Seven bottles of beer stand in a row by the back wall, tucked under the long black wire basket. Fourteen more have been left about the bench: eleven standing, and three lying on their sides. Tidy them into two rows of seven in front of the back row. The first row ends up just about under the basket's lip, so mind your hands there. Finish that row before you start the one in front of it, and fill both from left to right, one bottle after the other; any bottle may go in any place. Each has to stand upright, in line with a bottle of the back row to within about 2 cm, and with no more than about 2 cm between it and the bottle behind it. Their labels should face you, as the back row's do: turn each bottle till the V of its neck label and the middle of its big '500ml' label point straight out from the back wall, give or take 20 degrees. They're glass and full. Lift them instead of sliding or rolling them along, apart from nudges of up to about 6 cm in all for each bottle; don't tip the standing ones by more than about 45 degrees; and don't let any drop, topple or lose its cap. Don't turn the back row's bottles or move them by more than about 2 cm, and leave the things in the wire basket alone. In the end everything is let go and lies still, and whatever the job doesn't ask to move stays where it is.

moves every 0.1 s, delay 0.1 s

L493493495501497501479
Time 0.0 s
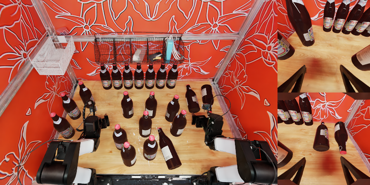C550 R595697373505541591600490499087 L437700372488545589599495516087

L486485490502494502479
L473472482504488503488
L462465475505483504500
L456466469503480505500
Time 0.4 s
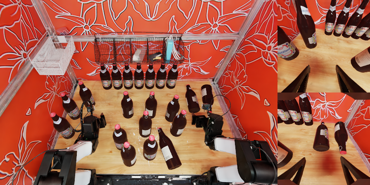C550 R595697373505541591600490499087 L432690369482538591597494522066

L454471466501479505500
L454476465499479505500
L454476465498479505500
L455472467499480505500
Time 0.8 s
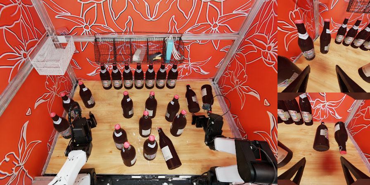C550 R595697373505541591600490499087 L419678359462531587591495541066

L455465469500480506500
L454462473501481506500
L453462476501481506500
L451463482501483506500
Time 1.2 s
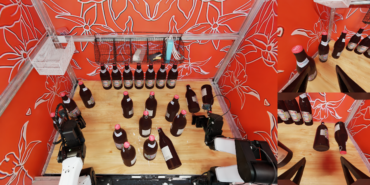C550 R595697373505541591600490499087 L402665349441524577579497561066

L450461488502484506500
L467471495502490505500
L485482500501496504500
L498490502501501503500
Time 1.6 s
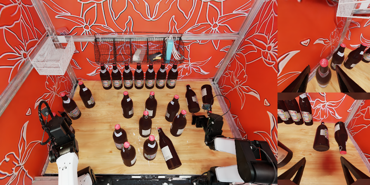C550 R595697373505541591600490499087 L391659347431523568570499571066

L500488501502501503500
L500488501502501503500
L501488501502501503500
L500489501502501503500
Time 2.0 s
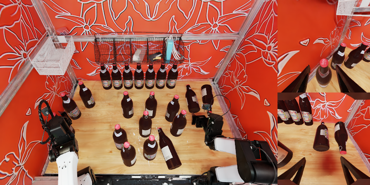C550 R595697373505541591600490499087 L391659347431523569571500571066

L500489501502501502500
L500492501
L500495501
hold
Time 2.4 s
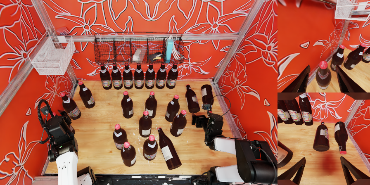C550 R595697373505541591600490499087 L391656347432520570571500570066

hold
hold
L494513505
L488525511
L484537515
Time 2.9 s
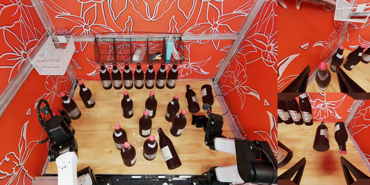C550 R595697373505541591600490499087 L390656348431518570571499570066

L485544516
L489535512
L494513506503500502500
L498502502504500502500
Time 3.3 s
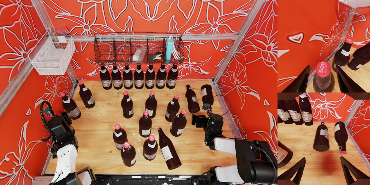C550 R595697373505541591600490499087 L386668353432523569571500570066

L500502499
L501508498
L501512498498500499460
L501513497498500499460
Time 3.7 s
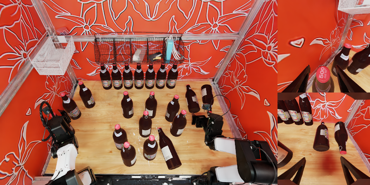C550 R595697373505541591600490499087 L385666354431518570571499570048

L501513497498500499460
L500511498497500499472
L500511498497499498472
L500511498497499498472
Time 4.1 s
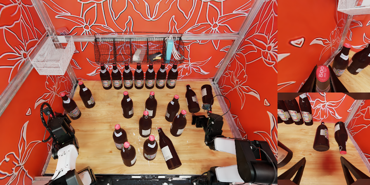C550 R595697373505541591600490499087 L386666354431516571572499570028

L499491500504499502490
L498471502510499505490
L498471502510500505490
L498472502510500505490
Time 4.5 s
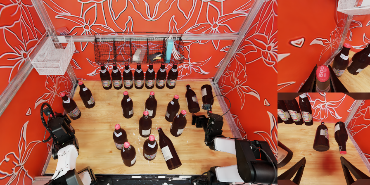C550 R595697373505541591600490499087 L385666354431516571571499570028

L498472502510500505490
L498472502510499505490
L498472502510499505490
L498472502510499505490
L498472502510500505490
L498472502509500505490
L498473502509500505490
L498473502509499505490
L498473502509499505490
L498474502509500504490
L498474502509500504490
L499474502509500504490
L499475502509500505490
L499475502508500504490
L499476502508500504490
L499478502507500504490
L499479502507500504490
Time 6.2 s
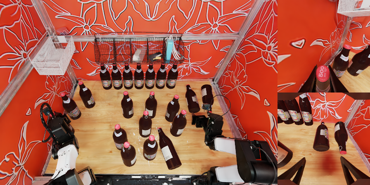C550 R595697373505541591600490499087 L385665354431514571571498570028

L500480502507500504490
L500482501506500503490
L500484501506500503490
L500486500505500503490
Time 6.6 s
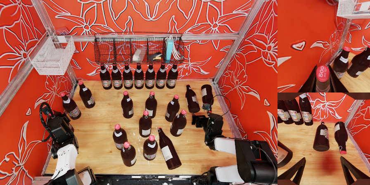C550 R595697373505541591600490499087 L385663354431512571571498570028

L500488500505500502490
L500489500504500502490
L500490500504500502490
L500490500504500502490
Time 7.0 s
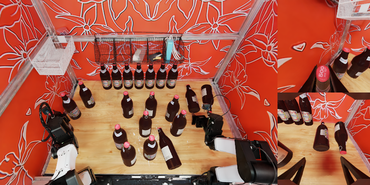C550 R595697373505541591600490499087 L385662354431512571571498570028

L500491500504500502490
L500492501504500502490
L500492501504500502490
L499492500503500502490
L504490504502501501490
L510489508500502500490
L521486516499503499490
L531484522497505498490
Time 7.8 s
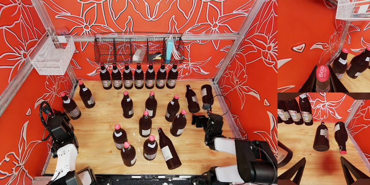C550 R595697373505541591600490499087 L389659357433512573573498568028

L532487522496505497490
L531492521496505497490
L528498520496503498490
L527503520495502498490
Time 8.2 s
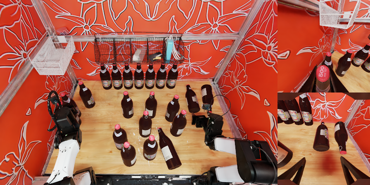C550 R595697373505541591600490499087 L400652365440512579579497561028

L528507525494502498490
L528509528495503499490
L527508529496503499490
L526508530497503500490
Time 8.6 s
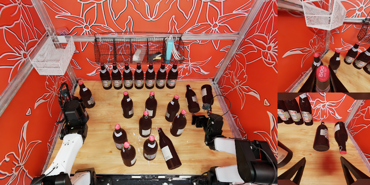C550 R595697373505541591600490499087 L412653375447516583584498554028

L525504531498503500490
L525501532500503500490
L525498533501503500490
L525497534502503500490
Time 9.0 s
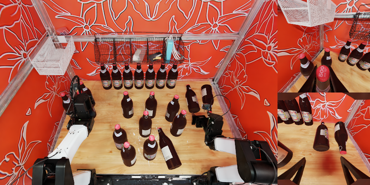C550 R595697373505541591600490499087 L420654384452518586587499549028

L524497534502504500490
L523498536502504500490
L521498538502505500490
L521499538502505500490
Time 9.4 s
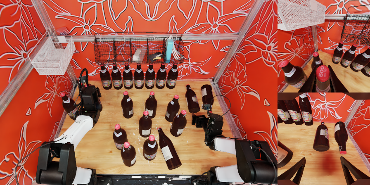C550 R595697373505541591600490499087 L428652396457517589590498544028

L518499541502507501490
L516498543502508501490
L513498544502509501490
L510499545502509502490
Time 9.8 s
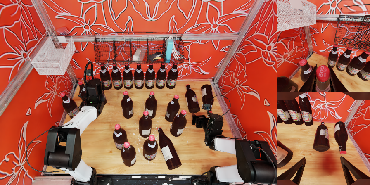C550 R595697373505541591600490499087 L433652409464516592593496537028

L508500545503509502490
L503501543502508503490
L500501531502506503490
L500502525501506503490
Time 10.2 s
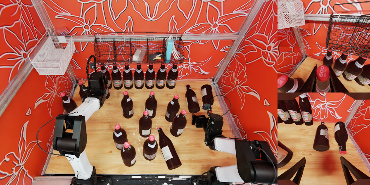C550 R595697373505541591600490499087 L435652422471515595595496530028

L500502521500505502490
L501502522500505502490
L501504520500505502490
L501507516498505502490
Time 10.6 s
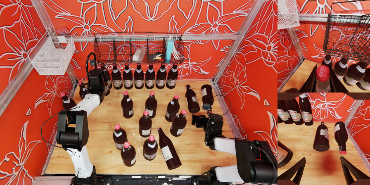C550 R595697373505541591600490499087 L435651428475513596596495526028

L500510514497504503490
L499510512497503503490
L499509511497503503490
L499508511497503502490
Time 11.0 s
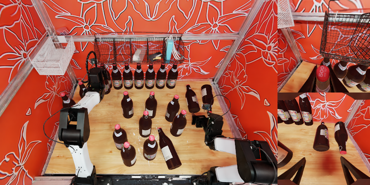C550 R595697373505541591600490499087 L435653431477514596597496524028

L499508511498502502490
L499507508498502502490
L499507505498501502490
L498506503
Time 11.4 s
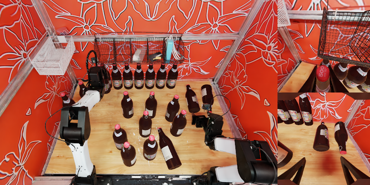C550 R595697373505541591600490499087 L436653433478515596597496522028

L498505502
L498504502
L498504502
L498504502
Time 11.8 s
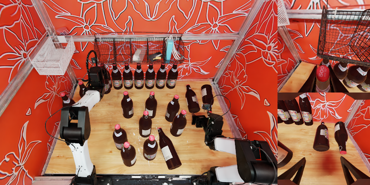C550 R595697373505541591600490499087 L436653434478515596597497522028

L498504502
L499503501
hold
hold
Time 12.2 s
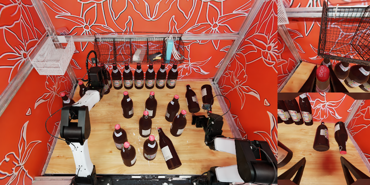C550 R595697373505541591600490499087 L435655434478516596597499522028

L501498500
L501498500
L502504500
L502511501
L503522502
L503532502499500500490
L503533500
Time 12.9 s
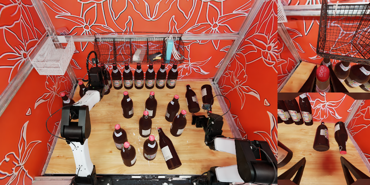C550 R595697373505541591600490499087 L435658436478516596597499522028

L502532497
L502528496
L502522496
L502526495498500500490
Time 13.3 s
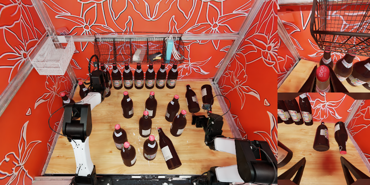C550 R595697373505541591600490499087 L435665436478518596597499522028

L501530493495500500490
L501534492492500500490
L502532492492500500490
L502537491490500500490
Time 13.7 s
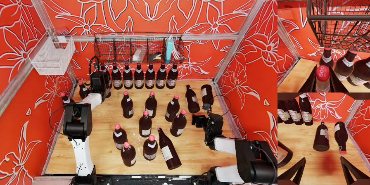C550 R595697373505541591600490499087 L435666436478519596597499522028

L501542490488500500490
L501545490487500500490
L501548489486500500490
L501551489485500500490
L501554488484500500490
L501557488483500500490
L501558488482500501490
L501558488482500501490
L501558488482500500490
L500558488482500500490
L501558488482500501490
L501557488482500501490
L500557488482500501490
L500556488482500500490
L500555489481500500490
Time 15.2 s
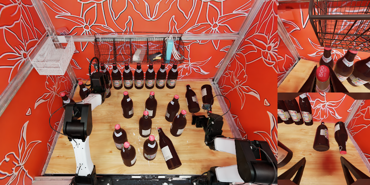C550 R595697373505541591600490499087 L435666435478516596597499522028

L501555489480500500490
L500555490480500501490
L500555490480500501490
L500554490480500501490
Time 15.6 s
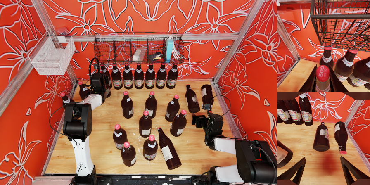C550 R595697373505541591600490499087 L435666435478516596597499522028

L500554490480500500490
L500537493486500500490
L500520496492500500490
L500504498498500500490
L500487501504500500490
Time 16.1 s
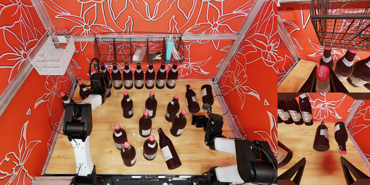C550 R595697373505541591600490499087 L435666435478515596598499522028

L499488501503500500538
L500489501503500500538
L500490501503500499531
L499497500
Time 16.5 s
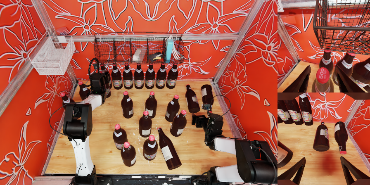C550 R595697373505541591600490499087 L435662435478509597598498522065

hold
L499504500496500500500
L500504500496500500500
L500503495494500500500
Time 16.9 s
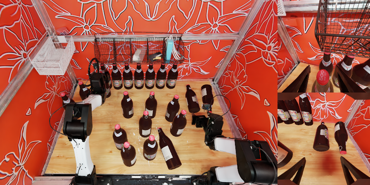C550 R595697373505541591600490499087 L435663435478510597598498522065

L501501491493500500500
L502486484495498500500
L502469476498495500500
L496464473500487499500
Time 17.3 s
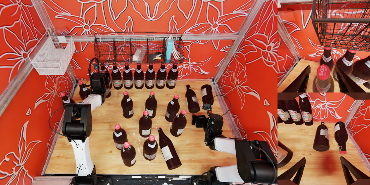C550 R595697373505541591600490499087 L435663433477516596597499523065

L491469472500480498500
L485485475498475498500
L479496476496471498500
L474497476497469499500
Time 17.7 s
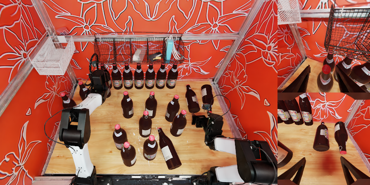C550 R595697373505541591600490499087 L432657425457518589590499544065

L473492475499468499500
L473491474500468499500
L474495473499468499500
L475499471498468499500
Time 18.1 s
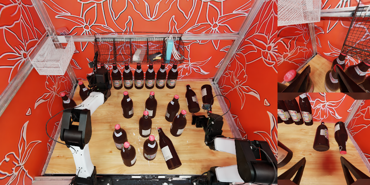C550 R595697373505541591600490499087 L426654420437518575576497565065

L477504471497468500500
L484509478496476500500
L486514480495479501500
L488514481495481501500
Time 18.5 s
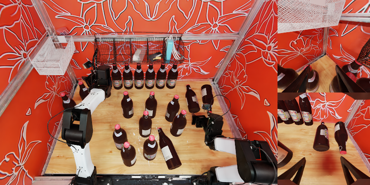C550 R595697373505541591600490499087 L420653414421519558558495581065

L489511482496481501500
L491508484497484501500
L492508485496486501500
L493509486496488502500
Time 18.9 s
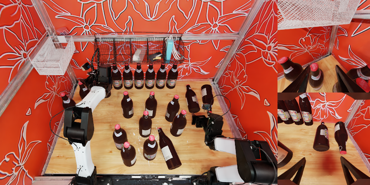C550 R595697373505541591600490499087 L417654411414521546546495589065

L493509487496488502500
L492510487496488502500
L492509487496488502500
L494507489495490503500
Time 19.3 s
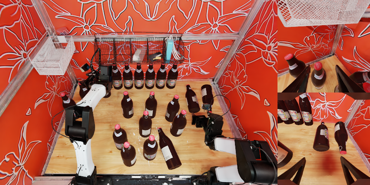C550 R595697373505541591600490499087 L416655408410522538538494593065

L496506490495493503500
L497506492495495503500
L497505493496496503500
L498504495496496503500
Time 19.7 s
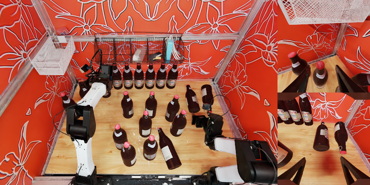C550 R595697373505541591600490499087 L415656407409522535535496594065

L498503495497497503500
L499503496497497503500
L499502497498498502500
L499502498
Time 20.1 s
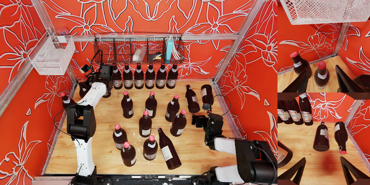C550 R595697373505541591600490499087 L415656406408521532533498595065

hold
hold
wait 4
L494510503
L487520505
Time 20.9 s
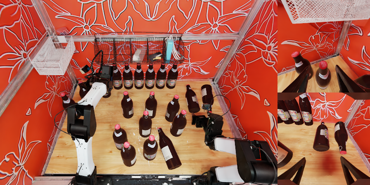C550 R595697373505541591600490499087 L414657406407520532532498595065

L480532507
L477537508
L480534510
L489524510499503499500
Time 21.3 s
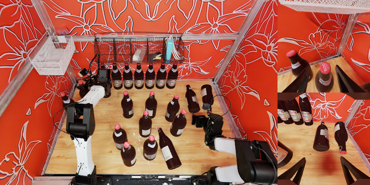C550 R595697373505541591600490499087 L408665407406520529529499596065

L496514508499504499500
L500508506500504499500
L500507504499504499500
L500508502498503499500
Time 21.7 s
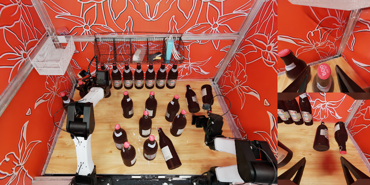C550 R595697373505541591600490499087 L407667408407519530530498595065

L500508502498503499460
L500508501498503499460
L500507501498502499460
L499505501498502499471
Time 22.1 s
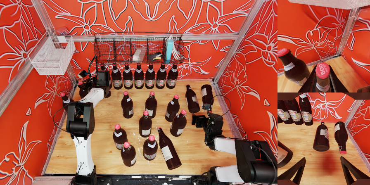C550 R595697373505541591600490499087 L407668409407519531531498595029

L499505500499502498472
L499505500499501498472
L498488498505499500490
L496471496511496501490
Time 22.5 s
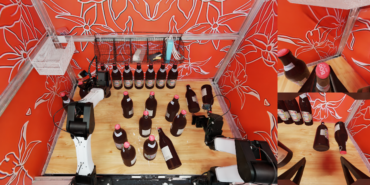C550 R595697373505541591600490499087 L407668409407519531531499595029

L497471496511496501490
L497473497510497501490
L497473497510497501490
L497473497511497501490
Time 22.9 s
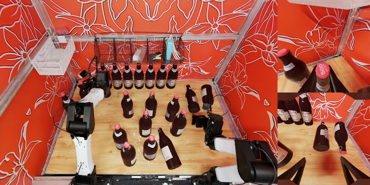C550 R595697373505541591600490499087 L407668409407519531531499595029

L497473497511497501490
L497473497511497501490
L497473497510497500490
L497474497510496500490
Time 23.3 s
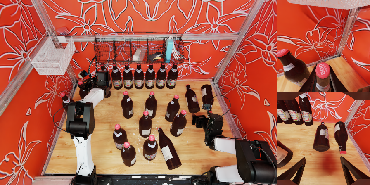C550 R595697373505541591600490499087 L407668409407518532532499595029

L498474497510496500490
L498474497510497500490
L499475498509497501490
L500475498508497501490
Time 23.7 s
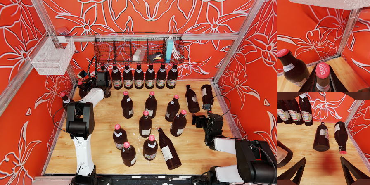C550 R595697373505541591600490499087 L406667409407519531531497595029

L500476498507498501490
L500478498507498501490
L500484498505498501490
L500491499503498501490
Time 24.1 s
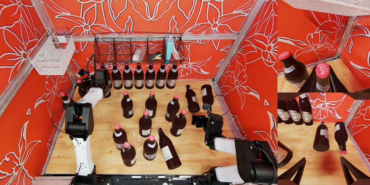C550 R595697373505541591600490499087 L406662408407517531530491595029

hold
L501504500
L501506501
L501506501
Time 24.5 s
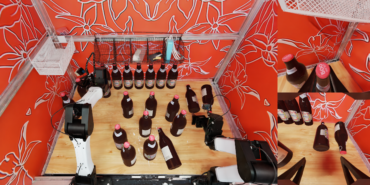C550 R595697373505541591600490499087 L406660408406516530529490595029

L501506501
L504504502496503500490
L507503502493506500490
L515500504490513500490
L524497505488520499490
L534494507490527499490
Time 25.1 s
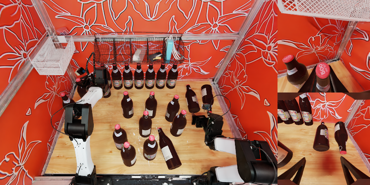C550 R595697373505541591600490499087 L408659408408517536535496593029

L540492509494531498490
L543492512498533498490
L544494514501534499490
L545495514502535499490
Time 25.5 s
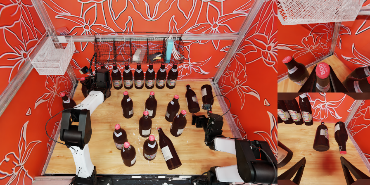C550 R595697373505541591600490499087 L417656407418519554554497584029

L547494514503536500490
L549491513504536500490
L551486513506537500490
L553483514508538500490
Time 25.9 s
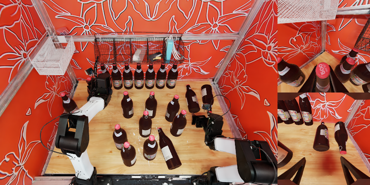C550 R595697373505541591600490499087 L428656408437520575576498565029

L554480514509538501490
L555478516510539501490
L557477517511540501490
L557475518511540501490
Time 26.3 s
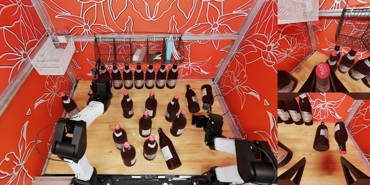C550 R595697373505541591600490499087 L437655409455519587589498546029

L558473519512541501490
L556470520514541502490
L553468521515541502490
L549468525516541502490
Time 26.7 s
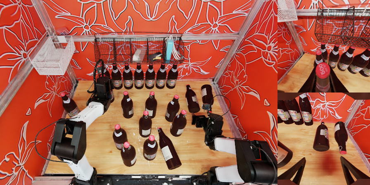C550 R595697373505541591600490499087 L449655413482519596598498519029

L544469529516541503490
L538473532514539503490
L536476531513537503490
L534478526512534503490
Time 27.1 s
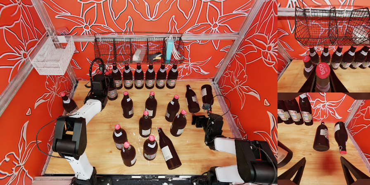C550 R595697373505541591600490499087 L453654422507518598600499493029

L533478517511528502490
L531482512508526502490
L528485510506524501490
L525488511505522501490
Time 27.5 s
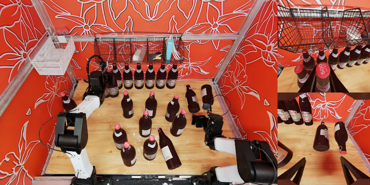C550 R595697373505541591600490499087 L455654425518519597598499482029

L522490512505521501490
L521491511505520501490
L521492511504521501490
L521490509505520501490
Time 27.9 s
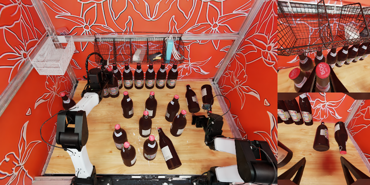C550 R595697373505541591600490499087 L456656427523524594597499476029

L521488506507518500490
L521486504508516500490
L521485503509516499490
L521485504509515499490
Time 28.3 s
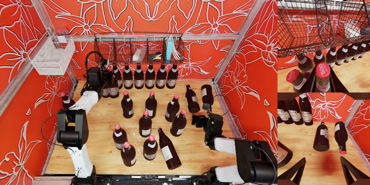C550 R595697373505541591600490499087 L456657428525527593597499474029

L520484504510515499490
L519483503510514499490
L517482501509512499490
L514481500509510498490
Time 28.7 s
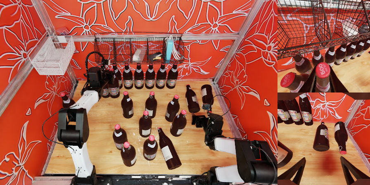C550 R595697373505541591600490499087 L458658429531526592595500468029

L512481500508509498490
L510483500507507498490
L507487500506505499490
L504491500504502499490
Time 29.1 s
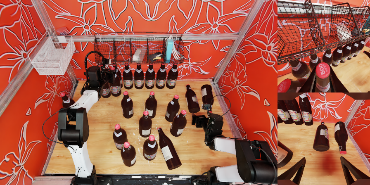C550 R595697373505541591600490499087 L461654429538521590592500461029

L501494501503501500490
L500495501
L499495501503499500490
L499495502503499500490
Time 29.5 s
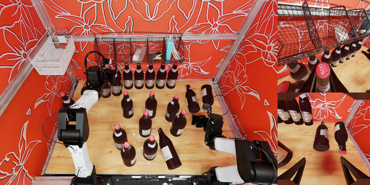C550 R595697373505541591600490499087 L461654429539521590592500461029

L499495501503499500490
L495500508504499500490
L492506515504499499490
L490515519504499499490
L489521519504500499490
L493519511505500499490
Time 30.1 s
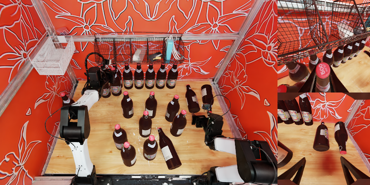C550 R595697373505541591600490499087 L459661433538522590592499462029

L498515505505501499490
L502507501507501499490
L504506498507502499490
L504518495500501499490
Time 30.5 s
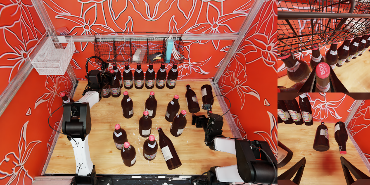C550 R595697373505541591600490499087 L457666435537519591593500462029

L504529493494501499490
L503537491489501499490
L503533491490501499490
L503535490489501499490
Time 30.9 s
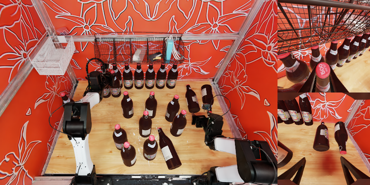C550 R595697373505541591600490499087 L457668435537519591592500462029

L503540490487501499490
L503544489485501499490
L503546489484501499490
L503549488483501500490
L503552487482501500490
L503555487481501500490
L503558486480501500490
L503558486480501500490
L503558487480501500490
L503558486480501500490
L503558486480501500490
L503558486480501500490
L503558486480501500490
L503557487480501500490
L503557487480501500490
L502556487480500500490
L501555488480500500490
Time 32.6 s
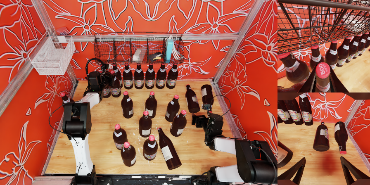C550 R595697373505541591600490499087 L457668435538518591592500461029

L501555488479499500490
L501555489479499500490
L501555489479499500490
L501554489478499500490
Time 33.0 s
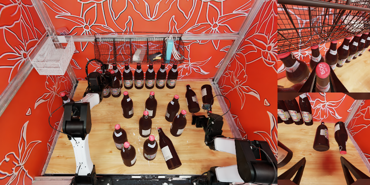C550 R595697373505541591600490499087 L457668435538517591592500461029

L501555489478499500490
L501555489478499500490
L501537492485500500490
L500520495492500500490
L500503498498500500490
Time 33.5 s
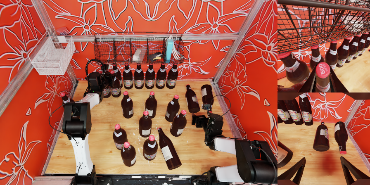C550 R595697373505542591600490499087 L457668435538516591592501461029

L500487501504500500490
L500487502503500500538
L500488502502500500538
L500489502502500500532
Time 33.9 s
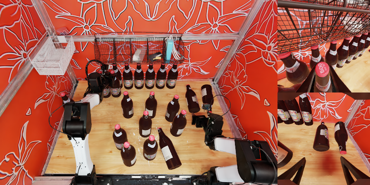C550 R595697373505542591600490499087 L457666435538514591592502461064

L500492501
L500493501
L499495501
L500495501
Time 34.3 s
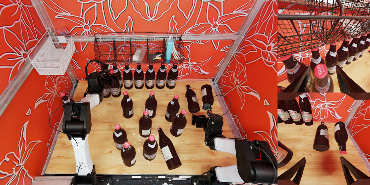C550 R595697373505542591600490499087 L457666435539513591592502461066

L498495497497500500500
L496495494496500500500
L495483487497499500500
L494469481
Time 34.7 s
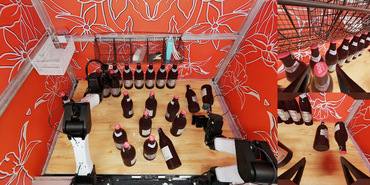C550 R595697373505541591600490499087 L457668434539518590592500461066

L506458472499494500500
L517457467498489500500
L526470468496485500500
L533484470494483500500
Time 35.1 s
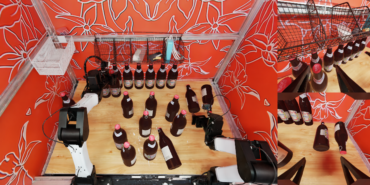C550 R595697373505541591600490499087 L463653426535516592593502464066

L527497475492481499500
L519504476491479499500
L516504476492478499500
L515500475493478499500
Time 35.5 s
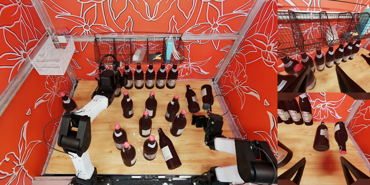C550 R595697373505542591600490499087 L479652417523522595597500477066

L517498474495478499500
L516498473496478498500
L515496473497478498500
L515493473498477498500
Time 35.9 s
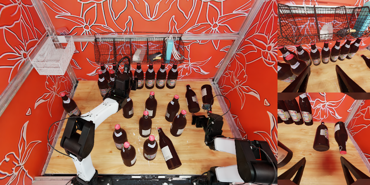C550 R595697373505542591600490499087 L490655410511527596599500488066

L515489473499477498500
L515489474499477498500
L515496474498478499500
L515506475497477500500
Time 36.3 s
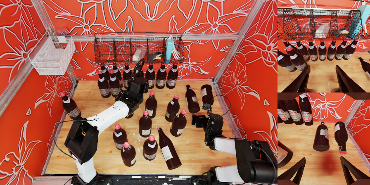C550 R595697373505542591600490499087 L502649401499526596600497502066

L515514475496478501500
L516517473495478502500
L514515472496478502500
L509512475497480502500
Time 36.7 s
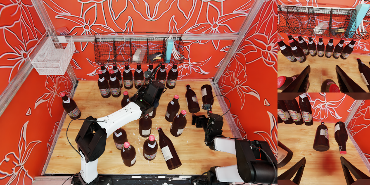C550 R595697373505542591600490499087 L513651394486530594599496516066

L504513477498481503500
L499513480498483505500
L497513483498485505500
L495511485498488506500
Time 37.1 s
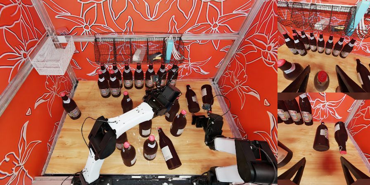C550 R595697373505542591600490499087 L520654387475533591596495528066

L494510487499489506500
L493508489500490506500
L494507490500491505500
L495507490500492506500
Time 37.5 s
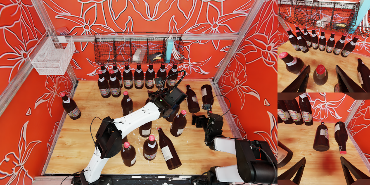C550 R595697373505542591600490499087 L521655385471534589594495533066

L495506491500493506500
L496506491500493506500
L494505492501494506500
L492504494501494506500
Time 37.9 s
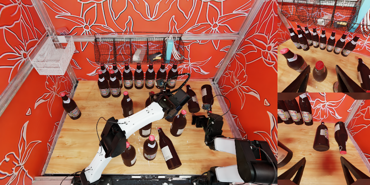C550 R595697373505542591600490499087 L523656383468535588593495536066

L490504496501495507500
L490502497501496507500
L491502498502496506500
L491502498502496506500
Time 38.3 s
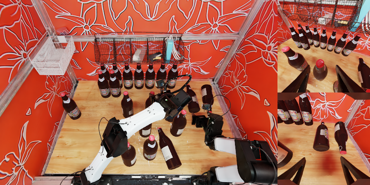C550 R595697373505542591600490499087 L522656382466535587593496538066

L493502499501497506500
L495503499500498505500
L498502499500499503500
hold
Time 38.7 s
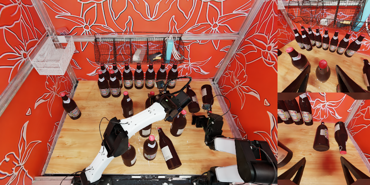C550 R595697373505542591600490499087 L520658382462533587592501540066

L500498500
L501498500
L501498500
L501498500
L501498500
L501498500
L501498500
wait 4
L498510507
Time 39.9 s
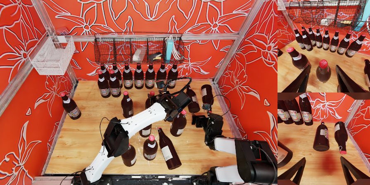C550 R595697373505542591600490499087 L521657382462532587592501540066

L496521513
L492532518
L490531520
L490522521
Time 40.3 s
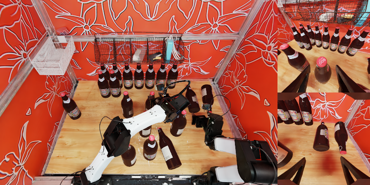C550 R595697373505542591600490499087 L519669386461532586592503540066

L494508516501501496500
L498500509501501496500
L499496504500501497500
L497496502
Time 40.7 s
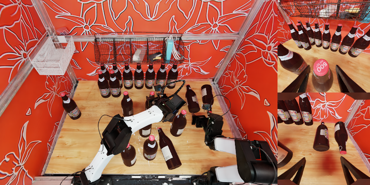C550 R595697373505542591600490499087 L519670388462531587591500540066

L497497502
L497497502499501499460
L496497502499501499460
L496496501500501499460
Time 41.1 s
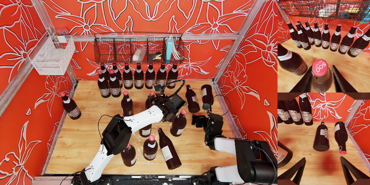C550 R595697373505542591600490499087 L519670389462532587592500540035

L497497500500500499465
L498497500500500500465
L499497500500500501465
L497480501505498498490
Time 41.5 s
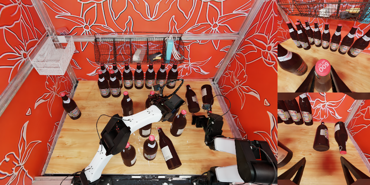C550 R595697373505542591600490499087 L519670389463533587592499539035

L494464502511496496490
L494464502511496496490
L494465501511495496490
L494465501511495495490
L493465501511495495490
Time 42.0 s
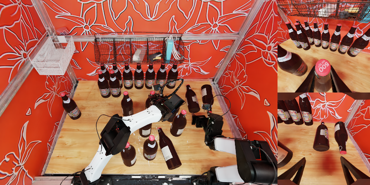C550 R595697373505542591600490499087 L519670389464533587592500538035

L493465501511495495490
L493465501511494495490
L493466501511494495490
L494466501511494495490
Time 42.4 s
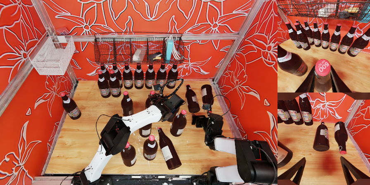C550 R595697373505542591600490499087 L519670389464533587592500538035

L494467501511495495490
L494470501510495495490
L495476501509495497490
L496485501507495499490
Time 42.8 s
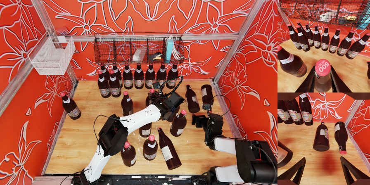C550 R595697373505542591600490499087 L518663389464529588592494540035

L498495502504496500490
L500502501
L501506501
L502510501
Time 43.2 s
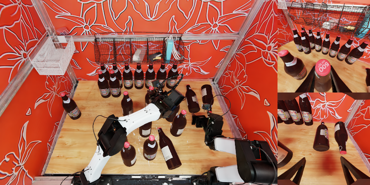C550 R595697373505542591600490499087 L517659389461525588590491543035

L502511501
L502510501
L499509506495504502490
L496509511493507503490
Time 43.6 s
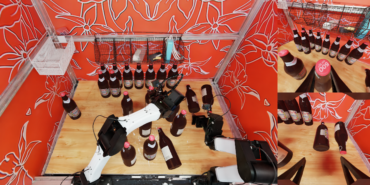C550 R595697373505542591600490499087 L516659390461525588590491543035

L490505523491515503490
L486501531489522502490
L484488535492528500490
L488471537498531496490
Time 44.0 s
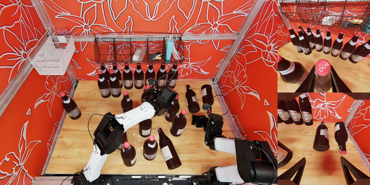C550 R595697373505542591600490499087 L506665399467534588594502534035

L502464527503528493490
L509459525507531491490
L511460525509534491490
L517467518508533491490
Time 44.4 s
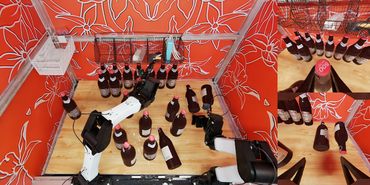C550 R595697373505542591600490499087 L499659407479534592597500522035

L510465519510534492490
L504459520513536493490
L510457514514534492490
L505450511516536492490
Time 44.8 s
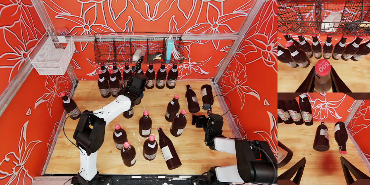C550 R595697373505542591600490499087 L491661414494538592600500507035

L504444507519539492490
L514444502519537491490
L510444496520538493490
L507444492521541494490
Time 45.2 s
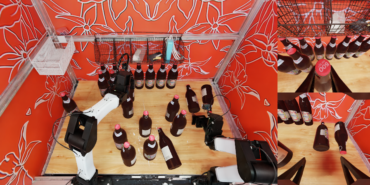C550 R595697373505542591600490499087 L479660417510538592599499490035

L515446489521538493490
L511448483521540494490
L509449477521542495490
L517449476521541495490
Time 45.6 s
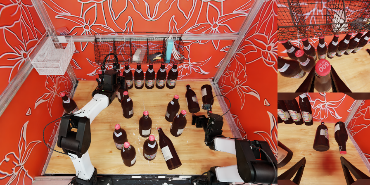C550 R595697373505542591600490499087 L470661416523539589597497476035

L514451470521541495490
L514454464520543495490
L519458463519542495490
L517462458518544494490
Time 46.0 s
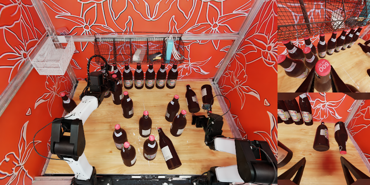C550 R595697373505542591600490499087 L461660412537538585592496461035

L516467454517545494490
L520469453516544494490
L518472448514545492490
L518474444514547490490
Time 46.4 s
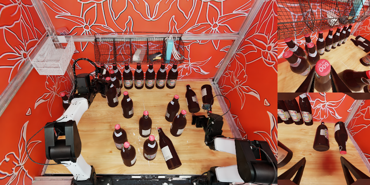C550 R595697373505542591600490499087 L453660406550537578585495448035

L521474446514545489490
L517474442513546486490
L517473440513546485490
L521471444513544483490
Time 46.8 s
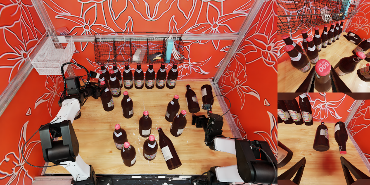C550 R595697373505542591600490499087 L447662398564537568574493434035

L520467450513540482490
L521465456514537480490
L524467462513534479490
L521473466510530480490
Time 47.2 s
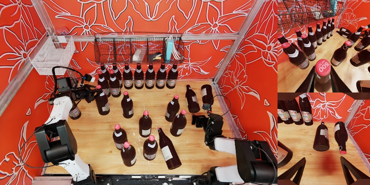C550 R595697373505542591600490499087 L443660391571539559564497424035

L520476468508527480490
L520475471508525479490
L521475473508522479490
L523475475507520479490
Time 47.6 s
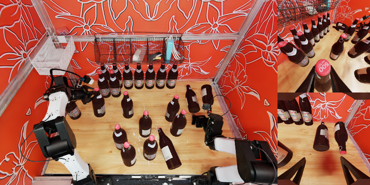C550 R595697373505542591600490499087 L440662388573545551556501417035

L523476478506518480490
L521478481505516481490
L519480484505514481490
L520479486505512479490
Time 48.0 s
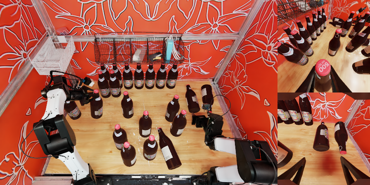C550 R595697373505542591600490499087 L440663385573551545549505413035

L523477488505511476490
L525475490504510473490
L526473491504509472490
L526472493505509472490
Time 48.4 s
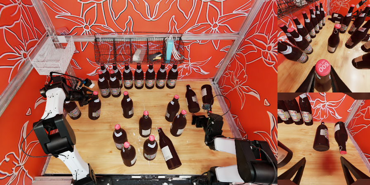C550 R595697373505542591600490499087 L439665383572554543547506412035

L526472493505508472490
L525471494505508472490
L525469495506507472490
L524466496507507472490
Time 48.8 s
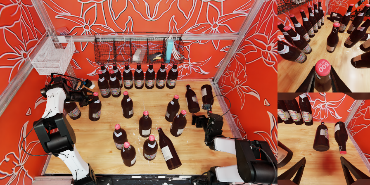C550 R595697373505542591600490499087 L439667382574555540546503411035

L523464497508506473490
L521463498508505474490
L519465499508504476490
L517467500508503478490
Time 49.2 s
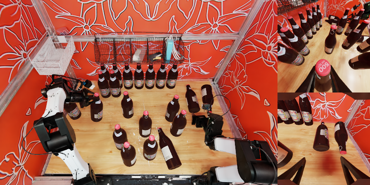C550 R595697373505542591600490499087 L441665382578550539544501410035

L516469500507503479490
L514472500507503481490
L512474500506503483490
L511477500505502485490
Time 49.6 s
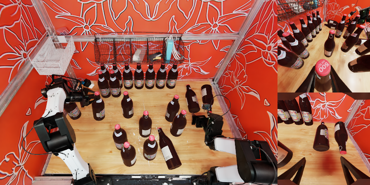C550 R595697373505542591600490499087 L443663382581544539543501410035

L510480500505502487490
L508483500504502488490
L506485500504501490490
L505488499503501492490
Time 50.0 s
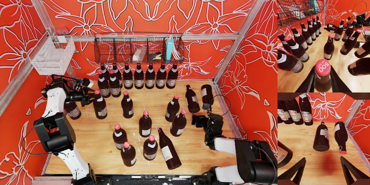C550 R595697373505542591600490499087 L444660382584538539542500409035

L504491499502501494490
L503494499501501496490
L502496499
L502498499
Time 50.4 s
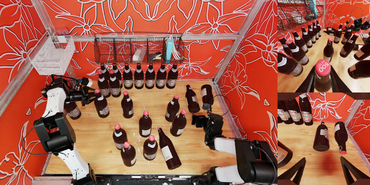C550 R595697373505542591600490499087 L445658382585534539542500409035

L501498499
L501498499
L499505501500500497490
L497512503500500496490
L496524505500500495490
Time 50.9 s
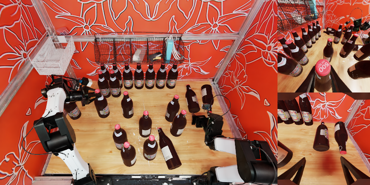C550 R595697373505542591600490499087 L445659382586533539542499409035

L495532506500500496490
L494530507
L495524506
L496516505503500500490
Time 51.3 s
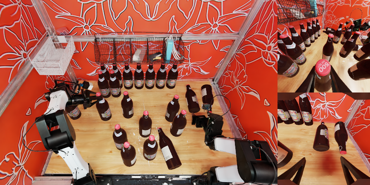C550 R595697373505542591600490499087 L444668383587531538542495409035

L496513503504500500490
L497514502
L496516501499500501490
L496516501497499502490
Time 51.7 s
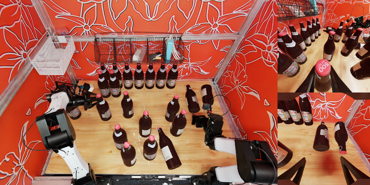C550 R595697373505542591600490499087 L444670383587531539541497409035

L495516501496499503490
L494518501495499505490
L494521500494499506490
L493524500493499507490
L492526500492499509490
L492526501493499509490
L492526501493499508490
L492526501493499508490
L493526501493499508490
L492526501493499508490
L492526501493499508490
L493525500493499508490
L493525500493499509490
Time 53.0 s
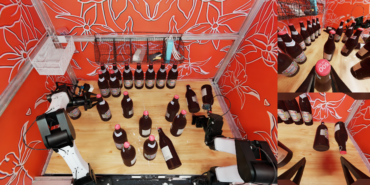C550 R595697373505542591600490499087 L444670383587531539541496409035

L494525499494499509490
L494525499494499509490
L494525498494499509490
L494524498494499509490
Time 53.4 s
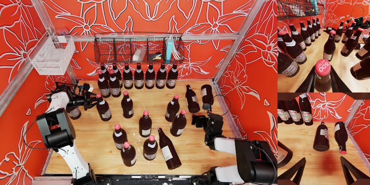C550 R595697373505542591600490499087 L444670384587530538541496409035

L497512499497500504490
L500499500500500500490
L500499500500500500531
L500500500500500501531
L500500500500500502528
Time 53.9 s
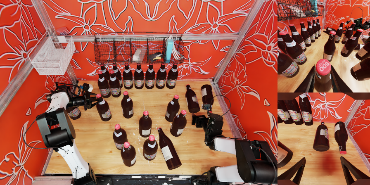C550 R595697373505542591600490499087 L444670384588528539541496409063

hold
L500501499500500503500
L500501499500500503500
L500501499500500503500
L497495497499500503500
L493490496499500503500
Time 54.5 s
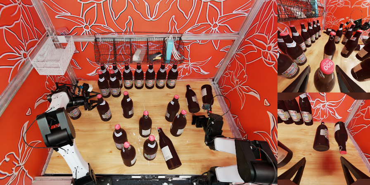C550 R595697373505542591600490499087 L444669384588527539541497409065

L488481493499499503500
L485478490498497502500
L489484489496493501500
L495488489496489501500
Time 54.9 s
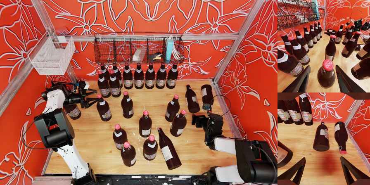C550 R595697373505542591600490499087 L439663383586528542545498411065

L500490490497487501500
L500488494500484502500
L498490501501482502500
L497493505500480502500
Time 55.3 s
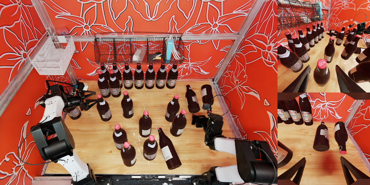C550 R595697373505542591600490499087 L441661379581528551554497416065

L496492508501476502500
L497490509502473502500
L499489509503471502500
L497485511504469502500
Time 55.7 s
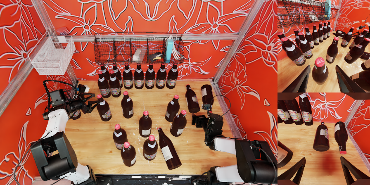C550 R595697373505542591600490499087 L443661377567530568572496431065

L495485511505468502500
L493486510505467501500
L491488509505466500500
L490489508505465500500
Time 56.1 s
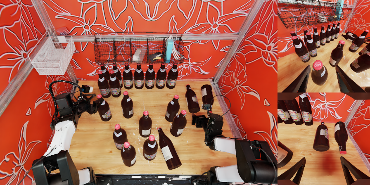C550 R595697373505542591600490499087 L445660377548531582587499450065

L489489508506464500500
L487488507506464500500
L485488506507463499500
L483488504507462499500
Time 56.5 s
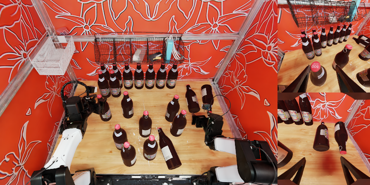C550 R595697373505542591600490499087 L448660378528531591596500471065

L483489502507462499500
L481487500508461499500
L480487499509461499500
L479488497509461498500
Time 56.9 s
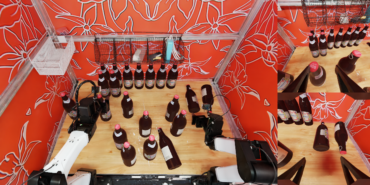C550 R595697373505542591600490499087 L450659379503529596600503496065

L479489497509461498500
L480491496508460498500
L481486496509461498500
L483480495512461497500
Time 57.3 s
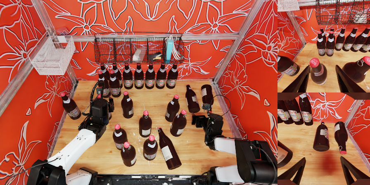C550 R595697373505542591600490499087 L450662379476529593597505524065

L481479494511469497500
L482484492509477497500
L482487492507484498500
L487488494507489498500
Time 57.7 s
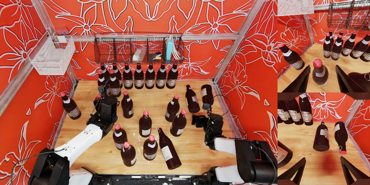C550 R595697373505542591600490499087 L448660378458525587590503543065

L491489496506492498500
L492489496506493498500
L494490497505494498500
L497491498505496499500
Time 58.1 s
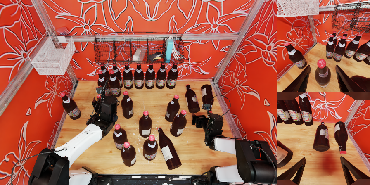C550 R595697373505542591600490499087 L446659377453523585588502548065

L499492499503498499500
L500495500
L500497500
hold
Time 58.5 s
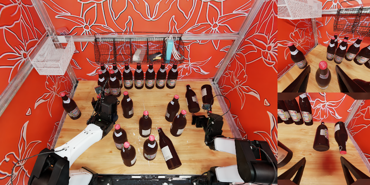C550 R595697373505542591600490499087 L445657377451521585587500550065

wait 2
L498508504500499500500
L495517509500498500500
L493526513
L491535516498498501500
L489538515
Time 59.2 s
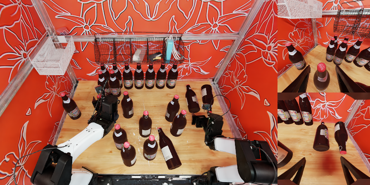C550 R595697373505542591600490499087 L444661381449520584585498552065

L490536514
L494526510
L497518506
L499512503
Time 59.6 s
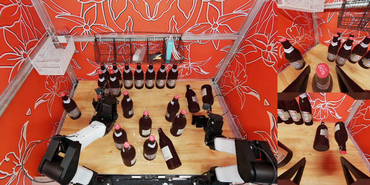C550 R595697373505542591600490499087 L442666384448520583585497553065

L499513501497502502500
L498515500496501502500
L498516500496501503460
L498515499496501502460
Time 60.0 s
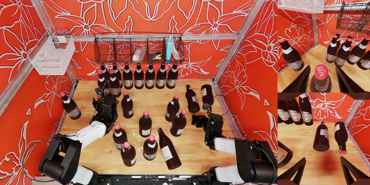C550 R595697373505542591600490499087 L442667384449519584585497553038

L499510499497501502460
L500506500498501501471
L501506500497501501472
L501506500497501500472
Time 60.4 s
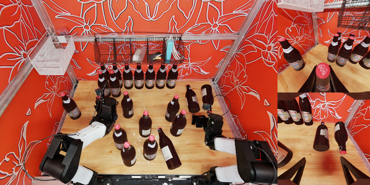C550 R595697373505542591600490499087 L442668384448519583585498553029

L500489502505500498490
L499472504512499496490
L499472504512499496490
L500473504511499496490
L500473503511498495490
L500473503511498495490
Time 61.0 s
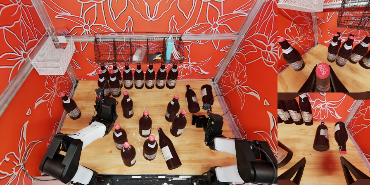C550 R595697373505542591600490499087 L442667384449519584585498552029

L500473503511498495490
L500473503511499495490
L500474503511499496490
L500474503511499496490
L500474503511499496490
L500475503511499496490
L500475503511499496490
L500475503510498496490
L500476502510498496490
L499478502509498497490
L499482501507498497490
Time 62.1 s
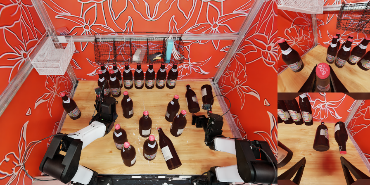C550 R595697373505542591600490499087 L442665385449516585585494552029

L499488499505498498490
L498493498503499499490
L498496498
L499499498
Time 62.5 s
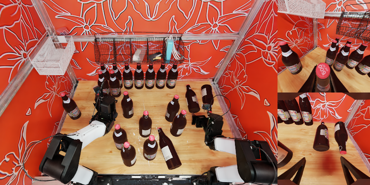C550 R595697373505542591600490499087 L442661386448513585584490553029

L500502499
L500503499
L501504500
L501504500
L503502502496502502490
L505501505493504503490
L513495515489509505490
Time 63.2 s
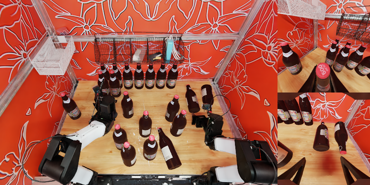C550 R595697373505542591600490499087 L442661385448513585584490553029

L520489524486514507490
L527483532490519506490
L531485535493522504490
L528497531493520504490
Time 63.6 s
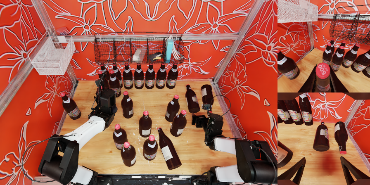C550 R595697373505542591600490499087 L448650393461514591591493540029

L531504533493521505490
L534506535494522505490
L530506531495519505490
L533498532498521504490
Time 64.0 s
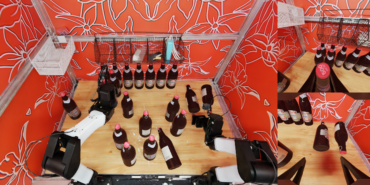C550 R595697373505542591600490499087 L454651400474516595596496527029

L536490533500523503490
L531489529501520502490
L536487529502521502490
L541488528502523503490
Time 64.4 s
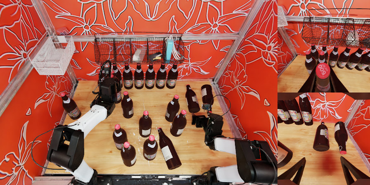C550 R595697373505542591600490499087 L462648408490516598599497511029

L535492524501520503490
L537494525502522503490
L539496526502525503490
L538499533503527503490
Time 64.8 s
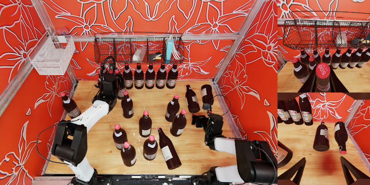C550 R595697373505542591600490499087 L471646414507515599600498493029

L536501535504529503490
L529506532504528503490
L523507527504526503490
L518505522505524503490
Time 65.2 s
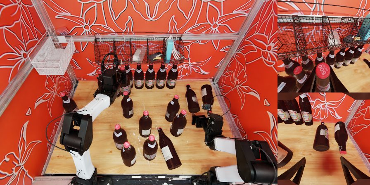C550 R595697373505542591600490499087 L477651424527517595596498473029

L516497514506519502490
L514493511505517502490
L514491509505516501490
L513491510504515501490
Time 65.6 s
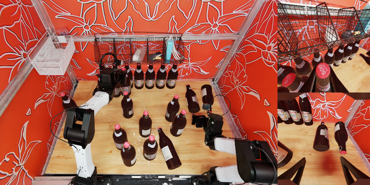C550 R595697373505542591600490499087 L478655428538519591592499462029

L510495510503513501490
L508501509502512502490
L508505508500512502490
L508506508500512502490
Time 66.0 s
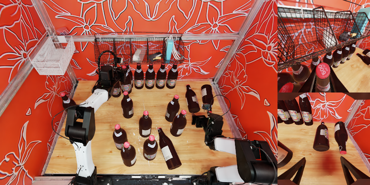C550 R595697373505542591600490499087 L478654431544518588590499456029

L508505507500511502490
L509501504501510501490
L509498502502509501490
L509496501503508501490
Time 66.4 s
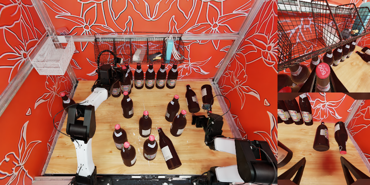C550 R595697373505542591600490499087 L478656432546521586588499453029

L508495501503507501490
L508495502503507501490
L507495502503507500490
L507495501503506500490
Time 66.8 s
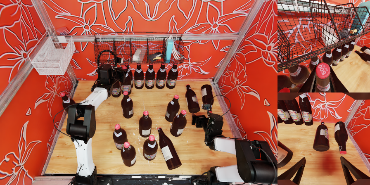C550 R595697373505542591600490499087 L479656433549520585586499450029

L505497500502504500490
L503499500
hold
L500498501
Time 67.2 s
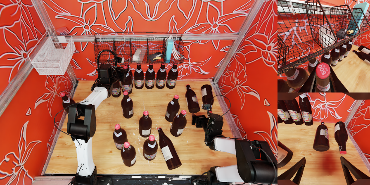C550 R595697373505542591600490499087 L480656432552520583585500447029

L499497501
L499496501
L499496501
L498502503
L498508505501500498490
L498518506
L498526507501500497490
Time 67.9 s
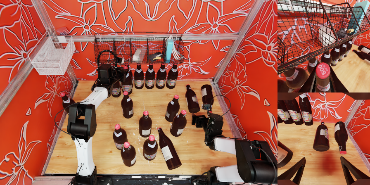C550 R595697373505542591600490499087 L480658434552520583585500447029

L498526504
L499525500
L500522497
L501521496
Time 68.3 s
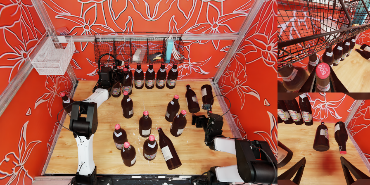C550 R595697373505542591600490499087 L479664435552519583585500447029

L501528494495500499490
L501534493492500499490
L501538491489500500490
L501536492489500500490
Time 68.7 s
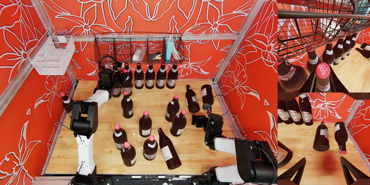C550 R595697373505542591600490499087 L479667435552520583585500447029

L500538491488500500490
L501540490487500500490
L500544490486500501490
L500546489485499501490
L500549488484499501490
L500552488482499501490
L500556488481499501490
L500557487481499502490
L500557487481499502490
L500557487481499502490
L500557487480499502490
L500557487480499502490
L500557487481499502490
L499556488481499502490
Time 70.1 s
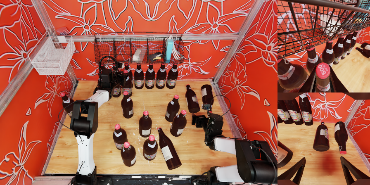C550 R595697373505542591600490499087 L479668435552520583585499447029

L498555488481499502490
L499555488480500503490
L499554488480500503490
L500554489480500503490
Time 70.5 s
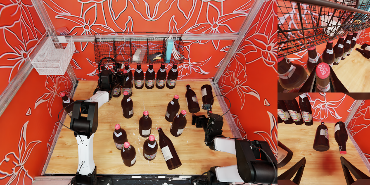C550 R595697373505542591600490499087 L479668435552518584585499448029

L500554489480500503490
L500554489479500503490
L500554489479500503490
L500537492485500502490
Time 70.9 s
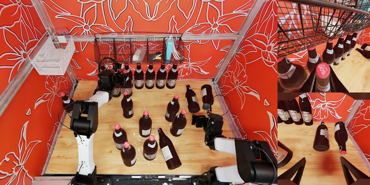C550 R595697373505542591600490499087 L479668435552517584585499448029

L500520495492500501490
L501504498498500500490
L501488501503500500490
L501489501502500500538
L501489501502500500538
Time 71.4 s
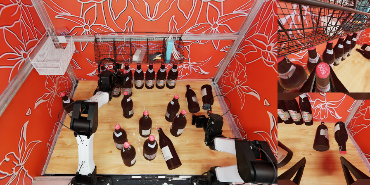C550 R595697373505542591600490499087 L479667435552516584585499448034

L501490501502500500532
L501493501
L501495500
L501496500
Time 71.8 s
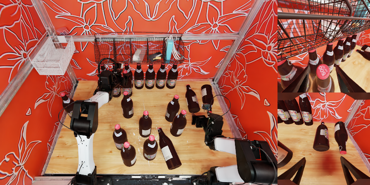C550 R595697373505542591600490499087 L479666435552513585585500448066

L501496500
L499495496497501501500
L496494493496501501500
L495480486497502501500
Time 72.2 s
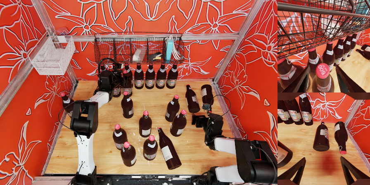C550 R595697373505542591600490499087 L479668435552518584585499448066

L493464479500503501500
L508454468501510501500
L521455461501517501500
L532472462499521502500
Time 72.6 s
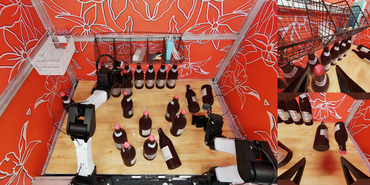C550 R595697373505542591600490499087 L481653427558515580581500441066

L538488465497522503500
L542498468496522503500
L543497468497522502500
L542490469500522501500
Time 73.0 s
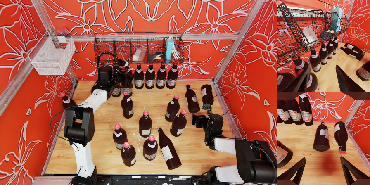C550 R595697373505542591600490499087 L492654420571520568569499428066

L539487470501521500500
L540488469502521500500
L540491468502521500500
L539494469502521501500
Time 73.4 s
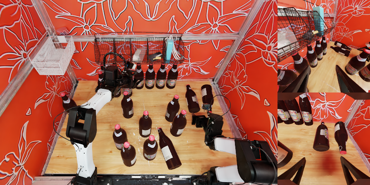C550 R595697373505542591600490499087 L505653411583520553554499416066

L539496469501521501500
L539498470501521500500
L538504471500520501500
L538510472499520501500
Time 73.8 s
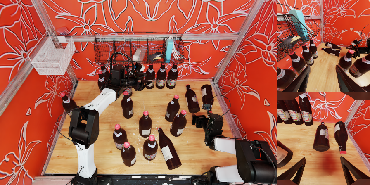C550 R595697373505542591600490499087 L517650402591518536537502407066

L538514472498521502500
L537515473497520502500
L537515472497521502500
L537514471497521501500
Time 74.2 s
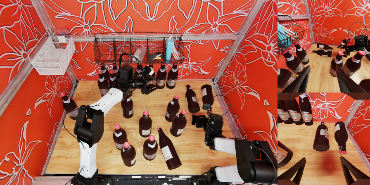C550 R595697373505542591600490499087 L530652394596519519518502402066

L534514473498520501500
L524513479497515501500
L519512483497513501500
L515511485497511501500
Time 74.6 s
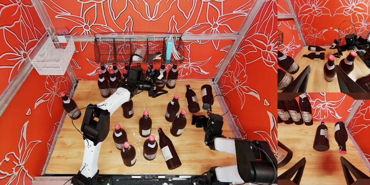C550 R595697373505542591600490499087 L540653387598520502502502400066

L515510487498511501500
L514511486497510501500
L512511488497509501500
L510511490497508501500
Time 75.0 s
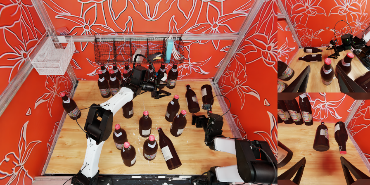C550 R595697373505542591600490499087 L544654384598520495494502400066

L509510492497507501500
L508510492497507501500
L508511492497507501500
L507510492497506501500
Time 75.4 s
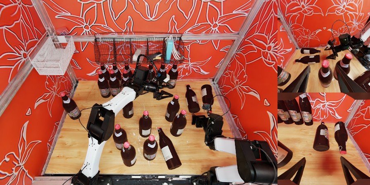C550 R595697373505542591600490499087 L547654382598520491490502400066

L505510494497505501500
L503509496497504501500
L501508498498504501500
L501509498498503501500
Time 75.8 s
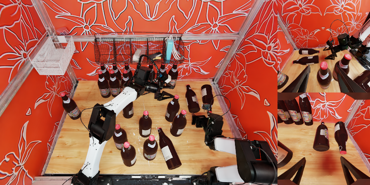C550 R595697373505542591600490499087 L548654382597521490489502401066

L500509498497503501500
L500509498497503501500
L500509498497502501500
L500506499
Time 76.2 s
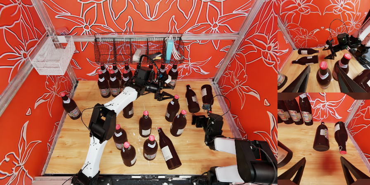C550 R595697373505542591600490499087 L548656381597521487487501401066

hold
hold
hold
hold
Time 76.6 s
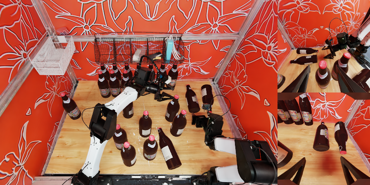C550 R595697373505542591600490499087 L548657381597521487486500401066

hold
L508512499
L516524498
L522534497
L524540497
L521535500
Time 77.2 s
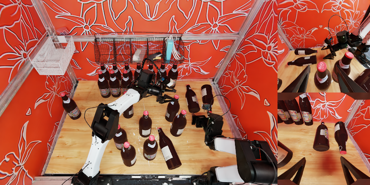C550 R595697373505542591600490499087 L553664379596521484483500401066

L512520503500497500500
L506508505501496499500
L502501506501496499500
L501501505500497500500
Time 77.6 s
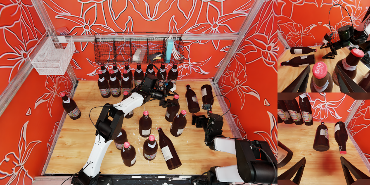C550 R595697373505542591600490499087 L556669379597520484483501401066

L500503504500497501500
L500503504499497501460
L500503503499497501460
L500502502499498501460
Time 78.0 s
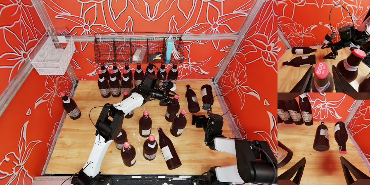C550 R595697373505542591600490499087 L556669380597520486486501401029

L500503500499499501471
L500503500500499501472
L500503500500499501472
L500486499504501497490
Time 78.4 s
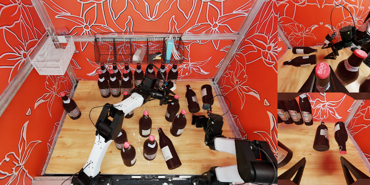C550 R595697373505542591600490499087 L556669380597520486486501401029

L500469497509503493490
L500469497508502493490
L500470498508502494490
L500470498508502494490
L500470498508502494490
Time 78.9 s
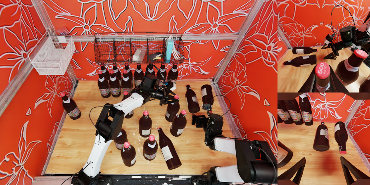C550 R595697373505542591600490499087 L556669380597520486486501401029

L500470498508502494490
L500470498508502494490
L500470498508502494490
L500471498508502494490
L500471498508502494490
L500472498508502494490
L500472498508502494490
L500473498508502494490
L500473498507502494490
L500474498507502494490
L500474498506502495490
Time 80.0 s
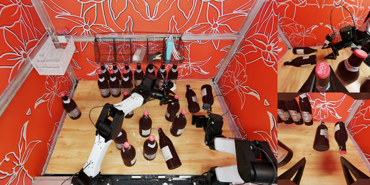C550 R595697373505542591600490499087 L556667380597519486486503401029

L500476498506502495490
L500481498504502496490
L500488499503501497490
L501497499
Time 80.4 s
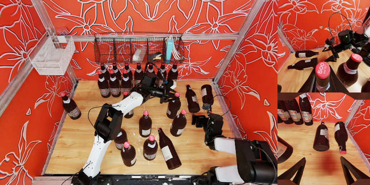C550 R595697373505542591600490499087 L556661379598516486484509402029

L501504500
L500508502
L500508502
L500508501
L498506504496497503490
L495505508493493504490
L489502515491486505490
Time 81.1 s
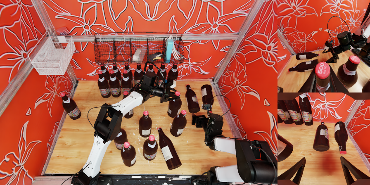C550 R595697373505542591600490499087 L556660379598515487485508401029

L484499522489480506490
L477496528491474505490
L473494535494471503490
L470495540497468501490
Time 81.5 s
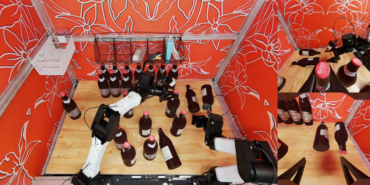C550 R595697373505542591600490499087 L551658384598519503503500400029

L471496543500467500490
L471496543501467499490
L471495542502467497490
L469491542503466496490
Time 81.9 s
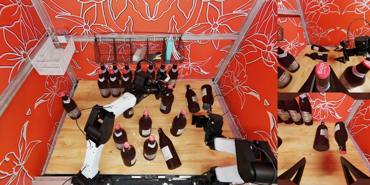C550 R595697373505542591600490499087 L545657392595520525526500403029

L468488542504466495490
L466484543505465495490
L464480543507464494490
L461479543507464494490
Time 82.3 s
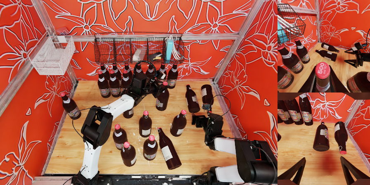C550 R595697373505542591600490499087 L539658400585521548550499413029

L459478542507464493490
L458478541507463493490
L457477541507463493490
L456478539507463493490
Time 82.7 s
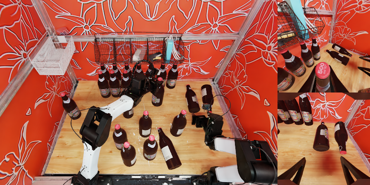C550 R595697373505542591600490499087 L531657409569520569571500429029

L456477538508463492490
L456477537508462492490
L456477537508462492490
L457478538508462492490
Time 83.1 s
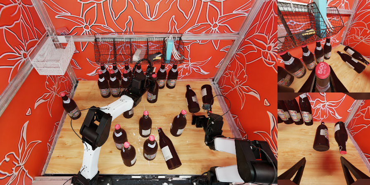C550 R595697373505542591600490499087 L522657416548521585587500451029

L458480538508462493490
L459492538507462494490
L459508536503462495490
L467518528501469497490
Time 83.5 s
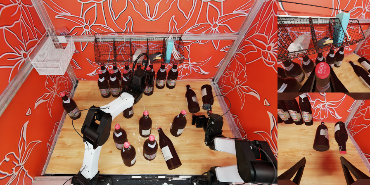C550 R595697373505542591600490499087 L513648424524513596597498476029

L469525524499471498490
L471525520498473499490
L472520520499474499490
L477514516500478498490
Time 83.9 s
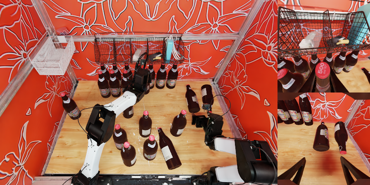C550 R595697373505542591600490499087 L507654429507516598600498494029

L478513513500479499490
L479513512500480499490
L479516512499480500490
L480519511498481501490
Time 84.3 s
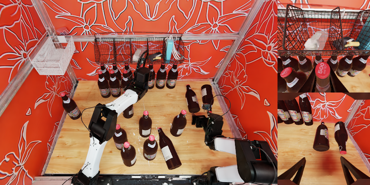C550 R595697373505542591600490499087 L505653432496517598600497504029

L480522510498481501490
L479524510497481502490
L480524509498482502490
L482522507498484502490
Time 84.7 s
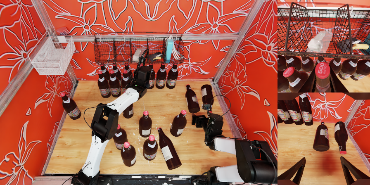C550 R595697373505542591600490499087 L503654433491519598599498510029

L484520505499486502490
L485518504500487501490
L485517504500488501490
L486516504500488501490
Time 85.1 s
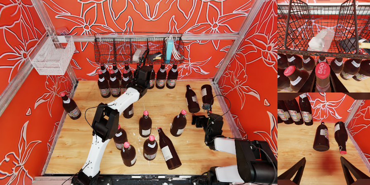C550 R595697373505542591600490499087 L502656434488520597599499513029

L487514504500489501490
L488510502501490501490
L489502500502492501490
L490494499502494501490
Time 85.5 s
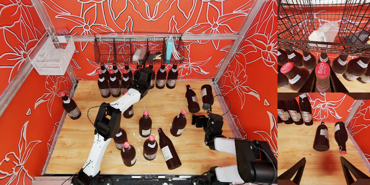C550 R595697373505542591600490499087 L501661435482522596598500519029

L493491499503496500490
L496492499502498500490
L499493499
L500495499
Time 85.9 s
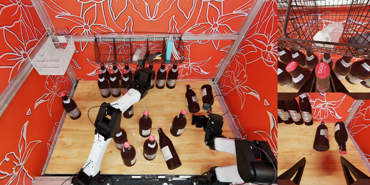C550 R595697373505542591600490499087 L499660434478520595597500523029

L501496499
L501496499
L501500501
L501505503500501499490
L501512504
L502519504
L503525504
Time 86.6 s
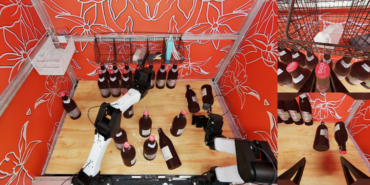C550 R595697373505542591600490499087 L499659435478518596597498523029

L503533503
L503539502497502501490
L503545502495502502490
L502553501491502505490
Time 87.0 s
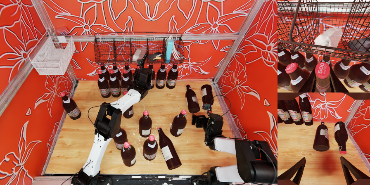C550 R595697373505542591600490499087 L499661435478516596597496523029

L502556499489502506490
L502557498487502507490
L502551498488502506490
L501550497488502507490
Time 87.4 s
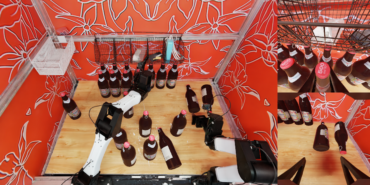C550 R595697373505542591600490499087 L499666435478519596597499523029

L501550496487502507490
L501550496487502507490
L500552496487502507490
L500553496486502508490
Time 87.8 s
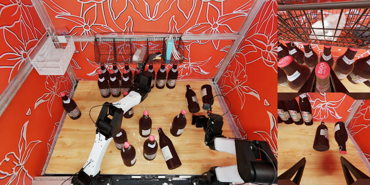C550 R595697373505542591600490499087 L499668435477521595597501523029

L500554495486502508490
L500554495485502508490
L500556495485502508490
L499555495485502508490
L499555495485502508490
L499555495485502508490
L500555495485502508490
L500555495485502508490
L500555495485502508490
L500554495485502508490
L500553495485502508490
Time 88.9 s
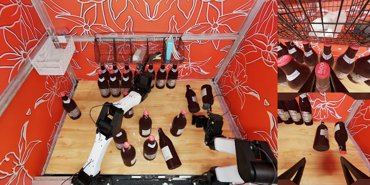C550 R595697373505542591600490499087 L499669435477521595597501523029

L500552494485502508490
L499551494485502508490
L499551494485502508490
L499551494485502508490
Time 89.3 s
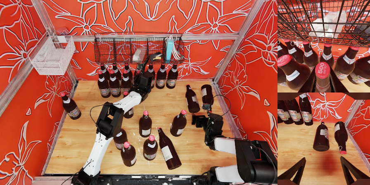C550 R595697373505542591600490499087 L499669435477520595597501523029

L499550493485502508490
L499550493485502508490
L499535495489501506490
L500520497493501503490
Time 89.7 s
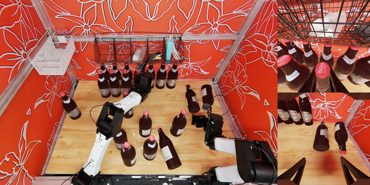C550 R595697373505542591600490499087 L499669435477519595597500523029

L499514497495501502490
L499499499499500500490
L500484500504500497490
L500478501505499496490
R496493492501496501480 L500479501505499496538
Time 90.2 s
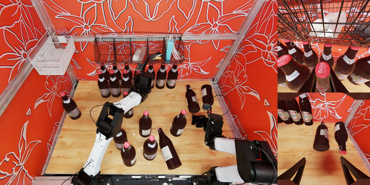C550 R595697373505542591600490499087 L499669435477519595597500523029

R492485484501493502480 L500479501505499496538
R487477474502489503488 L501483498503500498531
R483475468502486503500 L501490494498500501500
R481483467499484503500 L500495492496500503500
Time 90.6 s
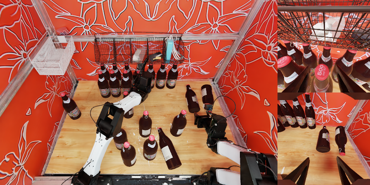C550 R593685368496532595599492507067 L500667436478516596597496523065

R477491465495483504500 L499489487495500503500
R474495464494482504500 L499482482495500503500
R472495462494481504500 L499472477496500503500
R479501472493485503500 L499465480
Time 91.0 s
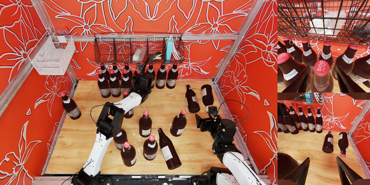C550 R588678359483529594598494519067 L500671434478520595597500522065

R475501474493485503500 L490453474
R470496475495485504500 L481450468500499500500
R465488472498483504500 L474450461498499501500
R472485479500487503500 L480454470
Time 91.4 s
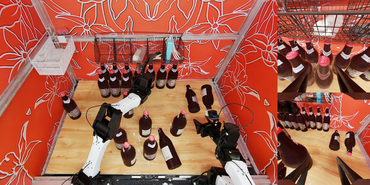C550 R580675351469530590594497533067 L497663426479521595598500521065

R470486481500487503500 L478458470499500500500
R467490481498487504500 L474467468
R461487477499486504500 L468473463496501502500
R473488483499491504500 L475472471
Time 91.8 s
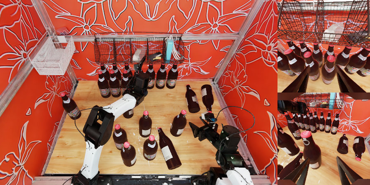C550 R570672346457528586589499546067 L493659419480523595598500520065

R475485485500492504500 L472467472498500500500
R474487485500493504500 L468469470498500500500
R466485481501491504500 L463474464496501501500
R476485486502494503500 L470476472
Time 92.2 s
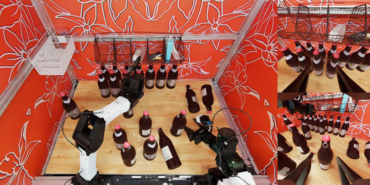C550 R559669339444525579582500558067 L486654411482524595598500519065

R480484489502496503500 L471474472
R479483490502496504500 L470478469497501501500
R469480485503493505500 L464482463496501502500
R478481490503495504500 L470480470497501501500
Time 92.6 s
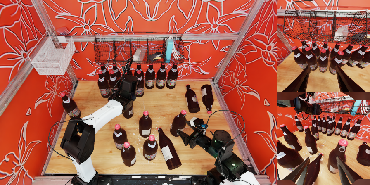C550 R548666332433523570573502569067 L477649403483526595598499518065

R479478493504497505500 L470477470
R476477493505497505500 L470481468497501502500
R466474487505493506500 L465485462495501503500
R477476492505496506500 L471485470496501502500
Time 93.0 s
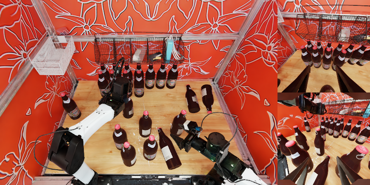C550 R540664328427522564566502575067 L471646397484527595599497517065

R479475494505498507500 L472483469496501502500
R476474491506497508500 L471487467495502503500
R466473484506493508500 L465490461493502504500
R476476490505496507500 L472490468495502504500
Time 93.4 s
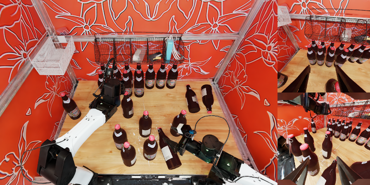C550 R529662322420519557558501581067 L461641389485528595599496517065

R478475490506498508500 L473488467495502504500
R476475486506498509500 L473492465494503504500
R469476479506495509500 L466494460493503504500
R479479487505498508500 L463490456494503504500
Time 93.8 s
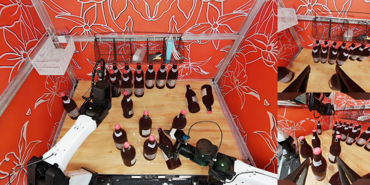C550 R521661316416516551552499585067 L455638383487529595599496515065

R492479499504502508500 L465489455494503504500
R500478505503504508500 L468492456493504504500
R502479504503503507500 L469496457492505505500
R501483503502503506500 L470498457491505505500
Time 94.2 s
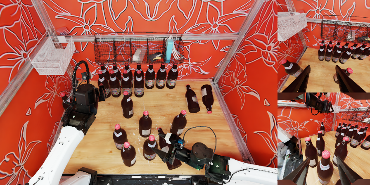C550 R519660315415514551552499586067 L443633373486530595599495516065

R501485503502502505500 L474498458492505504500
R501487503501502504500 L484499465493506504500
R501490501501501503500 L489496468495506503500
R500494500 L491494471496506503500
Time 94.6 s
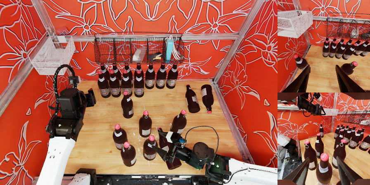C550 R519657316416509553554499584067 L434633365487534593599497515065

L490491471497505503500
L492488473498504503500
R499502499 L495487475499504503500
R499502499 L497488477499504503500
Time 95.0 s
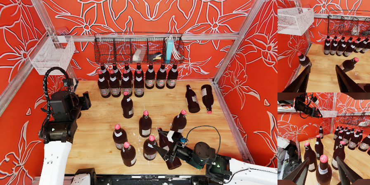C550 R519656316416508554554500584067 L430633361489537592599497513065

R499502499 L497489477499503503500
R499502499 L497488477499503503500
R499502499 L497487477500503503500
L497487478500503503500
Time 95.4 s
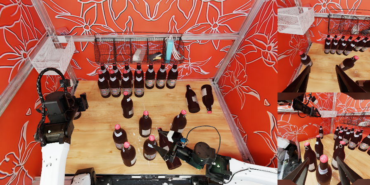C550 R519656316416508554554500584067 L428632359490538592599497512065

L500489480500503503500
L503490482500502503500
L504490484501502503500
L504489484501502503500
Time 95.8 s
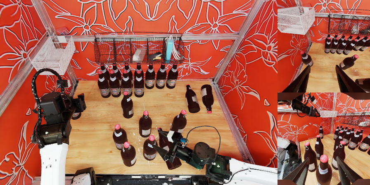C550 R519656316416508554554500584067 L427632358491539592599497512065

L503489484501501503500
L503489484501501503500
L502491487501501503500
L501495492
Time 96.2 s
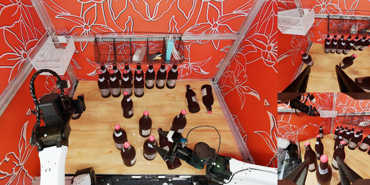C550 R519656316416508554554500584067 L428629355491536593599499510065

L500502497
L499505500
L499503501
L499502501
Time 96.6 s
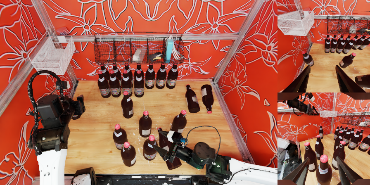C550 R519656316416508554554500584067 L428629354491538592600500510065

hold
hold
R494513505
R487525509
R481536513
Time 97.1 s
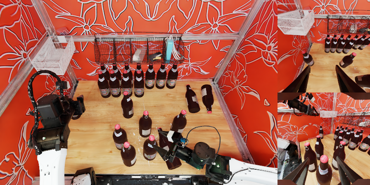C550 R516659317416510554554500584067 L428629354491538592600500510065

R481541513
R486526510501499503500
R494503505503499507500
R499487502504499510500
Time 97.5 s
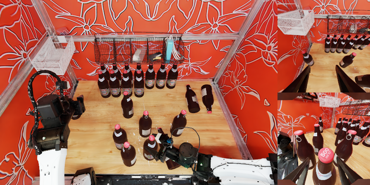C550 R511672320417516554554498584067 L428629354491538592600500510065

R502489500503499507500
R503498500501499503500
R503504500500499501460
R504504500500499501460
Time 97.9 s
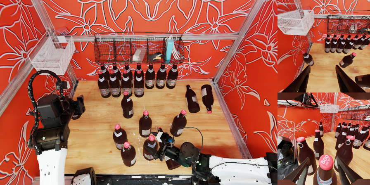C550 R511668320416510554554500584049 L428629354491538592600500510065

R503504499500499500460
R501507497500499499472
R500506497500499498472
R501506498500499498472
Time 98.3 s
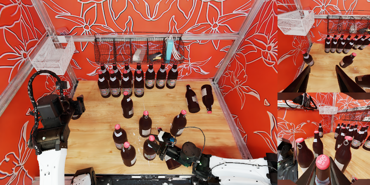C550 R512667321416507555555501584029 L428629354491537592600500510065

R500485499502499505490
R499464499505499513490
R499465499505500513490
R499466500505500512490
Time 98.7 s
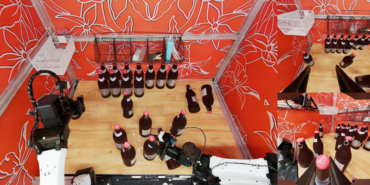C550 R512667321416507554554501584029 L428629354491538592600500510065

R500466500505500512490
R500466500505500512490
R499466500505500512490
R500466500505500512490
R500466500505500512490
R500467500505500512490
R500467501505500512490
R500468501504501512490
R500468501504501512490
R500468501504501512490
R500469501504501512490
R500469501504501511490
R500470501504501511490
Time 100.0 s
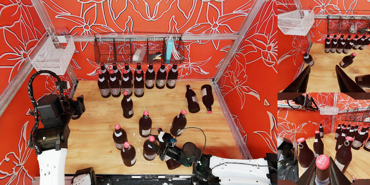C550 R512666320416505553553501585029 L428629354491538592600500510065

R500472501504500510490
R499475501503500509490
R499478501503501508490
R499481501503500507490
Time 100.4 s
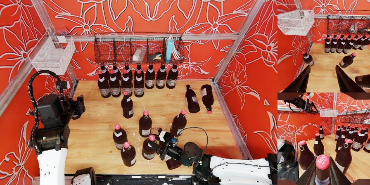C550 R511664320415503553553502585029 L428629354491538592600500510065

R500483501503500507490
R501486501503500506490
R501487500502500506490
R500488500502500505490
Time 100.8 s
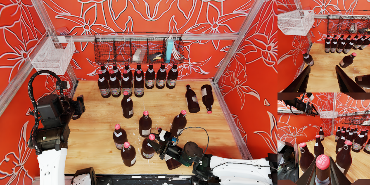C550 R511662321416501553553502584029 L428629354491538592600500510065

R500488500502500505490
R502481504502501504490
R503474507501502503490
R507457515501503501490
R513446522500504499490
R520448528500504498490
R524459528500504496490
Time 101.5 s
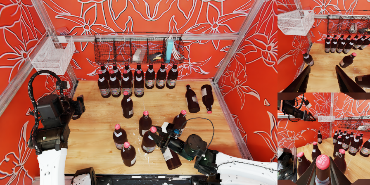C550 R515645328419497558558503581029 L428629354491538592600500510065

R526483527498502493490
R524503525497500490490
R516514517496497490490
R512517519497496491490
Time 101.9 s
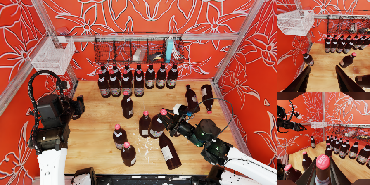C550 R526639341425501566566501575029 L428629354491538592600500510065

R511511522499496494490
R507504520500495497490
R504502527502497498490
R501501532503498499490
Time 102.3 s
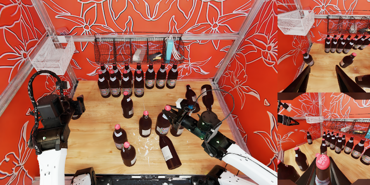C550 R531642348426507566567502574029 L428629354491538592600500510065

R498500534504497500490
R496496537506498501490
R495491539507498502490
R493487540509499503490
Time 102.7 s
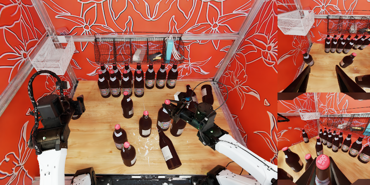C550 R531647363427511568568503573029 L428629354491538592600500510065

R493484541509499503490
R493484542509500503490
R493486543508500502490
R492487543508501502490
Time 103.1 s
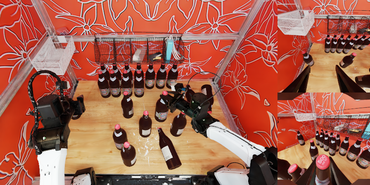C550 R530646375428508569570502572029 L428629354491538592600500510065

R492489543507501502490
R492490543506501501490
R493491544506501501490
R494491544506502501490
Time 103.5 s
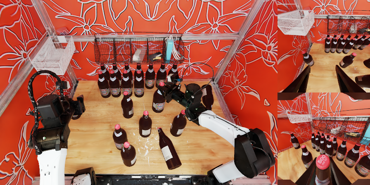C550 R527645390430507571571501570029 L428629354491538592600500510065

R494492544506502501490
R493494543505503501490
R493496544505503501490
R494497544505504501490
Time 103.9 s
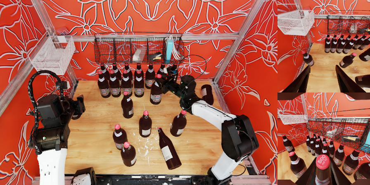C550 R524645406432505573573500568029 L428629354491538592600500510065

R495502544504505501490
R497507544503506501490
R498509541503507501490
R500507530503505501490
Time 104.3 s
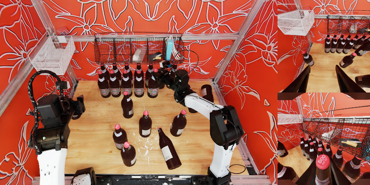C550 R522648418434504575575500566029 L428629354491538592600500510065

R500507524502505500490
R500504520501504501490
R499500519502504501490
R499501517501504501490
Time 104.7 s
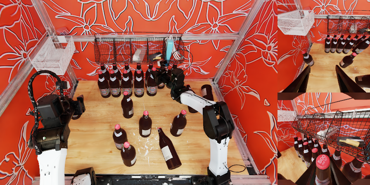C550 R521651425437504578578500563029 L428629354491538592600500510065

R500504514500503500490
R500506512
R500508510498502500490
R500508510498503499490
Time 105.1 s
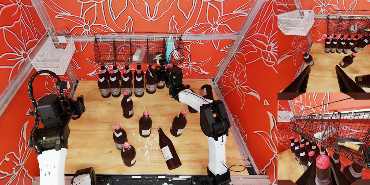C550 R520652429438503579579500562029 L428629354491538592600500510065

R500508510498503499490
R500506510
R500504507
R500503504
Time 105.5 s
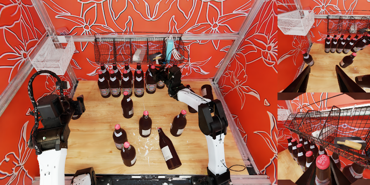C550 R520654431440505580580500560029 L428629354491538592600500510065

R501502502
hold
hold
R500508506499501500490
R500515510498500500490
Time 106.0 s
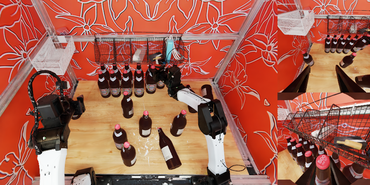C550 R520654432440505580580500560029 L428629354491538592600500510065

R499528512
R500539511497500500490
R501537507
R502529503
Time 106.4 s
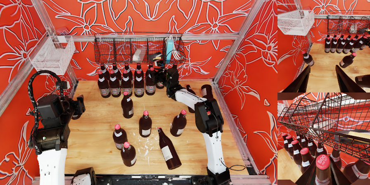C550 R519666435441510580580502560029 L428629354491538592600500510065

R502516500
R503510498503500502490
R503523496498500500490
R503534495493499498490
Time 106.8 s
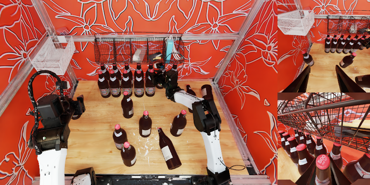C550 R519666436440507580580501560029 L428629354491538592600500510065

R503541495490499497490
R503537496491500497490
R504541496490500496490
R503546495488500496490
R503549495487500495490
R503552494486500495490
R503555494485500495490
R503558494484499494490
R503561493483499494490
R503562493482499494490
R504562493483500494490
R504561494483500494490
R504562494483500494490
R504562493483500494490
R504562493483500494490
R503561493483500494490
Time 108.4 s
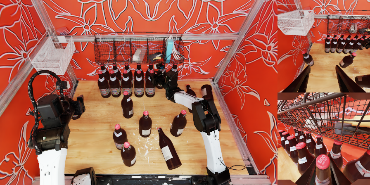C550 R519668435440507580580501560029 L428629354491538592600500510065

R503560494482500494490
R503559495482500493490
R503558495481500493490
R503557495481500493490
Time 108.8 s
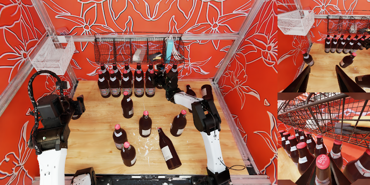C550 R519667435440505580580501560029 L428629354491538592600500510065

R503557496481500493490
R502557496481500493490
R502557496481500492490
R502537497487500495490
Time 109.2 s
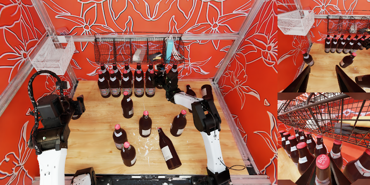C550 R520667435440505580580501560029 L428629354491538592600500510065

R501517498494500498490
R500498499500500500490
R499479500505500502490
R499480501505500501538
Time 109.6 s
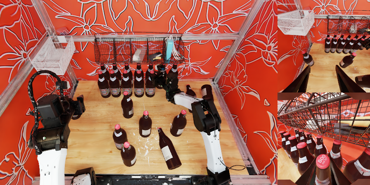C550 R520667435440504580580501560029 L428629354491538592600500510065

R499481501504500501538
R499482501504500501533
R498486500
R499489501
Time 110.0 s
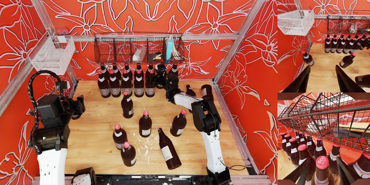C550 R520665435440500580580500560067 L428629354491538592600500510065

R498490500
R498491500
R501496497497500498500
R503501494494500498500
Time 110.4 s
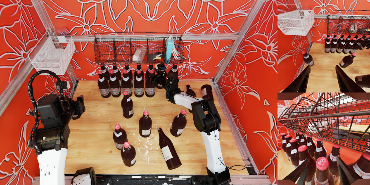C550 R520665435440501580580500560067 L428629354491538592600500510065

R507490486494498497500
R511474478496497498500
R504463467499491497500
R494457460501485497500
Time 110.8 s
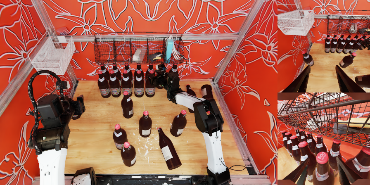C550 R522663431439507579579502561067 L428629354491538592600500510065

R490470468501487497500
R481488467498484496500
R474503465496482494500
R474509465495482494500
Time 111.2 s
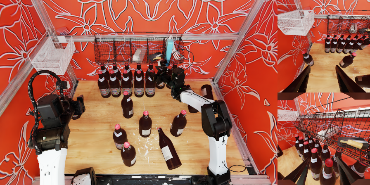C550 R520654424430505571571499570067 L428629354491538592600500510065

R468505459496480494500
R465498455498479495500
R467494457499480496500
R467495456499479496500
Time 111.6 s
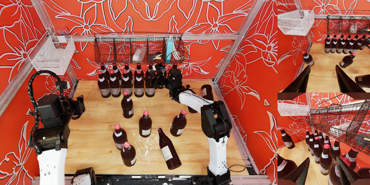C550 R510657415419511557557499582067 L428629354491538592600500510065

R467497455498479496500
R470498458498480496500
R469495457498479496500
R470491457499479497500
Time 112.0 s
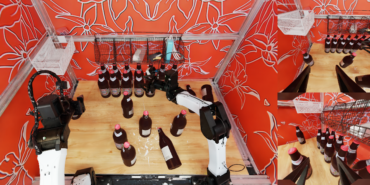C550 R501660405410516541541500591067 L428629354491538592600500510065

R472488460500480497500
R480489468501485498500
R483492472500487498500
R486495475499489498500
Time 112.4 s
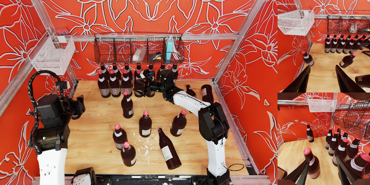C550 R494658396405519526526499596067 L428629354491538592600500510065

R486494476499489498500
R486494477500490499500
R488495479500491499500
R489497482499492499500
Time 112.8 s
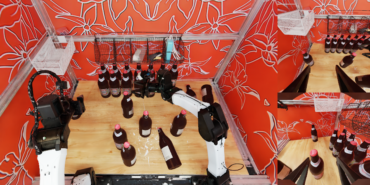C550 R491658392404519520520499598067 L428629354491538592600500510065

R491497484499492499500
R491497485499493499500
R490500484499493499500
R491503486498494498500
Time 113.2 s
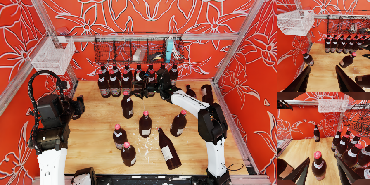C550 R489656390403520515515499599067 L428629354491538592600500510065

R493503488498495498500
R495502491498496499500
R497503492498496499500
R497504493498497499500
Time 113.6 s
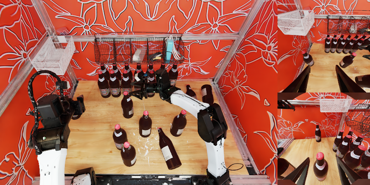C550 R488656389403520514514499599067 L428629354491538592600500510065

R497504493498497499500
R497503494
R497502495
R498501497
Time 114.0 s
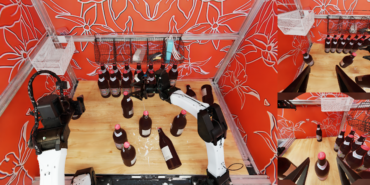C550 R487657387403521511512500599067 L428629354491538592600500510065

hold
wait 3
R492512501
R483524501
R477534502
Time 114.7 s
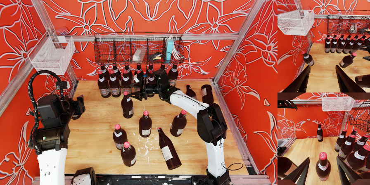C550 R486658386403521510510500599067 L428629354491538592600500510065

R476539504
R481535507
R490520508501504501500
R497508508502504501500
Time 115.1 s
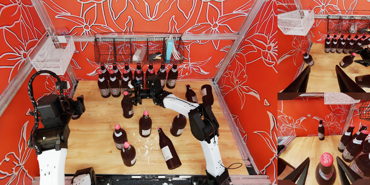C550 R479669386403522508508501600067 L428629354491538592600500510065

R500501507502503502500
R500501505501503501500
R501502505
R501503505500503500460
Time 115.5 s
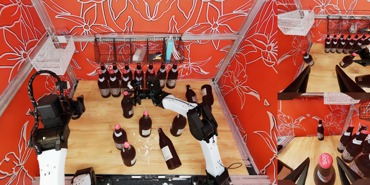C550 R478669387403521509509499600058 L428629354491538592600500510065

R501503504499502500460
R501504503499502500460
R501505501499501500472
R501505500499500500473
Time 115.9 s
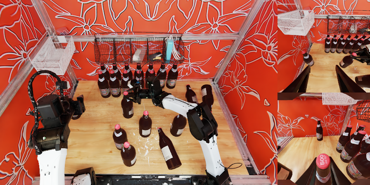C550 R478668387403521511511499599029 L428629354491538592600500510065

R501504500499500500473
R500488500504499503490
R500471501509499506490
R500471500509499506490
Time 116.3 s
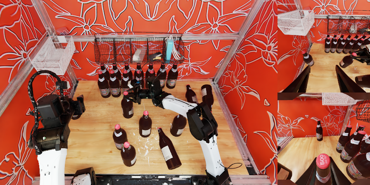C550 R478668387403520511511499599029 L428629354491538592600500510065

R499472500509498506490
R499472500509498506490
R499472500509498506490
R499472500509498506490
R499472499509498506490
R498473499508498506490
R498473499508498505490
R498473499508498505490
R499474499508498505490
R499474499508498505490
R499475499508499505490
R498475499507499505490
R499477500507499505490
R500479500505500504490
R500482500504500503490
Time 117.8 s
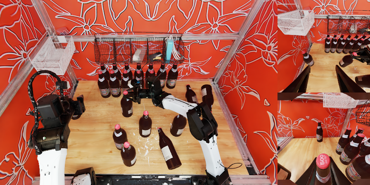C550 R478666387402517510510496599029 L428629354491538592600500510065

R500485500503500502490
R500487500
R501489500
R501492500
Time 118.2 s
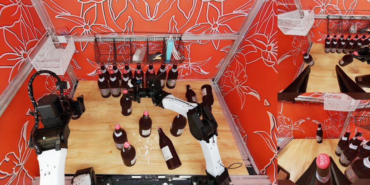C550 R478664387402516510509494599029 L428629354491538592600500510065

R501494500
R501494499
R506492502499504499490
R512489505496507498490
R524484510495514498490
R536481515493521497490
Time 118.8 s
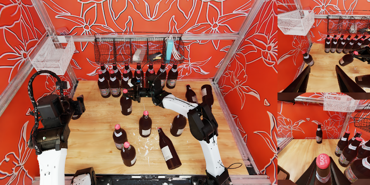C550 R478662388402516512512494599029 L428629354491538592600500510065

R533488515494519497490
R538495519494522498490
R539504523494524498490
R532516518493521497490
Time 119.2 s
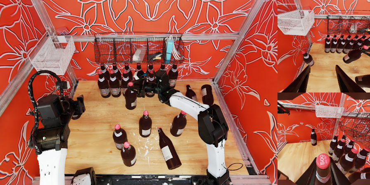C550 R489651392406514530529494595029 L428629354491538592600500510065

R534516520493522498490
R539511522496524500490
R534507518497521501490
R539500521500523502490
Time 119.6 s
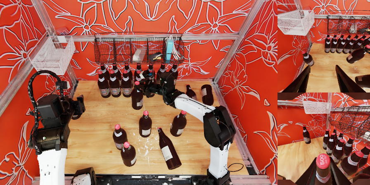C550 R499655397414519547547499588029 L428629354491538592600500510065

R542494523502525503490
R535494518503521503490
R539494520503523503490
R543495522503525503490
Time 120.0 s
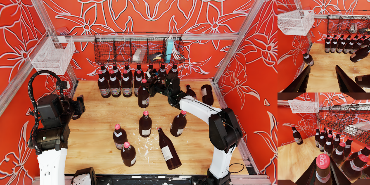C550 R508654401422518560561498579029 L428629354491538592600500510065

R537498518502522503490
R542498520502524503490
R546498522502526504490
R538497518503522504490
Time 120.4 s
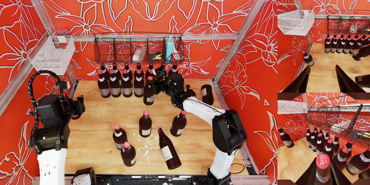C550 R519654406436519575576498565029 L428629354491538592600500510065

R542496520503524504490
R546494521504526504490
R539494517504522504490
R542494520504525504490
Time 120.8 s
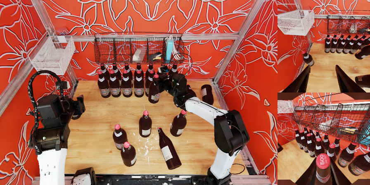C550 R527654411448519583585499553029 L428629354491538592600500510065

R546494523504528504490
R547496529504531504490
R548497534504533504490
R537496529504526504490
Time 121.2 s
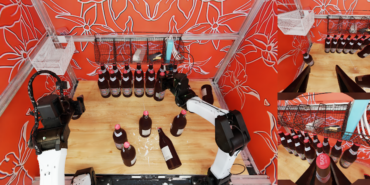C550 R537653416467518593594499534029 L428629354491538592600500510065

R529503534503526503490
R522514534501525503490
R519524535499524502490
R516532530496522501490
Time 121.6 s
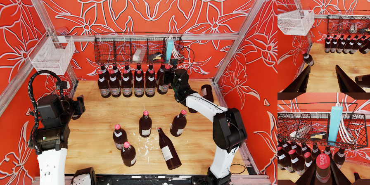C550 R544649425487513598599500513029 L428629354491538592600500510065

R511533524495519500490
R508530520495517500490
R505525516496515501490
R505523514496514501490
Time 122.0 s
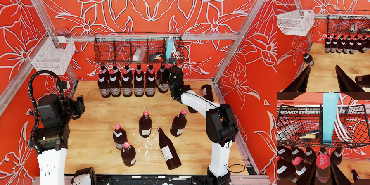C550 R544652430497516599600500504029 L428629354491538592600500510065

R506523514496513500490
R507525514496513500490
R508528514496513499490
R508529510496512499490
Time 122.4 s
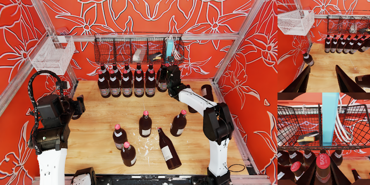C550 R544651432501516599600501499029 L428629354491538592600500510065

R507529508496510499490
R507528506496509499490
R506525505497508499490
R506524506497508499490
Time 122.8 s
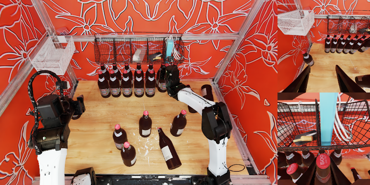C550 R545653433503517598600501497029 L428629354491538592600500510065

R505523506497508499490
R505521505498507499490
R505516502498505499490
R505506500499504499490
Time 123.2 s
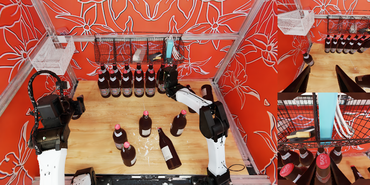C550 R545660434508520598600500492029 L428629354491538592600500510065

R505498499
R503496499
R501496499
R500497499
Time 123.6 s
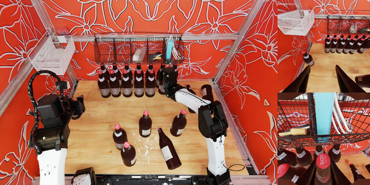C550 R546660434511520597599499489029 L428629354491538592600500510065

R499497499
R499497499
R496500500
R493504501
R491510501
R489517502
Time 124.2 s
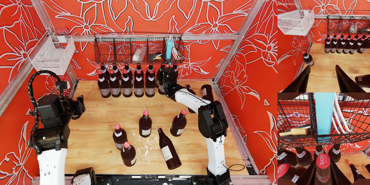C550 R545660434510520597599499490029 L428629354491538592600500510065

R492523503
R495528504
R499530503
R501530502
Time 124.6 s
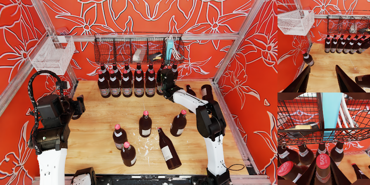C550 R542663434509519598600499491029 L428629354491538592600500510065

R503537500496501498490
R503542499492501496490
R503545498490501495490
R503540498491501496490
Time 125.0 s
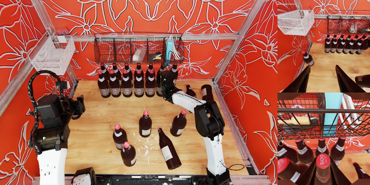C550 R543667435510521597600498490029 L428629354491538592600500510065

R504542497490500495490
R504543496489500495490
R504545495488500494490
R504548495487500494490
R504551495486500493490
R504554494485500493490
R505557494484500493490
R505559494483500492490
R505559494483500492490
R505559494483500492490
R505559494484500492490
R505559494484500492490
R505558494484500492490
R504557493484500492490
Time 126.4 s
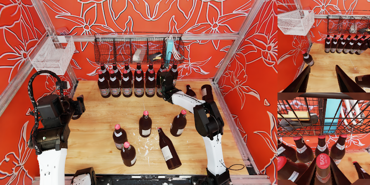C550 R543668435510521597599498490029 L428629354491538592600500510065

R503556493483500493490
R503555492483499493490
R503555492483499492490
R502554491483499492490
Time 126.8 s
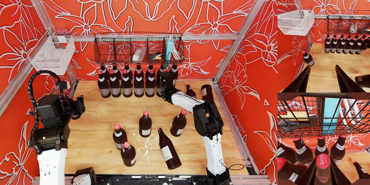C550 R543668435511520597599499489029 L428629354491538592600500510065

R501553491482498492490
R502553491482499492490
R503553492482499492490
R502532494489499495490
R501512497495500498490
R500493499502500501490
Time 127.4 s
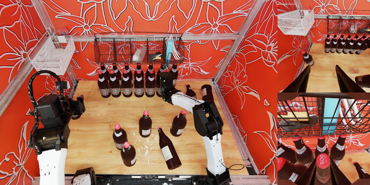C550 R543668435511519598599499489029 L428629354491538592600500510065

R500473502508501504490
R501474502507501504539
R500475501507501504539
R500475501506500503532
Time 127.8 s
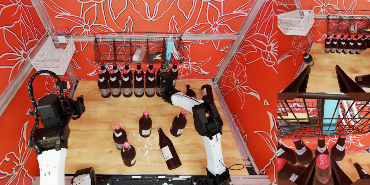C550 R543666436511515598599501489066 L428629354491538592600500510065

R501480500503500502500
R501484500
R500486499
R500486499
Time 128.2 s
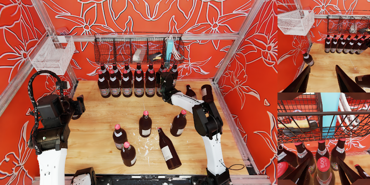C550 R543665436511513599599502489067 L428629354491538592600500510065

R500495494497500499500
R500505489492500497500
R502497480492500497500
R504484472493500498500
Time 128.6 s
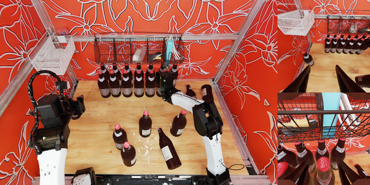C550 R543667435512518598599500488067 L428629354491538592600500510065

R513484464493500500500
R521488461492500502500
R526500465491500502500
R531513472489499502500
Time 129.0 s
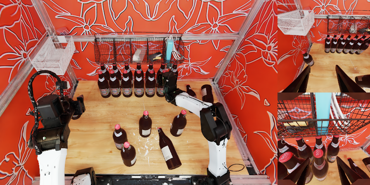C550 R547662425511524596599500488067 L428629354491538592600500510065

R536521478487499501500
R541524481486500502500
R528516485489499502500
R525513485490498502521
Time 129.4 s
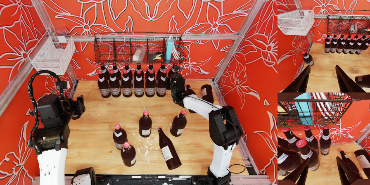C550 R560669421514535592599499485067 L428629354491538592600500510065

R527514485490498502521
R534518483488498502511
R527515486491498502500
R529515487490499502500
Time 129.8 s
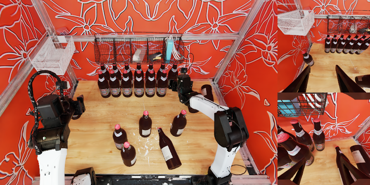C550 R572674418515544588599500484087 L428629354491538592600500510065

R528516486490498502500
R532519484488497502500
R523514485490497502500
R527515486490498501500
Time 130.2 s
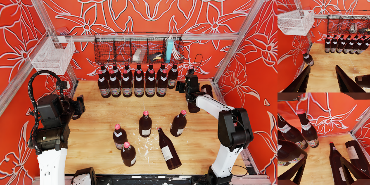C550 R581678417515552584598501483087 L428629354491538592600500510065

R527516485490497501500
R531518484488497501500
R523515485490496501500
R526516485490497501500
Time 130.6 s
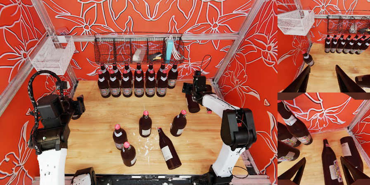C550 R593683415516560579598501480087 L428629354491538592600500510065

R526517486489496501500
R530520486488496501500
R521517488490496501500
R524518490489497501500
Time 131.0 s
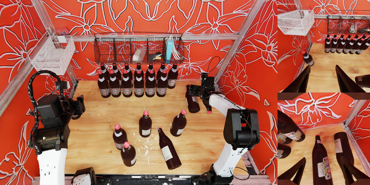C550 R603687412516566574598500479087 L428629354491538592600500510065

R525522491488497502500
R528526491487496502500
R521526490488496502500
R519526489488496502500
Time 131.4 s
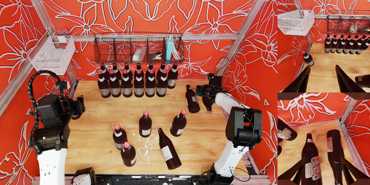C550 R613690411516571568598500478087 L428629354491538592600500510065

R513522491489496502500
R511519493491496502500
R509518493492496502500
R507518493492496502500
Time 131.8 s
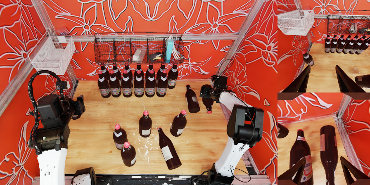C550 R619694409515576563598499478087 L428629354491538592600500510065

R507516493493497502500
R505514494493497502500
R503514494494497502500
R503514495494497502500
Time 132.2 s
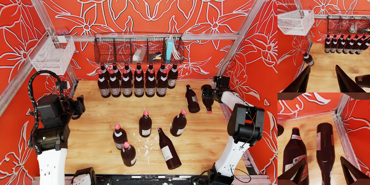C550 R622695409515578561598499478087 L428629354491538592600500510065

R504515494494497502500
R502513494494497502500
R500511495495497502500
R497510495496497502500
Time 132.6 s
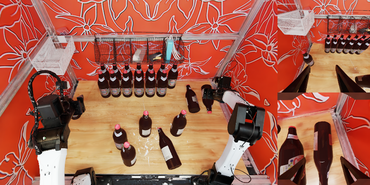C550 R624697409514579560598499478087 L428629354491538592600500510065

R496510496496497502500
R496510496496497501500
R496510495496497501500
R496509496497497501500
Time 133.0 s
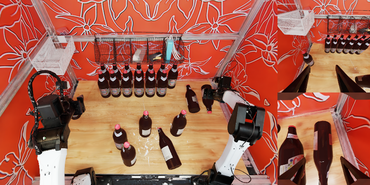C550 R623698408513580558598499480087 L428629354491538592600500510065

R497506497498498501500
R498504498
R500503498
R500502499
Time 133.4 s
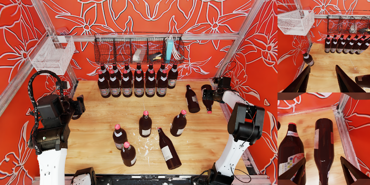C550 R623699408512581558598499481087 L428629354491538592600500510065

R500502499
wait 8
R503513508
R505524517
R506530524
R507525529
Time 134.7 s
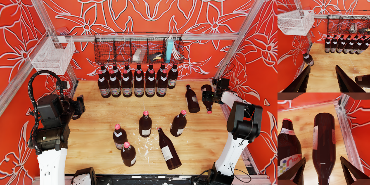C550 R623711409510585552598500481087 L428629354491538592600500510065

R508511532506501498500
R508503534508500498500
R506494527508500498500
R505490519507501498500
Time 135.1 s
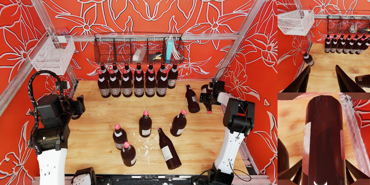C550 R624716415511584554598500481087 L428629354491538592600500510065

R502491513505500499500
R502492511504501499500
R502492511504501499460
R502492511504501499460
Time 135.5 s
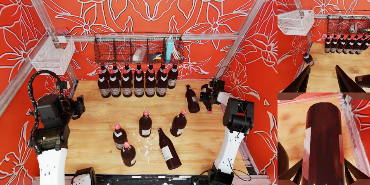C550 R625715416511583555598499481074 L428629354491538592600500510065

R502493509504500499460
R502493508504500499460
R502493507503500499460
R504477517510500498490
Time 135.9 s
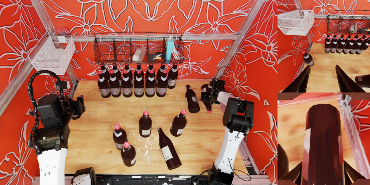C550 R625715416511583555598500481075 L428629354491538592600500510065

R506460526516500496490
R506460525515500496490
R506461525515500496490
R507461524515500496490
R507461524515500496490
R506461524515500496490
R506461524515500496490
R506462524515500496490
R507462523515500496490
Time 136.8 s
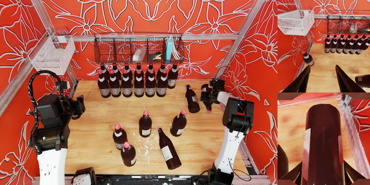C550 R625715417511583555598500481075 L428629354491538592600500510065

R506463522514500496490
R506466520513500497490
R504469517511500497490
R503475512508500498490
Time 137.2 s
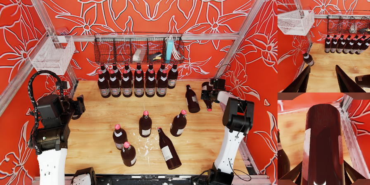C550 R626711421513578561598499480075 L428629354491538592600500510065

R501481507506500499490
R501486502503500499490
R500488500
R500489500
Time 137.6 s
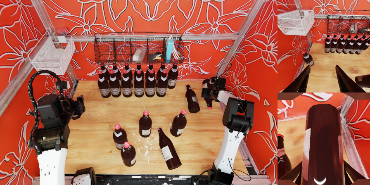C550 R627709422513576563598499480075 L428629354491538592600500510065

R500490499
R500493499
R500497499
R499502498
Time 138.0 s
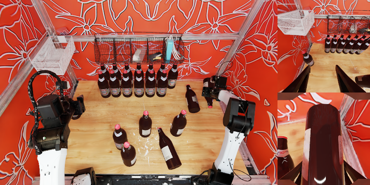C550 R627705423514574565598499480075 L428629354491538592600500510065

R499506498
R499506498
R500506498
R493502495496502503490
R485498492494504506490
R474491487490507511490
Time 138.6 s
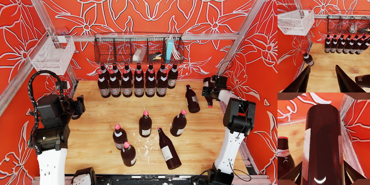C550 R626706421513577562598501478075 L428629354491538592600500510065

R463482485488508514490
R464479487490507512490
R462476484489508513490
R463478479487510514490
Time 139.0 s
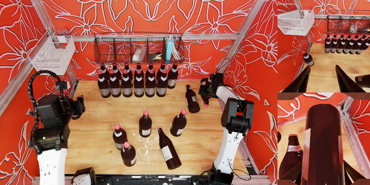C550 R615699420508583556595510472075 L428629354491538592600500510065

R470486477485510513490
R467490472483510515490
R463493469481511516490
R466497469481509515490
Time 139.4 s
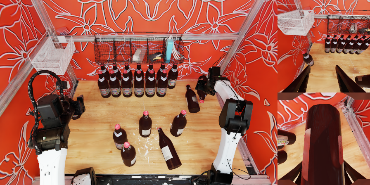C550 R608692418504587550591517463075 L428629354491538592600500510065

R461497468480509515490
R458500466478509516490
R463505467478509515490
R460511465476509516490
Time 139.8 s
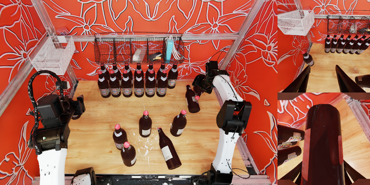C550 R596680415495589545584528454075 L428629354491538592600500510065

R459519463473510517490
R465527463472509515490
R462533462469509516490
R458536460467509518490
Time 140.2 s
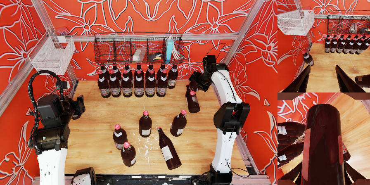C550 R587673411487591540577535446075 L428629354491538592600500510065

R465539462469507515490
R461540459467508517490
R458540456466509518490
R467538462469507515490
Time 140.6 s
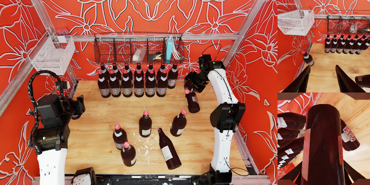C550 R578673406477592531567538436075 L428629354491538592600500510065

R463539461468507516490
R460539459466508518490
R456540457463510520490
R452542455461510522490
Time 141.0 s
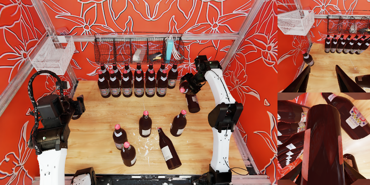C550 R567673402465591523554540426075 L428629354491538592600500510065

R450543454459510523490
R462544457462506518490
R463542458461507519490
R463540459460507520490
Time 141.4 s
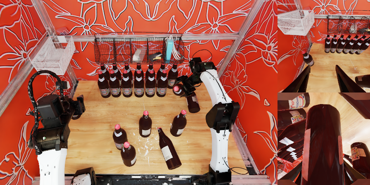C550 R557674398452587515542537417075 L428629354491538592600500510065

R458540457457509522490
R453540457455508524490
R449538457454508525490
R449536458454508526490
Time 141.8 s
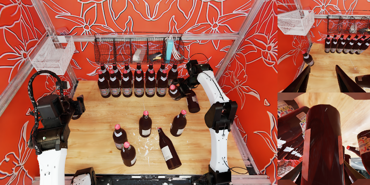C550 R549677396442581506531530410075 L428629354491538592600500510065

R450535459453509526490
R452535461453509527490
R454534462453509527490
R458532464455508526490
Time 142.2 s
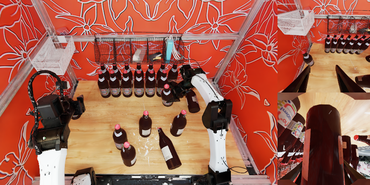C550 R537683392427568497518515403075 L428629354491538592600500510065

R463529466457507524490
R472527468463504520490
R480528470468502517490
R486531470471500514490
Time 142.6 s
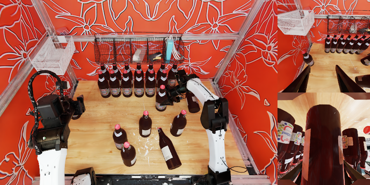C550 R531687392421561496511508401075 L428629354491538592600500510065

R490533469471499512490
R492534466470498510490
R493535464469498508490
R496540465470498506490
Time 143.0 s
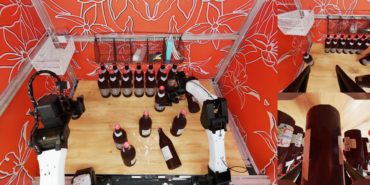C550 R531689393420560497510508401075 L428629354491538592600500510065

R497544465470499504490
R498545466471499502490
R499544467472499501490
R500544467473499501490
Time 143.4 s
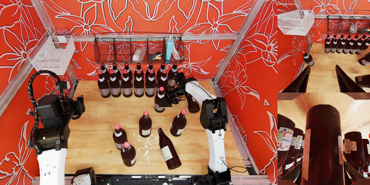C550 R531692394421562497510508401075 L428629354491538592600500510065

R500543466473499501490
R500544465472499501490
R500544465472499500490
R500542464472499501490
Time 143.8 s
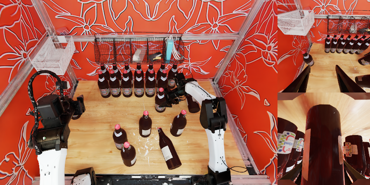C550 R532695395424564499509510401075 L428629354491538592600500510065

R499540463472499502490
R498537462472498503490
R498538462471498503490
R498537461471498503490
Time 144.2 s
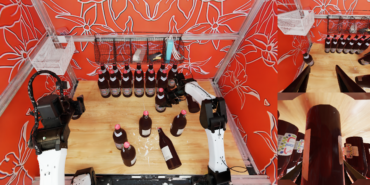C550 R532695395424565499509510401075 L428629354491538592600500510065

R498537461471498503490
R498537462472498503490
R499536463473498501490
R501535465475499498490
R504535469477499495490
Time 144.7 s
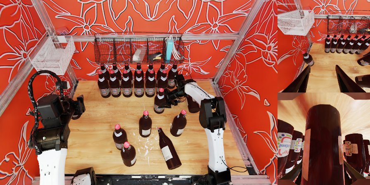C550 R530695393418557494510505401075 L428629354491538592600500510065

R506534471480499492490
R508533474482500490490
R510532476484500488490
R510531478485500487490
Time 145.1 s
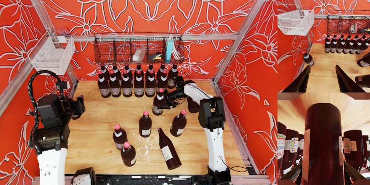C550 R529695391415552491512501401075 L428629354491538592600500510065

R511531479485500487490
R511531479485500487490
R507520484489500491490
R504509490494500495490
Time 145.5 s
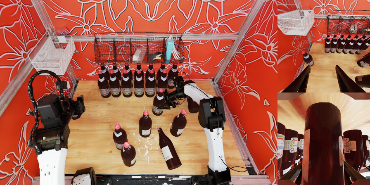C550 R529695391415552490512501401075 L428629354491538592600500510065

R501498496498500499490
R497488502502500503490
R498489502502500503514
R498490502502500503513
R498490501501500502513
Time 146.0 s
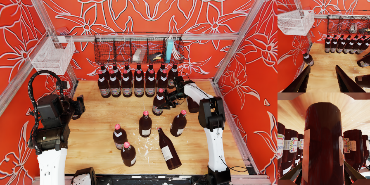C550 R528696391414551490512501401086 L428629354491538592600500510065

R500487501
R501484502
R502484502
R509486502501501499500
R516489502500501497500
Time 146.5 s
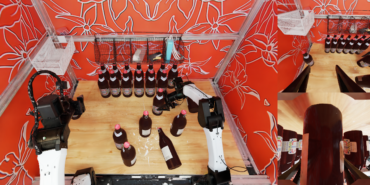C550 R528696391414550489513500401087 L428629354491538592600500510065

R526484503
R534481504
R538480505503500495500
R536481503505499492500
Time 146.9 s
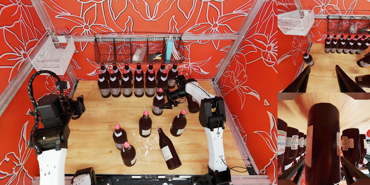C550 R534691393414551491512503401087 L428629354491538592600500510065

R525483499508496487500
R518484497511495482500
R511484496514494480480
R509482497516494478480
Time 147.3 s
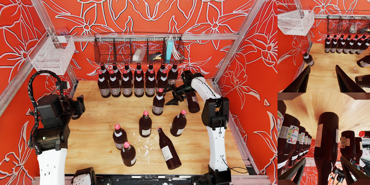C550 R540687395421561494516511402078 L428629354491538592600500510065

R508476498518494477488
R509467501522494477500
R509462503524494478500
R510461504524495478500
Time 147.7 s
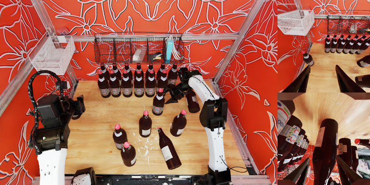C550 R539684394436577499529523407067 L428629354491538592600500510065

R509463506524495478500
R509466506523496478500
R508467506523496477500
R508466506524496477500
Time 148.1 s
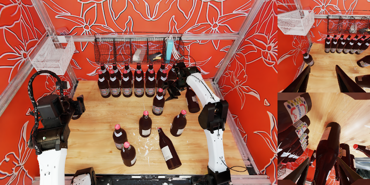C550 R537680395451587509540532414067 L428629354491538592600500510065

R508464507525496478500
R509462507526496478500
R509461509527496479500
R509463510528497479500
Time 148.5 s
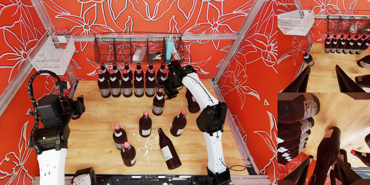C550 R535676395464591519552537423067 L428629354491538592600500510065

R509466509527497479500
R509468509527497479500
R509467511528497479500
R509466510529497479500
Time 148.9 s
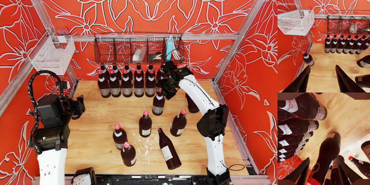C550 R533673393481592535567538436067 L428629354491538592600500510065

R509464510530497480500
R510462509530497480500
R510461510531498481500
R510460510531498481500
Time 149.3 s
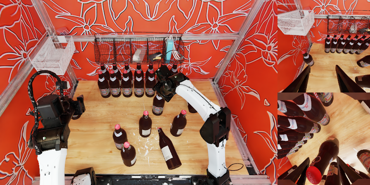C550 R532672392492587548578536448067 L428629354491538592600500510065

R509460509531498482500
R509459509532498482500
R509458508532498482500
R509457507532498483500
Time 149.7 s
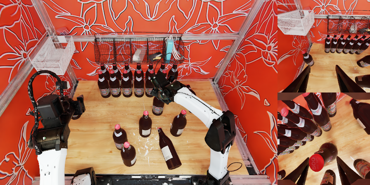C550 R532671390502577564588529462067 L428629354491538592600500510065

R508455507532498483500
R508454506532499484500
R508454506532499484500
R507453504532499485500
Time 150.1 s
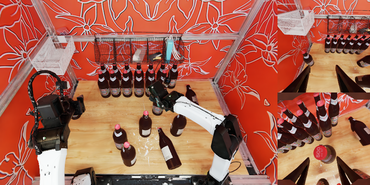C550 R531670388509560579596516477067 L428629354491538592600500510065

R508454506527501490500
R508453505526501492500
R508453504526501492500
R509457502524502493500
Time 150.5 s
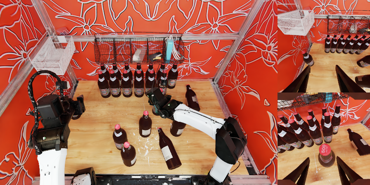C550 R530668387510547587599507485067 L428629354491538592600500510065

R507457500524501493500
R507455500525501493500
R508456499523502494500
R508456500519503498500
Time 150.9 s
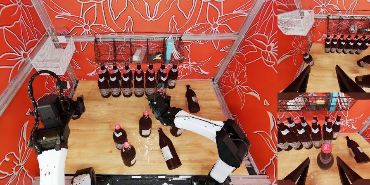C550 R529667386509535593600496492067 L428629354491538592600500510065

R509457502516505503500
R511461501513506505500
R512466500511506505500
R512469499509506505500
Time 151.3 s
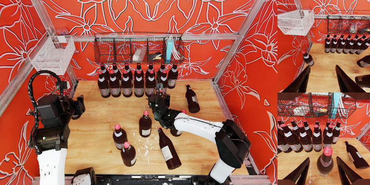C550 R529663387510528596600495492067 L428629354491538592600500510065

R510473499508505505500
R507483500505503504500
R504494501502502502500
R501502501
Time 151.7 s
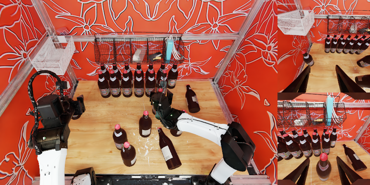C550 R531655387512521597599500488067 L428629354491538592600500510065

R500504501
R500505501
R499505501
R499504501
R498504500
R499504500
R499504500
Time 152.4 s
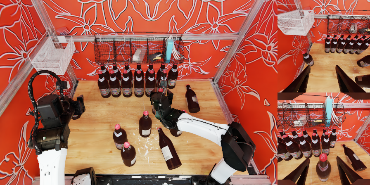C550 R531656386513521597599500487067 L428629354491538592600500510065

R499503501
R498503501
R498502501
R498502501
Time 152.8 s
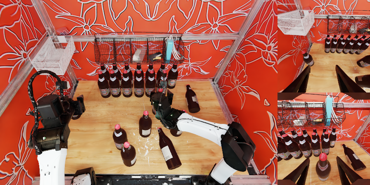C550 R532656386513521597599500487067 L428629354491538592600500510065

R498501501
R498501501
hold
hold
hold
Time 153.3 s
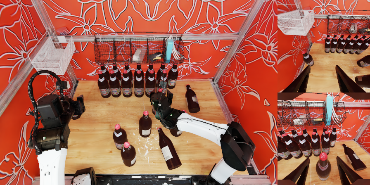C550 R531657387512522597599499487067 L428629354491538592600500510065

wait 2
R501510509
R502523517
R502532522
R504533522
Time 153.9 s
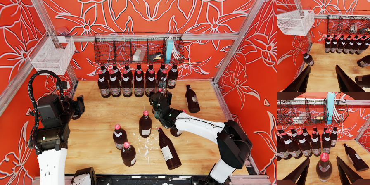C550 R531662391513523597599499487067 L428629354491538592600500510065

R503528517
R501515510503498500500
R500505504503498500500
R501500500503499500500
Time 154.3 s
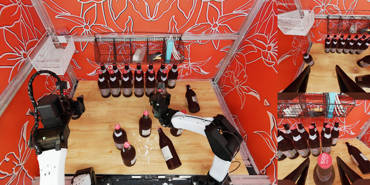C550 R531669395512523597599499488067 L428629354491538592600500510065

hold
R502501499501500500460
R503503499501500499460
R502503499500500499460
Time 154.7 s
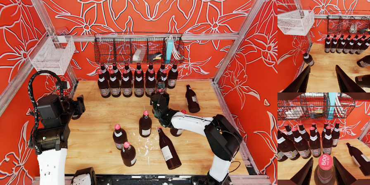C550 R532668395513521597599500487029 L428629354491538592600500510065

R500503498500499499472
R500503498499499499472
R500503499499499499472
R500485500504500503490
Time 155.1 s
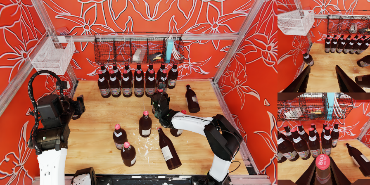C550 R532668395513520597599501487029 L428629354491538592600500510065

R500468501509501508490
R501468501509501507490
R501469501508501507490
R500470501508501507490
R500470501508501507490
R500470501508501507490
R500470502508501507490
R500470501508501507490
R500471501508501507490
R500471501508501507490
R501472502508501507490
R500472501508501507490
R500473501507501507490
R501473501507501506490
R501475502507501506490
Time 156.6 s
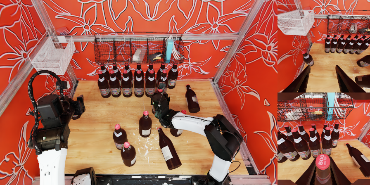C550 R532666395512519598599502488029 L428629354491538592600500510065

R500480502506501505490
R499486502505501504490
R499491502503501503490
R500495502
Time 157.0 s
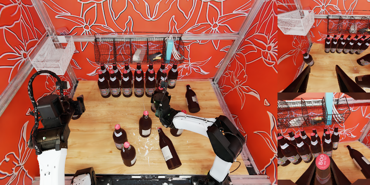C550 R532662395511515598599506488029 L428629354491538592600500510065

R501498501
hold
R501502500
R500502500
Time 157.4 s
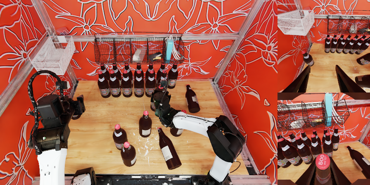C550 R532661396512514598599507487029 L428629354491538592600500510065

R500502500
R500502500
R500502501
R503500503497499497490
R507499505495499495490
R517493513494496493490
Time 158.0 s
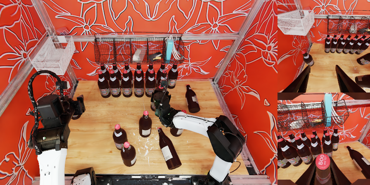C550 R532661396512514598599507487029 L428629354491538592600500510065

R527489519493493492490
R528489519493492492490
R528489520495490493490
R523491521497487495490
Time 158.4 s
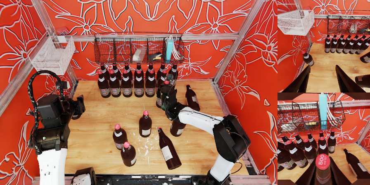C550 R546656404512517598599503487029 L428629354491538592600500510065

R519494521498485496490
R516495522499483497490
R517493523501483497490
R516490523502483498490
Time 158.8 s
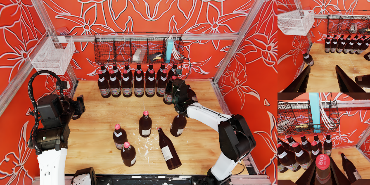C550 R555657411505519598600502494029 L428629354491538592600500510065

R516488527504483497490
R513487531505482498490
R505491528504483498490
R498502531503483497490
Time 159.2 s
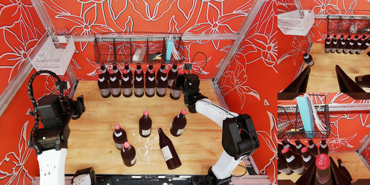C550 R568650419498516599600502501029 L428629354491538592600500510065

R493512531502484497490
R488516528501485497490
R484516525500485498490
R483510521500487498490
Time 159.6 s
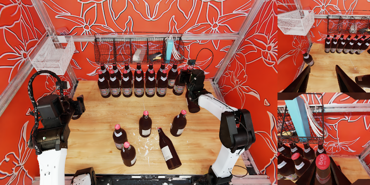C550 R569655427492518598600501508029 L428629354491538592600500510065

R484504520501488499490
R485504518501489499490
R488507515500490498490
R490513514499491498490
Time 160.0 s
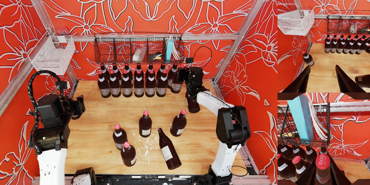C550 R567652431487515598599502513029 L428629354491538592600500510065

R492517514497492497490
R491519514497492497490
R491518513497492498490
R490516509498492498490
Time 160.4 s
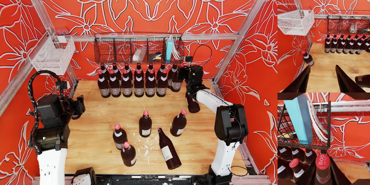C550 R567654434485516598599501515029 L428629354491538592600500510065

R490513506498493498490
R490511505499493498490
R491510505499494498490
R491510505499494498490
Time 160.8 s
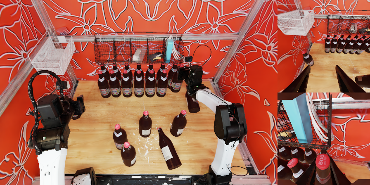C550 R567655434484517597599501516029 L428629354491538592600500510065

R492509504499494499490
R494507502499496499490
R497503501
hold
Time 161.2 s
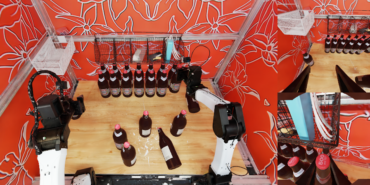C550 R564658435479520596598500521029 L428629354491538592600500510065

R500496500
R501495500
R501496500
R501496500
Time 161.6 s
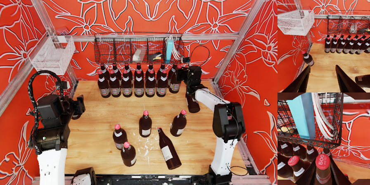C550 R564658436479519596598500521029 L428629354491538592600500510065

R501497500
R500502500501500501490
R498507500500500502490
R497517500
R497527501500500503490
R497532500
R498536499
R498533498
R499528498
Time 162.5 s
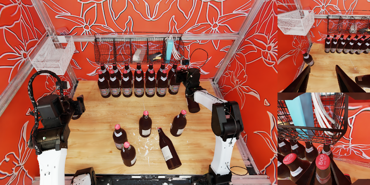C550 R564666436479521596598501521029 L428629354491538592600500510065

R499529496497501501490
R500530494494501501490
R500532492492500500490
R501533492492500500490
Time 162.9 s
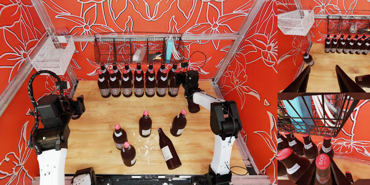C550 R564668436479522595598501521029 L428629354491538592600500510065

R500538492490500500490
R499543491488500499490
R500546490487500499490
R500549490486500499490
R500552489485500499490
R500555489484500498490
R500558488483500498490
R500560488482500498490
R500560488482500498490
R500560488482500498490
R500560488482500498490
R500560488482500498490
R501560488482500498490
R501559488482500498490
R501558488482500498490
R501557489482500498490
R502556489481500498490
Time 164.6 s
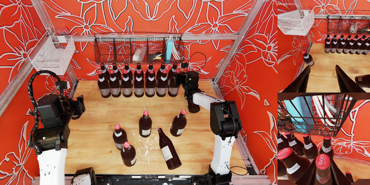C550 R564668436479520596598501521029 L428629354491538592600500510065

R502555490481500497490
R501555490480500497490
R501555490480500497490
R501541493485500498490 L506502501500504500500
R501526495491500499490 L513505501500509500500
R500513498495500499490 L524509501500517500500
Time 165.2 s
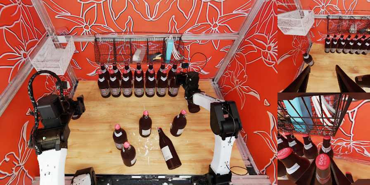C550 R565668436479519596598501521029 L429629354493538592600500508065

R500500501500500500490 L533513501500524500500
R500500501499500500538 L538513502501528500500
R500501501499500500538 L541512502502530500500
R501495497499500500532 L542511502503531500500
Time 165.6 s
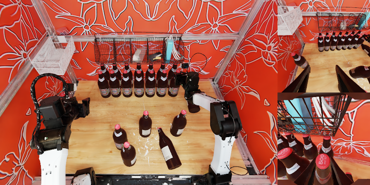C550 R564668436479518596598501521064 L438634354513539591599498486065

R502489493 L543511501503531500500
R504480485 L544512501503531500500
R505468477 L544512500503532500500
R510459467498502500500 L542511500503530500500
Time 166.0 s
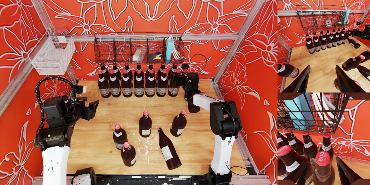C550 R565669432479520596598501521066 L450638355541538583590497457065

R514452460499503500500 L538509499503527500500
R517456458498503500500 L535507498503525500500
R520467457496504499500 L532508497503524500500
R523477458494505499500 L531509497502523500500
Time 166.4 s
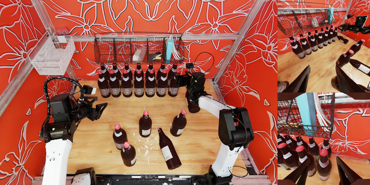C550 R569656421481518596598501519066 L459641356558537573579497439065

R523483457493506499500 L531509497502523499500
R523483456493506499500 L531509496502523499500
R523481455493506499500 L531508496503523499500
R523480455493506499500 L530507495503522499500
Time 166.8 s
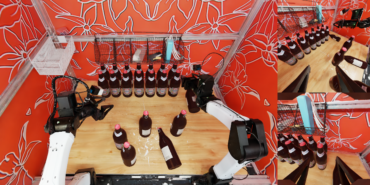C550 R574652410485521597599501515066 L465644356569537562567497426065

R523481454493506499500 L530506495503522499500
R523484454492506499500 L530505495503522499500
R523488454491506499500 L529503495504522498500
R523489453491506499500 L529500495504523498500
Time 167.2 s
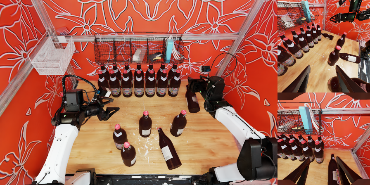C550 R581644399490523597599501510066 L473648356580537547552496415065

R522491452491506499500 L528499494504523498500
R522492451490506499500 L528500493503523498500
R521492451490506499500 L528503491502522498500
R522493451490506499500 L528504490501522497500
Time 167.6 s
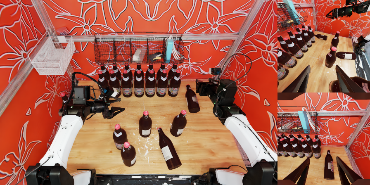C550 R588638385496526597600501504066 L482650357588536530533499406065

R521494451490506499500 L528504490501522497500
R520493450490505499500 L527504490500522497500
R519491449491504499500 L527504490500523497500
R518488449491504499500 L526504489500522497500
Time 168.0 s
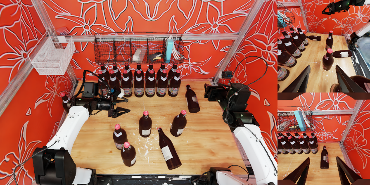C550 R595636375502530595600501497066 L489652358592536515516500401065

R515484450492503499500 L525504488499522496500
R511484453493502500500 L522504487498520496500
R508488457493501500500 L519502487498518496500
R505493462493500500500 L516501486497515496500
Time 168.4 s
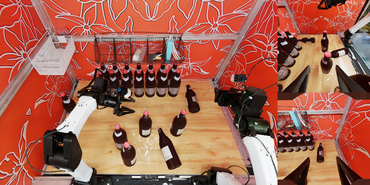C550 R602631364508533594600500491066 L496655358593536499498502400065

R502495468494499500500 L513500486497513496500
R498497475495498500500 L513500487496512496500
R495497480496498500500 L514500489496512496500
R493496484497498500500 L514500489495511497500
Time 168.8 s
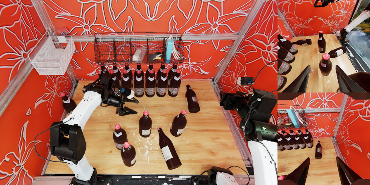C550 R604631359509537592600500490066 L500656358593536489487504401065

R494494485 L513500489495511497500
R494492486 L511499489494510497500
R495492486 L511499489494510496500
R495493488 L510500489494509496500
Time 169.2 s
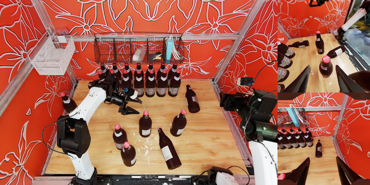C550 R604630358509537592600499490066 L502657358591537483479505402065

R497499491 L508499488493507496500
R499504496 L505497489493505497500
R500506500 L504495490493503497500
R500504501 L504495491494502497500
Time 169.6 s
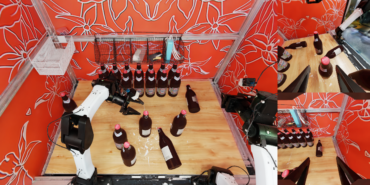C550 R603629355509538592600499491066 L503658357590537479475505403065

R500502502 L504496492493502497500
R500501502 L504496492493502497500
L503497493494502497500
L502498495496501498500
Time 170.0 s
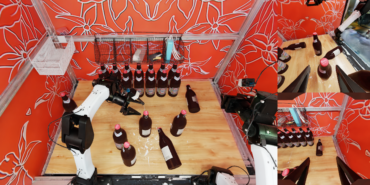C550 R603629355508538592600499491066 L504657355591534476474502404065

L501498497
L500499499
hold
hold
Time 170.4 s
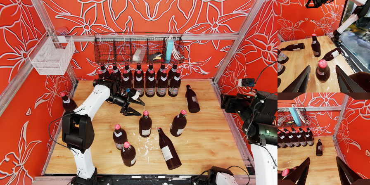C550 R603629355508539592600499491066 L504657355591533475473500404065

hold
hold
L506512499
L513522497
L519533495
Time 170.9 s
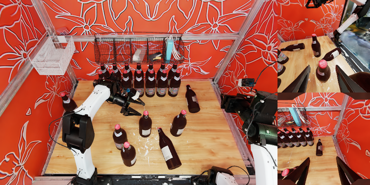C550 R603629355508539592600499491066 L506660354591532474473499404065

L520530496
L517521500504498499500
L511507504506498499500
L505498505506498499500
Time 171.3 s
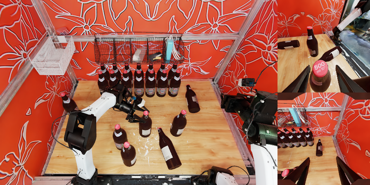C550 R603629355508538592600499491066 L512671352590532472472496404065

L502494504505498499500
L500494502504498499500
L499494500503498500500
L499495499503498500460
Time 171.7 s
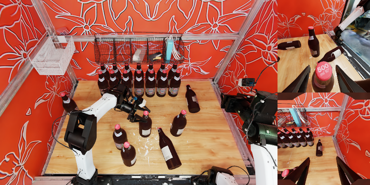C550 R603629355508538592600499491066 L512671353591532473472497404065

L499495499502499500460
L499498500502499501460
L499500501501500501467
L499500501501500501468
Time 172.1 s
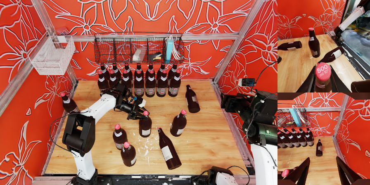C550 R603629355508538592600499491066 L512669353591532474473499404033

L499500500501500501468
L502483499503501494490
L504466498504503487490
L503467497504503487490
L503467497504503488490
L503467497504503488490
L503467497504503488490
L503467497504503488490
L503467497504503488490
L503468497504503488490
L504469498504503488490
L504471499504503488490
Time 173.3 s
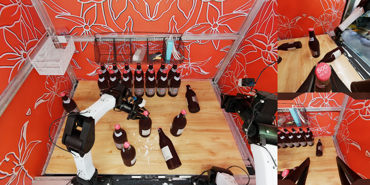C550 R603629355508538592600499491066 L512668352591532475473500404033

L504476499502503489490
L503482497500503490490
L503487497499502491490
L502490497498502493490
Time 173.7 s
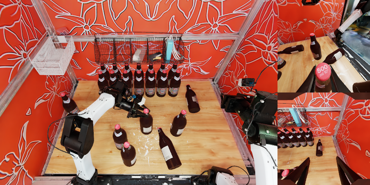C550 R603629355508538592600499491066 L513663353592528475472505404033

L502493498499501494490
L501497497498501496490
L500499498
L500502497
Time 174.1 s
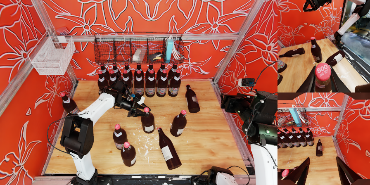C550 R603629355508538592600499491066 L513661353594524474472507404033

L499503497
L500503497
hold
hold
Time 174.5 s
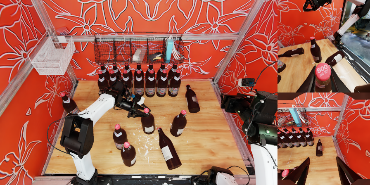C550 R603629355508538592600499491066 L513662352593524474472505404033

hold
hold
L497497504499497502490
L494497507499493504490
L490495515498486507490
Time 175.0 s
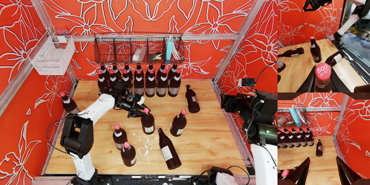C550 R603629355508538592600499491066 L513661352594524474473504404033

L485496523499480510490
L482498533500474511490
L480500541502470511490
L480502546504467510490
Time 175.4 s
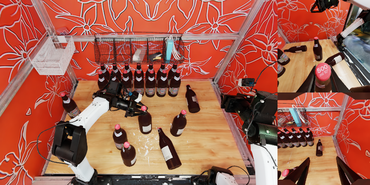C550 R603629355508538592600499491066 L508657354596527488488500401033

L479501550505465509490
L478498553507464506490
L477493556509463505490
L474488558512461503490
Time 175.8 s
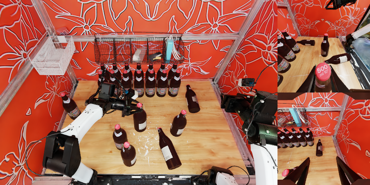C550 R603629355508538592600499491066 L502658360594531513515496401033

L473484559514460502490
L470479559515459501490
L467475561516457500490
L464471561517456499490
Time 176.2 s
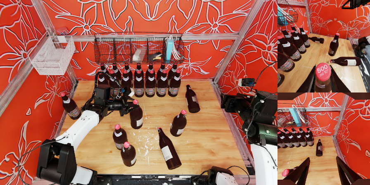C550 R603629355508538592600499491066 L497658365589532532535496407033

L461467562518455498490
L458463561519454497490
L464463555519461498490
L462459554520460497490
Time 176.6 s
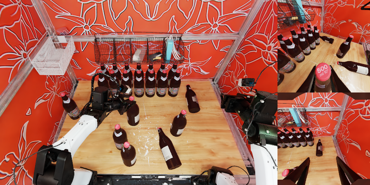C550 R603629355508538592600499491066 L492658372578533553557496418033

L459455553521458497490
L463456548521463497490
L459452548522461496490
L457448547523459495490
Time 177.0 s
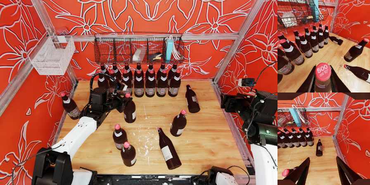C550 R603629355508538592600499491066 L486658377567534566571496430033

L461449543523463496490
L458445543524460495490
L463445539524466496490
L467444535524470496490
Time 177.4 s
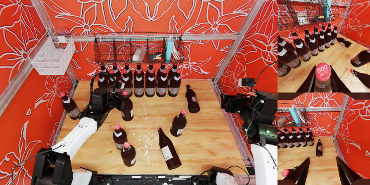C550 R603629355508538592600499491066 L482658381555535576582496443033

L462443536525466495490
L464443534525468495490
L467442532525471496490
L461441534525466495490
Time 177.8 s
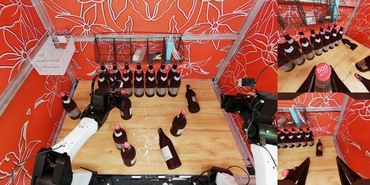C550 R603629355508538592600499491066 L479658383547535581587496452033

L463441533525468495490
L465441531525470495490
L468441529525474495490
L462440532525468495490
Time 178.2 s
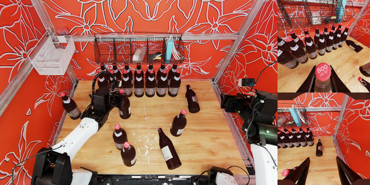C550 R603629355508538592600499491066 L477658384540535585591496458033

L464440531525469495490
L466440530526471495490
L468440529526473495490
L470440528526475495490
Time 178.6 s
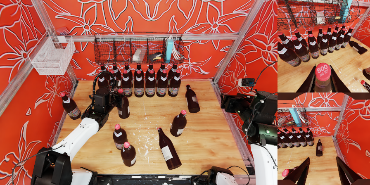C550 R603629355508538592600499491066 L476658385535534587593497464033

L463439531525468494490
L464441531525469495490
L465442529524471495490
L459442531524466495490
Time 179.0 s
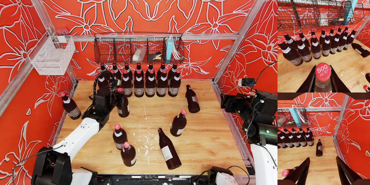C550 R603629355508538592600499491066 L474658386529534590595497470033

L462441529524468495490
L465440528524471495490
L468439525525474495490
L471437524525477495490
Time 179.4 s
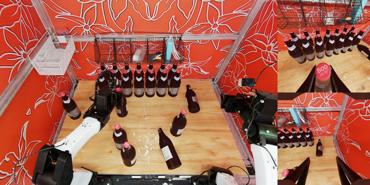C550 R603629355508538592600499491066 L472659388522534591597497478033

L472437524525478495490
L464437527525470495490
L465439525524470495490
L458446523523464495490
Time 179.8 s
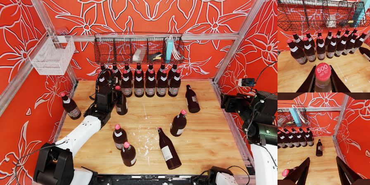C550 R603629355508538592600499491066 L470654392514530594599497486033

L452454520520460494490
L448462520517456495490
L445466519516453495490
L443467516516452496490
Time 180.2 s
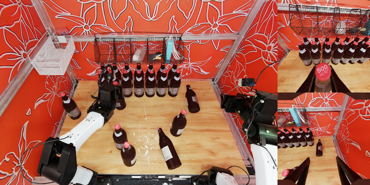C550 R603629355508538592600499491066 L466653397496528596600496505033

L442469511515451496490
L441472507514450497490
L442475504513450499490
L443479501512450500490
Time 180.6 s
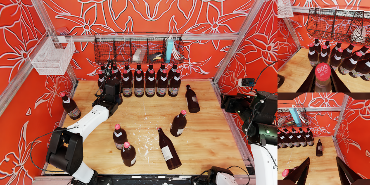C550 R603629355508538592600499491066 L458651403471526592595493532033

L444483497511450502490
L444486494509449503490
L444487491508449504490
L444488490506450505490
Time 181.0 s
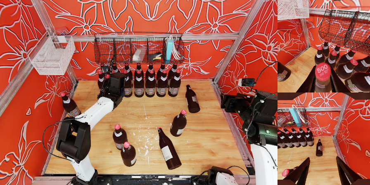C550 R603629355508538592600499491066 L452652409448526581583492556033

L444489488505451506490
L449488482504458508490
L450491479502462509490
L453491478501466510490
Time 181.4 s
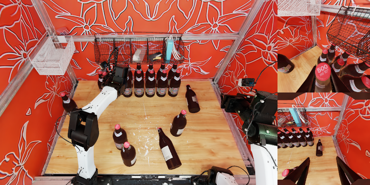C550 R603629355508538592600499491066 L447653413434533568569489572033

L456489481500468511490
L458488481500470512490
L460489479499473514490
L462490479499475515490
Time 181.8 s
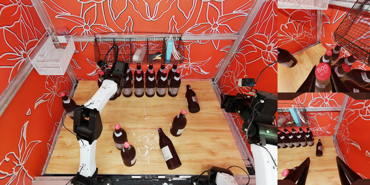C550 R603629355508538592600499491066 L443655415430540559560488579033

L462490480498477515490
L464490482497478516490
L465488482498480517490
L468486481499482518490
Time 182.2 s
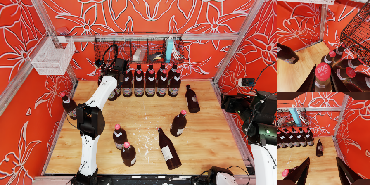C550 R603629355508538592600499491066 L441657416429546553554487583032

L469486479499483520490
L470483481499484521472
L470482482501484521472
L470481483501484522472
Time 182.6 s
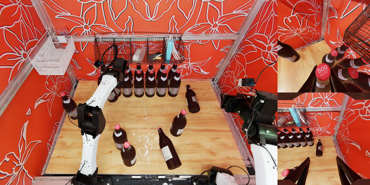C550 R603629355508538592600499491066 L441658415429548551553489584029

L471480484502485522490
L473479484502486522490
L476477485502486522490
L478477485502487521490
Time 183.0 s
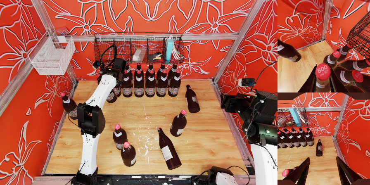C550 R603629355508538592600499491066 L438658414427547549551490586029

L480478486502488520490
L482477488503490518490
L484477489504490516490
L486479490504491514490
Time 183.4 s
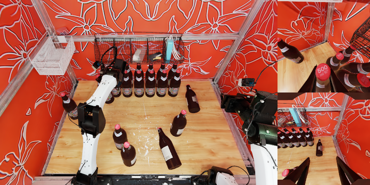C550 R603629355508538592600499491066 L436658413422543546548494587029

L488479491504492513490
L489481492503493511490
L491484493503494510490
L493487494502495508490
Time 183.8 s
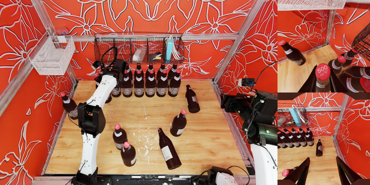C550 R603629355508538592600499491066 L435656412419538544546496589029

L494489495502496507490
L496491496501497505490
L497494497501498503490
L499496499
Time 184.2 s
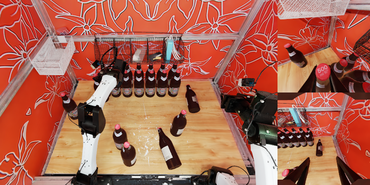C550 R603629355508538592600499491066 L433654411415533541543497590029

L500498500
hold
hold
hold
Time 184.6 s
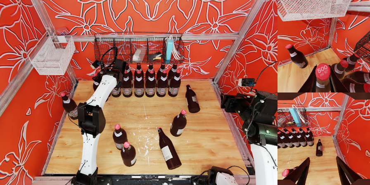C550 R603629355508538592600499491066 L433653411415533541543497590029

hold
hold
hold
hold
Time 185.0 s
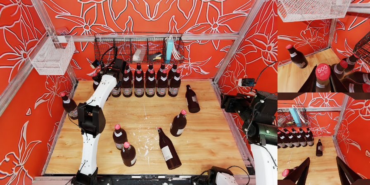C550 R603629355508538592600499491066 L433653411415533541542496590029

hold
L501510503499501501490
L501519506
L502534508498500502490
L502543508497500502490
L501541507498501502490
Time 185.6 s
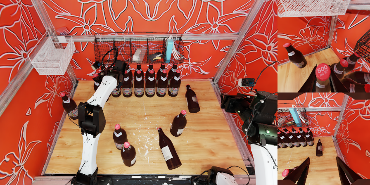C550 R603629355508538592600499491066 L433658412415532541542496591029

L501535505
L501526503
L501516503
L500514502
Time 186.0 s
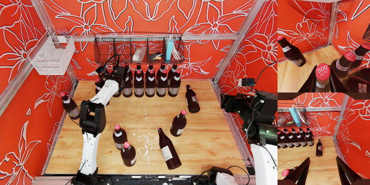C550 R603629355508538592600499491066 L434668413415532541543497590029

L501516501498501499490
L502518499495501499490
L502519499493502498490
L503522499492502498490
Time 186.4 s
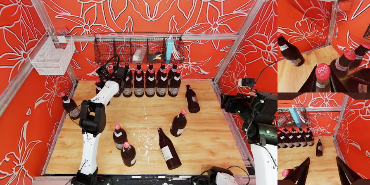C550 R603629355508538592600499491066 L434668413415531541542497590029

L503525499490503497490
L504528499489503496490
L504531499488504496490
L505532498488504495490
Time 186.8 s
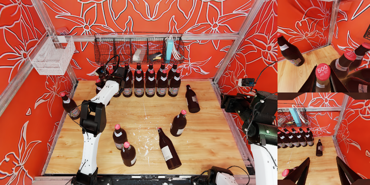C550 R603629355508538592600499491066 L434668414414532541542497591029

L505532498488504495490
L505532498488504495490
L505532498488504495490
L505532498488504495490
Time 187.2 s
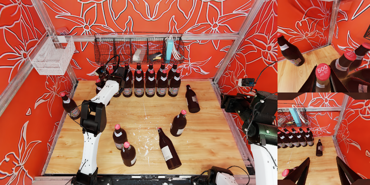C550 R603629355508538592600499491066 L434668413414532540542497591029

L505532498488505496490
L505531498488505496490
L505531498489504496490
L505531498489504496490
L505530499489504495490
L504530499490504495490
L504529499490504495490
L504528499490504496490
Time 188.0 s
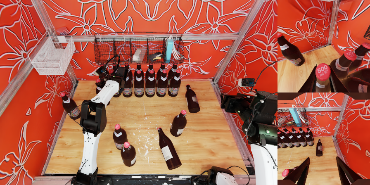C550 R603629355508538592600499491066 L434668413414531540542497591029

L503528499490504496490
L503528499490504496490
L503528499490504495490
L503528499490504495490
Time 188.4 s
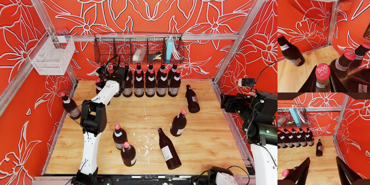C550 R603629355508538592600499491066 L434668413414531540542497591029

L503528499490504495490
L502517499494502496490
L501506499497501498490
L499496499501500500490
L498486500505499501490
L498486500505499501538
L498487500504499500538
L498487500504499500531
L499485501505499500500
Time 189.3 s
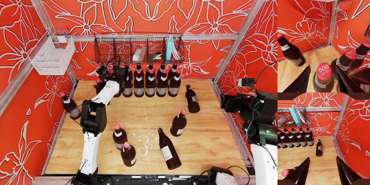C550 R603629355508538592600499491066 L434669413413530540542500591065

L499484502506499499500
L499484502507499499500
L499485502507499499500
L504487501504500498500
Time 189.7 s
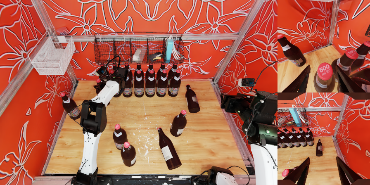C550 R603629355508538592600499491066 L434669413413530539541500591065

L508488499501501497500
L513478495501502497500
L515475491
L508474487499505499500
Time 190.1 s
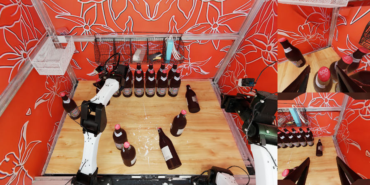C550 R603629355508538592600499491066 L435661412413530540541496591065

L498473483499506500500
L482482478499508501500
L475480480502509500500
L467484482504510499500
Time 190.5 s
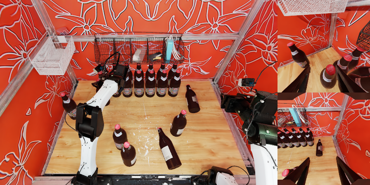C550 R603629355508538592600499491066 L432657404415529543546502589065

L466487487506511498500
L477492494506511498500
L479493495506512499500
L479494494506514499500
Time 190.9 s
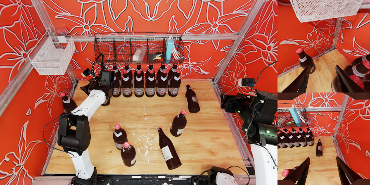C550 R603629355508538592600499491066 L420656397417527548550501587065

L472496487505514500500
L481491494506512499500
L482489496507513500500
L481492495506514500500
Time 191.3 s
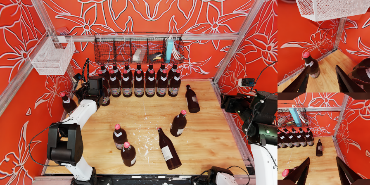C550 R603629355508538592600499491066 L410656391419526553555501583065

L477498488504515501500
L480494492505513501500
L487491496506513501500
L492491500506513501500
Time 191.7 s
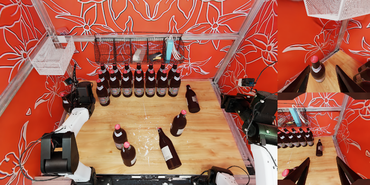C550 R603629355508538592600499491066 L400657385422525557560502580065

L492495499505513500500
L492495498505511500500
L496494500506511500500
L499493501505510501500
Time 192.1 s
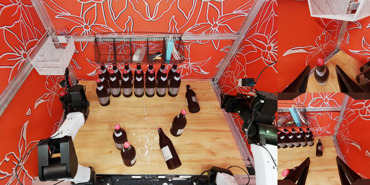C550 R603629355508538592600499491066 L395658382425525562564502577065

L500493502505510501500
L500493501505509501500
L500493501505508500500
L500493500505508500500
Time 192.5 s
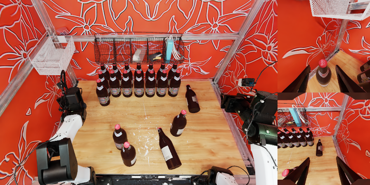C550 R603629355508538592600499491066 L393658381427524564566502575065

L502493502505508500500
L504493502505507501500
L506493504505507501500
L506493504505506501500
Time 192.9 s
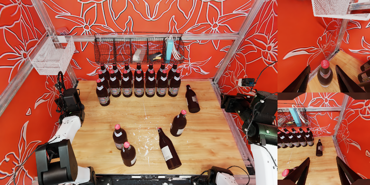C550 R603629355508538592600499491066 L392658381428524565567502574065

L506493504505506500500
L505493503505505500500
L504494503504504500500
L503495502503503500500
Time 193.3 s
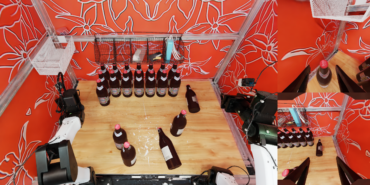C550 R603629355508538592600499491066 L393657381430521568570500571065

L502497502
hold
hold
hold
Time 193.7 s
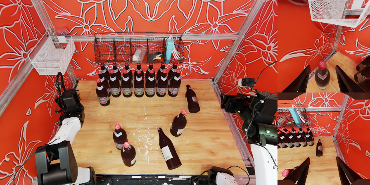C550 R603629355508538592600499491066 L394656382431520570571499570065

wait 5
L494513505
L489524510
L484535515
L485539518
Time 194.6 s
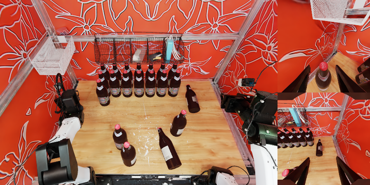C550 R603629355508538592600499491066 L390661383430521568570499572065

L489531517
L494514513
L498503509503501501500
L500499506
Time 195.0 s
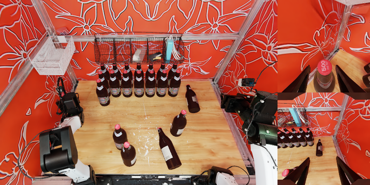C550 R603629355508538592600499491066 L388669386431522569570500571065

L500501504
L500503504500500500460
L500504504500500500460
L500504503499500500460
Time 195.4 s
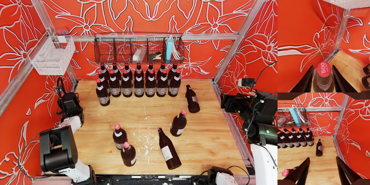C550 R603629355508538592600499491066 L388668387431520570571499571028

L500504502499500500472
L500504502499500500472
L500504501499500500472
L499486503506500501490
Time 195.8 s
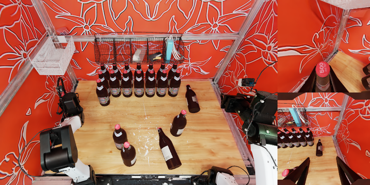C550 R603629355508538592600499491066 L388668387431520570571499571028

L498468504512499503490
L498468504512499503490
L498469504512499503490
L498469504511499503490
L498469504511499503490
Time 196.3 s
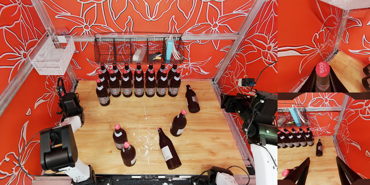C550 R603629355508538592600499491066 L387668387431519570571499571028

L498469503511499503490
L498469503511499503490
L498469503511499503490
L498470503511499503490
L498470503511499503490
L498470503511499502490
L498471502511499502490
L498471502511499502490
L498472502510500503490
L499475501510500502490
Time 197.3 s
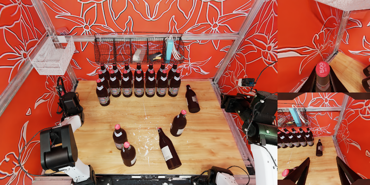C550 R603629355508538592600499491066 L387667388430518569570498571028

L500478501509500502490
L500481500507500502490
L500484500506500501490
L500486499505500501490
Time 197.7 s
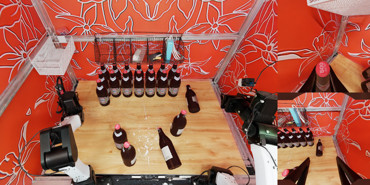C550 R603629355508538592600499491066 L387664388430515570570497571028

L501487499505500501490
L500487499505500501490
L500488499505500501490
L500491500504500501490
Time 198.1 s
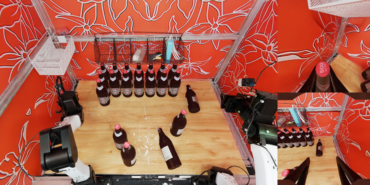C550 R603629355508538592600499491066 L387663388430514570570496571028

L500493501503500501490
L500495501
L500495501
L508493501500502500490
L516491501496505500490
L530488502495509499490
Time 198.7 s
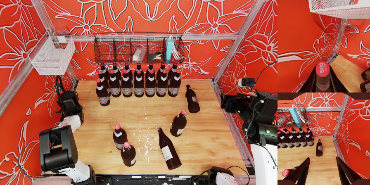C550 R603629355508538592600499491066 L388662388430514570571496571028

L542488503494512499490
L548491504493515499490
L537499504493512499490
L535506503493512500490
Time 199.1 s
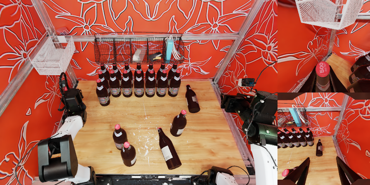C550 R603629355508538592600499491066 L402654388440515579579496561028

L538510503494512500490
L544511502494513500490
L539511501495512500490
L540513499495512501490
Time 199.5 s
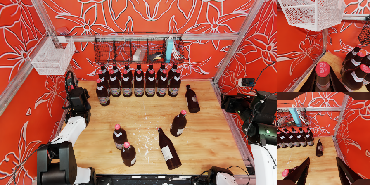C550 R603629355508538592600499491066 L414652389450515585586496551028

L540518498494512501490
L544523497493513501490
L537525498492511501490
L537526499492511501490
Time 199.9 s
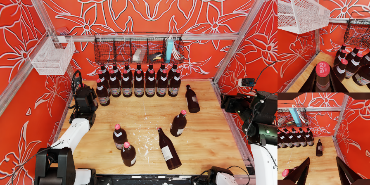C550 R603629355508538592600499491066 L426651390460515590591496541028

L538524500493511502490
L544523500493513502490
L537522499494511502490
L537522503494512502490
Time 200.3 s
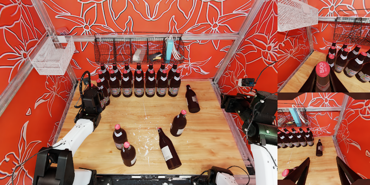C550 R603629355508538592600499491066 L437651390469515594595496532028

L537521508494512502490
L540521511495513502490
L543520521495516502490
L545518530496517502490
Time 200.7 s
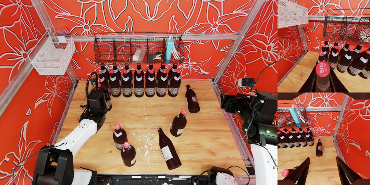C550 R603629355508538592600499491066 L447653391479517596597497522028

L538512530498515502490
L531508533501516502490
L525506533502515502490
L521506533503514502490
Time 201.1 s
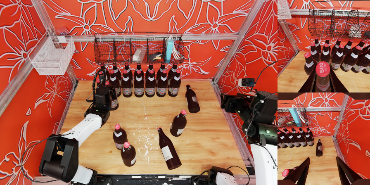C550 R603629355508538592600499491066 L456656400492520598600497509028

L515507531502513502490
L509507527502511503490
L505507524502510503490
L505506521502509503490
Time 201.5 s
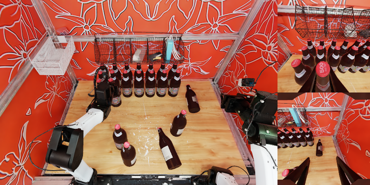C550 R603629355508538592600499491066 L458657407500520598600497500028

L506506518502508502490
L507506517503507502490
L508505516503507502490
L506505516503507502490
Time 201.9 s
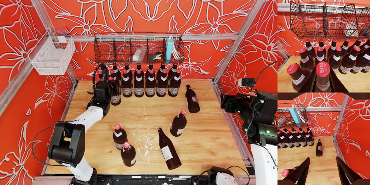C550 R603629355508538592600499491066 L458659410504520598600498497028

L505505516503507502490
L504503513503506502490
L504502511503505502490
L505502508503504501490
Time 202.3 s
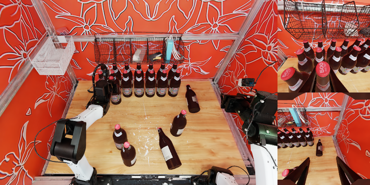C550 R603629355508538592600499491066 L458659412506520598600498494028

L505502508503504501490
L504503508502503501490
L504503508502503501490
L503502506502503501490
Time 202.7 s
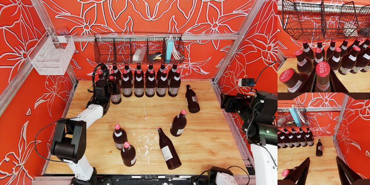C550 R603629355508538592600499491066 L459661414508521598600498492028

L502499504503502501490
L501493502504501500490
L500490502505500500490
L500489501505500500490
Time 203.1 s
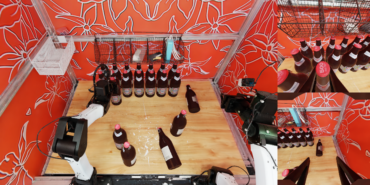C550 R603629355508538592600499491066 L459663414509522597600499490028

L500489501505500499490
L498491501506500499490
L495492501507500499490
L494495501507500499490
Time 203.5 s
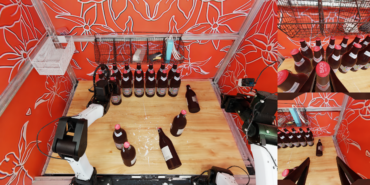C550 R603629355508538592600499491066 L459662414510520597600499490028

L494499501507500499490
L496509499505500499490
L499518498503501499490
L501522496
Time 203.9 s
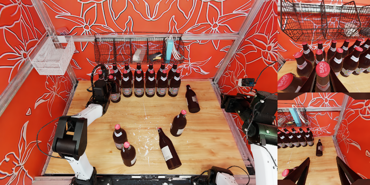C550 R603629355508538592600499491066 L457661415509516598600499491028

L501521497
L500527494497500500490
L499529492494500501490
L499531490491500501490
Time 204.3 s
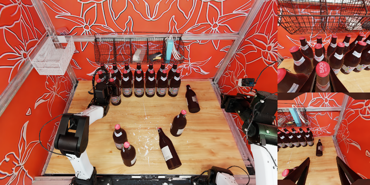C550 R603629355508538592600499491066 L458668415510520597599499490028

L499527491492500501490
L499533490490499501490
L499538488488499502490
L498542488486499502490
L499545487485500502490
L499548486484500502490
L498551486482499502490
L498554485481499503490
L498557484480499503490
L498558484480499503490
L499558484480500503490
L499558484480500503490
L499558484480500503490
L498558484480499503490
L498558484480499503490
L498557484480499503490
L499557484480500503490
L498556485479500503490
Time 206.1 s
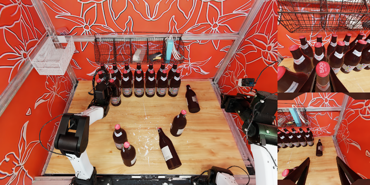C550 R603629355508538592600499491066 L457668415510519598599499490028

L498556486479500503490
L498555487479500503490
L499555487479500503490
L499555487478500503490
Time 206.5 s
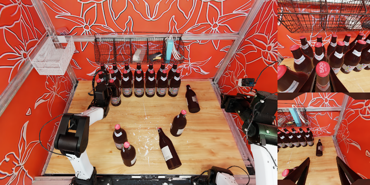C550 R603629355508538592600499491066 L457668414510518598599499490028

L499555487478500503490
L498555488478500503490
L498539491484500502490
L499524494490500501490
L500509498496500500490
L501494501502500500490
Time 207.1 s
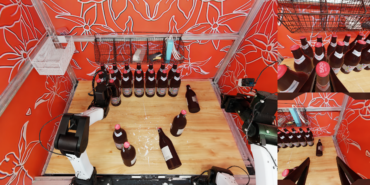C550 R603629355508538592600499491066 L457668414510517598599499490028

L501495502501500500538
L501495502501500500538
L500496502500500500532
L500498502
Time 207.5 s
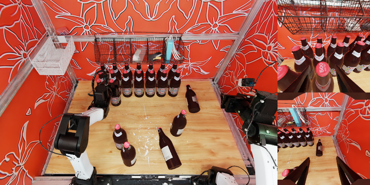C550 R603629355508538592600499491066 L457667414510515598599499490065

hold
hold
hold
L500497497
L500492493497500500500
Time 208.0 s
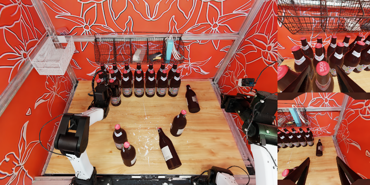C550 R603629355508538592600499491066 L457668414510517598599499490065

L501479485498502500500
L502466478500503500500
L513462472501510501500
L524470468500516502500
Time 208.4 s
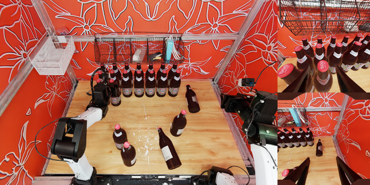C550 R603629355508538592600499491066 L458657409513515598599499487065

L525490474497517503500
L534502474495521504500
L541506474494523504500
L535505477495520503500
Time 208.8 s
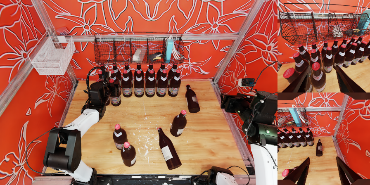C550 R603629355508538592600499491066 L466655403529518594596502470065

L538501476497521503500
L540499475498523503500
L533500479498519503500
L538498477499521503500
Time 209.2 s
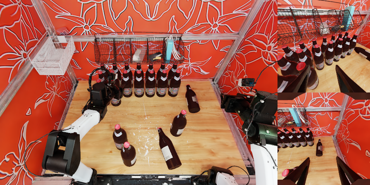C550 R603629355508538592600499491066 L475656398543522588589503455065

L540495476499523502500
L534492479500519501500
L537489478501521501500
L540487478502523501500
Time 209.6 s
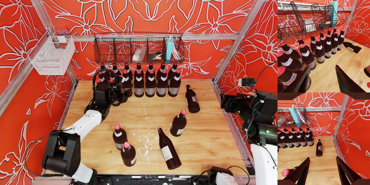C550 R603629355508538592600499491066 L484658393557526578580502441065

L533487481502519501500
L536490480502521501500
L539495478500523502500
L533497482500520501500
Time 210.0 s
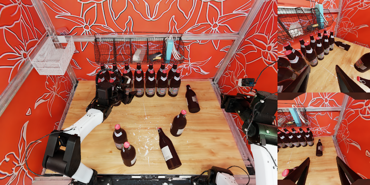C550 R603629355508538592600499491066 L494655388570525567568505427065

L536499480499522502500
L538502478498523502500
L532502482498519502500
L535502479498521502500
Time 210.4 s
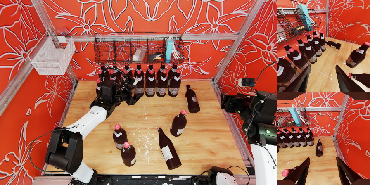C550 R603629355508538592600499491066 L505655384582527551551505414065

L537503477498523502500
L531502481498519501500
L534502477498521501500
L536503475498523501500
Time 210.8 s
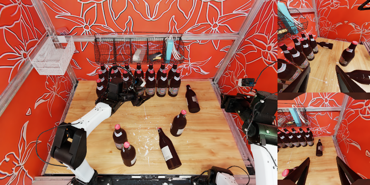C550 R603629355508538592600499491066 L513655380588528537538505407065

L530501480498519501500
L533502477498521501500
L534503474497523502500
L528502478498520501500
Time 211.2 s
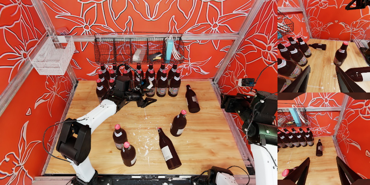C550 R603629355508538592600499491066 L525655375594530518517506402065

L531504475497522501500
L532505472496523502500
L527504478497519501500
L529505473496521501500
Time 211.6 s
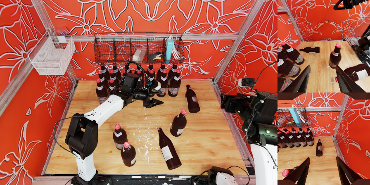C550 R603629355508538592600499491066 L534655371595531503501506400065

L529506471495523502500
L525503477496520501500
L524505474495520501500
L520507473494518502500
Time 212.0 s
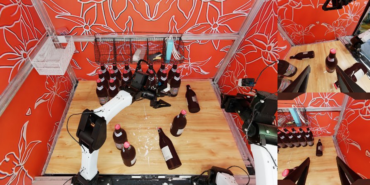C550 R603629355508538592600499491066 L543655366594532487484506401065

L520505477494518502500
L517506478494516502500
L512506479494514502500
L508506480494512502500
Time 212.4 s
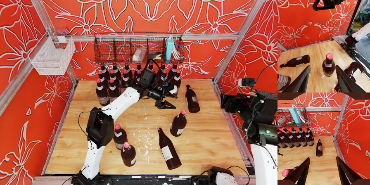C550 R603629355508538592600499491066 L549656363591534474471505404065

L507505482494511501500
L507504483494510501500
L507505483494509501500
L507504484494509500500
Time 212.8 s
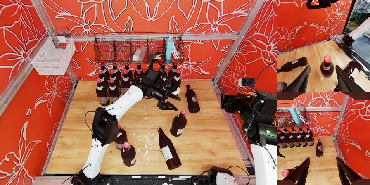C550 R603629355508538592600499491066 L552656361588535468464505407065

L507504484493509500500
L505503486494508500500
L502503488494506500500
L500503488494505501500
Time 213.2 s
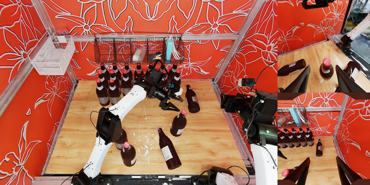C550 R603629355508538592600499491066 L554656359587535464460504408065

L500502490494504500500
L500502491494504500500
L501503491494503500500
L501502492495503500500
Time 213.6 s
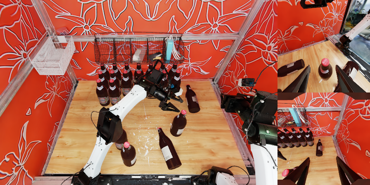C550 R603629355508538592600499491066 L554657358586534462459502409065

L501501494497502500500
L500501497
hold
hold
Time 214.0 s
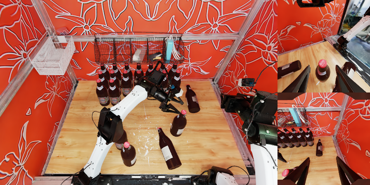C550 R603629355508538592600499491066 L554657357585533459457499410065

hold
L500498501
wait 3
L506511498
L513522495
L518533492
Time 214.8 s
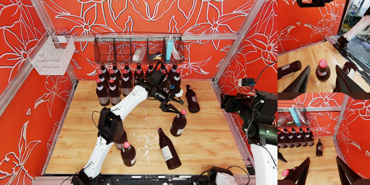C550 R603629355508538592600499491066 L556662356585533458456498410065

L520529490
L519520494503498498500
L512508500504497498500
L506500504504497498500
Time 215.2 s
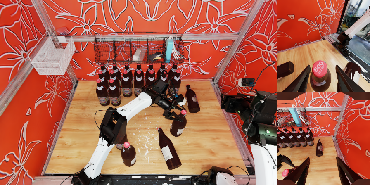C550 R603629355508538592600499491066 L561671352584532456455497411065

L502494506503497499500
L500495504502497500500
L500496503501497501500
L500496503501497501460
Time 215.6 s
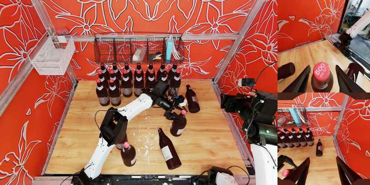C550 R603629355508538592600499491066 L561671353585532457455499411065

L499496502501497501460
L499496501501498500460
L498496501501498501465
L499497500501499501465
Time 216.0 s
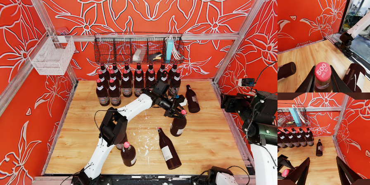C550 R603629355508538592600499491066 L562671353585532459457499410036

L499496500501499501465
L499480498503501495490
L500463496506504490490
L500464495505504489490
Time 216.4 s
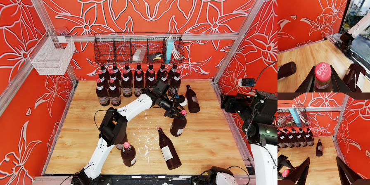C550 R603629355508538592600499491066 L562671353585533459457499410036

L501464495505504489490
L500464495505504489490
L501464495505505489490
L501464495505505489490
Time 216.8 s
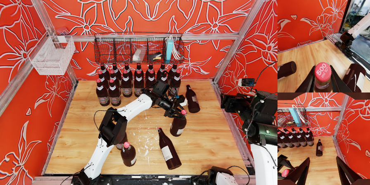C550 R603629355508538592600499491066 L562671353585533460458499409036

L501464495505505489490
L501465495505505489490
L501465495505505490490
L501466495505505490490
L501467495505505490490
L500471495504505490490
L500479495503504492490
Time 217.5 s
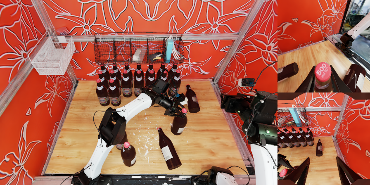C550 R603629355508538592600499491066 L562665353586531460457504410036

L501489496501504494490
L501498499500502497490
L502505501
L502507502
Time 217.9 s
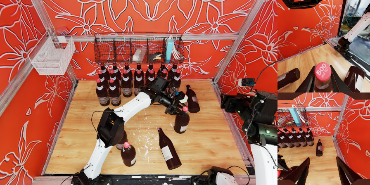C550 R603629355508538592600499491066 L562660352586527457454507411036

L501508502
L501508502
L501508502
L501508501
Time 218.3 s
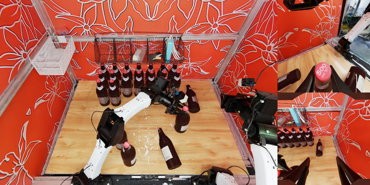C550 R603629355508538592600499491066 L562660352587526458454508412036

L500509501
L498508505498496503490
L496508510498492505490
L491507518497485507490
L486502526497478509490
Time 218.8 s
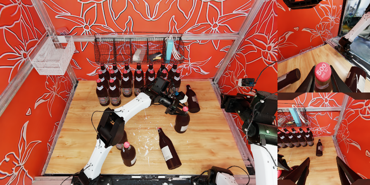C550 R603629355508538592600499491066 L562663352587527459456505410036

L481493534499471508490
L479482540502468506490
L480475543506466502490
L481474545507466500490
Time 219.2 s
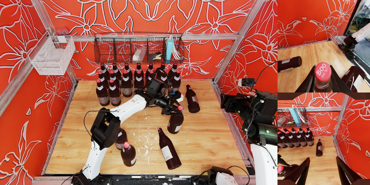C550 R603629355508538592600499491066 L555663360592533480480498402036

L481477545507465498490
L479480546507464497490
L477480547507463497490
L475477549508462496490
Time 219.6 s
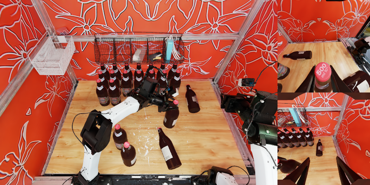C550 R603629355508538592600499491066 L549663367594535503504498400036

L473472550509461494490
L470467550511460493490
L468464550512460492490
L466462550512459492490
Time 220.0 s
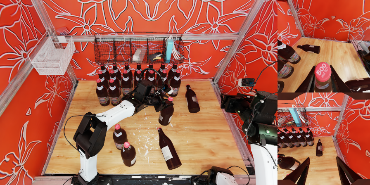C550 R603629355508538592600499491066 L543663373590536524526499403036

L464461550512458491490
L461461550512458491490
L458460549513457491490
L456459548513456490490
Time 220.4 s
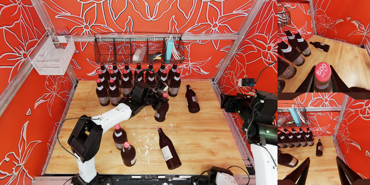C550 R603629355508538592600499491066 L535662380579536549553500415036

L454458547513456490490
L453457546514455490490
L452456543514455490490
L450456541514455490490
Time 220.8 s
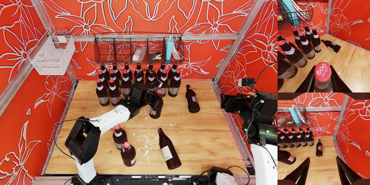C550 R603629355508538592600499491066 L528662387565537567571501430036

L448456539514455490490
L447457536515455490490
L447457533515454490490
L446458532515454491490
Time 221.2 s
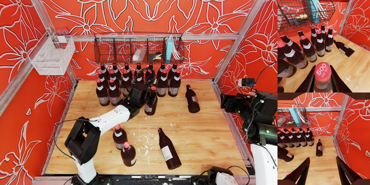C550 R603629355508538592600499491066 L519662393545537581587501451036

L445460530515453492490
L445462530514453493490
L444464529514452494490
L445468529513452495490
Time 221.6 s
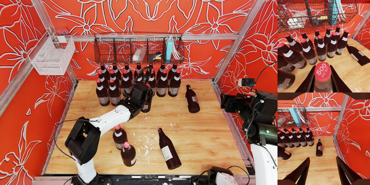C550 R603629355508538592600499491066 L510660398522534591597502476036

L444476526512452497490
L443484523510452499490
L440490519509451501490
L438491516508450502490
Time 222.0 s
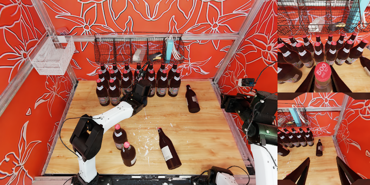C550 R603629355508538592600499491066 L503658404498532595600501502036

L437491513508450503490
L435489511509450504490
L441487506509457504490
L442489503508458505490
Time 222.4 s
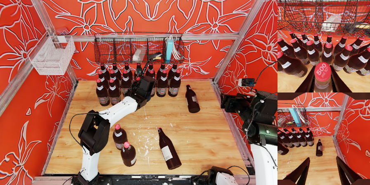C550 R603629355508538592600499491066 L496659410476534591597500526036

L444490500507460505490
L447492500507462506490
L451492497507465508490
L452493495506467509490
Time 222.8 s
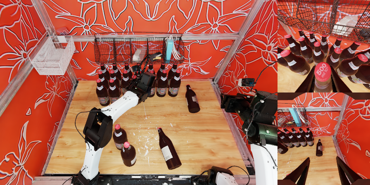C550 R603629355508538592600499491066 L491660413464537585591496540036

L454492494505469510490
L455491494506470510490
L455490494506471511490
L456490495506472512490
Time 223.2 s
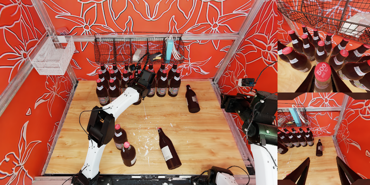C550 R603629355508538592600499491066 L488662414458544580587493549036

L457490494506473513490
L459489493507475514490
L462488491507477516490
L464486491507479517490
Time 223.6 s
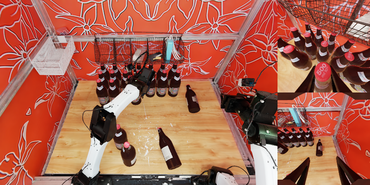C550 R603629355508538592600499491066 L486663414455547576584492554036

L466485492508480517490
L466484493509480517490
L467483494509480517490
L467483494509481517490
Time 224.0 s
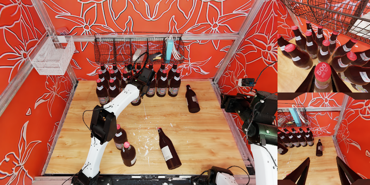C550 R603629355508538592600499491066 L485664414454547575583493556036

L467481493509482517490
L469478491509483517490
L471476491509484516490
L475478491508486515490
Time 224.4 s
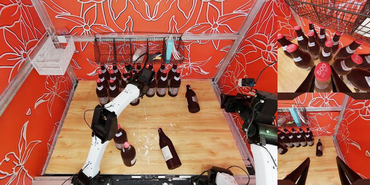C550 R603629355508538592600499491066 L482664414448544573580495560036

L478480493508488514490
L481481493507489512490
L483483494506490511490
L486486495506492509490
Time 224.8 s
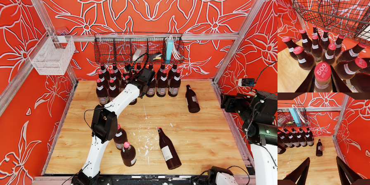C550 R603629355508538592600499491066 L480662414443540572578497563036

L488488495505493508490
L490490496504494507490
L492492496503495506490
L494494497502497505490
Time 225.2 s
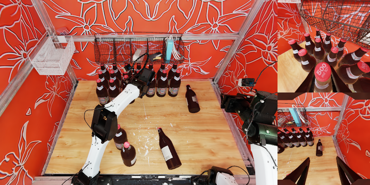C550 R603629355508538592600499491066 L478660413438535571575498566036

L496496497501498503490
L498498498
L499497498
L500497499
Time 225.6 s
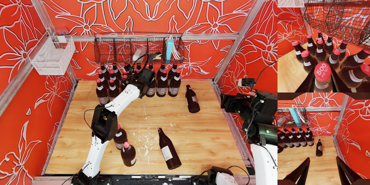C550 R603629355508538592600499491066 L477660413437533570574499567036

L500498499
L500498499
L500503502
L500509506
L500520508499501500490
L499530511
L499534509
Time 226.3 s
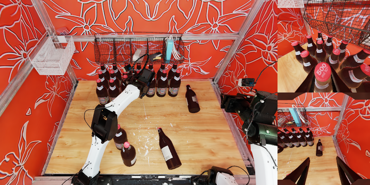C550 R603629355508538592600499491066 L477663414437532570574500567036

L499531508
L501526508
L502524507
L503527506497501499490
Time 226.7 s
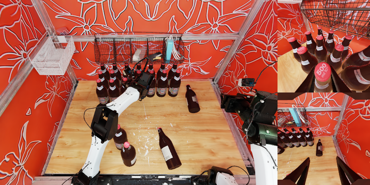C550 R603629355508538592600499491066 L476667414436532570574500567036

L503530504494502499490
L503531503492502500490
L503532503492503500490
L503533502491503500490
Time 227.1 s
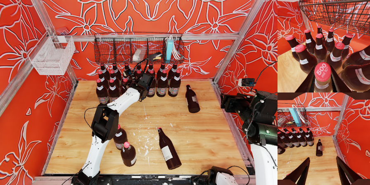C550 R603629355508538592600499491066 L476670414436533570574502567036

L504533502491503499490
L505534502490503499490
L505536502489504499490
L505536502489504499490
L505536502489504499490
L505536502489504499490
L505536502489504499490
L505536502489504499490
L505536502489504499490
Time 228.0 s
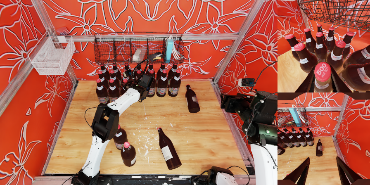C550 R603629355508538592600499491066 L476670414436533569574503567036

L505535501489504499490
L504535500490504499490
L504534500490504499490
L504534500490504499490
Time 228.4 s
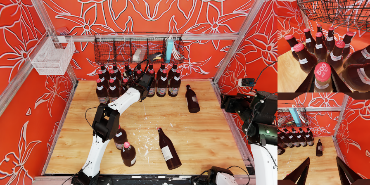C550 R603629355508538592600499491066 L476670414435533569574503568036

L504534500490504499490
L504534500490504499490
L504534500490504499490
L502516500495502499490
L500497500501500500490
L500498500501500500531
L500499500500500500531
L500499500500500500527
hold
L502503500
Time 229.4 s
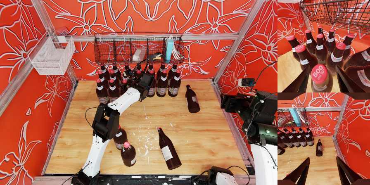C550 R603629355508538592600499491066 L476669414434531569573502569065

L502504500
L502504500
L505498498
L507493495
L511485489498503499500
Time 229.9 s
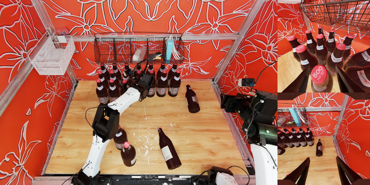C550 R603629355508538592600499491066 L476668414434531568572502569065

L514479484498504499500
L515480474498511500500
L515476467499517499500
L512474461500522497500
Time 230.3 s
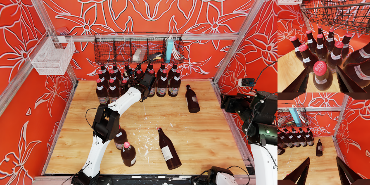C550 R603629355508538592600499491066 L478669408437533570576508564065

L513467465503526494500
L514470467504528494500
L515476468503530495500
L517480468502532496500
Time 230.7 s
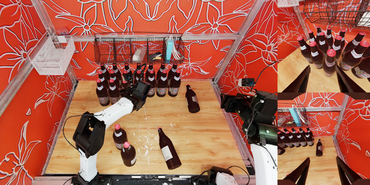C550 R603629355508538592600499491066 L477663394457535583590506544065

L517481468502533496500
L517480467502533496500
L518480465503534496500
L518482464503534497500
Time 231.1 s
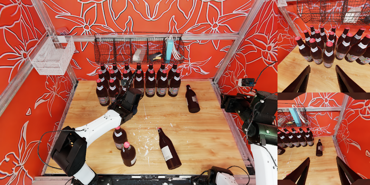C550 R603629355508538592600499491066 L477660385478537590597504522065

L517485463502534497500
L516486462502534498500
L516487461502534498500
L513490460502534498500
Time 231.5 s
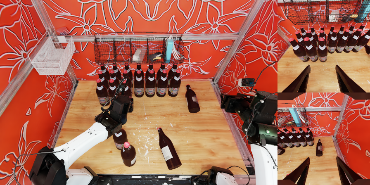C550 R603629355508538592600499491066 L479657373505537593600502494065

L513492459501534499500
L513496457500534500500
L514498455500535501500
L514501453500535501500
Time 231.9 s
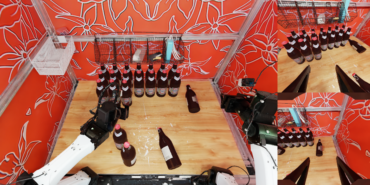C550 R603629355508538592600499491066 L479653362529535589595500469065

L514503451500535501500
L514503450500536501500
L514504449500536501500
L514504448500537501500
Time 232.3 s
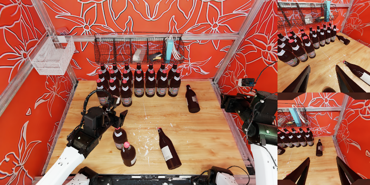C550 R603629355508538592600499491066 L478652351551535579584500446065

L515505446500538500500
L515506444500538500500
L515505443501539499500
L515504441501539498500
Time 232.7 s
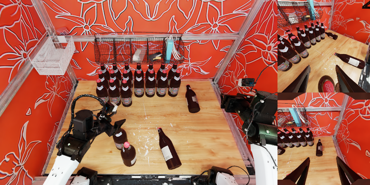C550 R603629355508538592600499491066 L478653340569537562567500426065

L514501441502539497500
L514498441503538496500
L513494444505536495500
L512492454505530494500
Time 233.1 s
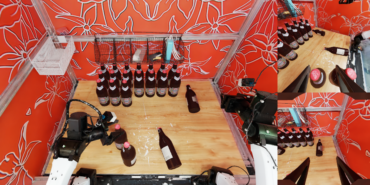C550 R603629355508538592600499491066 L479656327584539537541499409065

L510495459504526494500
L509495464504522494500
L508493467504520493500
L507491472505516493500
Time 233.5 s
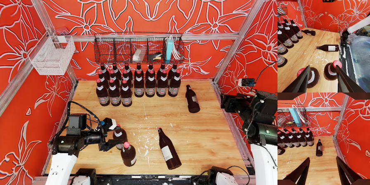C550 R603629355508538592600499491066 L480658320589539524527498404065

L506491475504514493500
L506491477504513493500
L506490478504512493500
L505491479504512492500
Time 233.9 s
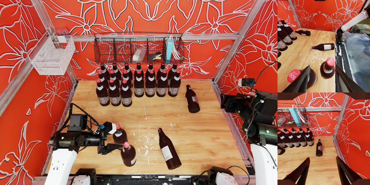C550 R603629355508538592600499491066 L480659316591540515517497402065

L505490479504511492500
L505489483504509492500
L505488486504507492500
L505486489504505492500
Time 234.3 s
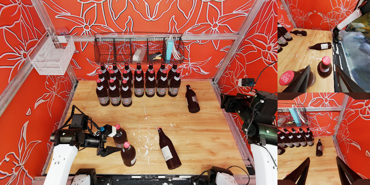C550 R603629355508538592600499491066 L480660314591540510512498401065

L505486490503504492500
L505486491503503492500
L505486492502503492500
L505488494502503493500
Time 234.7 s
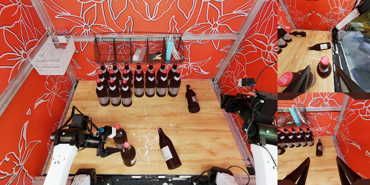C550 R603629355508538592600499491066 L481659313592538509510499401065

L504490495501502494500
L503493497501501496500
L502496498
hold
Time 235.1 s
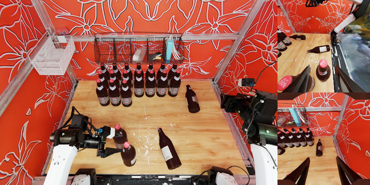C550 R603629355508538592600499491066 L482657312594533508508500400065

hold
L500502501
L499502501
L499502500
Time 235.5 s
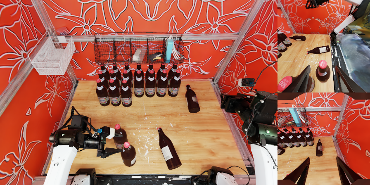C550 R603629355508538592600499491066 L482656312594532508508500400065

L500502500
hold
hold
L499502500
L499502500
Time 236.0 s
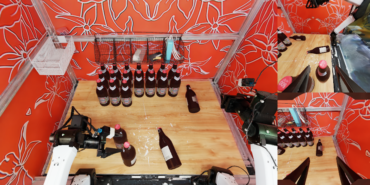C550 R603629355508538592600499491066 L482656312594532508509500400065

L500502500
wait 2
L499502500
L499502500
L504509501500502500500
L509516501501503500500
L514524502500503501500
L515526504
L516525509
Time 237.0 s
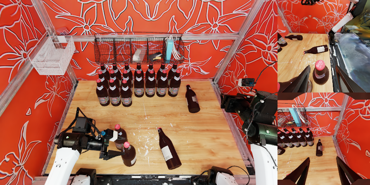C550 R603629355508538592600499491066 L485663309595533502503498400065

L515523512502497500500
L511514514502496500500
L506504515503496500500
L503498513503496500500
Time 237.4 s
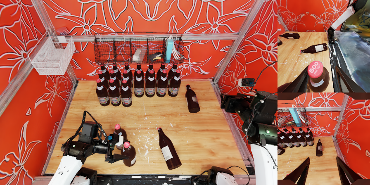C550 R603629355508538592600499491066 L489670310594533502503498400065

L501498509503497500500
L501500506
L501500505501499500460
L500501504501499500460
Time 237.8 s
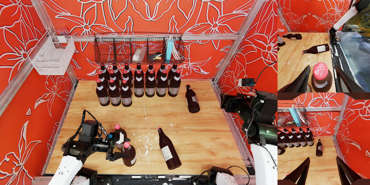C550 R603629355508538592600499491066 L489669311595532504504500400047

L500501503501499500460
L500501502500499500471
L500501501500500500472
L500501500500500500472
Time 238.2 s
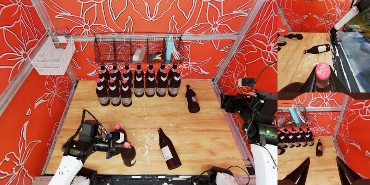C550 R603629355508538592600499491066 L489669312594532505505500400029

L503484499505503495490
L505467497510507490490
L505467497510506490490
L505468497510506491490
L505468498510506491490
L505469498509506491490
L505469498509506491490
L505469498509506491490
L505470498509506491490
L505470497509506491490
L505473497509506491490
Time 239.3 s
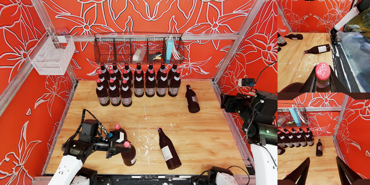C550 R603629355508538592600499491066 L490666313595531506505503400029

L504479495506506492490
L503486493503506494490
L502492493501504496490
L501496495500503498490
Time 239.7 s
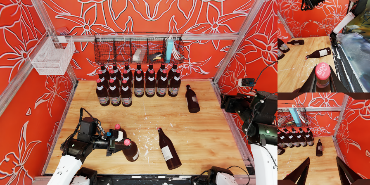C550 R603629355508538592600499491066 L490662312597525503501507400029

L500499498
hold
L499502501
L499503501
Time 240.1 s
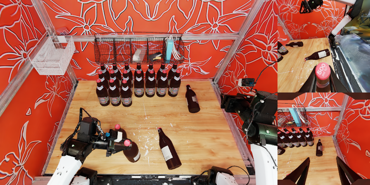C550 R603629355508538592600499491066 L491661312597524501500508400029

L499503501
L499503500
L500502500
hold
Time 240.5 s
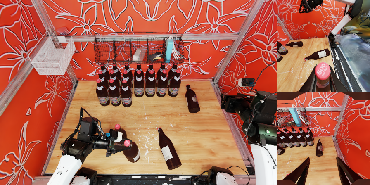C550 R603629355508538592600499491066 L491661311597524501499507400029

hold
hold
L502499506500496502490
L505497511500493503490
L511490523500485505490
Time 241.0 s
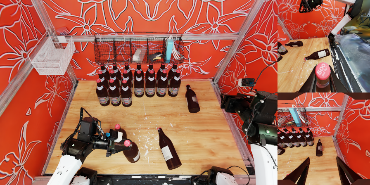C550 R603629355508538592600499491066 L491661311597525501500506400029

L516482534501477506490
L518474546503470504490
L517467556506465500490
L513463565508461496490
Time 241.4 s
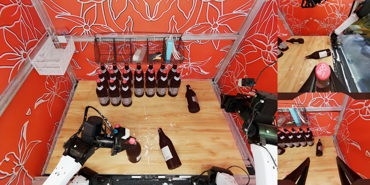C550 R603629355508538592600499491066 L497658315594532510510502401029

L510461570509458493490
L506458573511457491490
L501459561512465490490
L498454562514464488490
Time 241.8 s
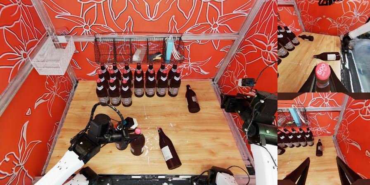C550 R603629355508538592600499491066 L502657327588536532534500406029

L495450565515463487490
L495450555516468487490
L493447559517466486490
L491445562518464485490
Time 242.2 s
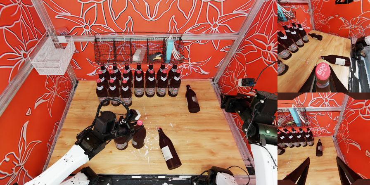C550 R603629355508538592600499491066 L503657337580537548551501414029

L492445554517468485490
L490443558518466484490
L487442546518471484490
L487441552518468483490
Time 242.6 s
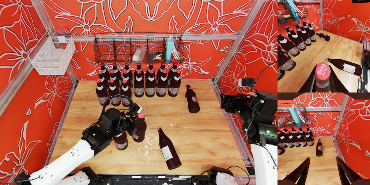C550 R603629355508538592600499491066 L504657346570538560565502424029

L486442543518472484490
L487442550518468484490
L486442542518472484490
L485442549518467484490
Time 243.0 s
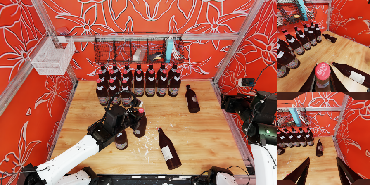C550 R603629355508538592600499491066 L505657354562537569574502432029

L483441541519471484490
L482441548519466484490
L481441540519471483490
L480442547518466483490
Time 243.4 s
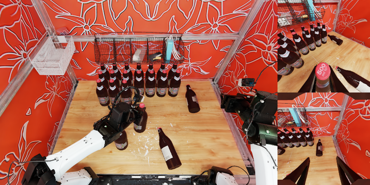C550 R603629355508538592600499491066 L505657362552537577582503443029

L479443551518462483490
L479443545518465484490
L476444547519463485490
L473445547519460485490
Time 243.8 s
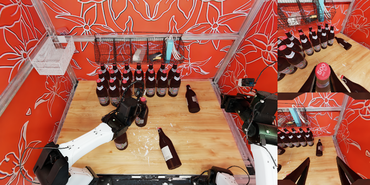C550 R603629355508538592600499491066 L506657371540537584590503457029

L473447553518456486490
L472449554518454486490
L469451551519453487490
L467453547518452488490
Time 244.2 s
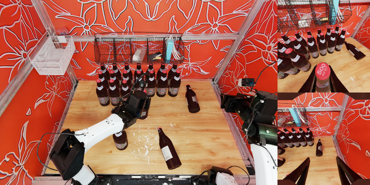C550 R603629355508538592600499491066 L508656386519535592598503479029

L464457543517451490490
L462461540516450492490
L459467535514451494490
L457471529512453496490
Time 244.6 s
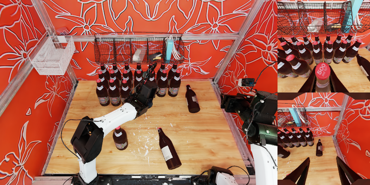C550 R603629355508538592600499491066 L510654401495531595600500505029

L456473518511458497490
L454475512509462499490
L453475507508464500490
L454474506508466502490
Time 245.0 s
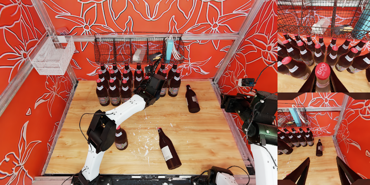C550 R603629355508538592600499491066 L510656409481535592598499521029

L456474503509468502490
L457475500509470503490
L457475498509472505490
L458475499509473506490
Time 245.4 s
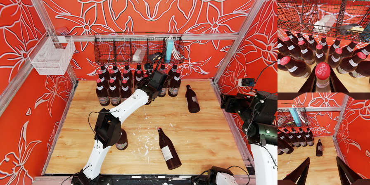C550 R603629355508538592600499491066 L509658412474542587596498529029

L458474500509473507490
L458473499510474507490
L459471496512475507490
L459470493512477508490
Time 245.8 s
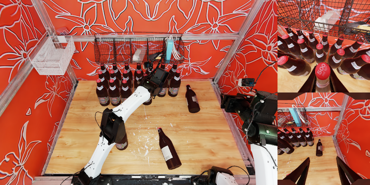C550 R603629355508538592600499491066 L509659414471545585594497533029

L461469493513478509490
L462468494514479509490
L463467495515479509490
L464467496515479509490
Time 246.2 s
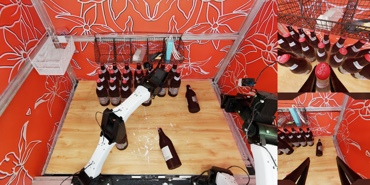C550 R603629355508538592600499491066 L507659414470546583593498535029

L464467496514480509490
L467469496513481510490
L470470495512483509490
L474472494511485509490
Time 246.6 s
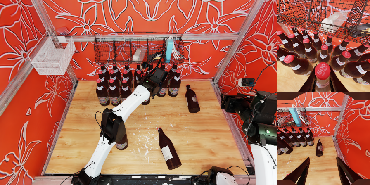C550 R603629355508538592600499491066 L504657414464543583591497541029

L478476494509487508490
L481478494508489507490
L484480495507490506490
L486482495506492506490
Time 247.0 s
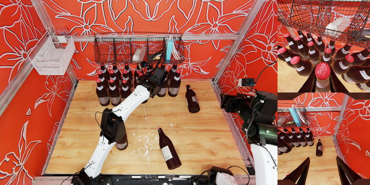C550 R603629355508538592600499491066 L502655414459539583589498545029

L488485495505493505490
L490491496504495505490
L493494496502496504490
L495496497501498503490
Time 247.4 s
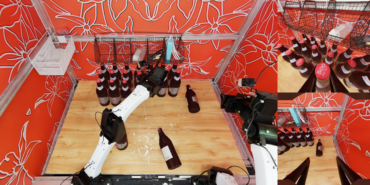C550 R603629355508538592600499491066 L499652413454533582587498550029

L497498497
L498500498
hold
L500502500
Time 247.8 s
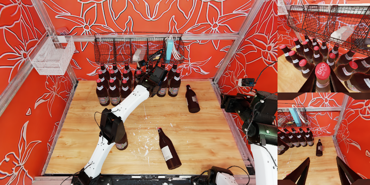C550 R603629355508538592600499491066 L498651413452532582586499551029

L501504501
L502504501
L502504501
L503515504
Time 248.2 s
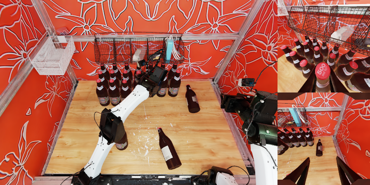C550 R603629355508538592600499491066 L498650413452532582586499551029

L503526507
L504540509498501501490
L504546508
L503543508
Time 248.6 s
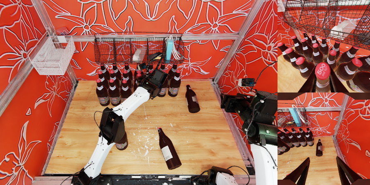C550 R603629355508538592600499491066 L499661414451533581586503551029

L503528507
L503517507501501497490
L503512507502501496490
L502515506501501497490
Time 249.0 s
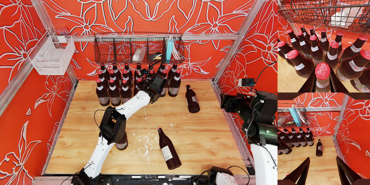C550 R603629355508538592600499491066 L500667414452532582586501551029

L501519504
L500522502496501500490
L501522501494502501490
L501526500492503502490
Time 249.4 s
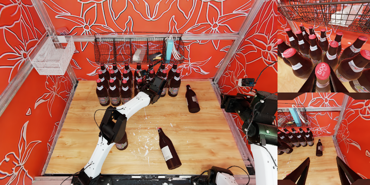C550 R603629355508538592600499491066 L500669414452531582586501551029

L501529500491503502490
L501531499489503503490
L501534499488504503490
L501537498487504504490
L501540498486504504490
L502540498486504504490
L502540497486504504490
L502540498486504504490
L502540498486504504490
L501540498486504504490
L502540498486504504490
L502539498486504504490
L502539497486505505490
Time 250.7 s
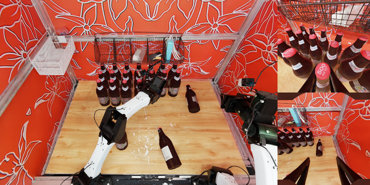C550 R603629355508538592600499491066 L499669415452532581586500551029

L503538497487505505490
L504537497487505505490
L504537497487505505490
L503536496488504505490
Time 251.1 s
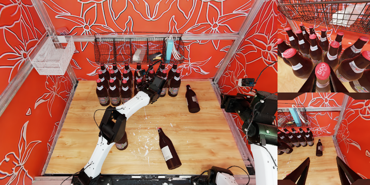C550 R603629355508538592600499491066 L499669415452533581586500551029

L503535497489504505490
L503534496489504505490
L502523498493503503490
L500511499497501502490
L500500500500500500490
L499489501504499498490
L498490501503499499538
L499490501503499499538
L499490501503499499531
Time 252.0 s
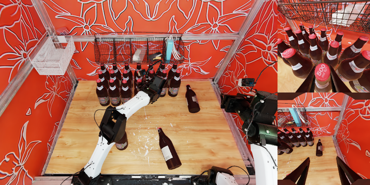C550 R603629355508538592600499491066 L499670415453534581587500550064

L498488501504498499500
L497487501505498499500
L497485501505497498500
L497485501506497498500
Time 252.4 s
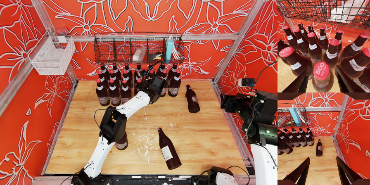C550 R603629355508538592600499491066 L500670415453535581587501550065

L500485497504498499500
L502488493501499500500
L505479485
L507469478500501500500
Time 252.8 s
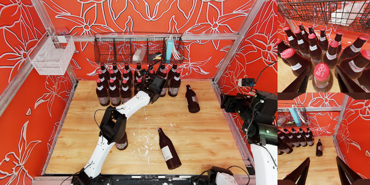C550 R603629355508538592600499491066 L499668415452534581586501550065

L505469465501503500500
L501468455501506500500
L496468456502505499500
L492467458505506497500
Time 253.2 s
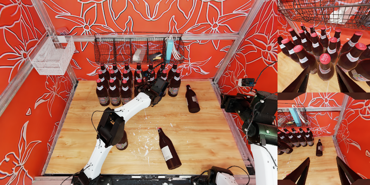C550 R603629355508538592600499491066 L500663403456535583589504545065

L490473460505507496500
L488482457503507498500
L491481458503509497500
L491481458503510496500
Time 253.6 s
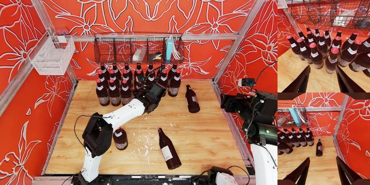C550 R603629355508538592600499491066 L496660391460534585591504541065

L489484456502511497500
L489485456502511497500
L489487456502511497500
L489489456501511497500
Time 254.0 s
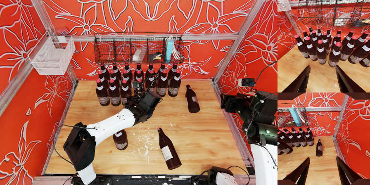C550 R603629355508538592600499491066 L490656376470534589595503531065

L494492470501508497500
L493493470500508498500
L491496466499509499500
L487499456499511500500
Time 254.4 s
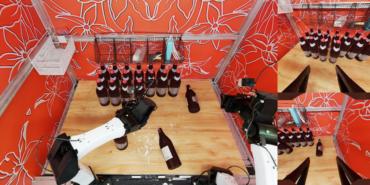C550 R603629355508538592600499491066 L488654368475533591597501526065

L490497467499509500500
L489498467499508500500
L488503465498509501500
L485508456497511502500
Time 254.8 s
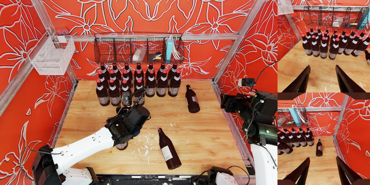C550 R603629355508538592600499491066 L484652356485533593599500516065

L487504467498508501500
L486505468499507500500
L486511466498507502500
L484515461498508502500
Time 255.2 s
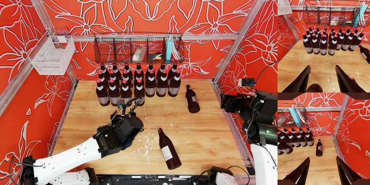C550 R603629355508538592600499491066 L481652345494533594600500506065

L483509469499505501500
L483509474500503501500
L485511478
L486513479500502502500
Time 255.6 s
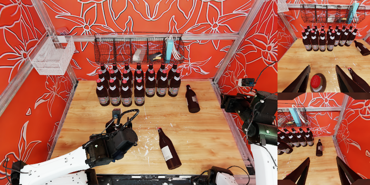C550 R603629355508538592600499491066 L479653338500534594600499500065

L485511482
L485509485501500501500
L487507488
L488508489501500501500
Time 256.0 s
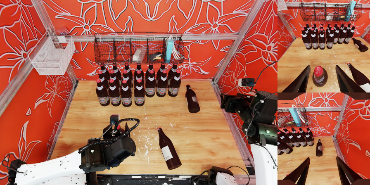C550 R603629355508538592600499491066 L477655332502534594600499498065

L488508490
L489507490501500501500
L489506491
L490506494
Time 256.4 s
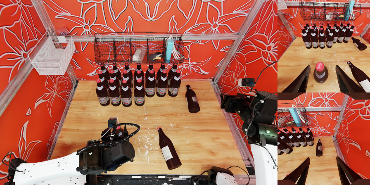C550 R603629355508538592600499491066 L476656330504534594600499496065

L491505496
L491504498
L492503498
L493503498
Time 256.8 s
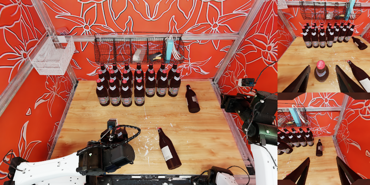C550 R603629355508538592600499491066 L475656329503534594600499497065

L493503498
L495503499
L497502500
hold
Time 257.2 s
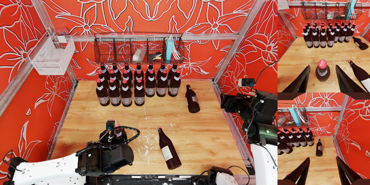C550 R603629355508538592600499491066 L474657329502533594600500498065

hold
hold
hold
L500510506
L501520512
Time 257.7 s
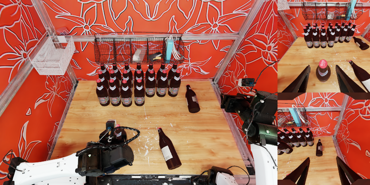C550 R603629355508538592600499491066 L473658329502533594600500498065

L502529518
L508528520499503498500
L513522519499505497500
L516511514500506495500
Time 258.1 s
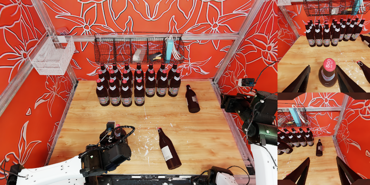C550 R603629355508538592600499491066 L470670335497533594600504502065

L517500508500507495500
L515496504500506495500
L511496503500505496500
L508497502500504497500
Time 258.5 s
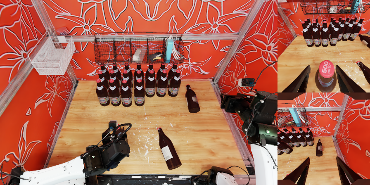C550 R603629355508538592600499491066 L472670336500532595600501499065

L507498502499503498460
L507499502499503498460
L506499502499502498460
L503499501500501499467
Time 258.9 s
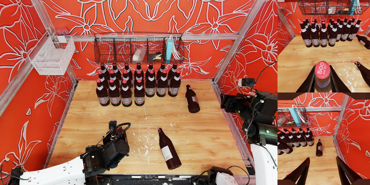C550 R603629355508538592600499491066 L473670337503533594600501497033

L502499501500500499467
L502498500500500498467
L501490502503499495490
L501481503505497491490
L501473505508496489490
L501466506510494486490
L501466506510494486490
L501467506510494486490
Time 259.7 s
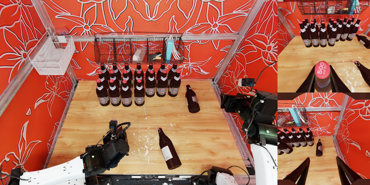C550 R603629355508538592600499491066 L474670337503533594600501497033

L500467505510494486490
L500467505510494486490
L500467505510494486490
L500467505510494486490
L500467505509494487490
L500468505509495487490
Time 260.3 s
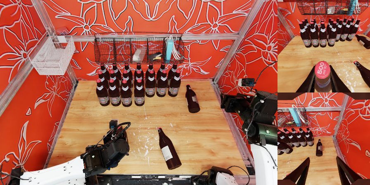C550 R603629355508538592600499491066 L474669337503532595600499497033

L499470504509495488490
L498474504508495490490
L498481503506496493490
L498489502503497496490
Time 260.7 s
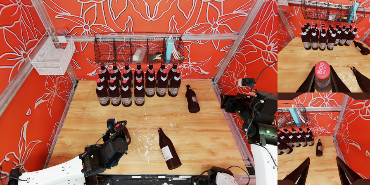C550 R603629355508538592600499491066 L474662338502525597600490501033

L500496500
L501501500
L501503500
L501504500
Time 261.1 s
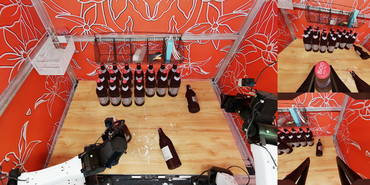C550 R603629355508538592600499491066 L473661338500523597599489502033

L502504499
L505502504496501504490
L508500508494501507490
L516498519491500510490
L523498527490499512490
L524501527490500512490
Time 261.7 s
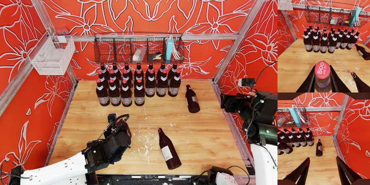C550 R603629355508538592600499491066 L477658344495528596600494507033

L526504528492502509490
L526505528494502506490
L528504532496501504490
L524502525498502502490
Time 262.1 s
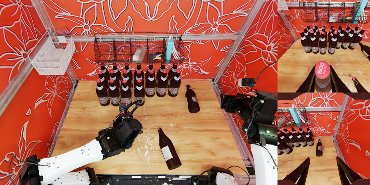C550 R603629355508538592600499491066 L485658355490533594599502510033

L526498526499502500490
L527495528500501499490
L530495534
L524497527501501499490
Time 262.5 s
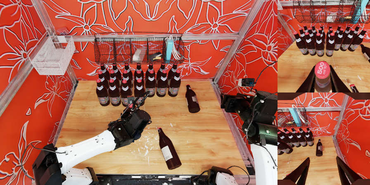C550 R603629355508538592600499491066 L492657363489533594599501512033

L524498526500501499490
L524497528500500500490
L529496534
L522498527
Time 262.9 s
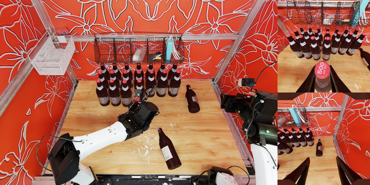C550 R603629355508538592600499491066 L501656373487532594599499514033

L521497526500500501490
L522497528500500501490
L527496534499499501490
L519498526
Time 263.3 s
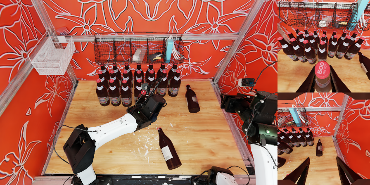C550 R603629355508538592600499491066 L509655382486531594599497516033

L517499525499499502490
L516500526498499502490
L521500534498498502490
L515500526498498502490
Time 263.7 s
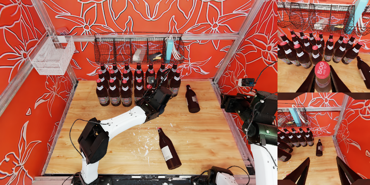C550 R603629355508538592600499491066 L517654393484530594598496518033

L512502527498498502490
L508503527498498503490
L509503531498498502490
L504503523498499502490
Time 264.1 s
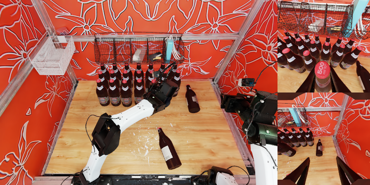C550 R603629355508538592600499491066 L522654401482530594598495521033

L499505518497499503490
L497505514496500504490
L498504515497501504490
L498504515497501503490
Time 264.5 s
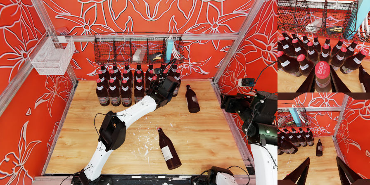C550 R603629355508538592600499491066 L522656407479530593597496524033

L498504513497502504490
L499502511497502503490
L500502509497503503490
L501501509497503503490
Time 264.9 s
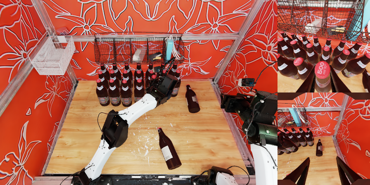C550 R603629355508538592600499491066 L522657411477530592597497525033

L501502509497503503490
L501502508497503502490
L500502505496503502490
L500501502496503503490
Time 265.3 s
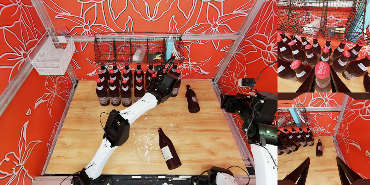C550 R603629355508538592600499491066 L522657413476531592597498526033

L500500501497503502490
L500500500497503502490
L500500500497503502490
L500500500498503502490
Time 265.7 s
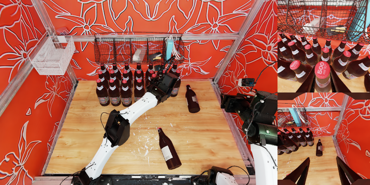C550 R603629355508538592600499491066 L522658413477532592597499525033

hold
L499497500
L499497500
L499497499
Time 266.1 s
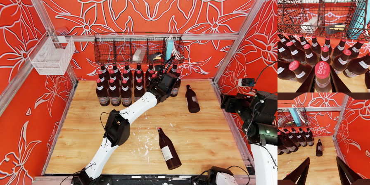C550 R603629355508538592600499491066 L522658413478533592597501523033

L499497499
L499497499
L498502502
L497508504501500498490
L496517506
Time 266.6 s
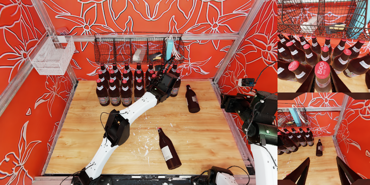C550 R603629355508538592600499491066 L522660414478533592597502523033

L496521507502501498490
L498517505503501498490
L500510503504501497490
L502499501505500496490
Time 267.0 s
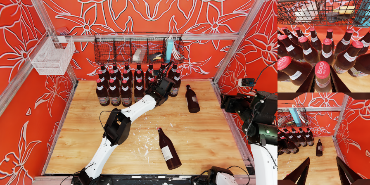C550 R603629355508538592600499491066 L521670416478533592597502523034

L502503499503501497490
L501512496498501500490
L501520495495502503490
L501526494492502505490
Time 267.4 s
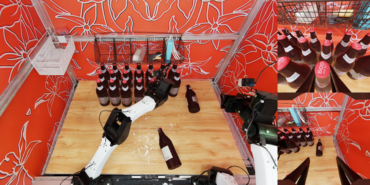C550 R603629355508538592600499491066 L521670416478531593597501522034

L501526494492502505490
L501530493491502505490
L501534493490502506490
L501537492489503507490
L501540492488503508490
L501543492487503509490
L501546491486503509490
L501549491485503510490
L501548491485503510490
L501548491485503510490
L501548491485503510490
L501548491486503510490
L501548491486503510490
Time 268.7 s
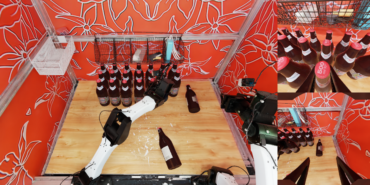C550 R603629355508538592600499491066 L521670416478532592597501522033

L500548491486503510490
L500547491486503510490
L499546492486503510490
L498545492486502510490
L497545492487502510490
L497544492487502510490
L497543492488502509490
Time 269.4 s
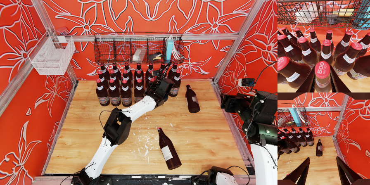C550 R603629355508538592600499491066 L521670416478532592597501523033

L497543492488502509490
L498527495492501506490
L498511497497500503490
L499496499501500499490
L499481502505499496490
L499482502505499496533
L500482501505499497533
L500483501504499497529
L498484501504499498500
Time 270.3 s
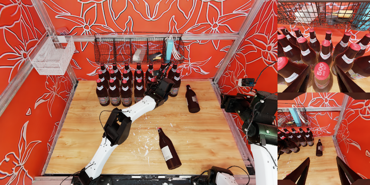C550 R603629355508538592600499491066 L522669416479531593597499522065

L498484500503499499500
L498484500503498499500
L497484500503498499500
L498489496501499502500
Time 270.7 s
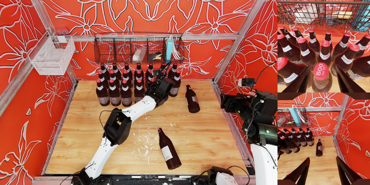C550 R603629355508538592600499491066 L522668417480531593597497522066

L498498491497500504500
L500491482496500504500
L502482474495500503500
L504483463491500501500
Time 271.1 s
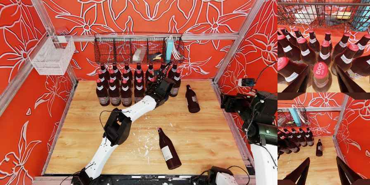C550 R603629355508538592600499491066 L523670414479534592598501521066

L504482454488499497500
L500481458489498496500
L498489456487497495500
L497499455484498496500
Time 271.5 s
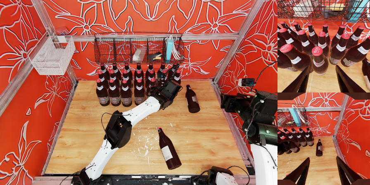C550 R603629355508538592600499491066 L527669402481545587598500522066

L497505455483498496500
L498508452482499496521
L499509450481498495521
L498508453482498496511
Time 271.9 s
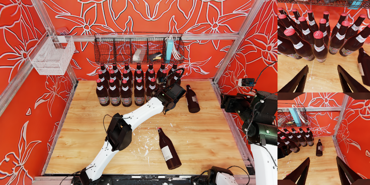C550 R603629355508538592600499491066 L529673392482558580598500522086

L498507452482498495500
L498513451480498496500
L497515452481498497500
L498512451481498497500
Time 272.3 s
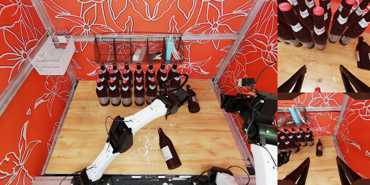C550 R603629355508538592600499491066 L532678378486572568597498523086

L499513450480498497500
L498511453481498497500
L498511452481498497500
L497513450480498497500
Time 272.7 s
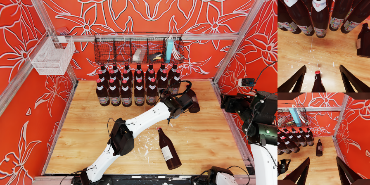C550 R603629355508538592600499491066 L535683366489583555597497524086

L496512452481498498500
L496512449480498498500
L495510447479498498500
L494507450480498498500
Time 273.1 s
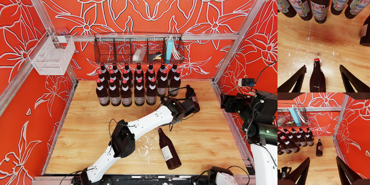C550 R603629355508538592600499491066 L538689355492591542597497525086

L494506448480498498500
L495505449481498498500
L494504451481498498500
L492500462486498499500
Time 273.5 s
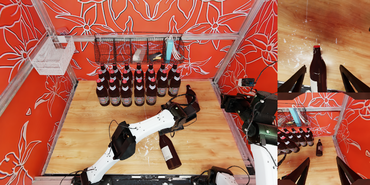C550 R603629355508538592600499491066 L540694343496597525596497526086

L491498467487498500500
L491497471489498500500
L492496471490499500500
L491496472491499500500
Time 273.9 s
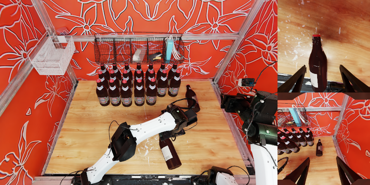C550 R603629355508538592600499491066 L541696336497599516596498528086

L492494476492499500500
L492493480493499500500
L492492482494499500500
L491493482494499501500
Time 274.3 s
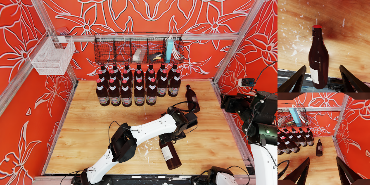C550 R603629355508538592600499491066 L541698332499599510596498528086

L490493481494500501500
L490492482494500501500
L489492485495500501500
L490490489497500501500
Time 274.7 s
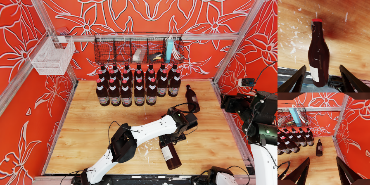C550 R603629355508538592600499491066 L542699329499600506596499528086

L489490490
L489489491
L489489491
L490490492
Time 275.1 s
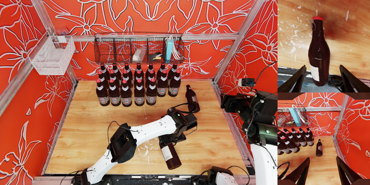C550 R603629355508538592600499491066 L541697329500600506596498528086

L492494494
L493500496498499503500
L496503498499499503500
L498503499
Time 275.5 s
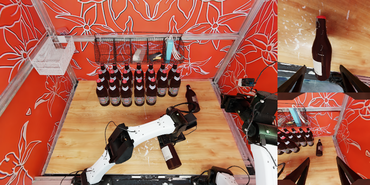C550 R603629355508538592600499491066 L539695327499600505596500529086

L500503500
L501503501
L501503501
L501503501
L501503501
L501503502
L501503501
L501503501
L501503502
L501503502
L501502502
L501502501
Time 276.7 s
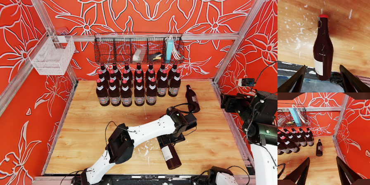C550 R603629355508538592600499491066 L539696327498600504596501529086

hold
L501499502
hold
hold
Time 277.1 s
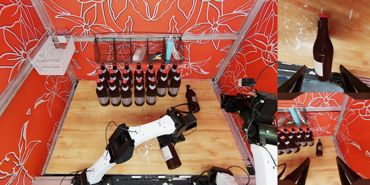C550 R603629355508538592600499491066 L539696327498600505596500529086

L501513502
L501528502
L499540502
L499544502
L503529504
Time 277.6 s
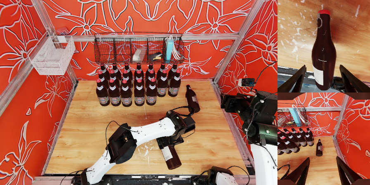C550 R603629355508538592600499491066 L538705327496600504596502529086

L504525504
L502523504
L499520502
L499514501
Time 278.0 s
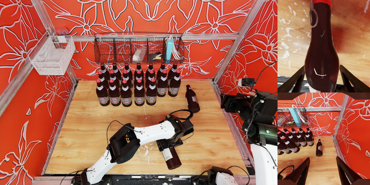C550 R603629355508538592600499491066 L540712327498600505596500529086

L499507501
L498504501
L496504500
L496504500499501501460
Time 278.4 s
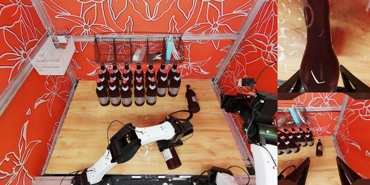C550 R603629355508538592600499491066 L540713328499600506596499529086

L495504499499501501460
L498503500499501500460
L499503501499501499460
L498503500499501500460
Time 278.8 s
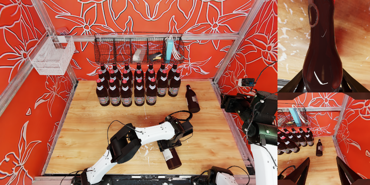C550 R603629355508538592600499491066 L539713327498600505596500529075

L502487501500501496490
L506471502501501493490
L507471502501501493490
L507472502501501493490
L507472502501501493490
L507472502501501493490
L507472502501501493490
L507472502501501493490
L507472502501500493490
L507473502501500493490
L507474502501500493490
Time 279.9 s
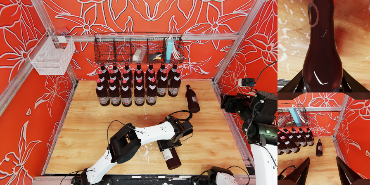C550 R603629355508538592600499491066 L539711328499600505596499528075

L507478502501500494490
L507486502501500496490
L505496501
L501505500
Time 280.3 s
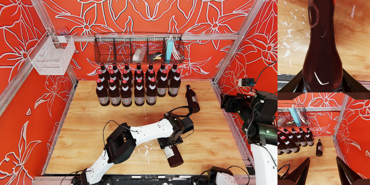C550 R603629355508538592600499491066 L541705328505600507596494528075

L499508499
L499507499
L502505502502502499490
L504502505504504496490
L508496510509509491490
L511489515514512487490
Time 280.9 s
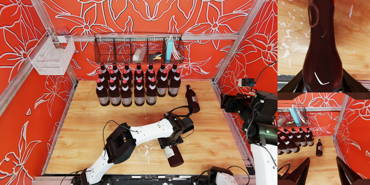C550 R603629355508538592600499491066 L541707328507599508597492523075

L516478520518514483490
L522470525521515479490
L526468529523515477490
L527468531523515477490
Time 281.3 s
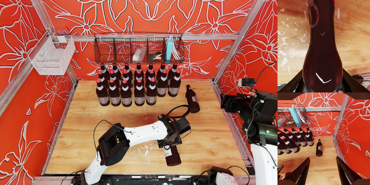C550 R603629355508538592600499491066 L542701331522596518597476507075

L528469531524515477490
L530467532525515476490
L531462531526515474490
L533456532527515473490
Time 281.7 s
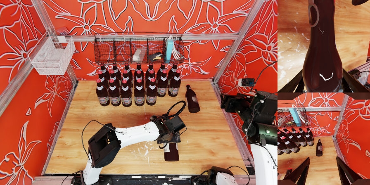C550 R603629355508538592600499491066 L543699335535590526594467490075

L535451532527515471490
L537446531527516469490
L538442530528516467490
L537439529529517467490
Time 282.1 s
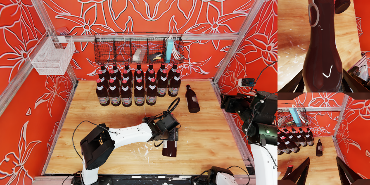C550 R603629355508538592600499491066 L545696340550581532586458471075

L536436527530517466490
L535439523525513469490
L534434522526513468490
L533436519522510471490
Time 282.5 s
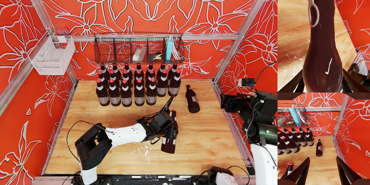C550 R603629355508538592600499491066 L546694344562571533576454454075

L531432519525512469490
L529435517522509471490
L528431519525511469490
L527433517522509471490
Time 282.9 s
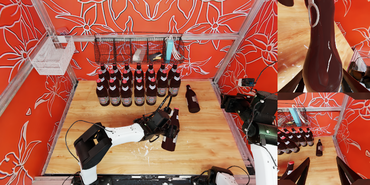C550 R603629355508538592600499491066 L548692346570564533569453444075

L526430518525512468490
L525432516523509470490
L524430516526512468490
L524429516529515467490
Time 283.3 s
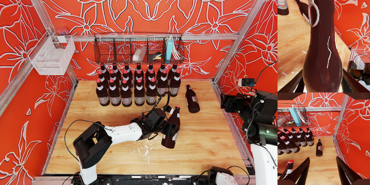C550 R603629355508538592600499491066 L549689348577556531560453436075

L523431514527513469490
L522431514529515468490
L522436513531517468490
L520440512533520467490
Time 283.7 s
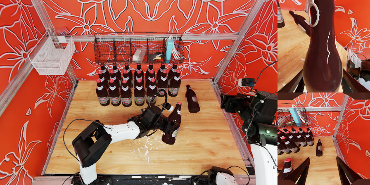C550 R603629355508538592600499491066 L550683351586542528547454424075

L518446513535521468490
L515450511536521469490
L514451508537522469490
L514450506538523468490
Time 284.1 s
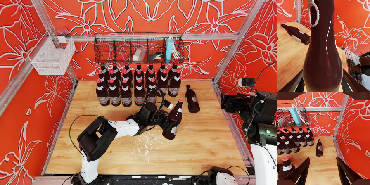C550 R603629355508538592600499491066 L551684357595527517527462411075

L514449505540524467490
L513447506542524466490
L511449507543524466490
L509454506544523466490
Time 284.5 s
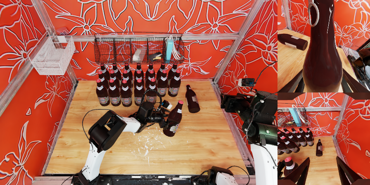C550 R603629355508538592600499491066 L554687360599514504508472404075

L506460503542521468490
L503468499539518472490
L500474493532513477490
L498478490527509480490
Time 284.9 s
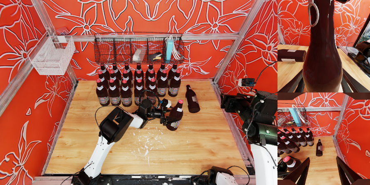C550 R603629355508538592600499491066 L556687364599499489489489401075

L498481490524505482490
L498485494521503483490
L498489496517501486490
L499491498514499488490
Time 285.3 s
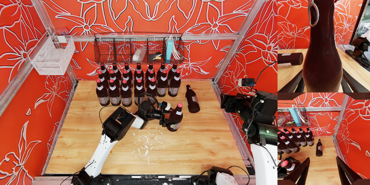C550 R603629355508538592600499491066 L556690362598497482482495402075

L498496498510499491490
L498500497508500493490
L498505497506500495490
L498504497506500495490
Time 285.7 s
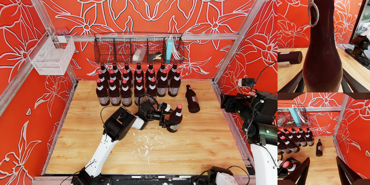C550 R603629355508538592600499491066 L556691362598497481481494402075

L498509497504500496490
L498513497503500497490
L498516497502500498490
L498519496501500499490
L498522496500500500490
L497525496499500501490
L497527496497500501490
L498527496497500502490
L498527496497500502490
L498527496497500502490
L498527496497500502490
L498527496497500502490
L498527496497500502490
L498527496497500502490
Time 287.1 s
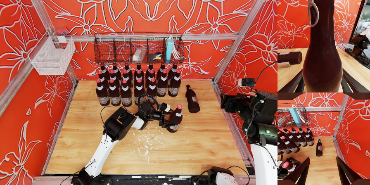C550 R603629355508538592600499491066 L556692361598496480480497402075

L498526497496500502490
L499525498494499504490
L499525499493499505490
L499525499493499506490
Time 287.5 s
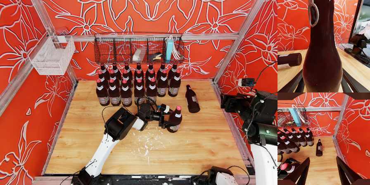C550 R603629355508538592600499491066 L555692361598494480479499402075

L499525500493499506490
L499525499493499506490
L499525499493499506490
L500509500498499502490
L501494501502500498490
L501489501504500497490
L501489501504500497514
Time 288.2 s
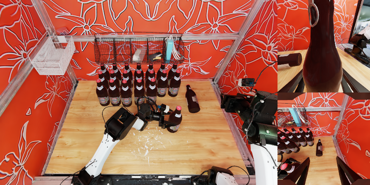C550 R603629355508538592600499491066 L555692361598494479479499402075

L501490501504499497512
L501490501504499497511
L501491501503500498500
L501491501503500498500
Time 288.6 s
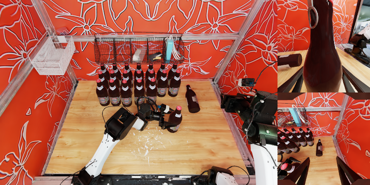C550 R603629355508538592600499491066 L556691361598493479479500402086

L501491501503500498500
L494495501501500500500
L487499501498500501500
L476493503
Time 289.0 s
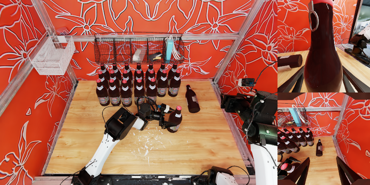C550 R603629355508538592600499491066 L555691361598493479479501402086

L467487505
L460475505500497501500
L458463502501494500500
L465462498502494500500
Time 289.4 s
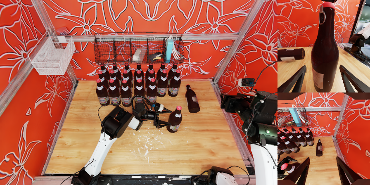C550 R603629355508538592600499491066 L543689364599495486485495401086

L466465497502491501500
L464473496500487502500
L463478497498485503500
L462476501498482503480
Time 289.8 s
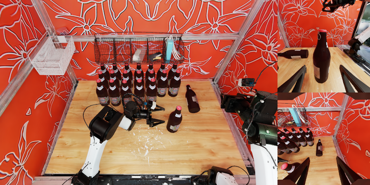C550 R603629355508538592600499491066 L532681361600497496496494400082

L461475503498480504480
L464479501498482504489
L463480501498481504500
L461483501497480505500
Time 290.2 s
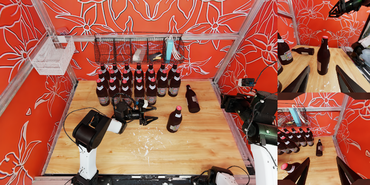C550 R603629355508538592600499491066 L521673361599500514514492401066

L464488500496482505500
L462485501496481505500
L461486501495480506500
L463491499495482506500
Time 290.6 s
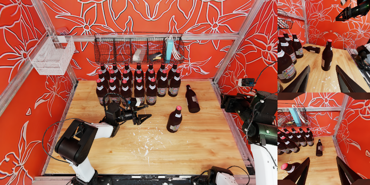C550 R603629355508538592600499491066 L510666361595503532532491406066

L462491498495481506500
L460495498493480507500
L463499498492482506500
L461496498493481506500
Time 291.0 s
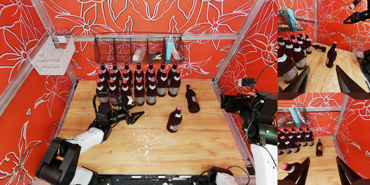C550 R603629355508538592600499491066 L500659360588506547547491412066

L459498497492480507500
L462502496491482507500
R491505500501497500500 L460500495492482507500
R482511501502494501500 L459501496491481507500
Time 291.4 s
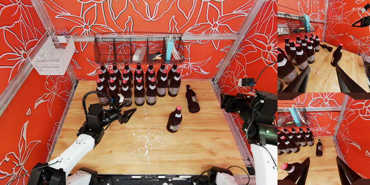C550 R602629356508538592600499492066 L489654360578510561562490422066

R479513501502493501500 L463500497492482506500
R473514501504491501500 L465493496494483505500
R469513502506490501500 L465490497495484505500
R463517502507488501500 L462488497495483505500
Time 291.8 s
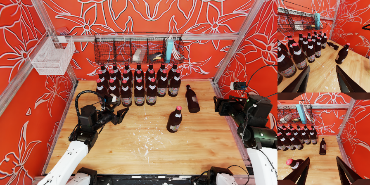C550 R593636355497538593600500503066 L478652359566518573575487435066

R475510502506492501500 L472491496496487505500
R475508503507493502500 L473491495496487505500
R473507504508492502500 L471491494496486505500
R464514503508489502500 L464487494496484505500
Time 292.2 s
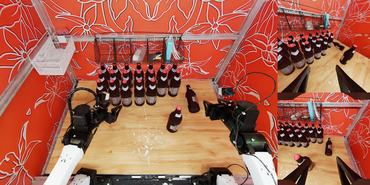C550 R581643355484534593599500517066 L468648359553524582585488449066

R474508503507492502500 L471488494498488504500
R475507504507493502500 L471488494498488504500
R472506504509492502500 L470490494497487505500
R464512503509489503500 L466486493497484505500
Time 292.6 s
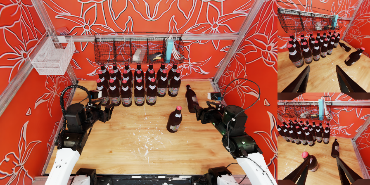C550 R571650355473531591596500529066 L459645359540527587591489461066

R474509502507492502500 L474486493499488505500
R475505503508493503500 L473487492498488505500
R472505504509492503500 L470489492497487505500
R464513504508489503500 L464486492497484505500
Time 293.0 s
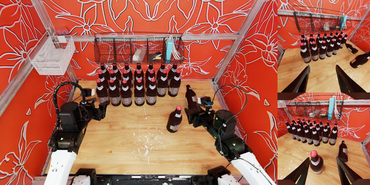C550 R563653355464526589593500538066 L452641358529530591596491472066

R474509504506492503500 L473488492498488504500
R486500505505496503500 L470488492497487504500
R496491503505499503500 L469488492496486505500
R498489501505499503500 L466486492496485505500
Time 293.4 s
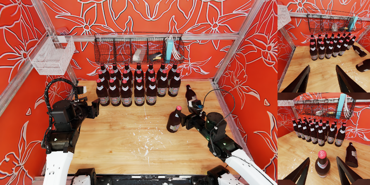C550 R557658356458525587590500544066 L443636357515533593599493486066

R499493500504500502500 L476490492498489504500
R499495500503500501500 L479495492497490504500
R499498499 L482496492497492504500
R499500499 L482492492498492504500
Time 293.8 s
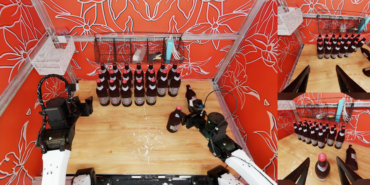C550 R556656356457521588590499544066 L436633356504536593600495497066

L483490493499492503500
L486492493499494503500
L488494494499494503500
L488494493499495503500
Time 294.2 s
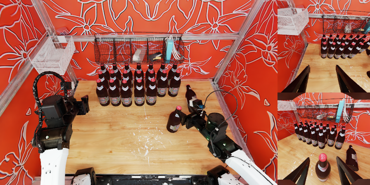C550 R556656356457521588590499544066 L431631356497538593600497505066

L489494493500495503500
L489492493500495503500
L492494494500496502500
L495494495501498502500
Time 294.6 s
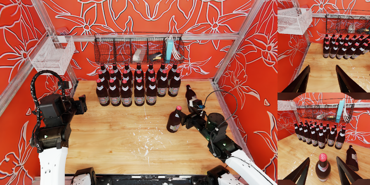C550 R556656356457521588590499544066 L429630355493538592600498508066

L496496495
L497496495
L498496495
L499496495
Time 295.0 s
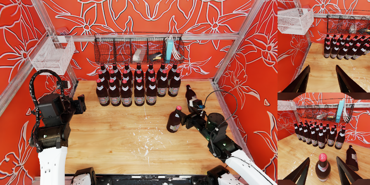C550 R556656356457521588590499544066 L428630355492538592600498509066

L500496495
L500497496
L500498497
hold
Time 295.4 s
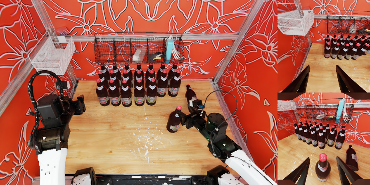C550 R556656356457521588590499544066 L428629354491537593600499509066

hold
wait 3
R496512507
R493524513
R489533520
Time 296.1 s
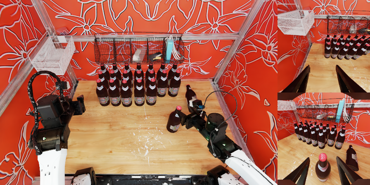C550 R555659357457521588590499544066 L428629354491537592600500510066

R489532522
R491517519504500502500
R495496512507500504500
R497483509508500505500
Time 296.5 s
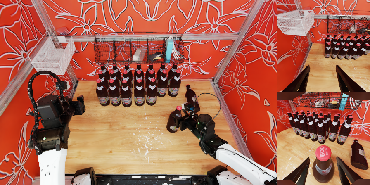C550 R553673362457528586589499545066 L428629354491537592600500510066

R498484505507500504500
R499490504504500502500
R499494503502500501460
R499497502501500501460
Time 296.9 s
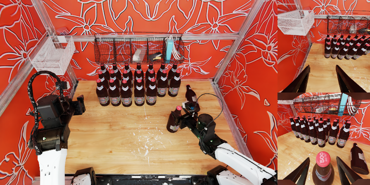C550 R552670363457522587590499544041 L428629354491537592600500510066

R499497502501500501460
R499498502501500501467
R499498502501500501467
R500498501501500501467
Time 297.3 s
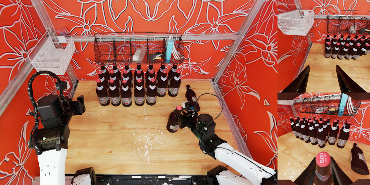C550 R552670363457522587590499544034 L428629354491537592600500510066

R499477503508500504490
R499456505515500507490
R499457505515500507490
R499457505515500507490
R499458504515500507490
R499458504515500506490
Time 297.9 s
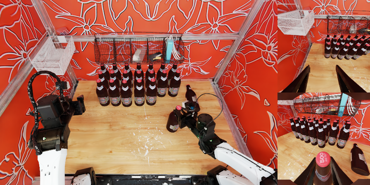C550 R552670363457522588590500544034 L428629354491537592600500510066

R499458504515500506490
R499457504515500507490
R499458504514500506490
R498459504514500506490
R498459503514500506490
R498459503514500506490
R499460504514500506490
R499460504514500506490
R499461503514500506490
R498464502513500505490
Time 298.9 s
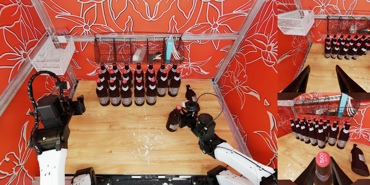C550 R552667364457519588590500544034 L428629354491537592600500510066

R499471502511500504490
R500479502508500503490
R500485502506500502490
R499489501505500502490
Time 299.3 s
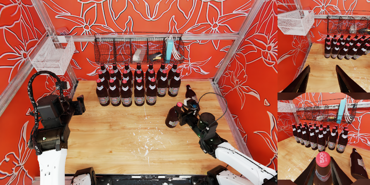C550 R552662364456514589590500544034 L428629354491537592600500510066

R499489500505500502490
R499488506502502501490
R499486511499504499490
R498482525497509499490
R497483537495514499490
R498493532495513499490
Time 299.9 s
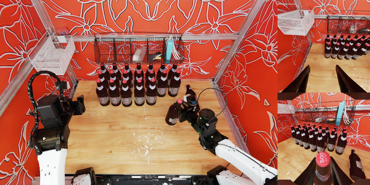C550 R550654371462514591592500539034 L428629354491537592600500510066

R500504534495515499490
R502511537495518499490
R500513541495518499490
R500510544497520500490
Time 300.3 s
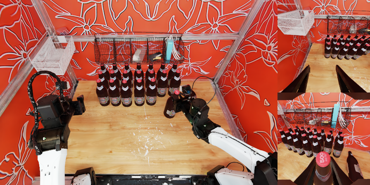C550 R548656383474519595596499526034 L428629354491537592600500510066

R501504543499521501490
R502499541500521502490
R503500541501521502490
R504503538501521501490
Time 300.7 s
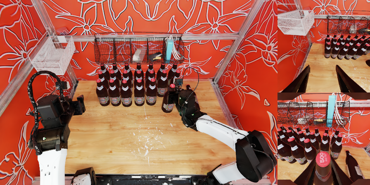C550 R546656394488520597599500512034 L428629354491537592600500510066

R505509535499520500490
R506511523499516500490
R506514516498514499490
R506516513497512499490
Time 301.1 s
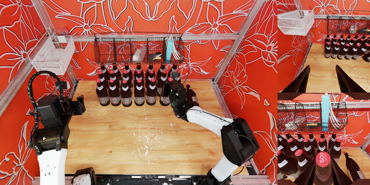C550 R546656404501519598600501499034 L428629354491537592600500510066

R504516514497512499490
R503517513497510499490
R504517509497510499490
R504517507497509498490
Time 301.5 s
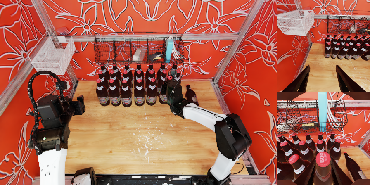C550 R545658409508519598600502492034 L428629354491537592600500510066

R504516506496509498490
R504516507496508498490
R504516507496508498490
R505515504497507498490
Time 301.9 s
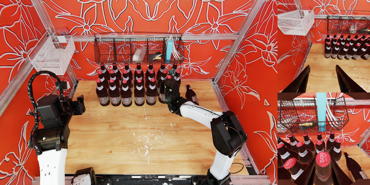C550 R545659412511519598599502489034 L428629354491537592600500510066

R505515501497507498490
R506515499497506497490
R506514498497506497490
R505513498497505497490
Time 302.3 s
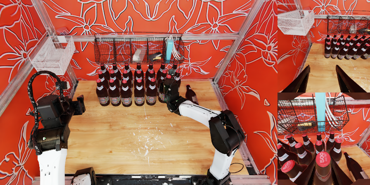C550 R545659412512519597599502487034 L428629354491537592600500510066

R504513498497505498490
R504513499497504498490
R503511499497503498490
R502507499498502498490
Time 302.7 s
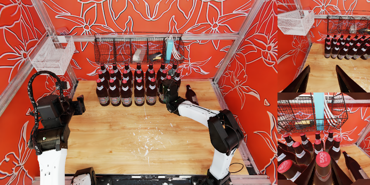C550 R546662412516521596599500484034 L428629354491537592600500510066

R502503499
hold
hold
hold
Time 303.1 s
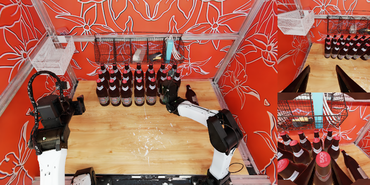C550 R546662412517521596598499482034 L428629354491537592600500510066

hold
R496501502500499501490
R493503505
R491506507
R490509508500500502490
R493514505
R496516503
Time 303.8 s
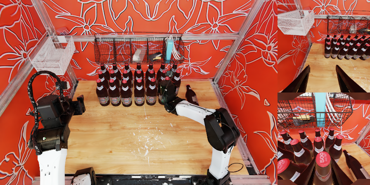C550 R544666413517523596599499483034 L428629354491537592600500510066

R499514502
R501513501503501502490
R502518498500501500490
R504524496496500498490
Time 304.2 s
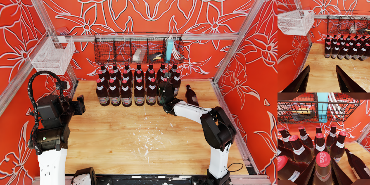C550 R543669414517523596599500483034 L428629354491537592600500510066

R504530494493500496490
R504528495493500496490
R505532494492500495490
R505536493490500494490
R505539493489500493490
R505542492488499492490
R506545492487499492490
R506547491486499491490
R506550491485499491490
R506551491485499491490
R506550491485499491490
R506550491485499491490
R506550491485499491490
R506550491485499491490
R506550491485499491490
R506549491485499491490
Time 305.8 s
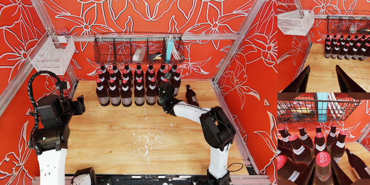C550 R543670414517522596599500483034 L428629354491537592600500510066

R506548491485499491490
R505548491485499491490
R504547491484499491490
R503547491484498491490
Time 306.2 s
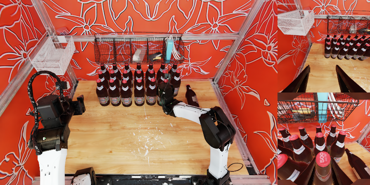C550 R543670414517521596599499483034 L428629354491537592600500510066

R503546492484498492490
R503546492484498492490
R503546492484499492490
R503546492484499492490
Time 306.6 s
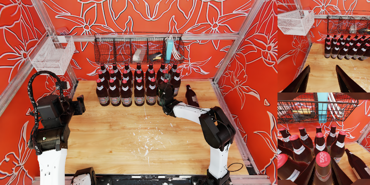C550 R543670414517520596599499483034 L428629354491537592600500510066

R502531494489499494490
R502516497494499497490
R501502499499500500490
R500488501503500502490
R500489502503500502533
R500489501502500502533
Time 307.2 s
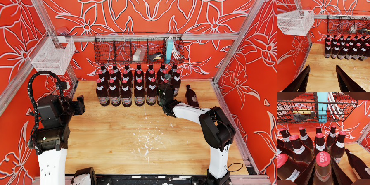C550 R543669414517519597599500483051 L428629354491537592600500510066

R500490501502500502529
R500493500
R500494500
R501495500
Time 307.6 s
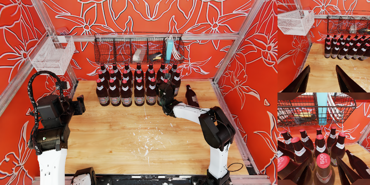C550 R542668414516518597599502483066 L428629354491537592600500510066

R501495500
R500495496498500499500
R499494491496500498500
R500485483496500499500
R502474476497500500500
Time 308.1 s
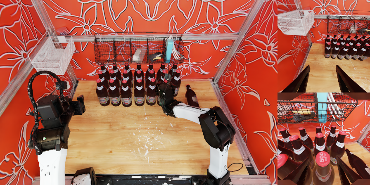C550 R543671413517522596598499482066 L428629354491537592600500510066

R510476468495498501500
R518489462492496502500
R520505466490496501500
R523519475486495500500
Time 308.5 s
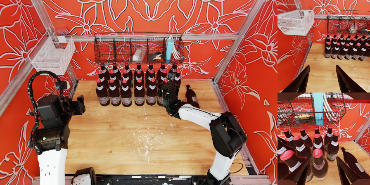C550 R548665403515527595599500485066 L428629354491537592600500510066

R528526482485495500500
R531527484484494501500
R533526488485494502521
R530523491486493503521
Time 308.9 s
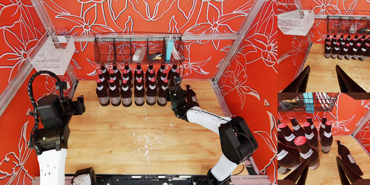C550 R560674400514541590599498486081 L428629354491537592600500510066

R530524494486493503512
R518518493489493501500
R517518493488492501500
R520519494488492501500
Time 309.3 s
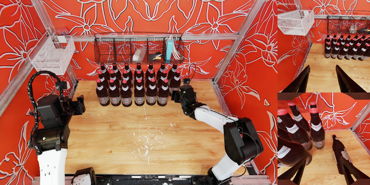C550 R569680401512550586599499487087 L428629354491537592600500510066

R526523495486492501500
R521518496489494500500
R519521496488493500500
R519524498487492500500
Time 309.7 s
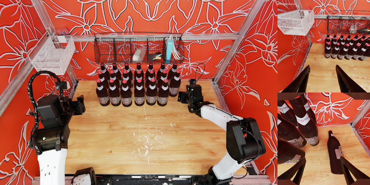C550 R579685400511559580599499488087 L428629354491537592600500510066

R522528499486491501500
R519523500488493501500
R514519499489493501500
R508515500491492501500
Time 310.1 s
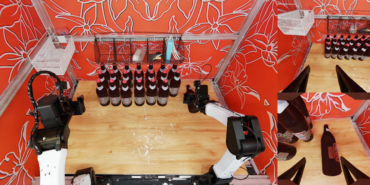C550 R589692400508568573599499490087 L428629354491537592600500510066

R506514501492492501500
R506513500493493501500
R507512499493495500500
R504509499494495500500
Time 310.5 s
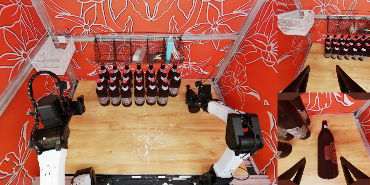C550 R592696401505573569600499493087 L428629354491537592600500510066

R501507500495495500500
R502507499495495501500
R503508499495495501500
R503508499495496501500
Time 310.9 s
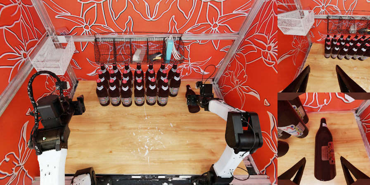C550 R594698401504575566600499495087 L428629354491537592600500510066

R500506499496496501500
R497504499497496500500
R496503499498496500500
R496502499498496500500
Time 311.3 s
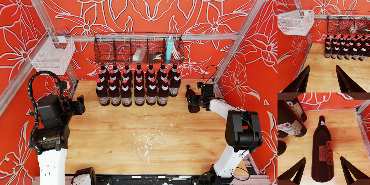C550 R595699401504576565600499495087 L428629354491537592600500510066

R496502500498496501500
R496502500498497501500
R497501500
R498501499
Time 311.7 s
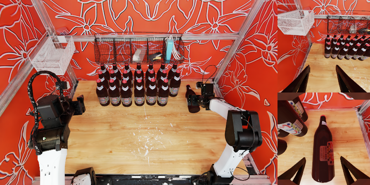C550 R594699401502577564600499497087 L428629354491537592600500510066

hold
hold
hold
hold
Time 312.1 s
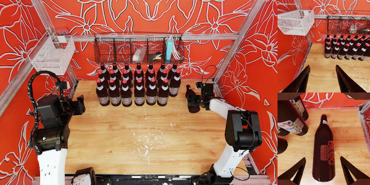C550 R594699401501577563600500498087 L428629354491537592600500510066

hold
R501511510
R501523520
R501522519
R501522521
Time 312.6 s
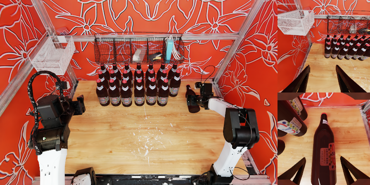C550 R594706404501579561600500498087 L428629354491537592600500510066

R501516524504500500500
R501512529506500500500
R501514527506500500500
R501508517505500500500
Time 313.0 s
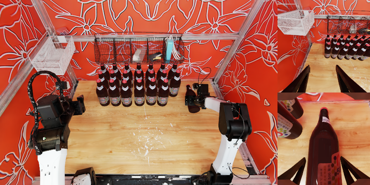C550 R594711411501578563600500498087 L428629354491537592600500510066

R500510508
R499511500
R499512497
R500512497498500500460
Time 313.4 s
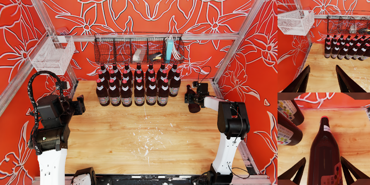C550 R595710414501575566600500498087 L428629354491537592600500510066

R500512496498500500460
R497513495497500501460
R500512495497501500460
R500512495497501500460
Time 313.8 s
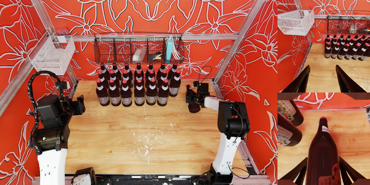C550 R595710414501575566600500498075 L428629354491537592600500510066

R500495506504501499490
R501478517510501499490
R501479516510501499490
R501479516510501499490
R501480516510501499490
R501480516510501499490
R501480516510500499490
R501480516510500499490
R501480515510500499490
R501481515509501499490
R500481515509500500490
R500481514509500500490
R500482513508500500490
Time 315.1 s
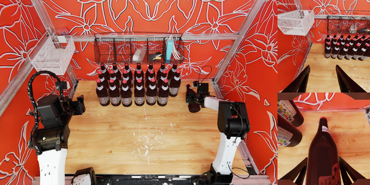C550 R595709416501573568600500498075 L428629354491537592600500510066

R500483510507500500490
R500485508505500500490
R500486506504500500490
R500487504504500500490
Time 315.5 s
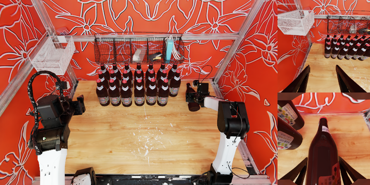C550 R595709417502572570600500498075 L428629354491537592600500510066

R500487504503500500490
R500487501
R499488498
R499487490501500500490
R498486482
R497483469498500500490
R496481456496501500490
R495480450495501500490
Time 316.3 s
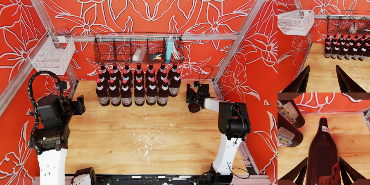C550 R595709411501573568600500498075 L428629354491537592600500510066

R495479447495501500490
R497486453496501500490
R498496459496501500490
R500507471496501500490
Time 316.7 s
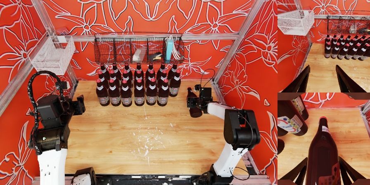C550 R593704400501574567600500498075 L428629354491537592600500510066

R501514480496501500490
R501514488
R501513493
R501516490498501500490
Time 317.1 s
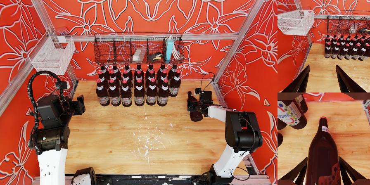C550 R593707396501576565600500498075 L428629354491537592600500510066

R501522485494501500490
R500529478490501500490
R500532474488501500490
R500532473487501500490
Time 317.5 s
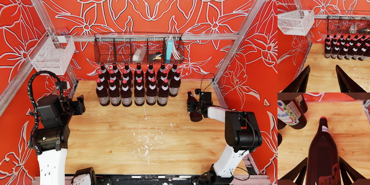C550 R593710395501576565600500498075 L428629354491537592600500510066

R500530473487501500490
R500531472486501500490
R500533470485501500490
R500536468484501500490
R500538466483501500490
R500540464482501500490
R500541464482501500490
R500541464482501500490
R500540464482501500490
R500540464482501500490
R500540464482501500490
R500540464481500500490
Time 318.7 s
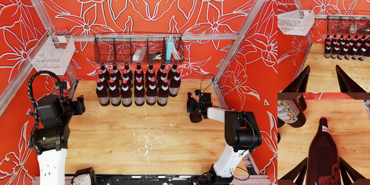C550 R593710395502575566600500498075 L428629354491537592600500510066

R500539464481500500490
R500538464481500500490
R500538464481500500490
R500538464481500500490
R500539464481500500490
R500538464481500500490
R500539464481500501490
R500525476487500500490
R500511488494500500490
R500498499500500500490
R500485511506500500490
R500486510506500500514
R500486510506500500514
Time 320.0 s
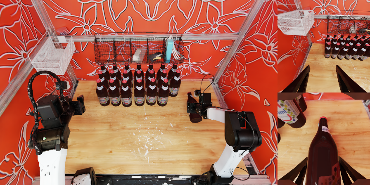C550 R593709396502573568600500497081 L428629354491537592600500510066

R500487510506500500513
R500496500
R499504492495500500500
R499508489493500500500
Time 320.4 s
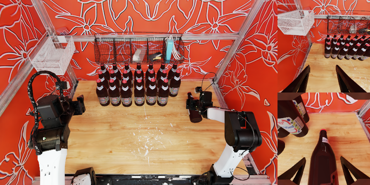C550 R593704401502566575600500497087 L428629354491537592600500510066

R499510479489500500500
R499512470486500500500
R499501463488500500500
R499492459490500501500
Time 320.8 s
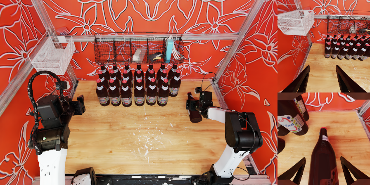C550 R593703398502569572600500497087 L428629354491537592600500510066

R499488455490500501500
R499489454490500501500
R499498461482500501500
R499508468475500501500
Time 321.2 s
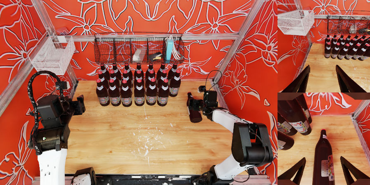C550 R593691390502569572600500497087 L428629354491537592600500510066

R500516479467500501500
R500519485464499501500
R500529484459499501500
R500536478456499501500
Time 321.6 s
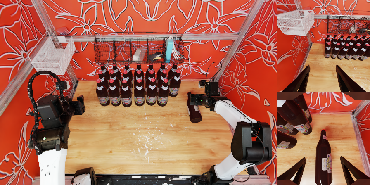C550 R593687395502582558600500497087 L428629354491537592600500510066

R500536471463500501500
R500532468465499501500
R500528468465500501500
R500523476468500502500
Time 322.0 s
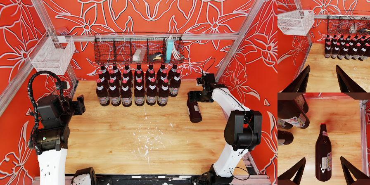C550 R593689397502592539600499497087 L428629354491537592600500510066

R500523476467500502500
R500525471464500502500
R500523471466500502500
R500522467471500501500
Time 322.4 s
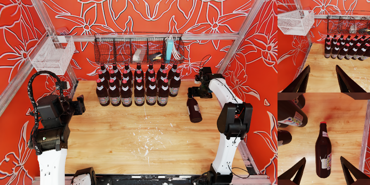C550 R593690401502597525600499498087 L428629354491537592600500510066

R500521461476500501500
R500517463480500501500
R500515470484500502500
R500514473485500502500
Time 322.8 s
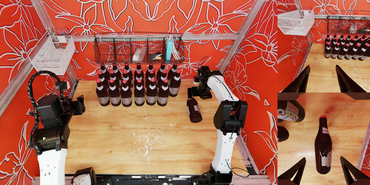C550 R593692396501599515600499498087 L428629354491537592600500510066

R500513477487500501500
R500511481489500501500
R500506486493499501500
R500502492496500501500
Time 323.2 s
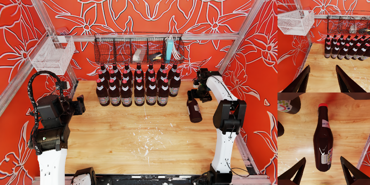C550 R593695392501600506600499498087 L428629354491537592600500510066

R499500496
R499499498
hold
hold
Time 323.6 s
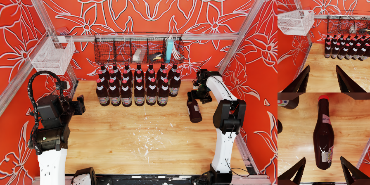C550 R593696391500600504600500498087 L428629354491537592600500510066

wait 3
R501514502
R501529503
R501530503
R501532505
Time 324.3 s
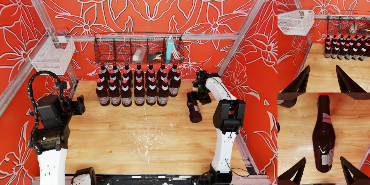C550 R593701390500600502600500498087 L428629354491537592600500510066

R501533509503500500500
R501537508
R501538506
R501527506
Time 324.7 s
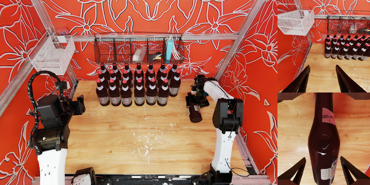C550 R593710391500600503600500498087 L428629354491537592600500510066

R501516505
R501508504
R501506502
R501506500
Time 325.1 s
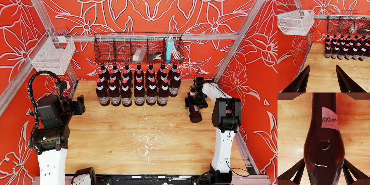C550 R593712393500600506600500498087 L428629354491537592600500510066

R501506499500500499460
R501505498500499500460
R499504499500499500460
R500504498499500500460
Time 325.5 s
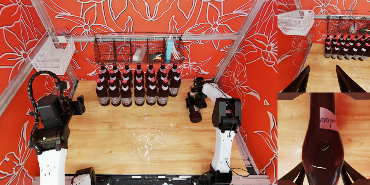C550 R593713393501600505600500498075 L428629354491537592600500510066

R500504498499499500460
R500487504503499500490
R500470510507499500490
R500471510507500500490
R500472511507500500490
R500472511507500500490
R500472511507500500490
R500472511507499500490
R500472511507499500490
R500473511508500500490
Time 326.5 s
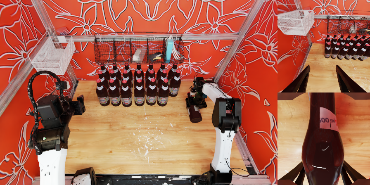C550 R593712393500600505600500498075 L428629354491537592600500510066

R500475511508500499490
R501479509507500499490
R500481507506500499490
R501482506506500499490
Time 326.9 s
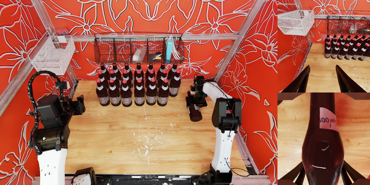C550 R593710394500600507600500498075 L428629354491537592600500510066

R501486505504500499490
R501492503
hold
R501505499
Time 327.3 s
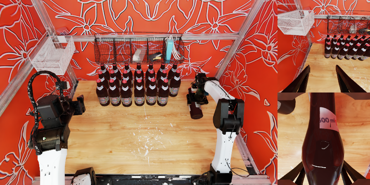C550 R593705395500599512600500498075 L428629354491537592600500510066

R501506498
R500506498
R500506498
R501500502503502499490
R503495506506503497490
R505486513513506494490
R508474521519508491490
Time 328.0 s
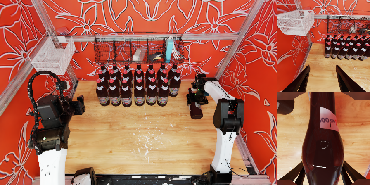C550 R594705395503599514600497496075 L428629354491537592600500510066

R508466527525510489490
R507462533529510489490
R507464535531511489490
R509467536531512489490
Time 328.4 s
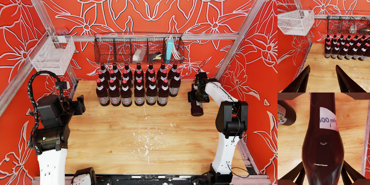C550 R595697399514594532599490488075 L428629354491537592600500510066

R512468537532513488490
R513466538534513488490
R513461539536514488490
R513455541538515488490
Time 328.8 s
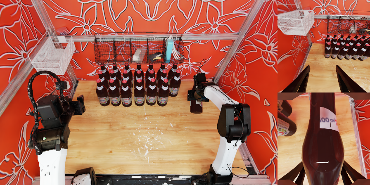C550 R597696402525586545596484478075 L428629354491537592600500510066

R513450542541515488490
R514446542543516487490
R515444540544517488490
R516441539545518488490
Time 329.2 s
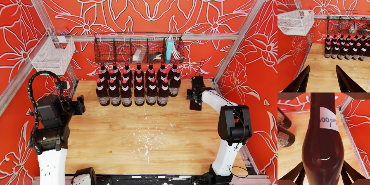C550 R598694407537572559592480467075 L428629354491537592600500510066

R516440537546519489490
R516438534548519489490
R515438532549520489490
R515440529549520490490
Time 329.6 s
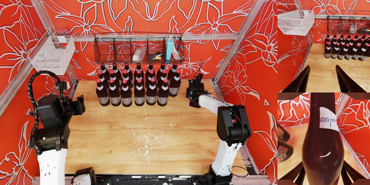C550 R599690411547556568588480456075 L428629354491537592600500510066

R515444527549520491490
R515452525549520491490
R514464521547520491490
R513472516545519492490
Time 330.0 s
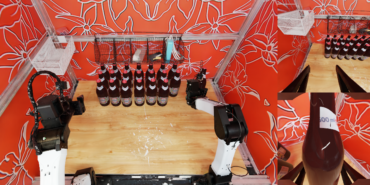C550 R601684418558531575581487443075 L428629354491537592600500510066

R511477513545518493490
R510479510547517493490
R509479507546515494490
R508479505546514495490
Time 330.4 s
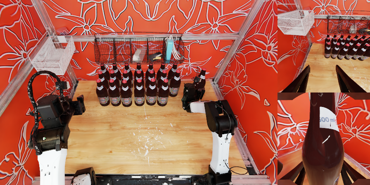C550 R603690422567513573574489434075 L428629354491537592600500510066

R506478503542511497490
R504477501538509499490
R502477497534506501490
R501477494530504503490
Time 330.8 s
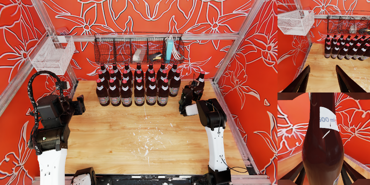C550 R605695424571501571570492429075 L428629354491537592600500510066

R500478494526503503490
R499481495522502503490
R499492495516502502490
R499500495511502502490
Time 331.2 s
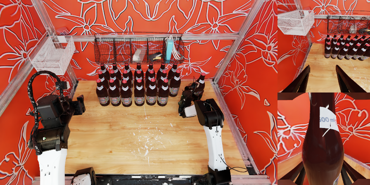C550 R605696424572499569569494428075 L428629354491537592600500510066

R499505495509502501490
R499506495508501501490
R499510495506501501490
R499515495504502501490
R499518495503502500490
R499521494502502500490
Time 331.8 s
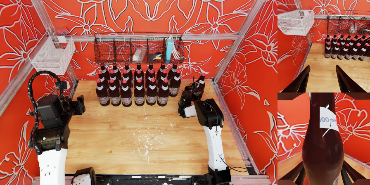C550 R605696423573499568568494427075 L428629354491537592600500510066

R499523494501502500490
R500527494499501500490
R500530494498501499490
R500531494497501499490
R500530494497501499490
R500530494497501499490
R500530494497501499490
R500531494497501499490
R500530494497501499490
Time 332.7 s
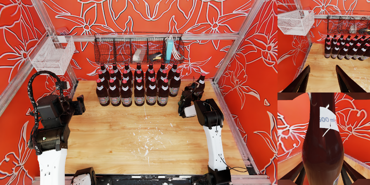C550 R605696423573498568568495427075 L428629354491537592600500510066

R500530495497501499490
R499529496495500499490
R500528497493500499490
R499527498491499499490
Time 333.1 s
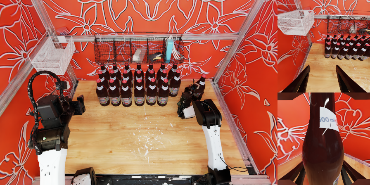C550 R606696422575494566566500425075 L428629354491537592600500510066

R500527498490499499490
R500527499490499499490
R500526499490499499490
R499505500499499500490
R499483502507499501490
R499484502507499501514
R499485502506499501513
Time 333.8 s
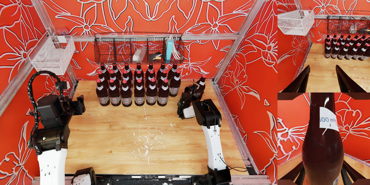C550 R606696422575494566566500425075 L428629354491537592600500510066

R499485502506499501513
R499487501505499501500
R499488501505499501500
R500488501505499501500
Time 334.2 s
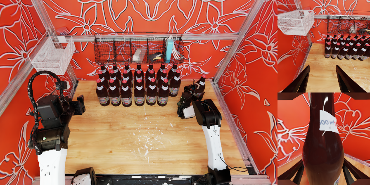C550 R605695422575493566566501425087 L428629354491537592600500510066

R495493496502500500500
R491499492498500500500
R483495485497500500500
R477490478497500500500
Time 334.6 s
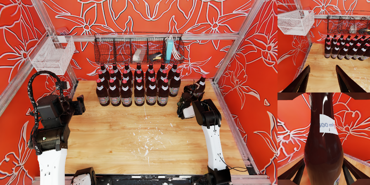C550 R603696421574494567567501426087 L428629354491537592600500510066

R477475475498498500500
R481460475500495501500
R492452480499489502500
R501454486497484502500
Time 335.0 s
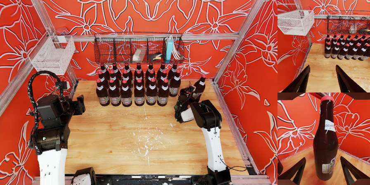C550 R596690414570496571571498430087 L428629354491537592600500510066

R504460495495479503480
R506468500493476503480
R507474504491474502489
R503479504489472502500
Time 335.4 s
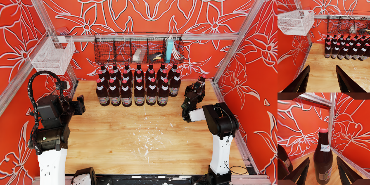C550 R600676413555499584584498445067 L428629354491537592600500510066

R500480505489471502500
R497481503489470503500
R497482502489470503500
R496483501488470503500
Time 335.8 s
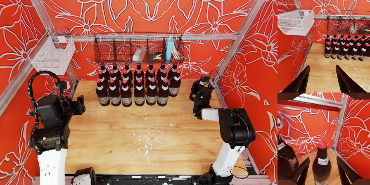C550 R603668415532506594595496468067 L428629354491537592600500510066

R495480502489470503500
R494475502490470503500
R494472501491470503500
R494472498491469502500
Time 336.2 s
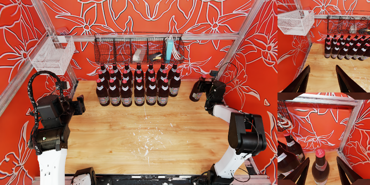C550 R607660417504515599600498496067 L428629354491537592600500510066

R491482496492477502500
R488491493494484501500
R486499491495491501500
R487497492497494500500
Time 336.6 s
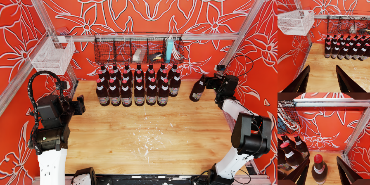C550 R607658417491521597600500509067 L428629354491537592600500510066

R492493494499496500500
R493490494
R495489495
R497490497
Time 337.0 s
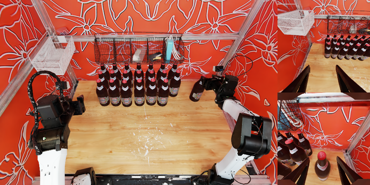C550 R606658416487522597599500513067 L428629354491537592600500510066

R499494499
hold
R501502501
hold
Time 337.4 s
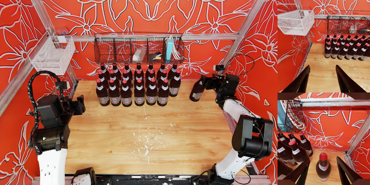C550 R605656415487521597599500513067 L428629354491537592600500510066

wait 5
R500512509
R499524517
R498535525
R498541526
R500534522
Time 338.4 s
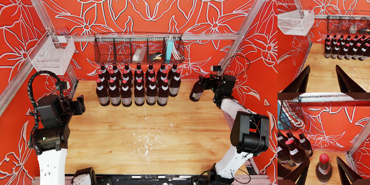C550 R603667421485524596599501515067 L428629354491537592600500510066

R502515514503502500500
R503500509505502499500
R503495505505502499500
R503498504503502500500
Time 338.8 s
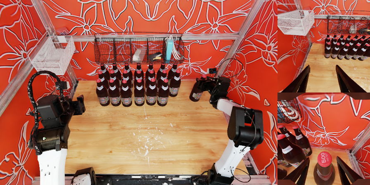C550 R603668423486522597599500514067 L428629354491537592600500510066

R502501503502501500460
R502503503501501500460
R502504503501501500460
R501505502500501501472
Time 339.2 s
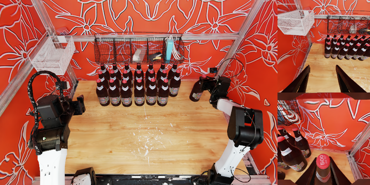C550 R604668424487521597599499513029 L428629354491537592600500510066

R501505502500500501473
R500505501499500500473
R501485502506500499490
R501465503512500498490
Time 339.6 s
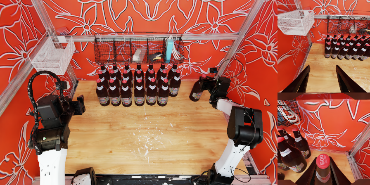C550 R604668424487520597599499513029 L428629354491537592600500510066

R501466503512500498490
R501466503512500498490
R501466503512500498490
R501466502511500498490
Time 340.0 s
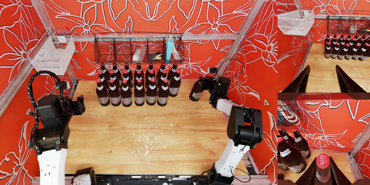C550 R604668424487519597599499513029 L428629354491537592600500510066

R501467502511500498490
R501467502511500498490
R501467502511500498490
R501468502511500498490
R501468502511500498490
R501469502511500498490
R501469502510500498490
R501469502510500498490
R501470502510500498490
R501471502510500498490
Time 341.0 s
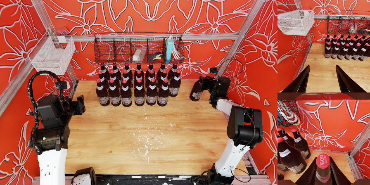C550 R604667425488519598599499513029 L428629354491537592600500510066

R500473501509500498490
R500475501509500498490
R500479500508500498490
R500481500507500498490
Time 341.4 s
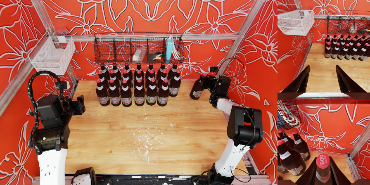C550 R604665425488516598599498512029 L428629354491537592600500510066

R500482499507500498490
R500482499506500499490
R496481498505500499490
R493480496503501500490
R481474490503504501490
R469468484502507502490
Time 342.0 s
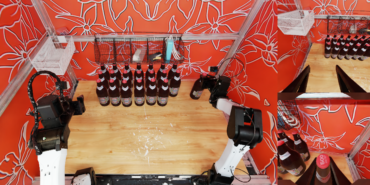C550 R604664425490517598599498511029 L428629354491537592600500510066

R468468483502506502490
R465475479502507503490
R469488477500510504490
R478503478497512503490
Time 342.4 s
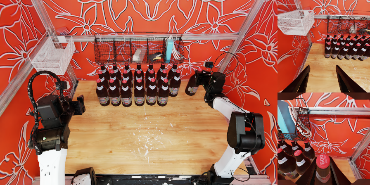C550 R589650421492510599600498508029 L428629354491537592600500510066

R477515479494514503490
R475519479494515503490
R476519478494516503490
R476519480496515503490
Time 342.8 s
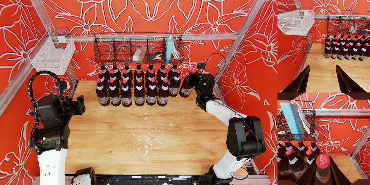C550 R577652416501514599600499499029 L428629354491537592600500510066

R482517484497514503490
R491515488498513502490
R499516493498513501490
R502518497497512500490
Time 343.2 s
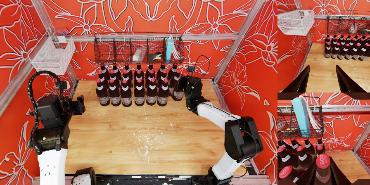C550 R568653412508515599600502492029 L428629354491537592600500510066

R503521501496511500490
R501522503496509500490
R498524505496507500490
R495525506495506500490
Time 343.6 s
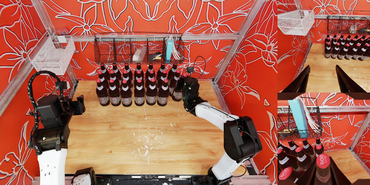C550 R568654412513515598599502486029 L428629354491537592600500510066

R495524507495506500490
R495522507496506500490
R498520506496505499490
R500519505496505499490
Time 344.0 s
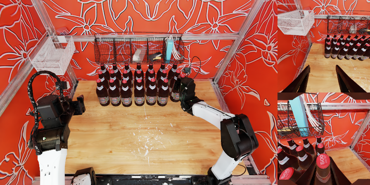C550 R565656413515516598599502485029 L428629354491537592600500510066

R503519504496505499490
R503519503496504499490
R503519503496504499490
R502520503496503499490
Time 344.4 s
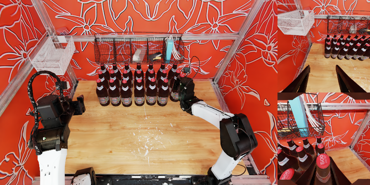C550 R565656413516516597599502483029 L428629354491537592600500510066

R502518503496503499490
R501513501497502499490
R500506500
hold
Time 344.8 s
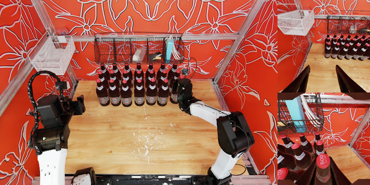C550 R566661414519520596598500481029 L428629354491537592600500510066

R500497499
R501497500
R501497500
R499501500
R498503500
R498509500501500499490
R497514500
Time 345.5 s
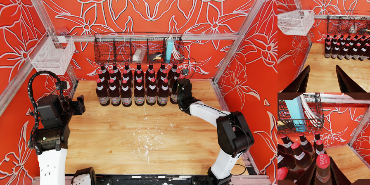C550 R565661414519520596598500480029 L428629354491537592600500510066

R498519501
R499523500
R500525498
R501525497
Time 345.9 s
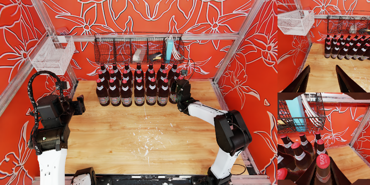C550 R565664415519518596598500480029 L428629354491537592600500510066

R502531495495500497490
R502534494492500496490
R502535492490499496490
R502531492491499496490
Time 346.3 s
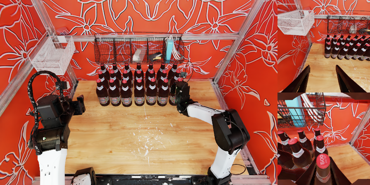C550 R565668415520520596598499480029 L428629354491537592600500510066

R502535491490499495490
R502538491488499495490
R502541490487499495490
R502544490486499494490
R503547489485499494490
R503550489483499494490
R503553488482499493490
R503553488482498493490
R503553488482499493490
R503553488482499493490
R503553488482498493490
R503553488482498493490
R503553488482498493490
R503552488482499493490
R502552488482499493490
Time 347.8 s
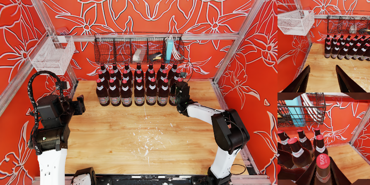C550 R565668415520519596598499480029 L428629354491537592600500510066

R503551489482499493490
R503550490482499494490
R503550490482499494490
R503549490482499494490
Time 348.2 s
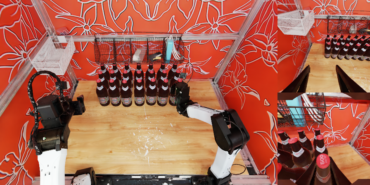C550 R565668414520518596598499480029 L428629354491537592600500510066

R503549490481499494490
R503549491481499494490
R503549491481499494490
R502532493487499496490
R501515496494500498490
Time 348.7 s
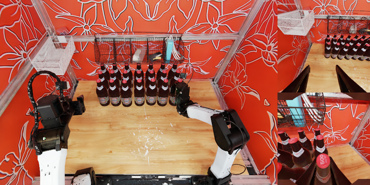C550 R565668414520518596598500480029 L428629354491537592600500510066

R500499499500500500490
R500483502505500502490
R500484503505500502539
R499484503504500502539
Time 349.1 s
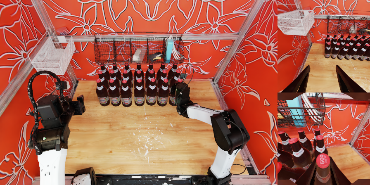C550 R565667414519516597598500480034 L428629354491537592600500510066

R499485502504500502532
R499490502
R500492501
R500493501
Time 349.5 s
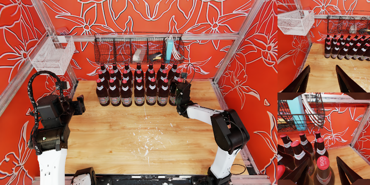C550 R564665414519513597598502480066 L428629354491537592600500510066

R500493501
R499497498497500499500
R499500494495500498500
R499493487495500498500
R498481482497500499500
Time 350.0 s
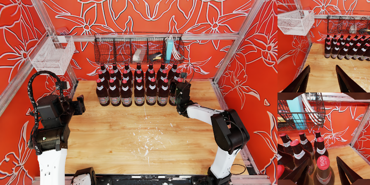C550 R564667414519517597598500480066 L428629354491537592600500510066

R495467473
R494460466
R494463458
R495469453497502499500
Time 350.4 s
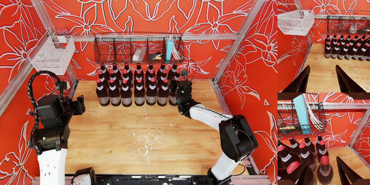C550 R561651405517513598598503482066 L428629354491537592600500510066

R496476450495502498500
R497479449494502497500
R501492463494503497500
R505504478494503497500
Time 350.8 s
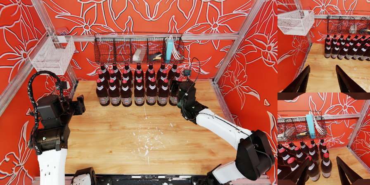C550 R558640392516513598599504484066 L428629354491537592600500510066

R507514491494504496500
R505517496494503496500
R504514496495502497500
R503512497496501497500
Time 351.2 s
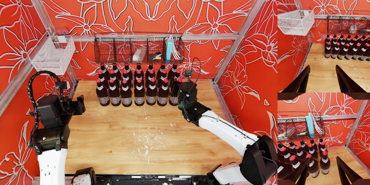C550 R559641391518515597598502481066 L428629354491537592600500510066

R502510497497501498500
R501505498
hold
hold
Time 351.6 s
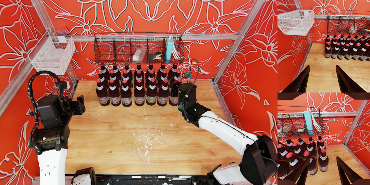C550 R560644390520518596598499480066 L428629354491537592600500510066

R499498499
R499498500
hold
hold
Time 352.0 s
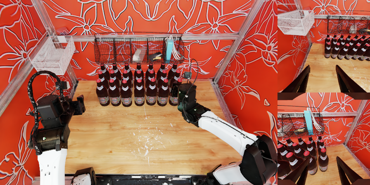C550 R560644390520518596598499480066 L428629354491537592600500510066

hold
hold
hold
hold
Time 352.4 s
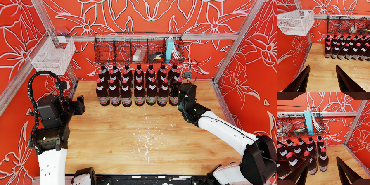C550 R560644390520518596598499480067 L428629354491537592600500510066

hold
hold
hold
hold
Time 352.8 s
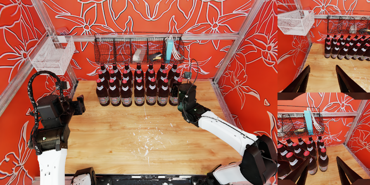C550 R560644390520518596598499480067 L428629354491537592600500510066

hold
hold
hold
hold
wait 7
done
